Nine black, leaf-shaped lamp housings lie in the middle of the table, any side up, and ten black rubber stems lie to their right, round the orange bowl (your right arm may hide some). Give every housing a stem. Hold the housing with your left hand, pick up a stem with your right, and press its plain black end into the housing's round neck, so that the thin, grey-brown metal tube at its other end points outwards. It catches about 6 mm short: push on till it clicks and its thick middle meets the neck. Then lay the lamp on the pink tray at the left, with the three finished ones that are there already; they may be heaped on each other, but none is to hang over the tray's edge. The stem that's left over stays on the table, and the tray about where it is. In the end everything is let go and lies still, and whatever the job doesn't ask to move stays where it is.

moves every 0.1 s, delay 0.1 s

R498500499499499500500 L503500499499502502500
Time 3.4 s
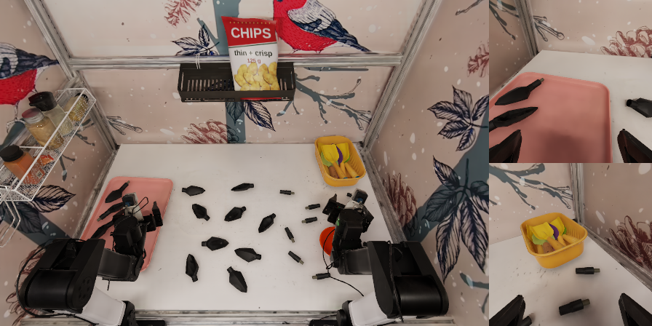C549 R580693373538523589590510459089 L404696373480526594598502521088

R496500499498498500500 L507501497497504503500
R492499497495496500500 L514502494494508508500
R488496496494494499500 L521502491491512512500
R482496494491492499460 L527504489488515516475
R476498494488489499460 L529508487485517518475
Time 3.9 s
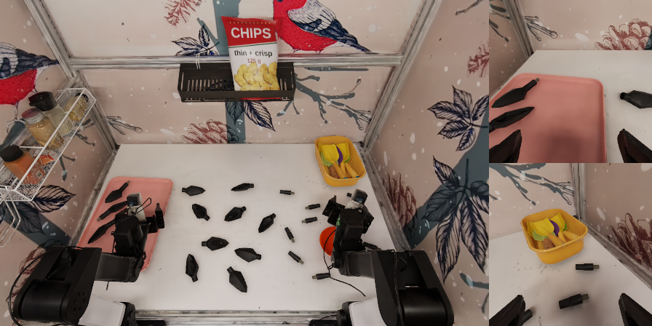C549 R579693371536527589591508460080 L408696372484529594599509514083

R474500494485488498466 L530512486483517519486
R474501493484487498486 L529512487483517519500
R473505492482487498492 L530510488484518520500
R473508490481487498500 L528508489484518520500
R473510489481487498500 L528507488484518520500
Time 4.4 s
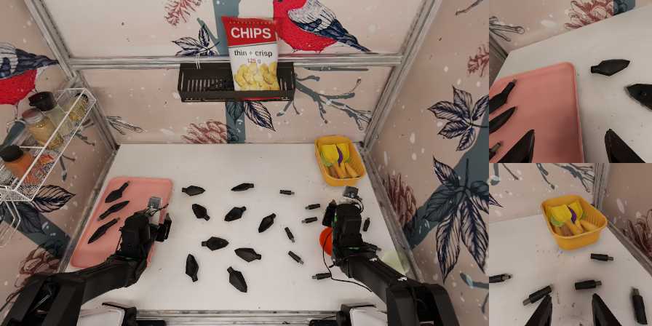C549 R569691369522541588597502475036 L421699366499545589594532485064

R474509488482487498500 L528506488485517520500
R474510488483487498500 L527506487485517520500
R474509489484487498500 L526506486485517520500
R474508489484487498500 L523504486485516520500
R474506489485487498500 L523503486486515520500
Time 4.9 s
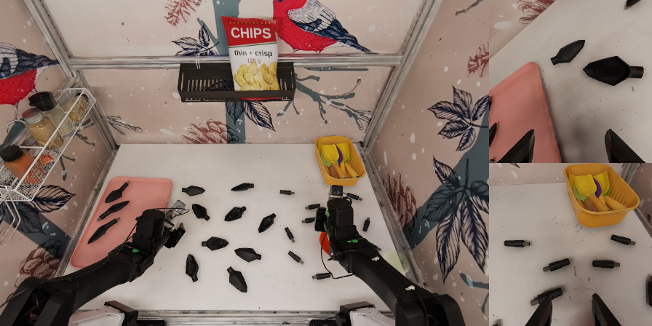C549 R559694365509559580600497491036 L434701362508562578577546456064

R474506489485487498500 L522504486486515521500
R474508489484487498500 L521507485485515521500
R474511489484487498500 L520507485485515521500
R474511488484487498500 L520506485485515521500
R474512488484487498500 L520505485486516521500
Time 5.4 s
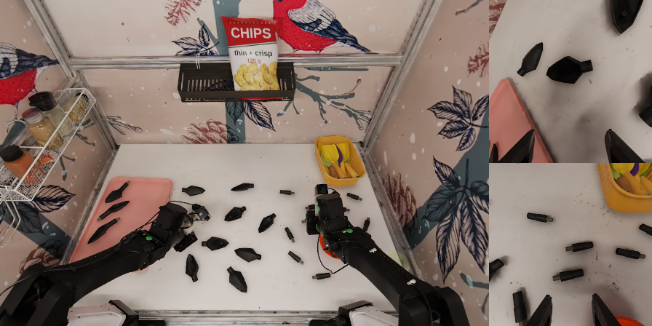C549 R551697362500572570600495505036 L445703358509575566556551434064

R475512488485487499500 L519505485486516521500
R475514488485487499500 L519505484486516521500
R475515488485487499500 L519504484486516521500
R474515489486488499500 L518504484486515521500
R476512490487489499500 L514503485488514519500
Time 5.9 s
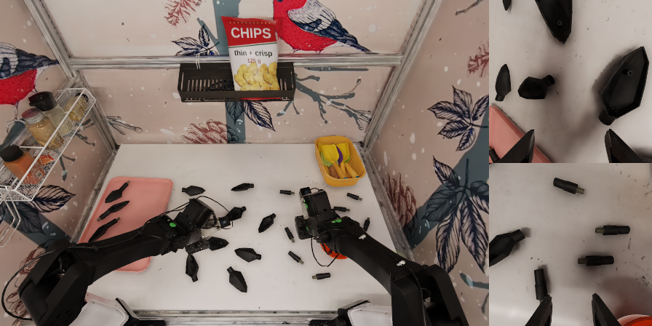C549 R541704357491585552597496523036 L458705353504587549524546415063

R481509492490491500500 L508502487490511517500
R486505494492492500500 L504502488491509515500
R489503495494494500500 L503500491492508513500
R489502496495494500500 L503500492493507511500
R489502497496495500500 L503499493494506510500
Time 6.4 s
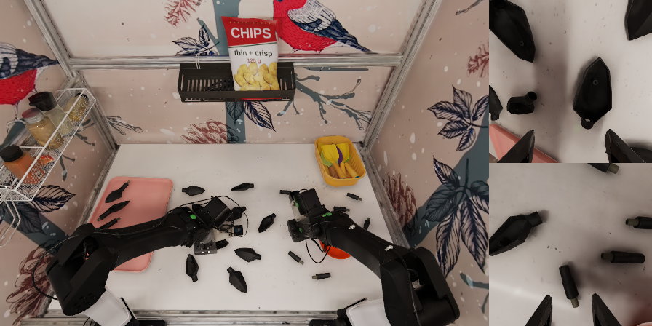C549 R536707355488590543595498530036 L463706350497592540508540409064

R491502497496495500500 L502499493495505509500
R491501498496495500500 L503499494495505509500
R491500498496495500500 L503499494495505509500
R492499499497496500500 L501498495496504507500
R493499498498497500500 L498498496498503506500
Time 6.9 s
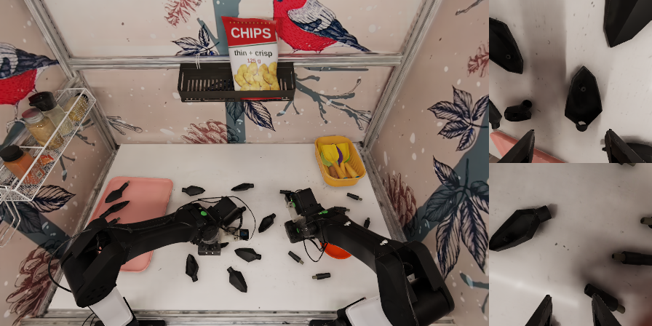C549 R534709354487591538594499534036 L467707348492594534498534406063

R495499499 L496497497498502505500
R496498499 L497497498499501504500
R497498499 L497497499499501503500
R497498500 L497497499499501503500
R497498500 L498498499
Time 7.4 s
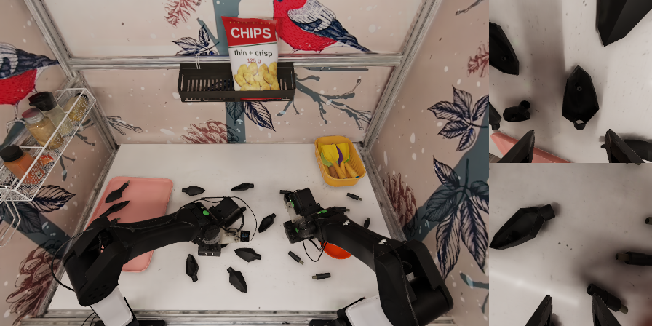C549 R533709354487592538594500535036 L466707347491594533497533406063

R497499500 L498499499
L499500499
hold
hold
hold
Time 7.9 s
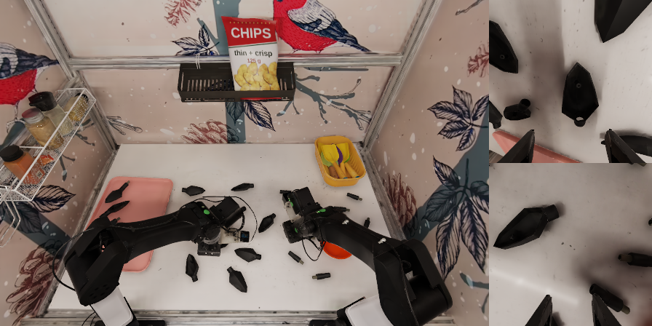C549 R533708354486592537593500536036 L466707347489594533495533406063

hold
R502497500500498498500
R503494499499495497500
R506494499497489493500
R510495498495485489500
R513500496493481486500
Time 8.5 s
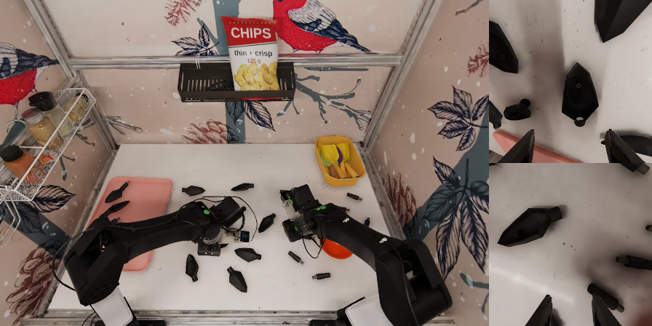C549 R532706355487593535589496544036 L466706347489594533495533406063

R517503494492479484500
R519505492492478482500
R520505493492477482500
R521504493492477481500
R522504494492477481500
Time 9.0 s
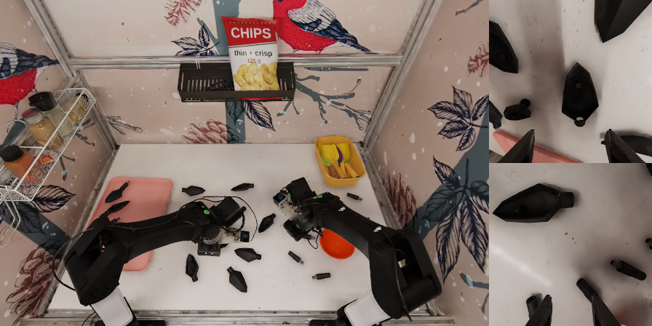C549 R535706354495597524572487568036 L466706347489594533495533406063

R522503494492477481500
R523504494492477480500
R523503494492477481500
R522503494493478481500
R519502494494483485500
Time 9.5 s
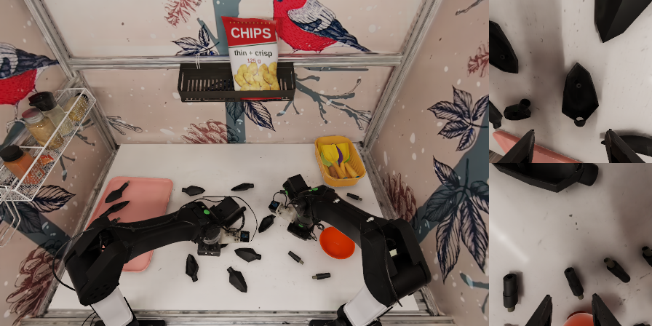C549 R540707354508598517546481587036 L466706347489594533495533406063

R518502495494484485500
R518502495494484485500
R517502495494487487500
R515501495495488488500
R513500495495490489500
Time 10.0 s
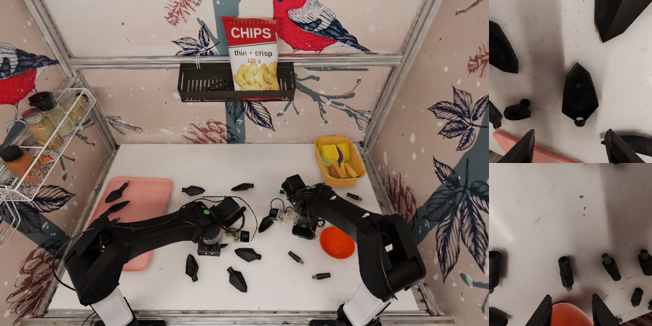C549 R544707354517597515529480594036 L466706347489594533495533406063

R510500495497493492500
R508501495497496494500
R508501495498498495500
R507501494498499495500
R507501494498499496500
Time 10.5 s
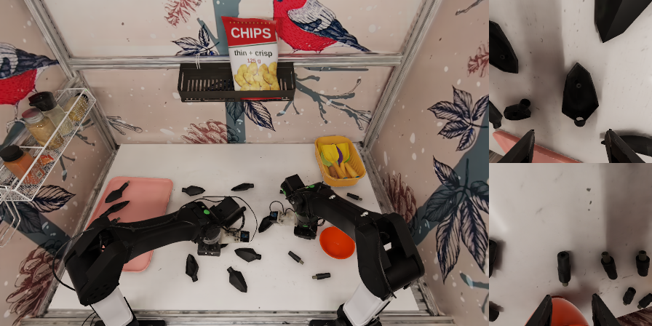C549 R545707354521597515521480596036 L466706347489594533495533406063

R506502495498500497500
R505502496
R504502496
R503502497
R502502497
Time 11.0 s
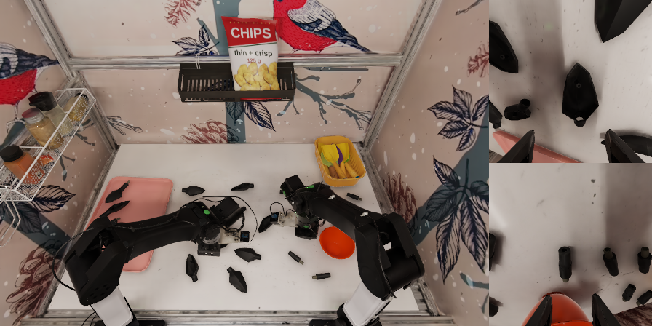C549 R546707354524596514520481596036 L466706347489594533495533406063

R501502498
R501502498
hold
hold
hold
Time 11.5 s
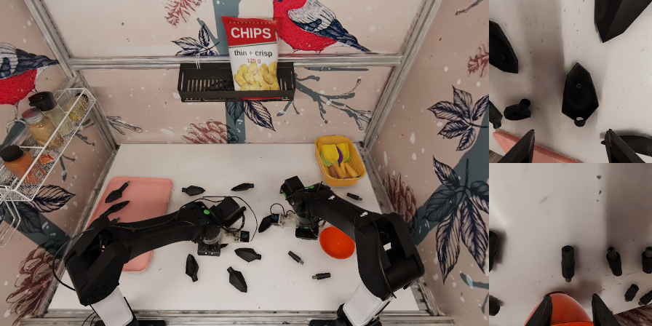C549 R546707353524596514520482596036 L466706347489594533495533406063

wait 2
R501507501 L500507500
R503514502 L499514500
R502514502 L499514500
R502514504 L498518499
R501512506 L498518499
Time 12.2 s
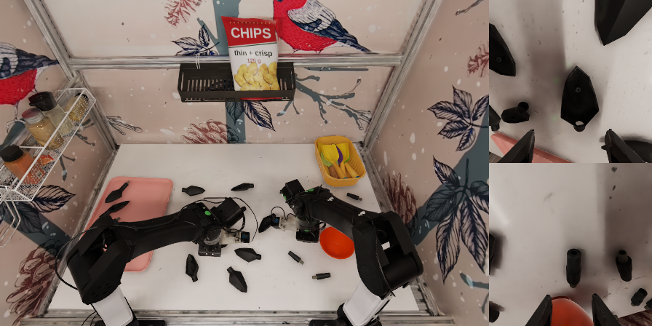C549 R547711352525596512520483596036 L466709347489594533495533406063

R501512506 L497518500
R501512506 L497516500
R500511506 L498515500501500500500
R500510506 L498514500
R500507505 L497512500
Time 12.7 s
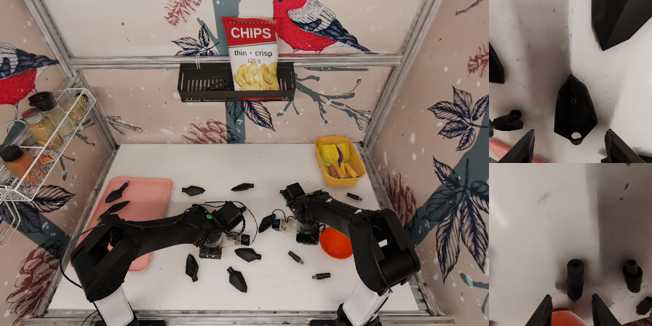C549 R548715352525596513520482596036 L466713347490594533495533406063

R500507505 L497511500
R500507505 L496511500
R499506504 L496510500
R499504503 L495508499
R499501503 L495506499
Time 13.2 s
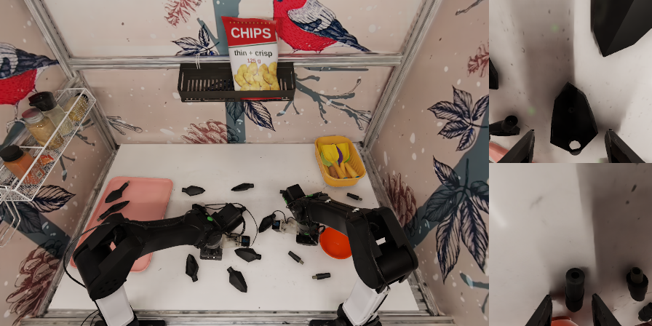C549 R548718353524596513520482596036 L467715348490594534495533406063

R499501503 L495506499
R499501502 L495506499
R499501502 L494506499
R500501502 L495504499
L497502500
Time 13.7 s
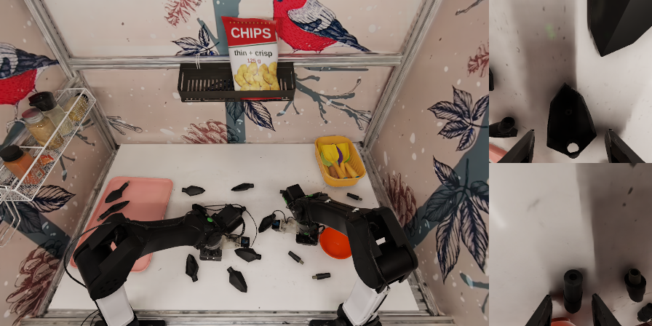C549 R548718353524596514520481596036 L466716347490594533495533406063

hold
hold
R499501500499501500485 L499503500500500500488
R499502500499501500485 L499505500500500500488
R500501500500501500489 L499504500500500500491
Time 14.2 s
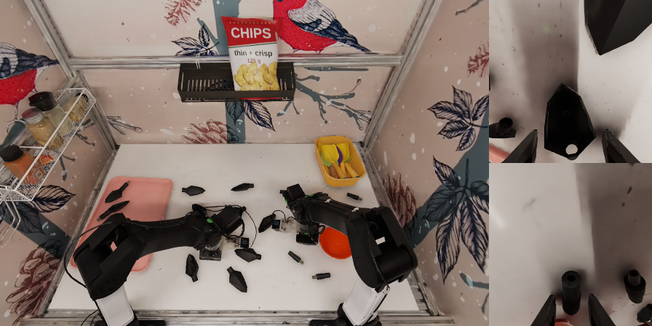C549 R549718353524596513520482596022 L466717347490594534494533406052

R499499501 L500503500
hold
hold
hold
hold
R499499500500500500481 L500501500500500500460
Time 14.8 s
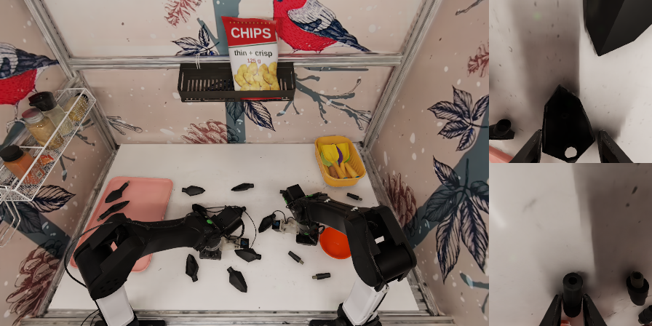C549 R549718354524596513520482596019 L466718347490593534494534406049

R500499500500500500481 L500501500500500500460
R500499500500500500484 L500501500500500500460
R500499500500500500484 L500501500500500500460
R500499500500500500484 L500501500500500500460
hold
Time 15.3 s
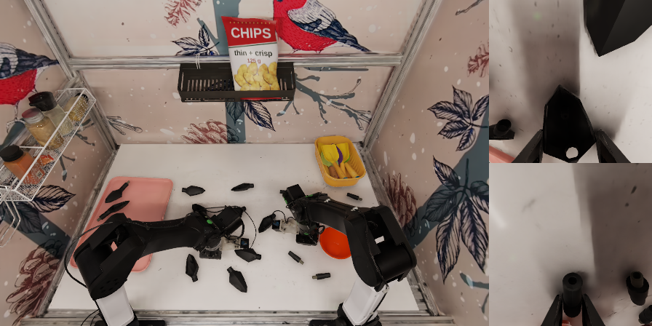C549 R549718354524596513520482596017 L466718347490593534494534406046

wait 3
R499496500500500501490 L500494499499499499490
R499492500500500502490 L500488498499499497490
R497483500500501505490 L501477497498497492490
R495473500501501508490 L502465496498494487490
R489463502502502511490 L503458498497492480490
R484458503502502514490 L506456499497490475490
R475461503500502516490 L507463500496489472490
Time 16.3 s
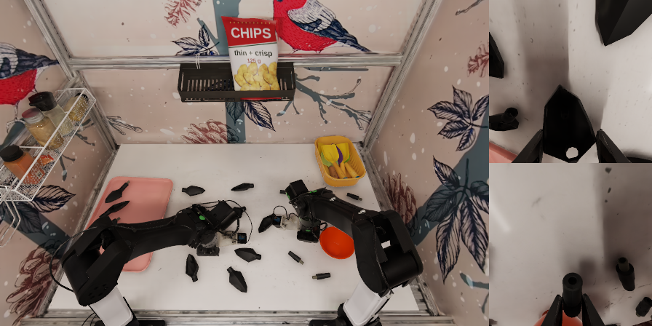C549 R547712354518597513523483596017 L465711348497594533503533406046

R470466502498502516490 L507471499495489472490
R464471502497502517490 L508476499494490471490
R459474503497502517490 L511476501495490470490
R467483500497501513490 L513478502498493476490
R466487500496501513490 L515475503499494475490
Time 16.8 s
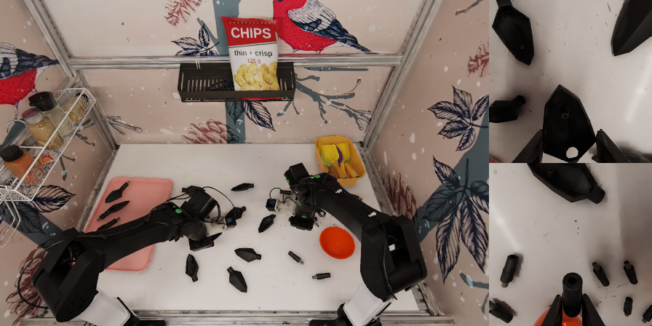C549 R537699357500599514529486595017 L463705349519594528526523406046

R464487500495501514490 L515473504499493472490
R458486502496501516490 L513470506498491469490
R454485502496501518490 L513467507499490467490
R455490498495501519490 L516465507499491466490
R456493496495501519490 L516465507499491466490
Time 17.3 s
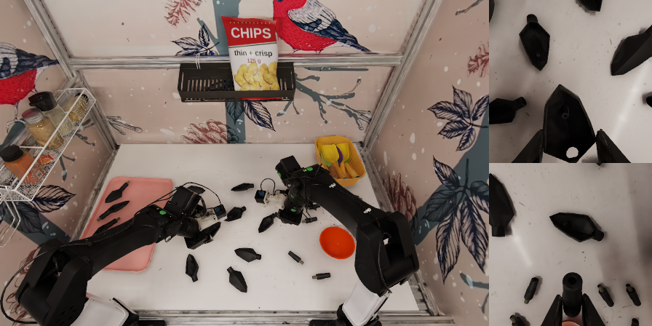C549 R524694358485598510531495595017 L463702350540587529543510410046

R456496494494501520490 L517463508499491466490
R455496495495501520490 L516462508500491466490
R454497496495500521490 L516460508501491466490
R454498496495500521490 L515459509501491466490
R455502493494499521490 L514457510502491466490
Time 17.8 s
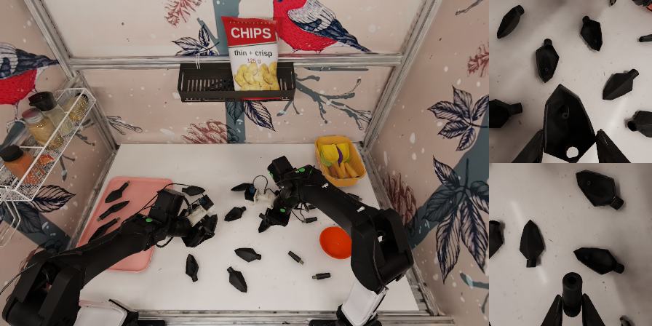C549 R511694355466594503533509594017 L464698352561572533557489419046

R457506490493499521490 L513456511502491465490
R460511485492498521490 L512454511503491465490
R461514483492497521490 L512453512503492465490
R463517481493497521490 L512450512504492466490
R463518480493497521490 L510449512505491466490
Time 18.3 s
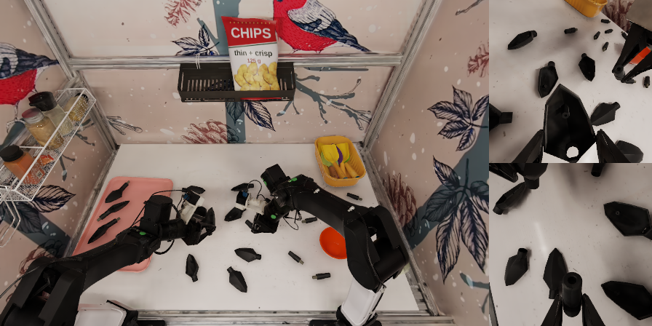C549 R498700349447584493529526592017 L465693354576549543562462432046

R464515482493496521490 L512456509505491467490
R465511486494496521490 L513463506505492469490
R471503493497497517490 L512467504506495476490
R476498496498497515490 L514470502507496480490
R479494498499497513490 L514471502509496483490
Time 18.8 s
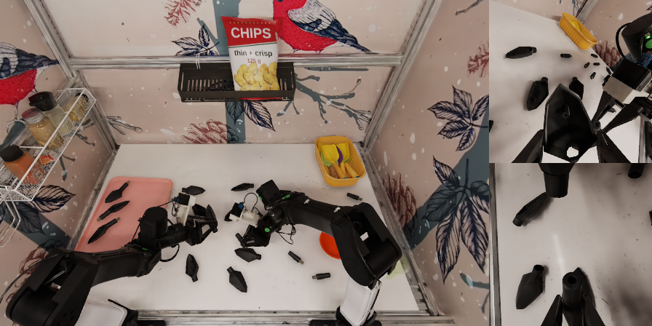C549 R491707343435575486523537590017 L467691355581530550558444441046

R482495497499497511490 L513478500508497485490
R485498495498497509490 L510481500508497487490
R488498495498497507490 L507476502509497489490
R489498496498497506490 L507475502510498491490
R490497497499497506490 L507476501509499492490
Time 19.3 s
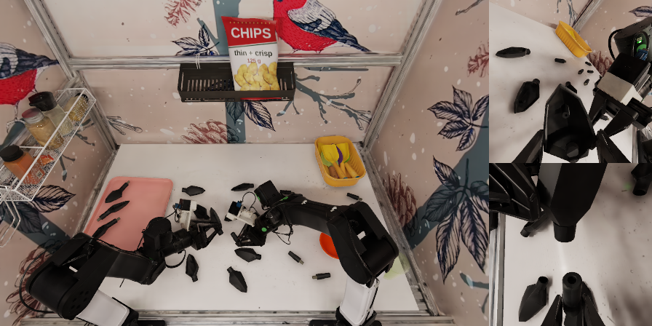C549 R487706343430570484520540589017 L471693353582522553554438443046

R490495498499497506490 L508482500508499493490
R489494499500497506490 L508486499506499493490
R490493499500497506490 L507485499506499494490
R490493500500497506490 L505482501507500494490
R490493500501498506490 L504479502507500494490
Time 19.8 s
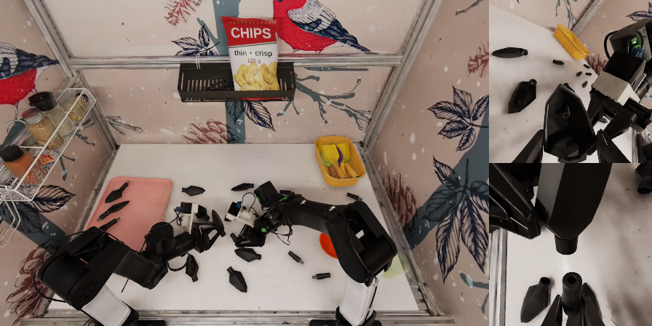C549 R487706343430569483520542589017 L472694352581519555553437443046

R490493501501498506490 L504480502507500495490
R491493501501498505490 L503481502506500496490
R491493500501497505490 L504482501506501496490
R492494500501498504490 L504483501505501496490
R494495501501498504490 L504484501505501496490
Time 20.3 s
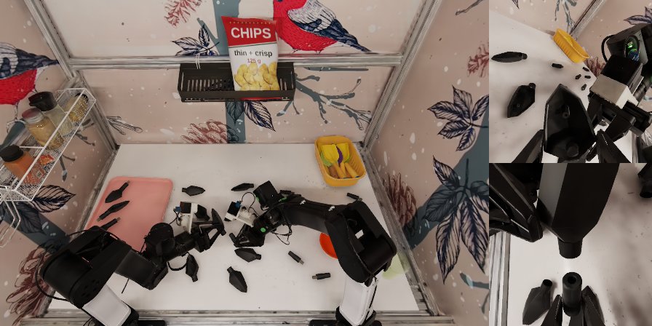C549 R486706342428567482518543589017 L473692352581516556553437442046

R497497502 L503486501504501497490
R499499502 L502489501503501498490
L502492501
L501494502
L501497502
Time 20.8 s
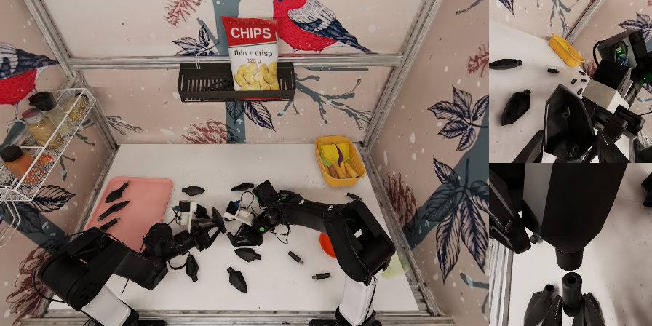C549 R484705343426565481515543589017 L473689353582512556551438440046

hold
hold
hold
L500502500
hold
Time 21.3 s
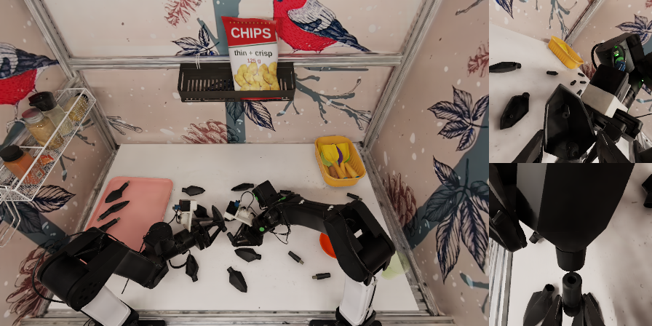C549 R484705343426565481515543589017 L473688353582511556550438439046

L500502499
L500502499
L500502499
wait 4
R497499500
R495498501
R495498501
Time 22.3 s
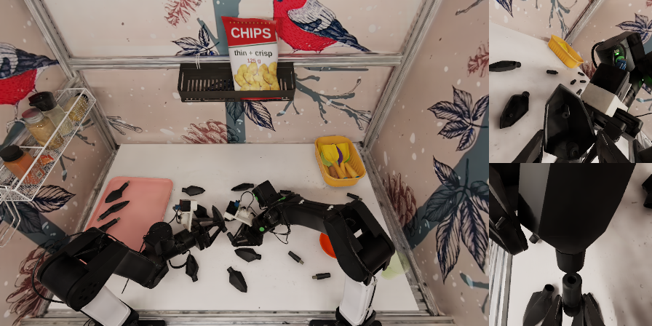C549 R484704343426565481515543589017 L474689353582512556550438440046

R496497501
R496497500
R496497500
R497497500
R498499498
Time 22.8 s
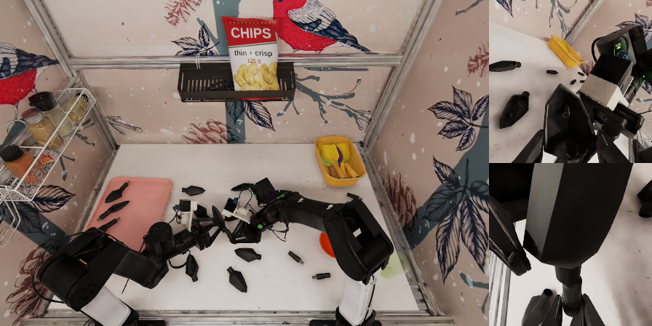C549 R483703344426564482514541590017 L474689353582512556550438440046

R499500498
R499500498
R499500499
hold
hold
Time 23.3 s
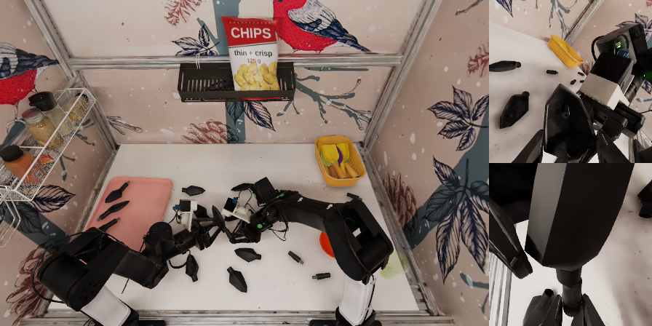C549 R482703344426565481514542590017 L474689353582512556550438440046

hold
hold
hold
hold
hold
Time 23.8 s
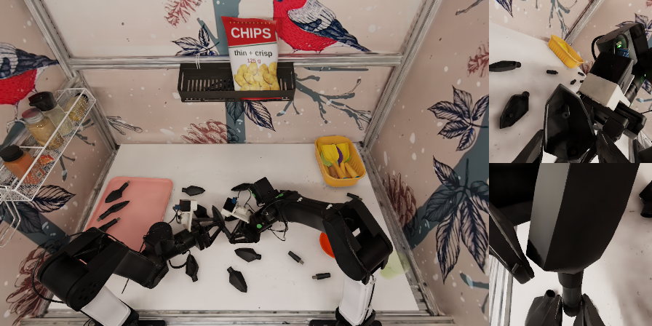C549 R482702344426565481515543589017 L474689353582512556550438440046

hold
R499499500
R498498500
R497497501
R497497501
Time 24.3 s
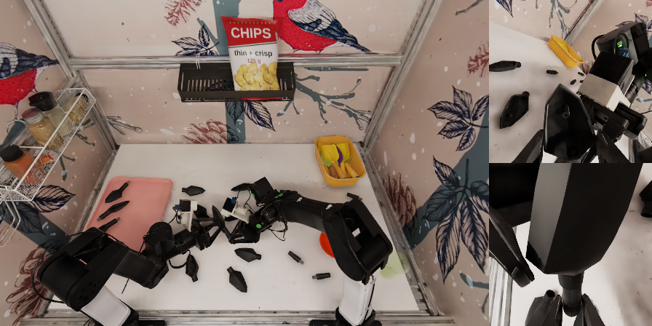C549 R482702344426565481515543589017 L474689353582512556550438440046

R498497502
R498497502
R498497502
R497496503
R497495504
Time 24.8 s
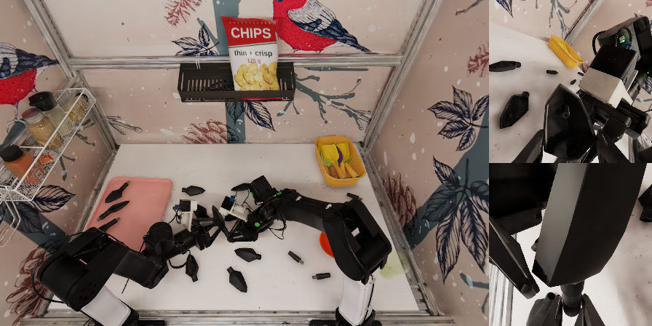C549 R481701345427565481515543589017 L474689353582512556550438439046

R496494504
R494492507503500502490 L500504499499500501490
R493490509505500503490 L501507497498501501490
R492489510506500505490 L502510496496502502490
R491487512507500506490 L502512495495502503490
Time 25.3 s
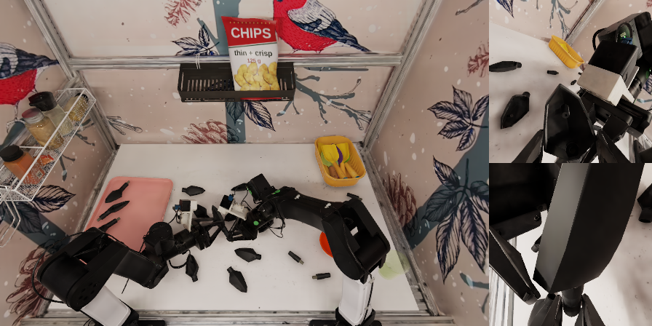C549 R480700345428566481516543589017 L473689353582512556551438440046

R490486513508500506490 L502514494494503503490
R489484515509500507490 L503517493494503504490
R489483516509500508490 L503518492493504504490
R489484515508500508490 L503517492494504503490
R489484515508500508490 L503517492493503503490
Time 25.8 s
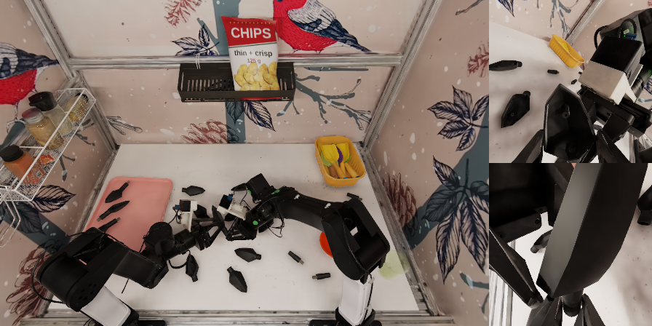C549 R480700345428567482516542589017 L473689353582513556551438440046

R489484515508500508490 L503517492493504503490
R489484515508500508490 L503517492493503503490
R490484515508500508490 L503517492493503503490
R490484515508500508490 L503517492493504503490
R490484514508500507490 L503516492494504503490
R489484513508500507490 L503516492494504503490
R490485512507500507490 L504516491493504503490
R491486511507500507490 L504518491493504504490
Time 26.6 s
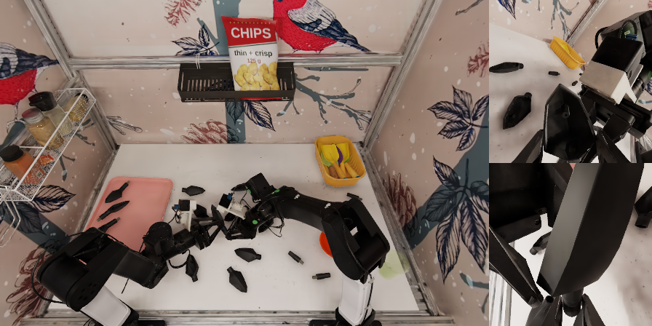C549 R479700346427566483516541590017 L473688354581512557551439440046

R492487511507500506490 L505518490493505504490
R492487510506499506490 L505518490493505504490
R492487510506499506490 L505518489492505504490
R492487510506499506490 L505518489492505503490
R492487509506499506490 L506518489492506503490
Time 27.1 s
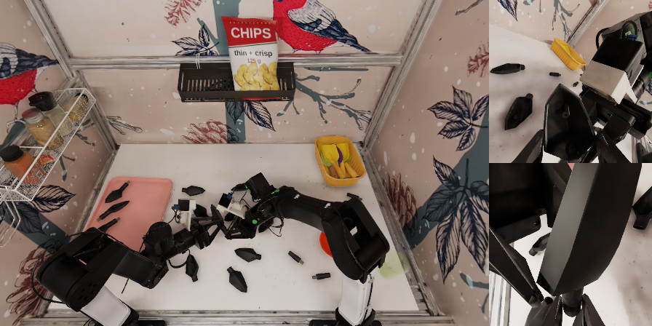C549 R479700347427566483516541590017 L473688354580512558552439440046

R492487508506499506490 L506518489492506503490
R492487508506499506490 L506518489492506503490
R487479513509499510490 L508528483489508505490
R483473517512498512490 L510535479486510507490
R481468520514498514490 L511541476483512508490
R481468520514498515490 L511541476483512508490
R479464522515498516490 L512544473482513508490
R476461524516498518490 L512547471481514509490
R475458525517497519490 L513550469480514509490
R474455526518497520490 L513551468479515510490
R472451527519497521490 L514552466478516510490
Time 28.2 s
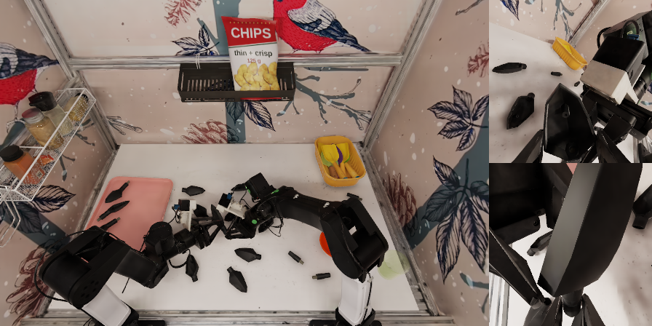C549 R479701347427566483517541590017 L473689354580513559553439441046

R471448527520496522490 L514553464477516510490
R470446529521496523490 L514556462476517511490
R469445529521496523490 L514557460476517511490
R470444529521496523490 L514556460476518511490
R470443528521496523490 L514555460476518510490
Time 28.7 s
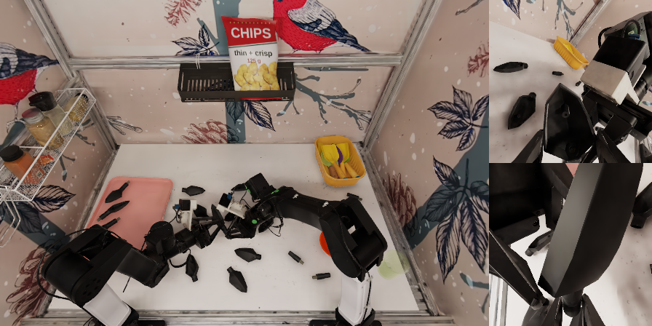C549 R479701348427566483517541590017 L473690355580513559553439442046

R470442528522496523490 L514555460476518510490
R470443528522496523490 L514555460476518510490
R470442528522496523490 L514554459476518510490
R469442527521496523490 L514554459476518510490
R469442527521496523490 L514554459476518510490
R469442527521496523490 L514554459476518510490
R470442527521496523490 L514554459476518510490
R470442527521496523490 L514554459476518510490
R476453520517496519507 L511541466482514508505
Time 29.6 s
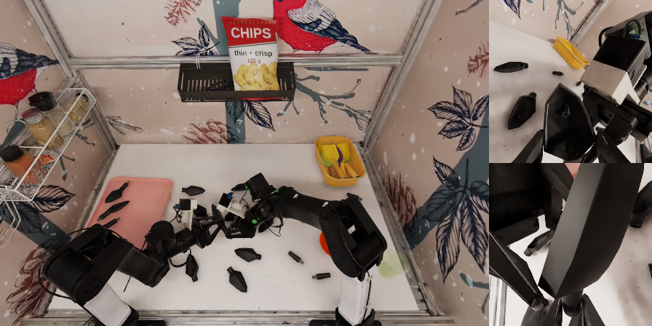C549 R479701348427567484517541590017 L473690355580514559553439442046

R483464514512497514500 L508528474487511505500
R490475507508498509500 L505515481492508503500
R496486500504498505500 L503503488497505500500
R493480502503499510500 L503514484489506503500
R489475503501499516500 L504526481481508505500
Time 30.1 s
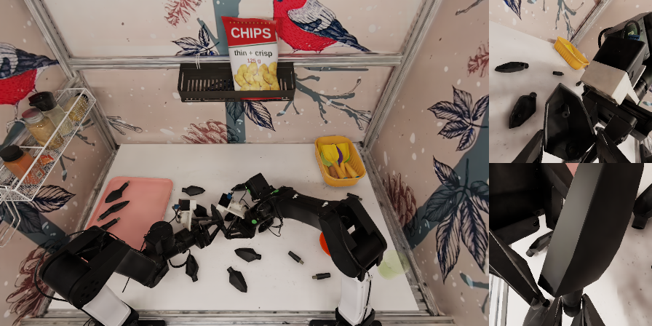C549 R479701347427566483516541590017 L472690355579514559554439442046

R489472502499500523500 L503529476473509506500
R491472501496501529500 L503533472466511507500
R494470501494502533500 L504529467462513504500
R497466504495504534500 L504524465461515502500
R501466505496506532500 L503519464461517498500
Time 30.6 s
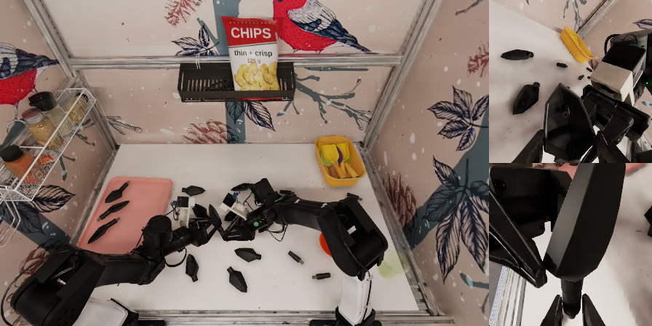C549 R476699344413543477507558581017 L470689354579526555555431454046

R505467506496509530500 L503516462462519495500
R508474506497511525500 L503516463465518493500
R511481505497512521500 L502516465468517493500
R510492507498512514500 L501517471474514495500
R510500507499511508500 L500516476478511496500
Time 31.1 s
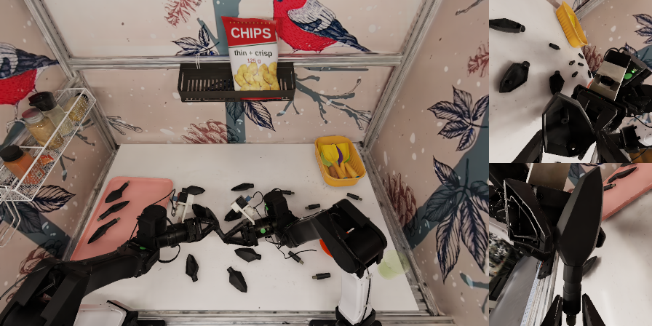C549 R477696340404517478496570571017 L469688350586531540546419463046

R509503509502510504500 L501514482483508498500
R509506509503509500500 L501513487486505499500
R505502510507507499490 L504514484487505499490
R502498510509505499490 L507514480487506499490
R500494511511503500490 L509514477487507498490
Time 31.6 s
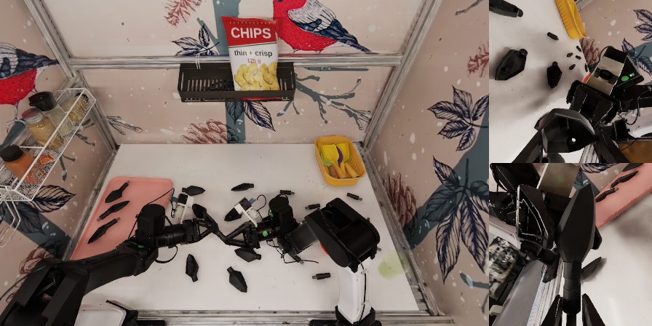C549 R478696340403511479494572569017 L469689348588531535543416467046

R497490512513503500490 L511514475488507498490
R496486513515503501490 L512513473488508497490
R495484513516503501490 L513512472488509497490
R494480514517504502490 L515512470488510497490
R492477515518504503490 L516512468488512497490
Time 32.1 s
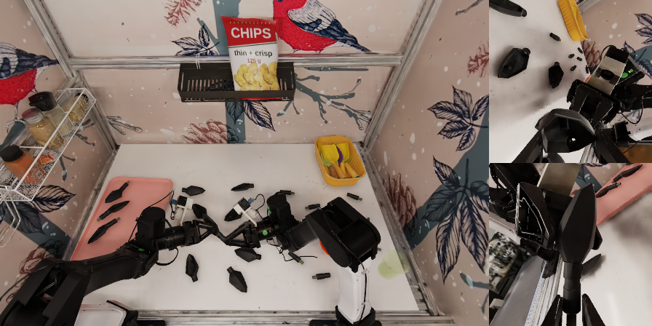C549 R478697340404513476493572569017 L469690348587531538543415469046

R491475514519503504490 L518512465487513497490
R490473514520503505490 L518512464487514497490
R490473514519504505490 L518511464487515497490
R490473514519504505490 L518511464487515497490
R489473514519504506490 L518511464487516497490
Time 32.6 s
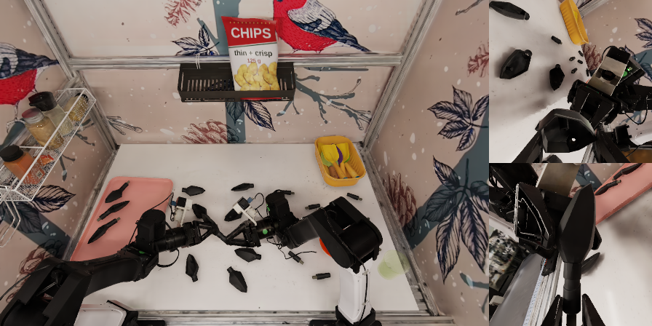C549 R479697340404515474493571570017 L469690348586530540543415470046

R489473514519504506490 L518511464487516497490
R489472513519505506490 L518511464487516498490
R489472513519505506490 L518511464487516498490
R490473513519505506490 L518511464487516498490
R490472513519505506490 L518511464487517497490
R489472513519505506490 L518511464487517497490
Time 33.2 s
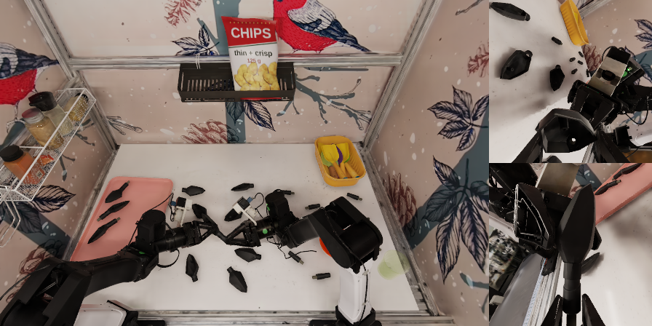C549 R479697340405515474492571570017 L469690348586530541544415470046

R489473513519505506490 L518511464487517497490
R492475513518505505490 L516510466487516498490
R494478513517505505490 L513510468488514498490
R500484511514506503490 L507508473489512498490
R505489511512506501490 L503507477489510498490
R506491510511507501490 L502508478489509498490
R508497509508507499490 L499509481489508499490
R511502509506507498490 L497510484489506500490
R513505508505507498490 L495511486490505500490
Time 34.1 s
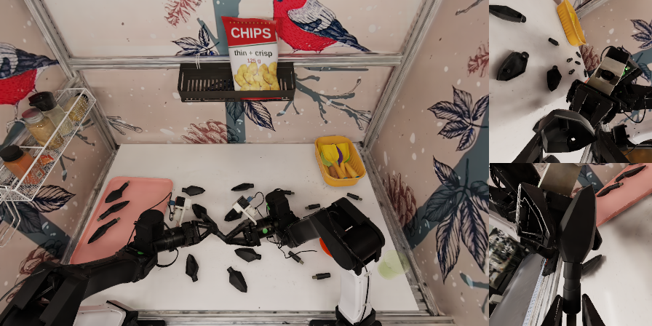C549 R478695340405515474491570571017 L468689348587528540542415469046

R515507509504508497490 L495510488490504500490
R516509509503509496490 L494510491491503500490
R518512509502509495490 L493509494492501500490
R520514509500510495490 L492508496493500500490
R520515508499509494490 L492508497493500501490
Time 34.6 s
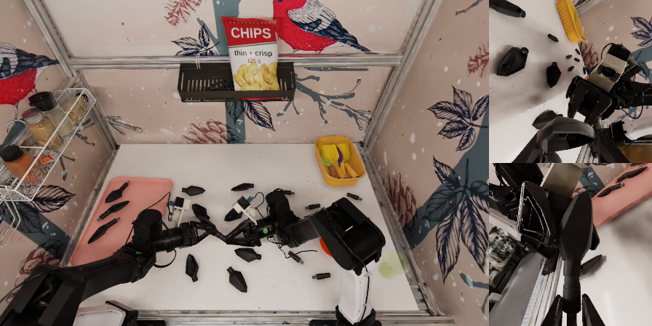C549 R479696340405515474491568573017 L467689347588529538541414470046

R519513508499509494490 L494509496493500501490
R516512507498509494490 L496507495494501501490
R515512507498509494490 L496507496495500501490
R515512507497509494490 L496508497495500501490
R515512507497509494490 L496508497495500501490
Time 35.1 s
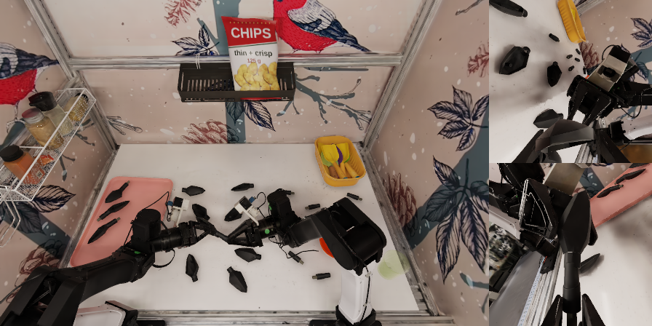C549 R480696340404515474490566574017 L467689347588529538541413471046

R515512507497509494490 L496508497495500501490
R515513507497509494490 L496508497495500501490
R515513507497509494490 L496508497495500501490
R510509506497508494490 L497506498496500501490
R505504505497506494490 L497504499497500501490
R501501505497505495490 L498503499498500501490
R497499504497504495490 L499502500499500500490
R496497503499503496490
R495497502499502496490 L500502500
R495493504502503498490 L504506492496503501490
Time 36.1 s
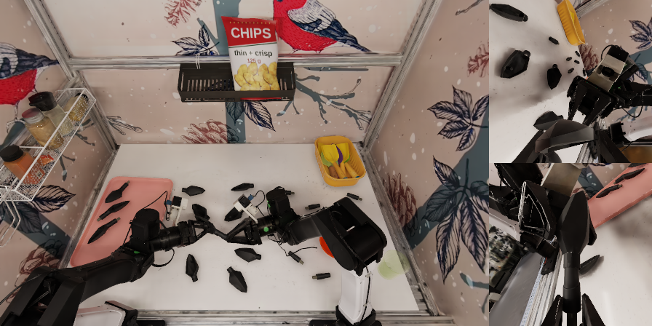C549 R479695341405515474491568573017 L466688347588528539541414470046

R496490506505504500490 L507511485493506501490
R495486508508504502490 L510514479491509501490
R493483510510504503490 L512515475490511501490
R493480512512504504490 L513517472489512500490
R492478514514505504490 L513518470488513500490
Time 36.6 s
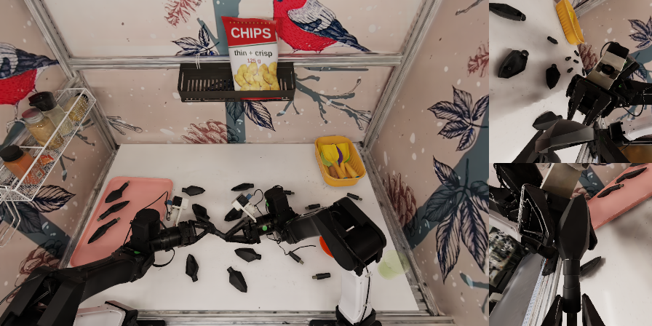C549 R478694341405515473490569572017 L467688347588528538540414469046

R492479514514505504490 L512518471488513500490
R491478515515505505490 L513519468487514500490
R491475516516505505490 L515520466486515500490
R490474517517505506490 L516522463485516500490
R489472518518505507490 L517523461484517500490
R488470518519505507490 L518523458483518500490
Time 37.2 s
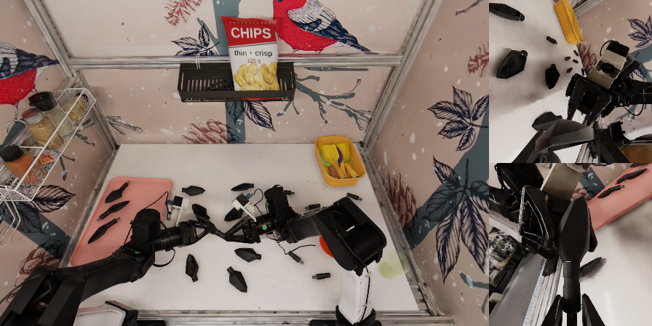C549 R478694342405515473490569572017 L467688347588527538540414469046

R488470517519505507490 L517523458483518500490
R488470517519505507490 L517523458483518500490
R488470517519505507490 L517523458483518500490
R488470517519505507490 L517523458483518500490
R488470517519505507490 L516523458483518500490
R488470517519505507490 L516523458483518500490
R488470517519505507490 L517523458483518500490
R487470517519505507490 L516523458483518500490
R487470517519505507490 L516523458483518500490
R488470517519505507490 L517523458483518500490
R486468519521505508490 L518525455482520500490
R485466520522505508490 L519526452481521500490
R484464521523505509490 L520528449480522500490
R483462521524505509490 L521529446478523501490
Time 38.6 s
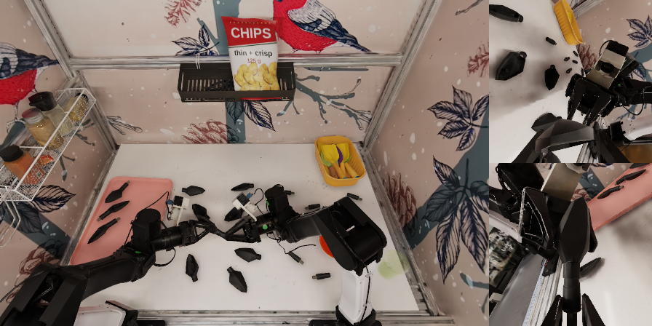C549 R478694342405515473491569572017 L467688347588527539540414468046

R482461522526505510490 L522530444477524501490
R481459523527506511490 L523532441476525501490
R481458523528506511490 L523532440476526500490
R481458523527506511490 L523531440476526500490
R481458523527506511490 L522529440476526500490
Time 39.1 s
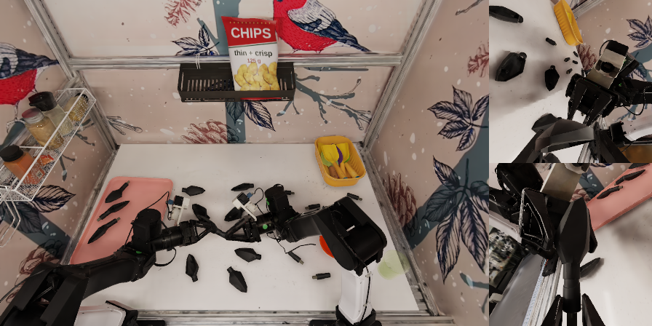C549 R479694342405515473491569572017 L468688348588526539540414467046

R480458522527505511490 L522529439476526500490
R480458522527505511490 L522529439476526500490
R480458522527505511490 L522530439476526500490
R480458522527505511490 L522530439476526500490
R480459522527505511490 L522530439476526500490
R482460522527506511490 L520530440475525500490
R482460522527506511490 L520529440475525500490
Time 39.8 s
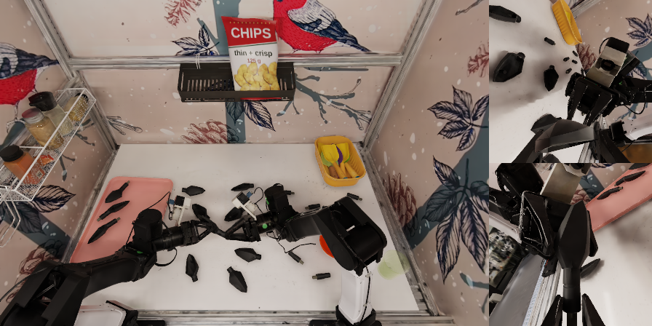C549 R478693343405515473491569572017 L468688348589526538540415466046

R482460522527506511490 L520529440475525500490
R482460522527506511490 L520530440475525500490
R485466518523505509490 L515526449478521501490
R489473514519505507490 L510521459481517501490
R495482508514504504490 L505516471484511501490
R500492503509504501490 L499510483489506501490
R501493504508504500490 L500509485490506501490
R505500501504504498490 L496505495493502500490
R509506497500504496490 L493500504497498500490
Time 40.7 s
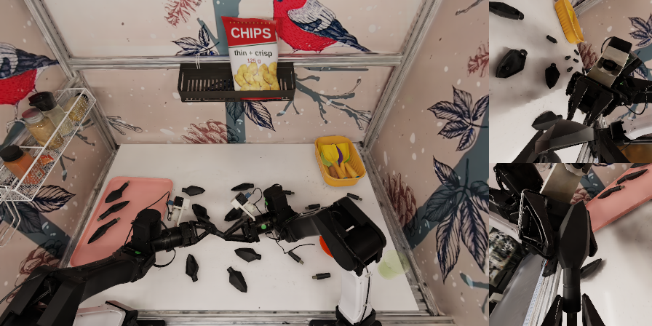C549 R477693342405515473490569572017 L467688347588528538541414469046

R509506497500504496520 L494500504497498500490
R509506497500504497520 L496501503497499500490
R510507497500504496515 L496500503
R509512495497503495500 L497495505
R508516493495503494500 L498493507502498499490
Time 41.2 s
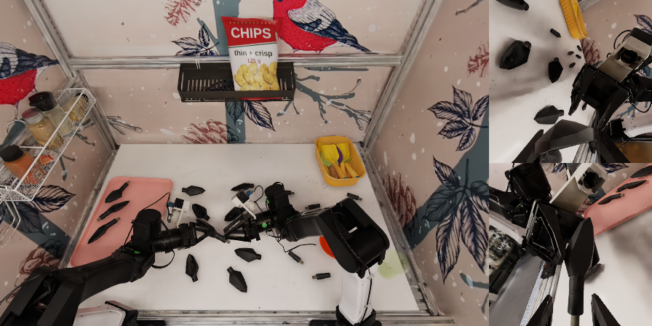C549 R478690343404514474489564576035 L467690345588531536541413473046

R508517493494503494500 L498492508503498499490
R518517493492505492500 L487490510503501504490
R526516495491506490500 L476489513502504508490
R535508499490508488500 L469490512501508513490
R541504501488509486500 L469496504499513516490
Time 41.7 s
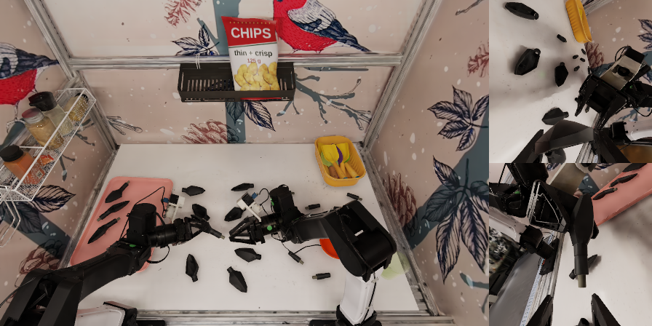C549 R483692342404518478496567574035 L461688350586534537545415474046

R538506498487508486500 L476505493497514515490
R539507497485509484500 L476515487493515516490
R539505498483509483500 L475519484492516517490
R534502499484508485500 L477514487493514514490
R536499499484509485500 L476510487495515515490
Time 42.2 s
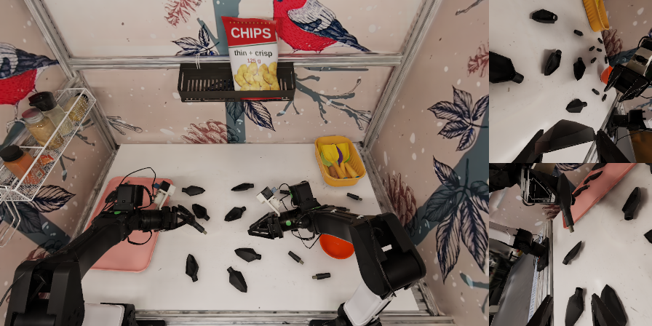C549 R500689347406532492519573566035 L448688355581553526559425470046

R538499496482509484500 L475511486494515516490
R535500495483508485500 L477510489495513515490
R537498496483509485500 L474511489494513516490
R539498494482509484500 L472512488494514518490
R534498493483508486500 L474510490494513516490
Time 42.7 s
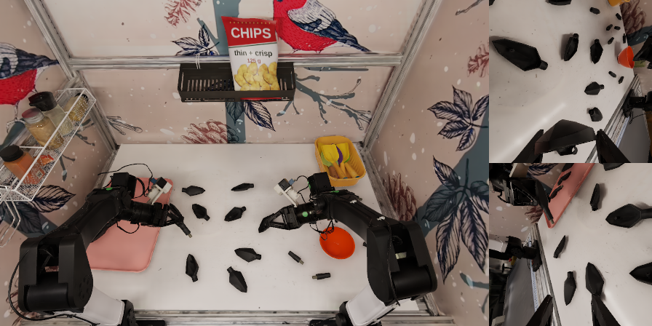C549 R512687350410545499537575554035 L440690356574566515566434464046

R537500494483508486500 L472510490494513517490
R539503493482509485500 L469510488492513518490
R533504493483508487500 L473508489492512515490
R535507494482509486500 L471509490492512516490
R537511494481509486500 L470509488491513517490
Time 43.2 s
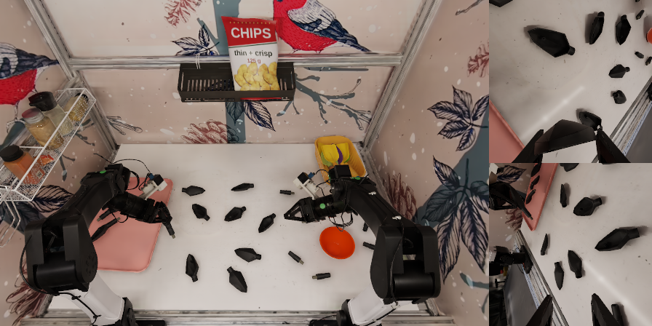C549 R529684354420560507558572538035 L428692358560580504573448456046

R532511494482508488500 L473508489492511515490
R536513495481509487500 L471507489491512516490
R537513495480510486500 L468508489490512518490
R532511495481509488500 L472506489491511516490
R535511495481510488500 L470507489491512516490
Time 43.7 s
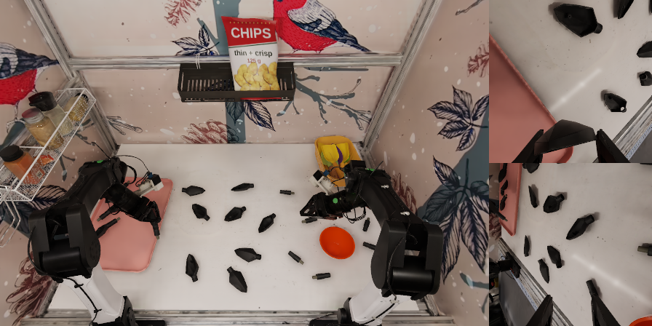C549 R543686357433573510573564522035 L417695360542590495577461449046

R537512494479511488500 L467507488490512517490
R532511494480511489500 L471506489490511515490
R535512494480512488500 L469506489490511517490
R536512493479512488500 L467505489489512518490
R532511493481511490500 L470504489490511516490
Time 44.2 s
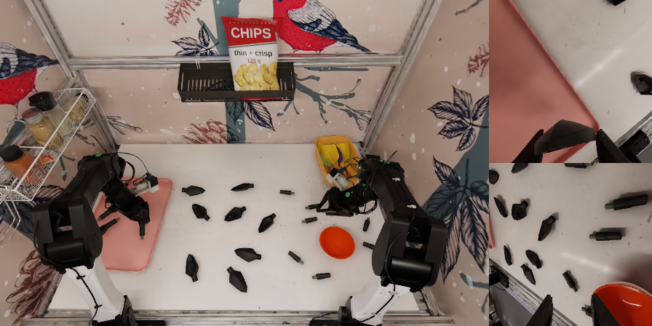C549 R556688360445583509583555506035 L408697361526596489577473442046

R535515494480512489500 L468505489490511516490
R535518493479512488500 L466505488489511517490
R531517493480511490500 L469504490489510516490
R533520493481512489500 L469504491490511516490
R535523492480513489500 L468505490489511517490
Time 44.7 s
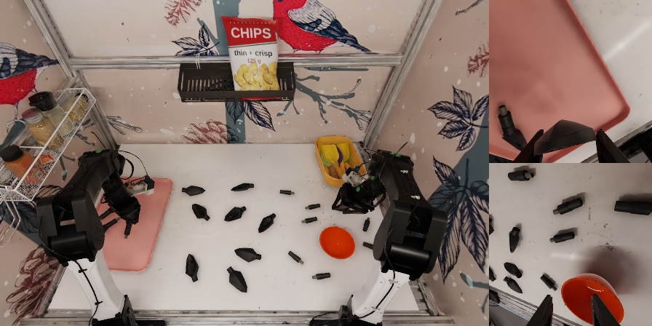C549 R570691363459591506590541487035 L398700362505598483574485435046

R533523493481512490500 L469504490490511516490
R535524494481513489500 L468507493490511517490
R536525494481513488500 L467511494491511518490
R533522494482512489500 L470511495491511517490
R534524494482513489500 L473517495491510516490
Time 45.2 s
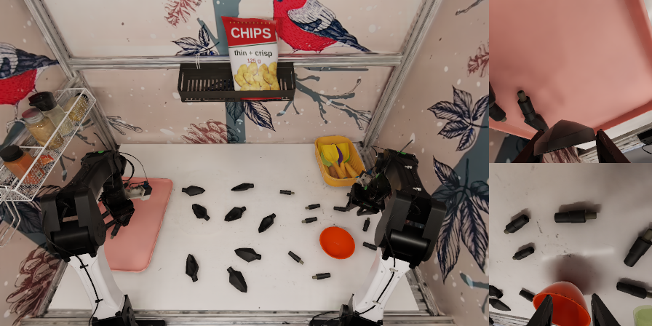C549 R586699367475597498592523468035 L387703363484596479568496427046

R536525493481514488500 L478522492491509515490
R532523492482513490500 L482523490491508513490
R527521491483511491500 L488520490492506510490
R522518488484510492500 L491516492493505507490
R513513487486507495500 L495514492494504505490
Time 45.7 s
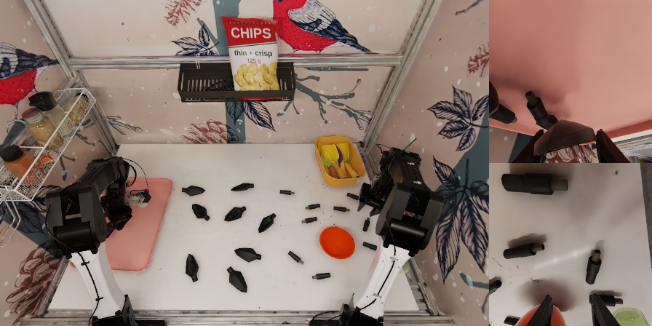C549 R598706370488599491589507454035 L381710363471593478564502423046

R506509485488505498500 L497513491493503503490
R500507484489503500500 L498509490493503503514
R498506485490503501500 L499506490492502502511
R497506486490502502500 L499505489492502502507
R497507486490502502500 L499505488492502502500
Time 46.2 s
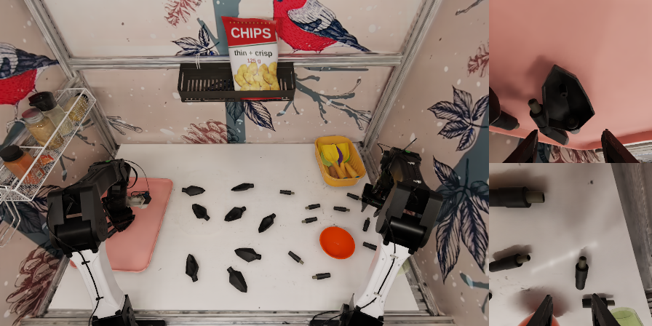C549 R601706370491599489588503452035 L381712364470593479563503423057

R497506487491502502500 L499503488493502502500
R497504489493501502500 L499503489493502502500
R498501493496501501500 L500503489493502502500
R499499497 L501503490494502501500
L503492493497502499500
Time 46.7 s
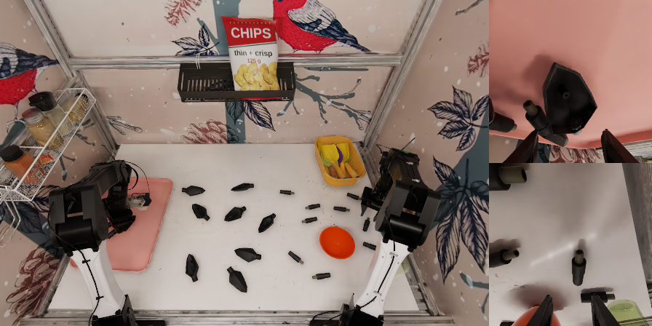C549 R600708366489598481587500450035 L380713362468592476562501422056

L504482497501501496500
L514472503508502493500
L525463508514502489500
L525463511516502490500
L534473510516502488507
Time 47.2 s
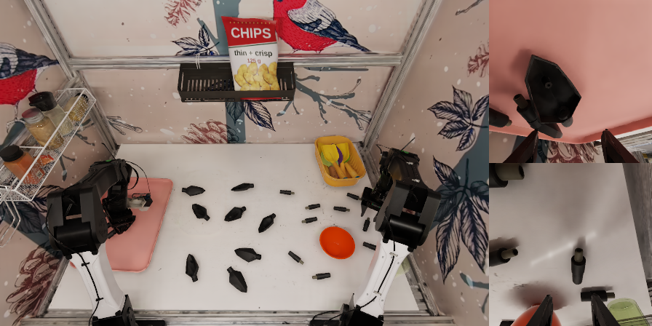C549 R600708366489597481586500450035 L384706362472594481560501420056

L542487508515502487507
L549495508516502486500
L552495512519501485500
L551492518522500485500
L550491520523499485500
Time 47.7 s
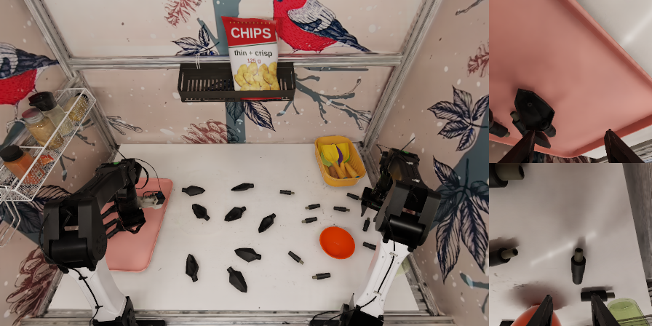C549 R600708366489597481586500450035 L401706360484598492555502416063

L536491520519498488500
L538491520519498487500
L541491521520498486500
L548490519522498485500
L539488520519499487500
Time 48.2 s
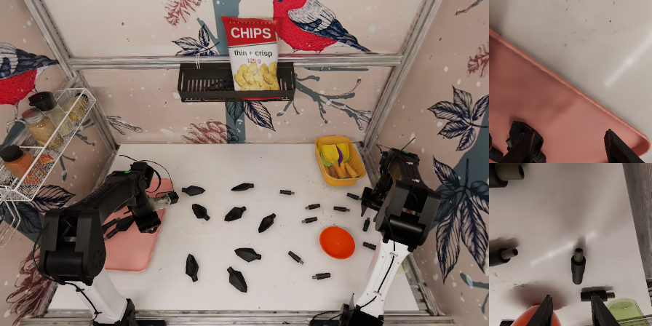C549 R600708366489597481586500450035 L413707361494600505554508416063

L540486522520498486500
L542487523520498485500
L549488521522499483500
L541485521519499485500
L541484523520499484500
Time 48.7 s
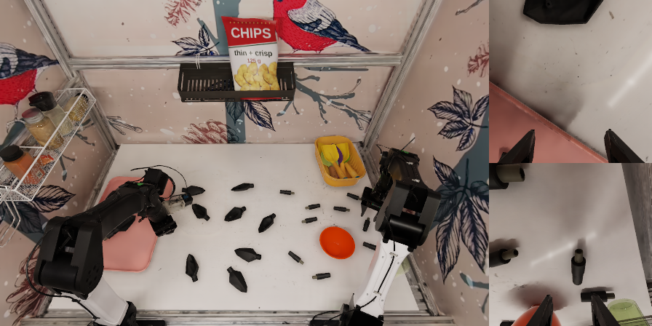C549 R600708366489598481586500450035 L428709362505598519552513416063

L545482525521499484500
L551484523522500483500
L542481522519500484500
L542479524520499483500
L545477525521499482500
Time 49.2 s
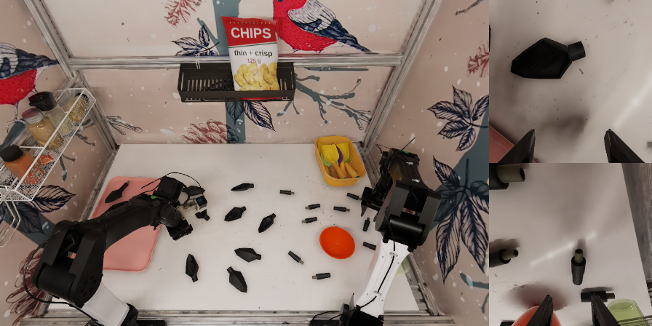C549 R600708366489598481586500450035 L442710364516593532552519417063

L553478524523500481500
L544477522520500483500
L543475525520499482500
L546474526521499482500
L553476525523500480500
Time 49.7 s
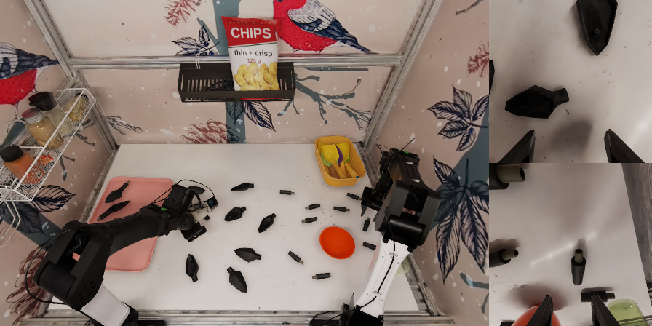C549 R600708366489598481586500450035 L455711365527586543553524419063

L543479521519500484500
L539479522518499484500
L536476524518499484500
L537476523517499484500
L535478519516500485500
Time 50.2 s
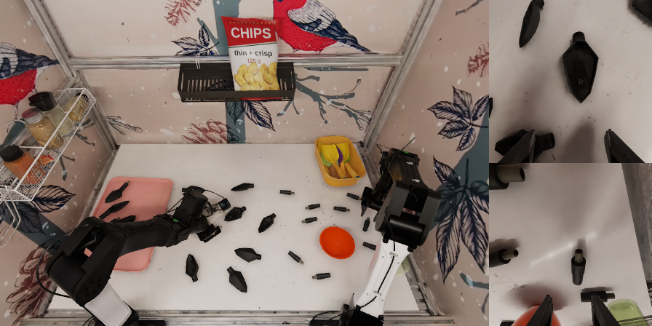C549 R600708366489598481586500450035 L468711367537576553553530421063

L531477518515499486500
L524476517513499487500
L521476516512499488500
L519476515511499488500
L519478513511499489500
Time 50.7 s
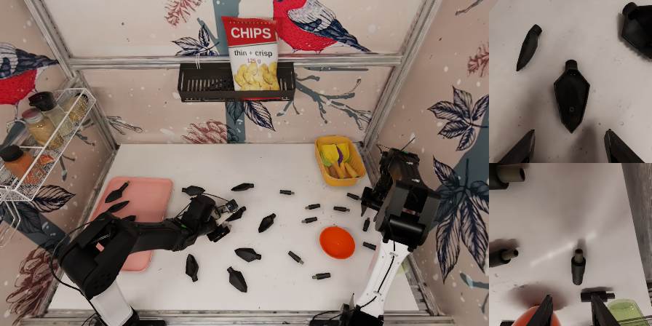C549 R600708366489598481586500450035 L476711369543568559554533423063

L519480511510499489500
L519480511510499489500
L518479512509499490500
L515478512509499490500
L512478512508499491500
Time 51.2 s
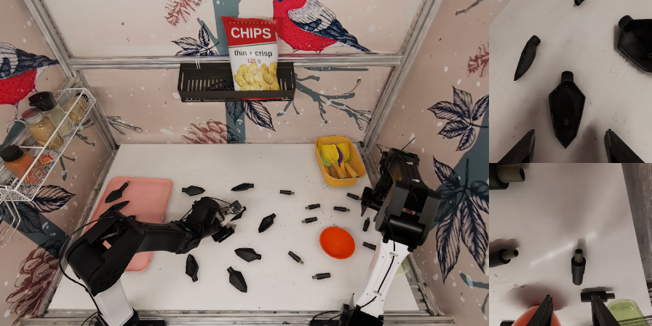C549 R600708366489598481586500450035 L480712369545565561555534423063

L510477512508499491500
L510478511507500491500
L510479510507500492500
L509479510507500492500
L508481509506500493500
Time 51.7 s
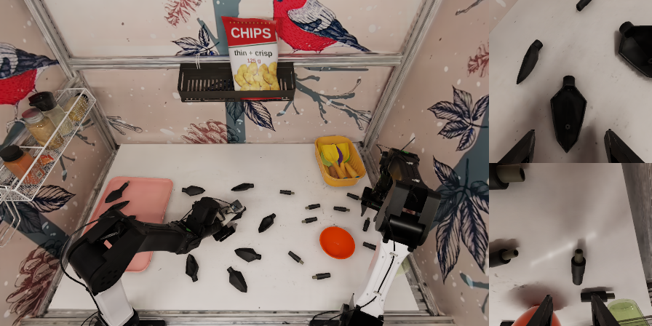C549 R600708366489598481586500450035 L480710370546563563556534424063

L507484507505500494500
L505488506504500495500
L504491504502500497500
L502494502
L502497500
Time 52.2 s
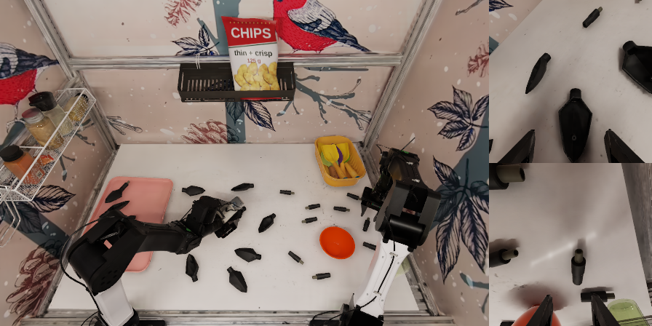C549 R600708366489598481586500450035 L482707372548558566558535426063

L501497500
L501497500
L501497500
L501497501
L500498501
hold
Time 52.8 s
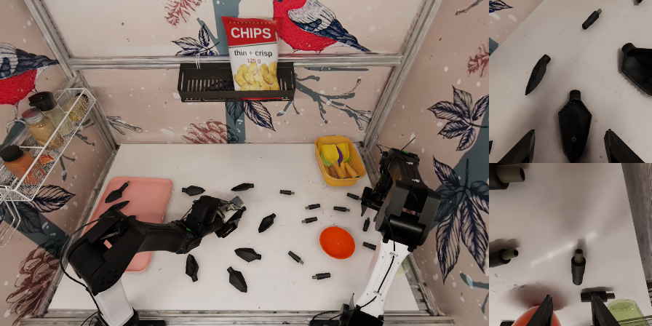C549 R600708366489598481586500450035 L482706372549557566558534426063

hold
hold
hold
hold
hold
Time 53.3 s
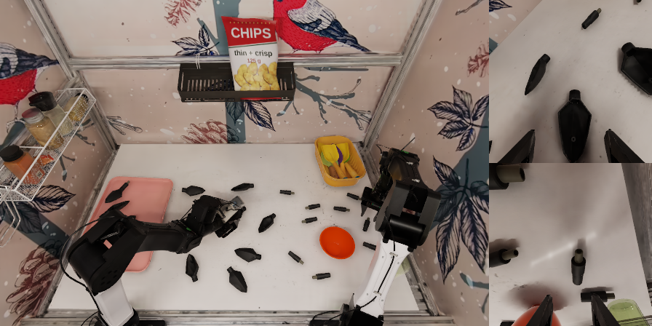C549 R600708366489598481586500450035 L482706372549558565558534426063

hold
R505508500 L504506505
R509514500500499500500 L507512509
R509515500 L507514509
R506520499 L507520509
R501524497 L506520507
R498526496497498501500 L506518508
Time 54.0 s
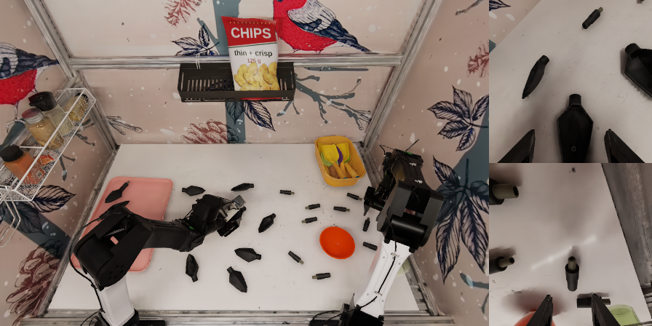C549 R603709367490598484586501449035 L484710374549558565558534426063

R498526495497498501500 L505516508
R499524496497499501500 L505514507
R499523497497499501500 L505514507
R499520497497499501500 L504512505
R498521496497499501500 L503513505
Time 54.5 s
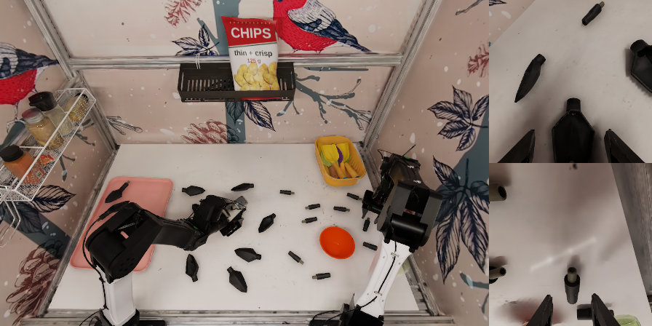C549 R602713367490598484586501450035 L486712376549558565558534426063

R498522495496499501500 L503513504
R498520495496499502500 L503513504
R498517495496499502500 L502511502
R498515495497499501500 L501510502
R498514495497499501500 L501509502
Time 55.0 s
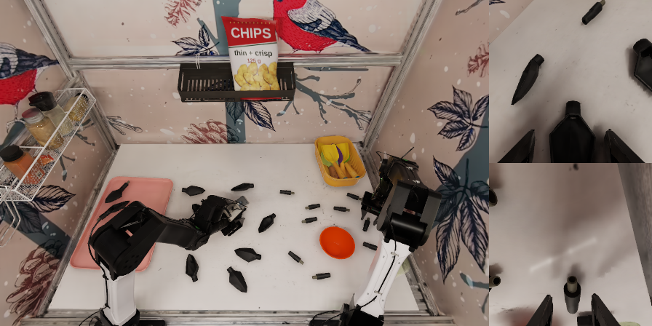C549 R602716367490598484586501450035 L487714377549558565558534426063

R498513495497499501500 L500509501
R498511495497499501500 L500510501
R498510496497499501500 L500509500
R498509496497499501500 L500506500
R499505498
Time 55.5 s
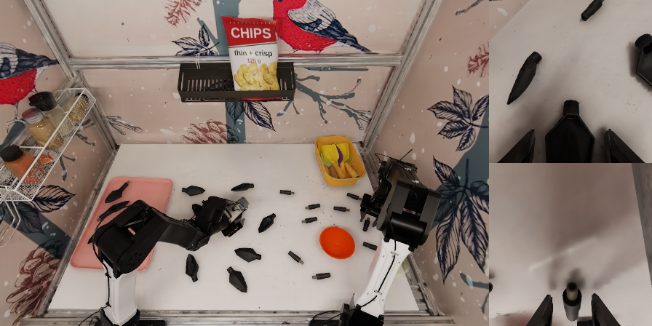C549 R602719366489598482587500450035 L487716377549558565558534426063

hold
hold
R500500500500500500464 L499503500500501500489
R500500500500500500464 L499506500500501500489
R500500500500500500484 L499506500500501500491
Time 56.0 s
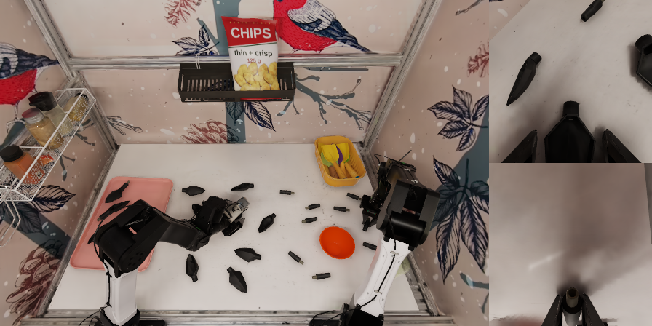C549 R602719366489598482587500450016 L487716378550557565558534426053

R500500500500500500484 L498504499
R500500500500500500484 L497504499
L497503499
L497503499
L497503499
L497503499499500501460
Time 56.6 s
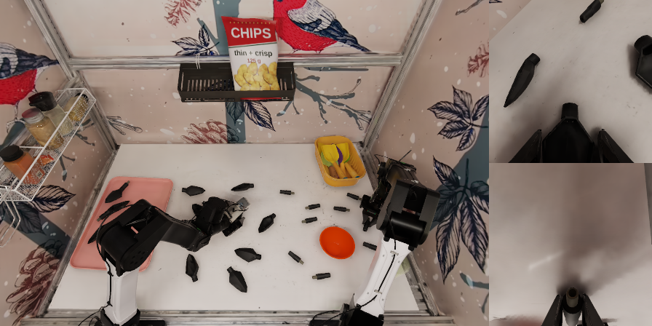C549 R602719366489598482587500450016 L488716378550557565558534426050

L497503499499500501460
L498503498500500501460
L498503498500500502460
L498503498499500501460
L498503498
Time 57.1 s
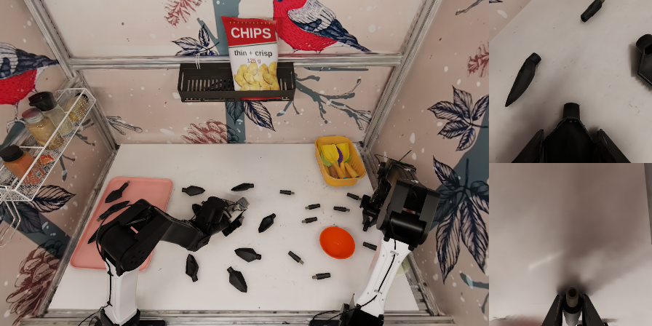C549 R602719366489598482587500450016 L487716378550557565558534426046

L499503498
L499503498
L498503498
L498503498
L499503498
L499503498
L499503498
L499503498
L499503498
L499503499
L499503499
L499503499
L499502499
L499502499
L499502499
L499502499
L499502499
L499502499
L499502499
L499502499
L499502499
L499502499
L499502499
L499502499
R500490500500502501490 L498497497500501501490
R501481501500505501490 L497492496501502502490
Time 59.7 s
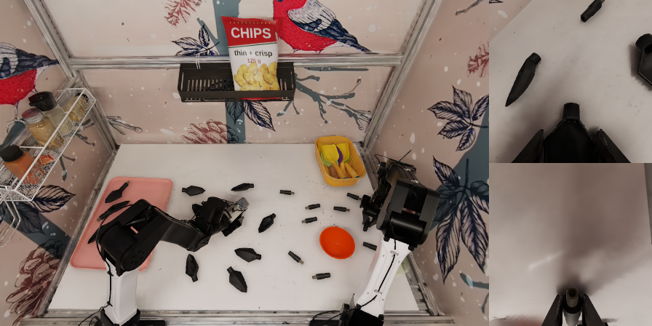C549 R602719366489598482587500450016 L487716378550556565558535426046

R494463500500511503490 L497481491503506504490
R487447500501517504490 L498472487505509505490
R468442493500522506490 L505459482509514505490
R450440487500526507490 L514447481512517505490
R443445485500525507490 L522443484515518502490
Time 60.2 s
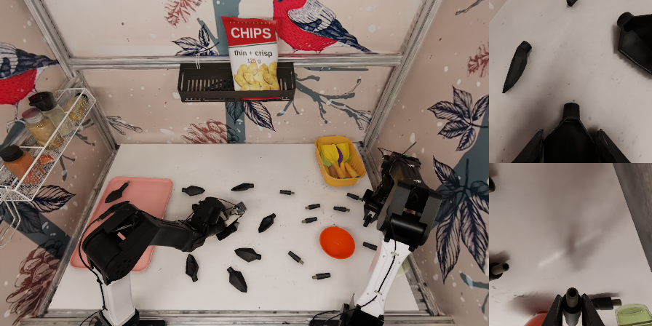C549 R599710365485597482579501439016 L483715371548565559549537421046

R441455484499522507490 L527446484516518501490
R446465485498521507490 L528453486515517500490
R460475488498518506490 L524459493514513499490
R461477489498518506490 L526455495514513497490
R458477489498518506490 L528450496516514496490
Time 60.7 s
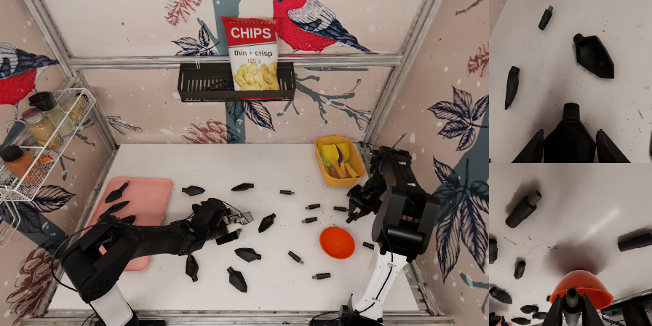C549 R580698360475596484563503422016 L487708361551568552527545415046

R452476487497519507490 L532443494517515496490
R460476490498516506490 L531444498517513494490
R460477489497517506490 L531444497516513494490
R458479488496518506490 L530446496516513495490
R452479485494519507490 L532444492516514495490
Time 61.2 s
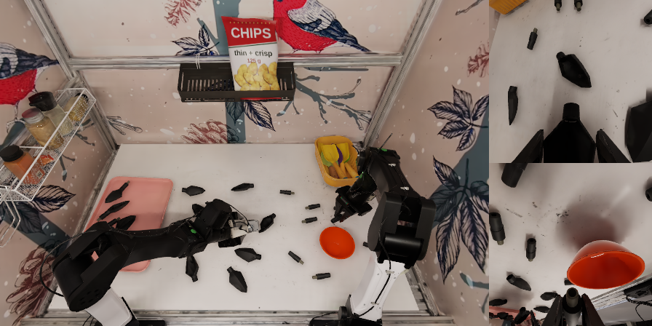C549 R566694357468593483549501413016 L493702355555569548511551414046

R460480489496515506490 L530446497515512494490
R461482490495516506490 L530446497515512494490
R459485488494517506490 L530448497515512494490
R452487486492518507490 L533446493516514495490
R462487490496515506490 L529449497515511493490
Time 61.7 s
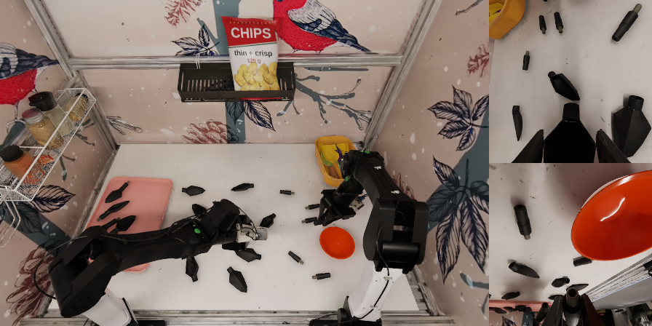C549 R552692353462590480536494407016 L498697349557570543496555416046

R466486494496515506490 L527451501514509492490
R469486495496514505490 L525454504513507491490
R468487495496513505490 L526455505513506491490
R469487493497511505490 L527455505513506490490
R474487494497511505490 L525457506512505490490
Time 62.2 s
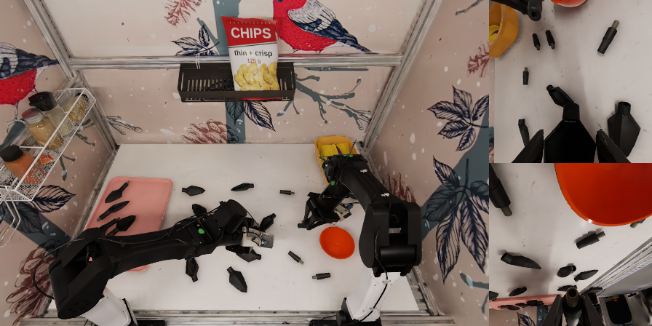C549 R540692350457587477525487404016 L502693345559571540485558420046

R481487497499509505490 L523460507511504490490
R483486498499508504490 L523462509511503490490
R484486498500506504490 L523463509511503489490
R484486497500505504490 L523464510510503489490
R484485497500505504490 L524465510510503489490
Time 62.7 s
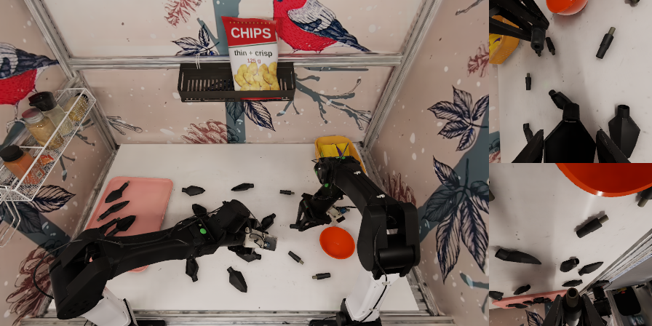C549 R534692349453585477517483403016 L504691344559570539482559421046

R485485497500505504490 L525466510510503489490
R486485496500505504490 L525467510510503489490
R489485497501504504490 L523468510509503489490
R492486497502503503490 L522467511509502489490
R493487497502502503490 L521466511509502489490
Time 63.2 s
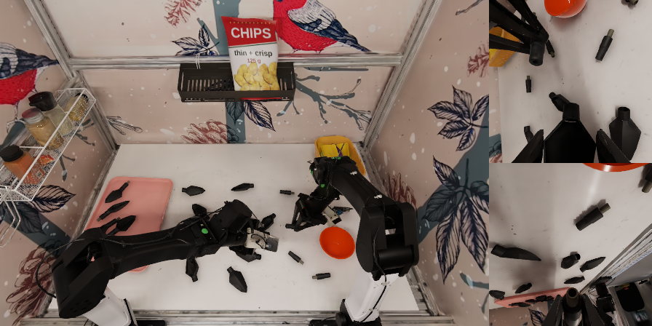C549 R531691348452585477515481403016 L505691343559571539480560422046

R493487497502502503490 L521466511509502489490
R494487497502502503490 L520467510509502489490
R494487497502502503490 L518470509508501489490
R495489498501501503490 L515477507507501491490
R497494498 L511482506505501493490
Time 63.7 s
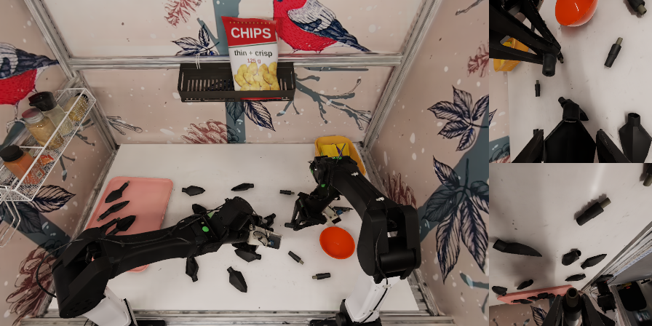C549 R530689348451585479514484402016 L508687345563567541482563425046

R498498498 L508486505504500494490
L505491503503500496490
L502496502
hold
hold
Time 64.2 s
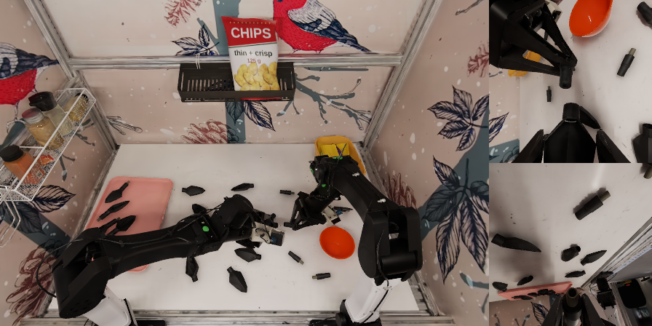C549 R530688348449584479513483402016 L511683346567561543485568428046

L498502499
L498502499
L498502499
L498502499
L498502499
L498502499
L499502499
L499502499
L499502499
L499502499
L499502499
L499502499
R497504500 L499502499
R494506500 L499502499
R492508500500501500490 L499502499
R493508501 L499502499
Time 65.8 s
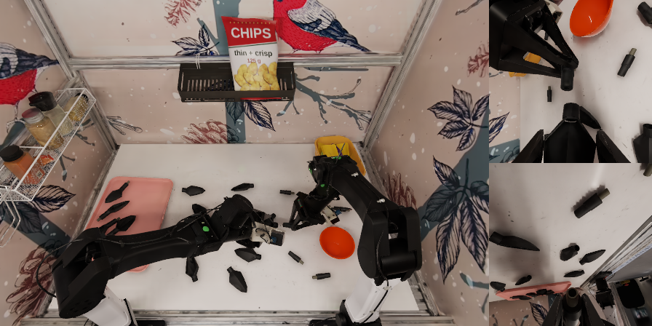C549 R528688347450584478515484402016 L511683346567561543485568428046

R494507500
R493505500
R493504499
R494503499
R496503499
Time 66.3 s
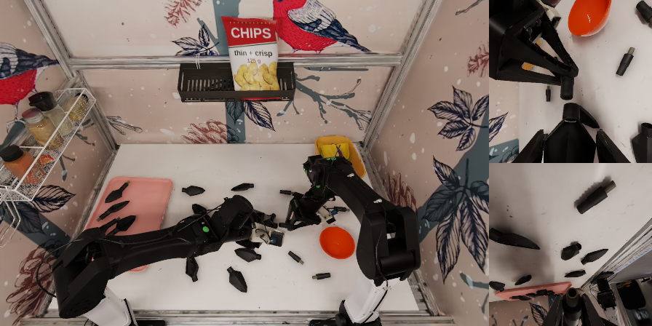C549 R526688348450584479514484402016 L511683346566561543485567428046

R497503500
R497502500
R497502500
R498502500
R499502501
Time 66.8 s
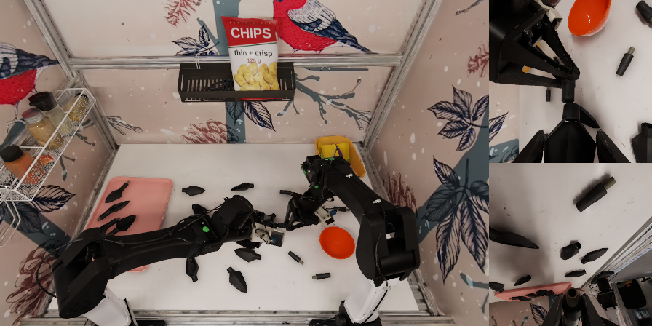C549 R525688347450584479514483402016 L511683346566561543485567428046

R499502501
R499502501
R499502500
R499502499
R500502499
hold
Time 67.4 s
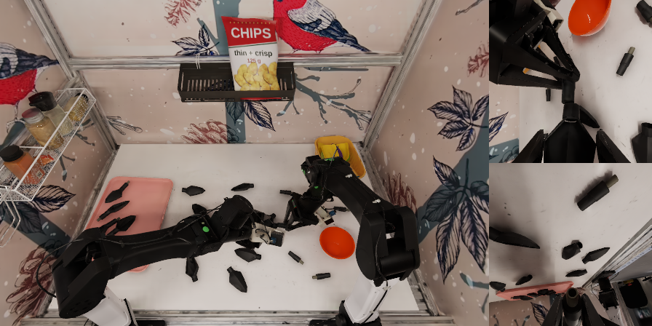C549 R524689348449584479513483402016 L511683346566561543485567428046

hold
hold
R500501498
R500502497
R499501498
R498498499
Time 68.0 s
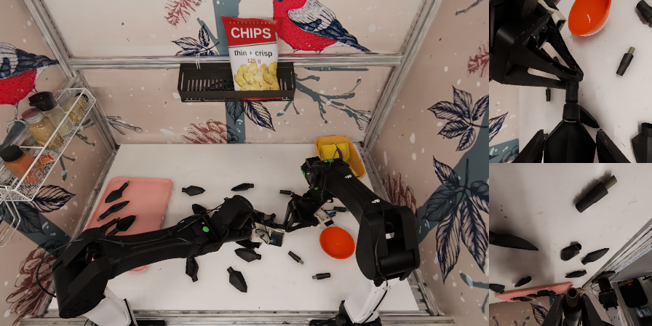C549 R525690347449583478512482402016 L511683346566561543485567428046

R496496500
R496496500
R495495500
R495495500
R494494501
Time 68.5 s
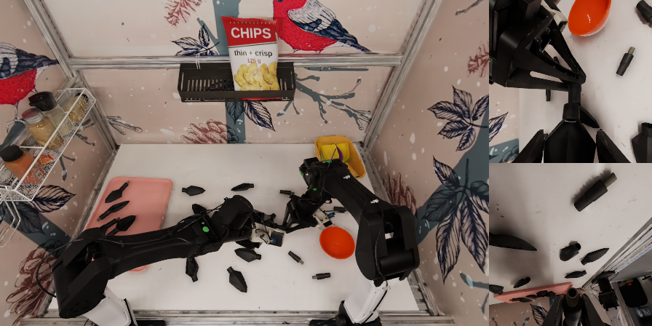C549 R523690346450583478513482403016 L511683346566561543485567428046

R493493501
R492493501 L501498501
R491492501 L501497501
R490490500502499502490 L502496501
R490489500501499503490 L503496500
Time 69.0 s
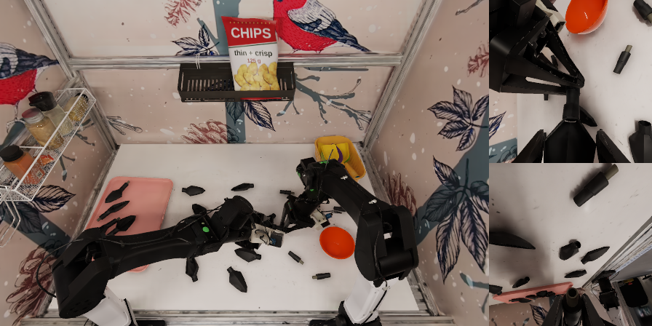C549 R522690346450584478512481403016 L510684346565563543484566427046

R489487499501499505490 L504495500
R487487498500499506490 L504495499
R487487498500499507490 L504495499501501498490
R487487498500499507490 L504495499
R487487498500499507490 L504495499
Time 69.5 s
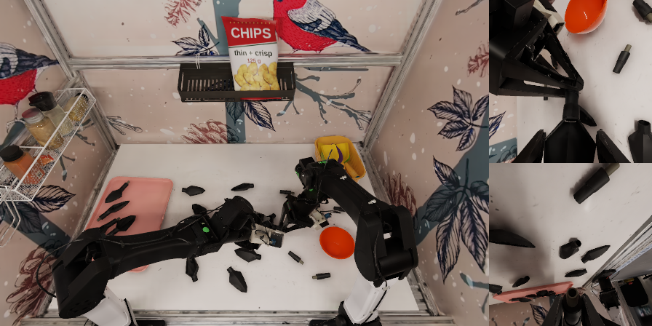C549 R521690346449583478512481403016 L510684346565563543484567427046

R488487498500499506490 L504495499
R488487498500499506490 L504495499
R488487498500499506490 L504495499
R488488498500499506490 L504496499
R489489498500499506490 L504497499
R489490498500499506490 L504498499
R489490498500499506490 L504498499
R490491498500499505507 L504498499
R491491498500499505500 L504498500
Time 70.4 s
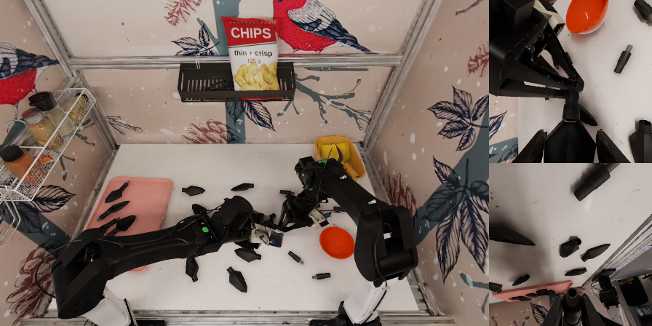C549 R520689346449583478512481403016 L510684346565562543484567427046

R492492498501499504500 L504498500
R493492499501499504500 L503498500
R488489500500502509500 L506495497497502495490
R484486501500505513500 L508493492494504491490
R481483498498509519500 L506492488489506487490
R481481496498513524500 L505491484486509483490
R484481493497515526500 L504492482484510483490
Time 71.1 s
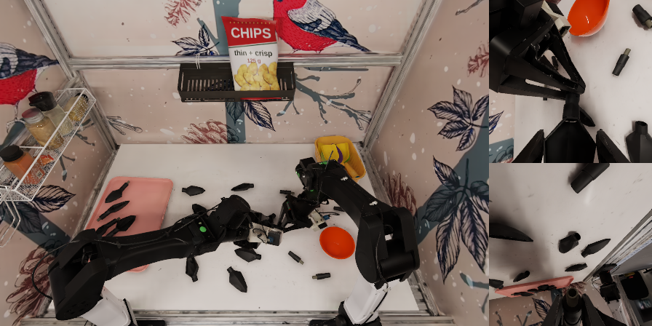C549 R519689345444580478509480402017 L509683345568561540487564424046

R485480494497516526500 L502492483484509483490
R488483496499512521500 L501493488488507487490
R491486497500509516500 L500494492491505490490
R494489500501505511500 L501495497495503494490
R496492500501503508500 L501496500498501496490
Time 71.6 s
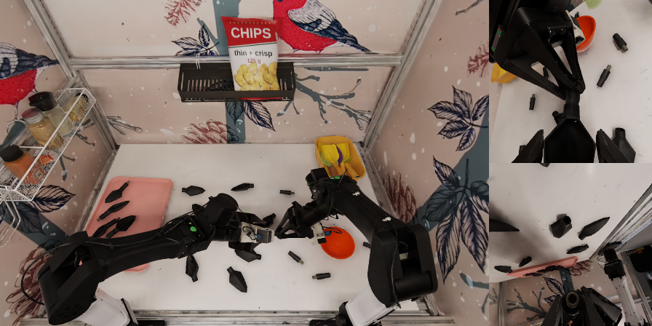C549 R518686340428567485498477403017 L507683341578557526489553416046

R489488501501500509490 L507493496499503495490
R482484501502499512490 L512491491499506494490
R476478502503497515490 L516488487500508492490
R472475502503496517490 L520485483500510490490
R469472502503496518490 L523483481500511489490
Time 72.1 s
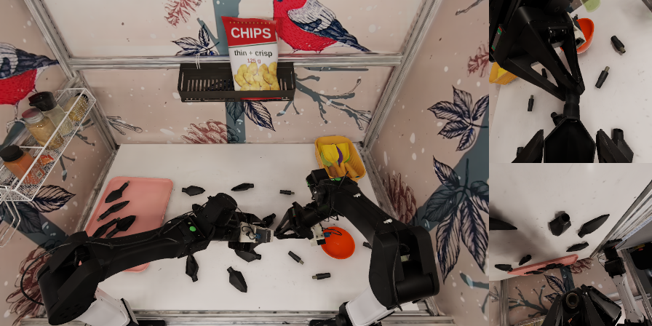C549 R517686340427567485498476403016 L507683341578557526489553416046

R467469503504495520490 L526482479500513489490
R467469503504495520490 L526481480500513489490
R465467503505495521490 L528480479500513488490
R463465504505494523490 L530478477500514487490
R461463504505494524490 L532477476500515486490
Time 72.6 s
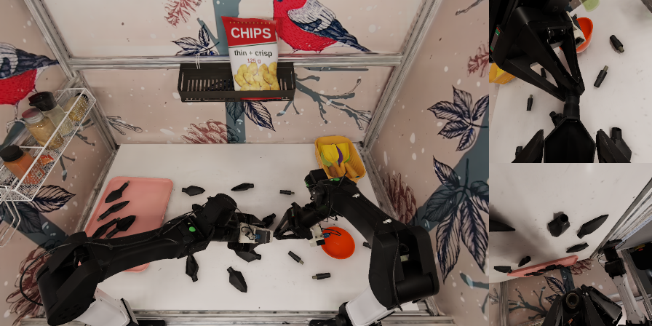C549 R517686340428568484498475403016 L506684340578557525489553416046

R459460504506493526490 L534475474500516485490
R457458504506493527490 L535474473500517484490
R456457505506493527490 L536474472501518484490
R457457505506493527490 L536473472501517484490
R457457505507493528490 L536473473501517484490
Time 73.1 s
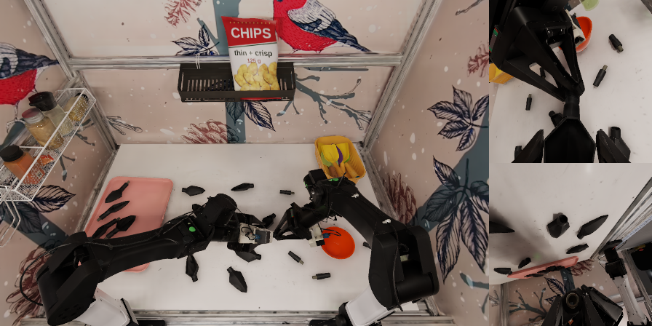C549 R516687339429568484497474403016 L506684340578558525488552415046

R457457505507493528490 L537473473501517484490
R457457505507492528490 L537473473501517484490
R457457505507492528490 L537472473501517484490
R457457505507492528490 L537472473501517483490
R457457506507492528490 L537472473501517483490
R457457506507493528490 L537472473501517483490
R458457506507493528490 L537472473501517483490
R458456506507493528490 L537472473501517483490
R465463505507493524490 L531475478501515485490
R473469504507494519490 L524479483501512487490
R484478504506496512490 L516484489501508490490
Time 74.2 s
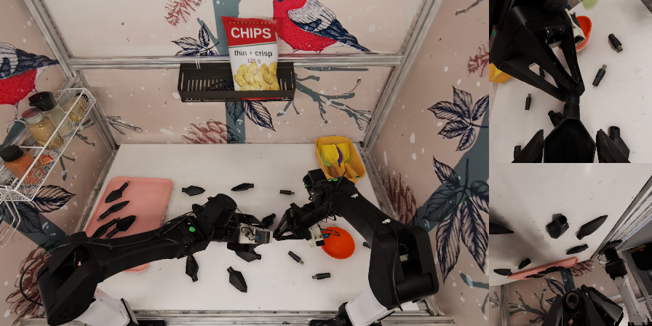C549 R516687339429569484497474404017 L506684340577558525488552415046

R495487503505497505490 L507488496501504493490
R502493503504498501490 L501492501501501495490
R509500503504500496490 L495496505501498497490
R508500504504500496520 L496496505501498497490
R508500504504501497520 L497497505
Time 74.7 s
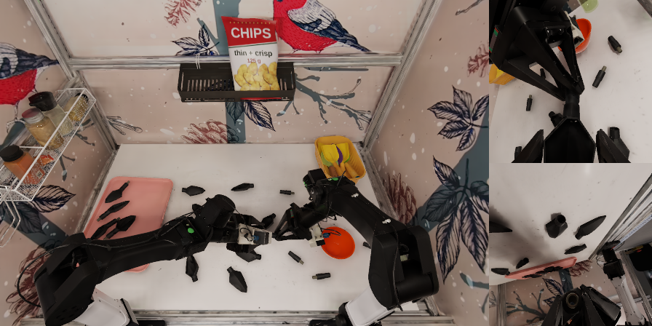C549 R516686339429569483498475403018 L506684340579556525489553416046

R508501504503501497515 L498497504
R508501504503501497500 L497500502
R508502504503500496500 L495503501
R507502504503500496500 L495504501498499502490
R515500504505498496500 L480504505496495501490
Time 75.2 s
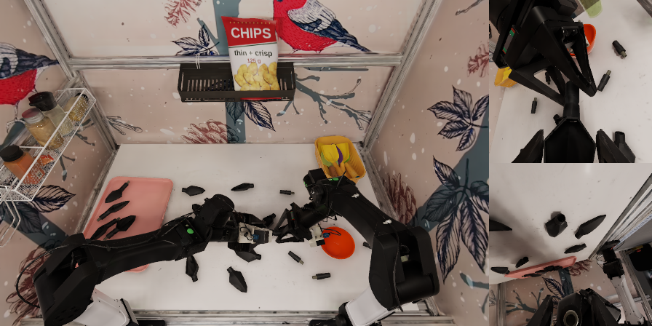C549 R516686339429568483499475403035 L507682340580553526491555417046

R523497504506496495500 L466505509494491501490
R521497503505496496500 L469505507495492501490
R518500499506492495500 L469506509494491500490
R516504496507488495500 L468510510493490500490
R517505496509486495500 L460514513491488500490
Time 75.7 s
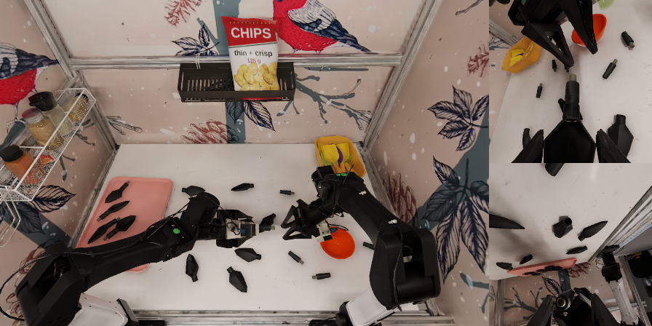C549 R522684340431571485502482402035 L496681344578553533500552415046

R514505498507489495500 L470509511494491500490
R511508498506489495500 L472508510494492500490
R508510498507487494500 L470511511493491499490
R508511498509486494500 L462514514492489499490
R507511499506489495500 L471512510493491500490
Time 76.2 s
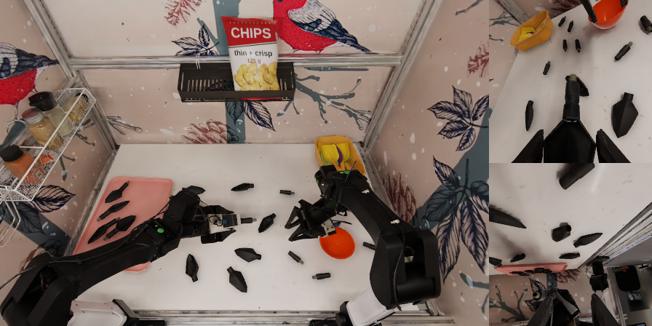C549 R525684339436575484517494402035 L480684351573554542517545413046

R506511499507488494500 L473510509493492500490
R506511498507487494500 L471510510493491499490
R506512498509485494500 L462514513491489499490
R505511498507488495500 L471513509493492500490
R505511498507488494500 L473512508492492499490
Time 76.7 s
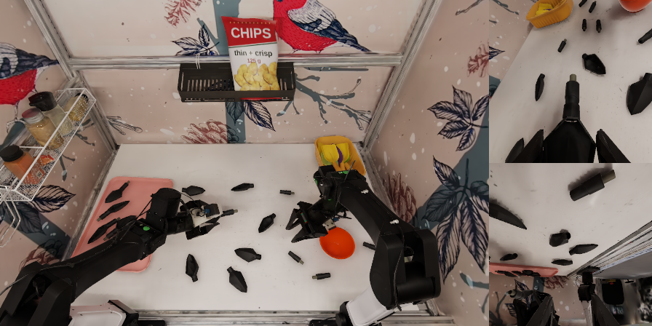C549 R527686339441579484530503405035 L467686358567554550532540414046

R505511498508486494500 L471512508492492499490
R506512498510485494500 L463514512491489498490
R506511499508488495500 L472513508492492499490
R506511499508488495500 L474513507492493499490
R506512498509486494500 L472514508491492499490
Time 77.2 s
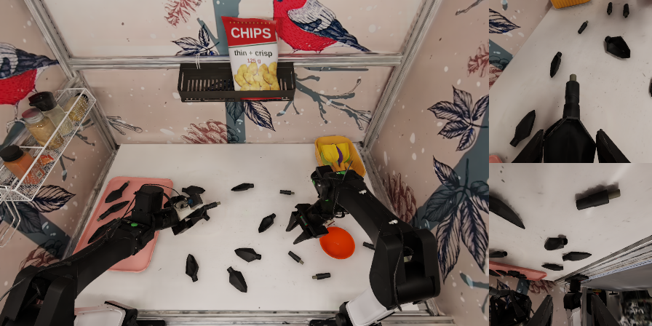C549 R527687338445582483542510410035 L456688363562555556543535417046

R506512498511485494500 L464517512490490499490
R505511498509488495500 L473516509491492499490
R506511499509488495500 L474516509491493499490
R506512499510487494500 L472514511491492498490
R506513498511485494500 L465514515491490497490
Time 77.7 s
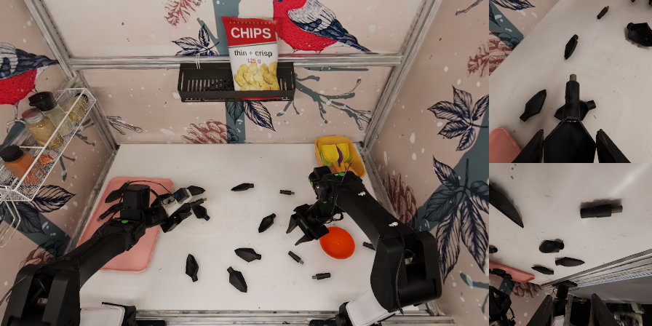C549 R528689338450585484555517418035 L444691368556557560554529421046

R506511499509488495500 L474510512492492498490
R506511500510487495500 L476507513493493498490
R506512500511486494500 L473507515493492498490
R506513499512485494500 L464510519492489497490
R506510500509488495500 L473510514493492498490
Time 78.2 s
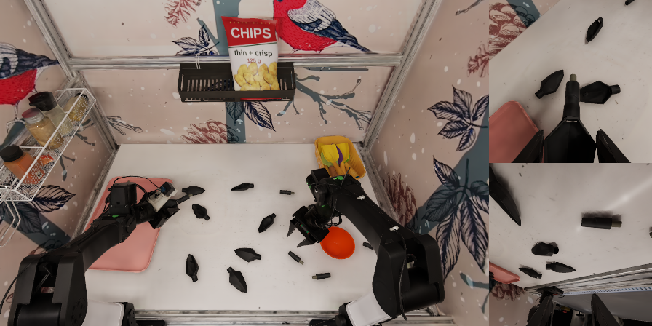C549 R529691336456589487569524432035 L429694374547561564567522430046

R506510502510488495500 L475509513493492497490
R506511502510487494500 L472509514492492497490
R506512500512485494500 L464510518491489496490
R505511501510488495500 L472510514492491497490
R506511502510488495500 L474511512492492497490
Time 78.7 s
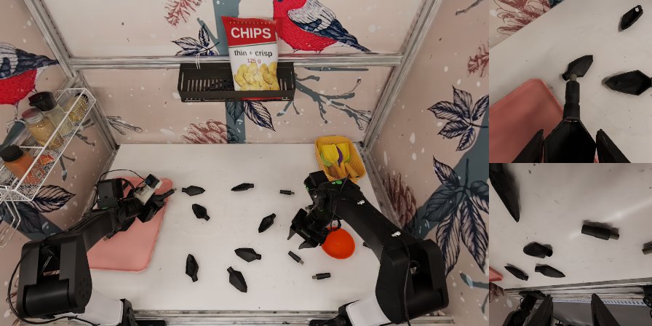C549 R530693335461591490579528445035 L415697381539563567578516439046

R506511503511487495500 L472512513492491497490
R506512502512485494500 L463513517491488497490
R505510502510488495500 L471512513492491497490
R505510503510488495500 L472515512492491498490
R505511503511487495500 L470518513491489498490
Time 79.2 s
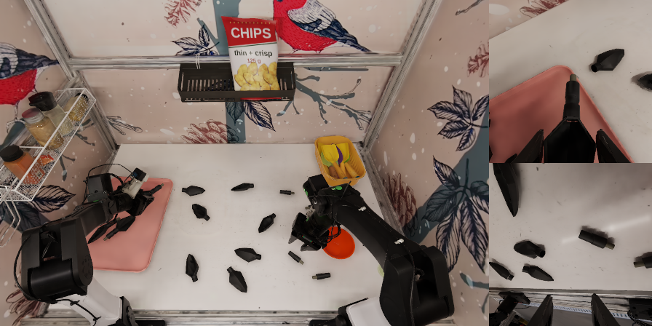C549 R531694335464593494586530458035 L405698386534565568584511447046

R506512502513485494500 L462522516490486497490
R506512502515481494500 L464531514489485497490
R507512504517479493500 L469540511489485497490
R507513505519477493500 L481537506492489499490
R507513505520476492500 L488529505495493500490
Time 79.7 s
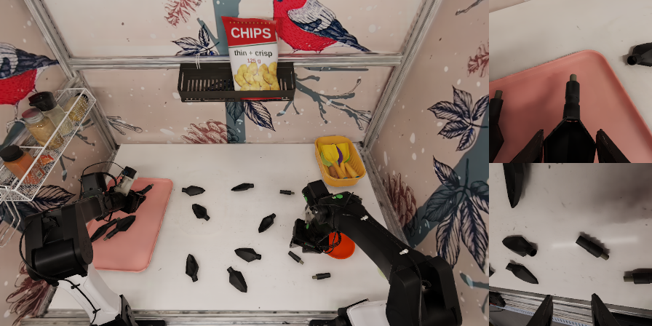C549 R533697333469595501594530483035 L394709391526571565592502461046

R507513506520476492500 L492518504498496501490
R506512507521476492500 L494517502498498501490
R506512508521476493500 L496518499497498501514
R506512508521476493500 L497519497496498500511
R506511509521476493500 L497517496495499500510
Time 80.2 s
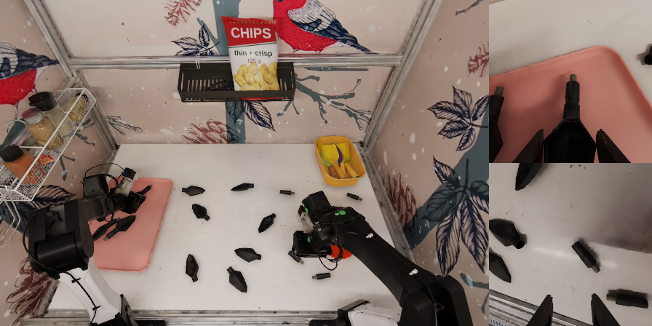C549 R534700331472595511596526514035 L393710393524569568593504463052

R505511509521475493500 L497517495495499500500
R504510509521475493500 L497508491492498499500
R504510509521475493500 L496499488489497498500
R503509509521476493500 L501488478484494497500
R503509509521477493500 L507476473482492496500
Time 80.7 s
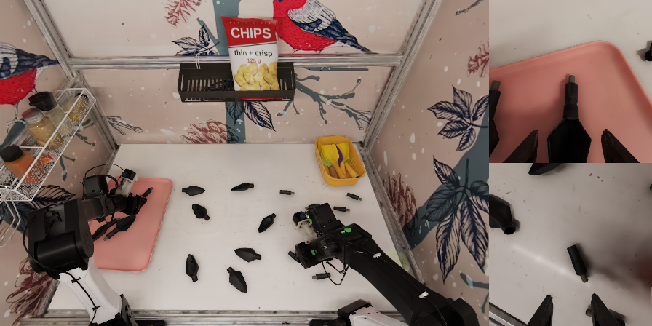C549 R537704330473593525587513548035 L393711390524573564594499465057

R502506510517482494500 L508475474484493496500
R502505510516484495500 L516486470483492496507
R502505510515485495500 L525500464480492495507
R503507508515485495500 L531508459478492494500
R502506508513487496500 L532509456477491494500
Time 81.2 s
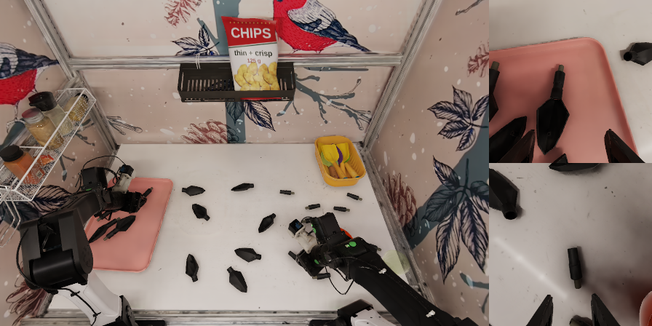C549 R537706330471590532576501565035 L397702384523580556596492473063

R502504509511490497500 L531510454477490494500
R501503509510492498500 L529510454477490494500
R500502508508494499500 L529509453477490494500
R499502507506496499500 L529508452477490495500
R499501507504498500500 L529508453477490495500
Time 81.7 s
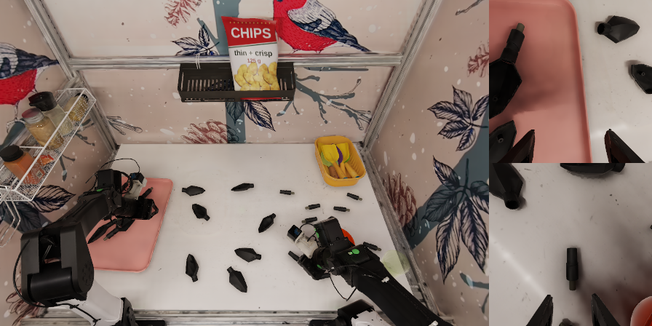C549 R538707330470588537567492574035 L411704370526589538597478486063

R499502507503499500500 L530508452477490495500
R499502507503500501500 L529507452477489495500
R499502507 L527507452477490496500
R499502505 L527506452477490496500
R499502503 L527506451476490496500
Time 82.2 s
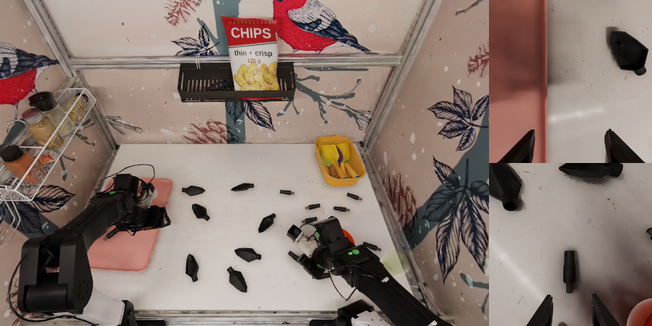C549 R538708332470587539566490574035 L424704357530593522595469500063

R499501502 L527506451477490496500
L528505451477490496500
L529504450477489496500
L528503452477490495500
L526502454477490495500
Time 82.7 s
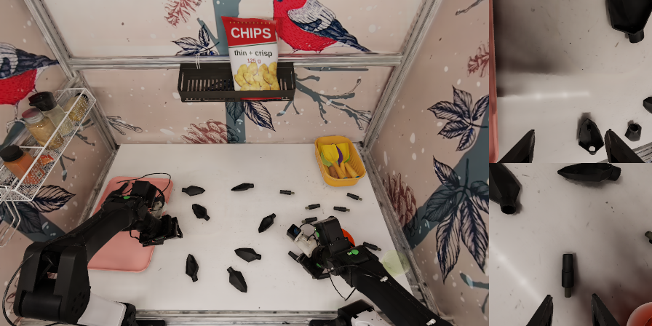C549 R538708332469586540566490574035 L434706345533594507593466515063

L522502458479491496500
L519501461481492497500
L516501465483493498500
L512500470485494499500
L507500475488496499500
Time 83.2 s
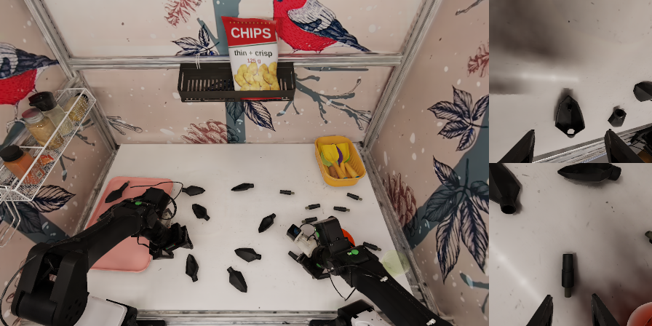C549 R538708332469586540566490574035 L444707336539592495589464528063

L505500476489497500500
L504500477489498500500
L505500477489498500500
L504501477490498500500
L504501477490499501500
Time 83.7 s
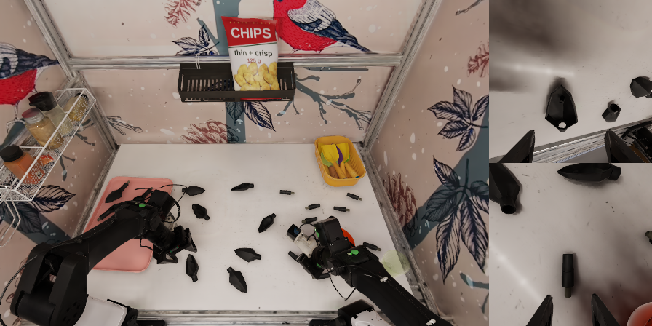C549 R538708332469586540566490574035 L447707332542590491587463534063

L503501478490499501500
L501500482492499501500
L499500484492499501500
L498500484493500502500
L497500485494501502500
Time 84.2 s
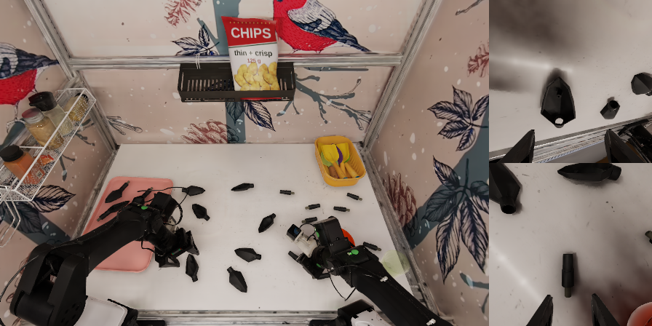C549 R538708332469586540566490574035 L449707330543590489585464537063

L497500485494501502500
L497500486494501502500
L497500487494501502500
L497501489495501501500
L498500493497501501500
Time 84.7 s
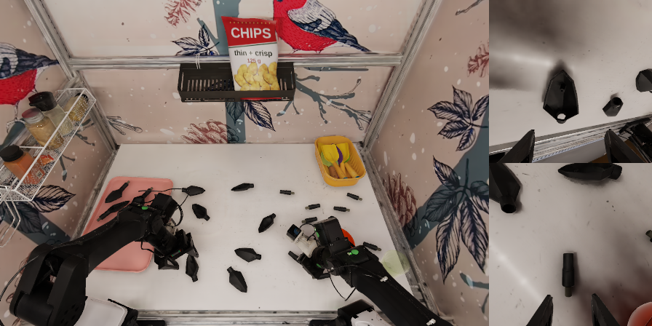C549 R538708332469587539566490574035 L448707328542590485586466538063

L499500497
hold
hold
hold
hold
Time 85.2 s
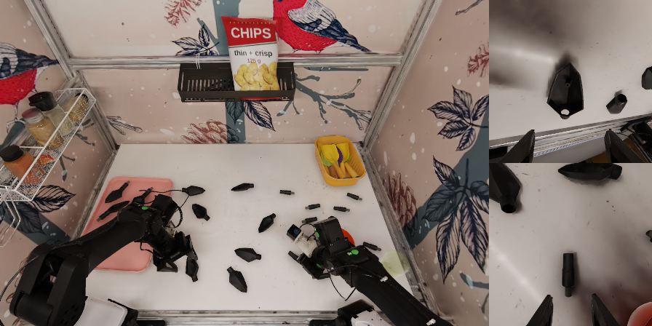C549 R538708332469587539566490574035 L448707326541589483586468539063

hold
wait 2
L495500507504502502500
L490500512506503503500
L480500523512507507500
L472499533517509510500
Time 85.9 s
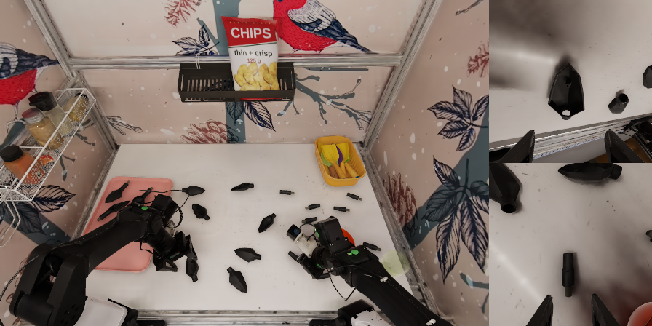C549 R538708332469587539566490574035 L447707327540590484588467535063

L475499530515508509500
L472500532516510511492
L469501535517511512492
L473501532515509510495
L472501535517510511500
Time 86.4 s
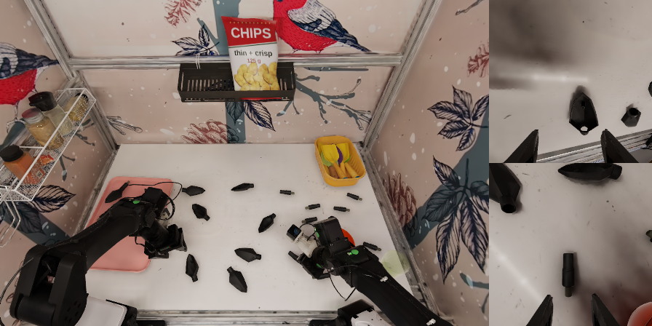C549 R538708332469587539566490574035 L437706337529596498594472519056

L470500537518512512500
L474500534516509510500
L471498538518510511500
L469498541520511512500
L473498536517509510500
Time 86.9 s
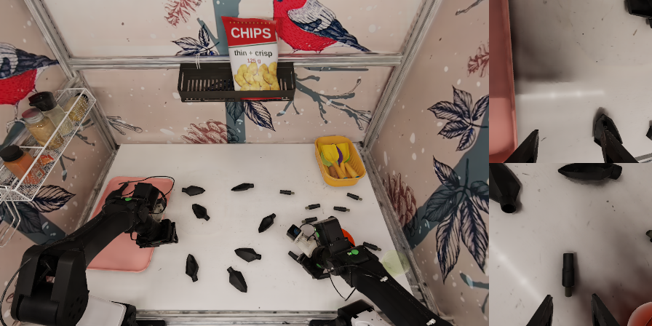C549 R538708332469587539566490574035 L428707346520597511598479503056

L471498539518510511500
L469498541519511512500
L473499536517509511500
L471499538518510512500
L469499539519511513500
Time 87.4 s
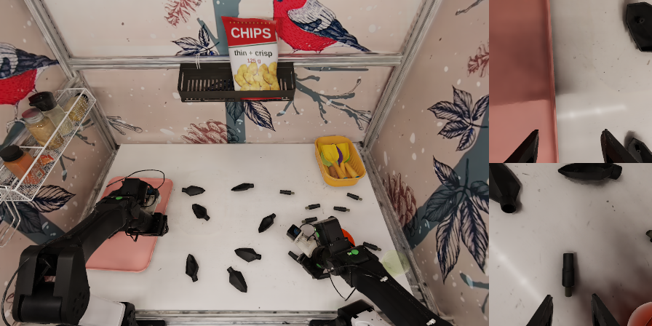C549 R538708332469587539566490574035 L420706356513596525599489489056

L473501533516509511500
L471501535517509511500
L469500538519511512500
L473500534517509510500
L471498536518510511500
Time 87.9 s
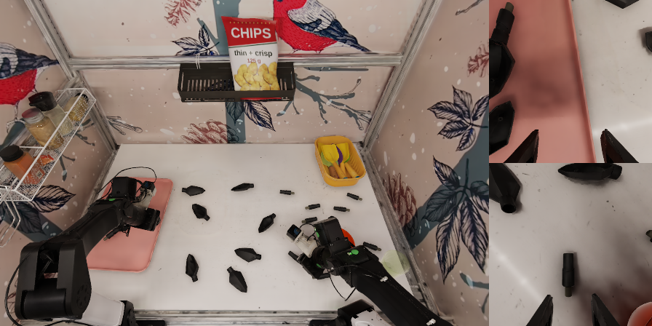C549 R538708332469587539566490574035 L410706366507591541597503477056

L472496538520511511500
L475497535518509510500
L478496533517509509500
L482495531516509508500
L482494529516508507500
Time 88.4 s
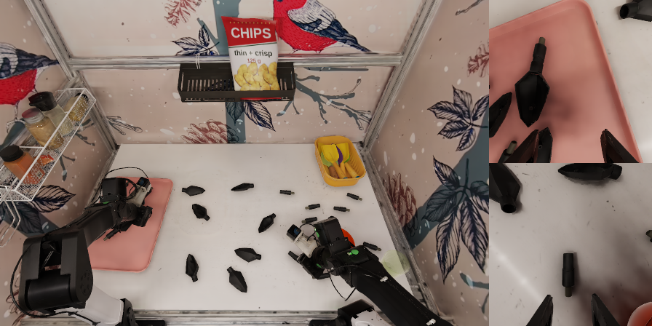C549 R538708332469587539566490574035 L401707375502584554593518468056

L483495525514506506500
L486496522512505505500
L490496518510504504500
L491496516509503503500
L491496515508503502500
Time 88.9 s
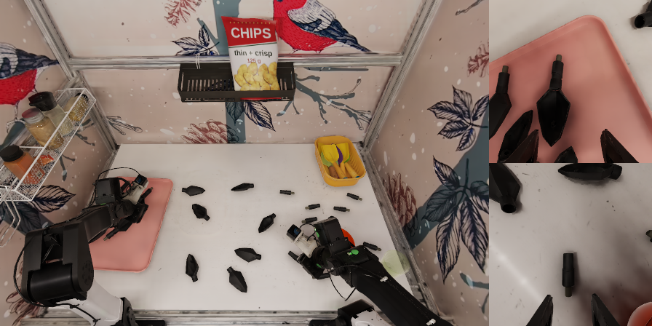C549 R538708332469587539566490574035 L397706381502578563589528463056

L490497514508502502500
L489497514508502503500
L490496515509502503500
L492496513508502502500
L494497510506501501500
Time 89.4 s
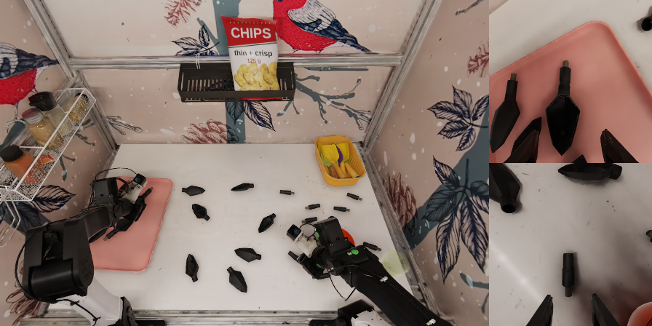C549 R538708332469587539566490574035 L395706384502575566587531462056

L495498508505500501500
L495498507504500500500
L495499506504499500500
L496499506504499500500
L496499505503499500500
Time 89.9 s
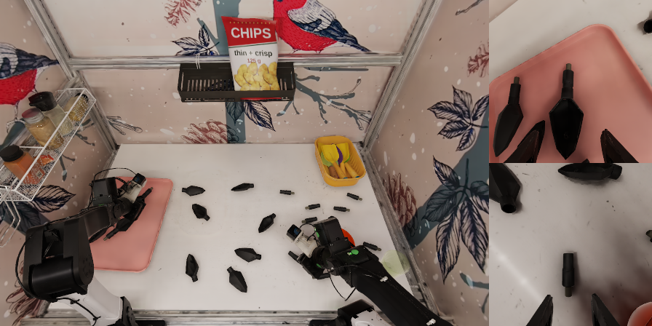C549 R538708332469587539566490574035 L394706385502573568586532462056

L498498504
L498499502
hold
hold
hold
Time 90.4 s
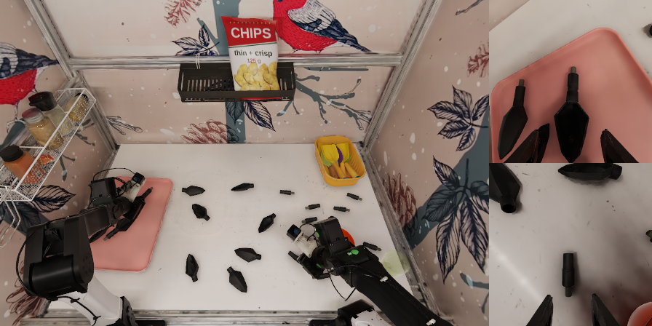C549 R538708332469587539566490574035 L393705386502572570586534463056

hold
L498505501
L496510502500499500500
L496516505
L497517507501498500500
L497515508
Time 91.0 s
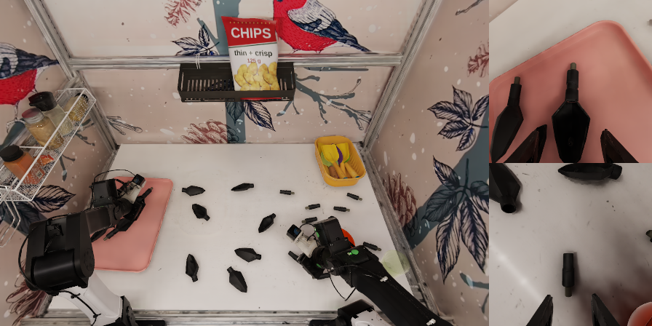C549 R538708332469587539566490574035 L393710387502573569587533463056

L497510508
L498506507
L498505506
L499505506
L499507505
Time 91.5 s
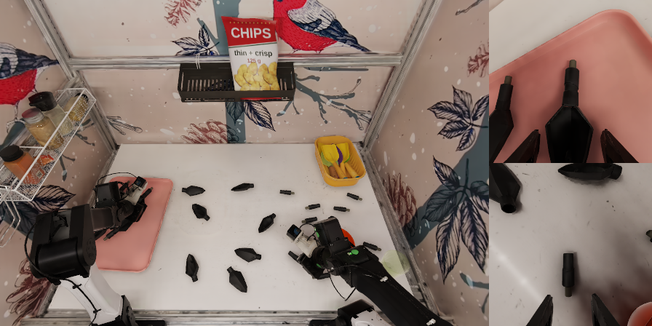C549 R538708332469587539566490574035 L392715389502572570587533464056

L499506504
L500504504
L500504503
L500504502
L500504500
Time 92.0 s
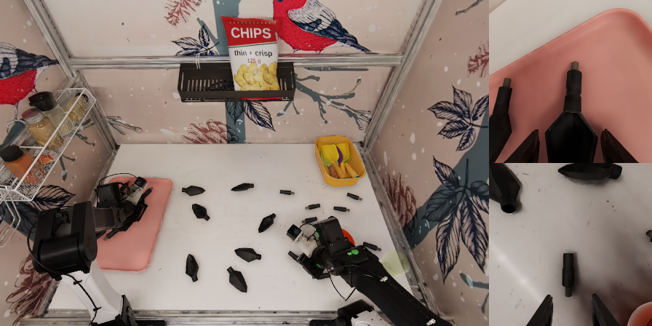C549 R538708332469587539566490574035 L392716390502570571587534465056

L501504499
L501504499
L501504499
L500504499
L499504498
L500504498
L500504498
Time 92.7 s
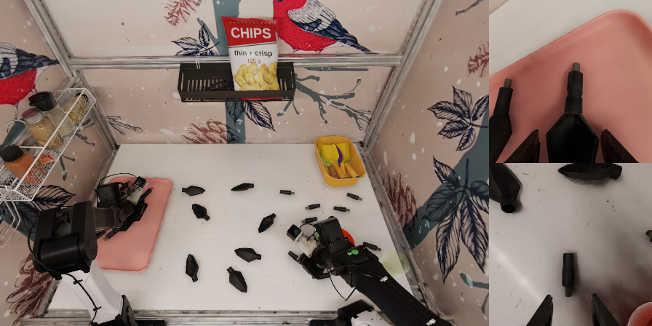C549 R538708332469587539566490574035 L392716391501570571587534465055

L500504498
L500504498
L500504498
L500504498
L500505498
L500505498498500500493
L500505498498500500493
L500505497
L499504497
L499504497
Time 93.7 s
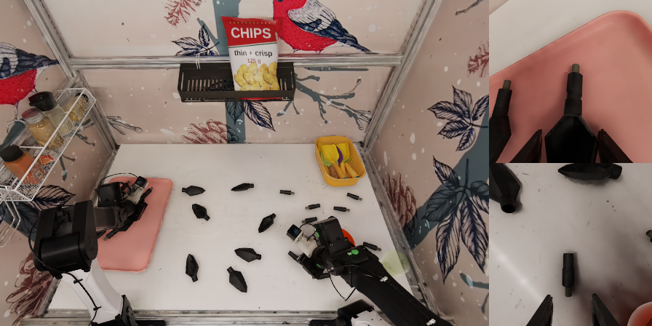C549 R538708332469587539566490574035 L392716391501570571587534465049

L499504497
L499504497498500500460
L500504497498500500460
L500504497498500500460
L500504497498500500460
L499504497498500500460
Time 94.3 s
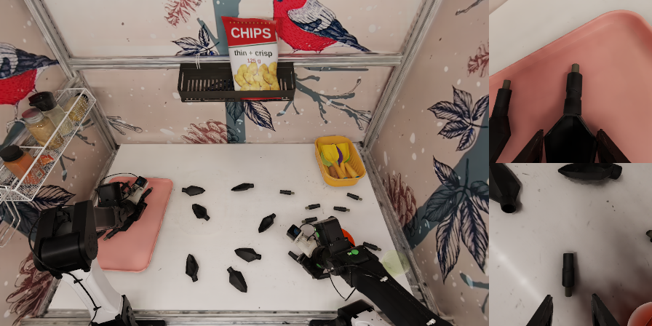C549 R538708332469587539566490574035 L392716391501570571587534465047

L499504497
L500504497
L500504497
L500504497
L500504497
L500504497
L500504497
L499504497
R498496500501498500500 L500496494497502499490
R496493500501497501500 L500488491496504498490
R491487501502494503500 L503475485495508496490
R487482502503491504500 L505462479495511494490
R483477503505490505500 L507452477496514493490
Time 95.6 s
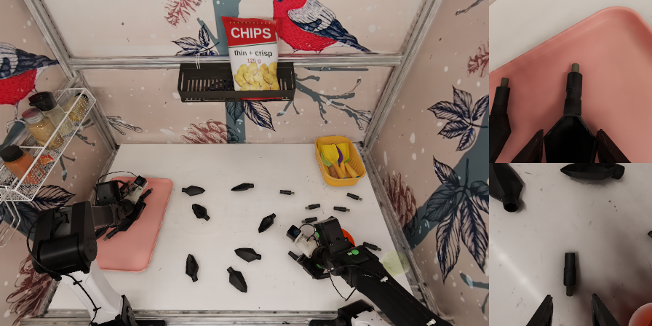C549 R537707332467586538564491576035 L391715387505576565587529460047

R479474505506488507500 L512443481499516492490
R476473504506486508500 L516438483502518491490
R473472504506484508500 L519438481502519490490
R476477503505487507500 L517449484502516491490
R475477503505486507500 L520450482502516491490
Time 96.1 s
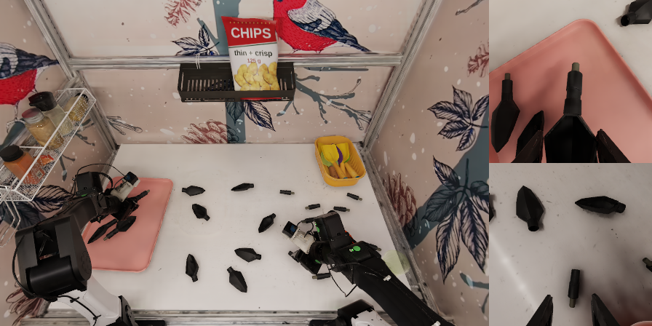C549 R532701333457582539556490582035 L392701380519580558583518448047

R473476504505485507500 L523449479502517490490
R470471506507484508500 L524442476502518490490
R475474506507487508500 L520447483505515491490
R474474505507486508500 L526451480504515491490
R473473505507485509500 L534456476503515489490
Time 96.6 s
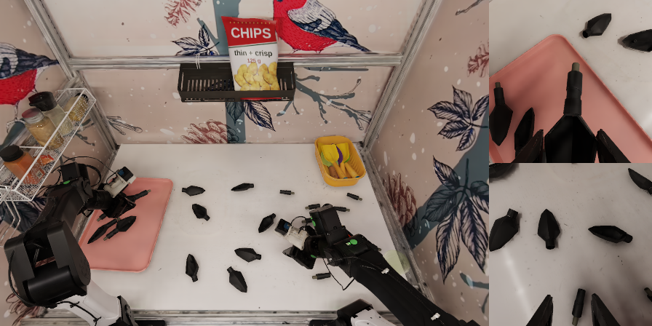C549 R525695334447577535544490589035 L396690373534581548575507435047

R468469507508483510500 L538454473502516488490
R474473506507487508500 L532457481505513490490
R474473505508486508500 L535457480505513490490
R473472504508486509500 L540459478504514489490
R470469505508484510500 L545456475503516488490
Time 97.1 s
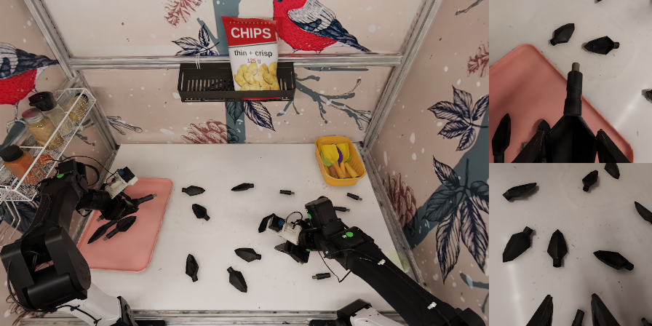C549 R517689336437572530531488594035 L405683365547580537567496426047

R474472505507486509500 L538459480504513489490
R474472505507486509500 L538461479504512488490
R472472504508485509500 L541462476503512488490
R469469503508483510500 L546461474502513487490
R474472503507486509500 L538462479504510488490
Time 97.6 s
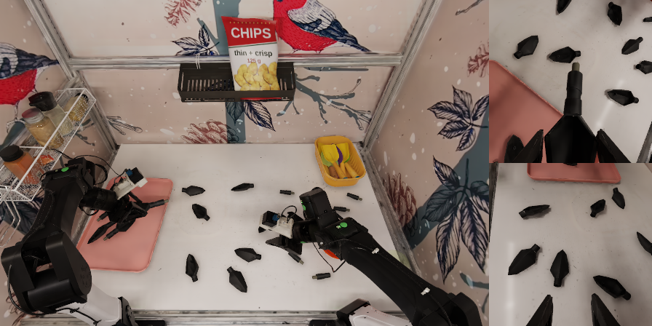C549 R509683338428565523518485597035 L417676357558578523554484417047

R475472503507486509500 L539466480504509488490
R473472502507485509500 L543471479503508488490
R470469502508483510500 L549473477502509487490
R475473501507486509500 L541476480502506488490
R475474500507486509500 L539481480500504487490
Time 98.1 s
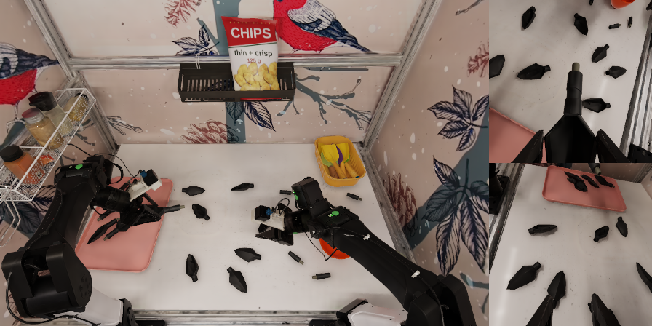C549 R501676340420558515504481598035 L431671350566574512540478411047

R474475500507486509500 L542484480499504487490
R470474501507484509500 L548484479499505487490
R475477501506487508500 L540482485501504488490
R477479499506489508500 L536481488502503488490
R480482497505490507500 L533482489501502488490
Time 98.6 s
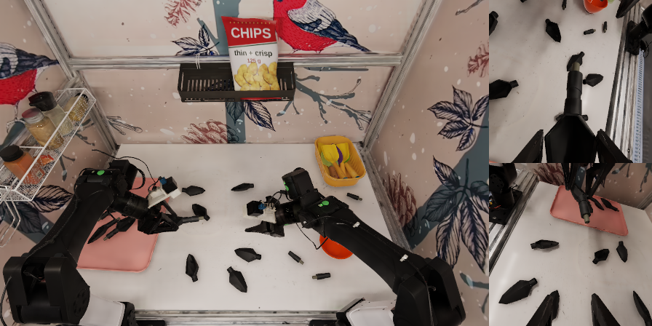C549 R493670341414551506492475597035 L445672343571571501531470410047

R480484498504491506500 L533483488501502488490
R482484500504492506500 L531482489502502488490
R484486499504493505500 L526481491503501488490
R487487499504493505500 L521481493503501488490
R487488498503494505500 L519481494503501489490
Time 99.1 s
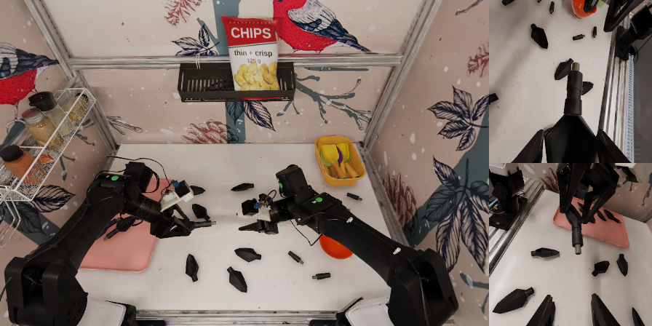C549 R489668341412548502487472595035 L454672339573568495527464411047

R488489499503495504500 L517481494503501489490
R488490498502495504500 L517482494504502489490
R488490499502495504500 L516482493503502490490
R488490499502496504500 L516481493504502490490
R488490499503496504500 L515481493504502490490
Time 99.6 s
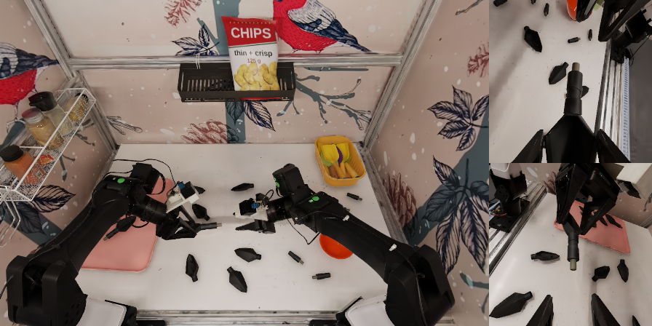C549 R487668341412547500484471594035 L458673338574567493526462411047

R490489498503496503500 L512481494504501490490
R492490499502497503500 L509481495504501490490
R493491500501497503500 L508480495504501490490
R494492499501497503500 L508480495505501490490
R494492499501497503500 L508480495505501491490
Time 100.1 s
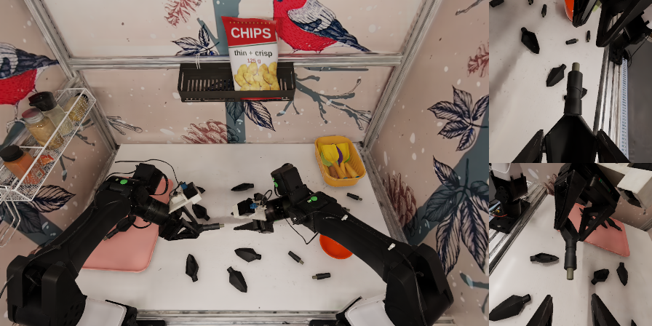C549 R485667341411546499483470594035 L459673338575566492525461411047

R494492499502498502500 L507481495505501491490
R496494499 L507483496504501492490
R498497499 L505489497502501494490
L503495499500501496490
L502499500
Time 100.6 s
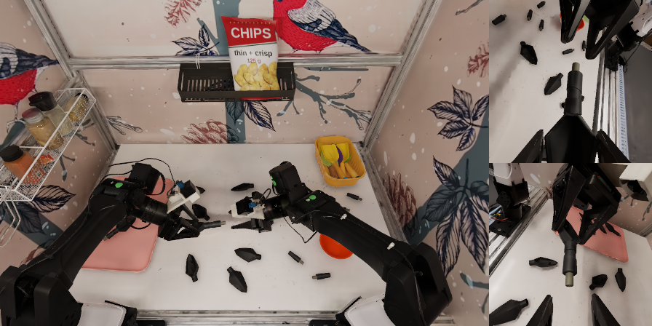C549 R484665340410544498482468593035 L461668336579561495522463410047

hold
hold
hold
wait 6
R495501499
R489501497500501498500
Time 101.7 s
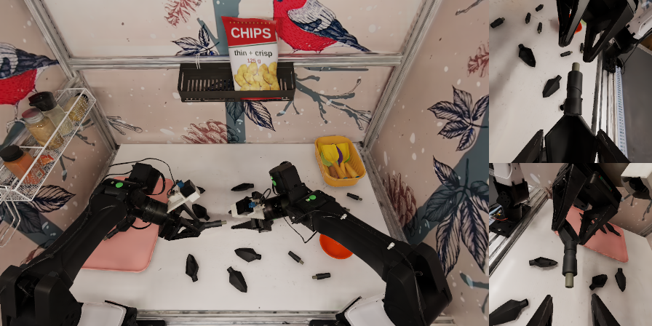C549 R484665340410544498482468593035 L462668336580559494521463410047

R484502497
R484503500499503497500
R486503505500504498500
R489501506500505498500
R490501506500505499500
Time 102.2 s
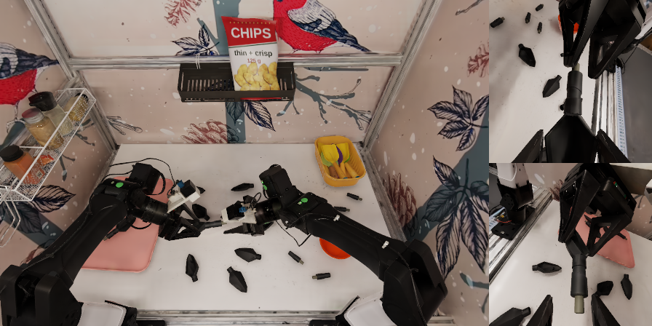C549 R478666337411546495479469593035 L462668336580559494521462410047

R493499506500504499500
R493500507501504499500
R492500507501504499500
R491501506500503499500
R493500506500503500500
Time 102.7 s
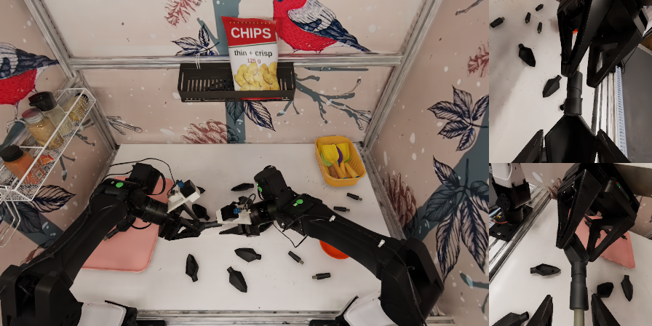C549 R475667337411546496480469593035 L462668336580559494521462410047

R496500507500503500500
R498499506501503500500
R498500505500503500500
R499500505500503499500
R499500505500503499500
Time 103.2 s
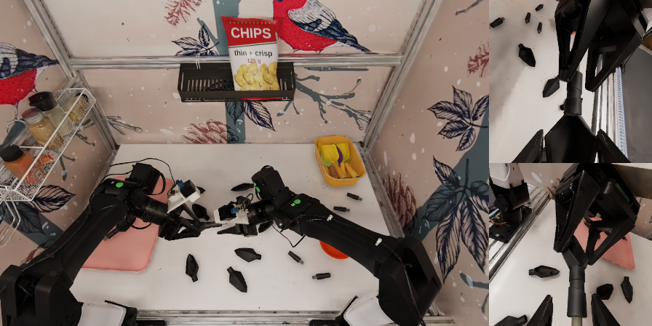C549 R474667337411546497480469593035 L462668336580560494521463410047

R499500504
R499500503
hold
hold
hold
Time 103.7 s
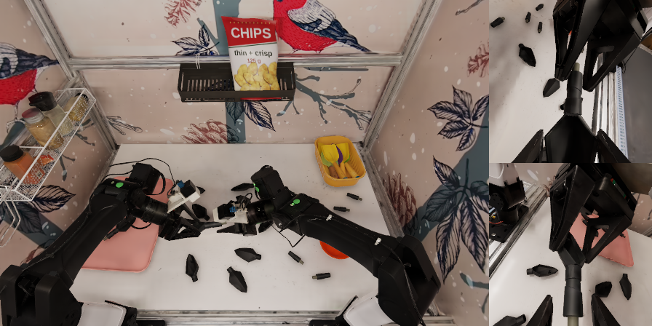C549 R474667338412547499482469593035 L461668337580560494521463410047

R500499500500500501464
R500499500500500500464
R500500499500500500484
R500500499500500500484
R500500499500500500484
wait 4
R496497495501497502490 L504495500501501497490
R493495491501495503490 L508491501503502494490
R487492486502492505490 L514485501505504490490
R483489481502490507490 L519480502506506486490
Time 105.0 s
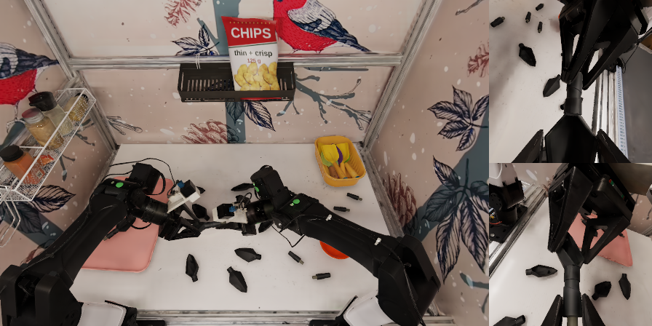C549 R474667338412547499483469593017 L461668336580560494521463410047

R483489481502490507490 L519479503506506486490
R480487477502488508490 L523475503508507483490
R477485474502486510490 L526472503509508481490
R475484472502485510490 L528469504510508479490
R473482470502483511490 L530466503510509478490
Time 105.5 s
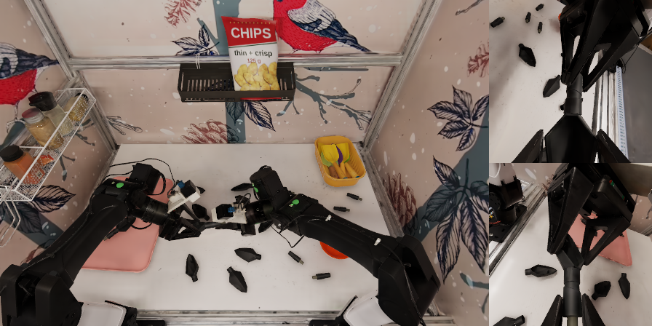C549 R474667339412548500483469593017 L462668337580560494521463410047

R473481469502483512490 L530465503510509478490
R472479467503482513490 L531462503511510477490
R470477465503481514490 L533460503512511475490
R468476463503480514490 L535458503513512474490
R466475461503479515490 L537455503514513472490
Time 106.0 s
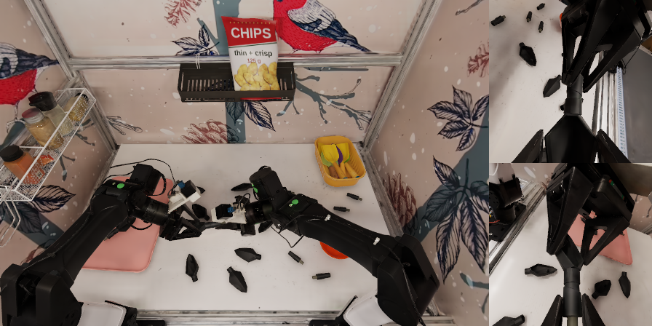C549 R474668339412548501484469594017 L462669337580559494522462410047

R466475460503478515490 L537455503514513473490
R466474461503478515490 L536455503514513473490
R500500500500500500490 L500500500500500500490
R500500500500500500490 L500500500500500500490
R500500498 L501499500
R499499498
R503498498500498501490 L497497499
R506497498499497502490 L493495498501501500490
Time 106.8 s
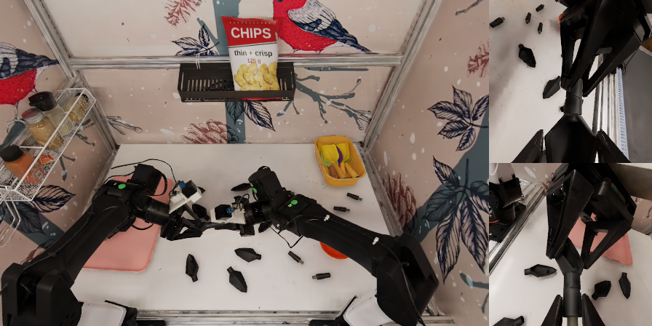C549 R473668339412548500483468593017 L462669337581559494521462410047

R506497498499497502520 L494495498
R505497497499497502520 L495495498
R506498498500498501517 L496496499
R505499498 L498495501
R505499498 L498495503
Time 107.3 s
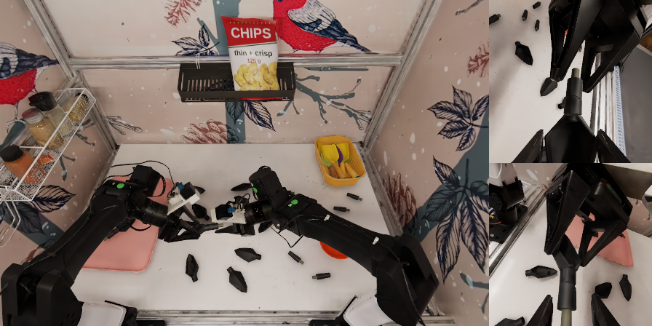C549 R473667338412547499482469593035 L461669335580559492520461410047

R505499498 L499495504
R511498498499501500500 L486499504503495501490
R516498498498502499500 L473505504503491503490
R524502497496506497500 L462512505502487505490
R529508497494509494500 L459518501502487506490
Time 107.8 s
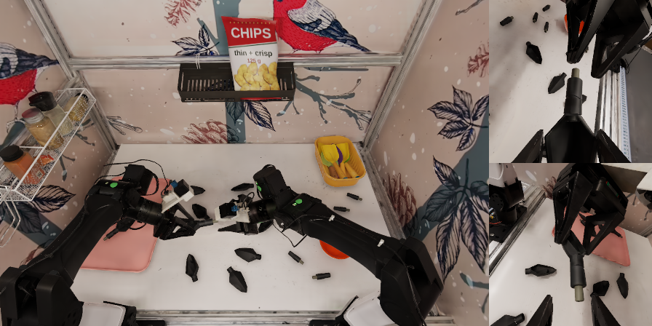C549 R476665339411546501484468593035 L456669338580560500527464411047

R529514496493510493500 L464520499501489505490
R531520498492513491500 L464522500501489506490
R534527499491516490500 L464522501501488506490
R534530500491517489500 L466521502501488506490
R535532500491519489500 L466522503502488506490
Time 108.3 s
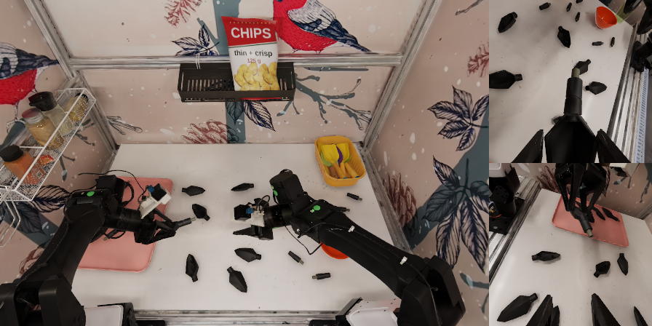C549 R489669337415552509495475597035 L438677341574565517548467419047

R535532501491520489500 L465523505502488506490
R534532501491519489500 L466522506503488506490
R535532501491520489500 L465522507503488506490
R536533501491520489500 L464523508503488506490
R535533500492520489500 L466523508503488506490
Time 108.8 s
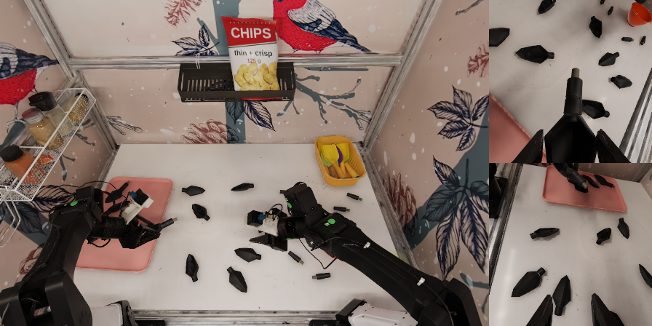C549 R499677336423560520510481598035 L425684343566569529563471428047

R536533500492520489500 L465524508502488506490
R537534500492521489500 L464526509501488506490
R537533500492520489500 L465525509501488506490
R538533499492520489500 L464526509502487506490
R538533499492520489500 L464526509502486506490
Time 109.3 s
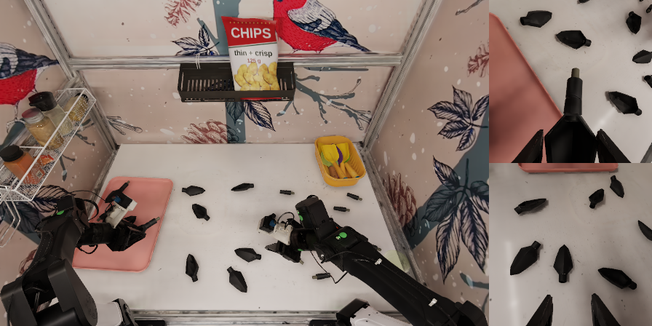C549 R512687334435570530529487595035 L410692346555572541576476440047

R537533498492520489500 L464526509501486506490
R538533497492520489500 L465528510501486506490
R540534497492521489500 L465531510501485506490
R539532497492520490500 L468531509501485506490
R540533496492520489500 L471533509502485506490
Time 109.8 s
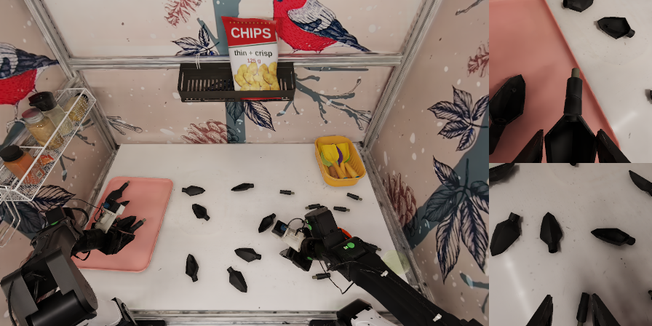C549 R524697333449578537548490587035 L397702349542575550587482454047

R540533496492520489500 L474535509502485506490
R535529496493517490500 L481530508502489504490
R529524496494514492500 L487523507502492503490
R519515497496510494500 L491514507503495503490
R512510498498507495500 L494510504503496502490
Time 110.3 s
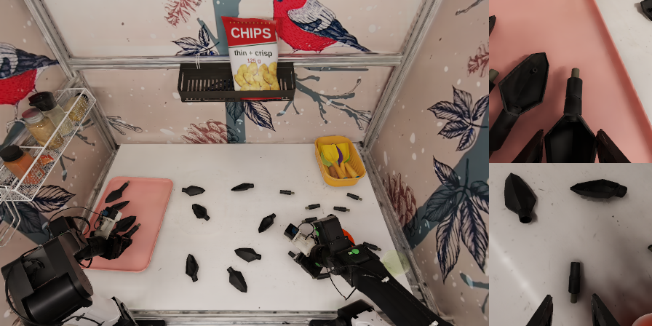C549 R535705332463584539563491577035 L391713350533577555592486464047

R508508498498505496500 L497508502501497501514
R507508498498504496500 L498506500500498501511
R507508498498503497500 L499505500500498500509
R507508497498503497500 L500505499
R505506498498502497500 L500505498
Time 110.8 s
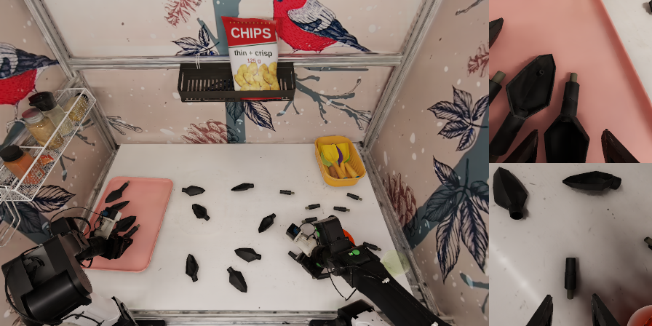C549 R537707332467585540565490575035 L390714352531576557593489465057

R503504498 L500505498
R502502499 L501505497
L500504498
L499494497497498500500
L497485495496497499500
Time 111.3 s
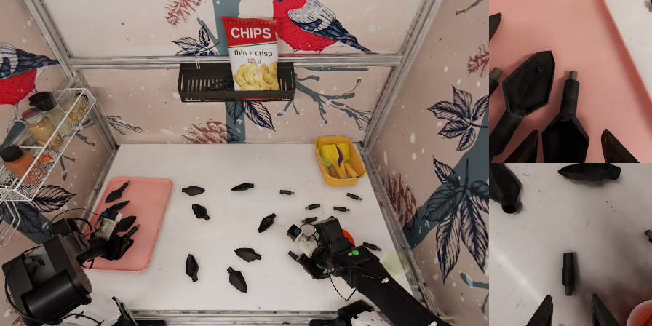C549 R538707332469586540567490574035 L390715351530577557593488466057

L501471491492495498500
L504458489490494498500
L507458489489494497500
L518463485486493495507
L531471480483493493507
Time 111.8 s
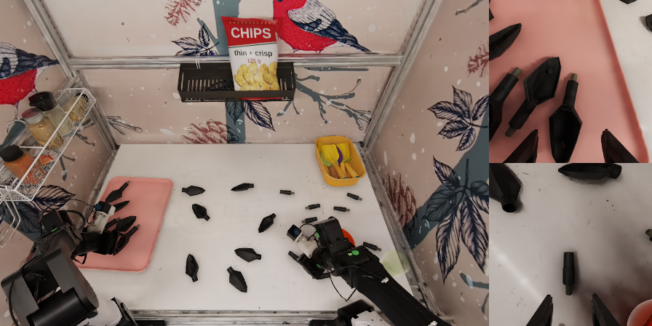C549 R538708332469587539567490574035 L389703349527581552596484475059

L538471478482492493500
L527476482486493495500
L526479483486491496500
L531482482484490495500
L538480481483490496500
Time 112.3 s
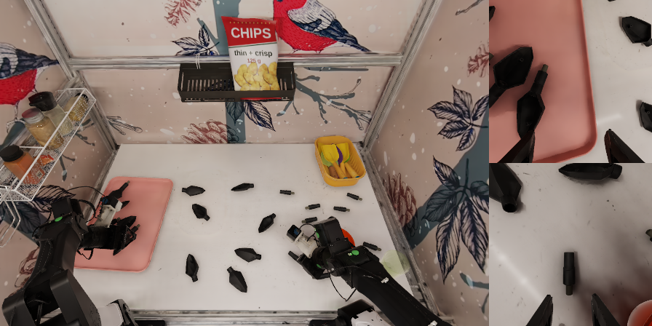C549 R538708332469587539567490574035 L401696344529587540595475484063

L540481481483489496500
L539487480482487496500
L536492480482486496500
L536495480482486496500
L536495482483485497500
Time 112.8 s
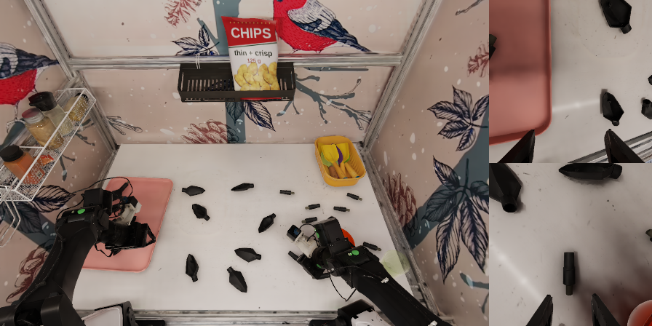C549 R538708332469587539566490574035 L418693338532592523595468498063

L535495483485486497500
L534501485485486497500
L533507486485485497500
L534513486485486497500
L531518487486487498500
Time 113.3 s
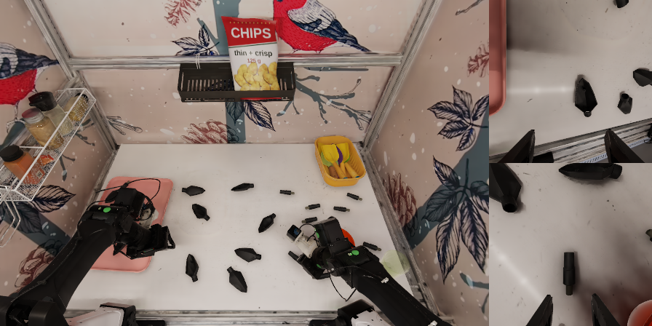C549 R538708332469587539566490574035 L433695332535594508592465515063

L527519489487488498500
L522515493490489498500
L519512495493491498500
L517509495494493497500
L514506496495495497500
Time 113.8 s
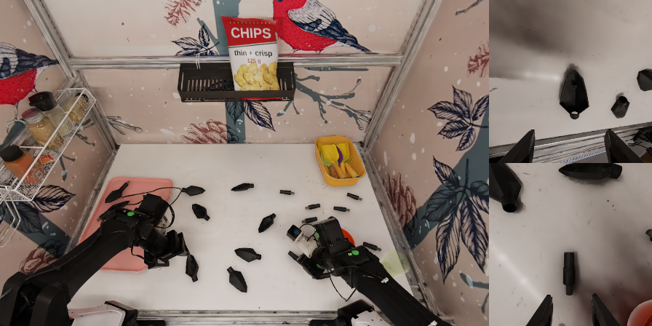C549 R538708332469587539566490574035 L443703328536593498589467531063

L511505496496496498500
L510504495497498498500
L510505494496499499500
L509505494496499499500
L509505494496499499500
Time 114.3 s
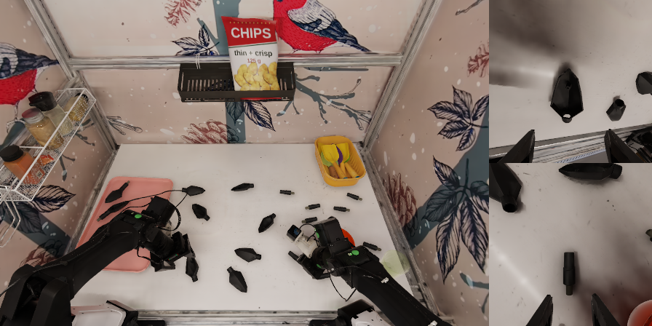C549 R538708332469587539566490574035 L447705327537593496587467536063

L507503494497499499500
L505502495
L503500496
L502500495
L502500495
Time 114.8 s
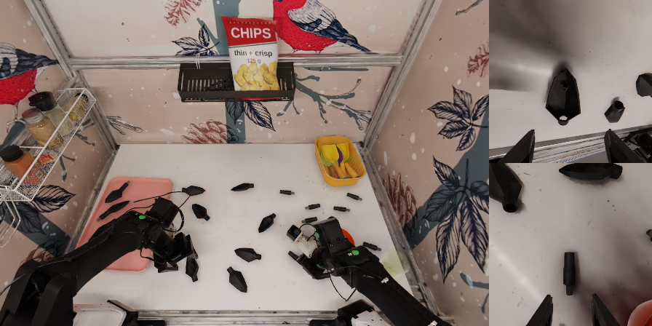C549 R538708332469587539566490574035 L448706327538592495586467538063

L502500495
L501500495
L500500496
L500500497
hold
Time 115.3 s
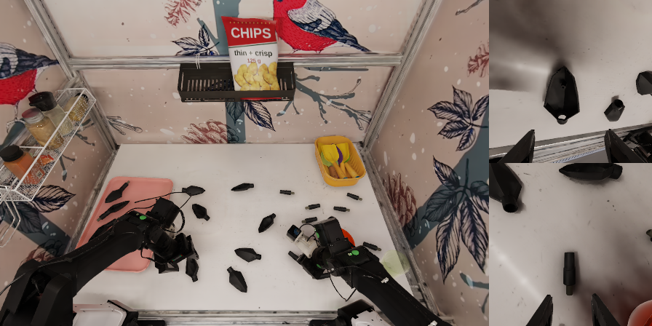C549 R538708332469587539566490574035 L449706327538592495586466538063

hold
hold
hold
hold
hold
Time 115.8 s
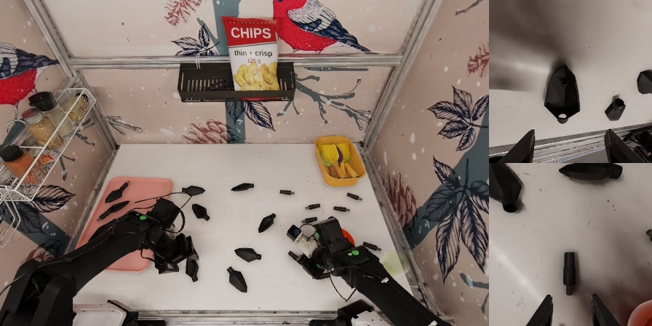C549 R538708332469587539566490574035 L449706326538592494587467538063

hold
R498508503 L501507499
R496514505 L502513498499499500500
R496514505 L502513499
R497515505 L504513503
R497513506 L505512506
R497511507503502501500 L505512505
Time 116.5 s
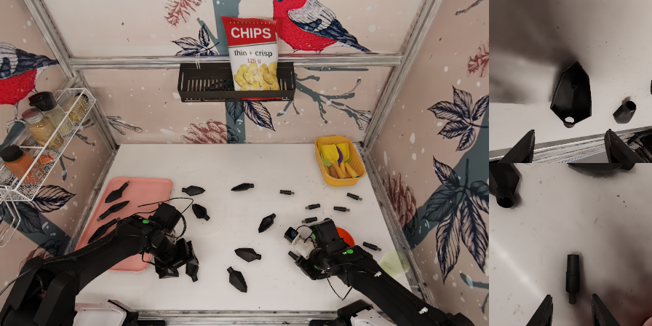C549 R537712332469588537565491575035 L448711324537592491587469539063

R497511506502502501500 L504511505
R498509507502502501500 L505510506502499499500
R499509507502502500500 L504509506
R500507505502502500500 L504507506
R500507504502502500500 L503506505
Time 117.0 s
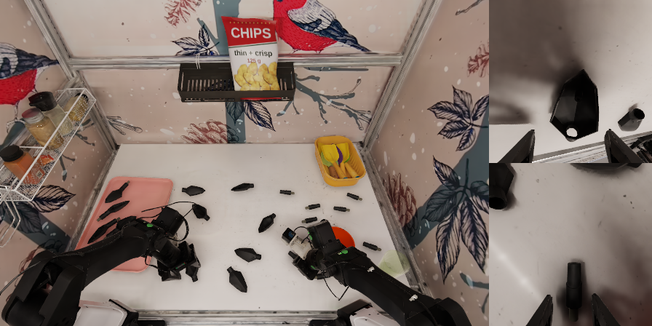C549 R536716333469587537565491575035 L449715324537592491586469540063

R501507504502502500500 L504506505
R501506503 L503505504
R502504503 L502504504
R502502502 L501502505
R502503502 L501501504
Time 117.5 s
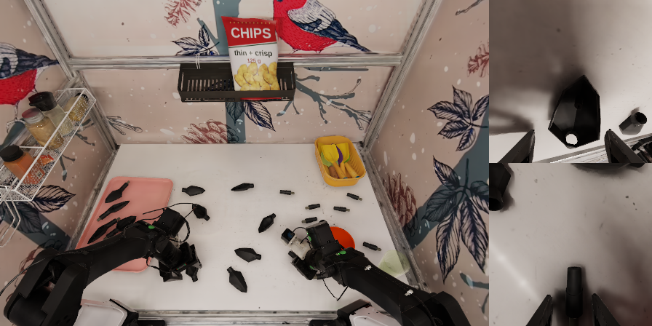C549 R535717334468587538565491575035 L450716324538592492586468540063

R503503501 L501501504
R503503501 L501501504
R503503500 L501501503
R503502501 L500500503
R502501501 L500500502
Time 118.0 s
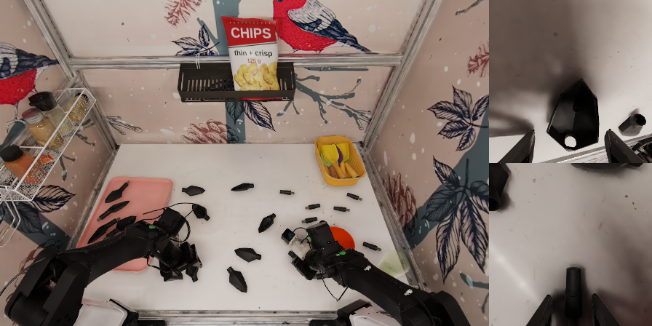C549 R535718334468587539566491575035 L450717324538592492586468539063

hold
R501501500500501500486 L500502501500500500489
R500501500500501500486 L500504501500500500489
R500501499500500500489 L500504500500500500490
L500503499
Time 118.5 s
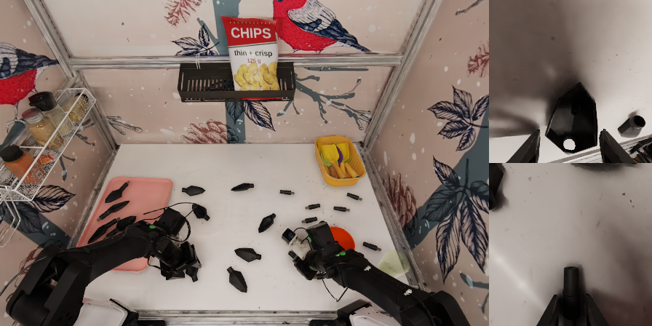C549 R536718335469587540567490574021 L450717325538592493586468539051

L499501499
hold
hold
hold
R500500500500500500480 L500500499500500500460
R500500500500500500480 L500500499500500500460
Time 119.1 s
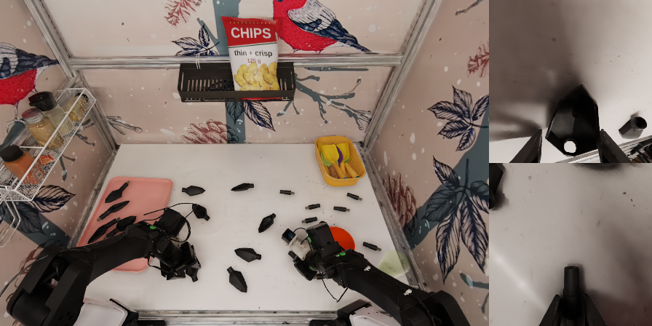C549 R536718334469587539567490574018 L450718325538592493586468539048

R500500500500500500484 L500500499500500500460
R500500501500500500484 L499500500500500500460
R500500501500500500484 L499500500500500500460
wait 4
R501492499499500501490 L499494500500498499490
R502485497497499502490 L498489500500497498490
R496470497492498506490 L501478507500493495490
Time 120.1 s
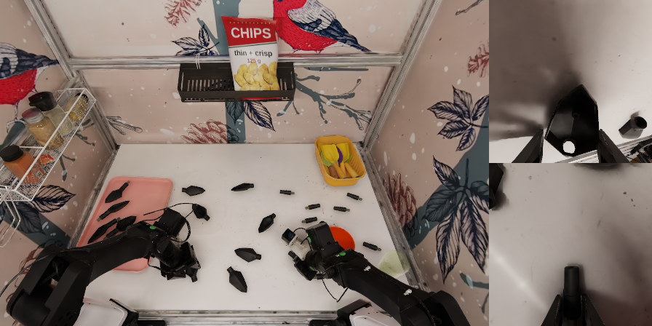C549 R536718334470587538567491574017 L450717325538592493586467539046

R490457498489497509490 L503471513500490493490
R476458500487496511490 L510467524501487491490
R466469497483495511490 L515465533502486489490
R465482493481496509490 L517469534502486489490
R461486495482497509490 L519474537501486489490
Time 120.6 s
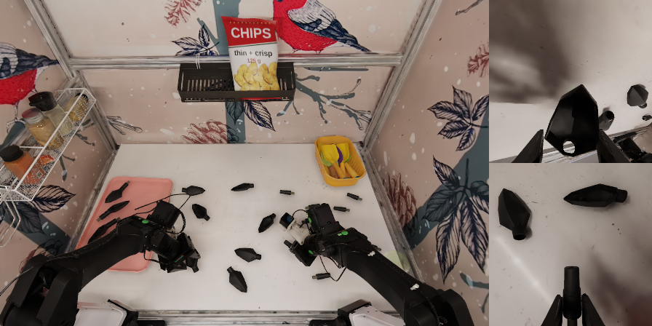C549 R528705338460588526564506576017 L452708331547588500576459551046

R459484500485498510490 L522480541501486489490
R455483505485499511490 L525482547502486489490
R464485504488500509490 L521483541503488490490
R464484504488500509490 L522482541504488490490
R462483504488500509490 L523482541504488490490
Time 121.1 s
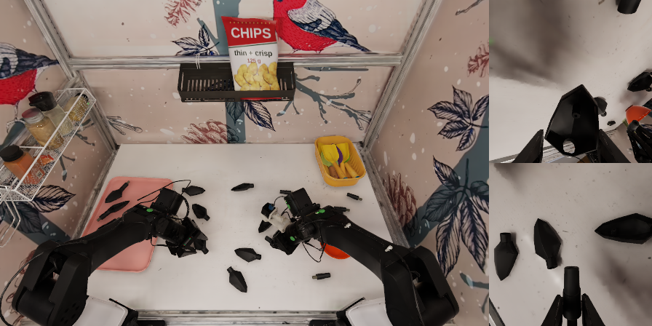C549 R515702341453587513561521576017 L458705342553584506565455561046

R456483506487499510490 L526481545504487489490
R464485504489499509490 L523482539504489490490
R468486502489499508490 L522482533504491491490
R472487502489499507490 L521484527504493492490
R472488502490499507490 L521485524504494493490
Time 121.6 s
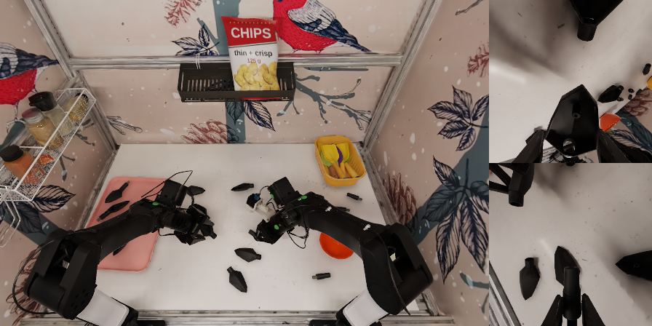C549 R502699345446584504558534574017 L463703352558580515552450569046

R475489501491499506490 L518486522504495493490
R480490498491499505490 L516486521504495494490
R483490498493499505490 L514486520505496495490
R486491498493499505490 L514487517505497495490
R487492498494499504490 L513487515505497496490
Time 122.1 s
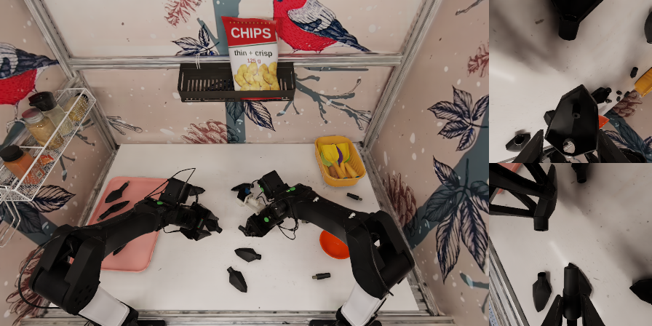C549 R494698348442581498556542571017 L467701356561577518545447572046

R487492499494499504490 L512488514505497496490
R487492499495499504490 L512490513504497497490
R488492499495498504490 L511490513504498497490
R490492498495498503490 L509492512504498498490
R492492497496499503490 L507492512504498499490
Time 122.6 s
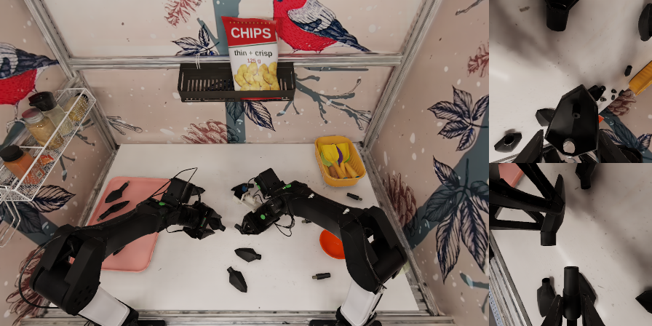C549 R491697349440580495555545570017 L470700356563575520542446573046

R494493495496499502490 L506492512504499499490
R496493494497499502490 L505492512504499499490
R496493494497499502490 L505492512504499499490
R496493495497499502490 L505493511504499499490
R496493496497499502490 L504494508504500499490
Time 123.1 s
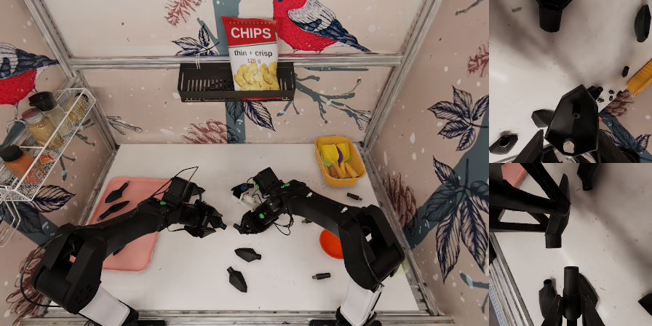C549 R491697349440580494555546569017 L471700358563575522541445573046

R497495498 L502497504
R499498498
hold
hold
hold
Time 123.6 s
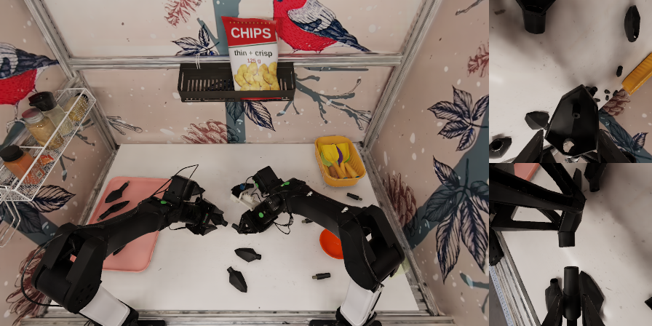C549 R490695348439578492553549569017 L471699359563574524540443571046

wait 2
R498503498 L503500497
R497505496 L505500496
R496505495 L505500495
R498505497 L505500495
R500505498 L505500495
R502505500 L504500495
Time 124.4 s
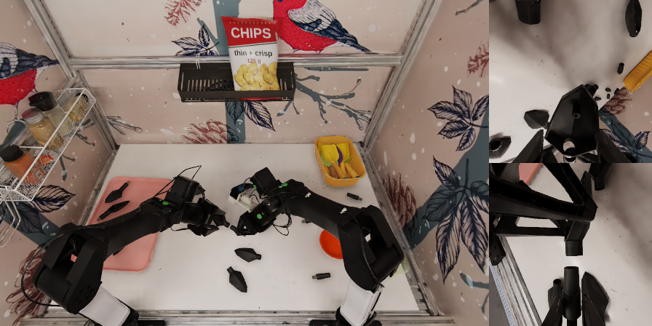C549 R488695347438578491553550569017 L473698358563574523542442570046

R502505500 L504500495
R502504500 L502501496
R502504500 L501501496
R502503500 L500501496
R501502501 L499501496
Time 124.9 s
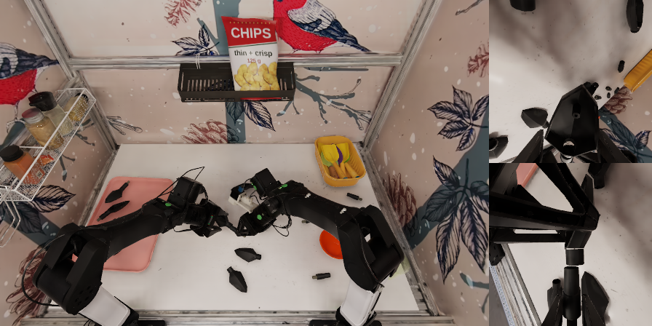C549 R489696347439578491553550569017 L475698358563574524541442570046

L498501496
L498501496
L498501496
L498501496
L498501496
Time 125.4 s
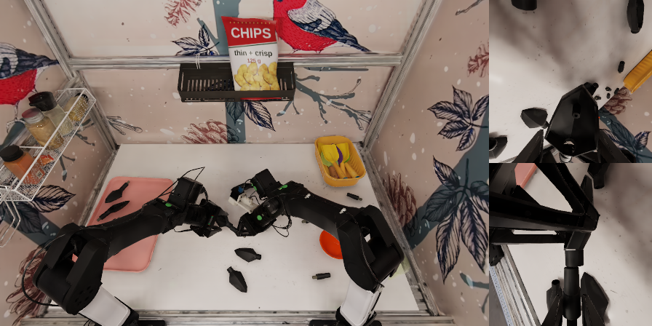C549 R488697347438578491553549569017 L475699358563574524541442571046

L499499497
L500498499
hold
hold
hold
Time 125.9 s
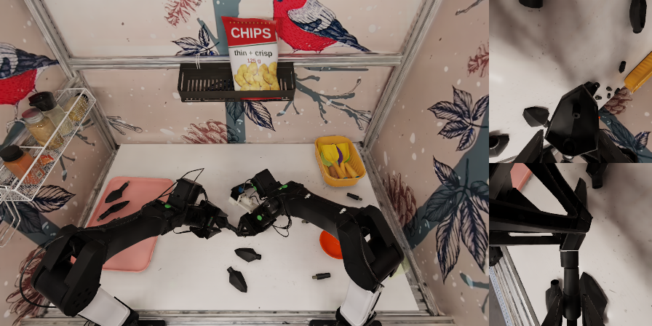C549 R489697347439579492554549569017 L475699357563574524541443571046

hold
R500499499 L501500500
R499498499 L501500499
L502500498
R499498499 L503500498
R499498499 L503500497
R499498499 L504500497
R500498500 L504500496
L505499496
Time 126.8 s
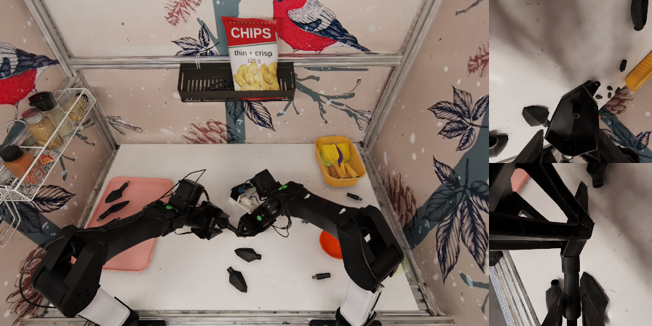C549 R489697347439579492554549569017 L476699356563574524541443571046

L505499496
L505499496
R498497503502500501490 L507499493499501498490
R495496506504500503490 L509498492498503497490
R493494509505500504490 L510498490498504496490
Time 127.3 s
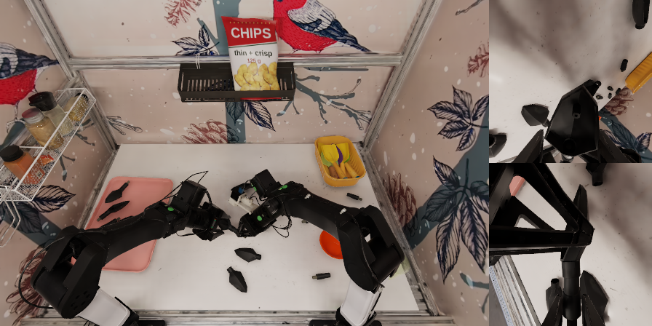C549 R489697346440579491554549568017 L477699355562574525540443571046

R492493511506500505490 L512497489497505496490
R490492514508500506490 L513496487497506495490
R488491516509500506490 L515496485496508495490
R488491516509500506490 L515496485496508495490
R488491516508500506490 L514496486497507495490
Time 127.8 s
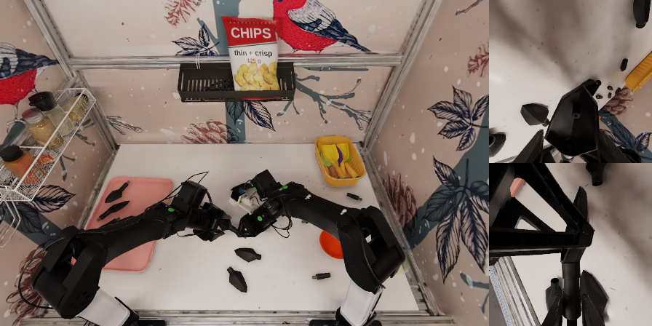C549 R489697346439579492554549569017 L478699355562574525540443571046

R488491516508500506490 L514496486497507495490
R488491516508500506490 L514496486497507495490
R488491516508500506490 L514496486497507495490
R488491516508500506490 L514496486497507495490
R488491516508500506490 L513496487497507495490
R488491516508500506490 L513496487497507495490
R488491516508500506490 L513496487497507495490
R486489519510500507490 L516495484496508494490
R484487521511500508490 L518495482495510493490
R483486524512500509490 L519494480495510493490
R482485526513500510490 L521494478495511492490
R480483527514500510490 L522493476494512491490
R479482529515500511490 L524493475494513491490
R479482530515500511490 L524493474493514491490
R479482529515500511490 L524493474493513491490
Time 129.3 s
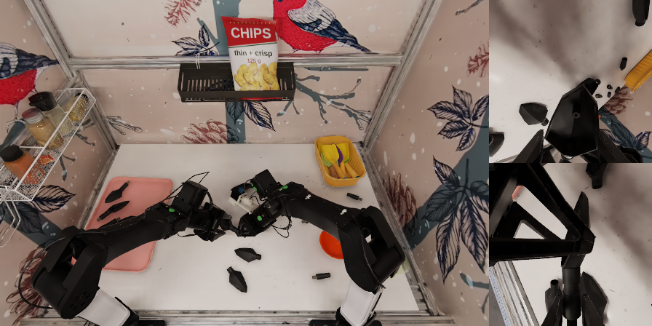C549 R489697347439579493554548569017 L478698355563574525540442571046

R479482529515500511490 L524493474493513491490
R479482529515500511490 L524493474493513491490
R479482529515500511490 L524493474493514491490
R479482529515500511490 L524493474493514491490
R479482529515500511490 L524493474493513491490
R479482529515500511490 L524493474493513491490
R479482529515500511490 L524493474493514491490
R482485524512500509508 L519495478494511492505
R486488519510500507500 L515496482495509494500
R489491514507500506500 L512497486496507495500
R493495509505500504500 L508498490497505497500
R488491511507498508500 L508498485493507495500
R484487512510495513500 L508497479488508493500
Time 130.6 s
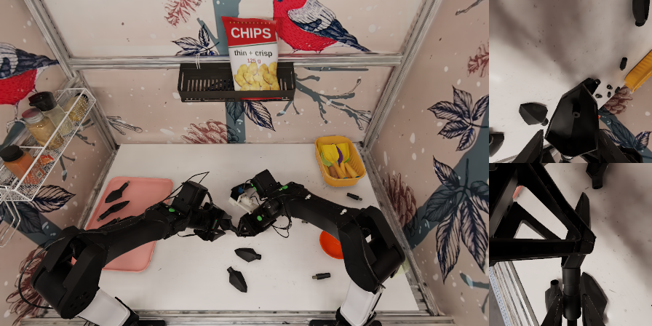C549 R489697347439579493554548569017 L478698355563574525540442571046

R482485511513493519500 L507495476483508489500
R481481512515491524500 L505492474478508485500
R481479511517490528500 L505488475475507481500
R482476511517489531500 L505484478474506478500
R483476509516490532500 L505483481474504476500
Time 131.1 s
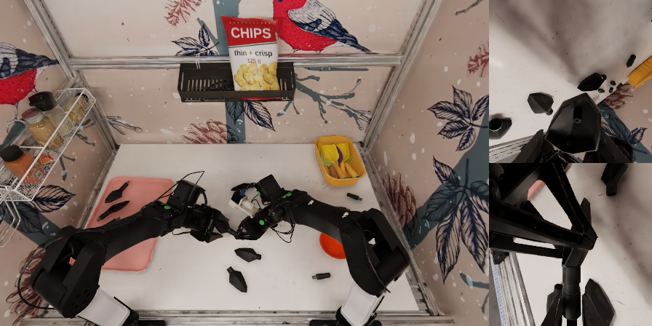C549 R487698345428569492542552574017 L476698352568572515537449578046

R485476508514490532500 L505482485475502475500
R486477505512490531500 L505483486476501474500
R488480503509490530500 L504485486477501474500
R490484501507491526500 L503488487479500476500
R491489500505491523500 L502490488481500478500
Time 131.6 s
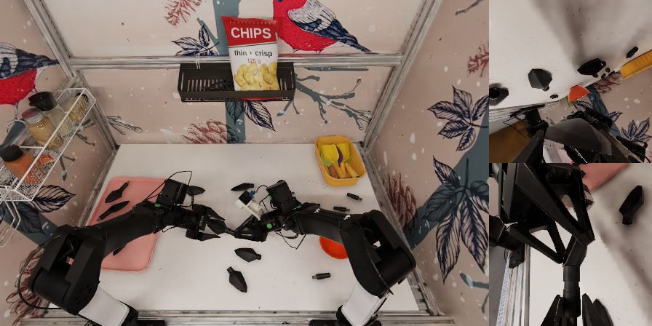C549 R486695346410544492520556581017 L474695349583555504521462590046

R493495498503492518500 L501493488484501483500
R495498498502493513500 L501494489488502486500
R497500498502495508500 L502495491491503490500
R498502498502496505500 L502497491493504493500
R494498500504495504490 L506495488494506493490
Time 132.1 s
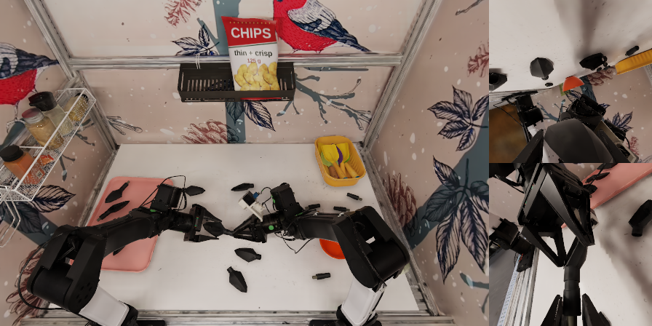C549 R485695345406534490512557582017 L473695348588548503514468594046

R491494502507494505490 L510493484494508493490
R486487505511492506490 L515490478493510492490
R481482508514491507490 L519488473493512492490
R481481508514492507490 L520488474493512492490
R478476510516491508490 L523485470493514491490
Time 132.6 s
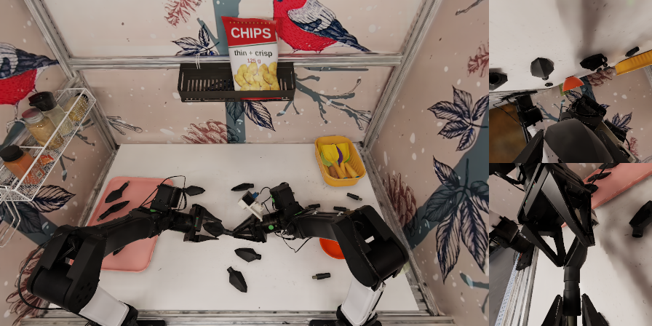C549 R485696346407535489511556582017 L472696348587548503514469594046

R476472511519491510490 L525483466493516490490
R473468513520490511490 L527481465494517489490
R472465513522490512490 L529479463494518488490
R472465513521491512490 L529479463494519488490
R470463513523491513490 L530478460494520487490
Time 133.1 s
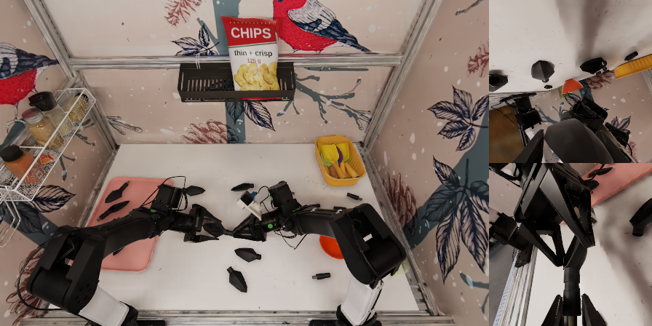C549 R485696346408537487510555583017 L472696348586550504513471595046

R469461514524491514490 L532477459494521486490
R467458516525490515490 L533476457494522486490
R465456517526490515490 L535475455494523485490
R465456516526490516490 L535475455494523485490
R465455516526491516490 L535475455494523485490
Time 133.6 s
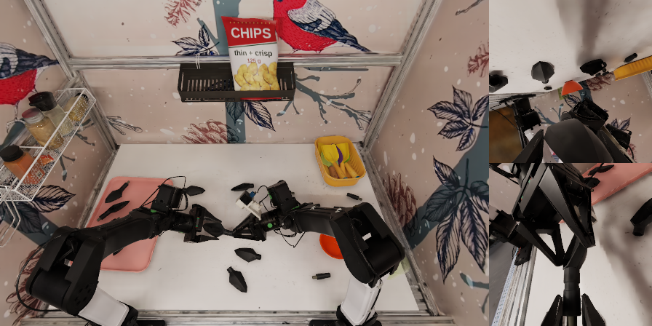C549 R484696346409538485509554583017 L472696348586552505512471595046

R466455516526491516490 L535475455494524484490
R466455516525491516490 L535475455494524484490
R465455516525491517490 L535474455494524484490
R465455516526491517490 L534475455494524484490
R465455516526491517490 L534474455494524484490
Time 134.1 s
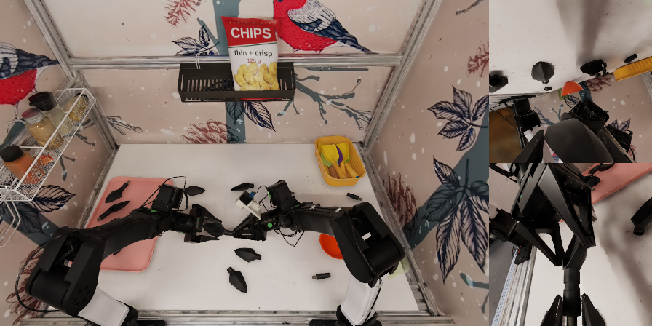C549 R485697346409539485509554583016 L473696348585552505512471595046

R465455516526491517490 L534474455494524484490
R465455516525491517490 L534474455494524484490
R465455516525491517490 L534474455494524484490
R465455516525491517490 L534474455494524483490
R466455517526492517490 L536472453493525482490
R466456518526492517490 L538471451493526481490
R466456518526492516490 L539469449492527480490
R467457519526493516490 L540467447492528478490
R468459520526494516490 L539466446492529477490
R468459520526493516490 L538466446492529477490
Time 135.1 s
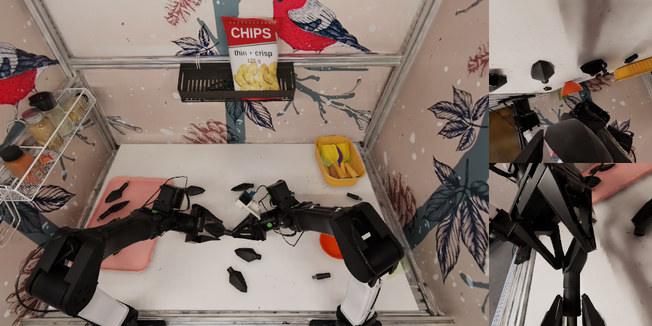C549 R484696346409539484509554584016 L473696348585552505512472595046

R468459520526493516490 L538466446493530477490
R468459520526493516490 L538467446493530477490
R468459520526493516490 L538466446493530477490
R468459520526493516490 L538466446493530477490
R468459520526493516490 L538467446493530477490
R468459520526493516490 L538467446493530477490
R468459520526493516490 L538466446493530477490
R468459520526493516490 L538466446493530477490
R468459520526493516490 L538466446493530477490
R468459520526493516490 L538466446493530477490
R468459520526493516490 L538467446493530477490
R468458520526493516490 L538466446493530477490
R500500500500500500490 L500500500500500500490
hold
R500499500 L502499497
L503498496
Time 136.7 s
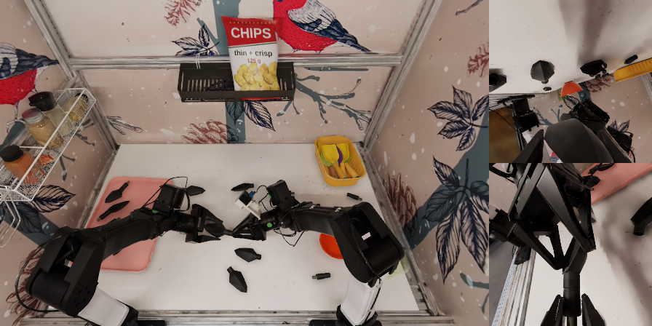C549 R484697346409539485509554583016 L473696348585553505511472595046

L503498496
R502499497499498501490 L499496495500505497505
R506499495498497501490 L495494495500507496500
R506498495498497501490 L493498496499505501500
R505499496 L491503497497501506500
R504500496 L489507498498497512500
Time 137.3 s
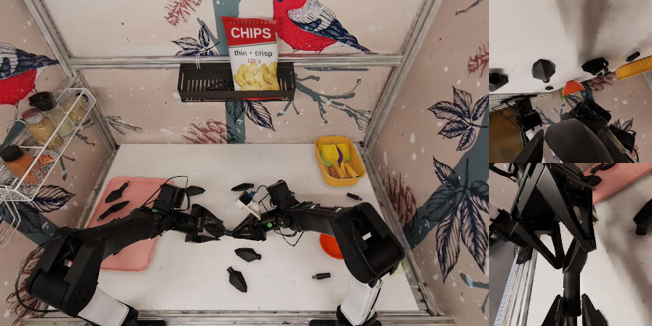C549 R484696346409538484508555583016 L474695348585553503514471595046

R504502496 L488510498499494518500
R504502496 L485510500502491524500
R504502496 L483512501503489528500
R504502497 L483512503504488530500
R503503498 L481511504505488530500
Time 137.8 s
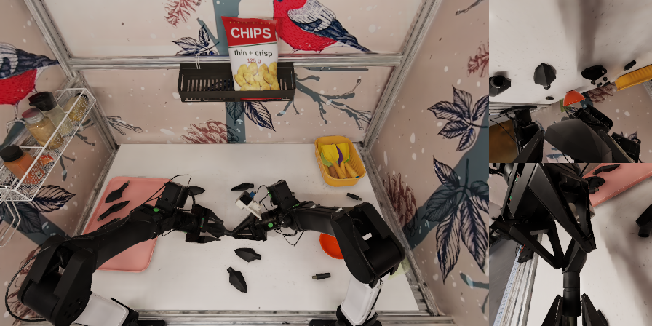C549 R485695345409537482506554584016 L474694347575565510514469594046

R502503499 L482510504505489528500
R500503499 L482508503505491526500
R500503500 L485506503504494520500
R499502500 L487504503504496516500
R499502501 L489502503503499511500
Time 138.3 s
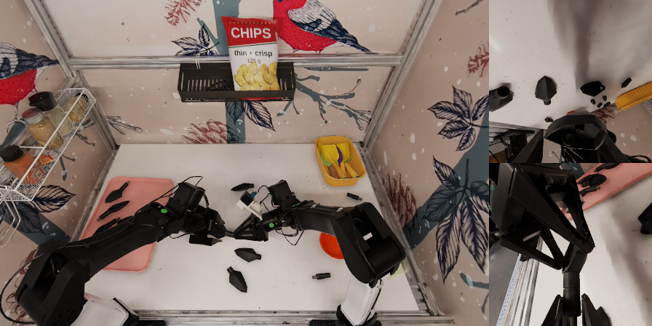C549 R485696344409537481506556583016 L474695346557580520514467593046

R499502501 L491501503502500507500
R499502501500501500520 L491501502501501506490
R499502501500501500520 L491501502501501506490
R500502501500501500515 L491502502501500505490
R500502501 L493499505502499504490
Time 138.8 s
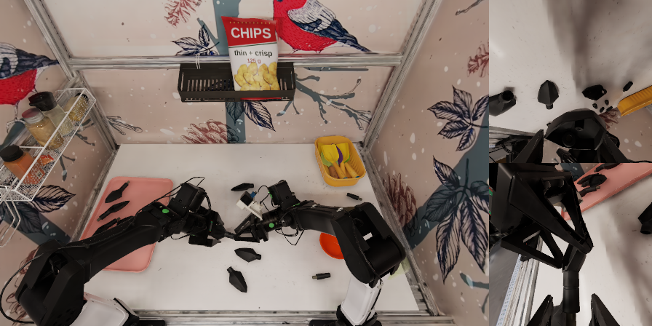C549 R485695344409537481506556583034 L474695346554582520516467593046

R500502501 L494498506502499503490
R500502500 L494498506502499503490
R507502499501500498500 L481498511502502504490
R513501499501499496500 L469498516503506504490
R513500499501499496500 L472500513502505503490
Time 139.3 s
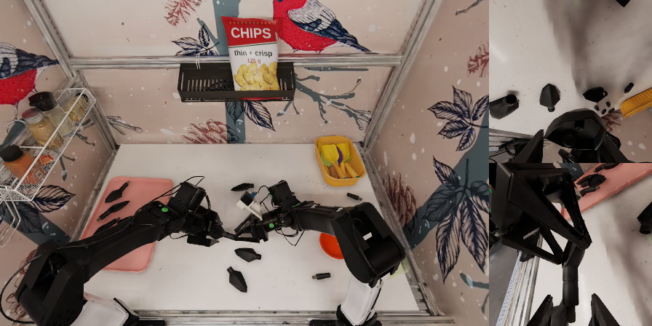C549 R486697344409538481506556583035 L469695348551583521519465592046

R518497498503497494500 L471502510501508503490
R521494496506495492500 L471503508500511503490
R526492495508494490500 L465503512500513503490
R529494491509492487500 L461506515500513504490
R530495486509491486500 L462510512499515504490
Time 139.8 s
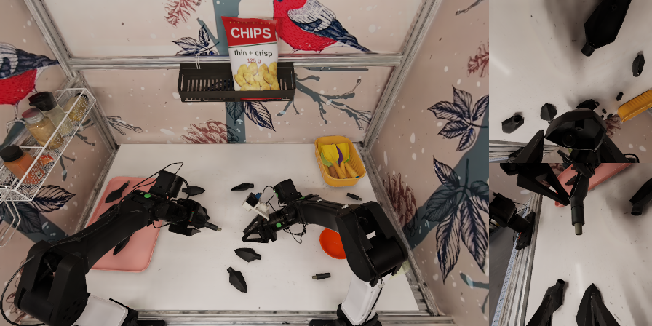C549 R493698344414547480509554584035 L456694355549585521526463589046

R530496484509490485500 L464510510499515504490
R531498483509490484500 L464509511499515503490
R531498484509490483500 L464508511499515503490
R530498485509490483500 L464508511499515502490
R530497485509491483500 L463509511499515502490
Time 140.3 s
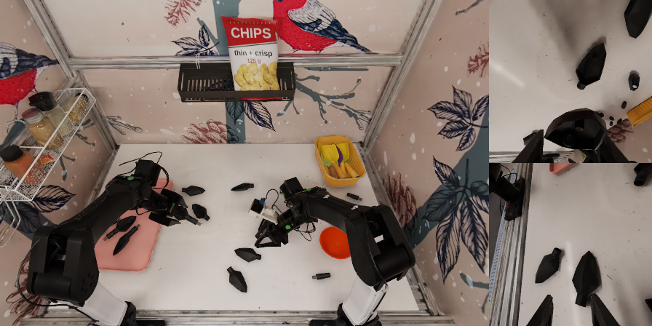C549 R503700340426564477510543590035 L440695363546587517539463584046

R531497485509491483500 L463509510498515502490
R531497486508491483500 L464509510498514502490
R532498485508491483500 L464509510498514502490
R532500484507491482500 L464510509498514502490
R532500484507491482500 L463511509498513502490
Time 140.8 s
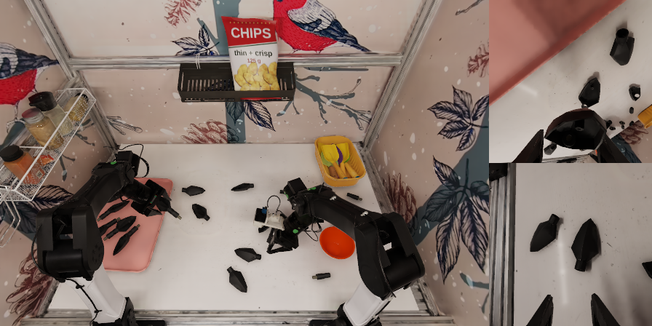C549 R513701337443579479509532594035 L423696372543589514553463576046

R533501482506490482500 L462511509498513503490
R534503480505490482500 L462511509497513503490
R534503480505491482500 L461512509497513503490
R534502479505491481500 L461516507496513503490
R534502480506490481500 L461520505496513503490
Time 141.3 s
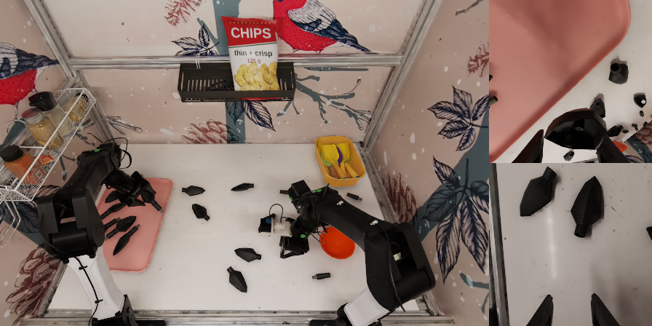C549 R523703334462591483507521598035 L408697381540591512565463567046

R533502480506490481500 L463522505496513503490
R537503478506489479500 L468529503496513504490
R541504477507488476500 L473536501496513504490
R545504477508487474500 L484535496495510502490
R547504477508487473500 L492530494496506500490
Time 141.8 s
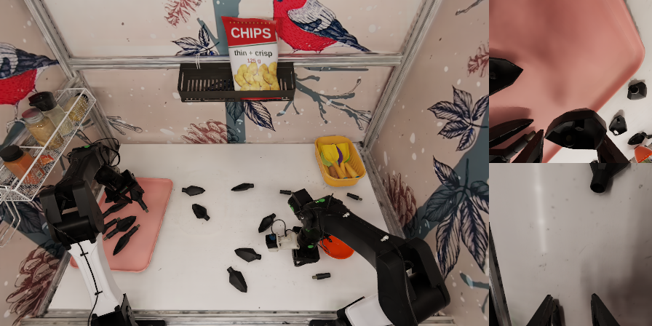C549 R535706328488599491499509600035 L394706386536593506577467555046

R546503480508488474500 L496523495497503500490
R544502481507489475500 L497519495497501499490
R536500485506491479500 L498518493496500499514
R530499488504493483500 L499517492495500498511
R521497492502495488500 L499517491495499498508
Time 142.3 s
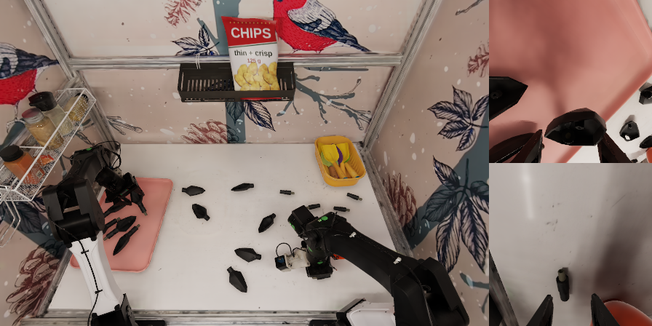C549 R547709322513599501489500599035 L393708387534594507579467551057

R515496493500496492500 L499516491494499498500
R510495493499497495500 L498507490496501498500
R508496492498497496500 L497498490498503499500
R507496492498497497500 L508487488502507500500
R507496492498497497500 L520477487506511500500
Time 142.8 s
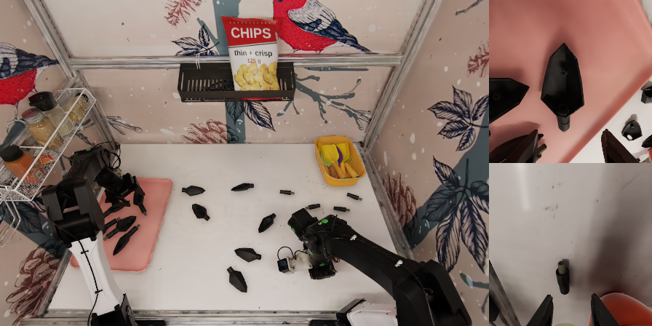C549 R549709323518598503488499599035 L393708387535594506580467550057

R506496492498498497500 L534478486509513501507
R505498494498498498500 L543481491512514501507
R503500496 L548490494513513501500
R501500498 L535496499510509500500
L533498500510507499500
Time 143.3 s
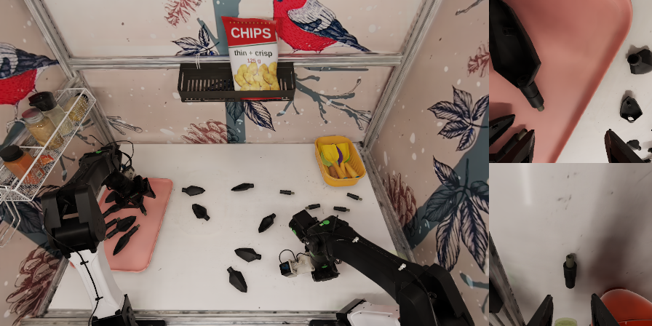C549 R550708320520598502485501599035 L408704380534594508588465531063

L535497500511507499500
L541497497513508499500
L536494500511507498500
L536493502512507498500
L538495503512506497500
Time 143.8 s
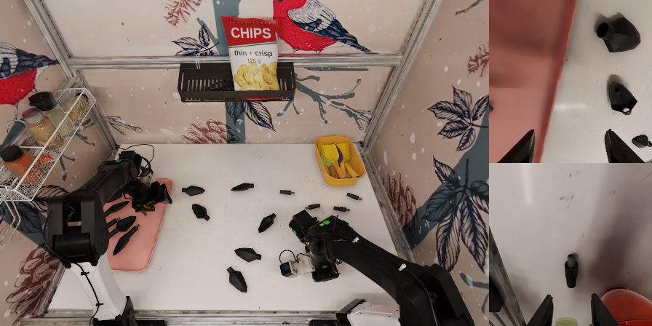C549 R550708320520598502485501599035 L421704378534593513592464517063

L543497497512507498500
L537495499510506498500
L536494501511506497500
L536494502512505497500
L541497499512506497500
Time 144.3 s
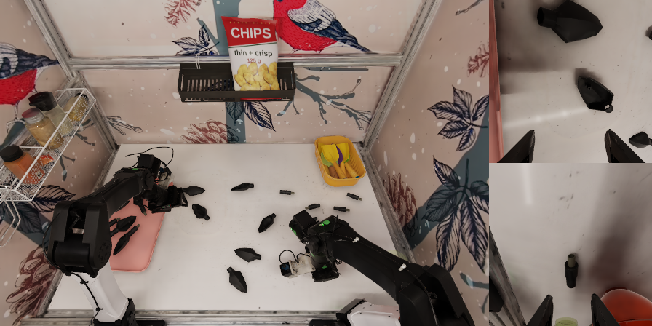C549 R550708320520598502485501599035 L436705376538590520592461501063

L535495500510505498500
L535494502511505498500
L535495502512505498500
L540496500513506497500
L534495500511505497500
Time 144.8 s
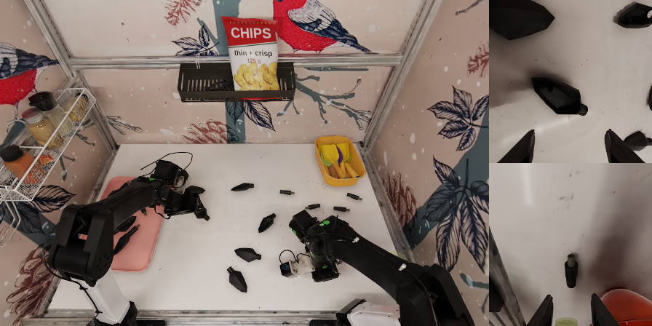C549 R550708320520598502485501599035 L450706373541588524591461488063

L534493502512505497500
L536493503513505497500
L541493501513506496500
L535493501511505496500
L535493502511505496500
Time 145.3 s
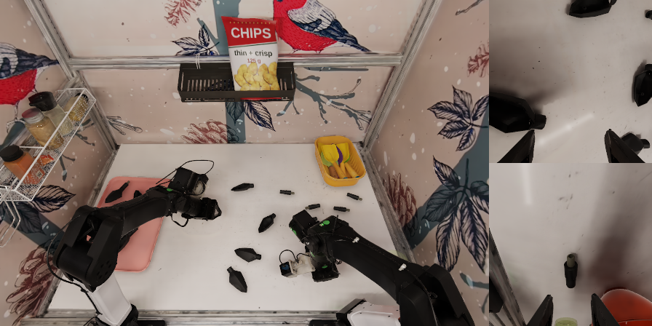C549 R550708321520598502485501599035 L466706370546584528588462472063

L537495502512505496500
L541498501512506496500
L535500500510505496500
L535503501509505496500
L537505501509505496500
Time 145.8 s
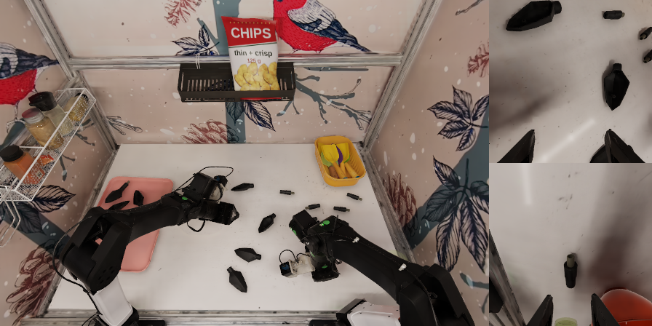C549 R550708321520598502485501599035 L481704368553579532582463457063

L542505500510507496500
L536503499508506496500
L535500502509505496500
L534496505510504495500
L534495506510504495500
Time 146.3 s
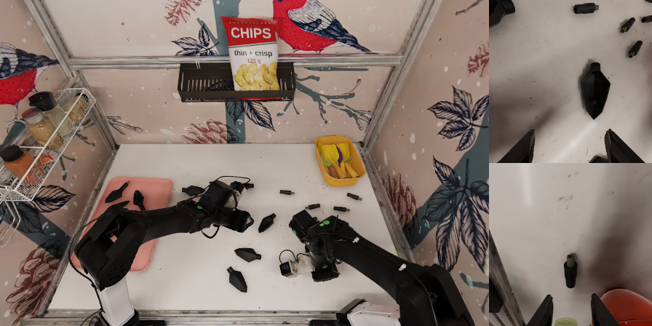C549 R550708321520598502485501599035 L494707365557576532577465447063

L533494506509505495500
L529492507509504495500
L522492508508503495500
L519493507507502496500
L517494507506502496500
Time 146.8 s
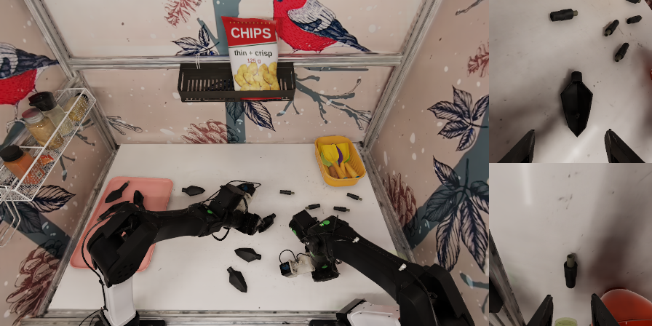C549 R550708321520598502485501599035 L503707364561572534573466440063

L518495506506502496500
L517495506506502496500
L517495505506502497500
L517495506506502497500
L514494507505501497500
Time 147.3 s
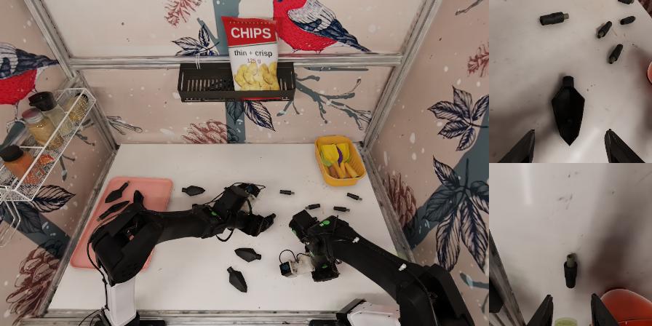C549 R550708321520598502485501599035 L506707364562570534571467438063

L511495507504501497500
L508495507504500497500
L507496506504500497500
L507496506503500497500
L507497506503500497500
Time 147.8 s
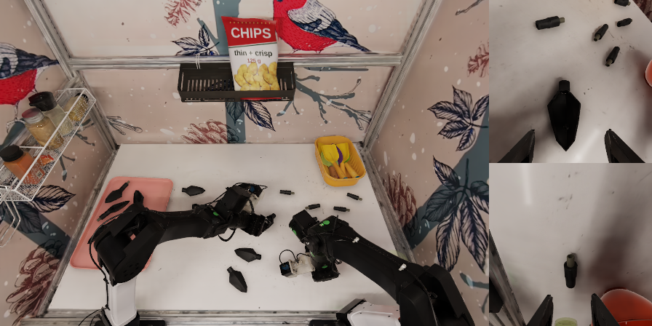C549 R550708321520598502485501599035 L508706364563569535570468436063

L506497505503500498500
L505497503
L503496502
L502497501
hold
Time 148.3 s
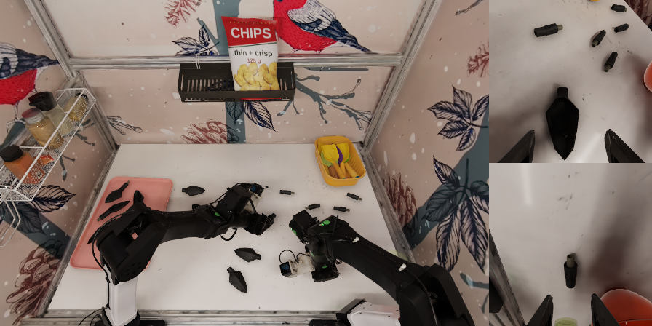C549 R550708321520598502485501599035 L509706365565567536569468436063

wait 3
L499501501499500500500
L498502501499500499500
L497502502
L496503502499501498500
L497504501
L496505501
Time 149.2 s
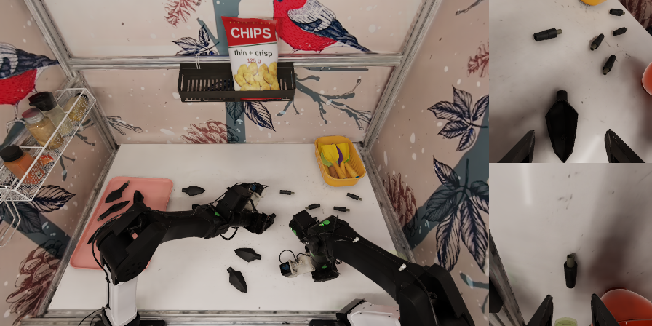C549 R550708321520598502485501599035 L510705366566565537569468435063

L496506499
L496507498
L496506498
L496507498
L496507498
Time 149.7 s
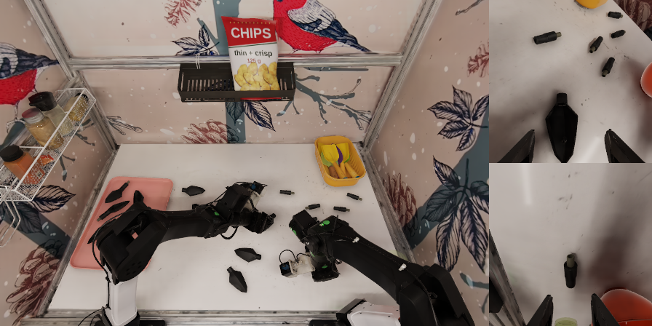C549 R550708321520598502485501599035 L510705367566565537568467435063

L496507498
L497505498
L498503498
hold
hold
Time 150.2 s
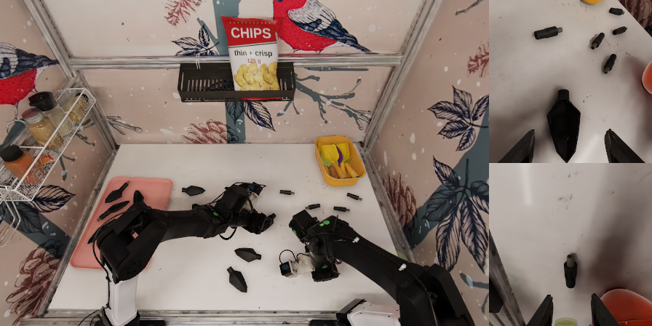C549 R550708321520598502485501599035 L509706366566566536568466435063

hold
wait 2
R502509500 L504507503
R504516500 L508513505500499500500
R504518499 L508513506
R505519498 L510510507
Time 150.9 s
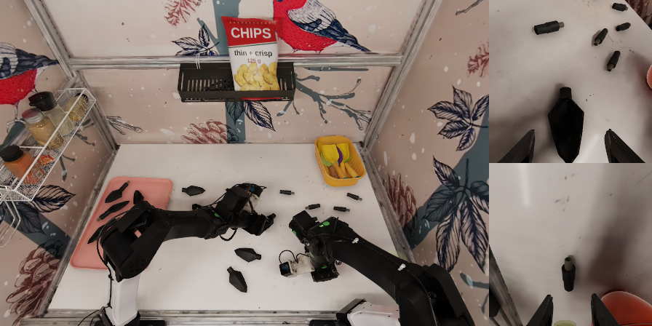C549 R550709321519598503485500599035 L509710366566567535569466435063

R504519500 L512502508503498498500
R505519499499500498500 L514498510504498497500
R505518498 L513497510503498497500
R505515499 L513496509503498497500
R505514499 L513496508502498497500
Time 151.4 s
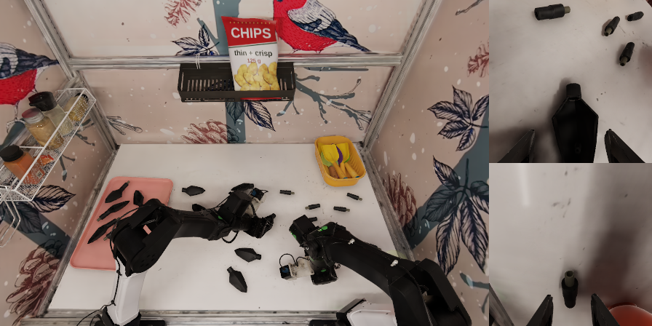C549 R551715321520598503486500599035 L510716367565568534569467436063

R505512498 L512495507502498497500
R505512497 L511498506502498498500
R505512497 L510500505
R506511497 L509500504
R506509497 L507500502
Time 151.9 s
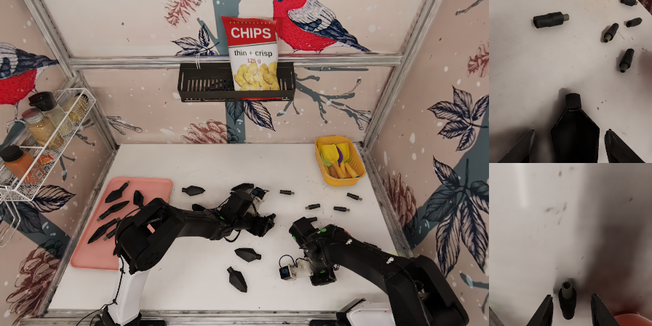C549 R551717321519598504486499599035 L512716369566565536568467435063

R505507497 L505500501
R505506496 L505500500
R506506495498499498500 L505500501
R505504496 L505500501
R503502498 L504500500
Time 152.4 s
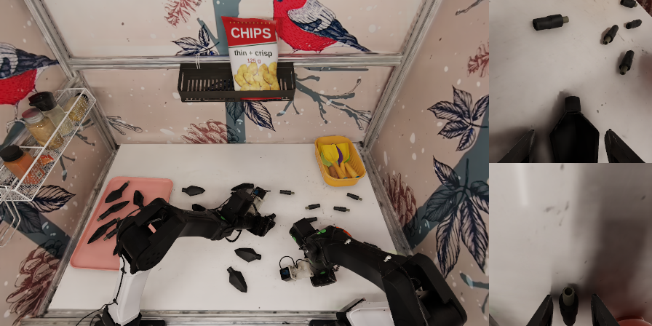C549 R552719321520598503486500599035 L513716369566565537569467435063

hold
hold
R501501499500500500465 L500502500499500500489
R501501499500500500465 L500504500499500500489
R501501499499500500484 L500503500500501500490
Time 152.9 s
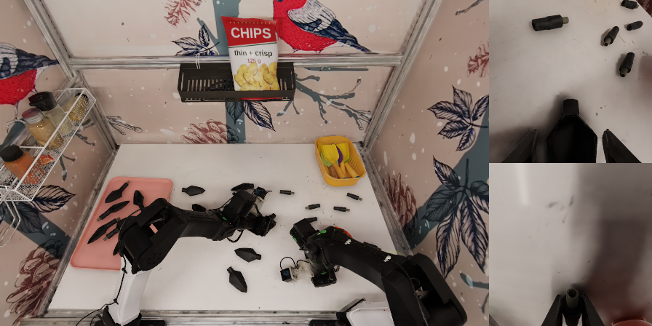C549 R552719321521598504485500599016 L514716370566565538569467436056

R500500498499500500484 L500502500
R500500498499500500484 L499502499
R500501498
R500501498
hold
L499502500500500500460
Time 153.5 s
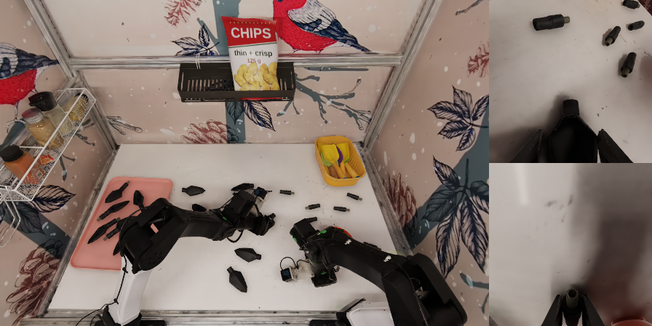C549 R552719321521598504485499599017 L514717370566565538570467437049

L499502500500500500460
L499501500500500500460
L499501499500500500460
L499501499500500500460
L499502499
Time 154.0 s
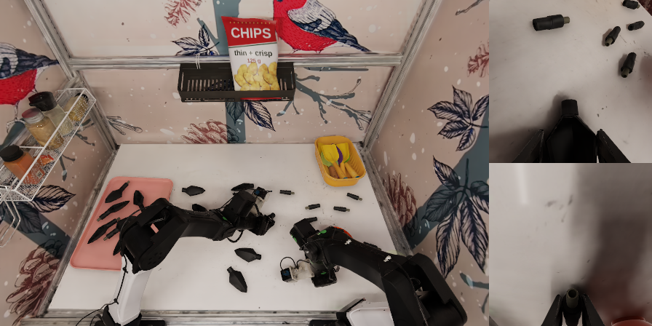C549 R552719321521598504485499599017 L514717370566565538570467436046

hold
hold
hold
L499502499
hold
L499502499
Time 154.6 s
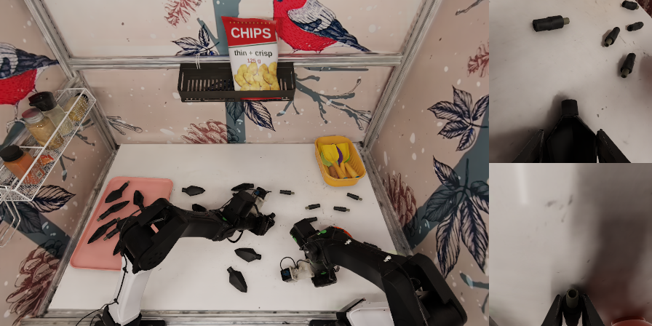C549 R552719321521598504485500599017 L514717370566565538569467436046

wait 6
R500491498499502501490 L499499499
R499482498498505502490 L498498499
R496467499497510505490 L497494498499500499490
R489454505499514510490 L495489497
R488458506500513510490 L496489496499501498490
R486468503498515511490 L494482494499501497490
R483478501495518512490 L493475494499501495490
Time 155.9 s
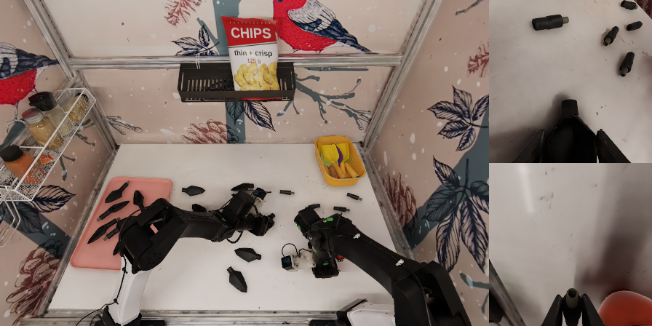C549 R551709322515599499496501600017 L513717369567564538569466436046

R478482506494522515490 L491470493500501494490
R474483512495524517490 L492464495501501493490
R472485513496525517490 L493461495502500491490
R471485514496525518490 L494458495504500490490
R470484514496526518490 L492459493504500490490
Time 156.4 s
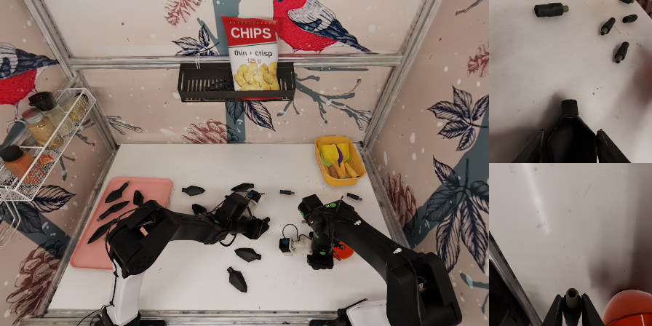C549 R545705325498599489524512596017 L507715364567566534568463437046

R470483516497526519490 L493460493505500489490
R469482517497526519490 L493459494506500489490
R469482518497526519490 L493459494506500489490
R468482520497527519490 L493459494506500489490
R468482522498527519490 L493459494507500488490
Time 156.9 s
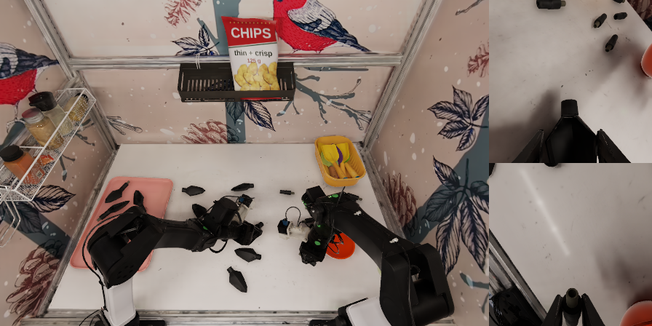C549 R538702328479597485547523585017 L502711358569564533567460438046

R467481523499527519490 L493460494506500488490
R467480525499527520490 L493461493506500489490
R467479526499527520490 L493461494506500489490
R467479527499527520490 L493461493507501489490
R467479527499527520490 L492462493506501489490
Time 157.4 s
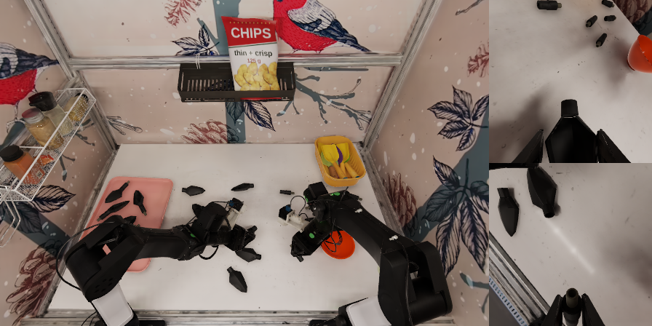C549 R530700332459591489567538564017 L496707352572561534565457437046

R468479526499526520490 L492464492506500489490
R469479525499526521490 L492464492506500489490
R469478524499526521490 L492465492506500489490
R469475525500526521490 L492465492506500489490
R468473526501526521490 L491465492506500489490
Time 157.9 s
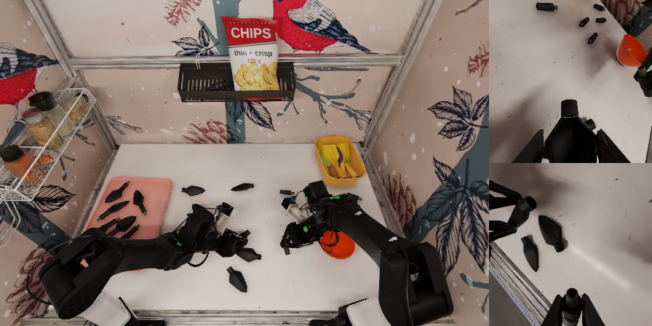C549 R523698338443582499577553536017 L490703345575557534563455437046

R467472526502526521490 L491465491506501490490
R467471527502525521490 L491466491506501490490
R468469528502526521490 L490468490505501490490
R468467530503526522490 L489472489504501491490
R469467530503526522490 L489474489503501492490
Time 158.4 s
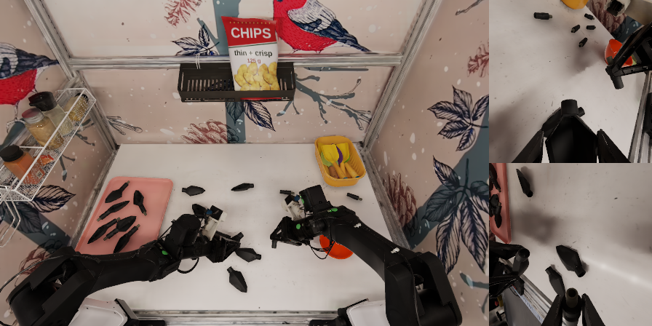C549 R514697343432572515573568504017 L483697340579550535560452436046

R470466532504526521490 L490474488503501492490
R471464534505527520490 L493476492503501492490
R473463533506527520490 L496478495502501492490
R480464529508521517490 L500481499502500494490
R481464526508519516490 L503482501502500494490
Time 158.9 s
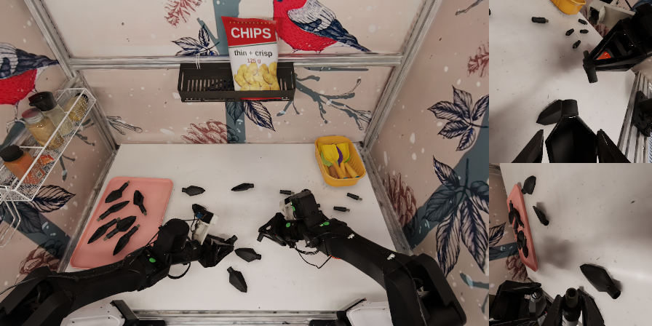C549 R506696347429564530562577481017 L480694336581547535557450435046

R482464523509517515490 L504481503503500494490
R481465519509515514490 L505481504504501494490
R483467517509513513490 L506481504504501493490
R485467516509511511490 L506480505504501493490
R486468513509509510490 L506480506505501493490
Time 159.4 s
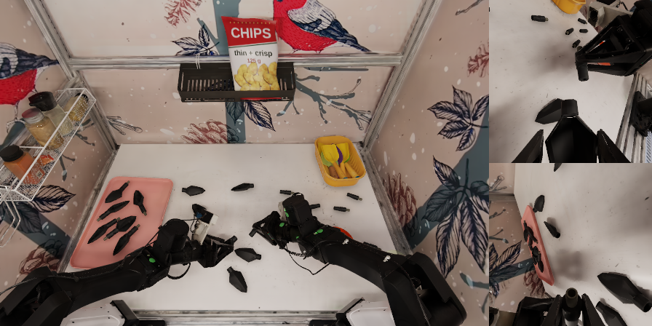C549 R501694349431559541550581469017 L480694336581547534557448436046

R486470510509507510490 L506479507505500493490
R487472508509506509490 L507479507505500494490
R489472509510505509490 L506479507505500494490
R491471510510504508490 L506478506505500494490
R492470511510503508490 L506477506506500494490
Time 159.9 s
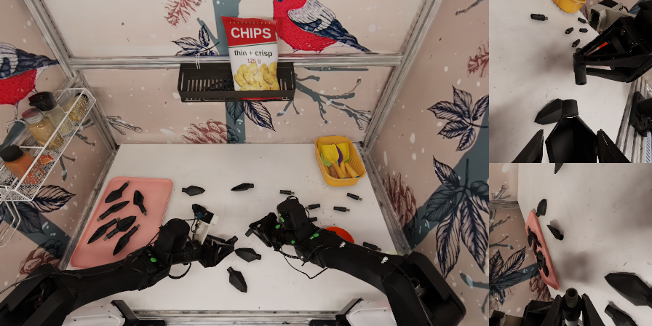C549 R499694349432558544547581466017 L480695336582547534557447437046

R492470511510502507490 L506477506506500493490
R492470510510501507490 L506477507506500494490
R492470510511501507490 L505478506505500494490
R492471509510500507490 L504482505504500495490
R493476508508500506490 L503485503504501496490
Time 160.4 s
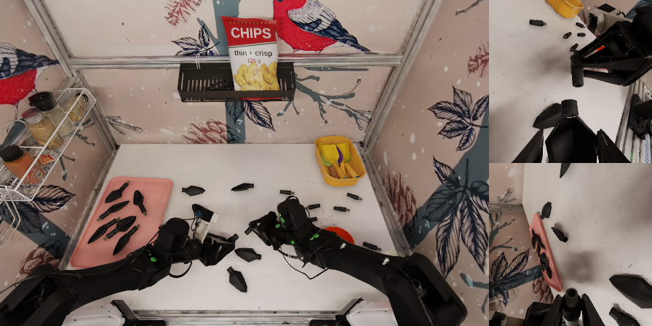C549 R498691350431555548545583468017 L481692337583544535555447436046

R495484506505500504490 L502491502502501498490
R497491504503500502490 L501496501
R498494503
R499496502 L499502500
R499498501 L498503499
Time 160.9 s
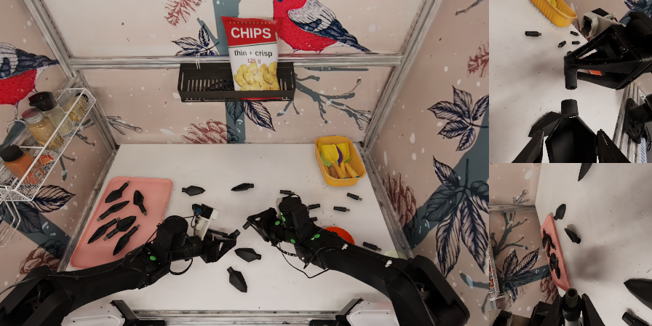C549 R497687352429549551541587473017 L482689338585540536553447434046

L499503499
L499503499
R501502499 L499503499
R501502499 L499503499
L499502499
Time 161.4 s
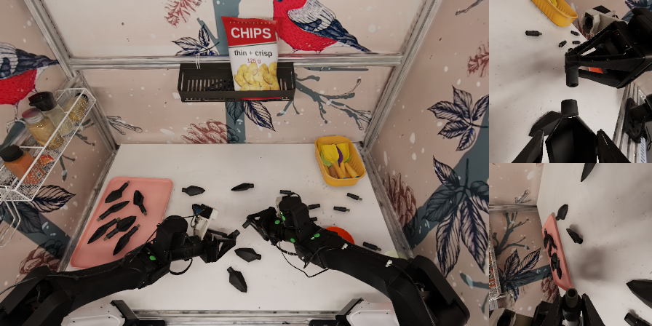C549 R497686352429549551541587473017 L482689338584540536553447434046

R501502499
hold
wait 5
R497504498
R494506498499499500490
R493507498
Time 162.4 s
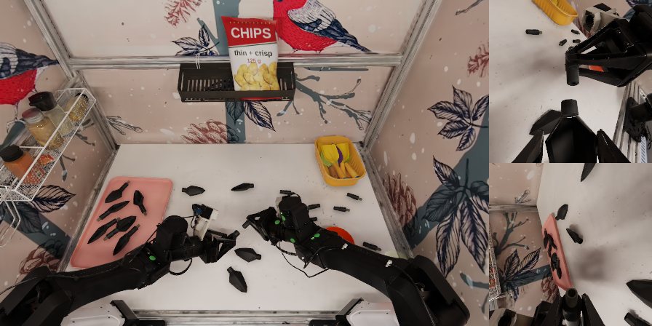C549 R496686352429549551541587473017 L482689338584541535553447434046

R493508497
R493507496
R494506497
R496506498
R498507499
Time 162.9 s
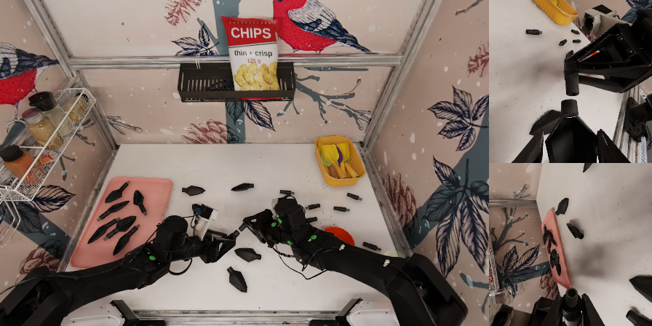C549 R494686350428549549541587475017 L482689338584541535553447434046

R498508499
R498508498
R499508499
R499508499
R500508499
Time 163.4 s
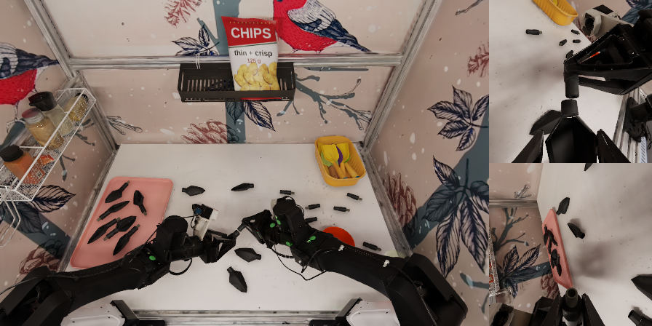C549 R493686349428548550541587475017 L482689338584541535553447434046

R500509499
R500509499
R500508499
R500508499
R500506500
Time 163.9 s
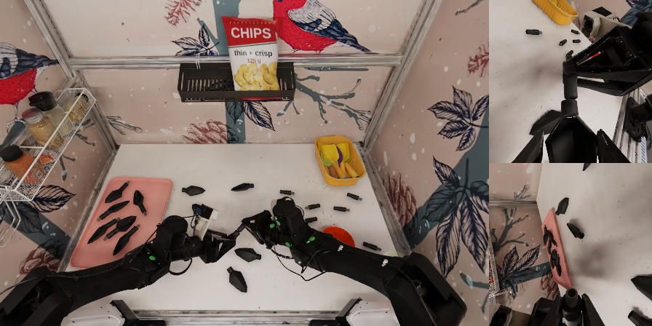C549 R493687349428549550541587474017 L482689338584541535553447434046

R500503500
hold
hold
hold
R500500499499499501490
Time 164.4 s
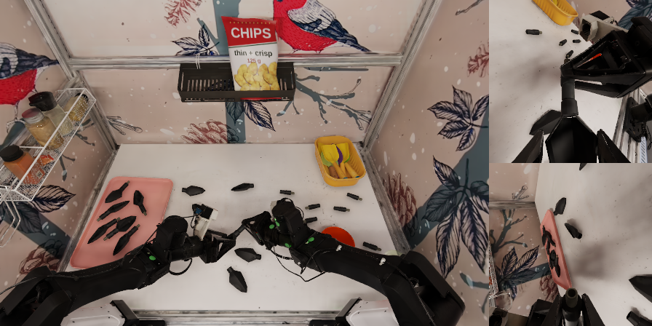C549 R493688349429549550541587473017 L482689338584541535553447434046

R499500498
R498500497
R497500497
R496500496
R495500495
R496501495
R496501495
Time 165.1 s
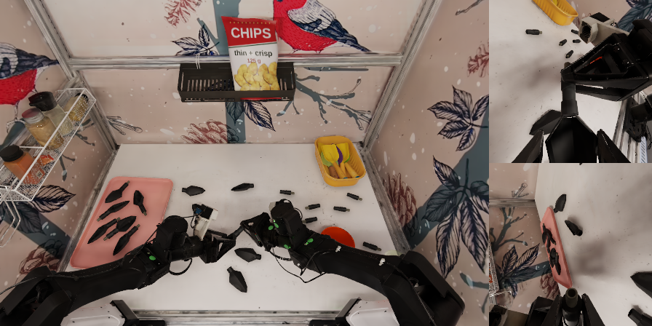C549 R491688348428549549540587473017 L482689338584541535553447434046

R496501495
R495501495
R494501492499498500490 L501498501501499499490
R492500491499496501490 L502497502
R491500489498494502490 L502495502502500498490
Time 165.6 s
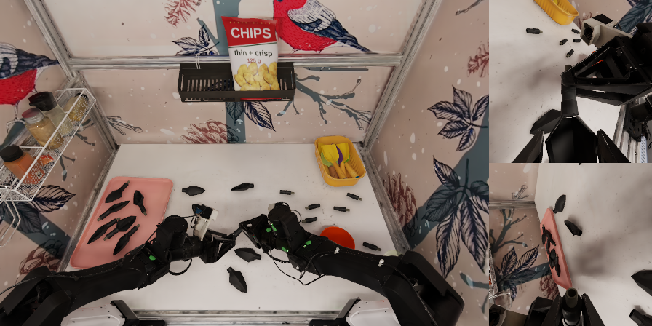C549 R491689347429549551540587472017 L482689338584541535553447434046

R489500486498492502490 L502494502503500498490
R487500484497491502490 L503493503503500497490
R486499482497490503490 L503492503504500497490
R486499482497490503490 L503491503504500497490
R487499483497490502490 L503492503504499497490
R487499483498490502490 L503491504504499497490
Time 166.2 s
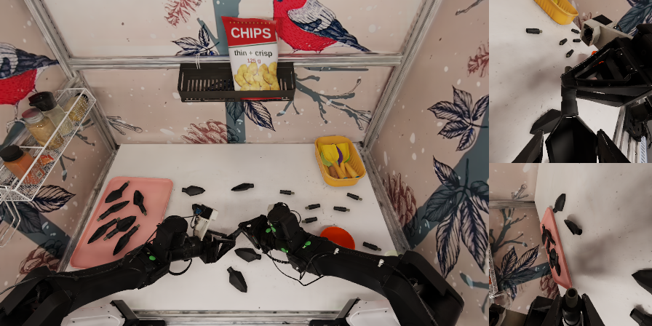C549 R490689347429549551540587472017 L482689338584541535553447434046

R487499484498490502490 L503491504504499497490
R487499484498490502490 L503491504503499497490
R487499484497490502490 L503492503503500497490
R488499485498491502490 L503492504503500497490
R489500486497491502490 L503492503503500498490
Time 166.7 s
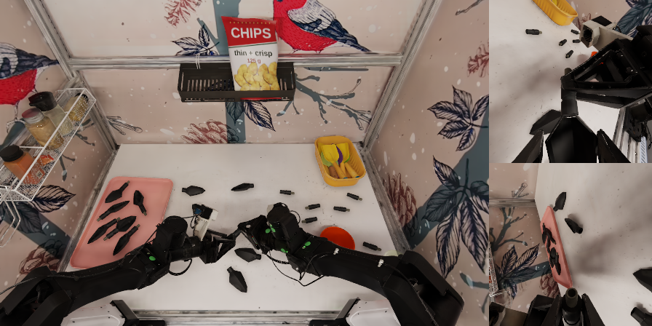C549 R490689346429549550540587472017 L482689338584540535553447434046

R489500486497491502490 L503492503503500498490
R490500487498492502507 L503493503
R491500488498492502500 L502494503502499498490
R492500489498493501500 L502495502
R492500489498493501500 L501496502501500499490
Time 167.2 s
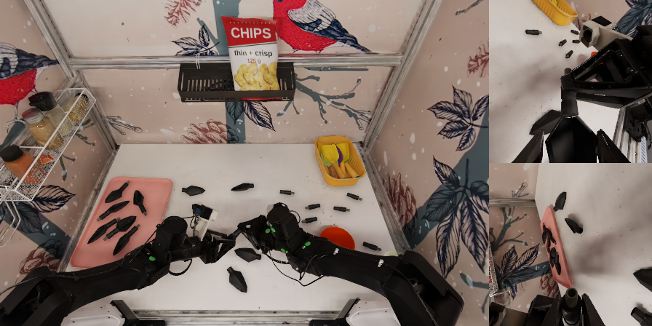C549 R490689346428549550540587472017 L482689338584540535553447434046

R489496486496490505500 L501500497500505502490
R486493483493487509500 L501505490499511504490
R484490480490484515500 L499506487499517507490
R483485479489481520500 L497507485498522509490
R484479480489479525500 L496504485498526510490
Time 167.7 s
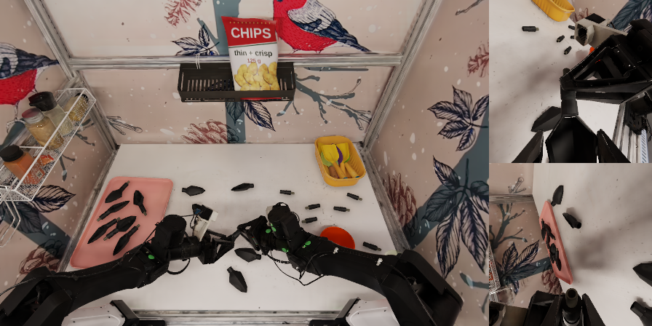C549 R489689345423547543536588468017 L480690337585543529549450429046

R486475481490478528500 L495504485497528510490
R487472482493477530500 L494503483497530510490
R489469482496477531500 L494503482497530509490
R491469481499477531500 L493502481497530509490
R494468481502478530500 L493500481497530508490
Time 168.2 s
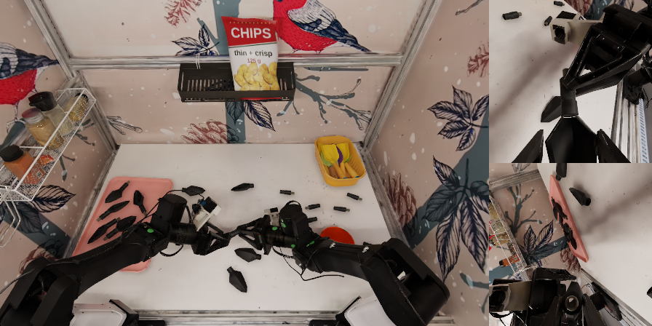C549 R488689344409531528518590460017 L478689339584553510538456419046

R496473481503480527500 L495499483497527506490
R498477482504481524500 L496497485497524505490
R499484484504485517500 L499496487497519502490
R500489487503488512500 L501494490497514500490
R500492490503492507500 L503493492496509498490
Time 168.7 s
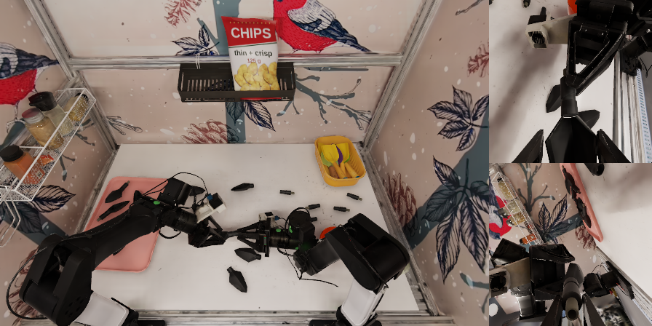C549 R488689341401508514501590457017 L476689340578562492521462410046

R500496493502495503500 L505493494495505497490
R497496489502494501490 L509490496497505494490
R494495485502492501490 L513487498500505492490
R490493478503490501490 L519481501503507488490
R487491472503488501490 L524477504506508486490
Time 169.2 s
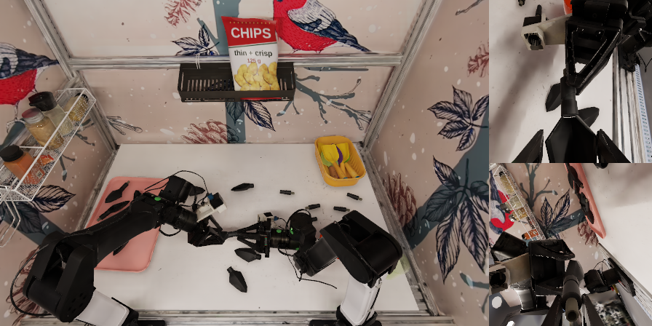C549 R488689341401506513500591458016 L476688340577563491520462409046

R487491472503487501490 L525476504506508485490
R484489468503485501490 L528472506509509483490
R482488464504483502490 L531469507511510482490
R480488461505482502490 L534467509512511480490
R479487459505480502490 L536465510513511479490
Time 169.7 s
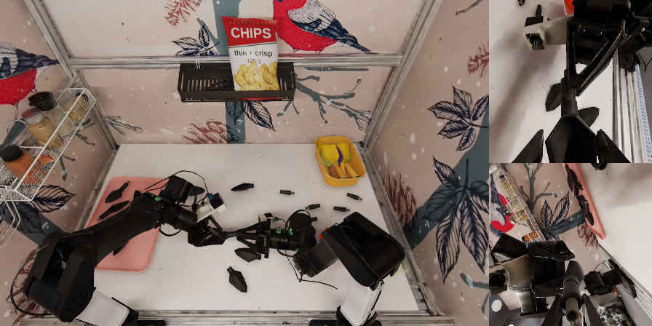C549 R487689341401507515500590457016 L476688340577563491520462410046

R478486457505479502490 L538463511515512478490
R477484454506477503490 L539459512516512477490
R476483452506476504490 L541457513518513475490
R474482450507475504490 L543456514519513475490
R475482450507475504490 L543455513519513475490
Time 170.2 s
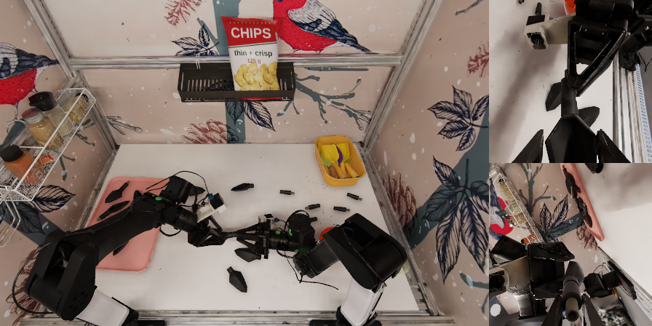C549 R487690341402509517501590456017 L476689340577563490520462410046

R476482450507475504490 L542455513518513475490
R477483451506474504490 L541456513518512475490
R477483450506474504490 L541456513518512475490
R477483450506474505490 L540455513518512476490
R477483450506474505490 L540456513518512476490
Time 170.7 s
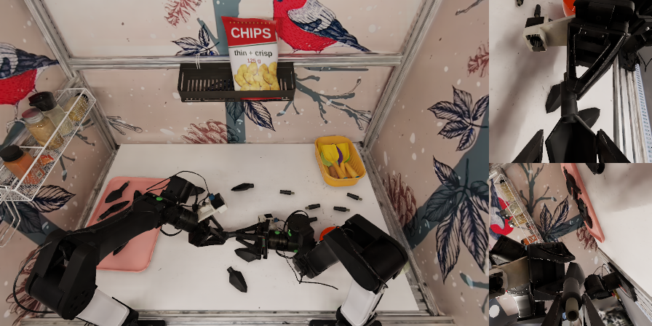C549 R487689341402509518501590457017 L477689341578562490519462409046

R477483450506474505490 L540456513518512476490
R477483450506474505490 L540456513517512476490
R477483450506474505490 L540455513518512476490
R477483450506474505490 L540455513518512476490
R476482447506472505490 L542453514519513474490
R474482444506470505490 L544451515520513473490
R473482442506469505490 L546449517521514472490
R472481439506468505490 L547447518522514471490
R472481439506467506490 L547446518522514471490
R472480439506467506490 L547445517523514471490
R472479439507467506490 L547445517523514471490
R472479439507467506490 L547445517523514471490
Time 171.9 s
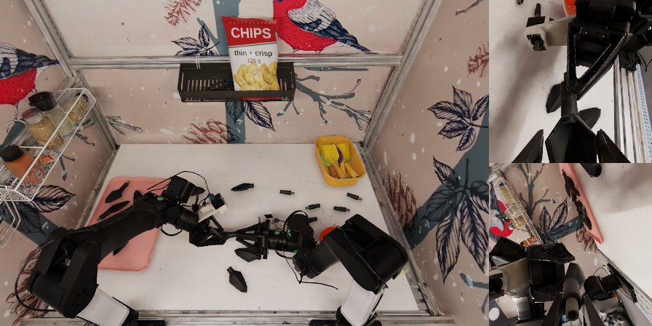C549 R487690341402510519501590456016 L477690341578562490519462409046

R472479439507467506490 L547445517523514471490
R472479438507467506490 L547445517523514471490
R472479438507467506490 L546445517523514471490
R472479438507467506490 L546444517523514471490
R472479438507467506490 L547444517523514471490
R472479438507467506490 L547444517523514471490
R472479438507467506490 L547444517523514471490
R472479438507466506490 L547444517523514471490
R472478438507466507490 L547444517523514471490
R500500500500500500490 L500500500500500500490
hold
R499499497 L501498500
R499499496 L502498499
R498499496 L502498499
R503498496502497501490 L500494495497502497490
R508496497504497502490 L497490491495503495490
R507496497504497502520 L498490491494503495490
R506497497504497501520 L498491491494503496490
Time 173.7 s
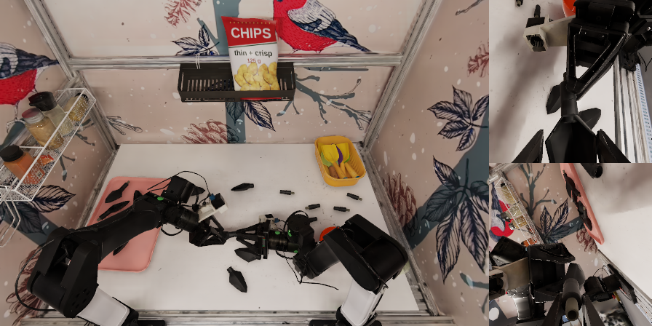C549 R487689340402509518500591458020 L477689341578561489517462409046

R505500500502499500515 L498493492494502497490
R506501505 L499494491494502498490
R506501507501503500500 L499494490494502498490
R506501508501504500500 L499494490493502498490
R513501508503502499500 L486496493493497501490
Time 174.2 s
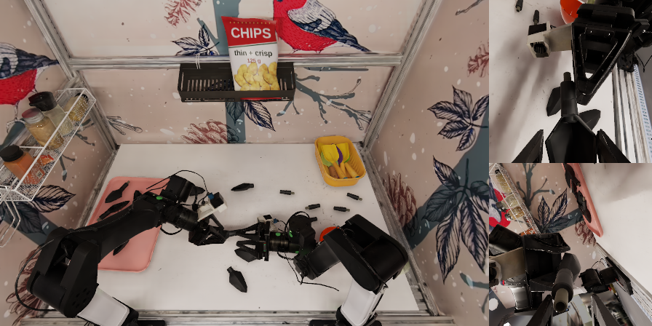C549 R487689338401508513502591459035 L477688341580560489516463408046

R520502508505500497500 L472499497494492504490
R526503510508496495500 L462504505495487507490
R527503508511492493500 L459508510496485509490
R521503505510491493500 L465514506494488510490
R515503508512489492500 L465519509493487511490
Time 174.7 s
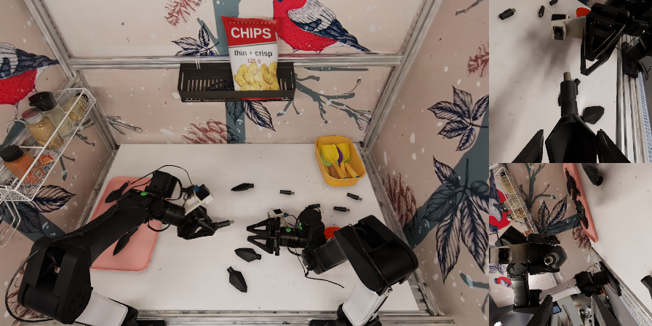C549 R496690343402511514506594467035 L467685346580560499527463411046

R513505511514487491500 L465520513494486512490
R511506511512488492500 L468518513495487511490
R513507512512488491500 L467518516495486511490
R514510509512487490500 L466518519494484511490
R513510507510488491500 L469517519494485511490
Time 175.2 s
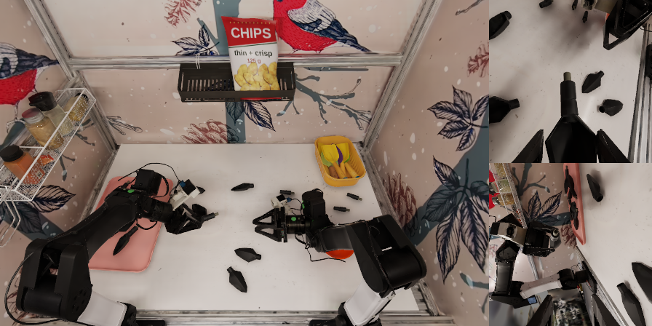C549 R501690351402520504519598490035 L454688354573567513546465418046

R515513507509488491500 L468517521494484511490
R515518504508487490500 L466517524494483511490
R514516502506488491500 L468516521495484510490
R515512502508488491500 L466516524495483511490
R517512502509487490500 L465516525495483511490
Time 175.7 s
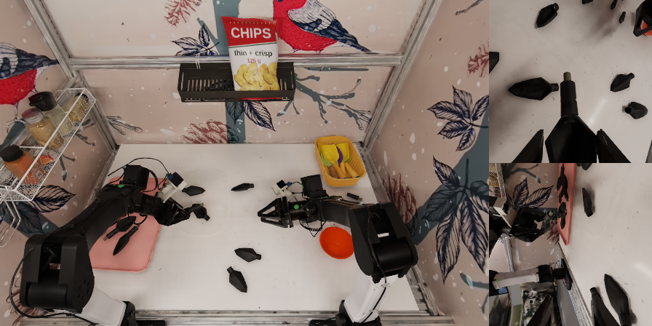C549 R506693358405530497530595512035 L443691363564573524563469429046

R516511502507489491500 L468515523496484510490
R517511504508489489500 L466516524496483510490
R518512502508489488500 L464517525496482510490
R516510503507490489500 L467515524496483510490
R518510505508490489500 L465515526496482510490
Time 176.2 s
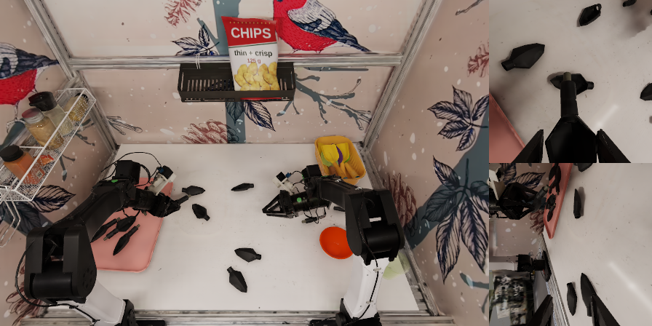C549 R510695365409540492536588532035 L433693372553578533576474440046

R519511506508489489500 L463515526496481510490
R517510505506490490500 L466515523496483509490
R517509506507489489500 L463516524496482510490
R518509505508489488500 L462516526496481510490
R517508505506490489500 L465515524496482510490
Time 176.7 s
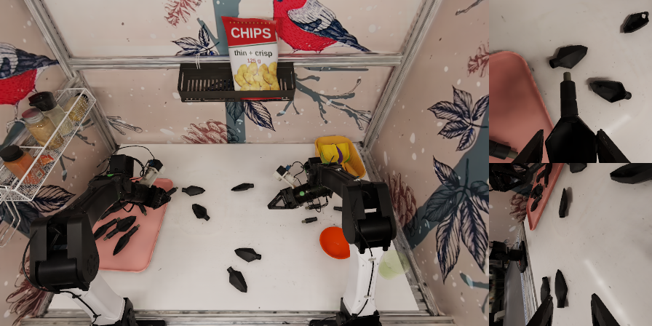C549 R515698372415551490540575553035 L421696382540582541587480455046

R519509506507490489500 L464519524497481510490
R520511508507489488500 L462523524497479511490
R517509505505491490500 L467522520497482510490
R519509507507490489500 L471528517497482509490
R522510508509489488500 L475533513498482509490
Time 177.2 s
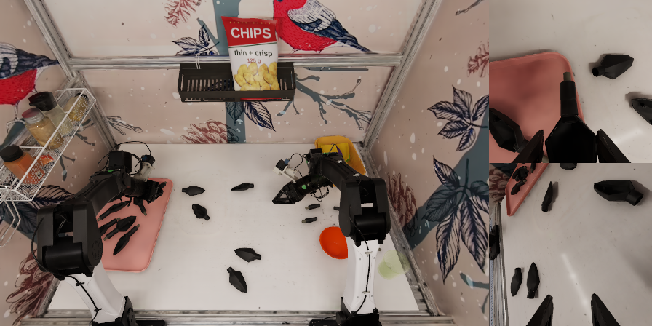C549 R520700379423563491540559571035 L411701391524586546595488472046

R524511514511487486500 L480532509498486507490
R525512516512486485500 L486532503497489506490
R526513515513486485500 L491528498496493504490
R526514513513486485500 L493525496496494504490
R527514513513486485500 L494522495496495503514
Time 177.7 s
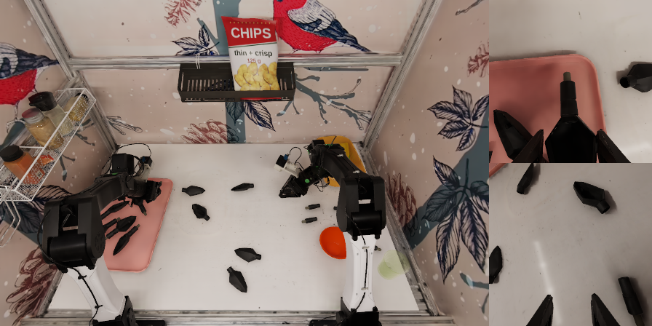C549 R528703390435576498533530589035 L407707395515586549598493481046

R526514517514486485500 L494520493496495503511
R526513518514486485500 L494519493495495503510
R525513518514486485500 L495519491494496503500
R522511514511489488500 L495513489493495502500
R518510509507492490500 L495506487491493501500
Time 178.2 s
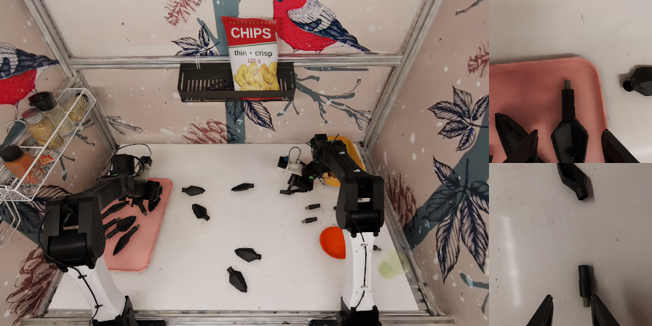C549 R535706399448585508519503598035 L406707396514585551598494482057

R513508503502496493500 L501496484488490497500
R509506499499498495500 L506486482486487494500
R506505496497500497500 L515483482484484492506
R505505495495501498500 L525488479482482490506
R505504494495501499500 L533496475480480488500
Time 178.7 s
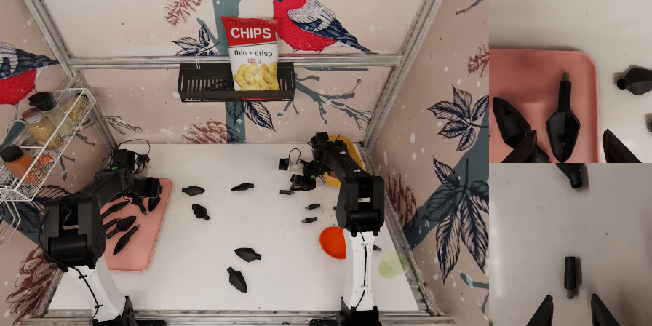C549 R537707401451587511515496599035 L410703394516589542599484496062

R504504493494501499500 L535502473479478488500
R504504494495501499500 L535505474478477487500
R503503494495501499500 L536506475478476487500
R502502495497501499500 L537508477478476487500
R501500497 L537511476477476486500
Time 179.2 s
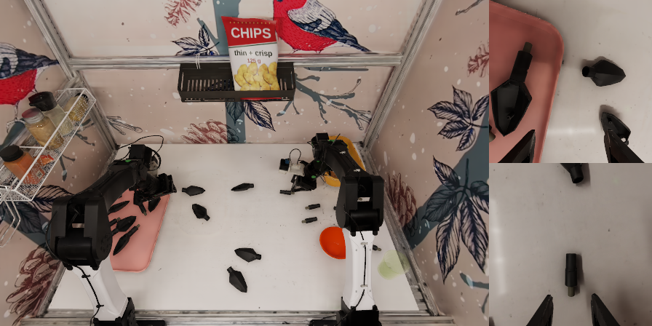C549 R538708400452588508515499599035 L423702388522593530594471519062

L537513476476477486500
L537511476476477486500
L536510478477478487500
L533508479479480489500
L526508481481483491500
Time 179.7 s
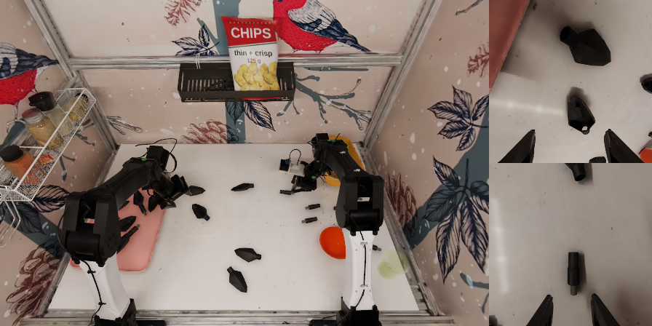C549 R539708399453588508515500599035 L440704382535592515578462549062

L521507483484485493500
L516507486485487495500
L514507487487489496500
L512508487488491497500
L510508488489493498500
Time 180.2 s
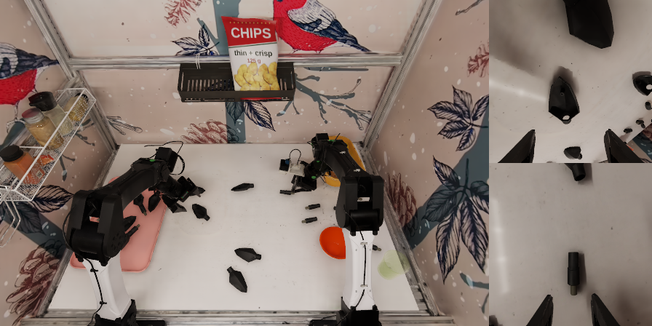C549 R539708399453588508515500599035 L446704380541590511568461563062

L507508489490494499500
L507509489491495499500
L507509489491495499500
L507509489491495499500
L505510490492496500500
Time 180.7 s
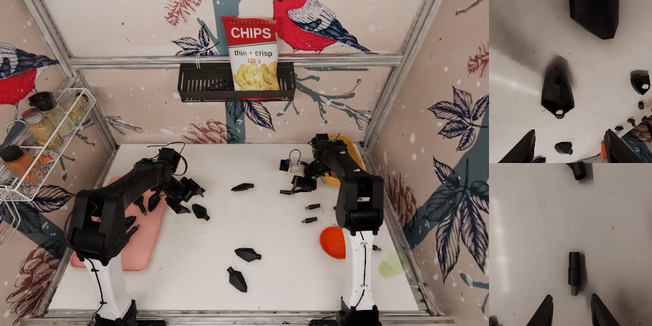C549 R539708399453588507516500599035 L450704379545589509562462568062

L502510490493497501500
L500511490493498502500
L500511490493499502500
L500511490493499502500
L499511490493499502500
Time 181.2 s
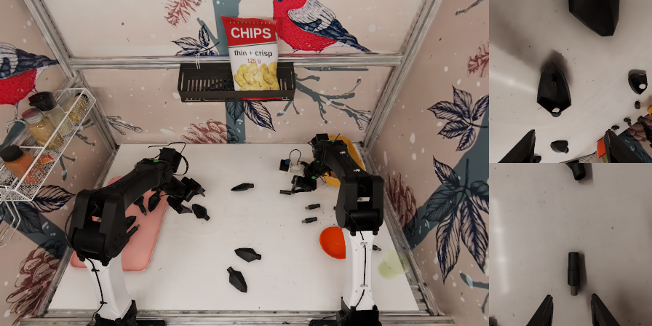C549 R539708399453588507516500599035 L451704379546588509560462570062

L499509490494499502500
L498505492496500502500
L498503494497500502500
L498503496
L498503498
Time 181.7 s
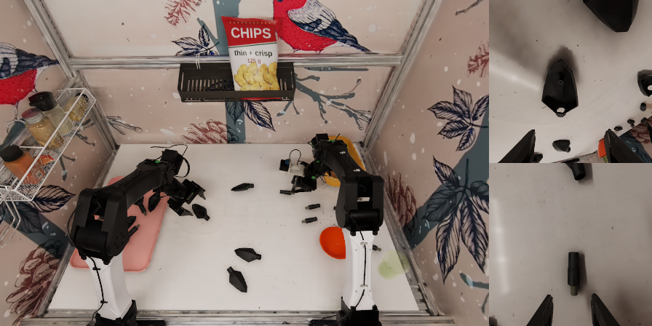C549 R539708399453588507516500599035 L451706377545589505560466572062

L498502500
hold
hold
hold
hold
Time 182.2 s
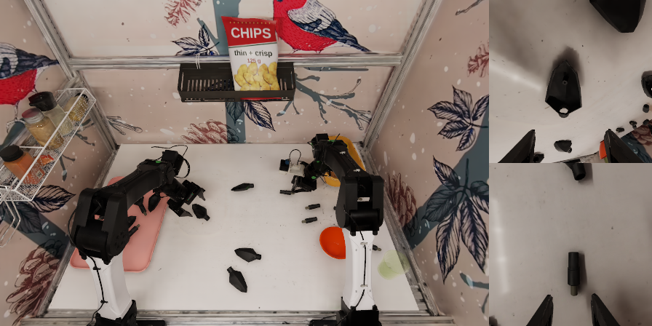C549 R539708399453588508516500599035 L450706376544590504561467572062

hold
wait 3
R497509501499500501500 L502507501
R494515502 L503514502500499500500
R494516503499500502500 L503514501
R494519503 L503515502
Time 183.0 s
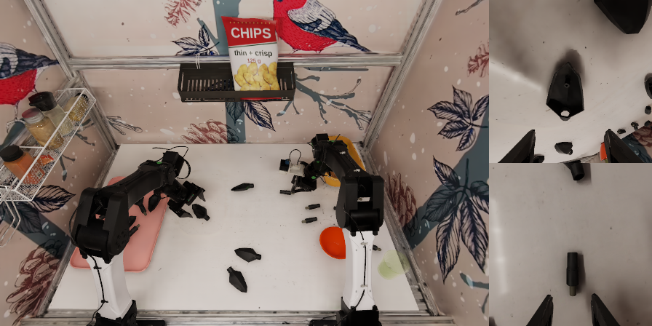C549 R539708400453588508516499599035 L451708376544590503561468573062

R493522503 L503513503
R492525501497499502500 L504512504
R491525500497499502500 L504512503
R491527499496499502500 L503510503501498500500
R490529498495499503500 L503510503
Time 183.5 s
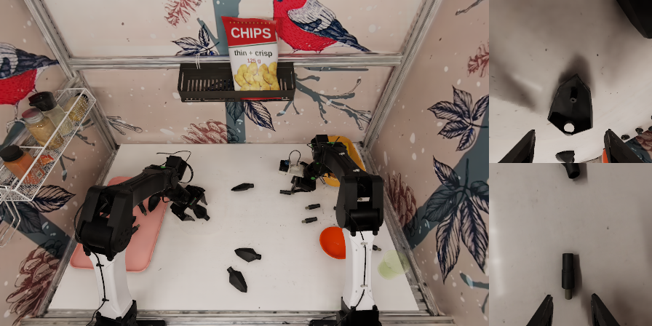C549 R538710401453587511516497599035 L452714376543590503560469573062

R490527498495499503500 L502507503
R490527497495499503500 L502507503
R490526497495499503500 L502507502
R490524496495499503500 L502506501
R490522496495499503500 L501504501
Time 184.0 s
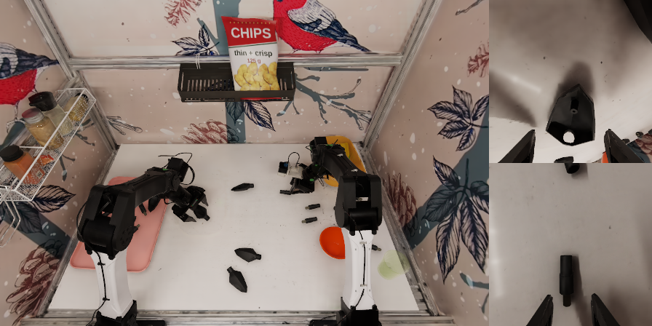C549 R538713402453587511517497599035 L452716377543590503560469574062

R491520495495499502500 L501502501
R491520496495499502500
R491520495495499502500
R492519495495499502500
R493517496496499502500
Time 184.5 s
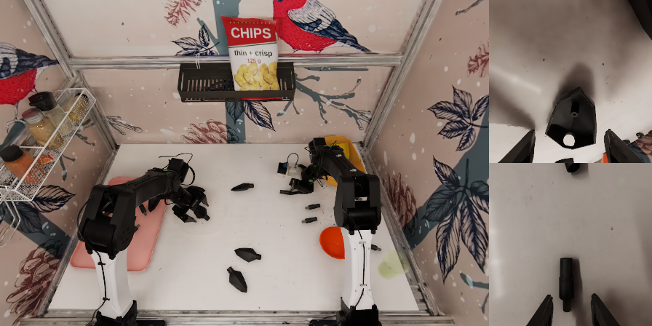C549 R537715402452587510516498599035 L452717377543590504560468574062

R496510497497499502500
R498503499
hold
R500497501
R500498501
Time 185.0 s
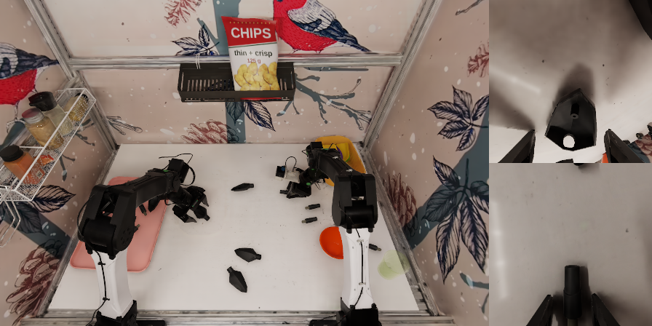C549 R536719401451587506516502599035 L453717377543590504559468574062

R501498501
R501498501
R501498501
R501498502
R501498501
R501498501
R501498501
R501498501
R501498501
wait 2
R500500500500500500465 L500502500500500500489
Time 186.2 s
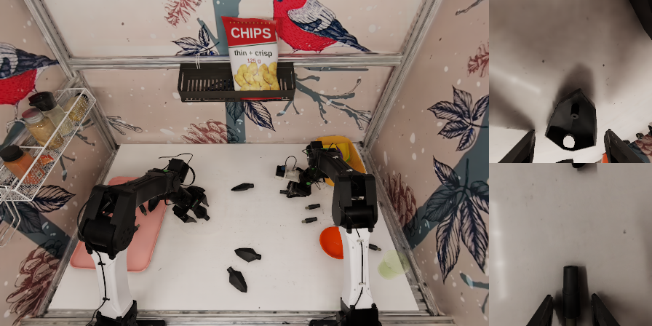C549 R536718401450587507516501599035 L453717377543590504559468574062

R500500500500500500465 L500504500500500500490
R500500500501500500484 L500504500500500500491
R500500502501500500484 L500503501
R500500502501500500484 L501502501
hold
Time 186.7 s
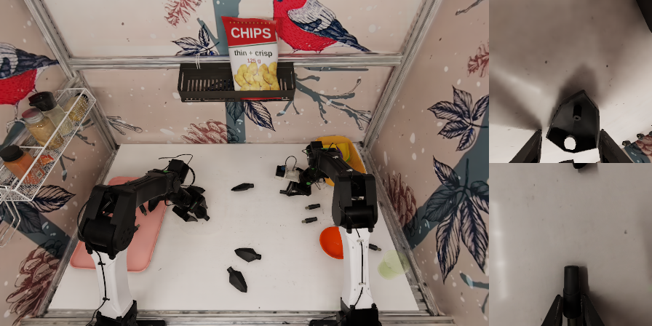C549 R535718401450587506516502599016 L452717377543590504559468574049

hold
hold
L500501501500500500460
L500501501500500500460
L500500501500500500460
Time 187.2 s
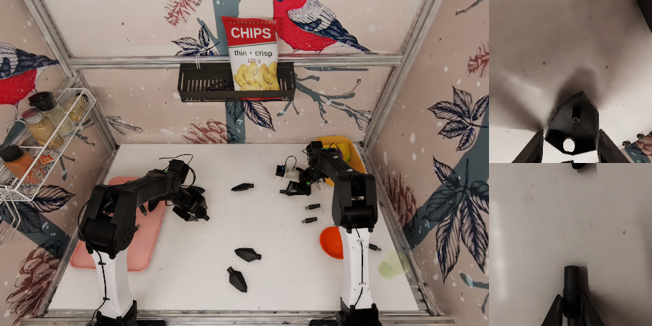C549 R535718401450586507516501599016 L453718377543590504559468574046

L499500500500500500460
L500500501500500500460
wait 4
R502491499498501500490 L499497500500500499490
R504481498495502501490 L498494500501499498490
R501469492490504502490 L498487500501498497490
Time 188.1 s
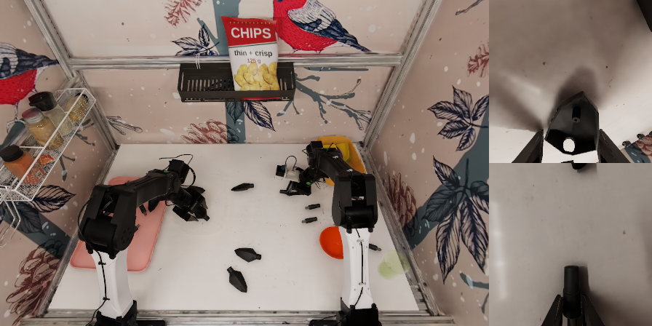C549 R535717401450586507516501599016 L453718377543590504559468574046

R496463484485506503490 L499480499502497495490
R495473477483506504490 L499479499502497495490
R486485466480506504490 L500473497503496494490
R477493459479506504490 L503468496505495493490
R471492456480507504490 L505464494506495491490
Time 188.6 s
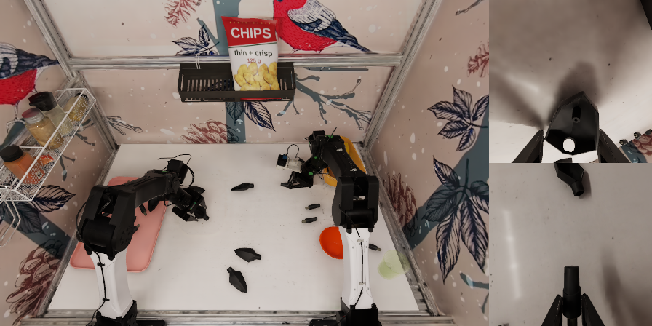C549 R535706399449586501520511597016 L452716376545589505557468576046

R473488464485505504490 L505468497506496492490
R472478467489506504490 L509471497506496492490
R472474470490507505490 L512473495506495491490
R469475464488508505490 L514473491506495491490
R472478472491506505490 L514473494506496491490
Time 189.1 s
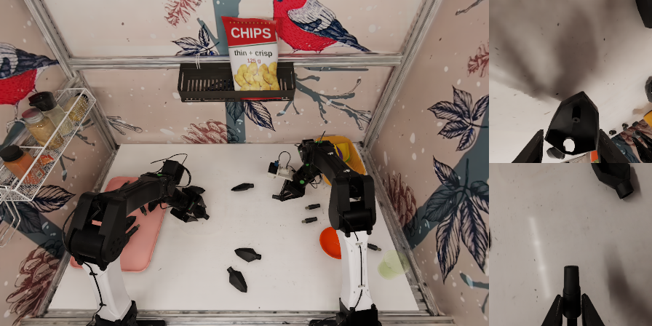C549 R525706385446583487525531592016 L453711373549586510550463578046

R470480471490506505490 L517472495507496491490
R470481470490507505490 L519473494507495490490
R468480465488508505490 L521473490507495490490
R472480472490507504490 L518474494507496491490
R472479474491507505490 L518473496508495491490
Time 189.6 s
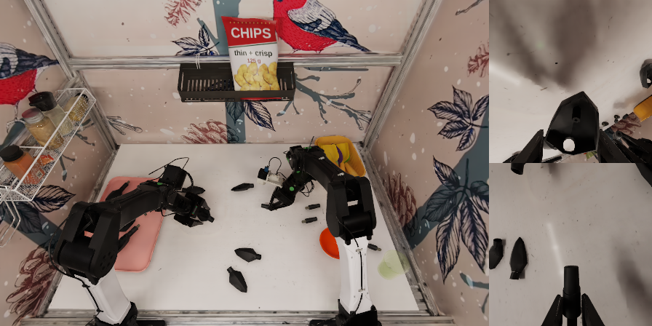C549 R514703373443579478528544585016 L459707368554583515543458580046

R471480472490507505490 L519475496508495490490
R468481465488508505490 L520475493508495490490
R472481472490506505490 L517476496507496491490
R472481476491506505490 L515476500508496492490
R475482481492507505490 L513478501507496493490
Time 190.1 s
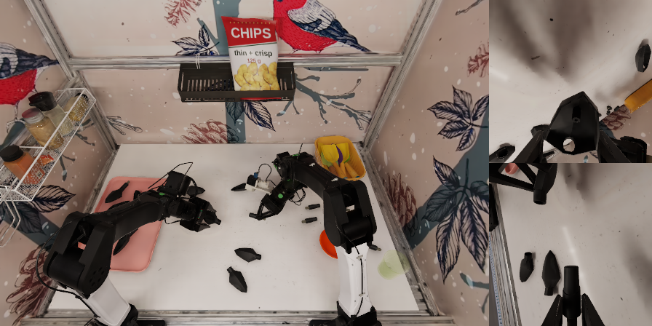C549 R503700362439574471531556577016 L465704364559578521535452580046

R477485481491507504490 L512480500507497494490
R478484482492505504490 L510480500507497495490
R481484486494505504490 L508481501507497495490
R485485488495504504490 L506481502507498496490
R487486490496503503490 L505482502506498496490
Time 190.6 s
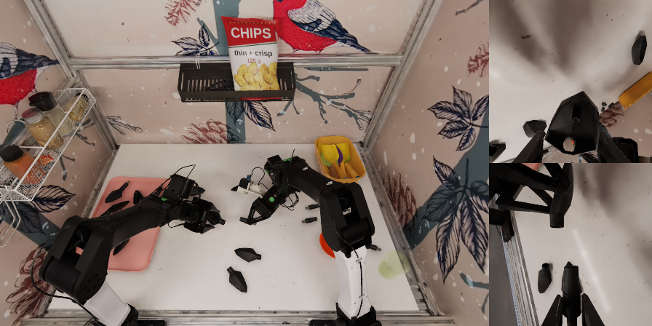C549 R496698357436570468534563570016 L468703362560576523532450581046

R487487493497503503490 L505483503506499496490
R487487494497502503490 L505483502506499496490
R487488495497502504490 L505483501506499496490
R487488496497502504490 L505483501506499496490
R488489498498502503490 L505483501507499497490
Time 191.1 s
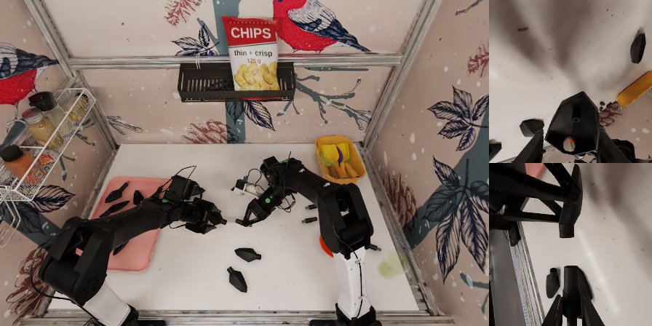C549 R493697355435568466535567566016 L470703362561575525530449581046

R491490498499501503490 L504483502507500497490
R493490499 L503483503506500497490
R494490500 L502483503506500497490
R494491500 L502483503506500497490
R494491500 L502483503506500497490
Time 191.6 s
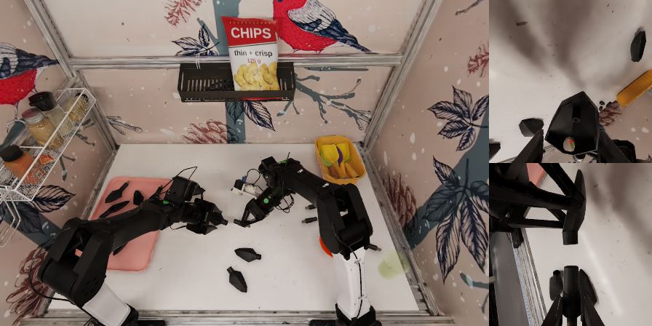C549 R491697355434567466536568564016 L470702362561575526529448580046

R495492500 L501486503505500497490
R497493499 L501492502503500498490
R499495500
R500496500
R500497500
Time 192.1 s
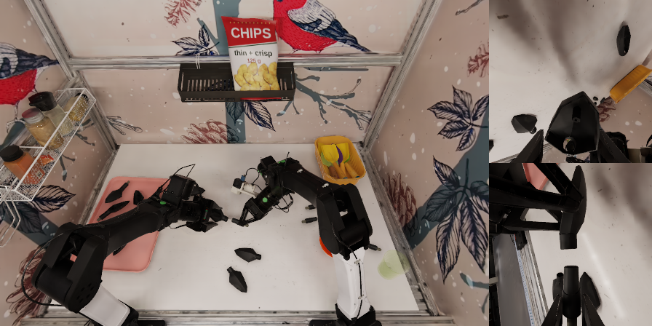C549 R490696355433566466535569564016 L471698363563572529528444578046

R500497500
R500497500
R500498500
hold
hold
hold
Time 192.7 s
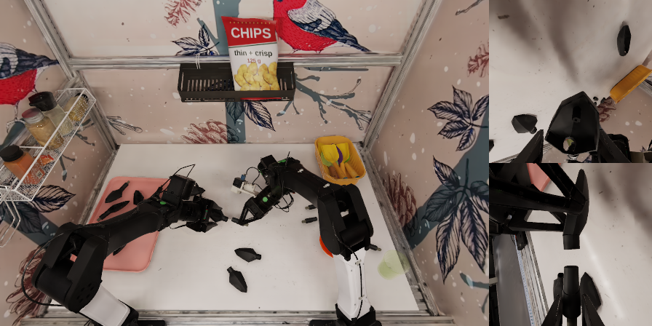C549 R490695355432566467534568565016 L471698363563572529528444578046

hold
R500503498 L503500498
R499506497 L505500497
R499507496 L505500497
R500507495 L506500497
R501506496 L506500498
R502505497 L505500498
R502504497 L504500499
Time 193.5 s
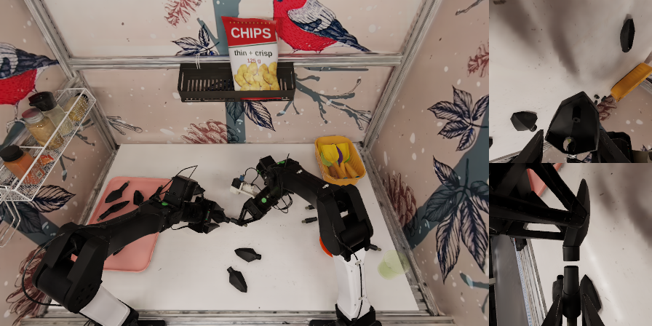C549 R489695355432566467534568566016 L473698361564572528528444578046

R502504497 L503500500
R502503498 L502500501
R501501499
L500500501
hold
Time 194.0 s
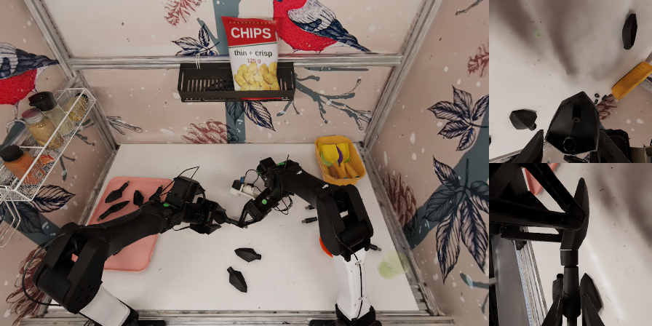C549 R490696354432566466534568565016 L474698361564572528528445578046

hold
hold
hold
hold
hold
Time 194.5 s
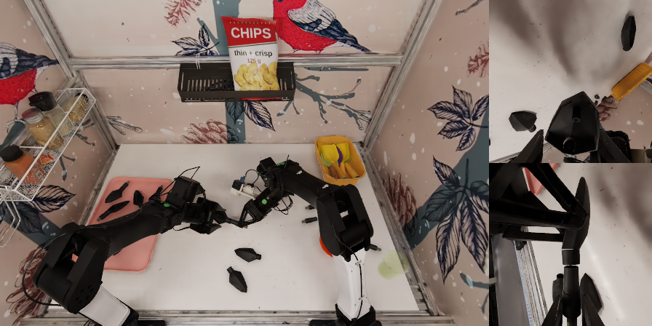C549 R490696354432566466534568565016 L474698361563572529528444578046

hold
R500500500 L502499499
R500501499500501500490 L502499499
L503499499
L503499499
L504499499
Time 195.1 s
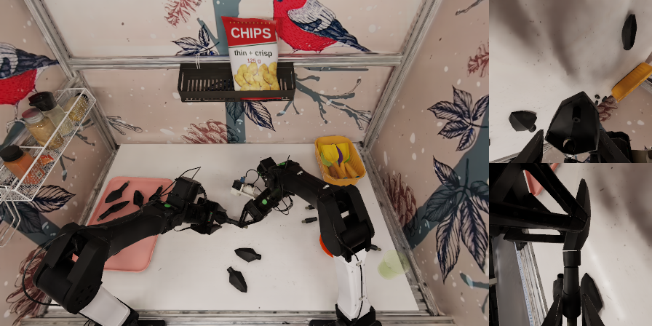C549 R490696353432566467535568564016 L474698361563572529528444578046

R499502500 L505500498
L506500497
L507500496
L509499496
L510499496
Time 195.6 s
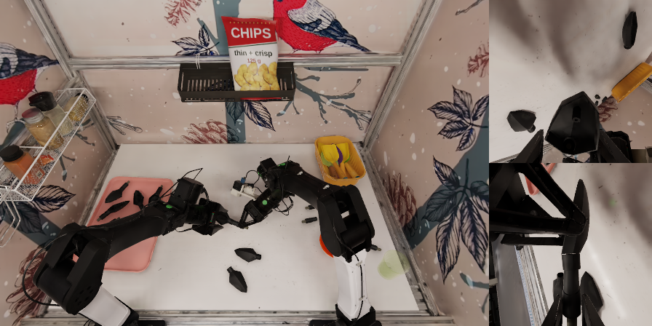C549 R490697353433566467536568564016 L476698360562572530528444578046

R498499502502500502490 L508500495499501499490
R497499504502500502490 L509499493499503498490
R496499505503500503490 L511498492498504497490
R495498507504500503490 L513497490498506496490
R495498508505500504490 L515496488498507495490
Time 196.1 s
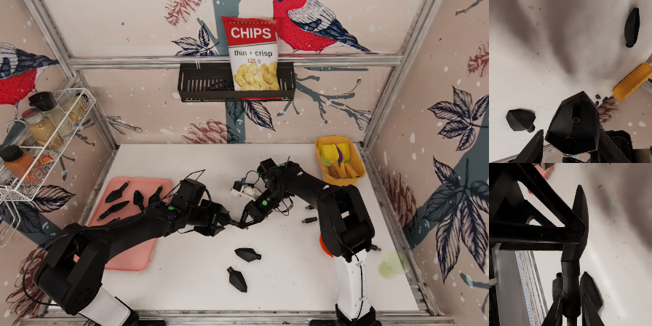C549 R490697353433566467536568564016 L477699359562573530528444578046

R494498509506500504490 L517495486498508494490
R494497509506500504490 L517495487497508495490
R494497510505500504490 L516495488498507495490
R493497510506500504490 L515495488498507495490
R493497510506500504490 L515495488498507495490
R494497510506500504490 L515495488498507495490
R494497510505500504490 L516495488497508494490
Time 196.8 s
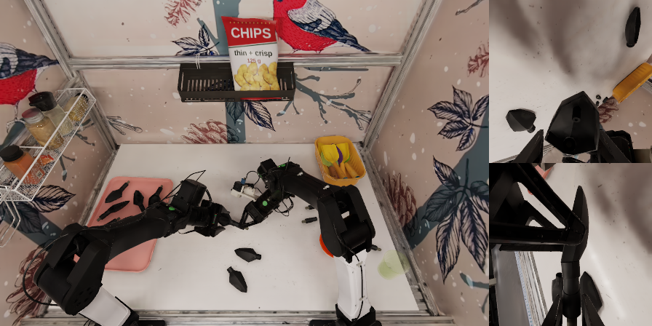C549 R490697353433566467536568564016 L477699359561573530528444578046

R494497509505500504490 L515495488497508495490
R494497509504500504490 L515495487497508495490
R492496510506499505490 L518494485497509494490
R491495512507499505490 L520494483496510493490
R489494513507499506490 L522493481496511492490
R488493515508499507490 L524493479495512491490
R486492516509499508490 L526492477495513491490
R485492517510499509490 L527492475495514490490
R485492517510499508490 L526492476495514490490
R486492517510499508490 L526492476495514491490
R486492516509499508490 L526493475494514491490
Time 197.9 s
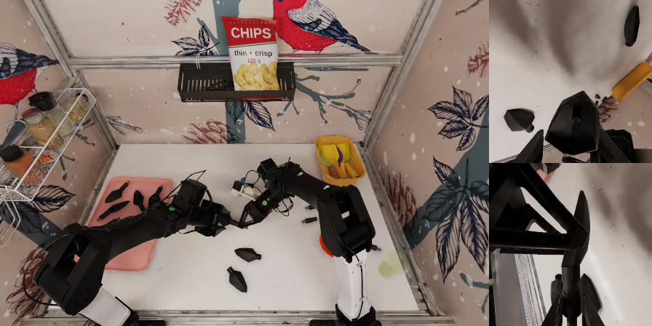C549 R490697354432566468534567566016 L478699359562572531527444578046

R487493515508500507490 L526493475494514491490
R487493515508500507490 L526493475494514491490
R487493515508500507490 L525493475494514491490
R487493515508500507490 L526493475494514491490
R487493515508500507490 L526493475494514491490
R490494513506500505507 L521494479495512492505
R492495510505500504500 L517495483496510494500
R495497507503500502500 L513496487497508495500
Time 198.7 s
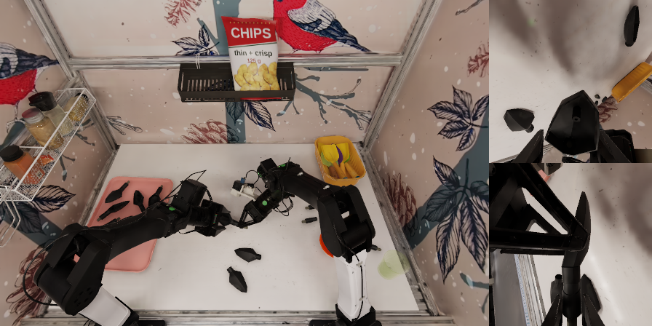C549 R490697354432566468534567566017 L478699359562572531527444578046

R498498505501501501500 L509497491498506497500
R493495508504501506500 L512494487495508492500
R488492511507501511500 L514491482493511488500
R485488509511502517500 L513487478489512482500
R483485507513502523500 L512483473487514477500
R483481505516502528500 L509479471485515471500
R481477505518501531500 L507474472484514468500
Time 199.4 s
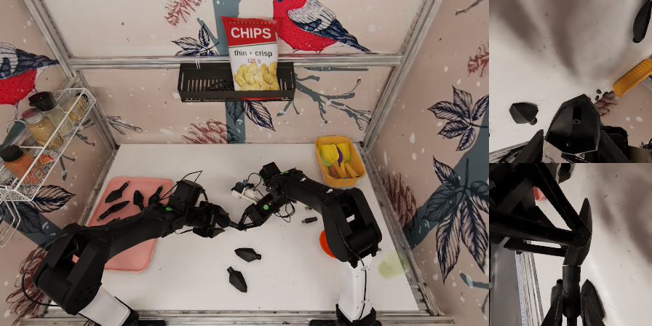C549 R489698352425560472529568568017 L476699357568569524525447581046

R482475503517500533500 L505472473484513467500
R484474501516499533500 L504472475485511467500
R486476498513498530500 L503474477487510470500
R489478495511498527500 L502476479489509472500
R492483496509498520500 L502479484492508478500
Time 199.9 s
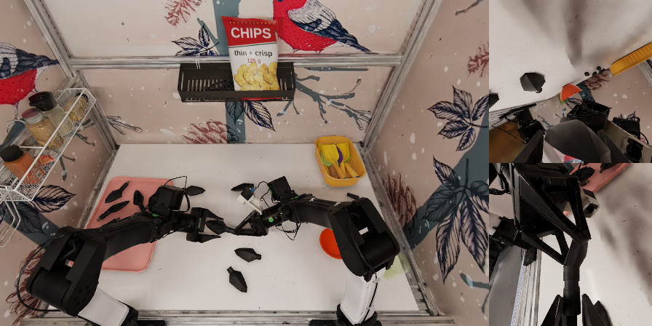C549 R486697347409538481512566574017 L473697350586549511514457589046

R494487496507498514500 L502483487495507483500
R495490499505498508500 L502486492497505489500
R497494499504498504500 L502490494499505493500
R494491501506497504490 L507490491499506494490
R490487502509495504490 L511488486499508494490
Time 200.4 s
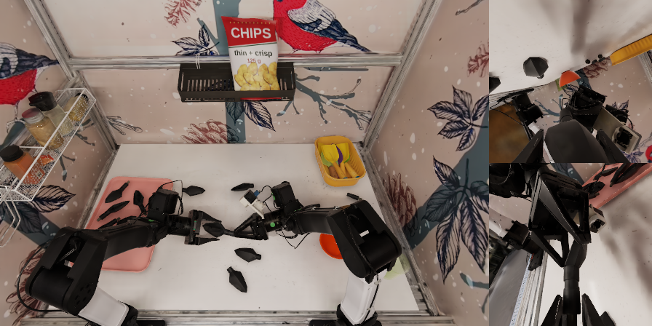C549 R486696346406528482505565576016 L473696348591540507511460591046

R484480504514493506490 L516486480498511494490
R479475506517491507490 L520484474498513493490
R479475506517492507490 L520485474498513493490
R476472507519491509490 L523485470497516493490
R473470507520490510490 L526486466496518492490
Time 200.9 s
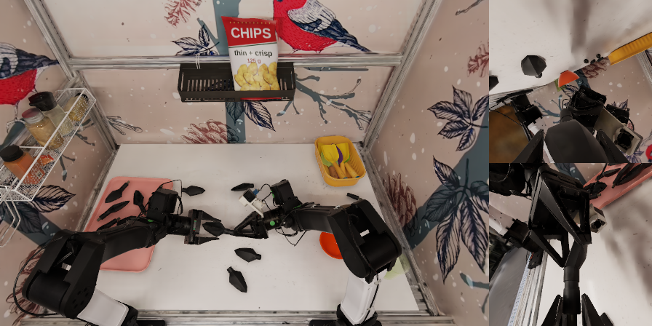C549 R485695346406529480503563578016 L473694348591540508510459591046

R471468509521490511490 L528485464496519492490
R468465510523490512490 L529484462496520491490
R469466509523490512490 L529484462495520491490
R467464509524490513490 L530484460495521491490
R467464510525489514490 L530484458494522490490
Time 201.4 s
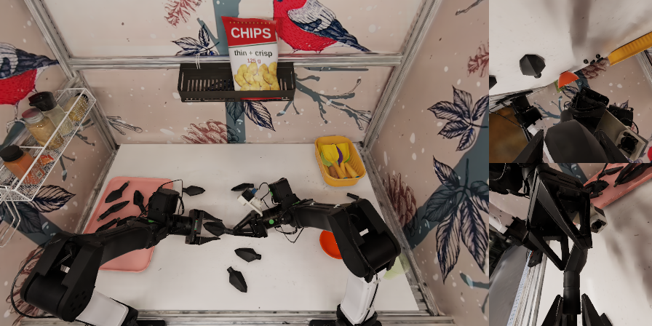C549 R485694346407531479502562579016 L473694348591541509510458590046

R465462510526489514490 L532484456494523490490
R463460510527488515490 L534484453494525490490
R464459510526489515490 L534483452495525489490
R464459509526489516490 L534483453495526489490
R464459509526489516490 L533483452495526489490
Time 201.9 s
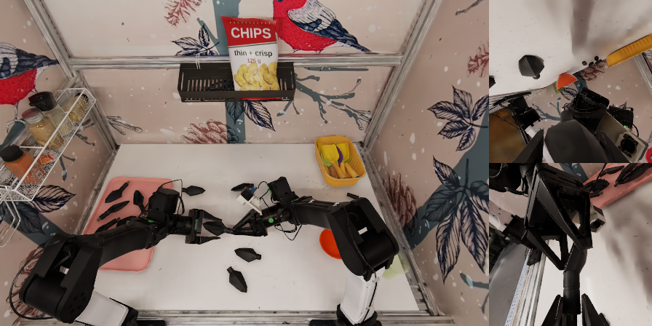C549 R485694347408532478501560580016 L473694348590543511508459591046

R464460508525490516490 L533484452494526489490
R464459509525490516490 L533484452494526488490
R464459508525490516490 L533483452495526488490
R464459509525490516490 L533484452495526488490
R464459508525490516490 L533484452495526488490
R464459508525490516490 L533484452495526488490
R463459509525490516490 L533484452495526488490
R464459509525490516490 L533484452494526488490
R470466507521491513490 L527486459495523490506
R477472505517493511490 L521488466496519492500
R486481502511495507490 L512491476497514494500
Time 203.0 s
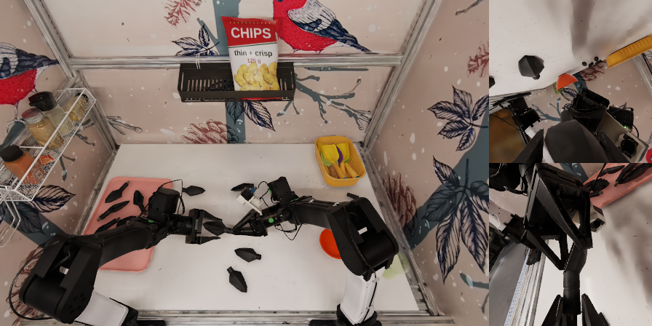C549 R485694347408532477501560580016 L473694348590543511509459591046

R495491499504497503490 L503494487498509497500
R501497498500498500490 L498496493498506498500
R507503496496500497490 L493498500498502500500
R507503496497500497490 L491503500497499504500
R506503497497500497490 L489508501497496508500
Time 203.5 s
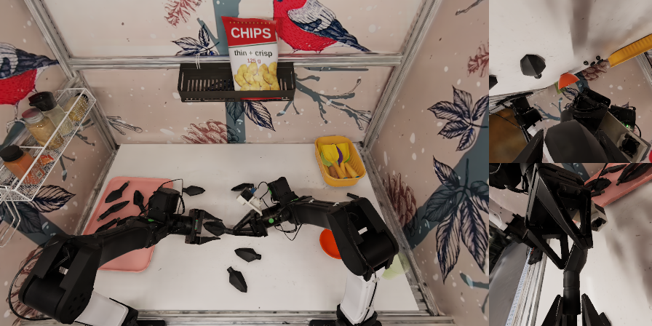C549 R485694346408532477501561579016 L474693348590543509510459590046

R506504497498500497490 L488511502498492515500
R506505497497500497490 L486514504499489520500
R506505498497501497490 L485515506501486525500
R506505499497501497490 L482516507502484529500
R505505500497501497490 L481515508502483530500
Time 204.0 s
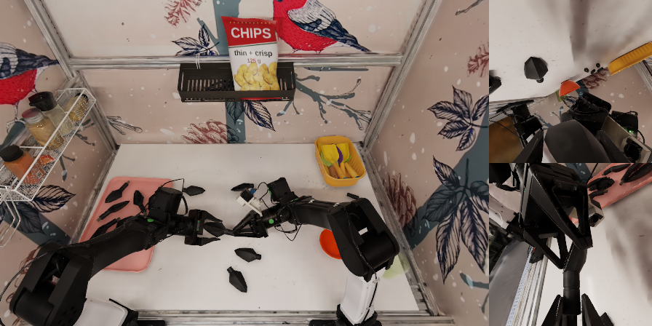C549 R485694345408531475499560580016 L474693347583554515511458590046

R504504500497501497490 L480514509503483530500
R503504501497502497490 L481512509503484527500
R502504502498502497490 L481509508504486525500
R501504502 L483507507504489520500
R501503502 L486504507503492516500
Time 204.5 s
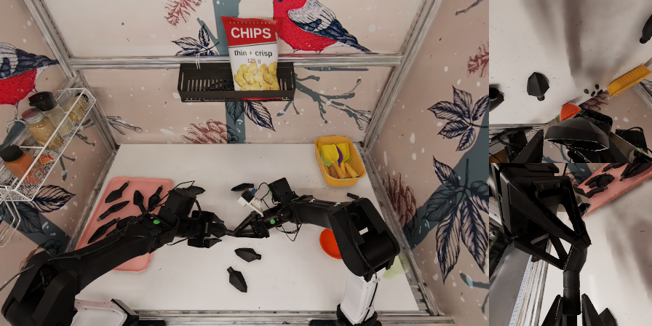C549 R486694345409532474500562578016 L474693346565571527512455588046

R500503502 L488503506502495511500
R500503502 L490501505502497507500
R500503502500501499520 L490502505501498506490
R500503502501501499520 L489502506501498506490
R500502502501501499515 L489502506501498505490
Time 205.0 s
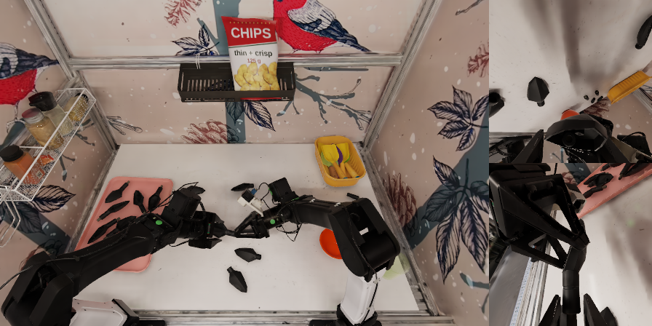C549 R486695345409534476503563578034 L474694346559575530513454588046

L492499506501498504490
R498498498 L494498506502498503490
R498498497500498502500 L495497507502498502490
R507497498502497500500 L487495508502502503490
R516497500503496498500 L479494508501505503490
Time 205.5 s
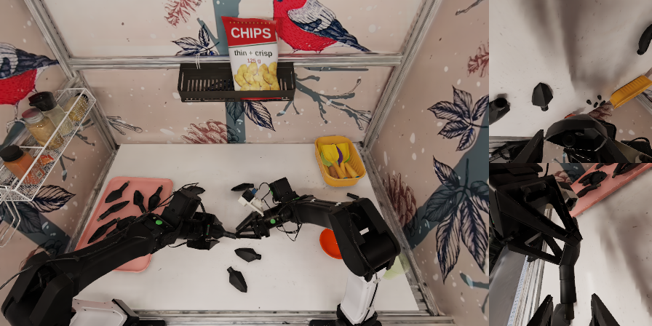C549 R487695346409535477504563578034 L472694347557576531514454588046

R529498505506493492500 L468497506500513505490
R539500509508491488500 L464500499498520507490
R532506503506491488500 L475502494498520505490
R534517498503489483500 L476507490496524506490
R536523498503488479500 L473513487495527508490
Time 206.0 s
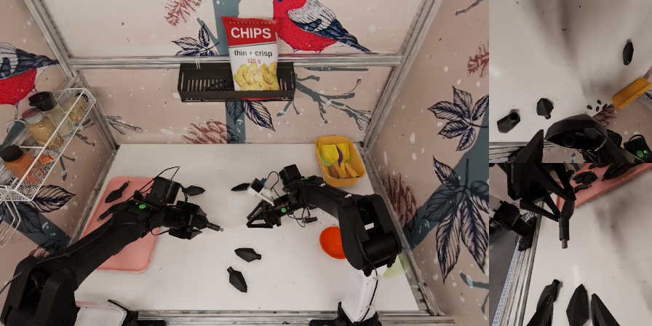C549 R498692353414547478506551586034 L458691352555580526529453583046

R539521506506486476500 L466514488494529509490
R544519510507486475500 L463512488495530509490
R546520509507486474500 L464512486494532509490
R546521507506485474500 L464512484493533509490
R546521507505485473500 L463512484493533509490
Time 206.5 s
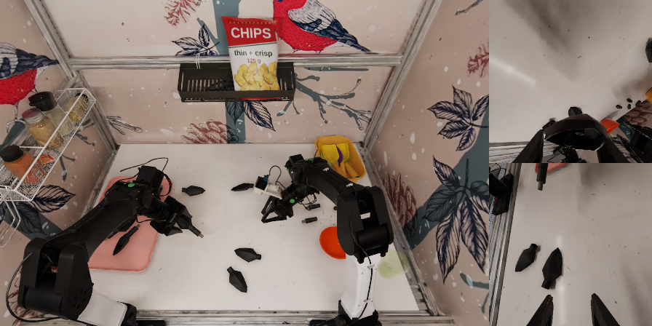C549 R509695360432569477507537593034 L444694354549587510556460573046

R546520509506485473500 L461512483493533509490
R547520510506486473500 L459512483493532510490
R548519510506486473500 L458512483492532510490
R548519512506486473500 L458512483492531511490
R548519514506486473500 L457511484491531511490
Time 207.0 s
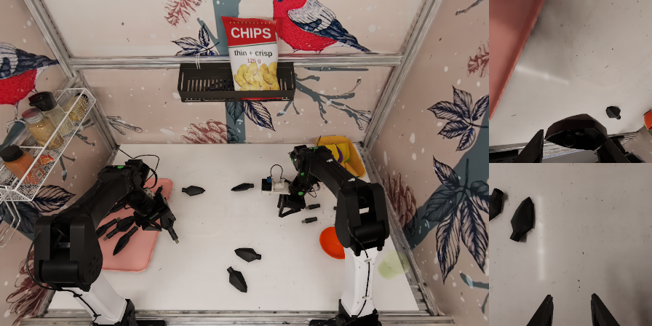C549 R526700369462591483501519598034 L427697355536593492584471545046

R548519514506487473500 L457511484491531511490
R548518515506487473500 L456510484491530511490
R548517517506487473500 L455511484490530511490
R548516521508486473500 L455510484490530511490
R546516522508487474500 L459514486490528510490
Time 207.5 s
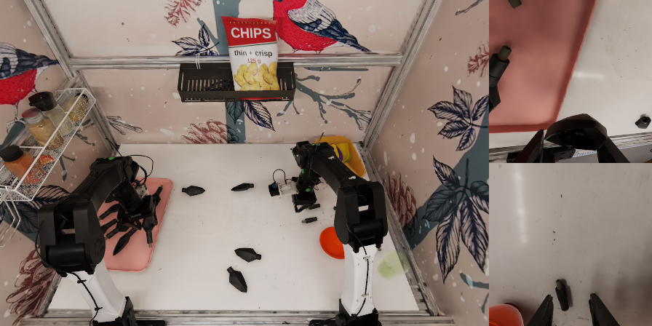C549 R541703376493599493492507599034 L411699355517597480598486514046

R542515520507488477500 L465517486490525509490
R535515514505490481500 L474517486491520507490
R528515508502492484500 L483519488492515505490
R521514503499494487500 L490521489493510503490
R516511502499495490500 L494524488492507502490
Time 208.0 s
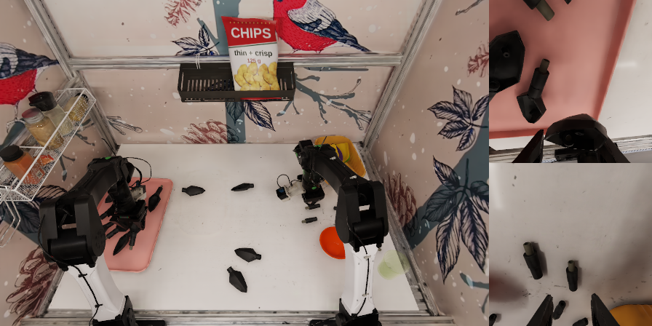C549 R551705383513599505482497598034 L402703355503597477599495490046

R514511500498496492500 L496524487491505501490
R511512497497497494500 L498521488492503501490
R509511495496498495500 L500519488493502500490
R507510494495498496500 L500519487493501500490
R506509494495498497500 L501519487493500500490
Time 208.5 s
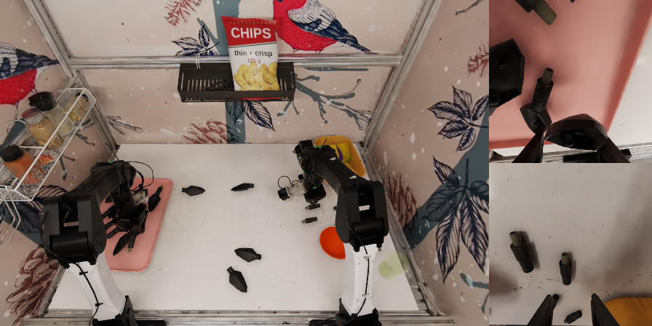C549 R553706385517598508480496598034 L400707355500597476599496486046

R505509493495498497500 L501518487492500500490
R505510493495499497500 L501515487492500500514
R505509493495499498500 L501513486492500499511
R503509494495499498500 L502511485492500499508
R502506494496500499500 L502511485492500499500
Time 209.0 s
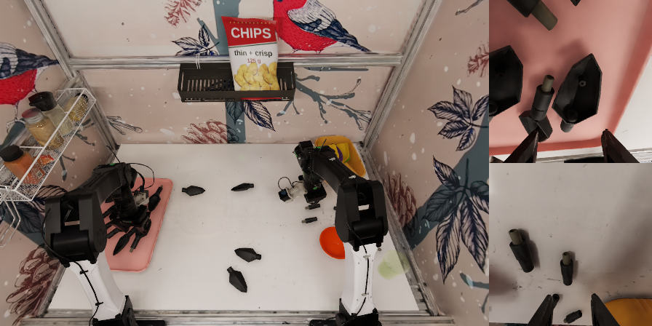C549 R554707385519598506479498598034 L400710355500597476599497486057

R501502496 L502510485492500499500
R500499498 L502510485492500499500
L502509487493500499500
L502505491495500500500
L501501494497500500500
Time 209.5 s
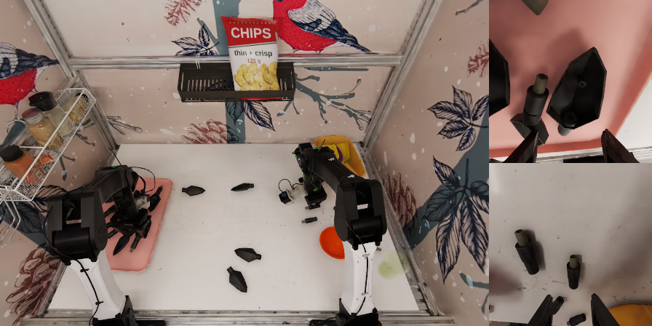C549 R555708383520598503479501598034 L401712353500596472599496486057

L500500495
R499499501 L500500495
R499499502 L500500496
L500500497
R499499501
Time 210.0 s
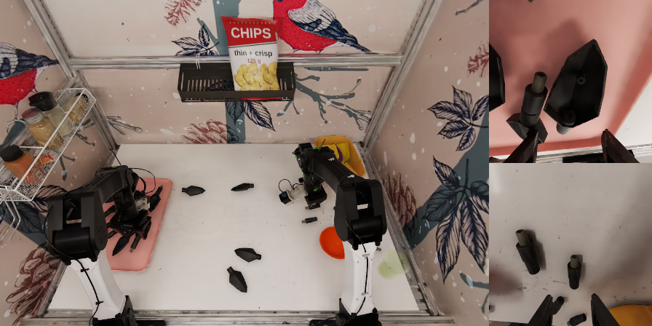C549 R555708383520598503479502598034 L401712352501595470599495486057

R499499501
R499499501
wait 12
L500490502501502499500
L501480503502505498500
L509471504504511495500
L518463507508516492500
L531468506511520490507
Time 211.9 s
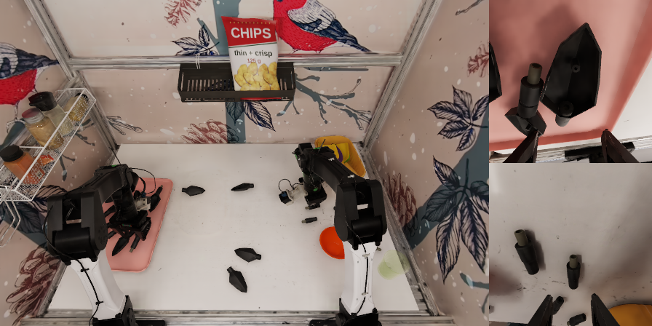C549 R555708383520598503479501598034 L401709350500595468598493479057

L542476503512523488507
L536485502510518489500
L538493500509517488500
L541497503510518487500
L534496505511515489500
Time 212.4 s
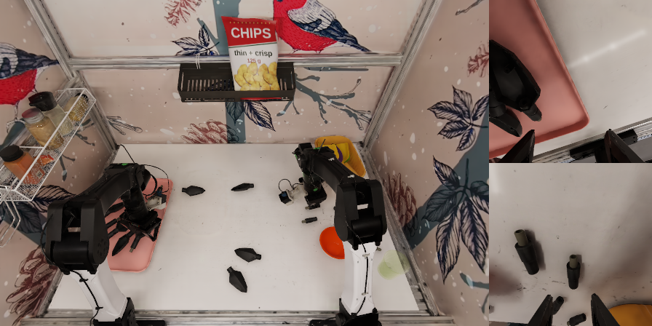C549 R555708383520598503479501598034 L414705348503596473588485456063

L540494507512517487500
L543494508513517486500
L536494508512514488500
L541494507512516487500
L544493507513518485500
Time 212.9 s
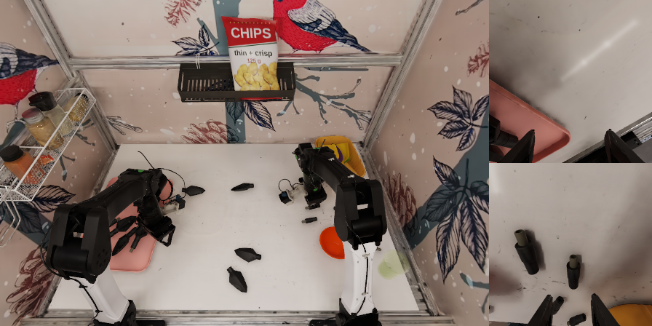C549 R555708383520598503479501598034 L426706346507597477576480439063

L537493507512514487500
L542493506512516486500
L546493507512518485500
L539493508511515486500
L543492506512517485500
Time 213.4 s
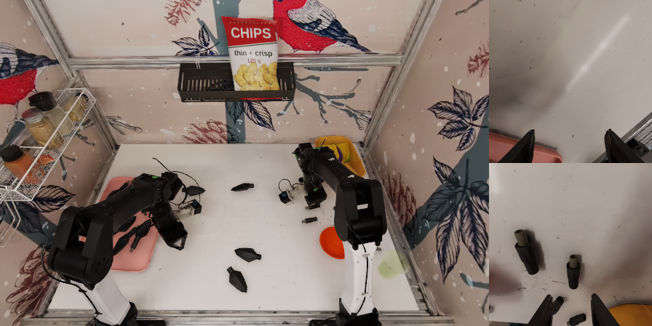C549 R555708383520598503479501598034 L439707345512598481560478423063

L546492506512518484500
L540491506511514485500
L545491506511517484500
L548492505511518483500
L541491506510515485500
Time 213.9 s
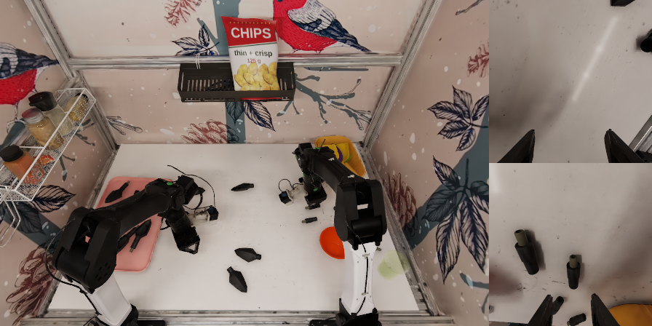C549 R555708383520598503479501598034 L453708343519597485539479410063

L546492504510517484500
L549493504510519483500
L542494505509515485500
L546495503508518484500
L549496503508519483500
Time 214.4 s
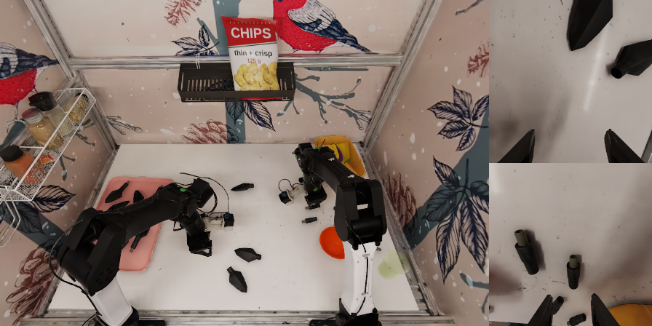C549 R555708383520598503479501598034 L466708341527596487517482403063

L543495504507516485500
L549493504509518484500
L551490506510518483500
L548488507509517483500
L547487508508516483500
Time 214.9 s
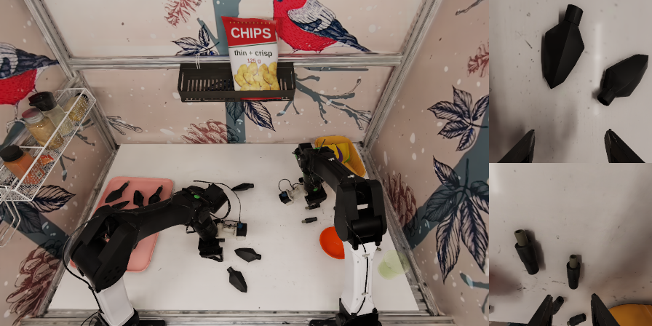C549 R555708383520598503479501598034 L476711338531594485497485401063

L543487508508514484500
L541487508507513484500
L538487506507512485500
L535486506506510486500
L530486507505508487500
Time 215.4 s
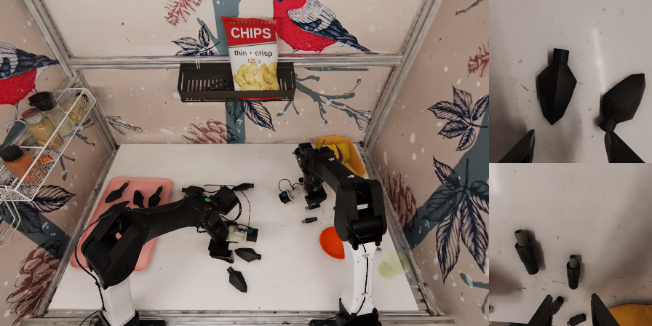C549 R555708383520598503479501598034 L485712338536592484481491402063

L528486507505507488500
L528486507504507488500
L528486506504507488500
L529486506504508488500
L527486506504507488500
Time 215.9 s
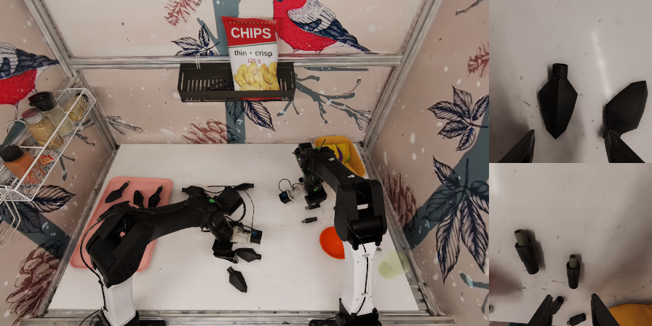C549 R555708383520598503479501598034 L489712337538591484475493403063

L525486506504506489500
L522486506503504489500
L520485506503503490500
L520485507503503490500
L519486506503503490500
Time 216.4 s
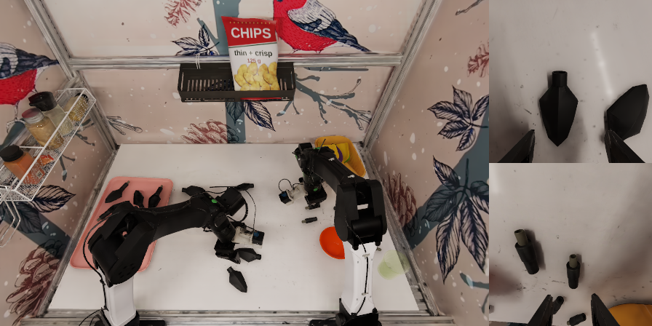C549 R555708383520598503479501598034 L490712337539591483473494404063

L519486507503503490500
L517487506502502492500
L512491504502502494500
L506496501501501497500
hold
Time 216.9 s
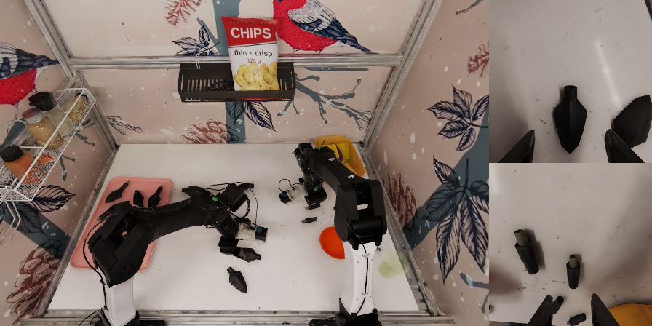C549 R555708383520598503479501598034 L495708339546588485470499405063

L498502499
L498502499
L498502499
L498502499
L498502499
L498502499
L498502499
L498502499
L498502499
L498502499
L498502499
L498501499
hold
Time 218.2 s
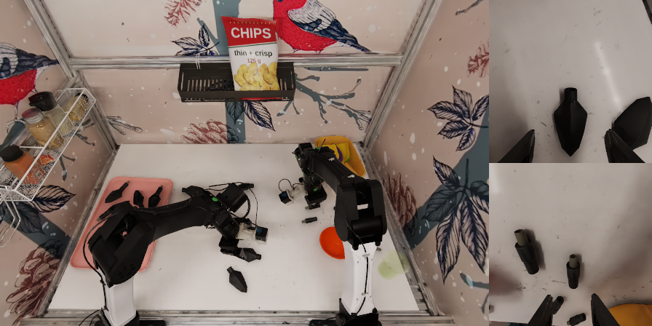C549 R555708383520598503479501598035 L496708339546587485470499405063

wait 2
R501508501 L502509499
R502515502500499500500 L504516499
R502516501 L504516499
R502519501 L506516502501500500500
R503519502 L507513504
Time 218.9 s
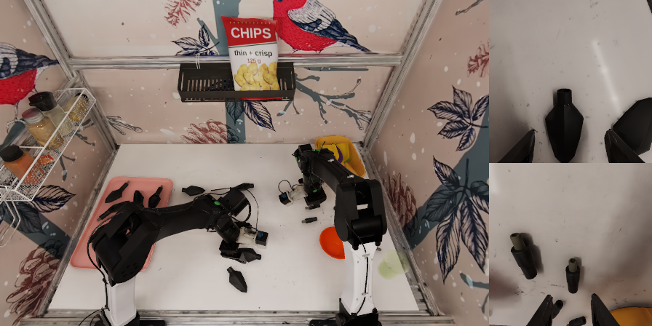C549 R555710384520598504479500598035 L496713337545588483469497405063

R503521502 L507512505
R503521501 L506511504
R503522500 L505510503
R503523499498498499500 L506509504
R503522498497498499500 L505507504
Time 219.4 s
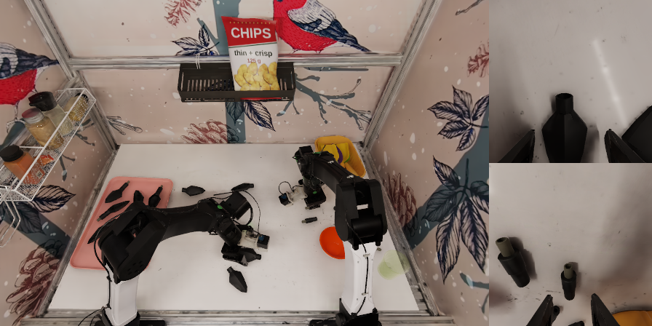C549 R555713385519598507479498598035 L497717337545588483468498405063

R503521498497499499500 L505507504
R502520499497499499500 L504507503
R502520498496499499500 L503506503
R503520497496499499500 L503504503
R503519496495499499500 L503502504
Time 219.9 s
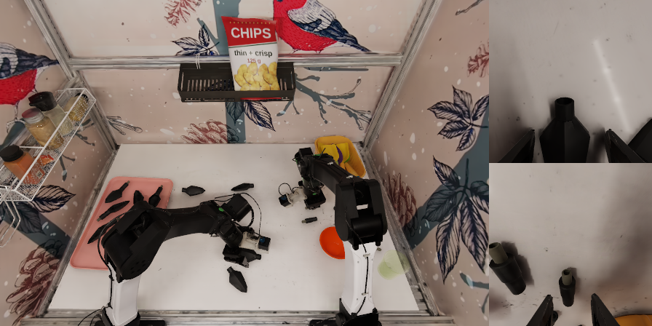C549 R555714385519598508478496598035 L498719337545588483468498405063

R503519496495499499500 L502502504
R503519496495499499500 L502502504
R503519496495499499500 L502502503
R502516496496499499500 L502501503
R501509497 L501501502
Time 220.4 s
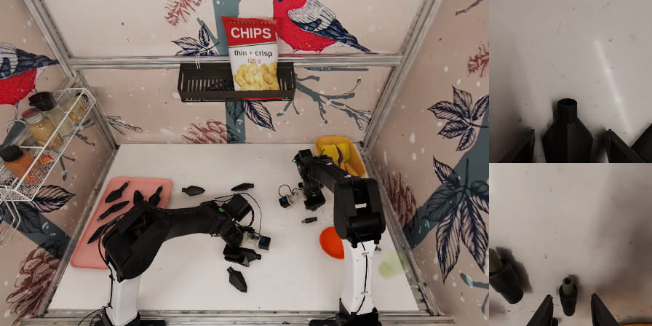C549 R555717385520598505478499598035 L498719338546588484469499405063

R500502499
hold
R500499501500500500465 L500501500499500500460
R500499500500500500465 L500501500499500500460
R500499500500500500484 L499501499499501501460
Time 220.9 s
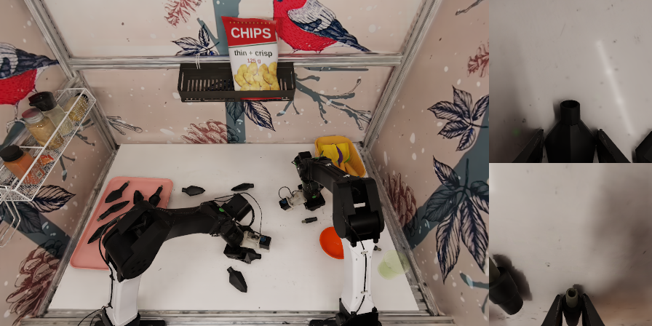C549 R556719384520598504477500597016 L499719338546587485469500405046

R500499499500500500484 L499501499499501501460
R500499499500500500484 L499501499499501501460
hold
L499501499
hold
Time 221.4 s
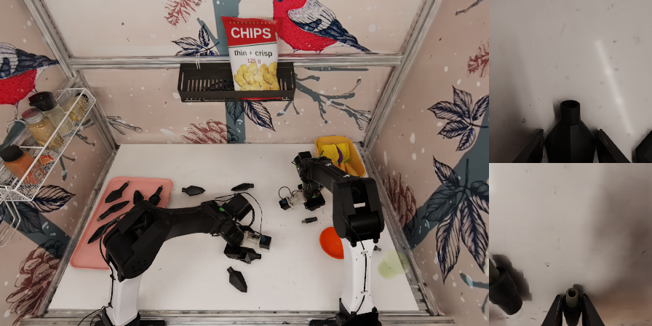C549 R556719384520598505477500597016 L499719338546588484469499405046

hold
R499488499499503502490 L498498499500499500490
R498477499499506503490 L498495500
R493463498500511507490 L497488500499497499490
R488453499501517511490 L496481501498495498490
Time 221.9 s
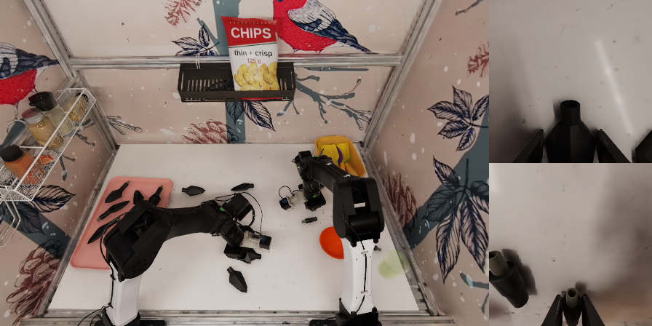C549 R556716384520598502480502598016 L499719338546588484469499405046

R489461497501515510490 L496481500498495498490
R483468492501517512490 L494473500497493498490
R477475488501520514490 L493464501498491496490
R470478487501524517490 L493459503498488494490
R467479488501526518490 L494458504499487492490
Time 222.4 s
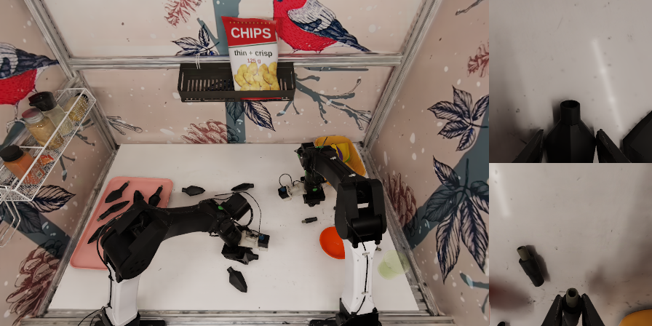C549 R552709382510600499498502600016 L496717337544588483474494404046

R465480487501527519490 L492467502498487492490
R462482486501527520490 L491475500496487493490
R461482487501527520490 L491480500496487492490
R460481491502527520490 L493480502497486491490
R459480494503527520490 L494478503498486490490
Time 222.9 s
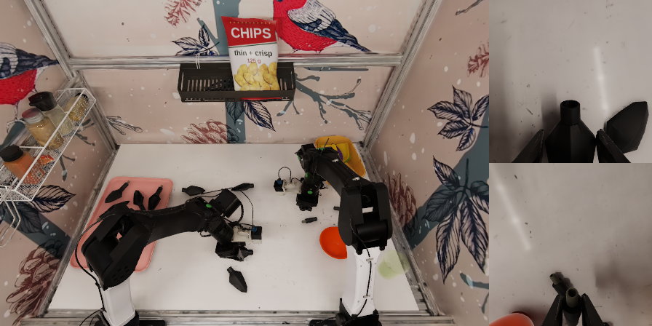C549 R543706376491600496528506596016 L491712337548586486489490401046

R459480495504527521490 L495476504499487489490
R459480496504527521490 L496476505500487489490
R460479497504527521490 L496477505500487489490
R459478499504527521490 L496478505500487489490
R459478500504527522490 L495478506499487489490
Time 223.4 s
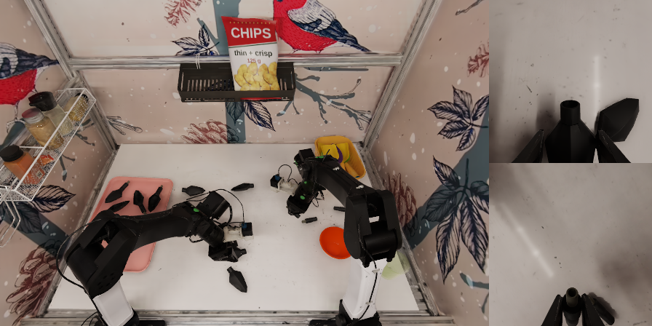C549 R533704370474596501555514582016 L486711336553584489504484401046

R459477500504527522490 L495478506499487488490
R459477501505527522490 L495478506500487488490
R459476502505527522490 L495478505500487488490
R459475503506527523490 L496478505500488488490
R459474505506528523490 L496478506500488488490
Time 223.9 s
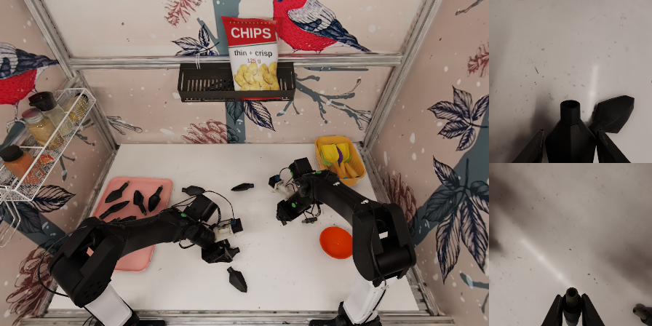C549 R521702363458590512576527559016 L480710336559580494521477405046

R459473506506528523490 L495479506500488489490
R459471507506527523490 L494479505500488489490
R460470508506527523490 L494479505500488489490
R462470508507528523490 L494479505499488488490
R464470509507529523490 L494479506499488488490
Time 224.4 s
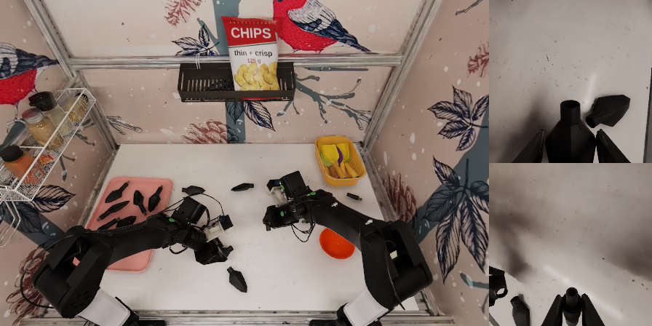C549 R510700358449583525584541536016 L475709336563577498532471410046

R465469509507529523490 L494479506500488488490
R465467511508530523490 L494480505500489488490
R465465511508530523490 L497478506500489489490
R466465510508530523490 L499478509500490489490
R476466514508524520490 L502479509502493490490
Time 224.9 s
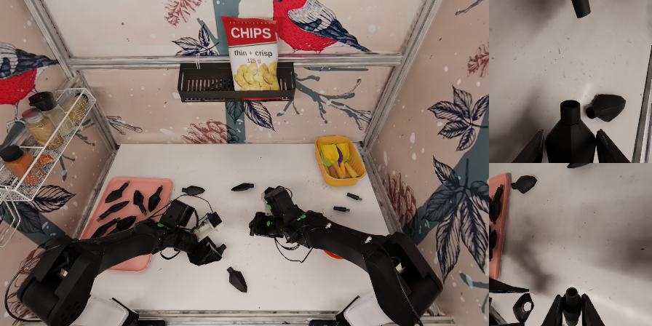C549 R497699353447574542583556507016 L471707336568573503544462419046

R480468514508522519490 L504480509503495491490
R481469512508520517490 L505480508504496492490
R480471509508518517490 L506480508504496492490
R480471507508515515490 L505480508505497493490
R485474509508513514490 L505480508505497493490
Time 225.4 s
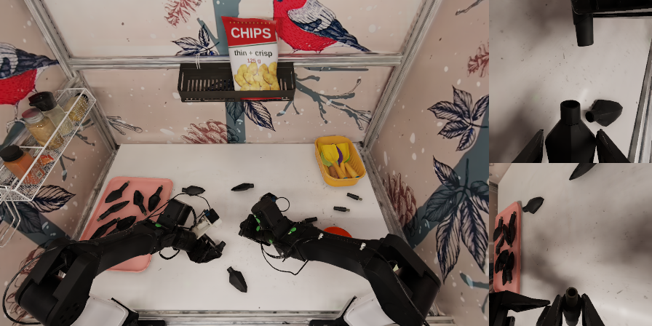C549 R491697352449568553576564492016 L471706337570571505548458423046

R487477509508510512490 L506480508506498493490
R487480506507508511490 L506480508506498493490
R486482505506507510490 L506479509506499493490
R485483504506507510490 L507480508506499494490
R487484505506506509490 L507480509507499494490
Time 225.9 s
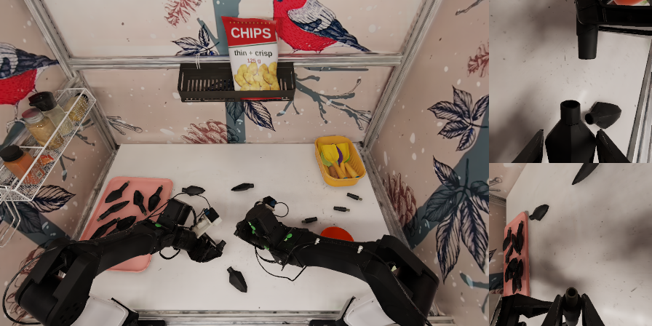C549 R489696351450564558573568488016 L471706338570571505549457424046

R490486507506505508490 L506480509507499494490
R493485508506504507490 L506480509507499494490
R493484508506503507490 L506480509507500494490
R492484507505502507490 L506480509507500494490
R492484507505502507490 L505481508507500494490
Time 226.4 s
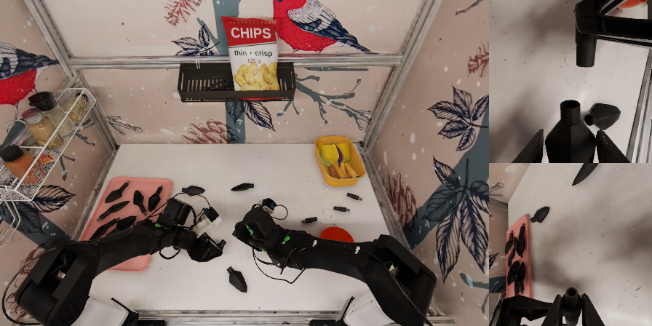C549 R488696351451563560571569486016 L471705338571570506549457424046

R492485506505501506490 L505485506505500496490
R494488505504501505490 L503491504503500497490
R496492503503500503490 L501497502
R498495502
R499498500
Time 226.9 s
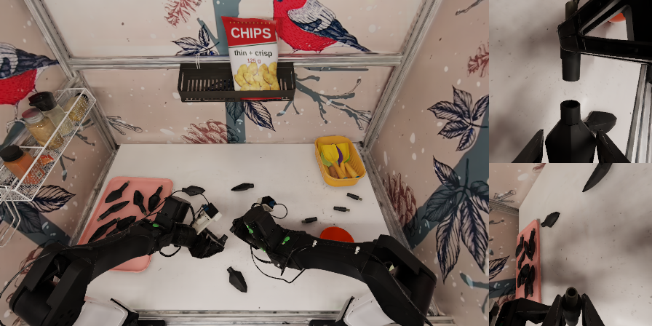C549 R486692353448557564567573488016 L473701340574566510546459422046

hold
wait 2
R498500498 L500500501
R496501497 L501500502
R495502496 L502499502
R496503497 L502499502
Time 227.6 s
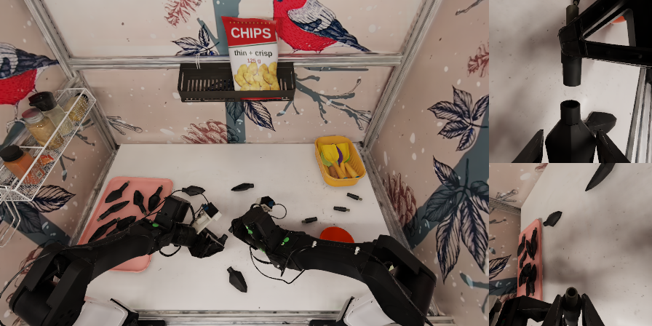C549 R485692352448557563567574489016 L473700340575566510547459421046

R497503499 L502501501
R498504499 L502502501
R498503500 L501503500
R498503500 L501504499
R499503500 L501505498
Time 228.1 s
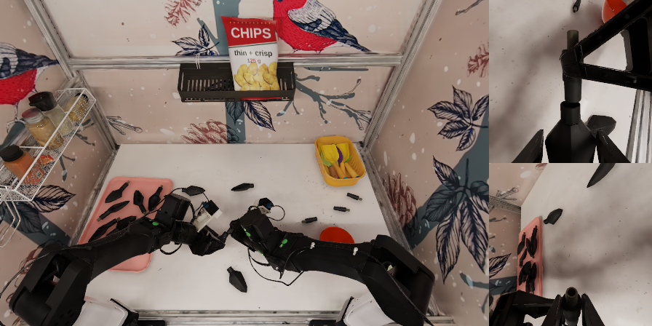C549 R484692351448557563567573490016 L474699341575565511546460421046

R499503500 L501505498
R500502500 L501505498
R500503500 L500505499
R500502500 L500504499
R500502500 L500503499
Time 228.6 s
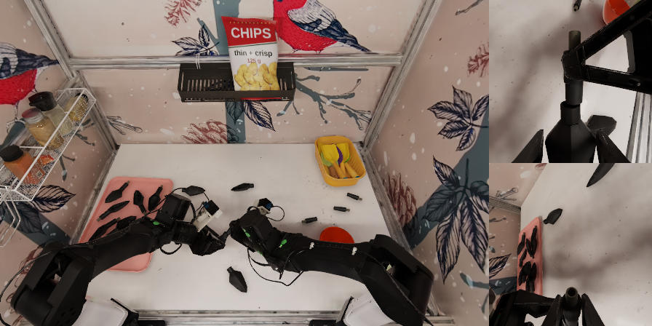C549 R484693351448557564567573489016 L474700342575566510547459422046

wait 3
R499500501
R498500502
R498500502 L500500501
R497498502
R497497501 L500499502
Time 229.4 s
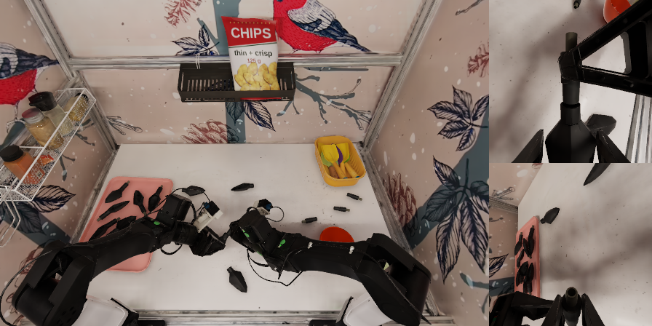C549 R484694351449558563568573488016 L474700341574566510547458422046

R497497501 L501498502
R496497500 L501498502
R496498499 L502498502
R496499498 L502498502
R496500498 L502497503
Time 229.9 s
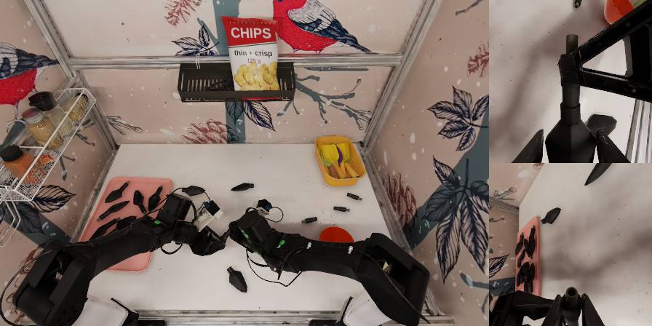C549 R483694351448557564567573489016 L474700341574567509547458422046

R496500498 L502496504
R497500499 L502497504
R495501496499499500490 L504494507503500499490
R493501494498497501490 L505491509505500498490
R491500492498496501490 L506489511507500497490
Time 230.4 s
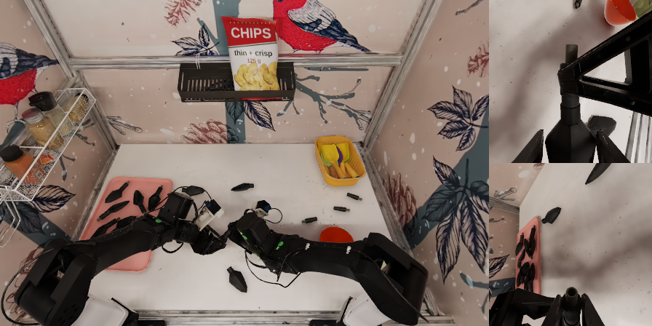C549 R483694350449557564567573488016 L474700342574567509547458422046

R490500490497494502490 L507487513508500496490
R488500489497493502490 L508485515509500495490
R488500488497493502490 L508484517510500494490
R486500487496492502490 L509482518511500494490
R486501486496492502490 L510481519511500494490
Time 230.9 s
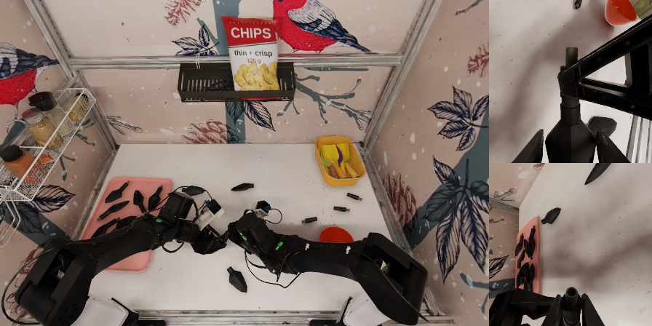C549 R483694350449557565567573488016 L475700342574567509547459422046

R486500486496492502490 L509482518511500494490
R486500486496492502490 L509482518511500494490
R486500486496492502490 L508482518511500494490
R486500486496492502490 L508482518511500494490
R486500486496492502490 L508482517511500494490
R487500487496492502490 L508482517511500494490
R487500488497492503490 L508482517510499494490
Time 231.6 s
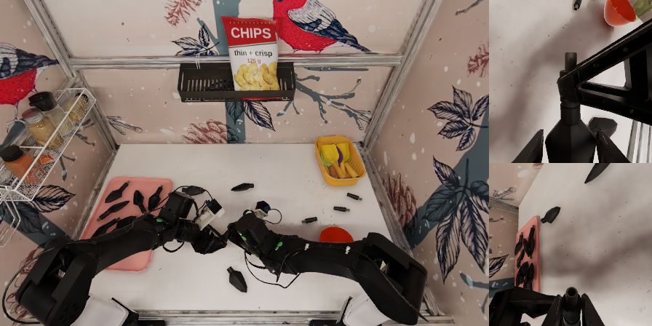C549 R482695350449557564567573488016 L475700342574567509547459421046

R487500488497492503490 L508482517510499494490
R488499489497493503508 L508483516510499495505
R489499490497493502500 L507484515509499495500
R490499491497494502500 L506485514508499495500
R490499491498494502500 L506487513508499495500
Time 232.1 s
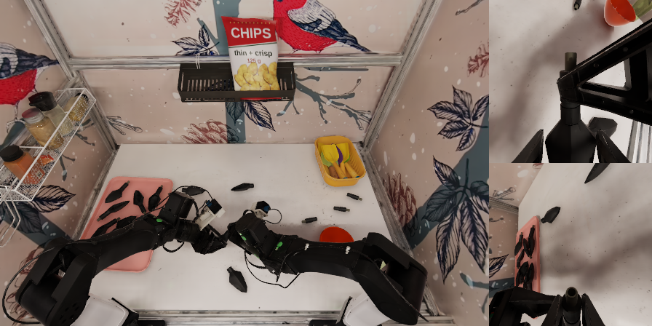C549 R482695350449557564568573488017 L475700342574567509547459421046

R490503486492492503500 L507482515513501493500
R489507481487490503500 L510477518517502490500
R489508477481488505500 L509474517524503486500
R488508473475486507500 L508471516529505482500
R487505471471484511500 L506468514535507478500
R487499472469484514500 L505463515539508476500
R487495473469484517500 L504461513541510474500
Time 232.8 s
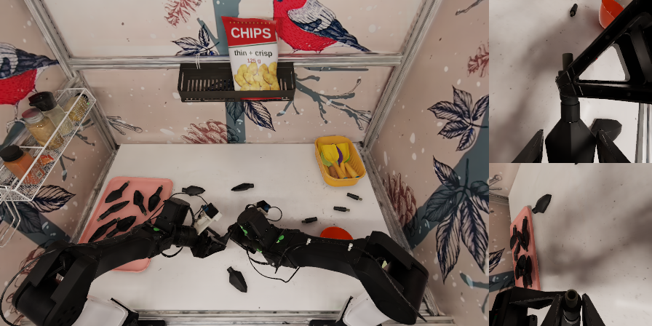C549 R482696349445565552566572479017 L474701342579559514542463417047

R486492473470484518500 L503460509541511474500
R485489475472483521500 L502460506540512474500
R484488476474483522500 L502461502538514474500
R485489477475483523500 L501465498536515475500
R485487478477482524500 L500467495534515476500
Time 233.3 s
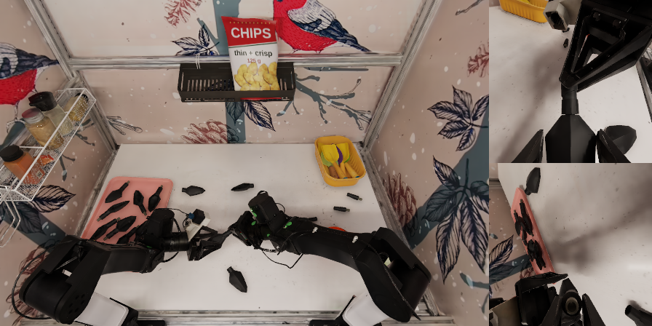C549 R482695347430565530555575464017 L472700344591534522531478408047

R486487479480483523500 L499471492530514478500
R488488480482484521500 L498476490526513481500
R491490481487486517500 L499481489520510486500
R493492482490488514500 L499486489515508491500
R494494484494490510500 L500488490511506495500
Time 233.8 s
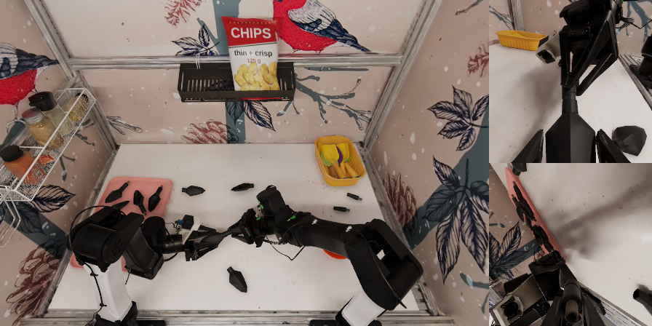C549 R482696346418556512545576452017 L470700345597513519521489403047

R496497486496492507500 L500493490508504497500
R493500482496492505490 L504488492509505498490
R490501477496491504490 L507482493512506498490
R486503470495489504490 L510473494517507498490
R482504465494487504490 L513465496521508498490
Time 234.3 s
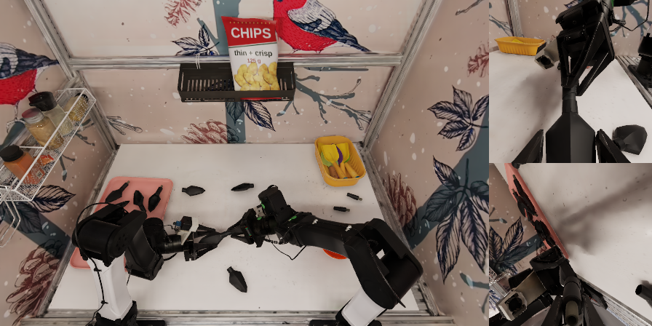C549 R481695346416554510543576451017 L470700345598511518519492402046

R482503465495487504490 L514465496521508497490
R480504460494486504490 L516460498525509496490
R478506456494484504490 L518456498528510495490
R476506453494483504490 L520452498529511494490
R475506450493481504490 L521449498530511493490
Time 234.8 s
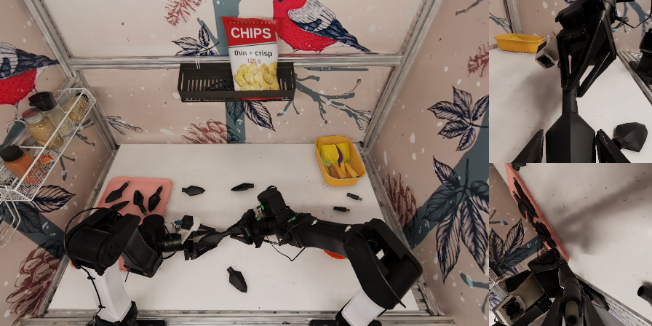C549 R481695346417554512542576451017 L470699345597514518519494402046

R477507451492481504490 L519451497529511493490
R476507448492480504490 L520448497530511492490
R475507446492479504490 L521445497531512491490
R473507443492479504490 L522442497532512491490
R472507441491478504490 L523439497534513491490
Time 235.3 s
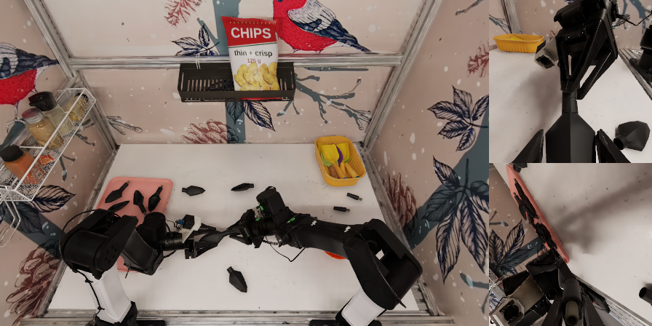C549 R480696346417555513542576451017 L470699345597516517518496402046

R472507440491477505490 L524438497534513490490
R472506440491477505490 L524437497534513489490
R472506440491477505490 L524437497534512489490
R472506440491476505490 L524436497534512489490
R472505440491476506490 L524436497534512488490
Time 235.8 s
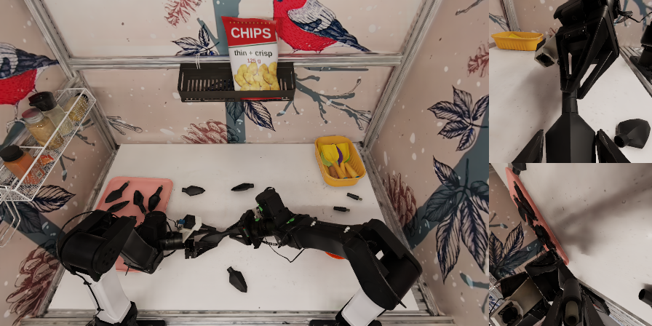C549 R480696346418556514543576450017 L470700346597518517518496402046

R472505440490476506490 L524436497534512488490
R472505440490476506490 L524436497534513488490
R472505440490476506490 L524436497534513488490
R472505440490476506490 L524436497534512488490
R472505440490476506490 L524436497534513488490
R472505440490476506490 L524436497534513488490
R471503437490475507490 L524437497534512488490
R470502435490474507490 L524437498534512489490
R469501433489472508490 L524438498533512489490
R469501433489472508490 L524438498533512489490
R469501433489472508490 L524438498533512489490
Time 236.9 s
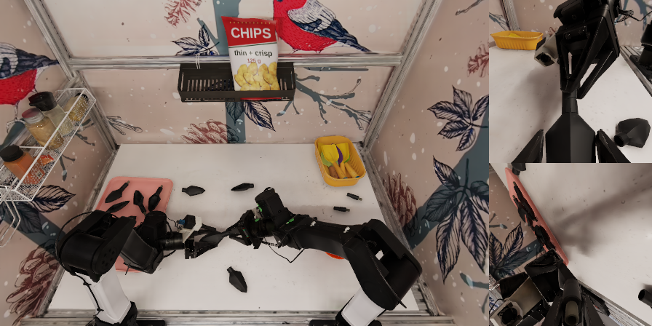C549 R480696346418556514543575450017 L470700345597518517518496402046

R469500433489472508490 L524438498533512488490
R469500433489472508490 L524438498533512488490
R469500433489472508490 L524438498533512488490
R469500433489472508490 L524437498533512488490
R469500433489472508490 L524437498533512488490
R469500433489472508490 L524437498533512488490
R469500433489472508490 L524438498533512488490
R469500433489472508490 L524438498533512488490
R469500433489472508490 L524437498533512488490
R469500433489472508490 L524437498533512488490
R469500433489472508490 L524437498533512488490
R500500500500500500490 L500500500500500500490
hold
R499500497 L501498499
R498500496 L501497499
R502498495500497502490 L499496495502502499490
R505496493500495503490 L496494491502502498490
R505495493500495503520 L497494491502502498490
R504496493500495503520 L497494491502502498490
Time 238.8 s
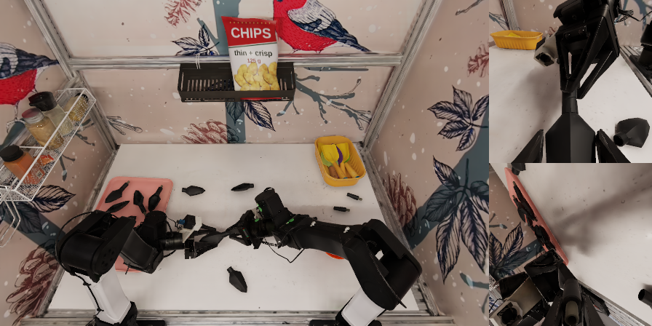C549 R480696346418556514543575451018 L470700345597518516517496402046

R505497495500497502515 L498495491502502498490
R506498499 L498496490
R507499500 L498497490
R507499501 L497499490
R514495502502502498500 L484501495500498502490
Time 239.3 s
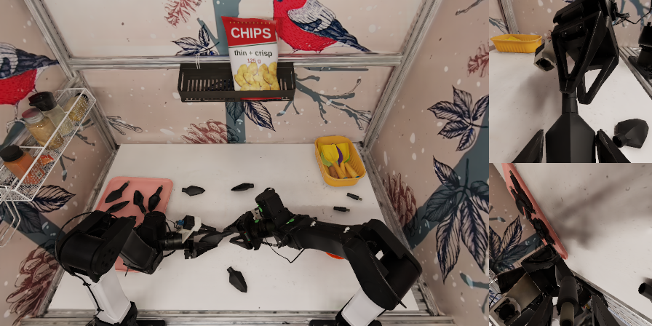C549 R480696343416554509543576451035 L470699344597517516516497401046

R520491503501503496500 L470503501501494505490
R528492505500506492500 L460505508501490508490
R532499506498509487500 L457509510500489509490
R532504507497510485500 L461514508497490510490
R531507510497511483500 L463514509496491510490
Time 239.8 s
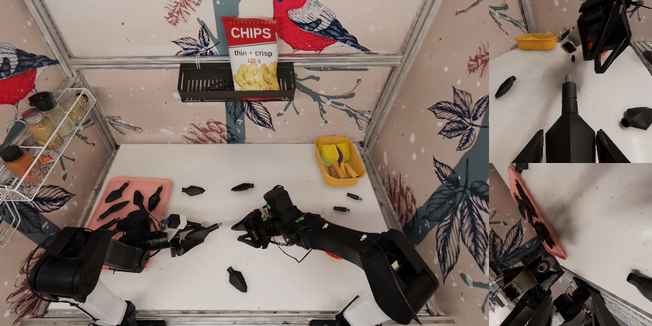C549 R487692343420558513545574450035 L457697348593521529529503404046

R530507514498512482500 L463510512496491509490
R529507515498513481500 L464507514497491509490
R529507515498513481500 L463507514497491509490
R531508516498514480500 L462506514497491509490
R531507516499514481500 L462506514497490510490
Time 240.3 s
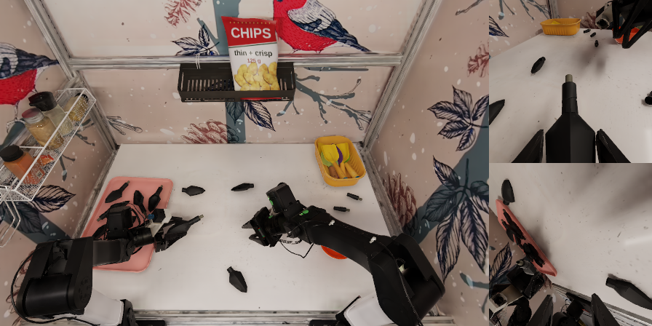C549 R495694346434572519552563442035 L441698355586530542542507410046

R532508515499514480500 L462505514497489510490
R533509515498514480500 L462505514497489510490
R533510515498514480500 L462504515497489510490
R534511515497515480500 L461503517498489510490
R535514514496516479500 L460504517497489509490
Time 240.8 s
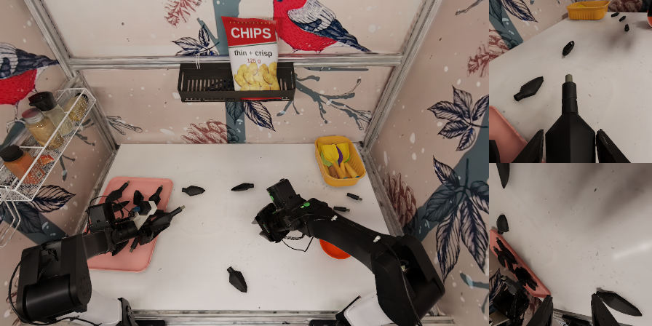C549 R503695350451583526555553436035 L426697362574538556555513418046

R535514513496516479500 L461506517497489509490
R535513513496516479500 L460508517496489509490
R536512513496516478500 L460508517496488509490
R536511513497516479500 L460507517497488508490
R538511513497516478500 L459510518497487509490
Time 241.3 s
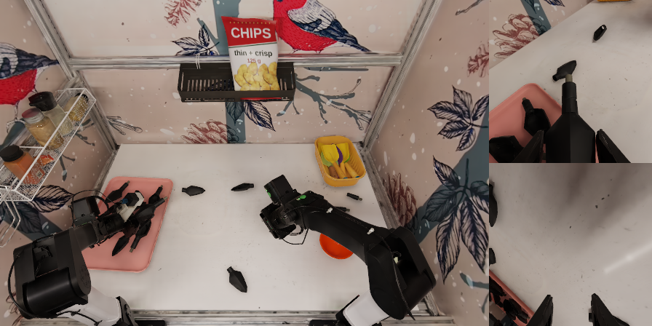C549 R511698354472592528556540427035 L410696370560544567565521427046

R540511512497517477500 L457513520497487510490
R538510512497516478500 L460513519498487509490
R541510512497517476500 L465519518499487510490
R545510512496518474500 L470526515499487509490
R549511513496520472500 L479527511499490507490
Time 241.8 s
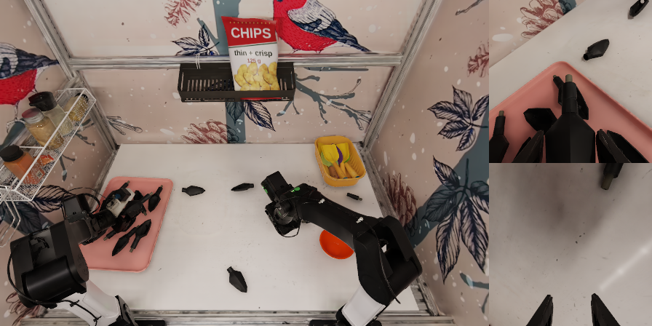C549 R521702359498596528551525417035 L396701377543550575573529438046

R552510513496521470500 L486526505498493504490
R553510511496521469500 L492520502498496502490
R553508511496520469500 L494516501499497501490
R553507509496520469500 L496513500498498500514
R553505508496519468500 L497512498497498500511
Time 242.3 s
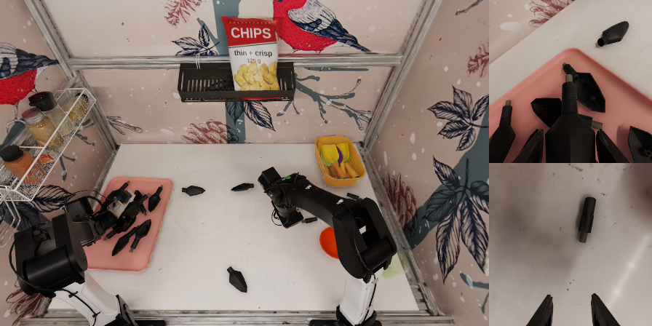C549 R534707366530593521536509407035 L393706378538551577575532442049

R547502504497516472500 L497511498497498500507
R540500501497513476500 L498511497496498499500
R531496497498509482500 L497504493496500501500
R523495497498506486500 L495497490495501502500
R519495496498504488500 L498484482494506507500
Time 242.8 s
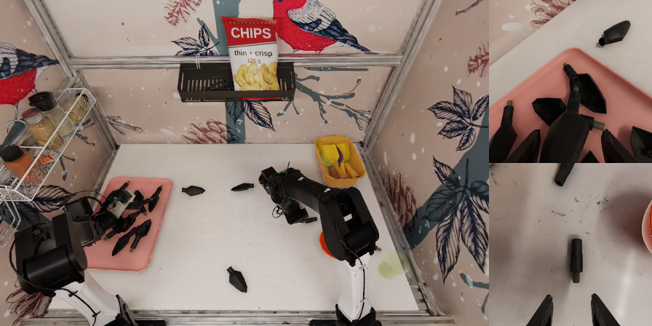C549 R542709369547587514525502403035 L393706378538551577575532442057

R516496497498503489500 L502468479495510512500
R516497497498502490500 L503471483497510511500
R515498497497502490500 L517486478494512512507
R513498496497502492500 L529505471490513513507
R510498497498501494500 L527509474490511511500
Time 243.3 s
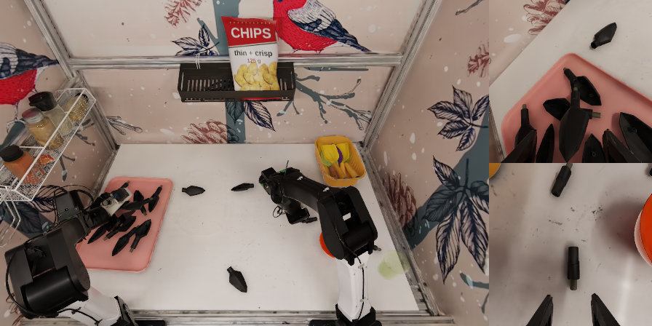C549 R544708368552584513523500403035 L394696374538557573564541435061

R506498498499501497500 L532509473492513513500
R503498499 L533513472492513514500
L530515473492511513500
L533513473492512514500
L532512472492512516500
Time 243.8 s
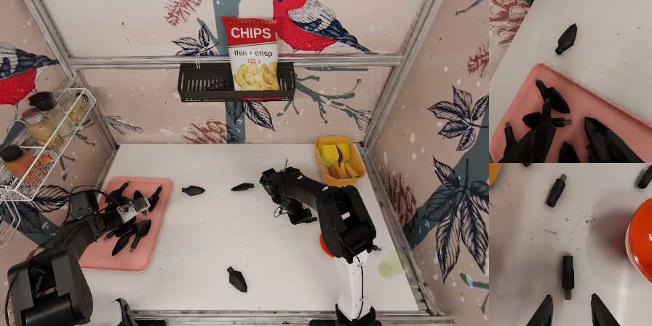C549 R547708368556582511522498403035 L408697366539567563543547423063

L529512474492511515500
L529513472492511515500
L529514471492511516500
L525514473492510515500
L526513473492510516500
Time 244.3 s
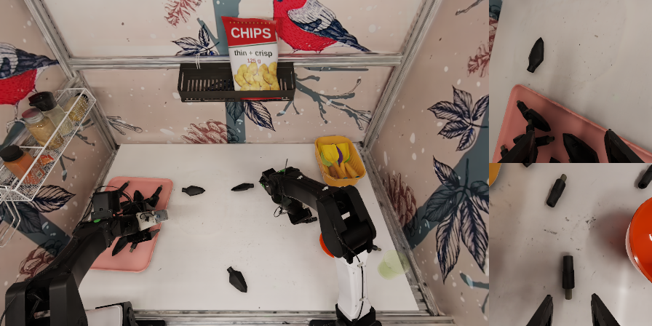C549 R547708368556582511522498402035 L423698358538576553519550416063

L525513473492510518500
L522513474492509516500
L522513473492509517500
L522512473492508518500
L519510476493507516500
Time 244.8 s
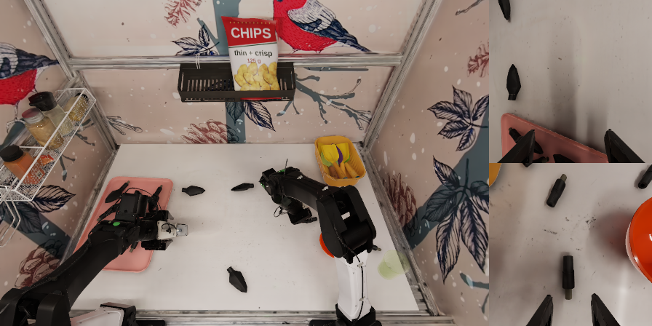C549 R547708368556582511522498402035 L435700351532584544497548412063

L520507477494507517500
L520504480496507518500
L519503483496506516500
L520504483496507517500
L520505482496507518500
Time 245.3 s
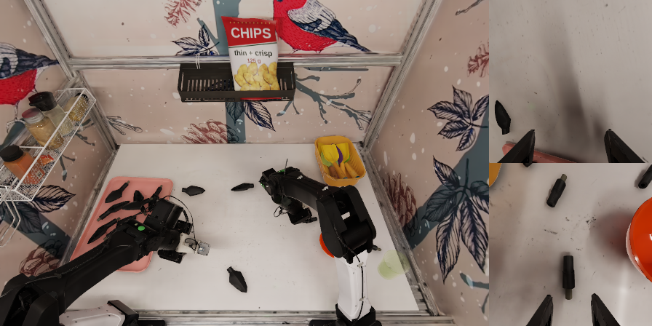C549 R547708368556582511522498402035 L449703342523591535472540413063

L518503484497506517500
L519503482497507517500
L520503482497507519500
L517503484497507517500
L519503482497508518500
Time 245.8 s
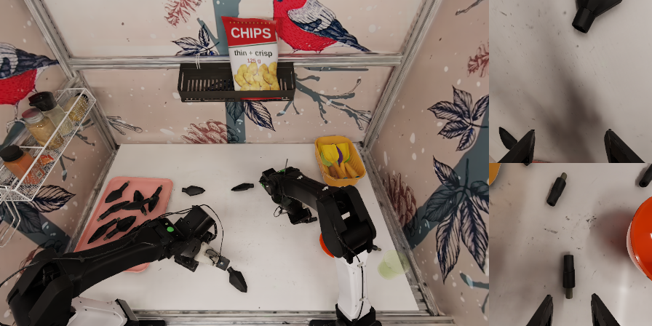C549 R546708368556582511522498402035 L461705335513595530453532418063

L519503480497509519500
L516502483497508518500
L518503481497509519500
L516503481497509520500
L514503483498508519500
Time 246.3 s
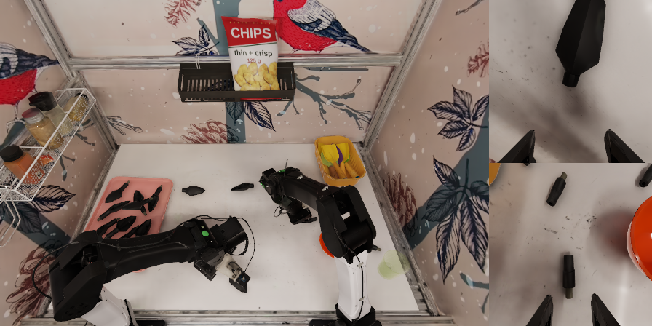C549 R546708368556582511522498402035 L475706328502597525437521425063

L511503483498508518500
L504501486498507517500
L502500488498506516500
L500500489499506515500
L496500490499505514500
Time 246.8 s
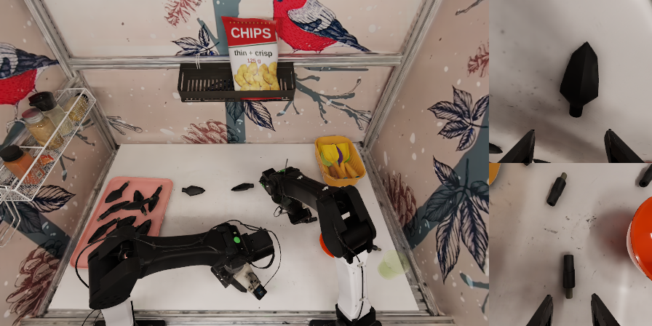C549 R546708368556582511522498402035 L485708323492597523427511433063

L494500492499504513500
L493500493499503512500
L494500494499503511500
L494500494500504511500
L495500493500504511500
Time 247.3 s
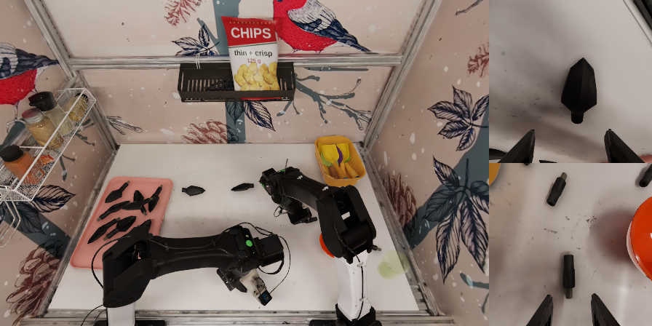C549 R546708368556582511522498402035 L488708321488597523423505436063

L494500494500504511500
L491500496500503510500
L488500498500502509500
L487499498500501509500
L488499498500501509500
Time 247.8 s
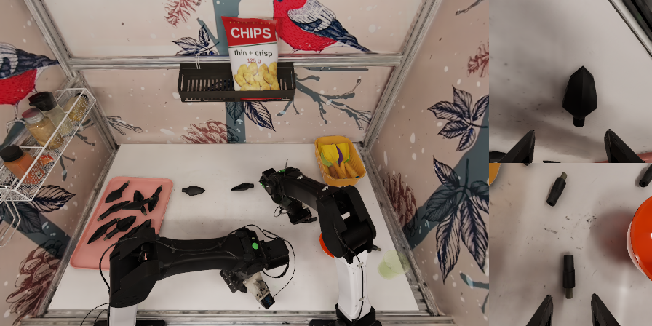C549 R546708368556582511522498402035 L490708320486596523422503438063

L488499499500501508500
L490500498500501507500
L491500498500501505500
L495500498500501504500
L498500499
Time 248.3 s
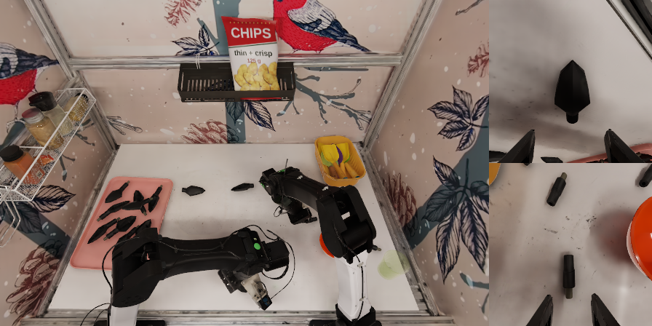C549 R546708368556582511522498402035 L487708319480595523422499438063

hold
hold
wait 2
R503509501501499499500 L500509502
R505516503 L499516502500499499500
R506517501 L499517503
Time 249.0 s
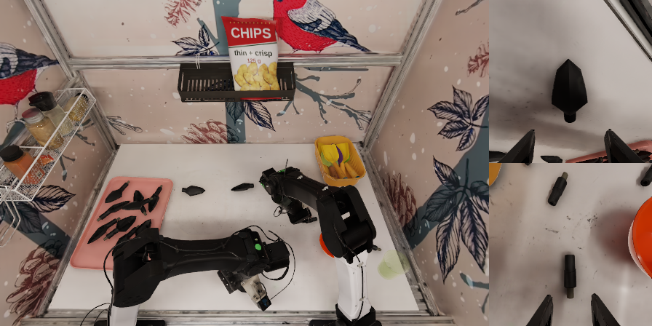C549 R546708368555582512522499402035 L487709319479595523421498438063

R507518500 L497520502
R507519500499499497500 L498519503
R507520499498499497500 L498519503
R508520498498499496500 L498517503501499499500
R508518498498499496500 L498516503
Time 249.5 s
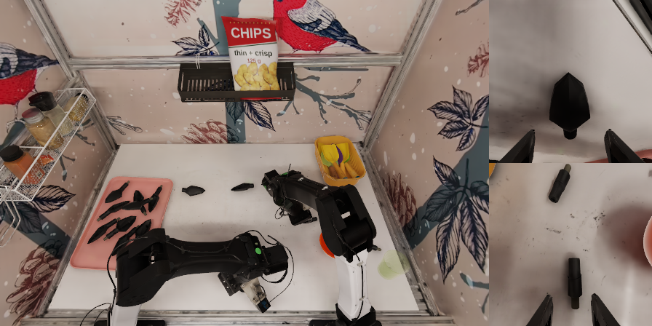C549 R547713370555583513522502402035 L486714319479595523421498438063

R508517498498498496500 L497515504
R507514498498498496500 L497513504
R507514497498499496500 L497512504
R507514497498499496500 L497512504
R508512496498499496500 L496510503
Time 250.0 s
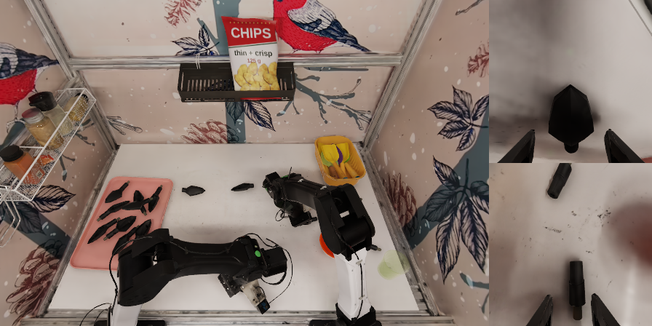C549 R548716370554583514522502402035 L487717320480595524421499438063

R508511495498499496500 L496509503
R507509495498499496500 L496507502
R506507496498499496500 L496506502
R506506496497499495500 L495506502
R506506495497499495500 L495506502
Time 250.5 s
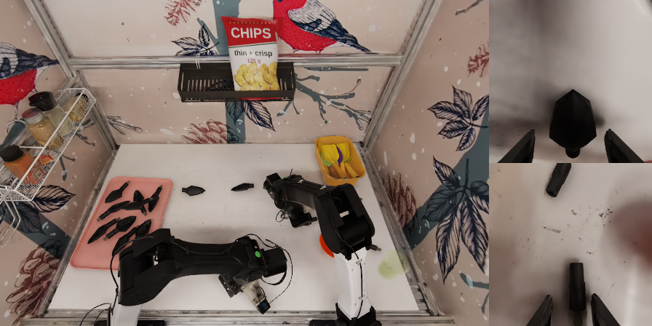C549 R549717370554583514522502402035 L487718320480595524421499438063

R505506495497499496500 L496504502
R504504496498499497500 L499502502
R502501498
hold
hold
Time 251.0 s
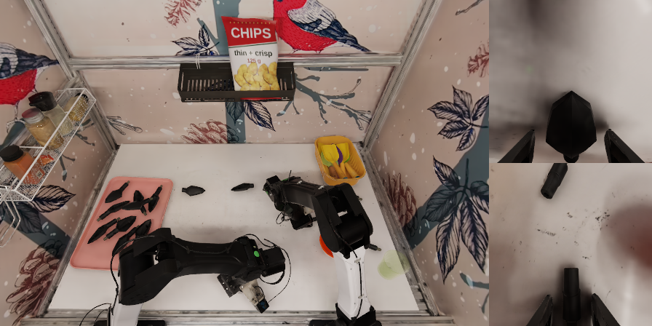C549 R550719369557581513523499403035 L486719320480595524422499437063

R500500500500500500465 L499501500500500500460
R499500500500500500465 L499500500500500500460
R499500499500500500484 L499500500500500500460
R500501498499500500484 L499500500500500500460
R500500499499500500484 L499500500500500500460
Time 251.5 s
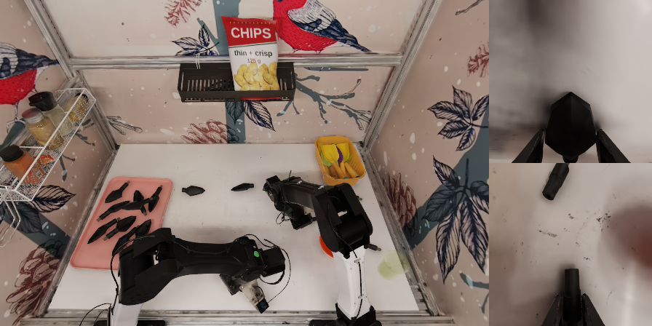C549 R550719370558581513523500403016 L486720320480595524422499438046

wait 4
R499496499500499501490 L500491499499498499490
R498492498 L501482498498496498490
R496483498501495502490 L500468499495490496490
R494473498502493502490 L500453501493484494490
R491465499504489504490 L499452508492479490490
R487459502506486506490 L495457511491476489490
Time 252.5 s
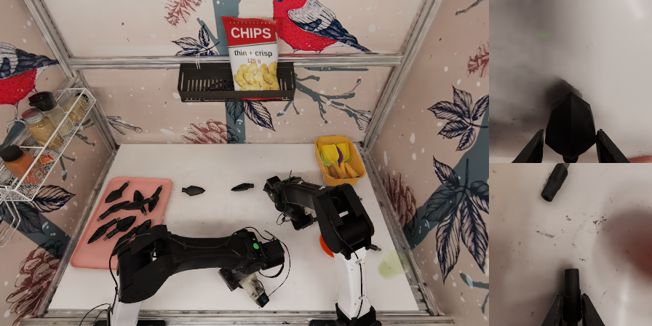C549 R550717368557581513526497404017 L485714322479596519427498431046

R487466502507483506490 L488469513489475490490
R488475503507482507490 L488476513488474490490
R488485503507481507490 L491477513488475488490
R486489507509481509490 L495476513489475487490
R481490509510480510490 L499474512490475486490
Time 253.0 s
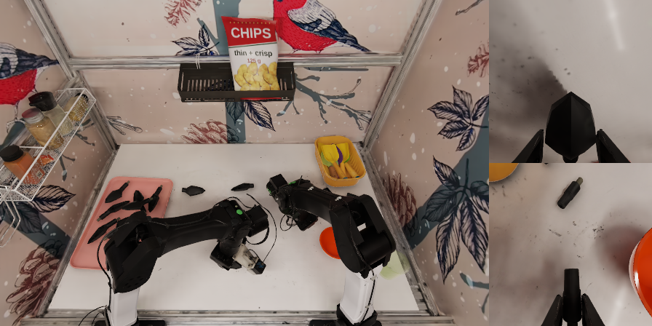C549 R550708365551582525544500410017 L478708331483599501453493412046

R478489510511479511490 L500474512490475486490
R473488510512479511490 L501475510490475486490
R471487509512479512490 L501476510490474486490
R468486507512479512490 L502476509490474485490
R466485506512479512490 L503476509490474485490
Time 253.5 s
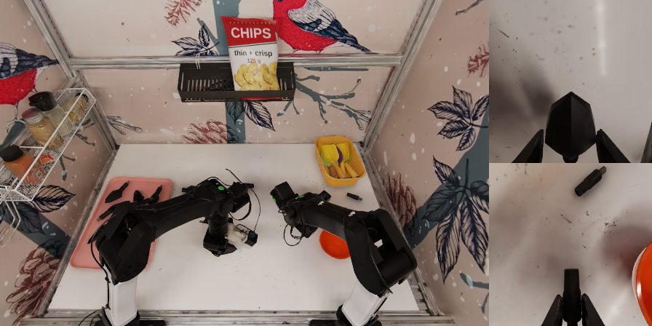C549 R547709362539584538563505423017 L473705339496599486483486403046

R462484503512479512490 L504476509490474485490
R459483501512479513490 L506475509491474485490
R455482499512480513490 L507475508491474485490
R453482497512480513490 L508475508491474485490
R449481494512481513490 L509475508491474485490
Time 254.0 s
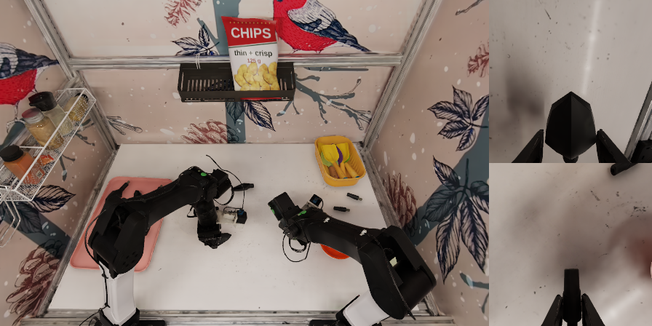C549 R536708357521583551581515443017 L469703345515596475516473405046

R448481490511481513490 L509475508491474485490
R446480489511482513490 L509476507491474485490
R446480488511484514490 L510477507492475485490
R457481494509488513490 L511480504494481488490
R458481493509490513490 L511481504494481488490
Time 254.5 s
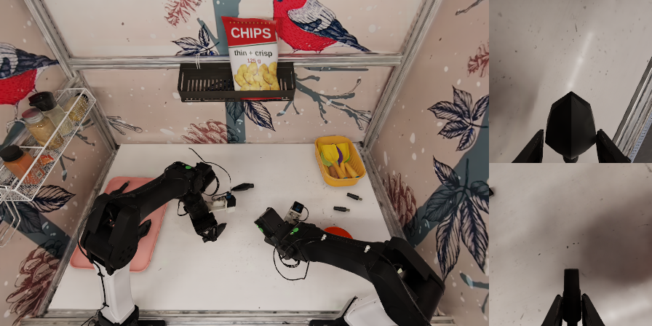C549 R520706348504581558591521465017 L467701348532590472540460418046

R456480491508490513490 L511481504494480487490
R459480492508491513490 L509482504496483488490
R457479491508492513490 L509481506496481488490
R456478490508493513490 L511480507495480487490
R459478492508494513490 L511480506496483488490
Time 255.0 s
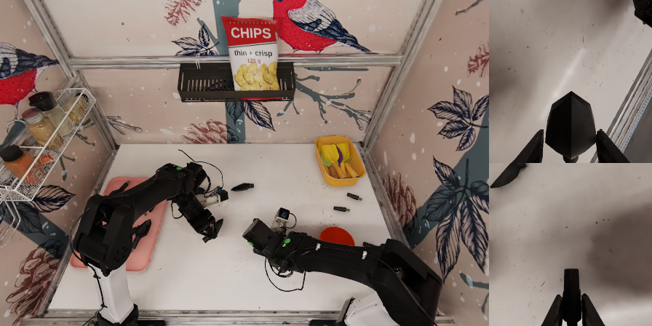C549 R511705343494581559594524476017 L466700349543586473553451430046

R456477493508494513490 L511480506496482488490
R453476493508495514490 L511480507496480487490
R456476496508496513490 L510481506496483488490
R453475493508495514490 L510480508496482488490
R452475492507495514490 L511480509496480487490
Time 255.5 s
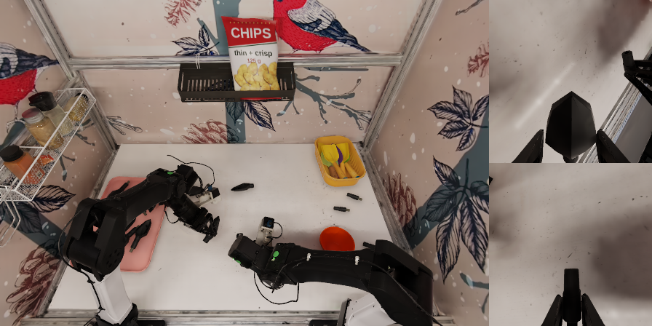C549 R499704335485579560596527488017 L466700349554581477563443448046

R456476493507496513490 L511481506497483488490
R453475491506496514490 L511480507497482488490
R453475491506496514490 L512479509497481487490
R456475492506497514490 L511480509497483488490
R457476493505496513490 L510479509497483488490
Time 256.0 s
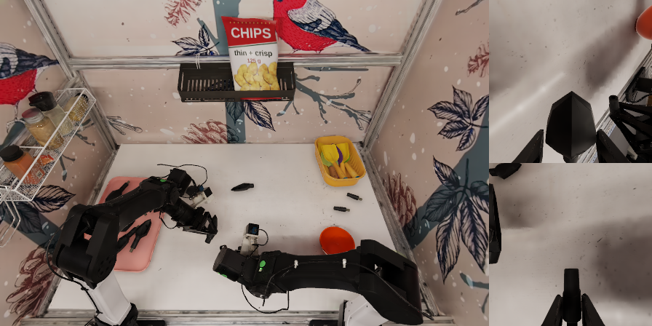C549 R487703329478577560596529497017 L466700349564575484569435469046

R461476496505497513490 L511479510498484488490
R461476497505497513490 L510480508498485488490
R466477499504498513490 L510480509500488489490
R468477501504498513490 L510480507500488489490
R470477503504497513490 L510480504500488489490
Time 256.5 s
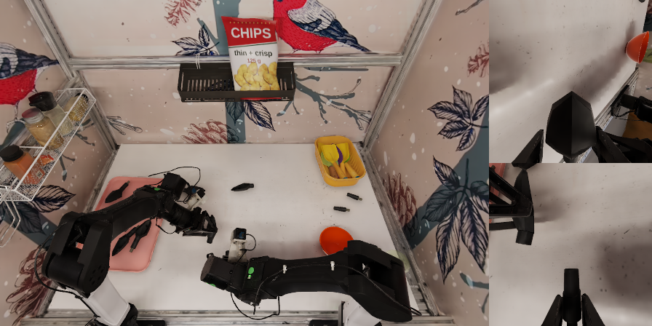C549 R479702326473575560595531503017 L466700349570571492570430486046

R470478503504497513490 L510480502499488490490
R471478502504497512490 L510479504501490490490
R473478503503497512490 L511479504502492491490
R475478505503497512490 L511480501502494491490
R476478506503497512490 L510481498502496492490
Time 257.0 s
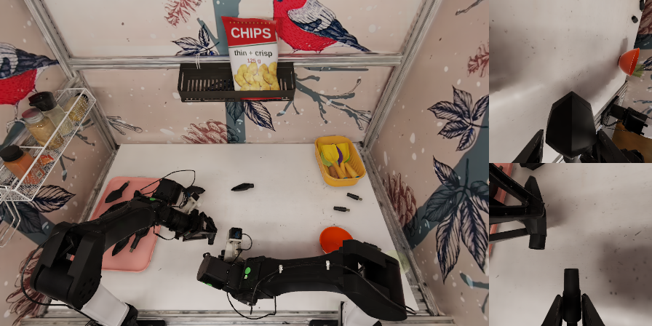C549 R476701326471574561594533506017 L466700348574568500568426501046

R477479506503497512490 L510481499503497493490
R478479504502497511490 L510481501504499493490
R479480504502498511490 L511482503504500494490
R480481504501498511490 L510483504505501494490
R480481504501499511490 L510483503505502494490
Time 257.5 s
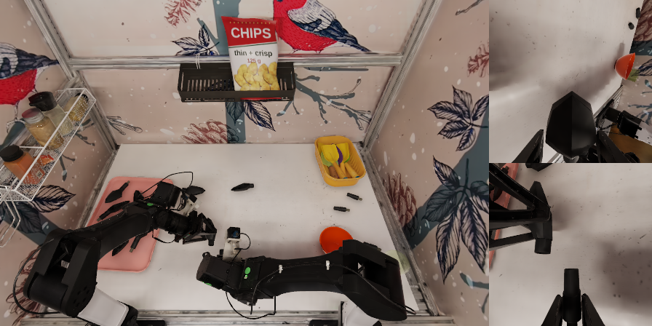C549 R475701326470573561594533508017 L466699347575567502566425504046

R480480503501499512490 L509483503505502494490
R481482503501499511490 L508485502504502495490
R487487501501499508490 L506489502503501496490
R492491501501499505490 L504493502
R496494500500500503490 L502496502
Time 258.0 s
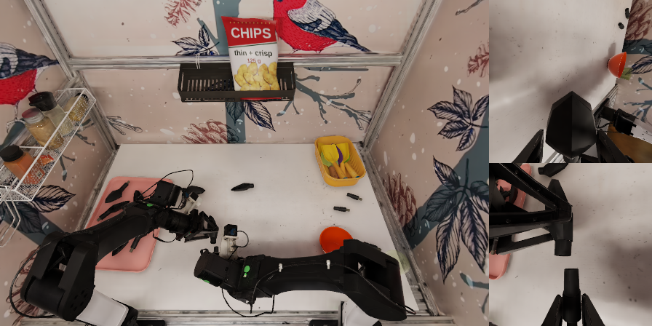C549 R471697327463570561591540509017 L468696347578563503563422501046

R498496500 L500498502
R500496500 L500498501
R501498500
R501498500
R501498500
R501498500
R501498500
hold
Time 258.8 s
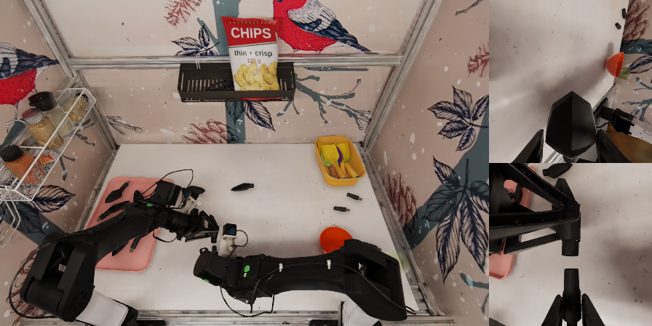C549 R470696327462569561590542509017 L468695347578562504562422500046

hold
R502501500
R502502500
R501501500
hold
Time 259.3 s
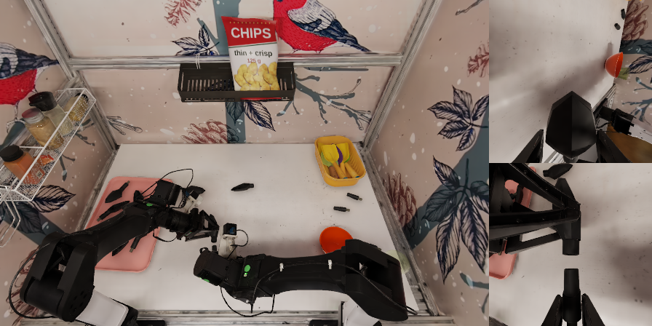C549 R470696327462569561590542509017 L468695347578562504562422500046

hold
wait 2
R499501502
R498501505
R498501506
R498502506 L500501499
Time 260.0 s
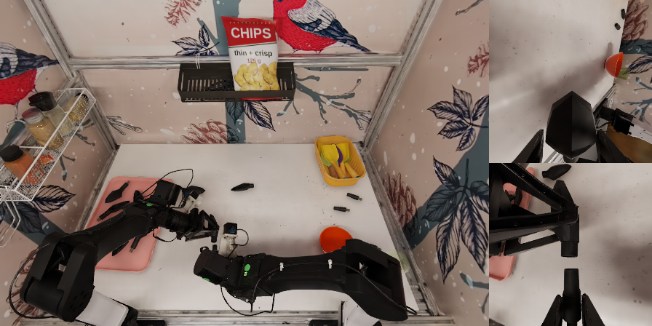C549 R470696328462569562590542508017 L468695347578562504562422500046

R498503504
R497504503
R496503502
R496503501
R496503500
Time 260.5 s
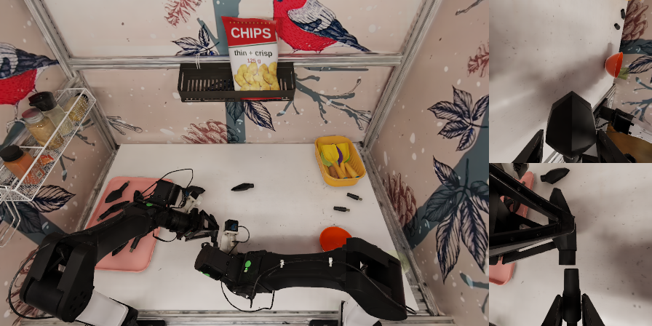C549 R471695330463569562590542507017 L468695347578562504562422500046

R497504500
R497504500
R497504500
R497504500
R497504500
R498505500
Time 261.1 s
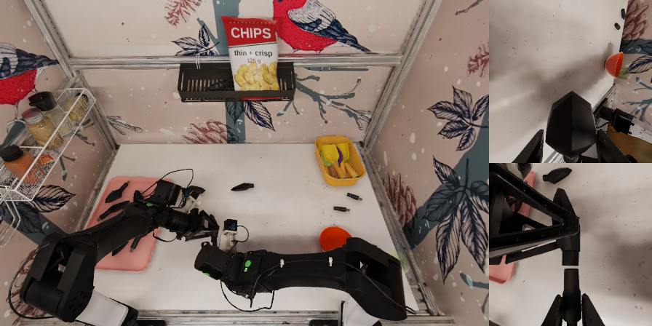C549 R470695330462569561590542508017 L468695347578562504562422500046

R499504500
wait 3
R500500501
R500499502
R500499503
R500499503 L499501499
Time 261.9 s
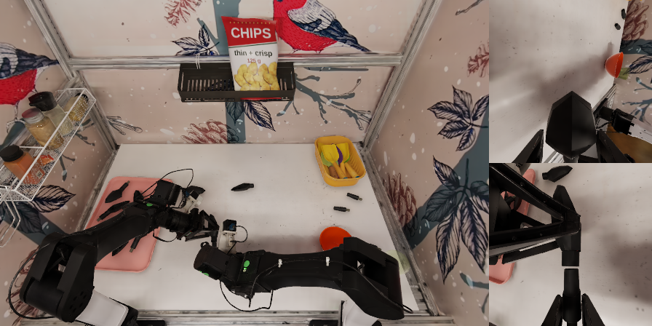C549 R470696330462569561590542509017 L468695347578562504562422500046

R500500504
R500500505 L500500499
R499499506
R500499507 L500501498
R500499508 L499501498
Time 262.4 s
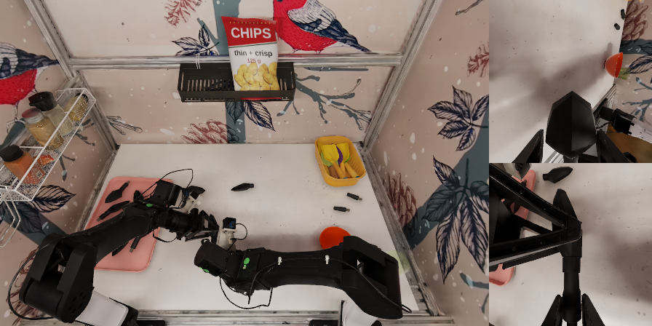C549 R469696332462570561590542509017 L468695347578562504562422500046

R500499507 L500501498
R503498509502501500490 L499502495497500501490
R504498509502502500490 L499503491495501501490
R506497511503503499490 L499504488494501501490
R508497512504505499490 L499506486492502502490
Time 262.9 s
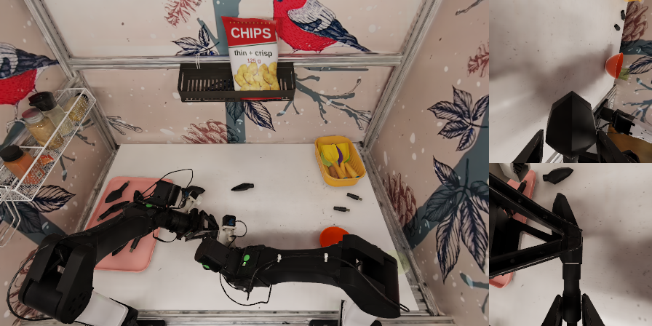C549 R469696333461570560590542509017 L468695348578562505563422499046

R509497514504506499490 L499507483491502502490
R509497514504506499490 L499506484491502502490
R509497514504505499490 L499506484492502501490
R509496513504505499490 L499506484492502501490
R509497513504505499490 L499506485492502501490
R509497513504505499490 L499506485492502501490
R509497513504505499490 L499506485492502501490
R508497512504505499490 L499506485492502501490
R508497511504505499490 L499506485492502501490
R508497510504505499490 L499506485492502501490
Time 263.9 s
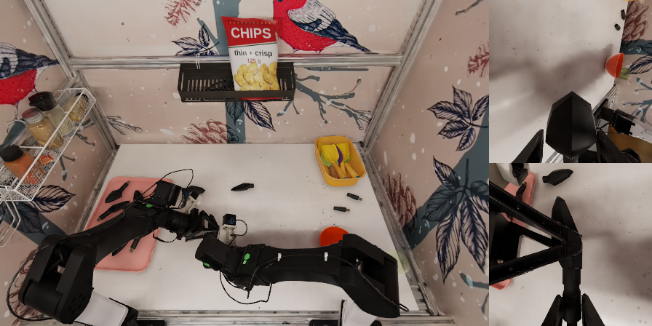C549 R469696334461570560590542509017 L468695347578563505563422499046

R508497510504505499490 L499506485492502501490
R507497509504504499508 L498506486492502502505
R507498508503504499500 L498505488493501502500
R506498507503503499500 L498505489494501502500
R505498506503503499500 L498504490494501501500
R503496506504501499500 L498504484489502501500
R501493505506499499500 L497504478485503501500
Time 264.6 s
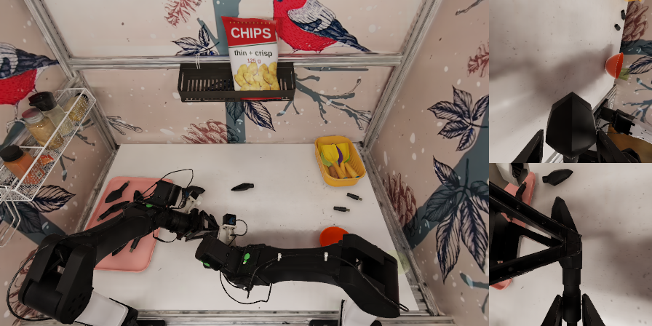C549 R469696334461570560590542509017 L468695347578563505563422500046

R500491503508495499500 L495503474478504500500
R499490500510493499500 L494501470472504499500
R499489497511491499500 L495500467466505496500
R499486493512489500500 L496496465462505493500
R499483493513489501500 L497493466461504490500
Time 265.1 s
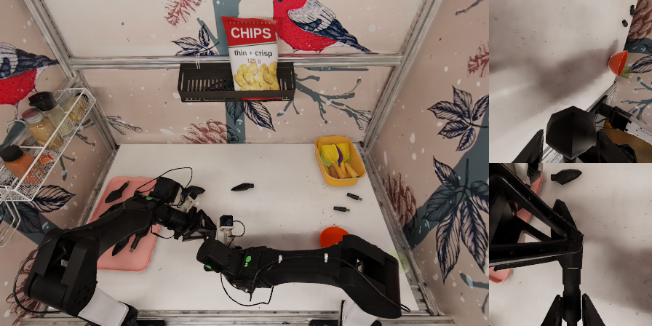C549 R469696333458567561590538520017 L466695346577564496564424509046

R498481493513488502500 L497490468461503488500
R496480493513488503500 L497488469462502486500
R495480493513488504500 L497486471463502484500
R494480492512488505500 L497485473464501483500
R494480492512488505500 L497485475465500482500
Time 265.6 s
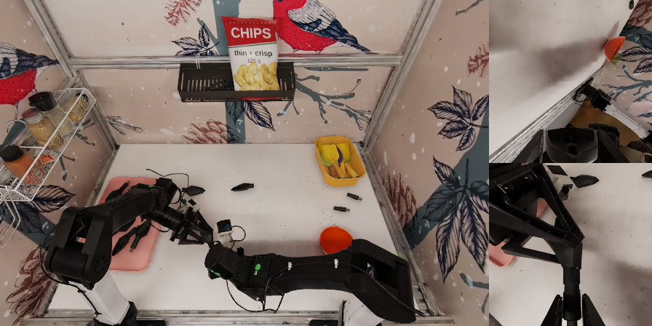C549 R470694330450561561587532538017 L464695342583551476556423530046

R494481492511489506500 L497485478468499483500
R494482492510490506500 L498486481470498485500
R496484494507493506500 L499489484474498489500
R497487496505495506500 L499491487478498493500
R497489497503498505500 L500492489482498497500
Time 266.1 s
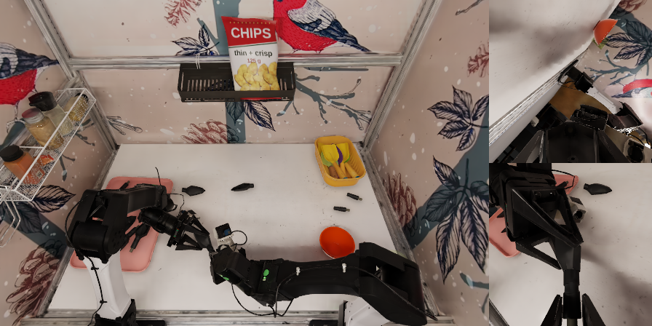C549 R470693328443556561582527551017 L462695339589529466543423547046

R498491497501499505500 L500494491484499500500
R497489502501501506490 L502493486482500502490
R496486506501502507490 L504491480480500503490
R494482512501503509490 L507489472476501504490
R493478518502505510490 L509487465473501505490
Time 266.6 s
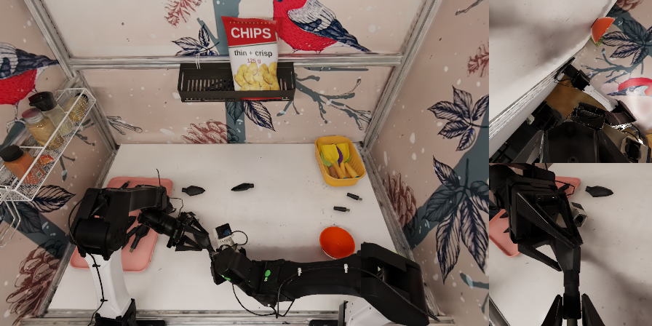C549 R470692328442555561581527552017 L462696338590526466541424550046

R492476519502505511490 L509485466474502505490
R491471524504507512490 L510482462472503505490
R491468528504508513490 L512480459470504506490
R490466529505509514490 L513479455468504506490
R489464532506510515490 L513477453468505506490
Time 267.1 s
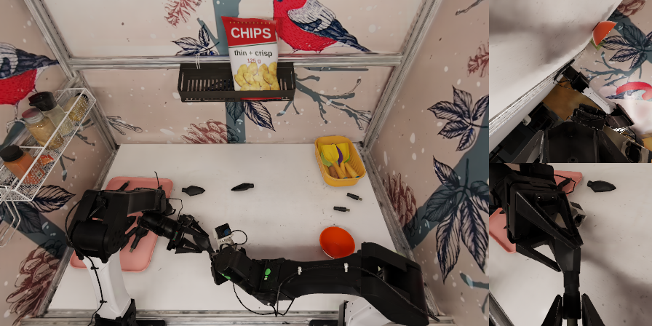C549 R470693328442557558580528553017 L462697337591527468541426554046

R489464531506510515490 L513477453468506505490
R489462534506511516490 L514477451467506505490
R489461536507512516490 L513476452466505505490
R489459538507512517490 L514475449465505505490
R488458539508513518490 L515474447464506505490
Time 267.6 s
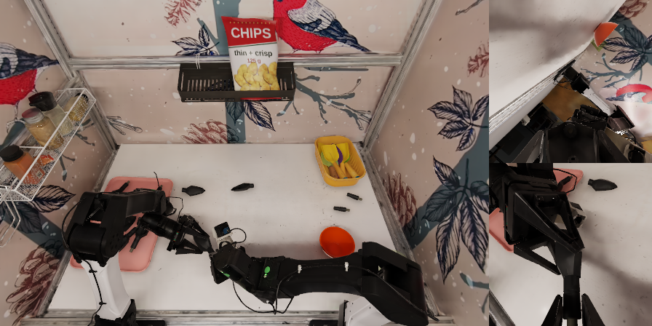C549 R470693328442558557580527553017 L462696337591528468542428555046

R488459539508513518490 L515475447464506505490
R488458539508513518490 L515474448465507504490
R488458539508513519490 L514473448465507504490
R488458539509513519490 L514473448466507503490
R488458539509513519490 L514473448466507503490
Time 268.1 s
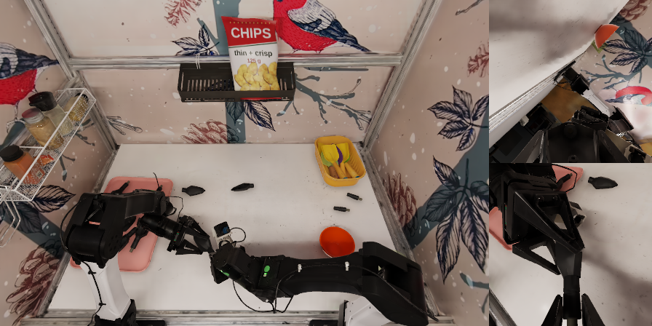C549 R470693328442559556580527553017 L463697337590529469542429556046

R488458539509513519490 L514473448466507503490
R488458539509513519490 L514473448466507503490
R488458539509513519490 L514473448466507503490
R488458539509513519490 L514473448466507503490
R488458539509513519490 L514473448466507503490
R488458539509513519490 L514473448466507503490
R490463532507512517490 L511476457471505503505
R492468526506510514490 L508480466475504503500
R496476516503507511490 L504485478482502502500
R499483506501504508490 L500490489488499501500
R501488500500502505490 L497494497493498501500
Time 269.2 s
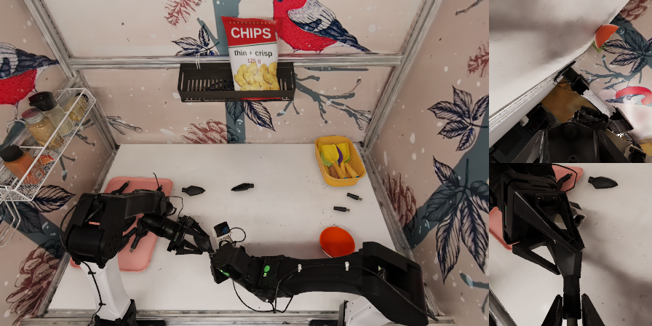C549 R470693328442559556580527553017 L463696337591529469542429556046

R503494493498500503490 L495497505497497501500
R503495494498500503490 L495502509498495504500
R503495494498501503490 L496506513499492507500
R503495493498500503490 L496506515502488510500
R502495493498500503490 L496507518503484513500
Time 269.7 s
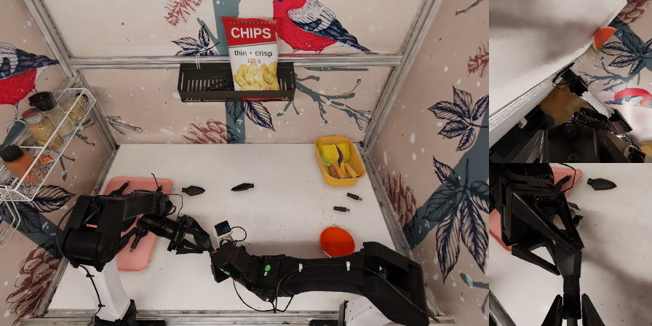C549 R470692328442559556580528553017 L463696337591531473541429557046

R502496492498500502490 L495506519505480515500
R503496492 L495506520506478516500
R503498493 L494507520506476517500
R502500494 L493508521506475518500
R501502496 L491510522507473518500
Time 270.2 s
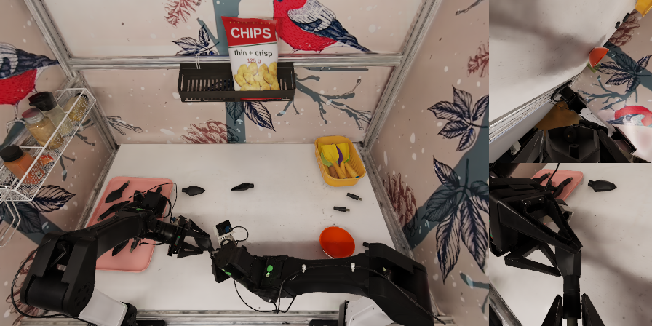C549 R471691328441558556580530552016 L463694336590543491540428557046

R500503497 L489510522507472519500
R501502499 L488510522508472518500
L488509523509472518500
L488508521509474516500
L488507519509476515500
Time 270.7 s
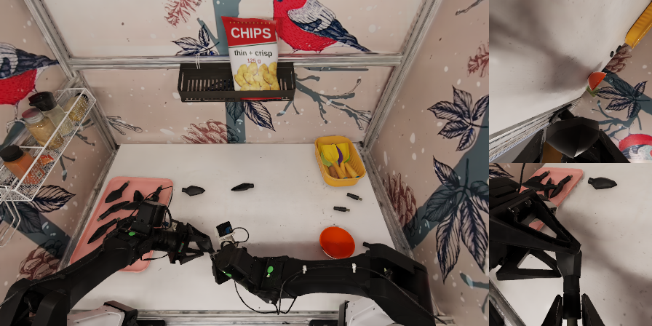C549 R471691327441559556580530552016 L463694335581557514539429559046

L489507516507482512500
L490506514506486510500
L492506512504491507500
L493506510503494505500
R499500500500500500520 L492506510503495504490
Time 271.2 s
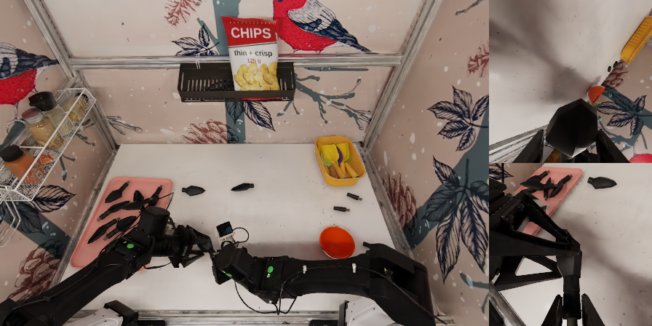C549 R471691327442559556580530552017 L463694335574562526538429559046

R499500500500500500520 L492505510503495504490
R499500500500500501515 L493505510503495504490
R498501498 L496498512504496502490
R498501498 L498495513505497501490
R498501498 L498495513505497500490
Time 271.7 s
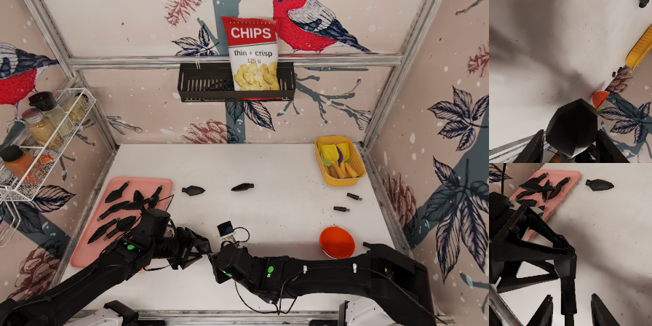C549 R472691327442558557581530551035 L461697335571565527540432561046

R502499494499497499500 L494496516504496501490
R507496491500495498500 L490497519503494501490
R521493492500491496500 L478499520500490504490
R533493494500488494500 L468499520498486505490
R528498496499490493500 L474497515498489505490
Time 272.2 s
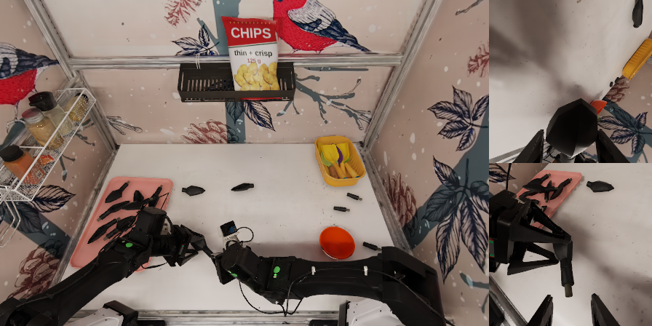C549 R475688326440558556579529554035 L456699339566568533536433565046

R528503500499489492500 L475497509497489505490
R529510503498487490500 L475496504497490506490
R538512508498486489500 L469495504496487506490
R527508503498487492500 L476495504498490505490
R524507501499485493500 L477496503497490505490
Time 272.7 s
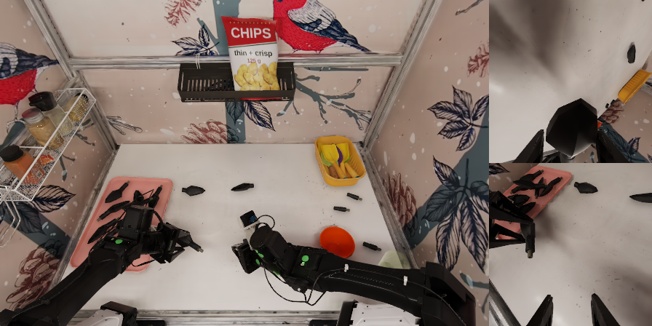C549 R490686332441561553578524558035 L445700342555574539529439574046

R525509501498484492500 L475497502496489505490
R533510507498484492500 L469496503496487506490
R525507503498486493500 L475494503497489505490
R523508500498483494500 L475495502496489506490
R524509500497482494500 L473496502496489506490
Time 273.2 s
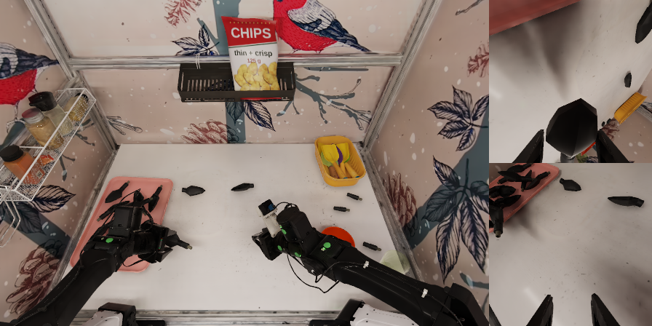C549 R504686339442565549574518564035 L435700342544579542521445581046

R531507507498483494500 L468496502495486506490
R521503502498484496500 L474496502496489505490
R517500502499482497500 L474496501496490506490
R518500505499481497500 L473497501496489506490
R526502511499482497500 L468498501495487506490
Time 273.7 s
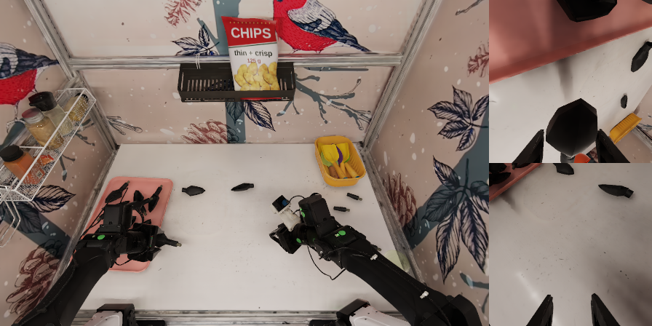C549 R519690345443571541569513572035 L424700342531584544511451586046

R518501506499484498500 L474498501495489506490
R517501504499482499500 L474498501495489506490
R519501505499482499500 L472498501495488506490
R527502511499483499500 L467498501494486506490
R519502506499485499500 L473498501495488505490
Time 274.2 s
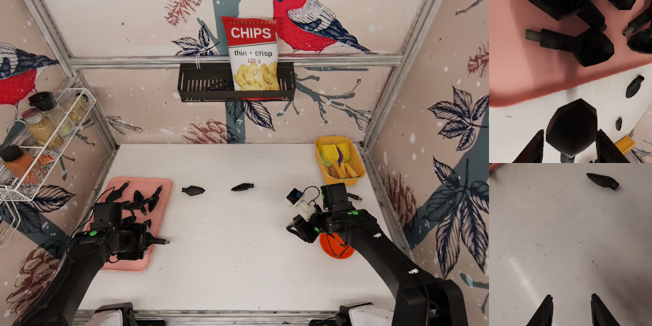C549 R531692352444575536563510577035 L414701343520588543502456590046

R517502504499483500500 L473498501495488506490
R519502505499483500500 L471498501495487506490
R526503511499484500500 L466498501494485507490
R519502507498486501500 L472498501495488505490
R518503505498486501500 L473498500495487505490
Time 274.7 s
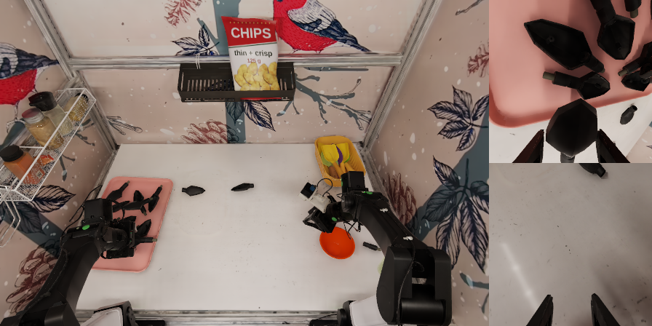C549 R547695360446579530554505584035 L402701343506592539490461592046

R520504506498485501500 L471498500494486506490
R526505510498486501500 L466498500494484507490
R519505507498488502500 L472498500495487506490
R518506505497487502500 L471498499495486506490
R519508505497487502500 L469498500494486506490
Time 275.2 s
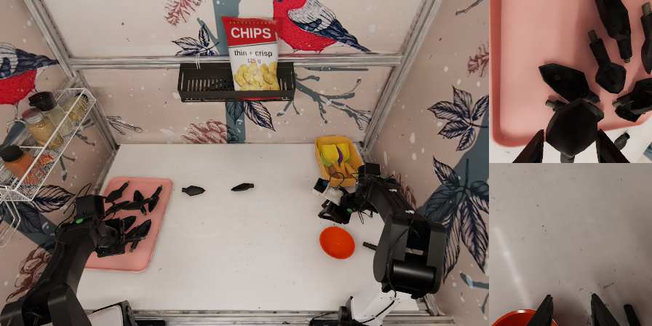C549 R558697366448581526545501589035 L393702343495594534480465592046

R526511510496487501500 L464498500494484507490
R521510505496490501500 L471498500495486506490
R521511504496490500500 L471498499495486506490
R522512504495489500500 L469498500495485507490
R528514509495489500500 L464498500494484507490
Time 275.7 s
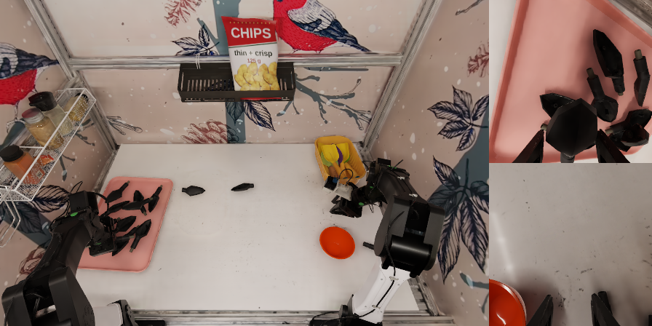C549 R570700374449584521534497594035 L382703343484595526467470589046

R523514504494491501500 L471498499495486507490
R520514500494491501500 L474502499495487507490
R516512499494490501500 L477506499496487506490
R516512502494491501500 L477509499496487506490
R514513499493493502500 L479507500497488506490
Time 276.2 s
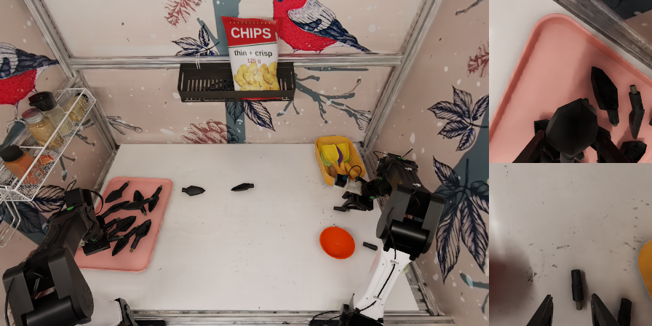C549 R582704380453586518526495596035 L375705343476595518457473586046

R510512495493494503500 L483507501498490506490
R506510493493494504500 L487508501498492505490
R503508493493495504500 L490509500498493504490
R499507492493496505500 L492507499498494503490
R495506490493497505500 L495508497498495503490
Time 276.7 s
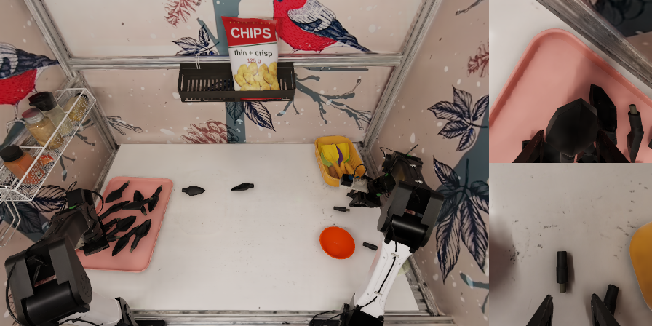C549 R589706383455588515520493598035 L371709344471595514451473583046

R493506489493498506500 L497510496498497502490
R492506489493499506500 L498513494497497501490
R492506490493499506500 L498513494497497501490
R493506490493500506500 L498513495497498501490
R493505491494500505500 L499510495497498501514
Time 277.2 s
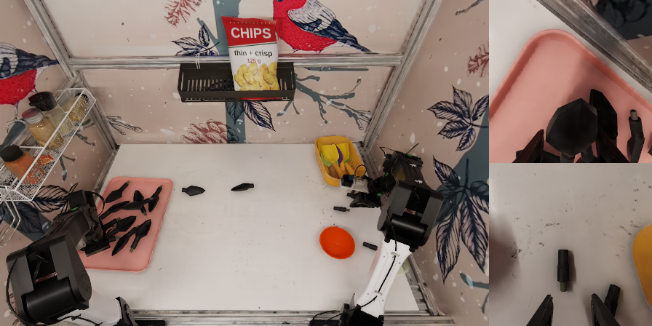C549 R589708382454588512518496598035 L370711345469594515450470582046

R494502493496500504500 L500509494496498500512
R495498497498500503500 L500506494496498500508
R497498499 L500506493496498500500
R497498501 L500505493496498500500
R498499501 L500505493496498500500
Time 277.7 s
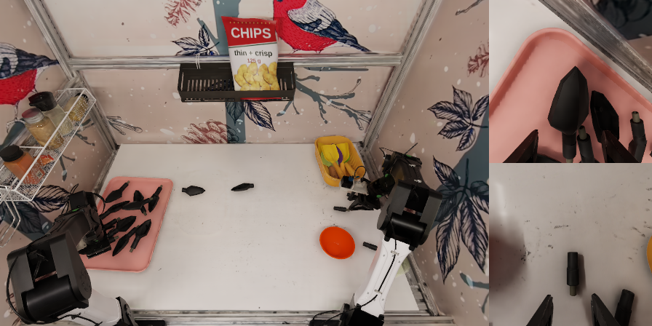C549 R588708380452587508518501598035 L370712345469594515450471582057

L500505494497498500500
L500503494
L500502495
L501502496
L501501498
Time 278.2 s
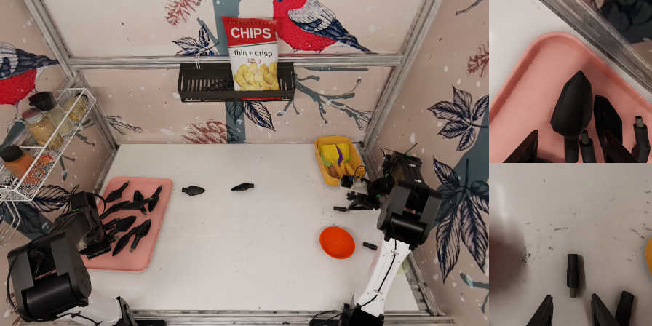C549 R587708380451587509518501598035 L369713344468594513449472581057

hold
hold
L501492500500503500500
L503483500500506499500
L508471502500513498500
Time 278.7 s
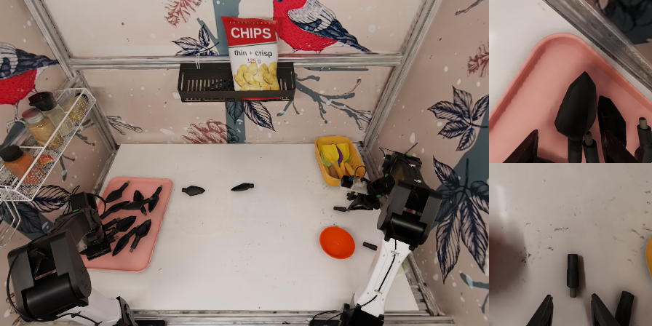C549 R587708380451587509518501598035 L370713342469595510449475582057

L512458507501519498500
L520461515503525497507
L528473518502529496507
L535487519500531494500
L537492521500532494500
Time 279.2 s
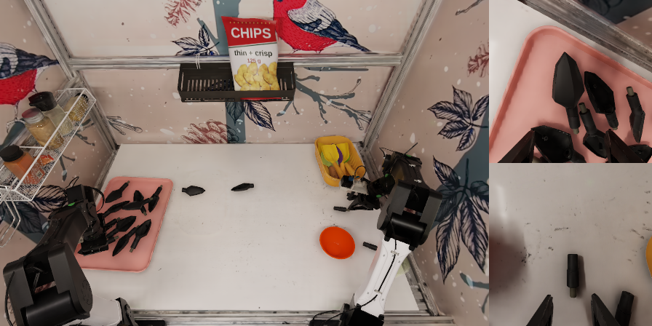C549 R587708380451587509518501598035 L377704345475596515471477593063

L535491525503531494500
L535492527504531495500
L535492528505531495500
L535493529505532495500
L535493529506531495500
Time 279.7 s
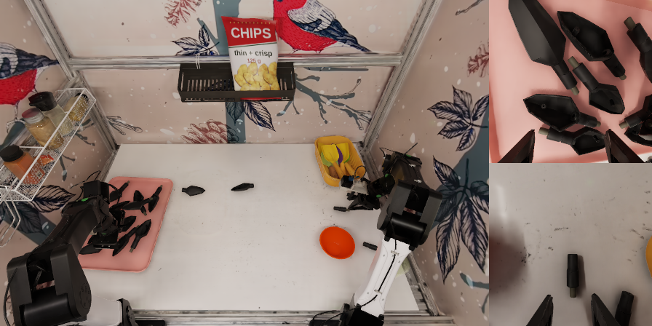C549 R587708380451587509518501598035 L388704350487597520501480598063

L535492531507531496500
L536491532508532496500
L536490533509532496500
L535490533509531496500
L536490532510531495500
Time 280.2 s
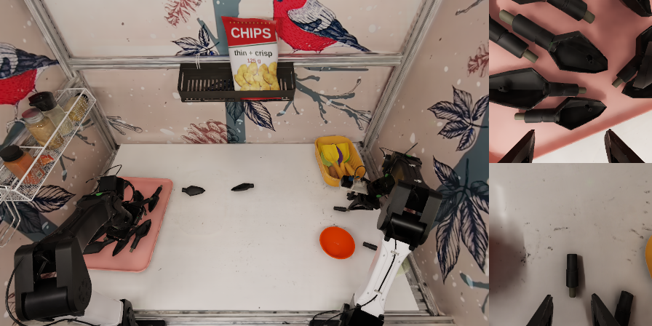C549 R587708380451587509518500598035 L401706356499597523535478591063

L537490533510531495500
L537490533511532495500
L538489533512532495500
L538489533513532495500
L539488533513532495500
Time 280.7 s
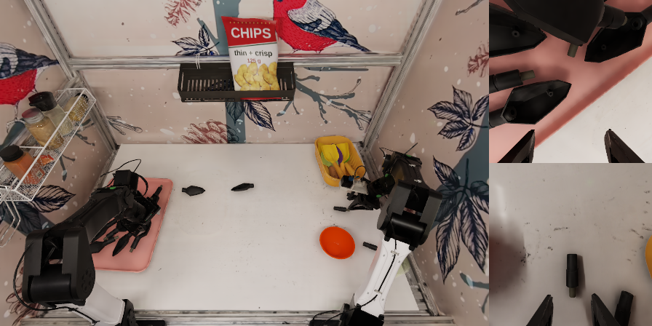C549 R587708380451587509518500598035 L414707364513596525566472570063

L539488533514532495500
L540488533514532494500
L540488532514531494500
L541488532515531494500
L541487532516531494500
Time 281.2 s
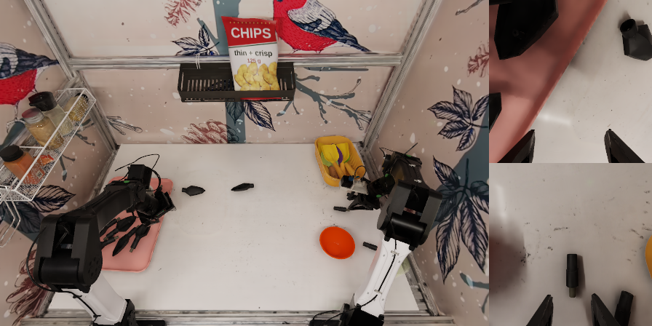C549 R587708380451587509518500598035 L425707371525594525583466544063

L541487532516532493500
L542487532516532493500
L542486531517532492500
L543486530517532492500
L543486529518531491500
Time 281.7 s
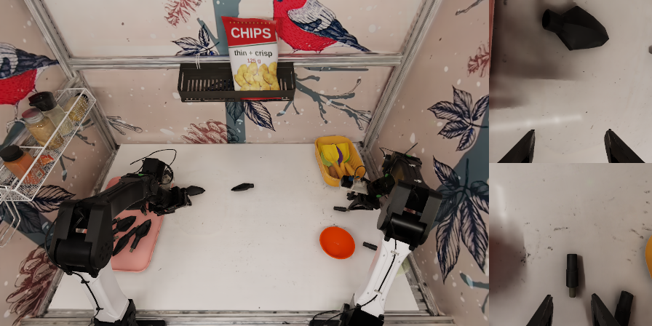C549 R587708380451587509518500598035 L439708380539589523591459507063

L544486529518531491500
L544486528518531491500
L544486528518531490500
L544486528519531490500
L544486526519531489500
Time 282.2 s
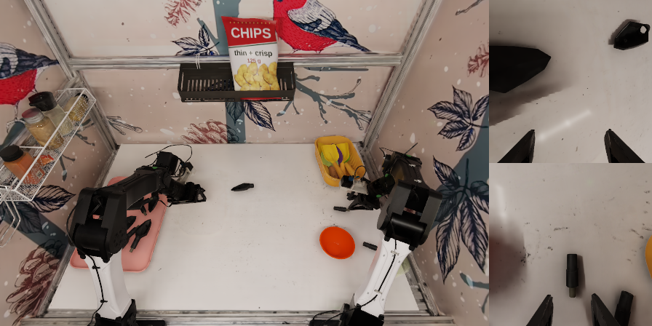C549 R587708380451587509518500598035 L452709388551584519585455471063

L545486525519531489500
L545485524519531488500
L545486522519530488500
L544487520518530488500
L544487518518530487500
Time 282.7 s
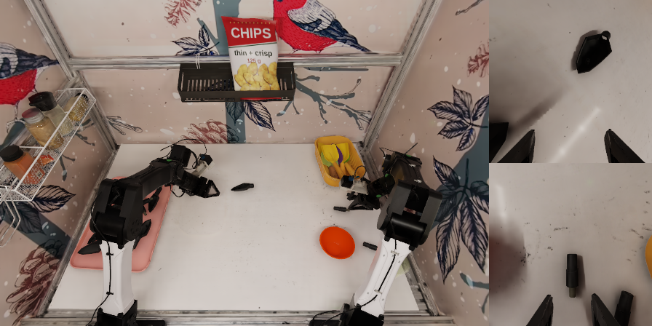C549 R587708380451587509518500598035 L464709396561577515569457442063

L544487517518530487500
L542487515518529487500
L539487513516527487500
L533488508513523488500
L528488505511519488500
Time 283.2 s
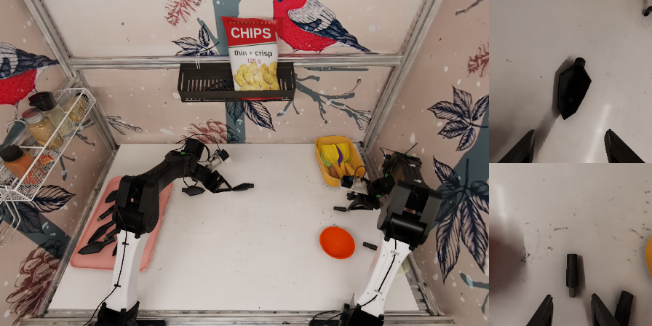C549 R587708380451587509518500598035 L477709404571570508544465417063

L524488503509517489500
L523488503509515490500
L521488503508514490500
L520489501507512490500
L517489500505510491500
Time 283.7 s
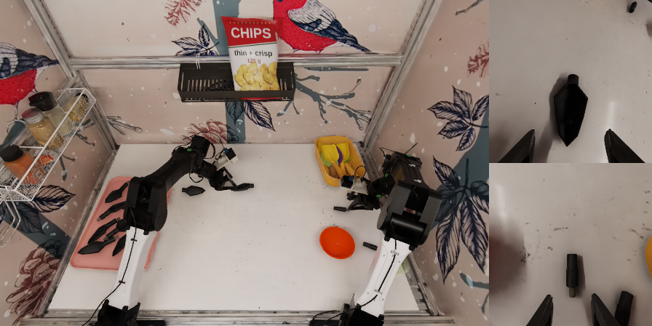C549 R587708380451587509518500598035 L483709407575566503529471409063

L516490500505510491500
L517489501505510491500
L517489502506510491500
L515490499504509492500
L513490497503507492500
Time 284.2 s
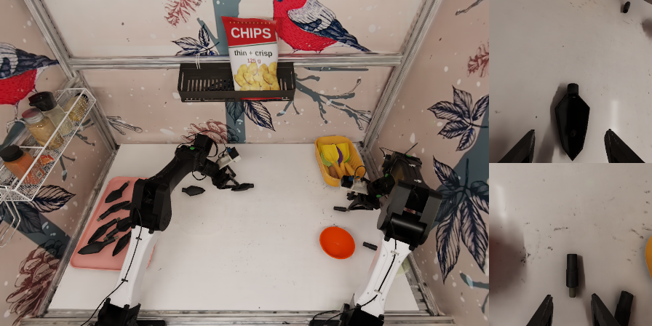C549 R587708380451587509518500598035 L486709409577564501523474406063

L511489497502506492500
L510489497502505492500
L510489498502505493500
L509490499502505493500
L509491499502504493500
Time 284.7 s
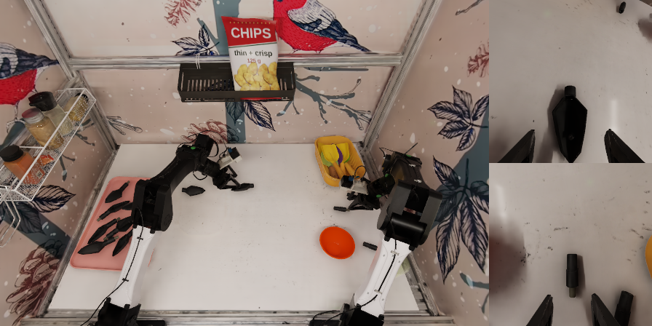C549 R587708380451587509518500598035 L487709408578563500520474406063

L506494498501503495500
L504497498501502497500
L502499499
hold
hold
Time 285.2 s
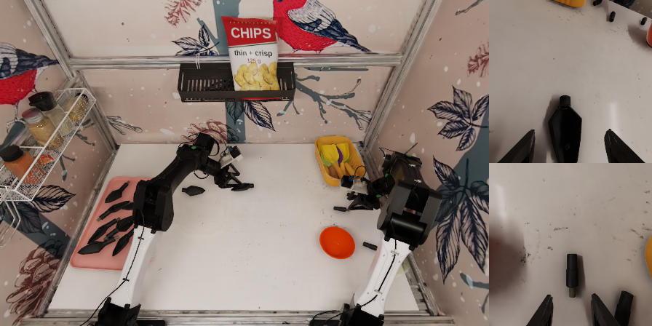C549 R587708380451587509518500598035 L489707408581558498516475405063

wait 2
L499498501
L499498501
L499498501
L499498501
L499498501
L499498501
L499498501
L499498501
L499498501
L499498501
L499498501
R498509501 L504506501
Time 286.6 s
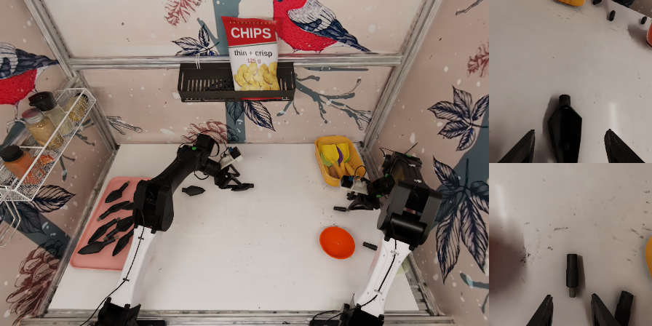C549 R587708380451587509518500598035 L489707408581559497516474405063

R496515502 L508512502
R496516501 L509513502
R496517502 L510518501
R495515503 L510522500
R494515504 L508526500
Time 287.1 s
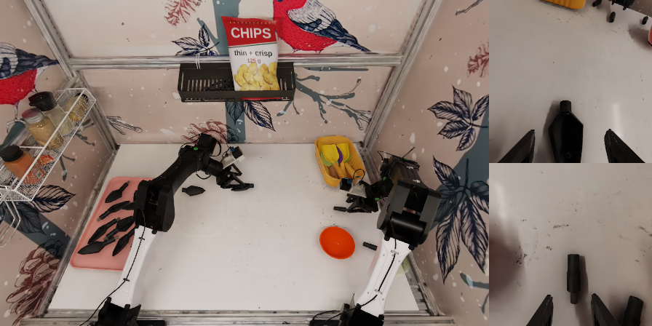C549 R587712380451587509518501598035 L491707408581558499515477404063

R494514503 L506529499496499501500
R495512503500499500500 L505530498496499501500
R495511503 L505529498496499501500
R496508502 L504525498496499501500
R495508502 L505524498497499501500
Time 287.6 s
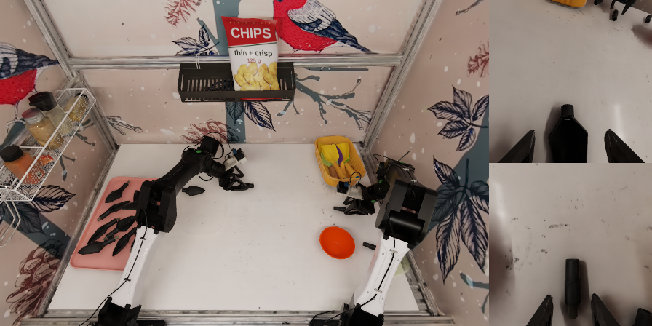C549 R586716381451587508518501598035 L493710409582558499515477404063

R495508501 L505524498496499502500
R496507501 L504523498496499502500
R496506500 L502521498497499501500
R497504500 L502516499
R497503500 L501513500
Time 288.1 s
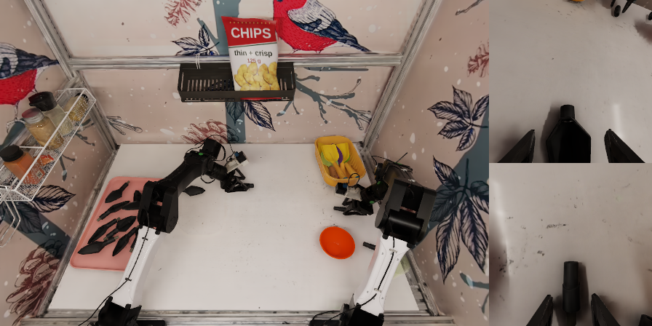C549 R586718381451587509517500598035 L494714408581558498515477404063

R497502500 L501512499
R497502500 L501512499
R497502500 L501512498497500501500
R497502499 L501510498
R498501499 L501508498
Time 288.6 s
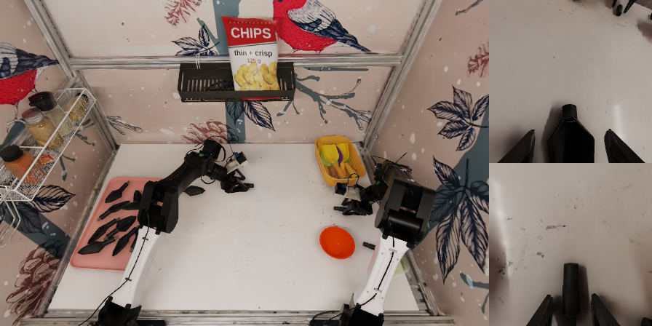C549 R585719381451587508517500598035 L494716408581558498515475404063

hold
hold
R500499501500501500465 L500501500500500501489
R500500500500501500465 L500502500500500501489
R500499500500500500484 L499502500500500500491
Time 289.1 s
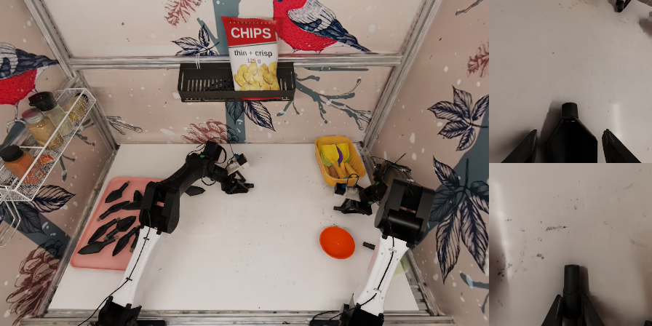C549 R585719381451587509518501598016 L494717408581559497515475404053

R500499499500500500484
R500499499500500500484
hold
hold
hold
L500501500500500500460
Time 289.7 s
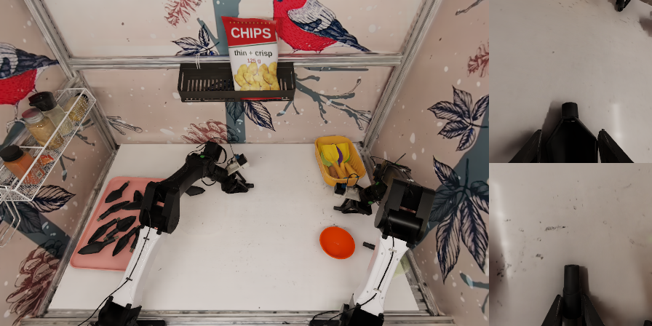C549 R585719381451587509518501598016 L494717408581559497515475404050

L500501500500500500460
L499501500500500500460
L500501500500500500460
L500501500500500500460
hold
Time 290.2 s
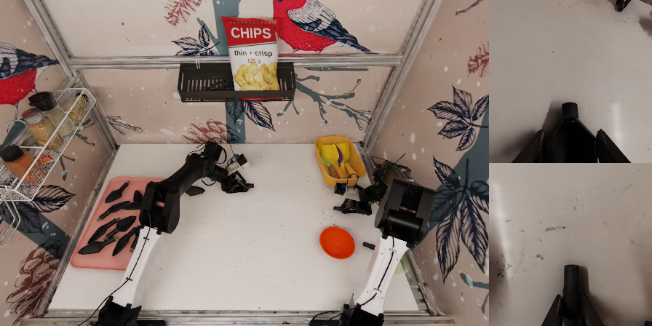C549 R585719381451587509518501598016 L494717408581559497515475404047

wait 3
R502489499502498501490 L497495500500499500490
R505478499505497502490 L495491500499498500490
R498464496511494504490 L492481494499496501490
R491449497518492505490 L488472488498494502490
R476451497522492506490 L487467480498493502490
R465460497523491506490 L489462479501493502490
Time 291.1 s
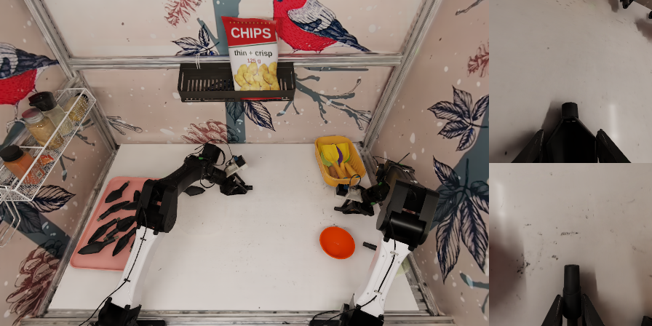C549 R582711377448584512512493599016 L492717403580559496519469407047

R458474498522492506490 L493456481504493500490
R467484506519493505490 L497455492507495498490
R468484510520494505490 L500455489509495498490
R468482512522494504490 L501460481508496498490
R461481507523494505490 L501464469506496499490
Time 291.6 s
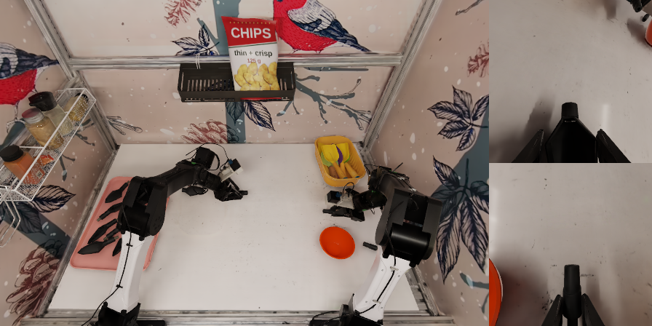C549 R569708371442579518505481598016 L488712394579561500525467409047

R467479510521495504490 L503464480507497498490
R467478512521495505490 L503462481508496497490
R467479512522496506490 L501464480508496497490
R459480507522495507490 L499466470507495498490
R466480510520496506490 L502466480508497498490
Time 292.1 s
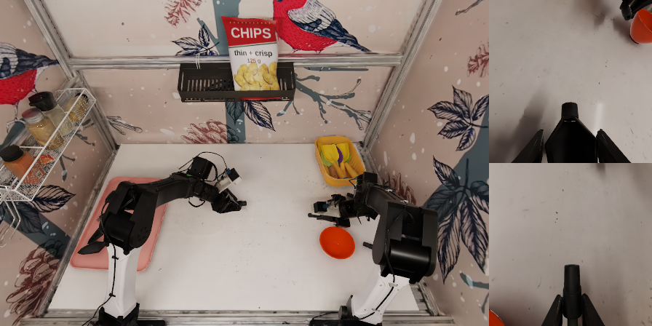C549 R554706367437573525498466594016 L487708379578562502529466410047

R467477513521496506490 L503465480508496497490
R465477513522496507490 L502467479508496497490
R458477508522494507490 L499470470506495498490
R465476510520495507490 L501470478506496498490
R466474512521496507490 L503469481507496497490
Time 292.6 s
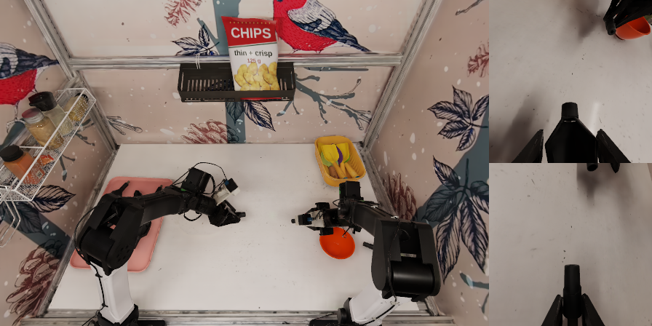C549 R539705362432567530492452587016 L486703365577563504532467411047

R464474512522496508490 L503471481506495497490
R456474507522494508490 L502474475505494498490
R464474511520495507490 L503474482505495498490
R467472513521496507490 L504475489506495498490
R469472513521498507490 L504477495506495498490
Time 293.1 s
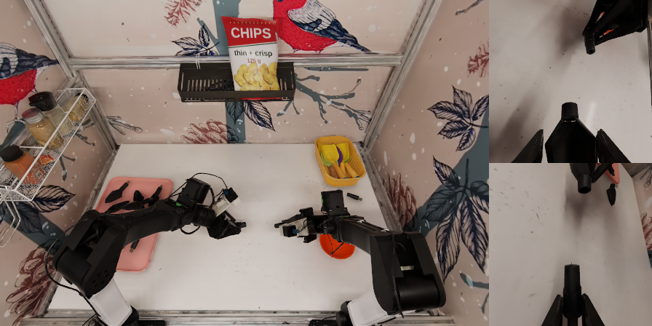C549 R525704358426558533488440579016 L487699354577563507535467412047

R468473510520497506490 L504481494505495498490
R471473512519498506490 L504480495505496498490
R478472516518500506490 L504480498506496497490
R485474517516501505490 L503480501506497497490
R487476515514501504490 L503481503506497497490
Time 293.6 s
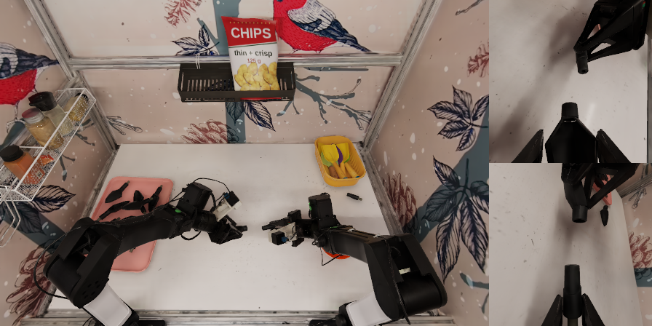C549 R514702356421550535487430570016 L488698350576564510539467414047

R488476514513501504490 L504481504506497497490
R487478512512501504490 L504481504506498497490
R488478511512501504490 L505481503506498497490
R488478512512501504490 L504481504506498497490
R489477512512501504490 L505481504506498497490
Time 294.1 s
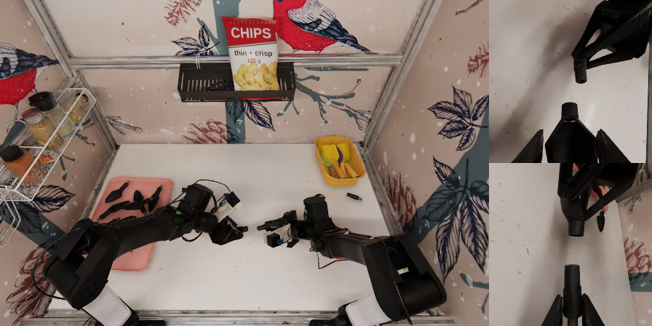C549 R511702355420548536487427568016 L488698350575565511540467415047

R489477512512501504490 L504481504506498497490
R492478513511501504490 L504481504506499496490
R494478513510501504490 L503481504506499496490
R496479514510501504490 L502481504506499496490
R496479513509501504490 L502481504506499497490
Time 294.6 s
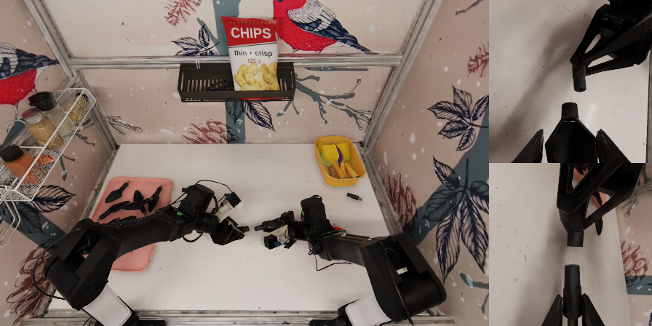C549 R509701355420547537487426566016 L489698350575565512541467415047

R496480513509501504490 L502481504506499497490
R496480513509501503490 L502483504506499497490
R497482512508501503490 L502488503504500498490
R497484510507501502490 L501495502
R498487508505500502490
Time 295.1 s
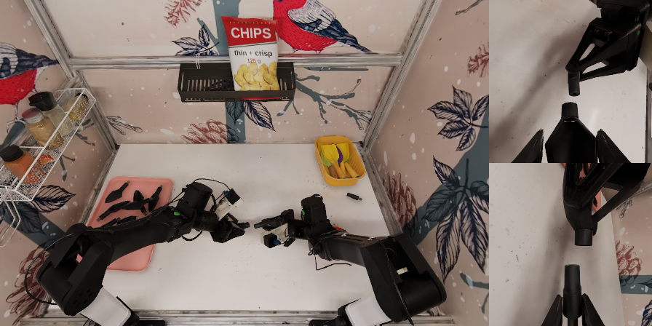C549 R508699357419544540489422562016 L489694350577562515541471414047

R498490506504500501490
R499494503
hold
hold
hold
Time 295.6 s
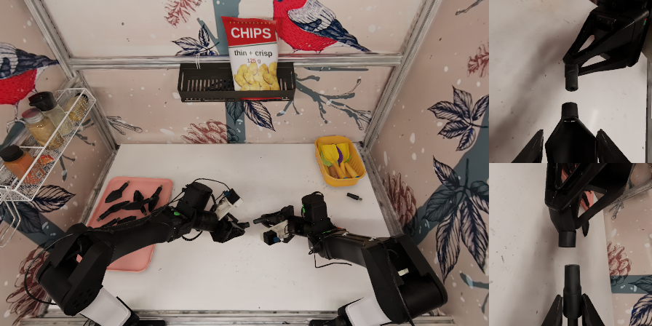C549 R508696359419541542490420559016 L489694350577562515541471414047

hold
hold
hold
hold
hold
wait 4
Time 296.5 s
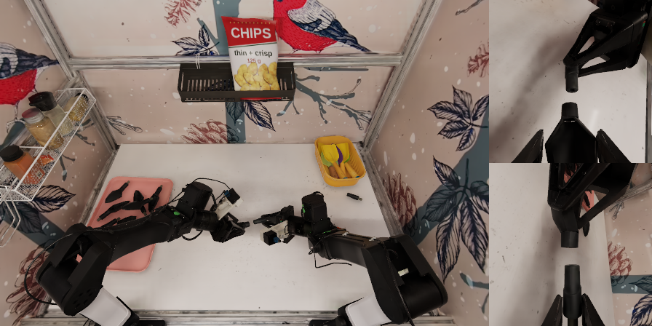C549 R508696358419541542490420559016 L489693351577562516541471414047

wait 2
R496502500
R494503500
R493503500
R493503501
R493503501
R494503501
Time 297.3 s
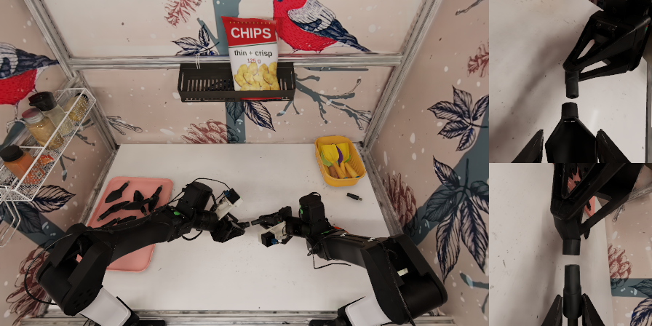C549 R506696357419541541488420558016 L489693351577562515541471413047

R495503501
R497503502
R497503502
R498503502
R498503502
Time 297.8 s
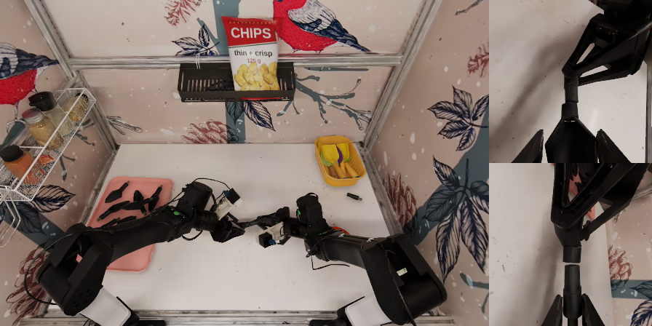C549 R504696357419542541488420558016 L489693351577562515541471413047

R499503502
R499503502
R499503501
R499502500
hold
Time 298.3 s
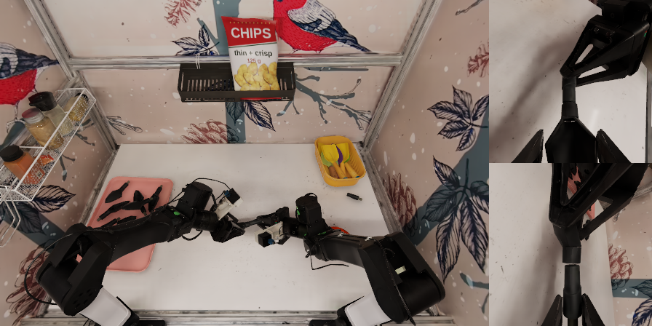C549 R504696357419542541489420559016 L489693351577562515541471413047

hold
hold
R501502499
R501502499
R501502499
R501502499
R501502499
R501502499
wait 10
R499500499500499501490
R498500498
R497500498
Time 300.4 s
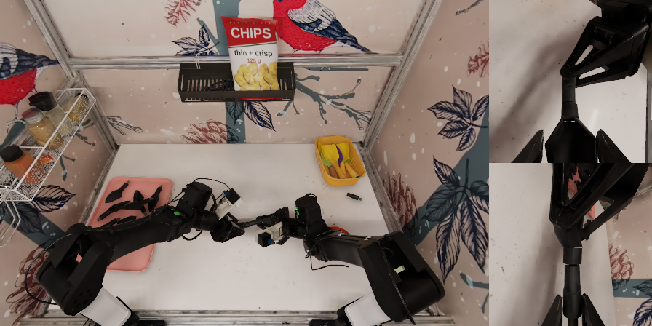C549 R504697357419542541489420559016 L489693351577562515541471414047

R496498498
R495497498
R493497497
R492497496
R492497497
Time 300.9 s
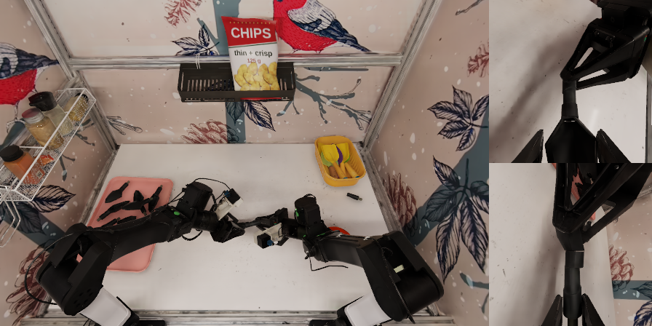C549 R503697357419541541489420559016 L489694350577562515541471414047

R492497497
R492497497
R492497495498500501490 L501498502
R491496493498498502490 L502497502
R490495491498496503490 L503496502502500498490
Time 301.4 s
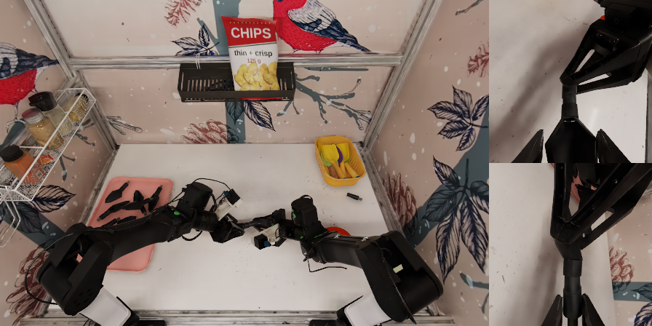C549 R501697356419542541489420559016 L489694350576563515541470414047

R488495489498494503490 L503495503502500498490
R486494487498493503490 L504495503503500498490
R486494487499493503490 L504495503503500498490
R487494487499493503490 L504494504503500498490
R487494487499493503490 L504494504503500497490
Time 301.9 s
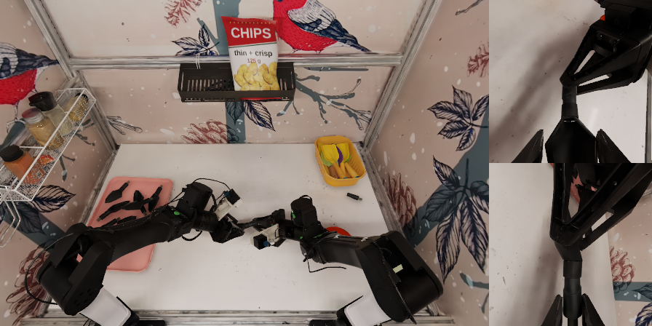C549 R501697356419542541489420560016 L489694350576563515541470414047

R487494487499493503490 L504494504503500497490
R488494488499493503490 L504494504503500498490
R487494488499493503490 L503495504503500498490
R488495488499493503490 L503495504503500498490
R489495488499493503490 L503495504503500498490
R489495488499493503490 L503495504503500498490
R486494486499491504490 L505493505504500497490
R485494483499490504490 L505492506504500496490
R483493481499489504490 L506491506505500496490
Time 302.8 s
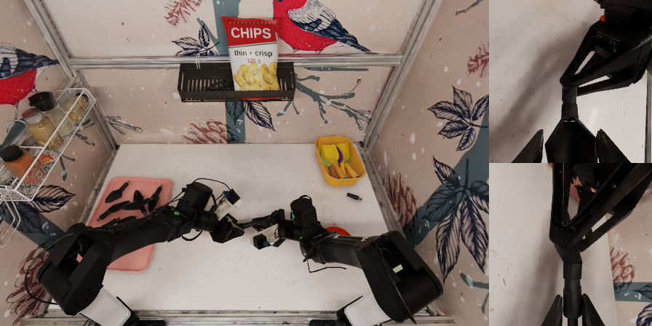C549 R500697356419541541490421560016 L489694350577563515541470414047

R481493479498487505490 L507490507506500496490
R481494477498486505490 L508489508506500495490
R480493476498485505490 L508488508507500495490
R480494476498485505490 L508488508507500495490
R480494476498485505490 L508488508506500495490
R480494476498485505490 L508488508506500495490
R480493476498485505490 L508488508506500495490
R480494476498485505490 L508488508507500495490
R480494476498485505490 L508488508507500495490
R480494476498485505490 L508488508507500495490
R480493476498485505490 L508488508506500495490
R478493473498484505490 L509486509507500494490
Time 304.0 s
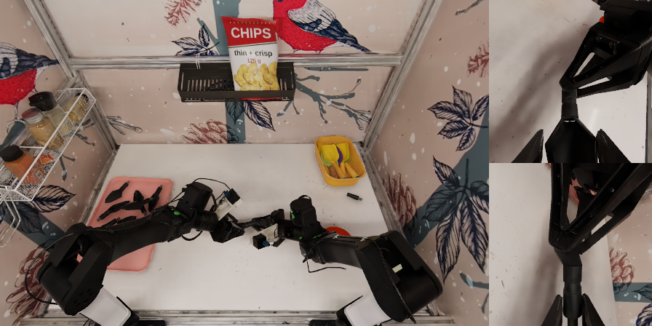C549 R500696356418541541490421560016 L489694350577562515541470414047

R476492470497482506490 L511484510508501494490
R474492468497481506490 L512482511509501493490
R473492466497480507490 L513480512510501493490
R471491464497478507490 L514478513511501492490
R470490463497478508490 L515477514512501492490
R470490463497478508490 L515477514512501491490
R470489463497478508490 L515477514512501491490
R471489463497478507490 L515476514512501491490
R471489463497478507490 L515476514512501491490
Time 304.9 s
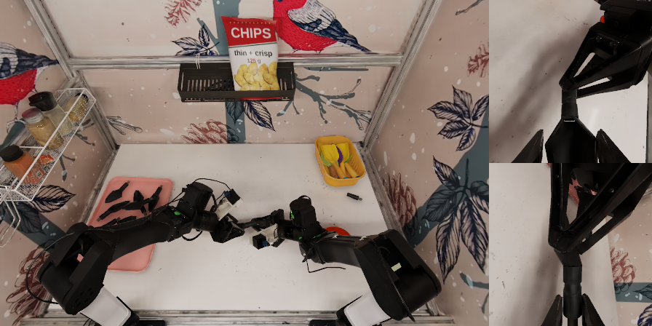C549 R500697356418541541490421560016 L489694351576563515541470414047

R471489463497478507490 L515476514512501491490
R471489463497478507490 L515476514512501491490
R471489463497478507490 L515476514512501491490
R471488463497478507490 L515476514512501491490
R477490470498482506507 L511481510509501493490
R483492478499487504500 L508486507507501495490
R489493485500491503500 L505491504504500497490
R495495492500495501500 L501496501501500499490
R491488490501492506500 L501497496502505499490
R487480488502489511500 L501498491502510498490
R486475485503486518500 L499498487502516498490
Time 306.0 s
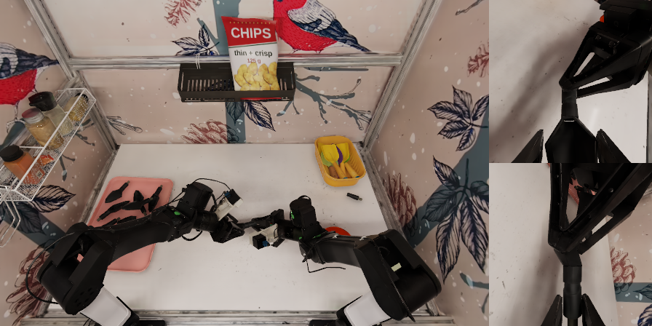C549 R500697356418541541491421560017 L489694350577563515540471413047

R485470483504482524500 L497499483501521498490
R487468480505480528500 L496500481501525497490
R489467478506479530500 L496499479500528496490
R491471478506480527500 L497498480500526496490
R493476478506481524500 L498497481499524496490
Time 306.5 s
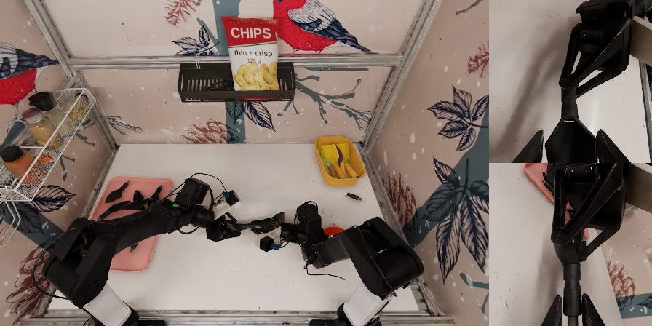C549 R498696352406519530504422562017 L487694350579562501520475405047

R495481482505485517500 L500496484499518496490
R496487485504489512500 L501495487498514496490
R497491489503492506500 L503494489497509496490
R497495492502494503500 L503495492497505496490
R494494489502493502490 L508492492498505494490
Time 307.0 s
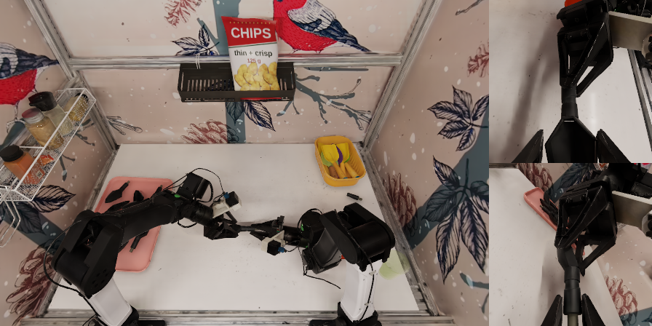C549 R498696350403508523509422562017 L486694349578562493509477403047

R490492484502491502490 L513488492500507492490
R484488479504488502490 L520483491503509489490
R480485474505486502490 L526478491505511486490
R480485474505486502490 L526478492505511486490
R477483470506484502490 L531474492507512484490
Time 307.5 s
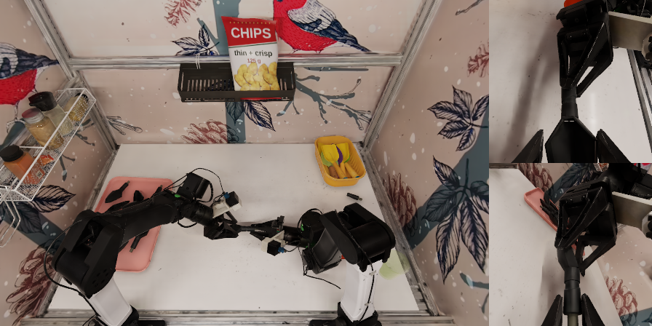C549 R498696350403508523509422562016 L486694349579561493509477403047

R474481467507482503490 L534471492508513483490
R472479465508480503490 L537468491510514481490
R471478463508479504490 L540466491511515480490
R471478463509479504490 L539466492511515480490
R472478462508478504490 L539464492511515480490
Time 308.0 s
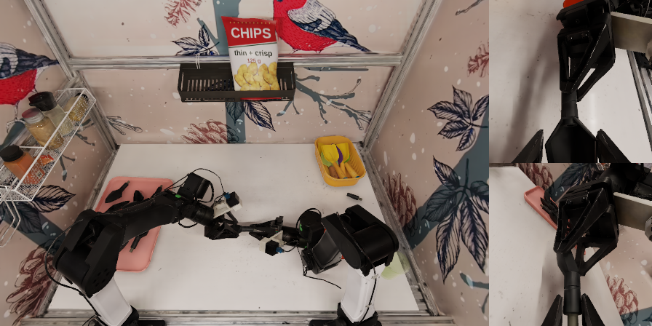C549 R497696349403510524508423563016 L487695349579561492508477403047

R470477460509477504490 L542462492512516479490
R468475458510476505490 L544459492513517477490
R466474456510475505490 L546457492514517476490
R466473456510475506490 L546457492514517476490
R467472456511475506490 L546456492514517476490
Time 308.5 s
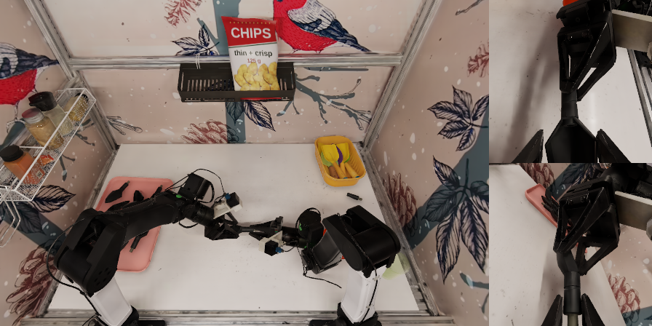C549 R497696349404511524507423564016 L487695349578561492508477403047

R467472456511474507490 L546455492514517476490
R467472456511474507490 L546455492514517476490
R467472456511474507490 L547455492514517476490
R467472456511474507490 L546455492514517476490
R467471456511474507490 L546455492514517476490
R467471456511474507490 L547454492514517476490
R467471456511474507490 L547454492514517476490
R467471456511474507490 L546454492514517476490
R467471456511474507490 L546454492514517476490
R473475463510478506490 L538460493511514479490
R480478469508482505490 L530466493509512482490
R488484478507488504490 L519474494505509486490
R497490487505494502490 L508482495502505491490
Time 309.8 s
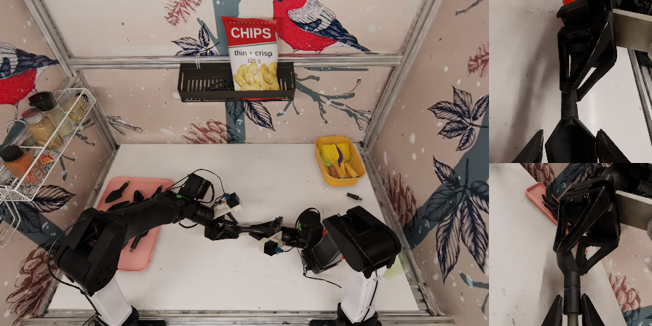C549 R497697349404512525507423564016 L487696349578561491508476403047

R503494494503498501490 L500488496500503494490
R508498500501501500490 L493494497497501497490
R507499500501501500520 L493495497498501498490
R506499500500501500520 L495495496498501498490
R505500500500501500515 L495495496498501498490
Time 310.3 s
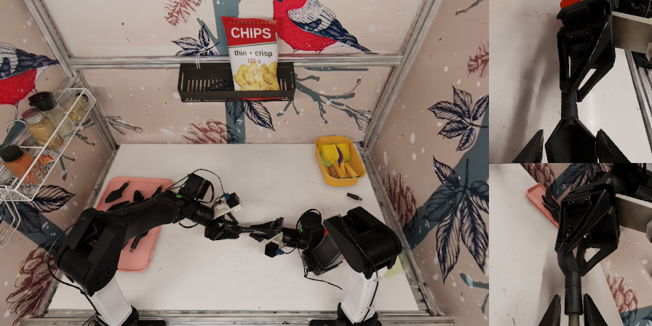C549 R498696348404512524506422562027 L487695349579560491506477403047

R504498504 L495496493496501499490
R504498505 L495496493496501499490
R504498505 L495497493496501499490
R510499504498504500500 L480496493496496501490
R515499503495504500500 L466496494497492504490
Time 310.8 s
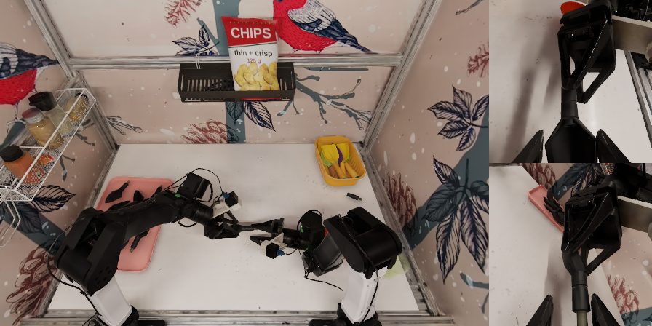C549 R499696348404511525507422562035 L486694349580559491506476403047

R512499501495503500500 L469498494497492504490
R514500500491504500500 L466503496497490506490
R517502498486505501500 L463511496497488508490
R521502499484506501500 L457516496496486510490
R520502500482507502500 L452514500497484511490
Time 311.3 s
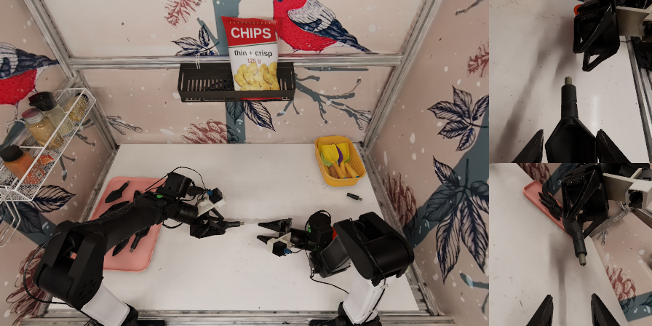C549 R505695348405512530511426566035 L474691350580560501518477404047

R518503500480508502500 L452513502497484511490
R516504499479508502500 L455515500497485511490
R515504500478508502500 L454517499496485511490
R516505501477509502500 L453517498496484511490
R515507501477509502500 L455516498496485511490
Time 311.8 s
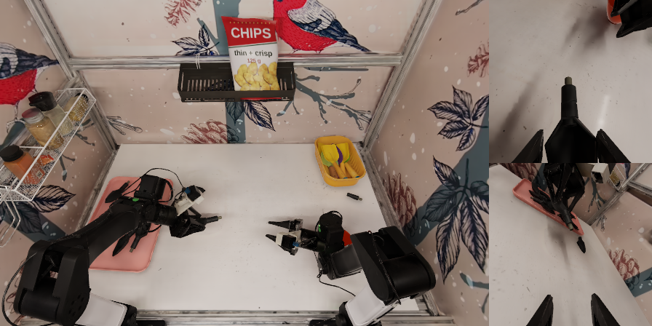C549 R512693349408515537520439576035 L457691354573566518539480410047

R516508500476509503500 L454516497496484511490
R516509500475510503500 L454516498496484511490
R516509500476510503500 L455517497495485511490
R516508500477510503500 L455516497495485511490
R516508501476511503500 L454516497495485511490
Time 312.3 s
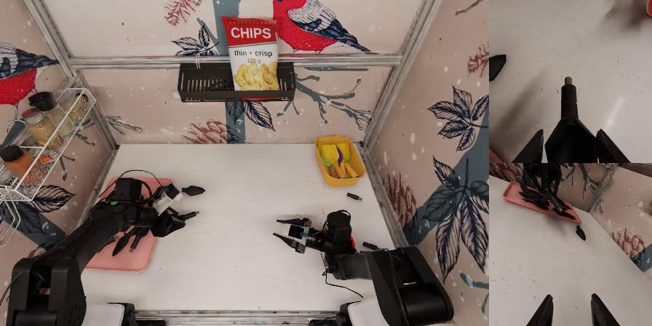C549 R519692349412521543532459585035 L438692357561572534560485422047

R516508501477511503500 L456516496495485510490
R516507502477511503500 L455516496495485510490
R517506503478512504500 L455516496495484510490
R517505504479512503500 L457516496495485509490
R517502505480512504500 L456515496495484509490
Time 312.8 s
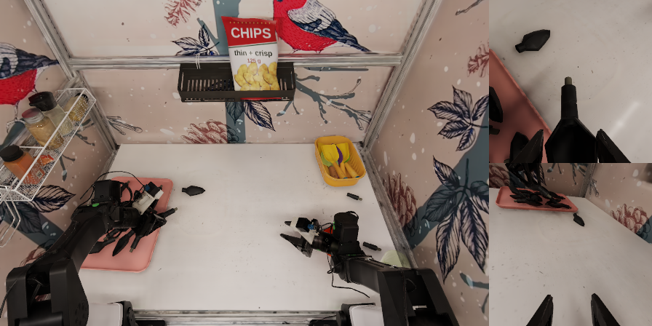C549 R524694348416527547543479588035 L422694360548576544575491434047

R517500506480513504500 L455515497495484510490
R517500506481512504500 L457514497496485509490
R517500506481513504500 L456515499496484510490
R518500506480513505500 L454517501497483510490
R517500505482512504500 L458517502497484509490
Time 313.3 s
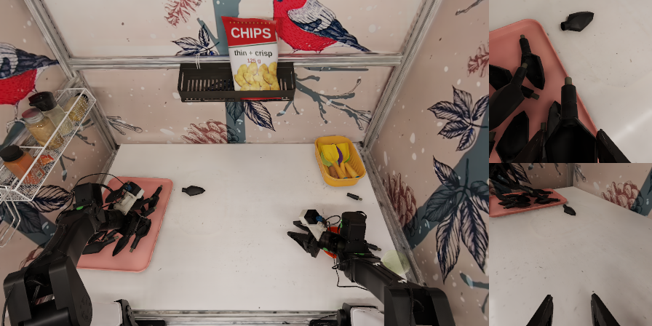C549 R531694349422533552556502583035 L404695361530580552588499452047

R519499507480514505500 L466530501496484508490
R521500508478515506500 L476542499495485507490
R523500510477517507500 L485542496495488505490
R524501511476518507500 L489534497496491504490
R523503511476519508500 L491521501498494504490
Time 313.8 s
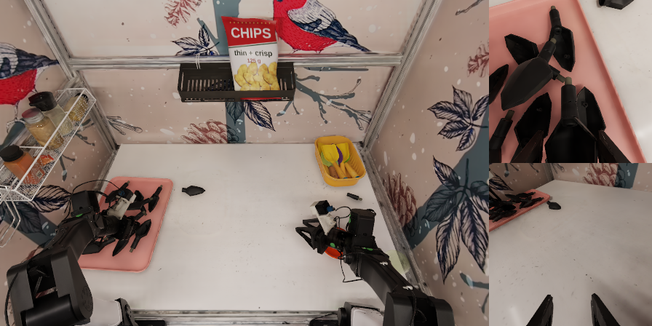C549 R538693351428540556567522571035 L397704361519583553593503463047

R524504511475519508500 L493517501499495503490
R524505511475520508500 L495516498498496502514
R525505512476520508500 L497515495497496501511
R525504512477520508500 L497513495496496501509
R525505512477521509500 L498513494495496501500
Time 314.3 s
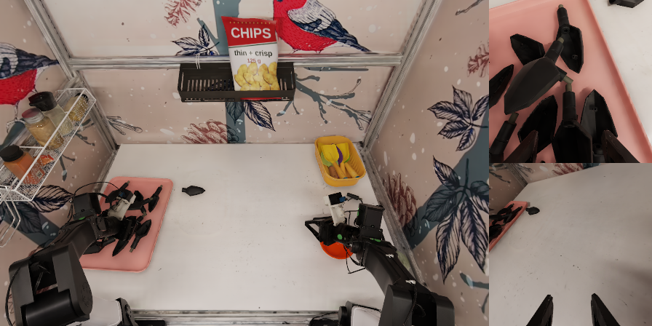C549 R547694355437549560577547542035 L395706363516581556593506465057

R525504512477521509500 L498505490493494500500
R525504512477521509500 L497497488492492500500
R526503512478521508500 L503485492489487499500
R526503512478522508500 L508472499489483499500
R523504510481520507500 L518477511489482500460
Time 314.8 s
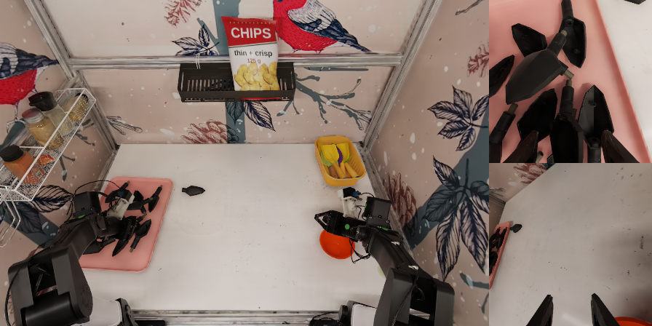C549 R555695359445557561578562512035 L396704362514584552596503471057

R521504508482518507500 L523492515488480499460
R519504507484517506500 L525508517486479499463
R514502506488512504500 L513514509487482499483
R514501506489512503500 L510512512489481500500
R515501507489512504500 L512509516490481501500
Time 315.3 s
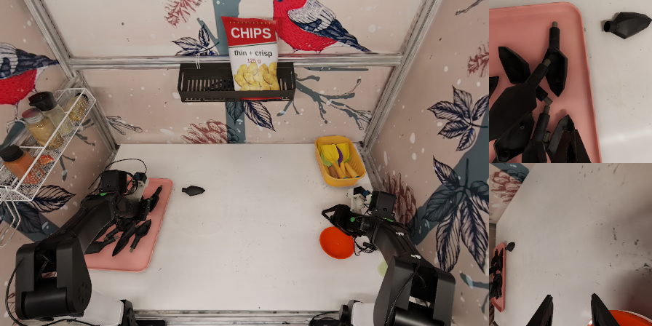C549 R561697361451564559571568485035 L408700371509589545599498486000

R518501508488514504500 L520508525491481501500
R515501507490512503500 L518508519492484501500
R515501507490512503500 L516509517491483502500
R516502507489513504500 L516510518490482502500
R518501508489514504500 L519511523490481502500
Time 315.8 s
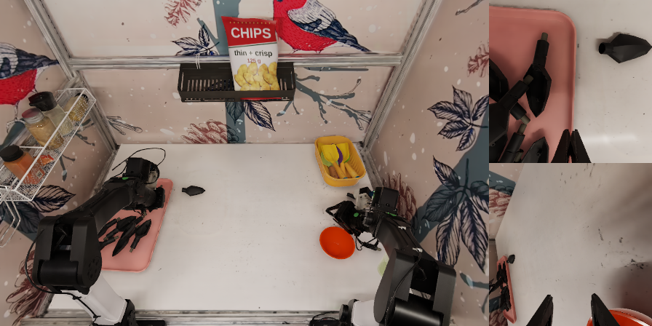C549 R565697363455568558565570469035 L417702381504592539600496499000

R515501507490512503500 L516511515491484502500
R515501506490513503500 L515512513490484503500
R517502507489514503500 L516512515490483503500
R519502508488515504500 L520513521489482503500
R516502507490512503500 L514512510490486504500
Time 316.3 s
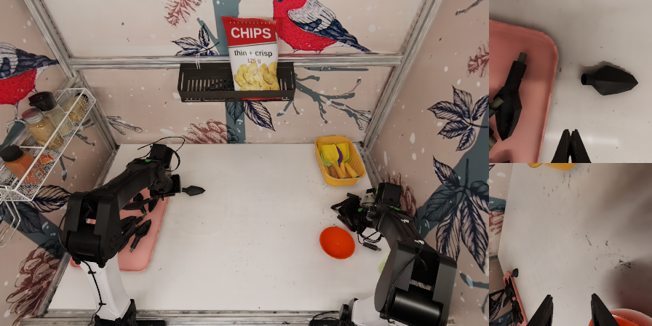C549 R570697366460572557554569451035 L429704395501595532598494516000

R518503509488515504500 L509512503490487504500
R520505511486518505500 L505511500490487505500
R525506516484522506500 L501509500492490505500
R526508517483524507500 L497510496494493505500
R527509517482525507500 L494510489494496506500
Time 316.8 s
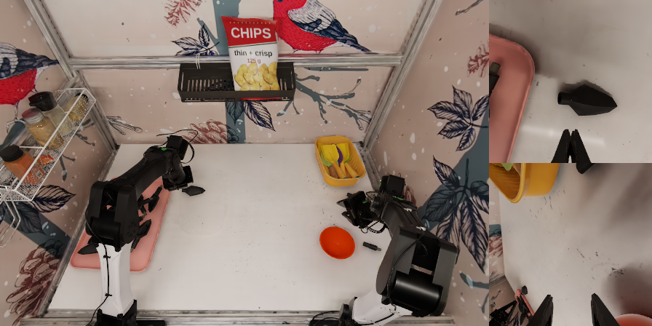C549 R575698371464576554540565435035 L434706400499596527596493526000

R527510517482525507500 L493508491495497506500
R527510516482526507500 L493508492495497506500
R526510515482526507500 L493508493496497505500
R526510514482527507500 L495507495497498505500
R526511514481527507500 L496505497498499503500
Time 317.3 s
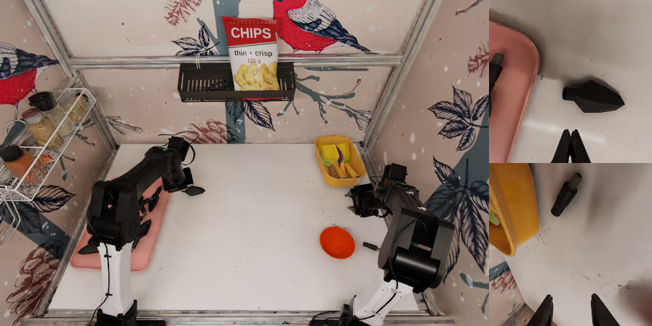C549 R584701379471582549512554416035 L433707398496597524596497529000

R526511513481527506500 L498502498
R526512513481527506500
R525512510481526506500
R523512508482525506500
R519512503484521504500
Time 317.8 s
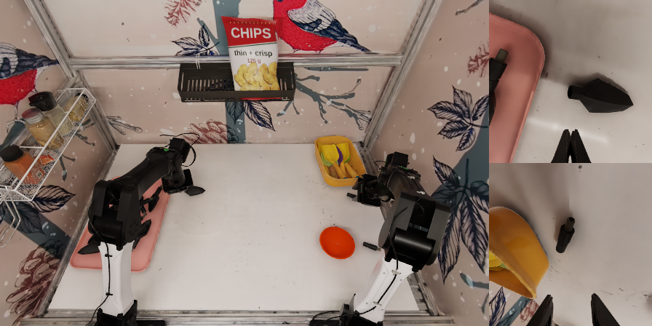C549 R592703388476588542482539409035 L433708397493597522596500530000

R515511500486518504500
R513510499487515503500
R512509500489513502500
R512509499489512501500
R510509498490510501500
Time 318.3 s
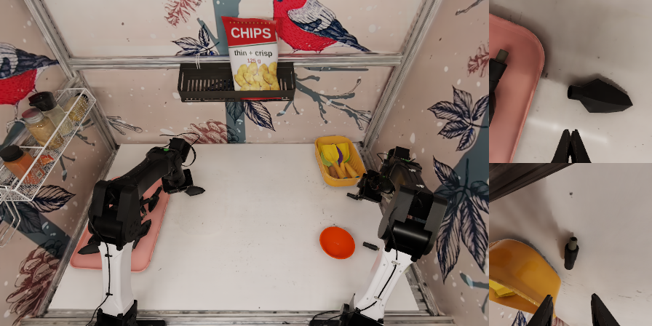C549 R597705391478590537464528411035 L433708397493597522596500530000

R511509499490510501500
R511509499490510501500
R509509497491508501500
R507508495492506500500
R505507493493504500500
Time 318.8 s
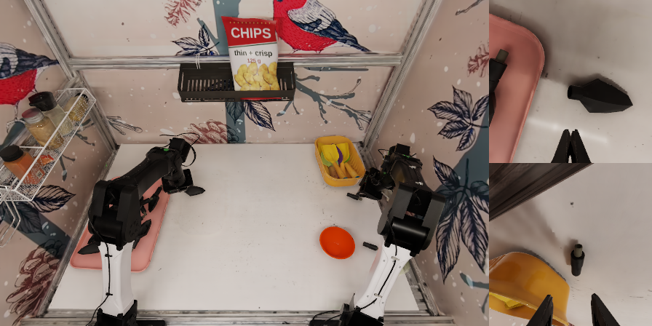C549 R599706393479592534455522414035 L433708397493597522596500530000

R505506494494503499500
R505507494495502499500
R505507495495502498500
R504506495495501499500
R503504497497501499500
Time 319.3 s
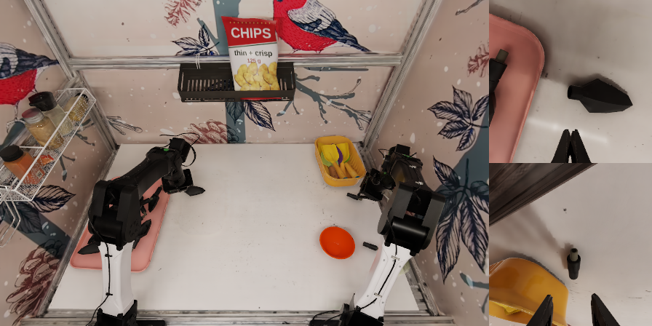C549 R600707392480593532453519414035 L433708397494597522596500530000

R501501498
hold
hold
hold
hold
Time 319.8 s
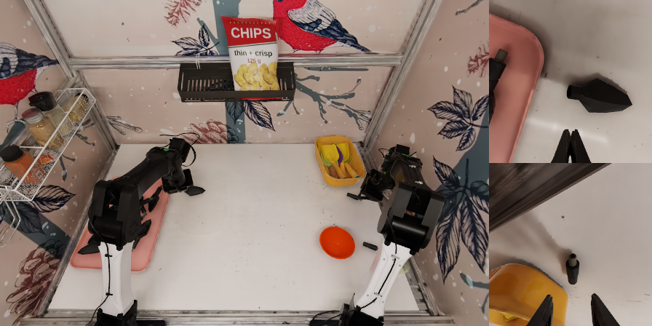C549 R600707392481594530453518414035 L433708397494597522596499530000

L500508502
L500517503
L500527504
L499537502
L498535502
L498527505
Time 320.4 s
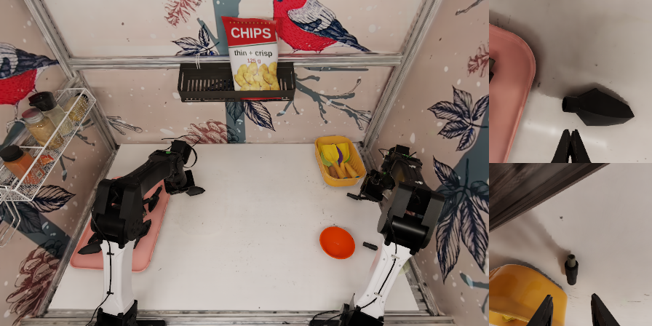C549 R600708392481594529452517414035 L433715399494597523596499529000

L497516510
R500498501 L496507515
R500498501 L495502519
R500498501 L495501517
R500498501 L496504512497500501500
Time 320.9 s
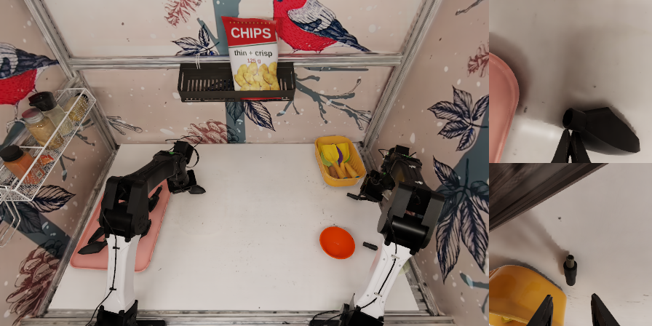C549 R600708392481594529452517414035 L434717406495597525595497530000

R500498501 L498507509496501501500
R500498501 L500508508495501501500
R500498501 L501507508495501502500
R500498501 L503507507495500502500
L505507505495500502500
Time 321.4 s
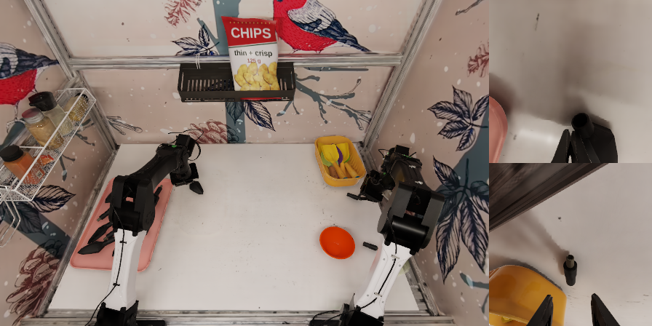C549 R600708392481594529452517414035 L435717414495596526596497529000

L507508502495500502500
L508508501495500502500
L510508499495500502500
L510508497495500502500
L505508494495499502500
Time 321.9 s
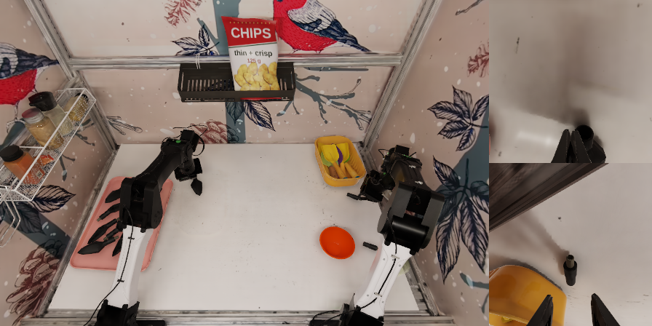C549 R600708392481594529452517414035 L438717419495596526596497529000

L500508491495499502500
L497504491496498502500
L495500491496499502500
L494491491496499502500
L493482492497499502500
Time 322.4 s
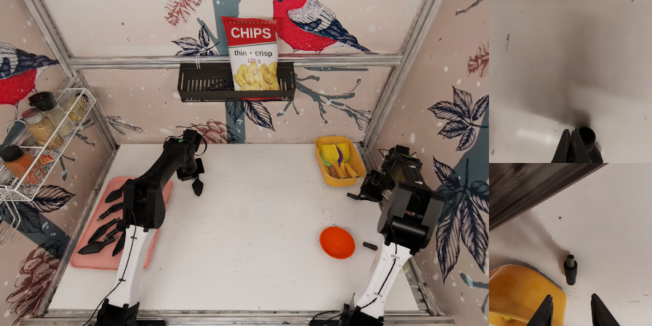C549 R600708392481594529452517414035 L440717419495597524596498529000

L494478492499499502500
L494481489500499503500
L499487482505499506540
L503484481513498508540
L505478491517498506540
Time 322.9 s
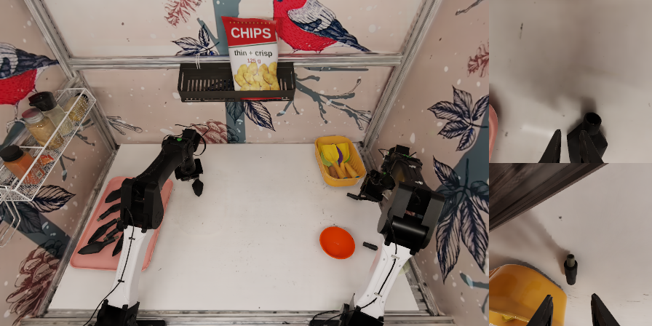C549 R600708392481594529452517414035 L437715412491597522596503529039

L513476501521499505524
L510481508521498504516
L504487503518496505505
L502485503517496505500
L502482504516496504500
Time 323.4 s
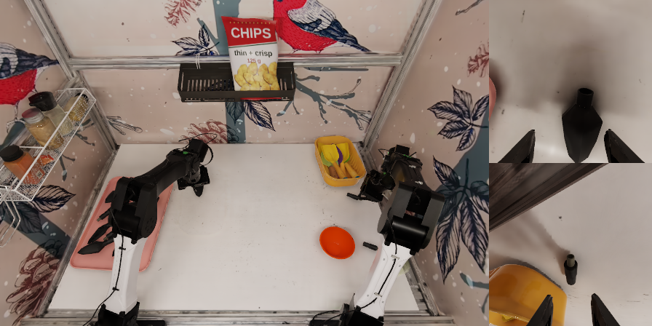C549 R600708392481594529452517414035 L443714409487592537596503528063

L502480503516497504500
L502480501515497504500
L501482500514497504500
L500483501512497503500
L498484503509497502500
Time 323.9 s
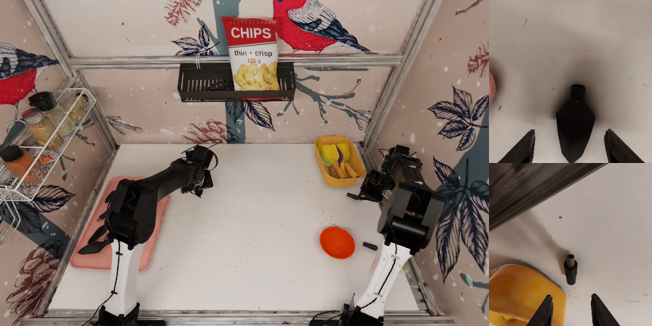C549 R600708392481594529452517414035 L445713408482586548596503529063

L496484503507497501500
L495484502506497501500
L495485501505497501500
L495486500504498501500
L496487500504498501500
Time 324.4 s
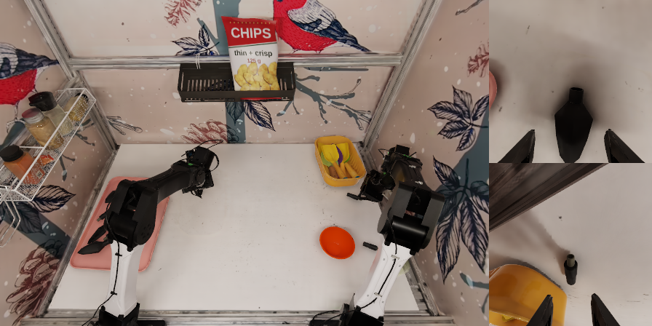C549 R600708392481594529452517414035 L445711409481584551595503531063

L498492499
L499498499
L500503499
L501504499
L501503499
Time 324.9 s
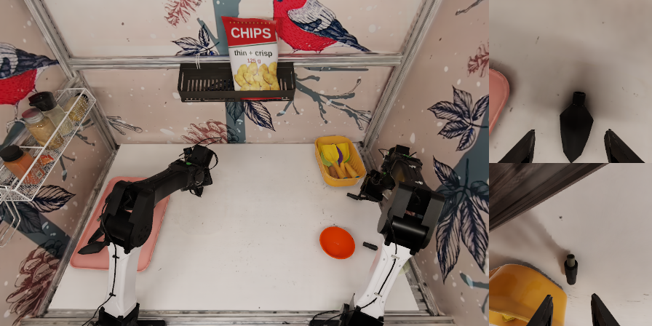C549 R600708392481594530452518414035 L444708409480582553595502532063

L501503499
L500503499
L500503499
L500503500
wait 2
R500505501 L502503502497504499500
R499509503 L503506503494507498500
R498517505499499500500 L505512506492510497500
R497524505 L506517508490511497500
R496529504 L503522507490510498500
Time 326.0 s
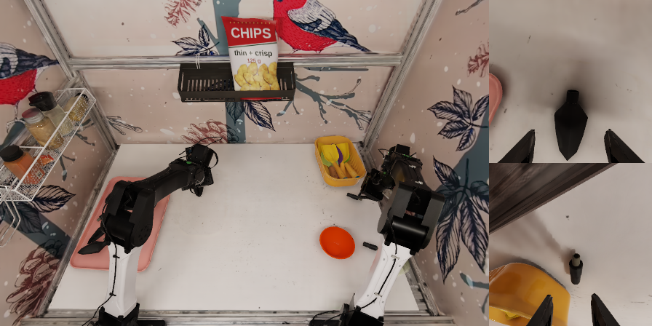C549 R601707393482593532453521414035 L446708410485584552597501526063

R495532503497498502500 L500525503491508499500
R494533500495498502500 L500523500493506500500
R493532497495499502500 L501519502495504500500
R493530496495499502500 L500518503496503499500
R493529495495499502500 L500518504497502499500
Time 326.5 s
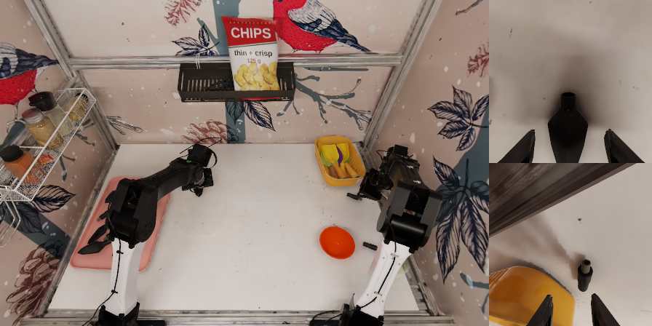C549 R601710396483593534453523415035 L446714411488587548598502521063

R493530494494499503500 L500515505
R493530493494499503500 L499514506
R492531493493499503500 L499514506
R492530492493499503500 L499513505
R492528492493499503500 L499511504
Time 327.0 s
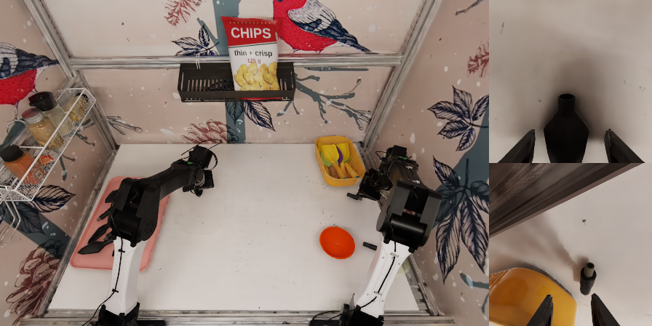C549 R601711397483592535453524415035 L446717411488587547598502521063

R493527492494499503500 L499509503
R493526492494499503500 L499509503
R493526492494499503500 L499509503
R493524492494499502500 L499509503
R495515494496499502500 L499508502
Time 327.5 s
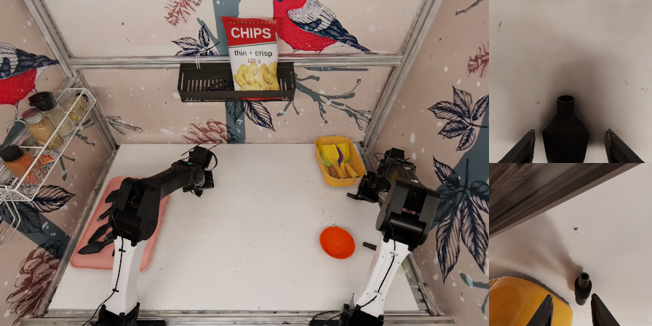C549 R600715395482593531453520414035 L446718412488588547598502521063

R498505498 L500503502
hold
hold
R501500500500500499486 L500500500500500500460
R501501500500500500486 L500500500500500500460
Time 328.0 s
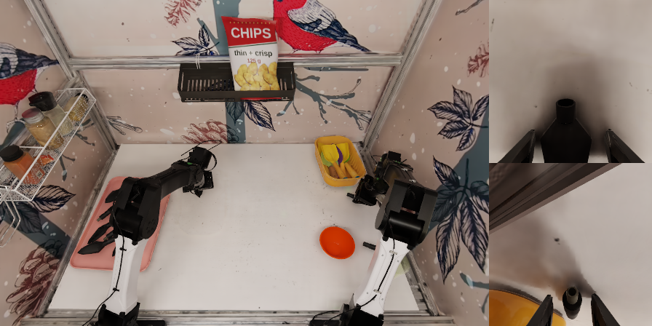C549 R599718394481594529454517413032 L446719412489588546598501520054

R501501500500500500489 L499501500500500501460
L499500500500500500460
L499500500500500500460
hold
hold
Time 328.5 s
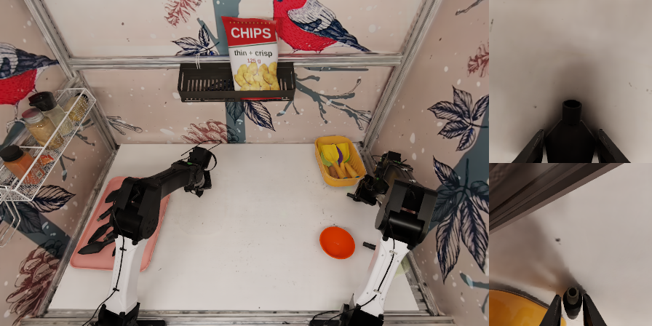C549 R599718395481594529454517413019 L446719412490588546598502519046

hold
R501500500500500500481
R501500500500500500481
R501499500500500500483
R501500500500500500484
R501499500500500499484
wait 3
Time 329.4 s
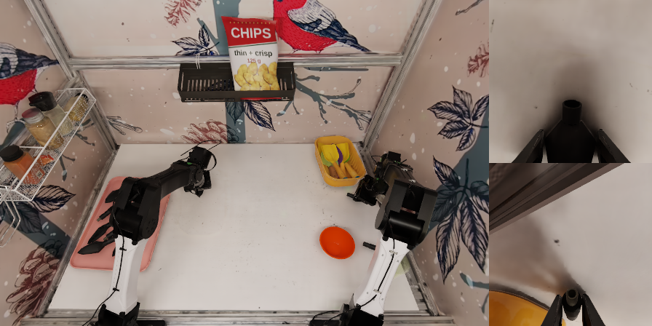C549 R599718395481594529454517413017 L446719412490588546598501519046

hold
hold
L502500499
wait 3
R501492499501499499490 L501495498499502500490
R501485498502497499490 L501489497499503499490
R496472493505492498490 L504479491498507498490
R491459488508488496490 L507470485497511496490
R480455481511485495490 L510464477496515494490
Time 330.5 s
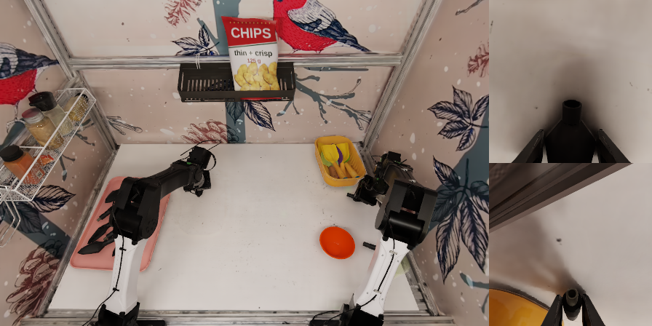C549 R599717394480594529457518411017 L446719412491589545599502516046

R472456478513484495490 L511460474497516493490
R468465480512484496490 L511462474497516493490
R464474484513484496490 L512471473497516493490
R463479485513485497490 L513480470496517493490
R462481483514486497490 L513485467495517493490
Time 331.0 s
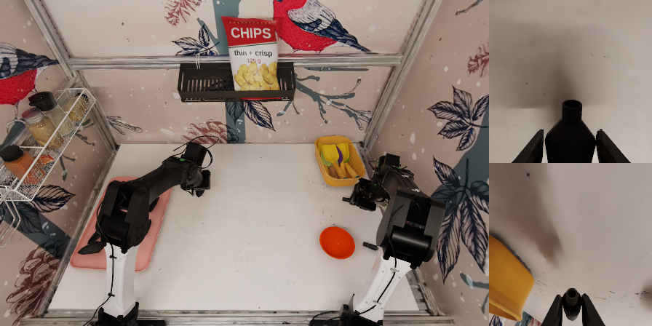C549 R588708382480592532475527407017 L451709404506591541600494498046

R472479491513489498490 L512485474497514494490
R471478494514489498490 L514482475498514493490
R468479495515488498490 L516481474498515492490
R460481488514486498490 L517481470498516492490
R468482493513488499490 L514482475498513493490
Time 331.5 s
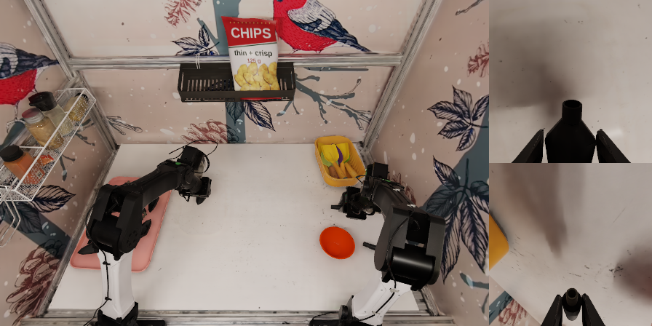C549 R573705373477590538492537407017 L454708394519592533597487481046

R469480497514488499490 L515482474498514493490
R466481498514488499490 L517482471498515493490
R458482494515486499490 L519483466497517492490
R465482497513489500490 L517483471498514493490
R467481498514489500490 L517483472498515492490
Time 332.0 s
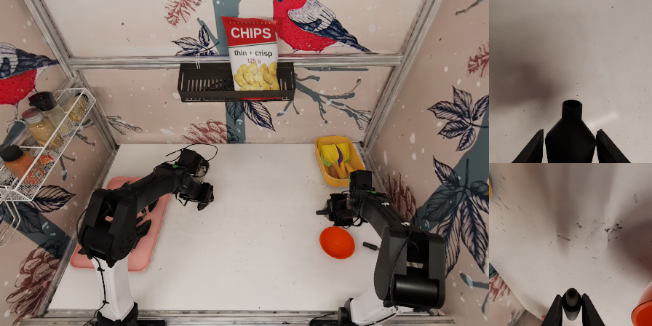C549 R561703368473586542506545411017 L458706386528592526593480468046

R465482499514489500490 L517483470498516492490
R457482495515487500490 L518483465497517492490
R466483498513490501490 L516483470497514493490
R468481500514491501490 L516483470497515492490
R466482501514491502490 L517483468497516492490
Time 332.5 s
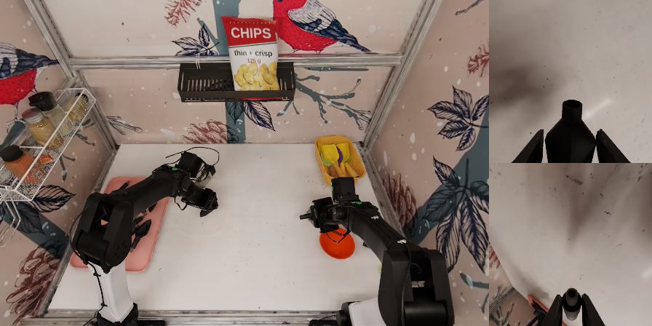C549 R545700364465582546521555419017 L464704377539591516584472454046

R458482498514489502490 L517484464496517491490
R467482501513492502490 L515484468497514492490
R468481505513493502490 L516483468497515492490
R466481507514492502490 L516483466497515492490
R457480506515490503490 L518483463496517491490
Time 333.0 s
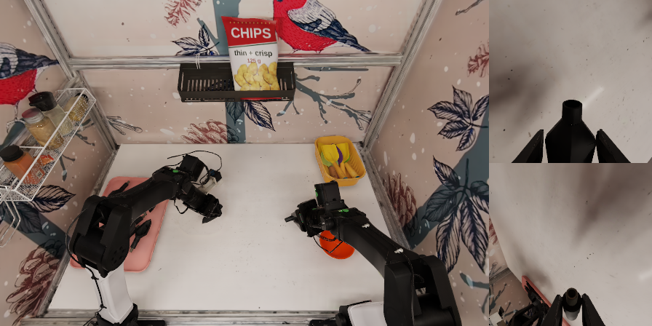C549 R532698361458577548532561428017 L468703369546589507575466443046

R466482507513492503490 L514484467496514492490
R467482509513493504490 L514484469496514492490
R465483511513493504490 L515484469496515491490
R457484511514491504490 L517483466496516491490
R464484511512492504490 L515483470496514492490
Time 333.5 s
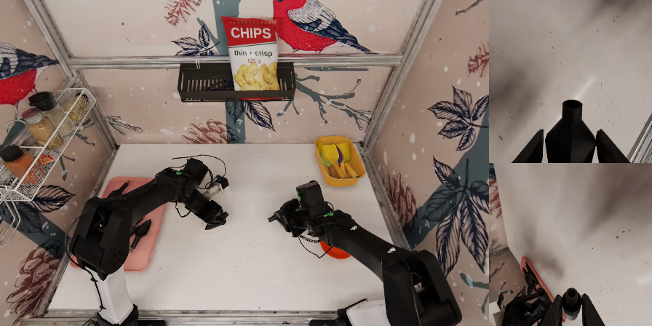C549 R515696360449572548542569442017 L473701360552585494561458432046

R468481512512494505490 L514483475496512492490
R472479513513495505490 L512483480497510493490
R471477512513495506490 L513483484497508493490
R473477512512496506490 L513483487498507493490
R477477513511497505490 L512484488498507494490
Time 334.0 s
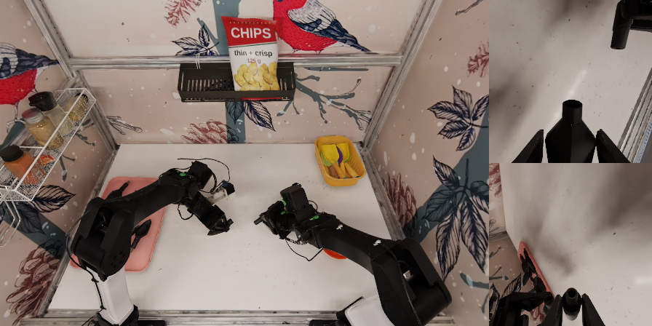C549 R507697360445569547546572449017 L476699354554583486552454428046

R480477513511497505490 L510486489498506494490
R482477512510498505490 L510487491498505495490
R484478510510498505490 L510489492497504495490
R484479509509498505490 L510489494497504496490
R484480509509498505490 L510491494497504496490
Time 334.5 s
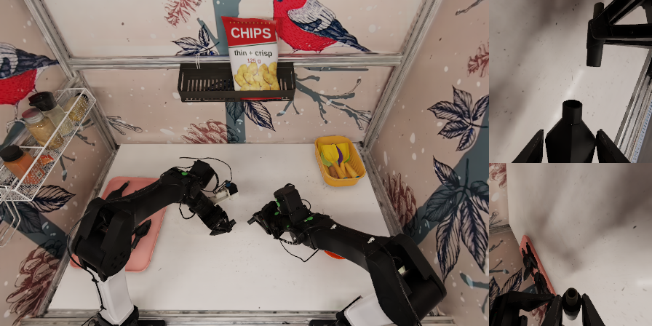C549 R502696360442566547547575453017 L479697353555582484548453426046

R486481509508498505490 L509492494497504496490
R489481509508499504490 L507492493497503496490
R491480509508500504490 L506492493497503496490
R492480509507500504490 L506492494497502497490
R492480510507500505490 L506492494497502497490
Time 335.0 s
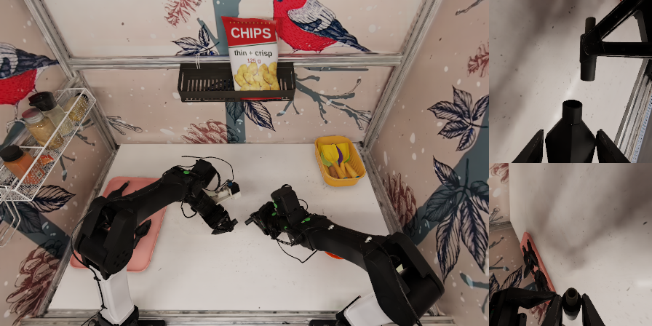C549 R499696359441565547548576455017 L480697353556581483546453425046

R493481510507500505490 L506492494497502497490
R493481510507500505490 L504493494498502497490
R494483509506500504490 L502496496
R495486506504500503490 L501498497
R497491503503500502490
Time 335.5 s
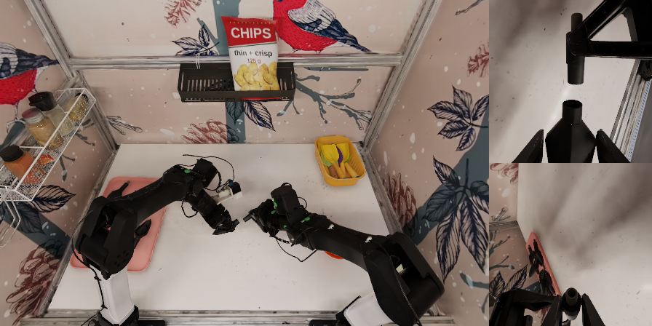C549 R498693361439562550546579459017 L481695352557579480543450425046

R499496501
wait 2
R501500498
R501500498
R501500498
R501501498
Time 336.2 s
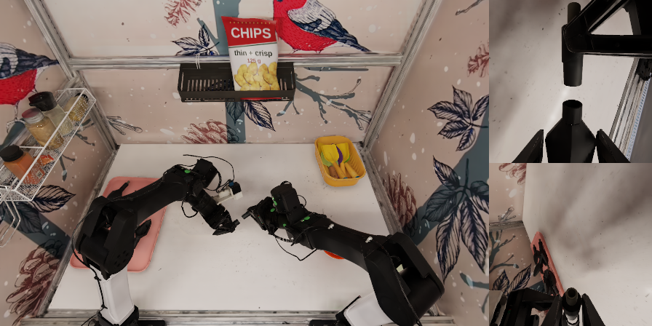C549 R497692362438559552545580461017 L481695352558579479543449425046

R501501498
R501502499
R501503499
R501503499
R501503499
R501503499
R501503499
R501503499
R501503499
R499505497
R498506495499501499490
R497506495
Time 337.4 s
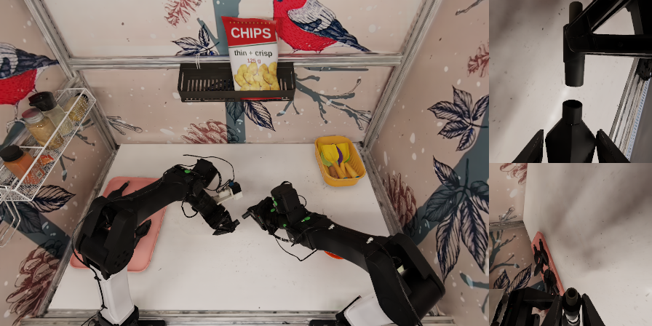C549 R497692361439560551545580460017 L481695352558579479543449425046

R495503496
R495501498
R495500499
R495500500
R496499501
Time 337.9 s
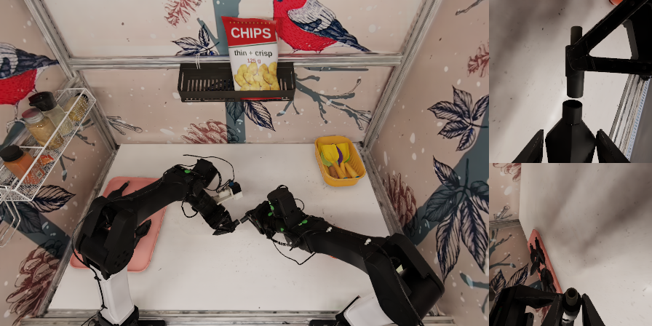C549 R496693359439561551546579459017 L481695352558579479543449425046

R497499501
R497500501
R498500501
R498499502
R498499502
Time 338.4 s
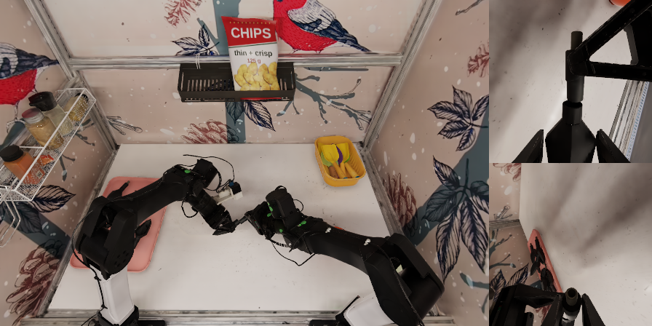C549 R495693359439561551545579459017 L481695352558579479543449425046

R498499502
R498499502
R498500502
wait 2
R500502500
R500503500
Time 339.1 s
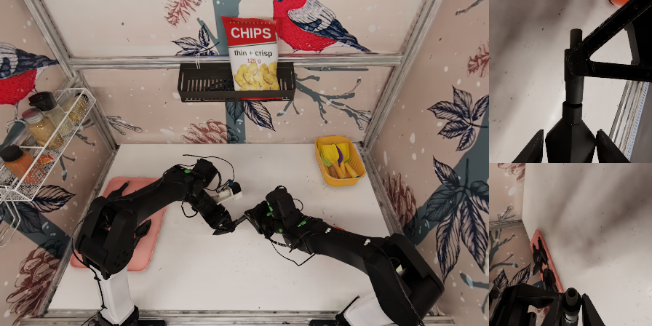C549 R495692360439559552544580461017 L481695352558579480543449425046

R500503500
R500502499
R500501500
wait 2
R500499500
R500497500501500499490
R498497500
R498498499
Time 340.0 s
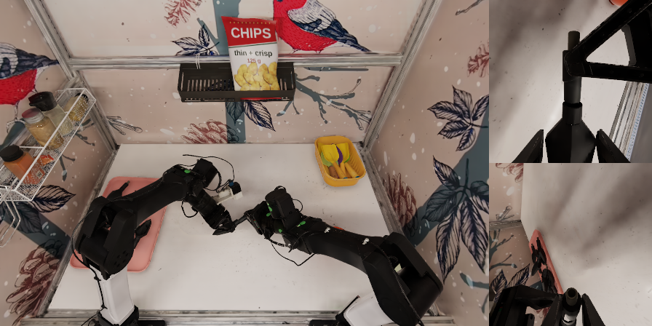C549 R494693360439560552545580460017 L481695352558579480543450425046

R497498499
R497498499
R496498498
R495499498
R494499497
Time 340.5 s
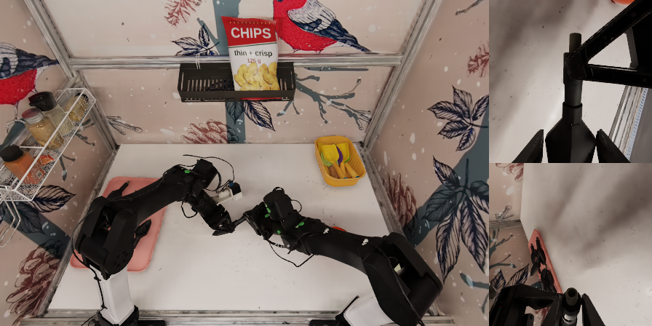C549 R494693359440560553546580461017 L481696351557579479543449425046

R494500497 L501499501
R493501496 L501499502
R494501497 L501499502
R492501494499498501490 L503498505502500498490
R491500493498497501490 L504498507503500498490
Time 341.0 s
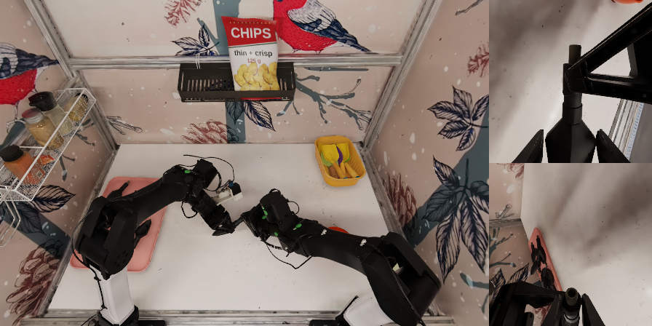C549 R492693358440560553546580461017 L481696351557580479543449425046

R490500492498496502490 L505497510504500497490
R489500491498495502490 L506496512505500496490
R488500489497494502490 L508496514507500496490
R487499488497493503490 L509495516508500495490
R487499487497493503490 L509495517508500495490
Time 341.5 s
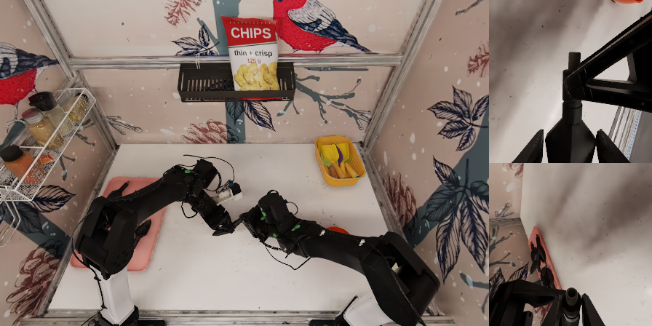C549 R491694357440560553546580461017 L481696351557580479543450425046

R487499488497493503490 L509495517508500495490
R487499488497493503490 L509495517508500495490
R487499488497493503490 L509495517508500495490
R487499487497493503490 L509495517508500495490
R487499487497493503490 L509495516508500495490
R487499487497492503490 L509495515507500495490
R488499488497493503490 L509495515507500495490
R488499487497493503490 L509495515507500495490
R489499488497493503508 L509495513507500495505
R490499489497494502500 L508496512506500496500
R490499490497494502500 L507496511505500496500
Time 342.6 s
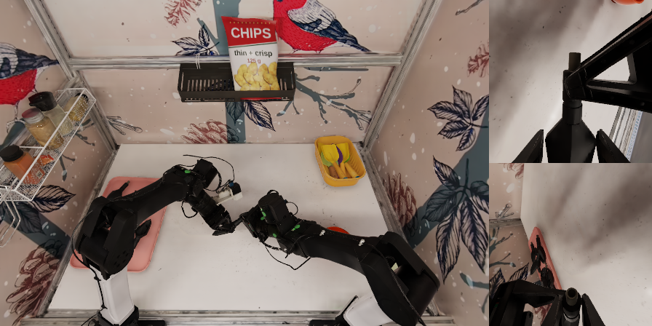C549 R491694357440560553546580461017 L481696352557580479543450425046

R491499491497495502500 L507497511505500496500
R490501485493492504500 L510494514509501492500
R488503480488490505500 L513491517513502488500
R487502476482487509500 L513488517517503482500
R486499473478485513500 L513484517522503478500
R485493474475483517500 L510479516525504473500
R484488475474483520500 L509476514526505471500
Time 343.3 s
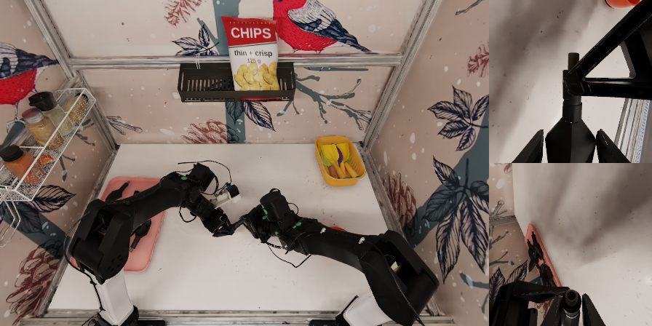C549 R491695356436562545544578454017 L481697351563576484539452422046

R484484478476483523500 L508475512525506470500
R485482480477484525500 L508476508524507469500
R486481481479485526500 L508476505522509469500
R486478483481485527500 L507475503521509469500
R487477485484486528500 L507475501519510470500
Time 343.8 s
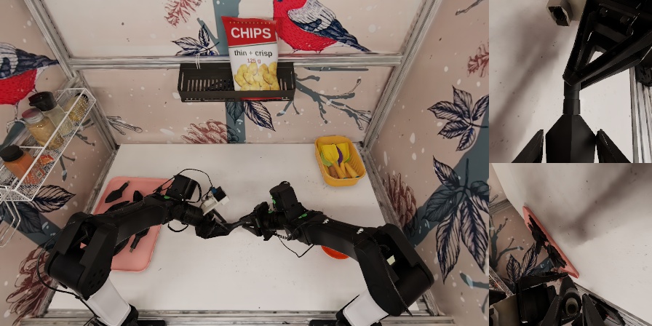C549 R490694354421556525532572439018 L478696352582558497526459413046

R489477484485486529500 L506477499517510471500
R491481483488487527500 L505481495513510474500
R492483483489487524500 L504484493510510476500
R494488484492489518500 L505489492506509482500
R497493486494491512500 L505495491503508487500
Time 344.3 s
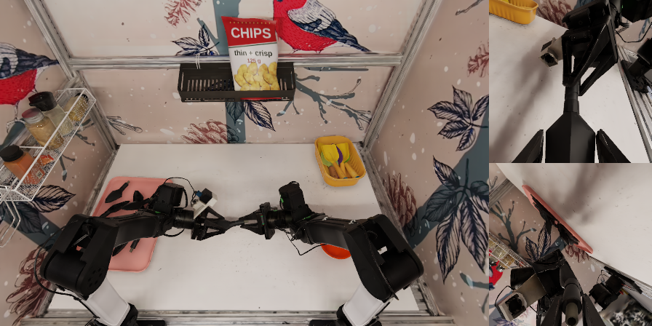C549 R489692353407534511516567427017 L476693353594533502513468406046

R498497488497493507500 L505498491501507492500
R499500489498494503500 L504500491499506495500
R495501486498494502490 L508496491500507496490
R492501482498492501490 L513492489502509496490
R487500475498491501490 L518485488504512494490
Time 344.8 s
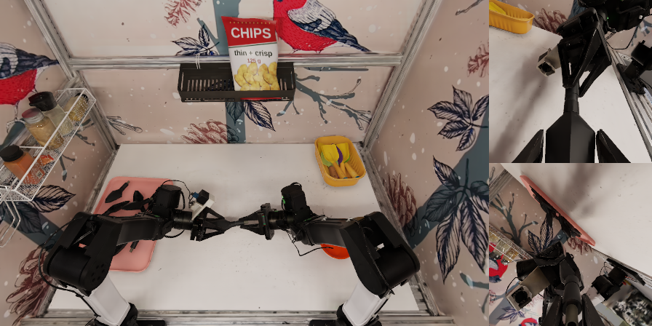C549 R489692352405531509515566426017 L476693352596529501510470405046

R483500470498489500490 L523480487506515493490
R484499470498489500490 L523479487507515493490
R481497467498488501490 L527473487509516492490
R479496463498486501490 L529469486511517490490
R477496461498485501490 L531466486512518490490
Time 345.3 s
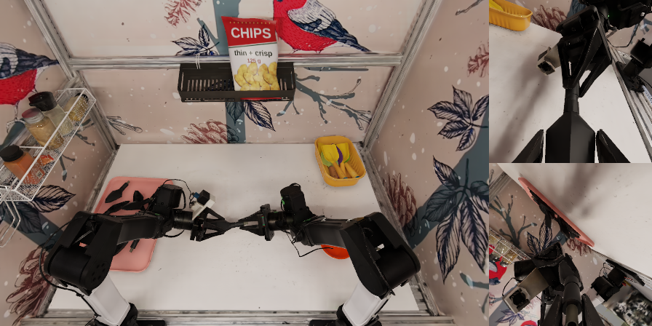C549 R489692352406532509515565426017 L476694352595531499510469405046

R476496459498484502490 L533464485513519489490
R477497461497484502490 L532465486512518489490
R476497459497483502490 L532464486513518488490
R474497457497482502490 L534462485514519487490
R473497455497482502490 L536459485515520486490
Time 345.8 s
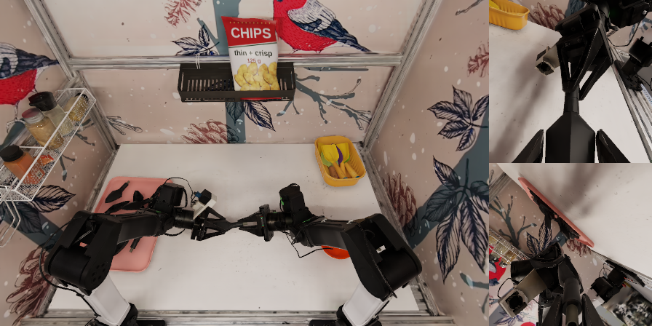C549 R488692351406533510516566426017 L477693352595532497508469405046

R472496453497481502490 L538456485516521486490
R472495453497481502490 L538456485517521485490
R472495453497480503490 L537456484516521485490
R472496453497480503490 L537457484516520485490
R472496453497480504490 L537456484516520484490
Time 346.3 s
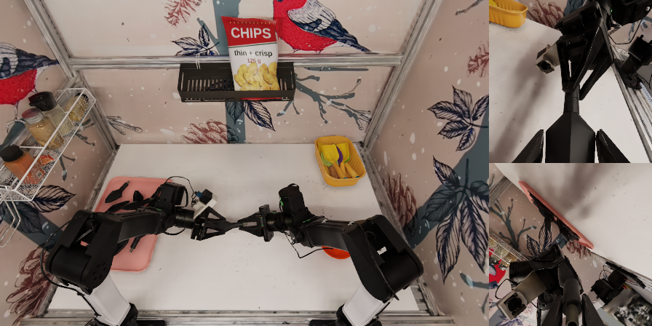C549 R488692351407535511516565426017 L477694352594533496507468405046

R472495453497480504490 L537456485517520484490
R472495453497480504490 L537456485517520484490
R472495453497480504490 L537456485517520484490
R472495453497479504490 L537455485517520484490
R472495453497479504490 L537455485517520484490
R472495454498479504490 L537455485517520484490
R472494454498480504490 L537455485517520484490
R478495461498483504490 L531462487514517487490
R483495468499486503490 L524468489512514489490
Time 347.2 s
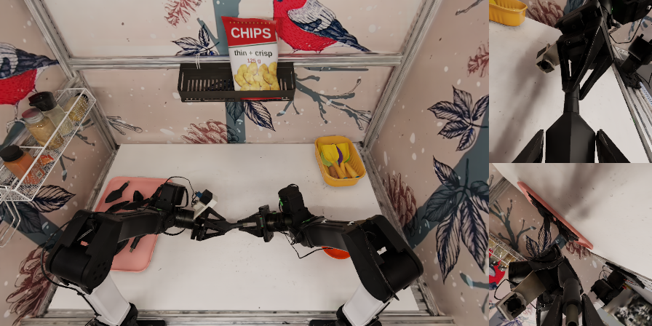C549 R488693351407536511516565425017 L477694351594534496507468406046

R491496478499490502490 L515478491508510493490
R499497487500494501490 L506487494504506497490
R504497494501497501490 L500494495502503499490
R509498500501500500490 L494500497499500502490
R509498500501500500520 L495499497
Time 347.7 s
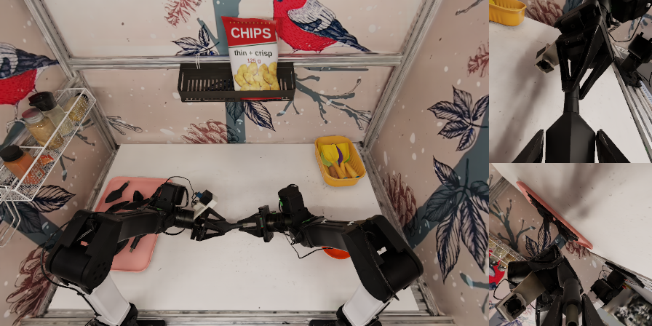C549 R488693351407536511516564425017 L477694351594534495507469405046

R509498500501500500520 L496499496
R508498500501501499515 L497500496
R508499501 L497502496496500501490
R508499502 L497502496496500501490
R509498503 L497502496496500501490
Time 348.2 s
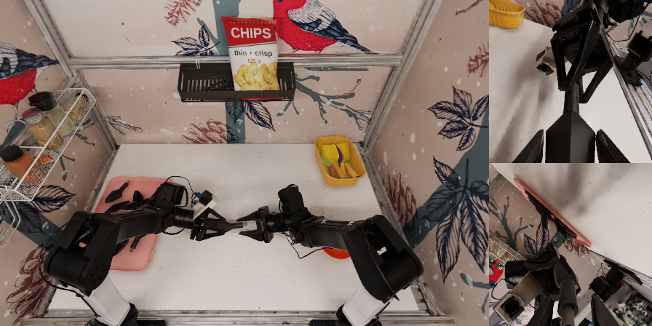C549 R488693349407535509517564425035 L477693351594534496506472404046

R509498503 L490503498496498502490
R509498503 L484503499496496501490
R510499501 L471503504497492502490
R512499500 L463505506497489502490
R512498499 L462509503496489502490
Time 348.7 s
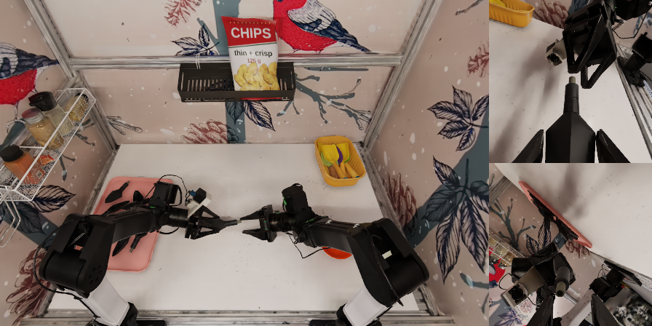C549 R492691350407536511516565426035 L469692354593535504514471405046

R513498499 L462511503495488502490
R513498498 L463511504494488502490
R515498498 L461510507495487502490
R512499497 L470509504495490502490
R512499497 L470509503495490502490
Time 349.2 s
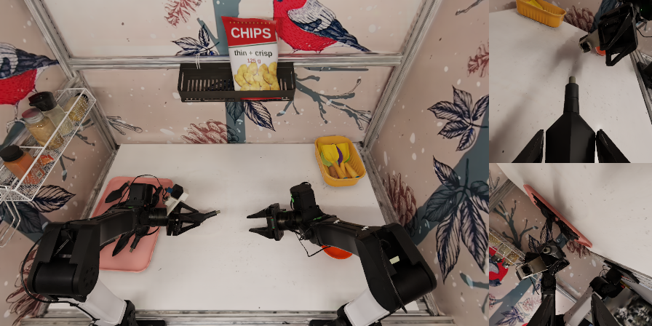C549 R497690351407536512516566426035 L454693359591537519531470410046

R513499497 L468510505495489502490
R515499499 L461509509495487502490
R512499499 L469509507495489502490
R511498499 L470509508496489502490
R512496499 L468508511496489502490
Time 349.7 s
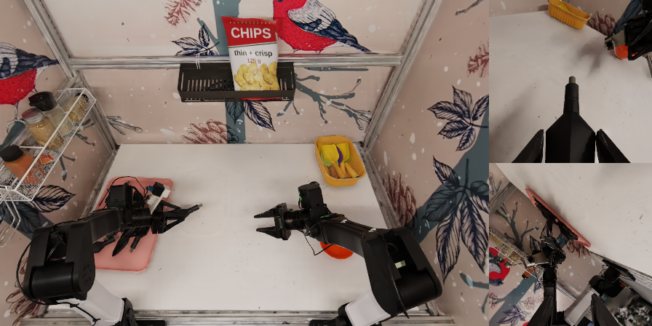C549 R502690351408536512516565425035 L440694364586539533546468417046

R514494501 L461507515496486503490
R511493502 L468507512496489503490
R510492503502498501500 L470510512495489502490
R511491503502498501500 L468512512494488501490
R513490504502498502500 L460513516494485501490
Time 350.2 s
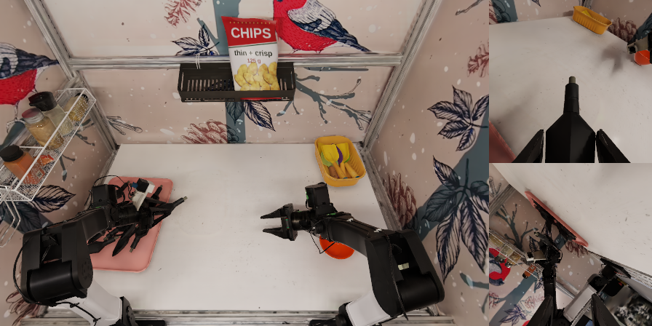C549 R507690351408537511516564425035 L427693369579540545558470424046

R510491503 L467512514494488501490
R510491502 L467511515495488501490
R511491502 L466510516495487501490
R514491503 L459511518494484501490
R511492503 L466511515495487501490
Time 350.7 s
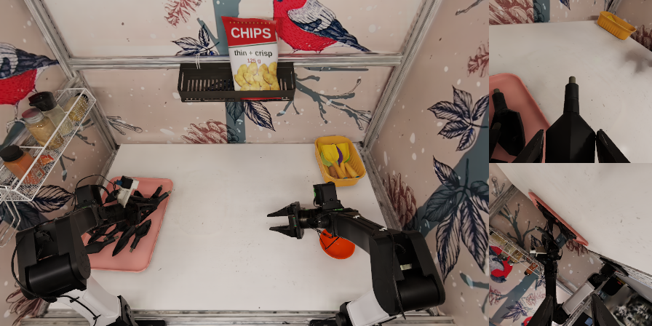C549 R513688352407536512516565426035 L411694375569543558572470437046

R511493501 L466511517495487501490
R511494501 L464513517495486501490
R514494502 L457513520495483501490
R510496502 L466512515496486501490
R510498500497498501500 L468519515496486501490
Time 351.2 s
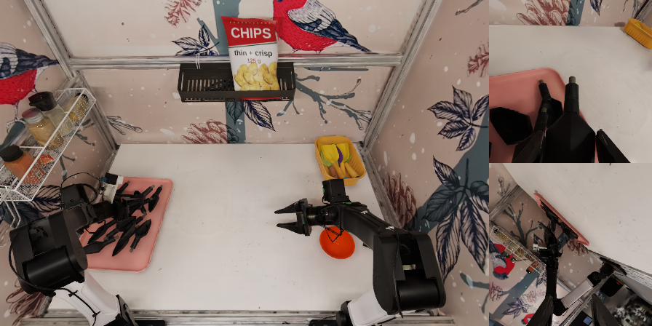C549 R519686353407535513516567428035 L397695380557546568582470451046

R511499500497498501500 L468526516496484501490
R511498501497499501500 L472531514496485501490
R509498501498499501500 L479531510496487501490
R504499499497498502500 L489529504497491500490
R501500500497498502500 L494528501497494499490
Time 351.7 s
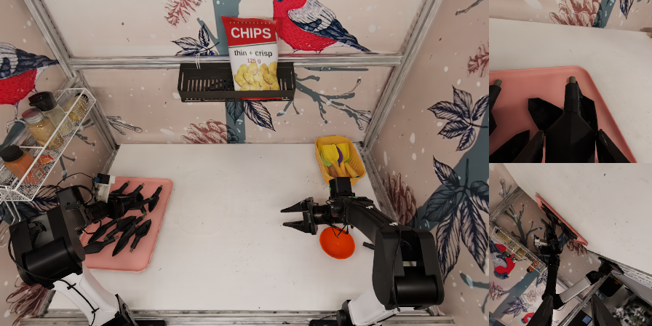C549 R522686353408536513516567428035 L390701385547548574588472462046

R500500501497499502500 L497526500497496499490
R500499501498499502500 L498524500497497499490
R500498502 L499520499497497499514
R500498502498500502500 L499518498496497499511
R500499502 L500517497496498499508
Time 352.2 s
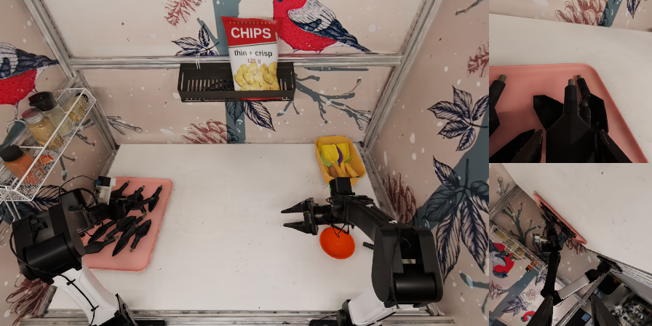C549 R523686353407536511517566427035 L388704386545547576589473464057

L500518496495498498500
L500518496495498498500
L501518496495498498500
L501516496496498498500
L501511497497498499500
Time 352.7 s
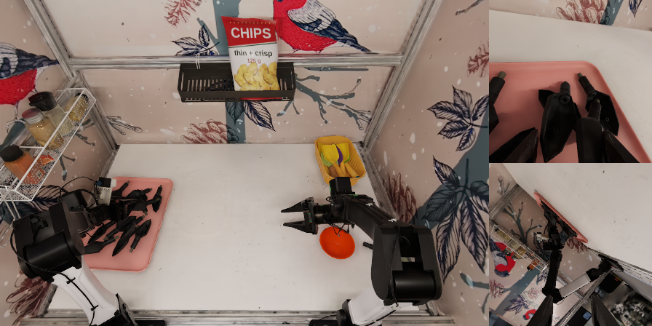C549 R523686353407535511516566427035 L389707385545548575589471465057

L498499495499496500500
L496488494500495501500
L500472490501490503500
L502457488504486505500
L517458493505485506500
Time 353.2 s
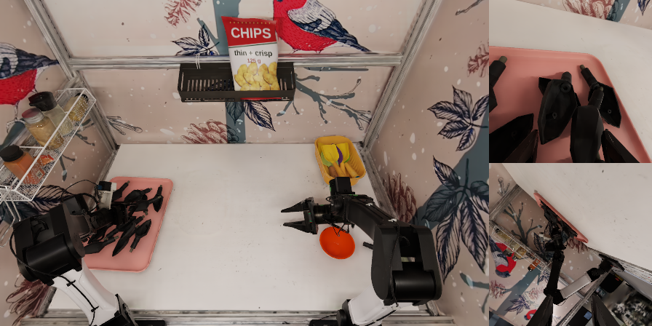C549 R523686353407535511516565426035 L389705381538551577592470474057

L529468500506485505500
L534481505504487504500
L532488506504485503500
L528485509506484504500
L530483510507483504500
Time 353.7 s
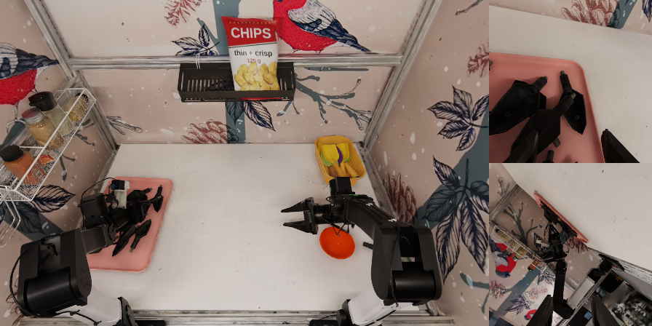C549 R523686353407535511516565426035 L404701379527553581596475484057

L520482510508486504500
L518481511508485504500
L520482510508484504500
L530482509508484504500
L523482507508486502500
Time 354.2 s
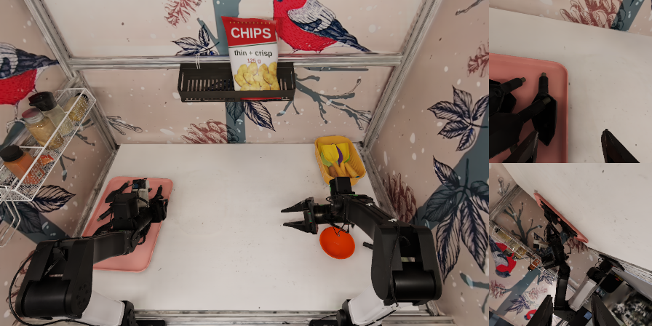C549 R523686353407535511516566426035 L421701380515552584598482494057

L518483508508484502500
L519485509508482502500
L529486509508483503500
L524484510507486502500
L521480513509484501500
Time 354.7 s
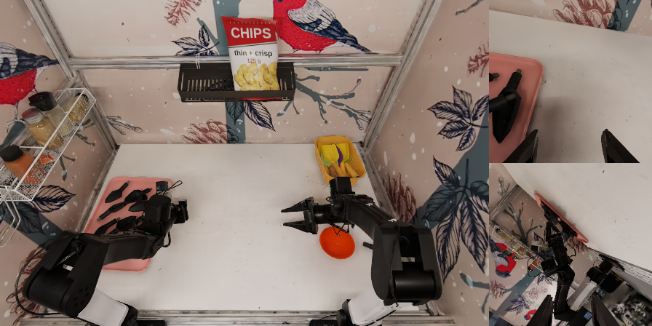C549 R523686353407535511516566426035 L434702380505551586599487503057

L523480513509483501500
L531485511507483502500
L525487507506486502500
L521487506505484502500
L523489505505484502500
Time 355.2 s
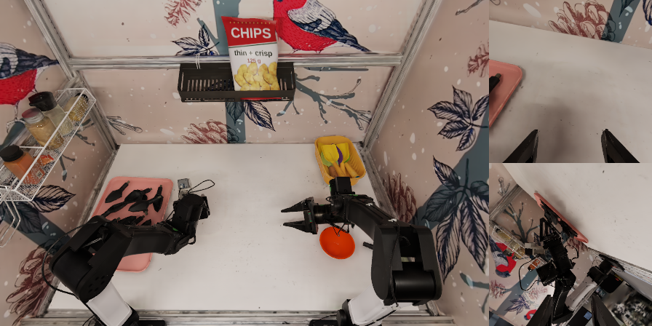C549 R523686353407535511516566426035 L449699383493546589598489514057

L530491506504483503500
L525492503504487503500
L520493502503486503500
L515494501503486503500
L516493502503487503500
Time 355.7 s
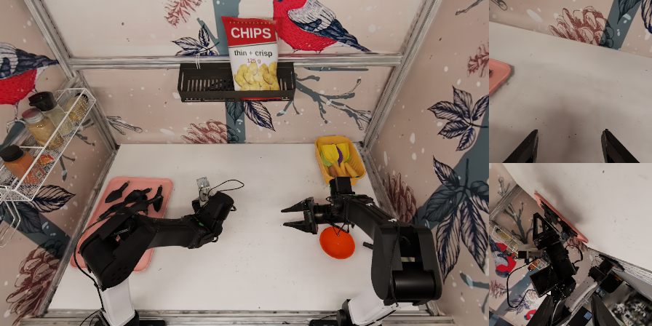C549 R523686353407535511516566426035 L462698386479542588596490527057

L516494499502490504500
L511494498502491504500
L506494499502492504500
L504495499501493504500
L504494499501494503500
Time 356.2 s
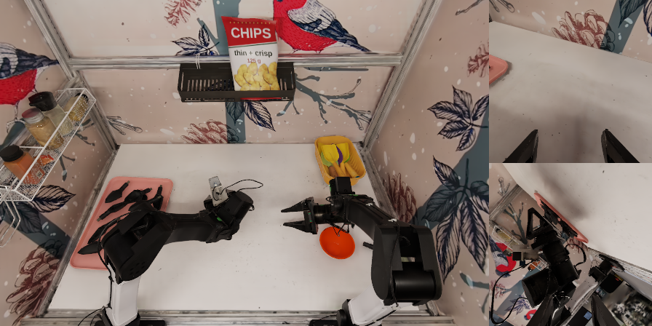C549 R523686353407535511516566426035 L469698386473540587594491534057

L505494499502494503500
L506493499502495503500
L506494499502495503500
L505494499501496503500
L502493499501496503500
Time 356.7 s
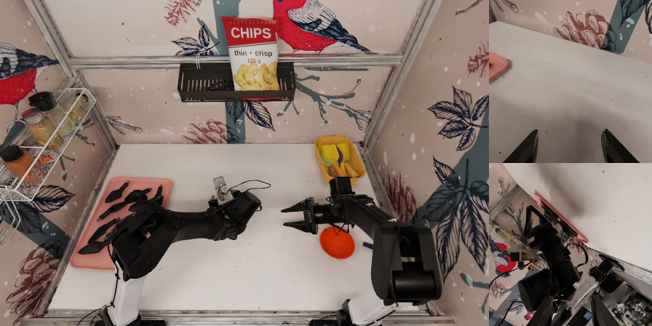C549 R523686353407535511516566426035 L472698386469540586592491537057

L499493499501497503500
L498493499502497503500
L498493499502498503500
L499493499502498503500
L500494500501498502500
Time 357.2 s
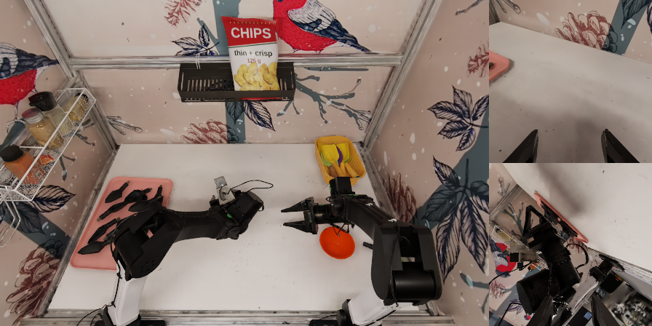C549 R523686353407535511516566426035 L472698386467539586592492539057

L500495500
L499498500
hold
hold
hold
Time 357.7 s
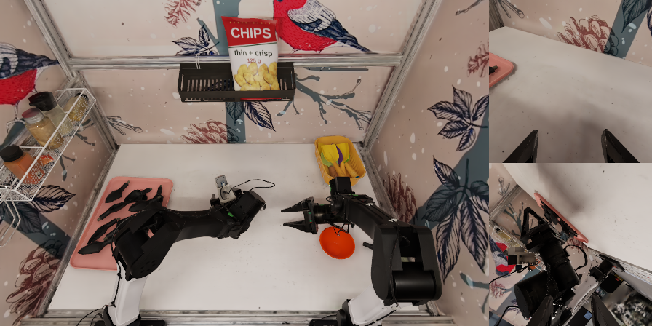C549 R523686353407535511516566426035 L473696386465538586591493540057

hold
hold
hold
hold
hold
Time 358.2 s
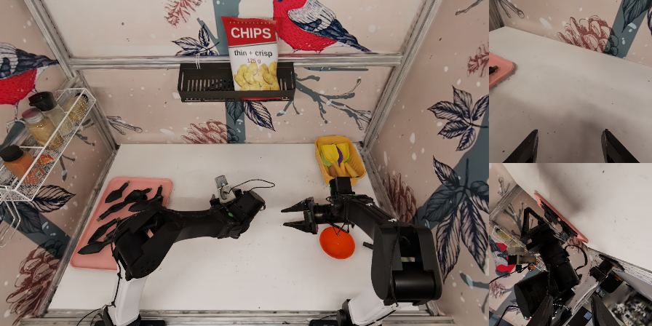C549 R523686353407535511516566426035 L473696386465538586591493540057

hold
hold
hold
hold
hold
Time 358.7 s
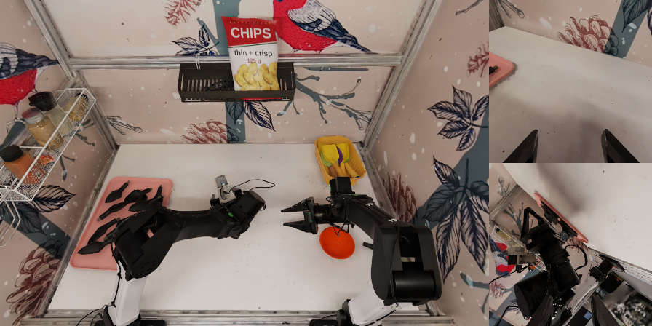C549 R523686353407535511516566426035 L473696386465538586591493540057

hold
hold
hold
hold
hold
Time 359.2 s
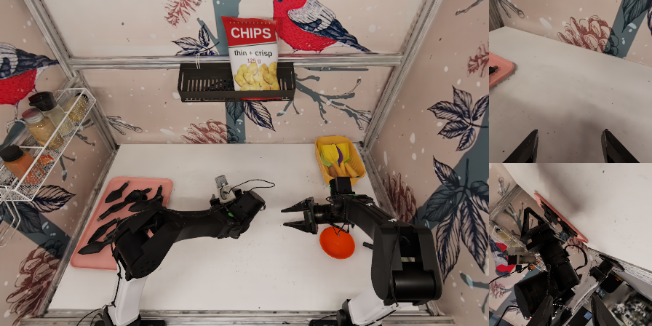C549 R523686353407535511516566426035 L473696386465538586591493540057

done
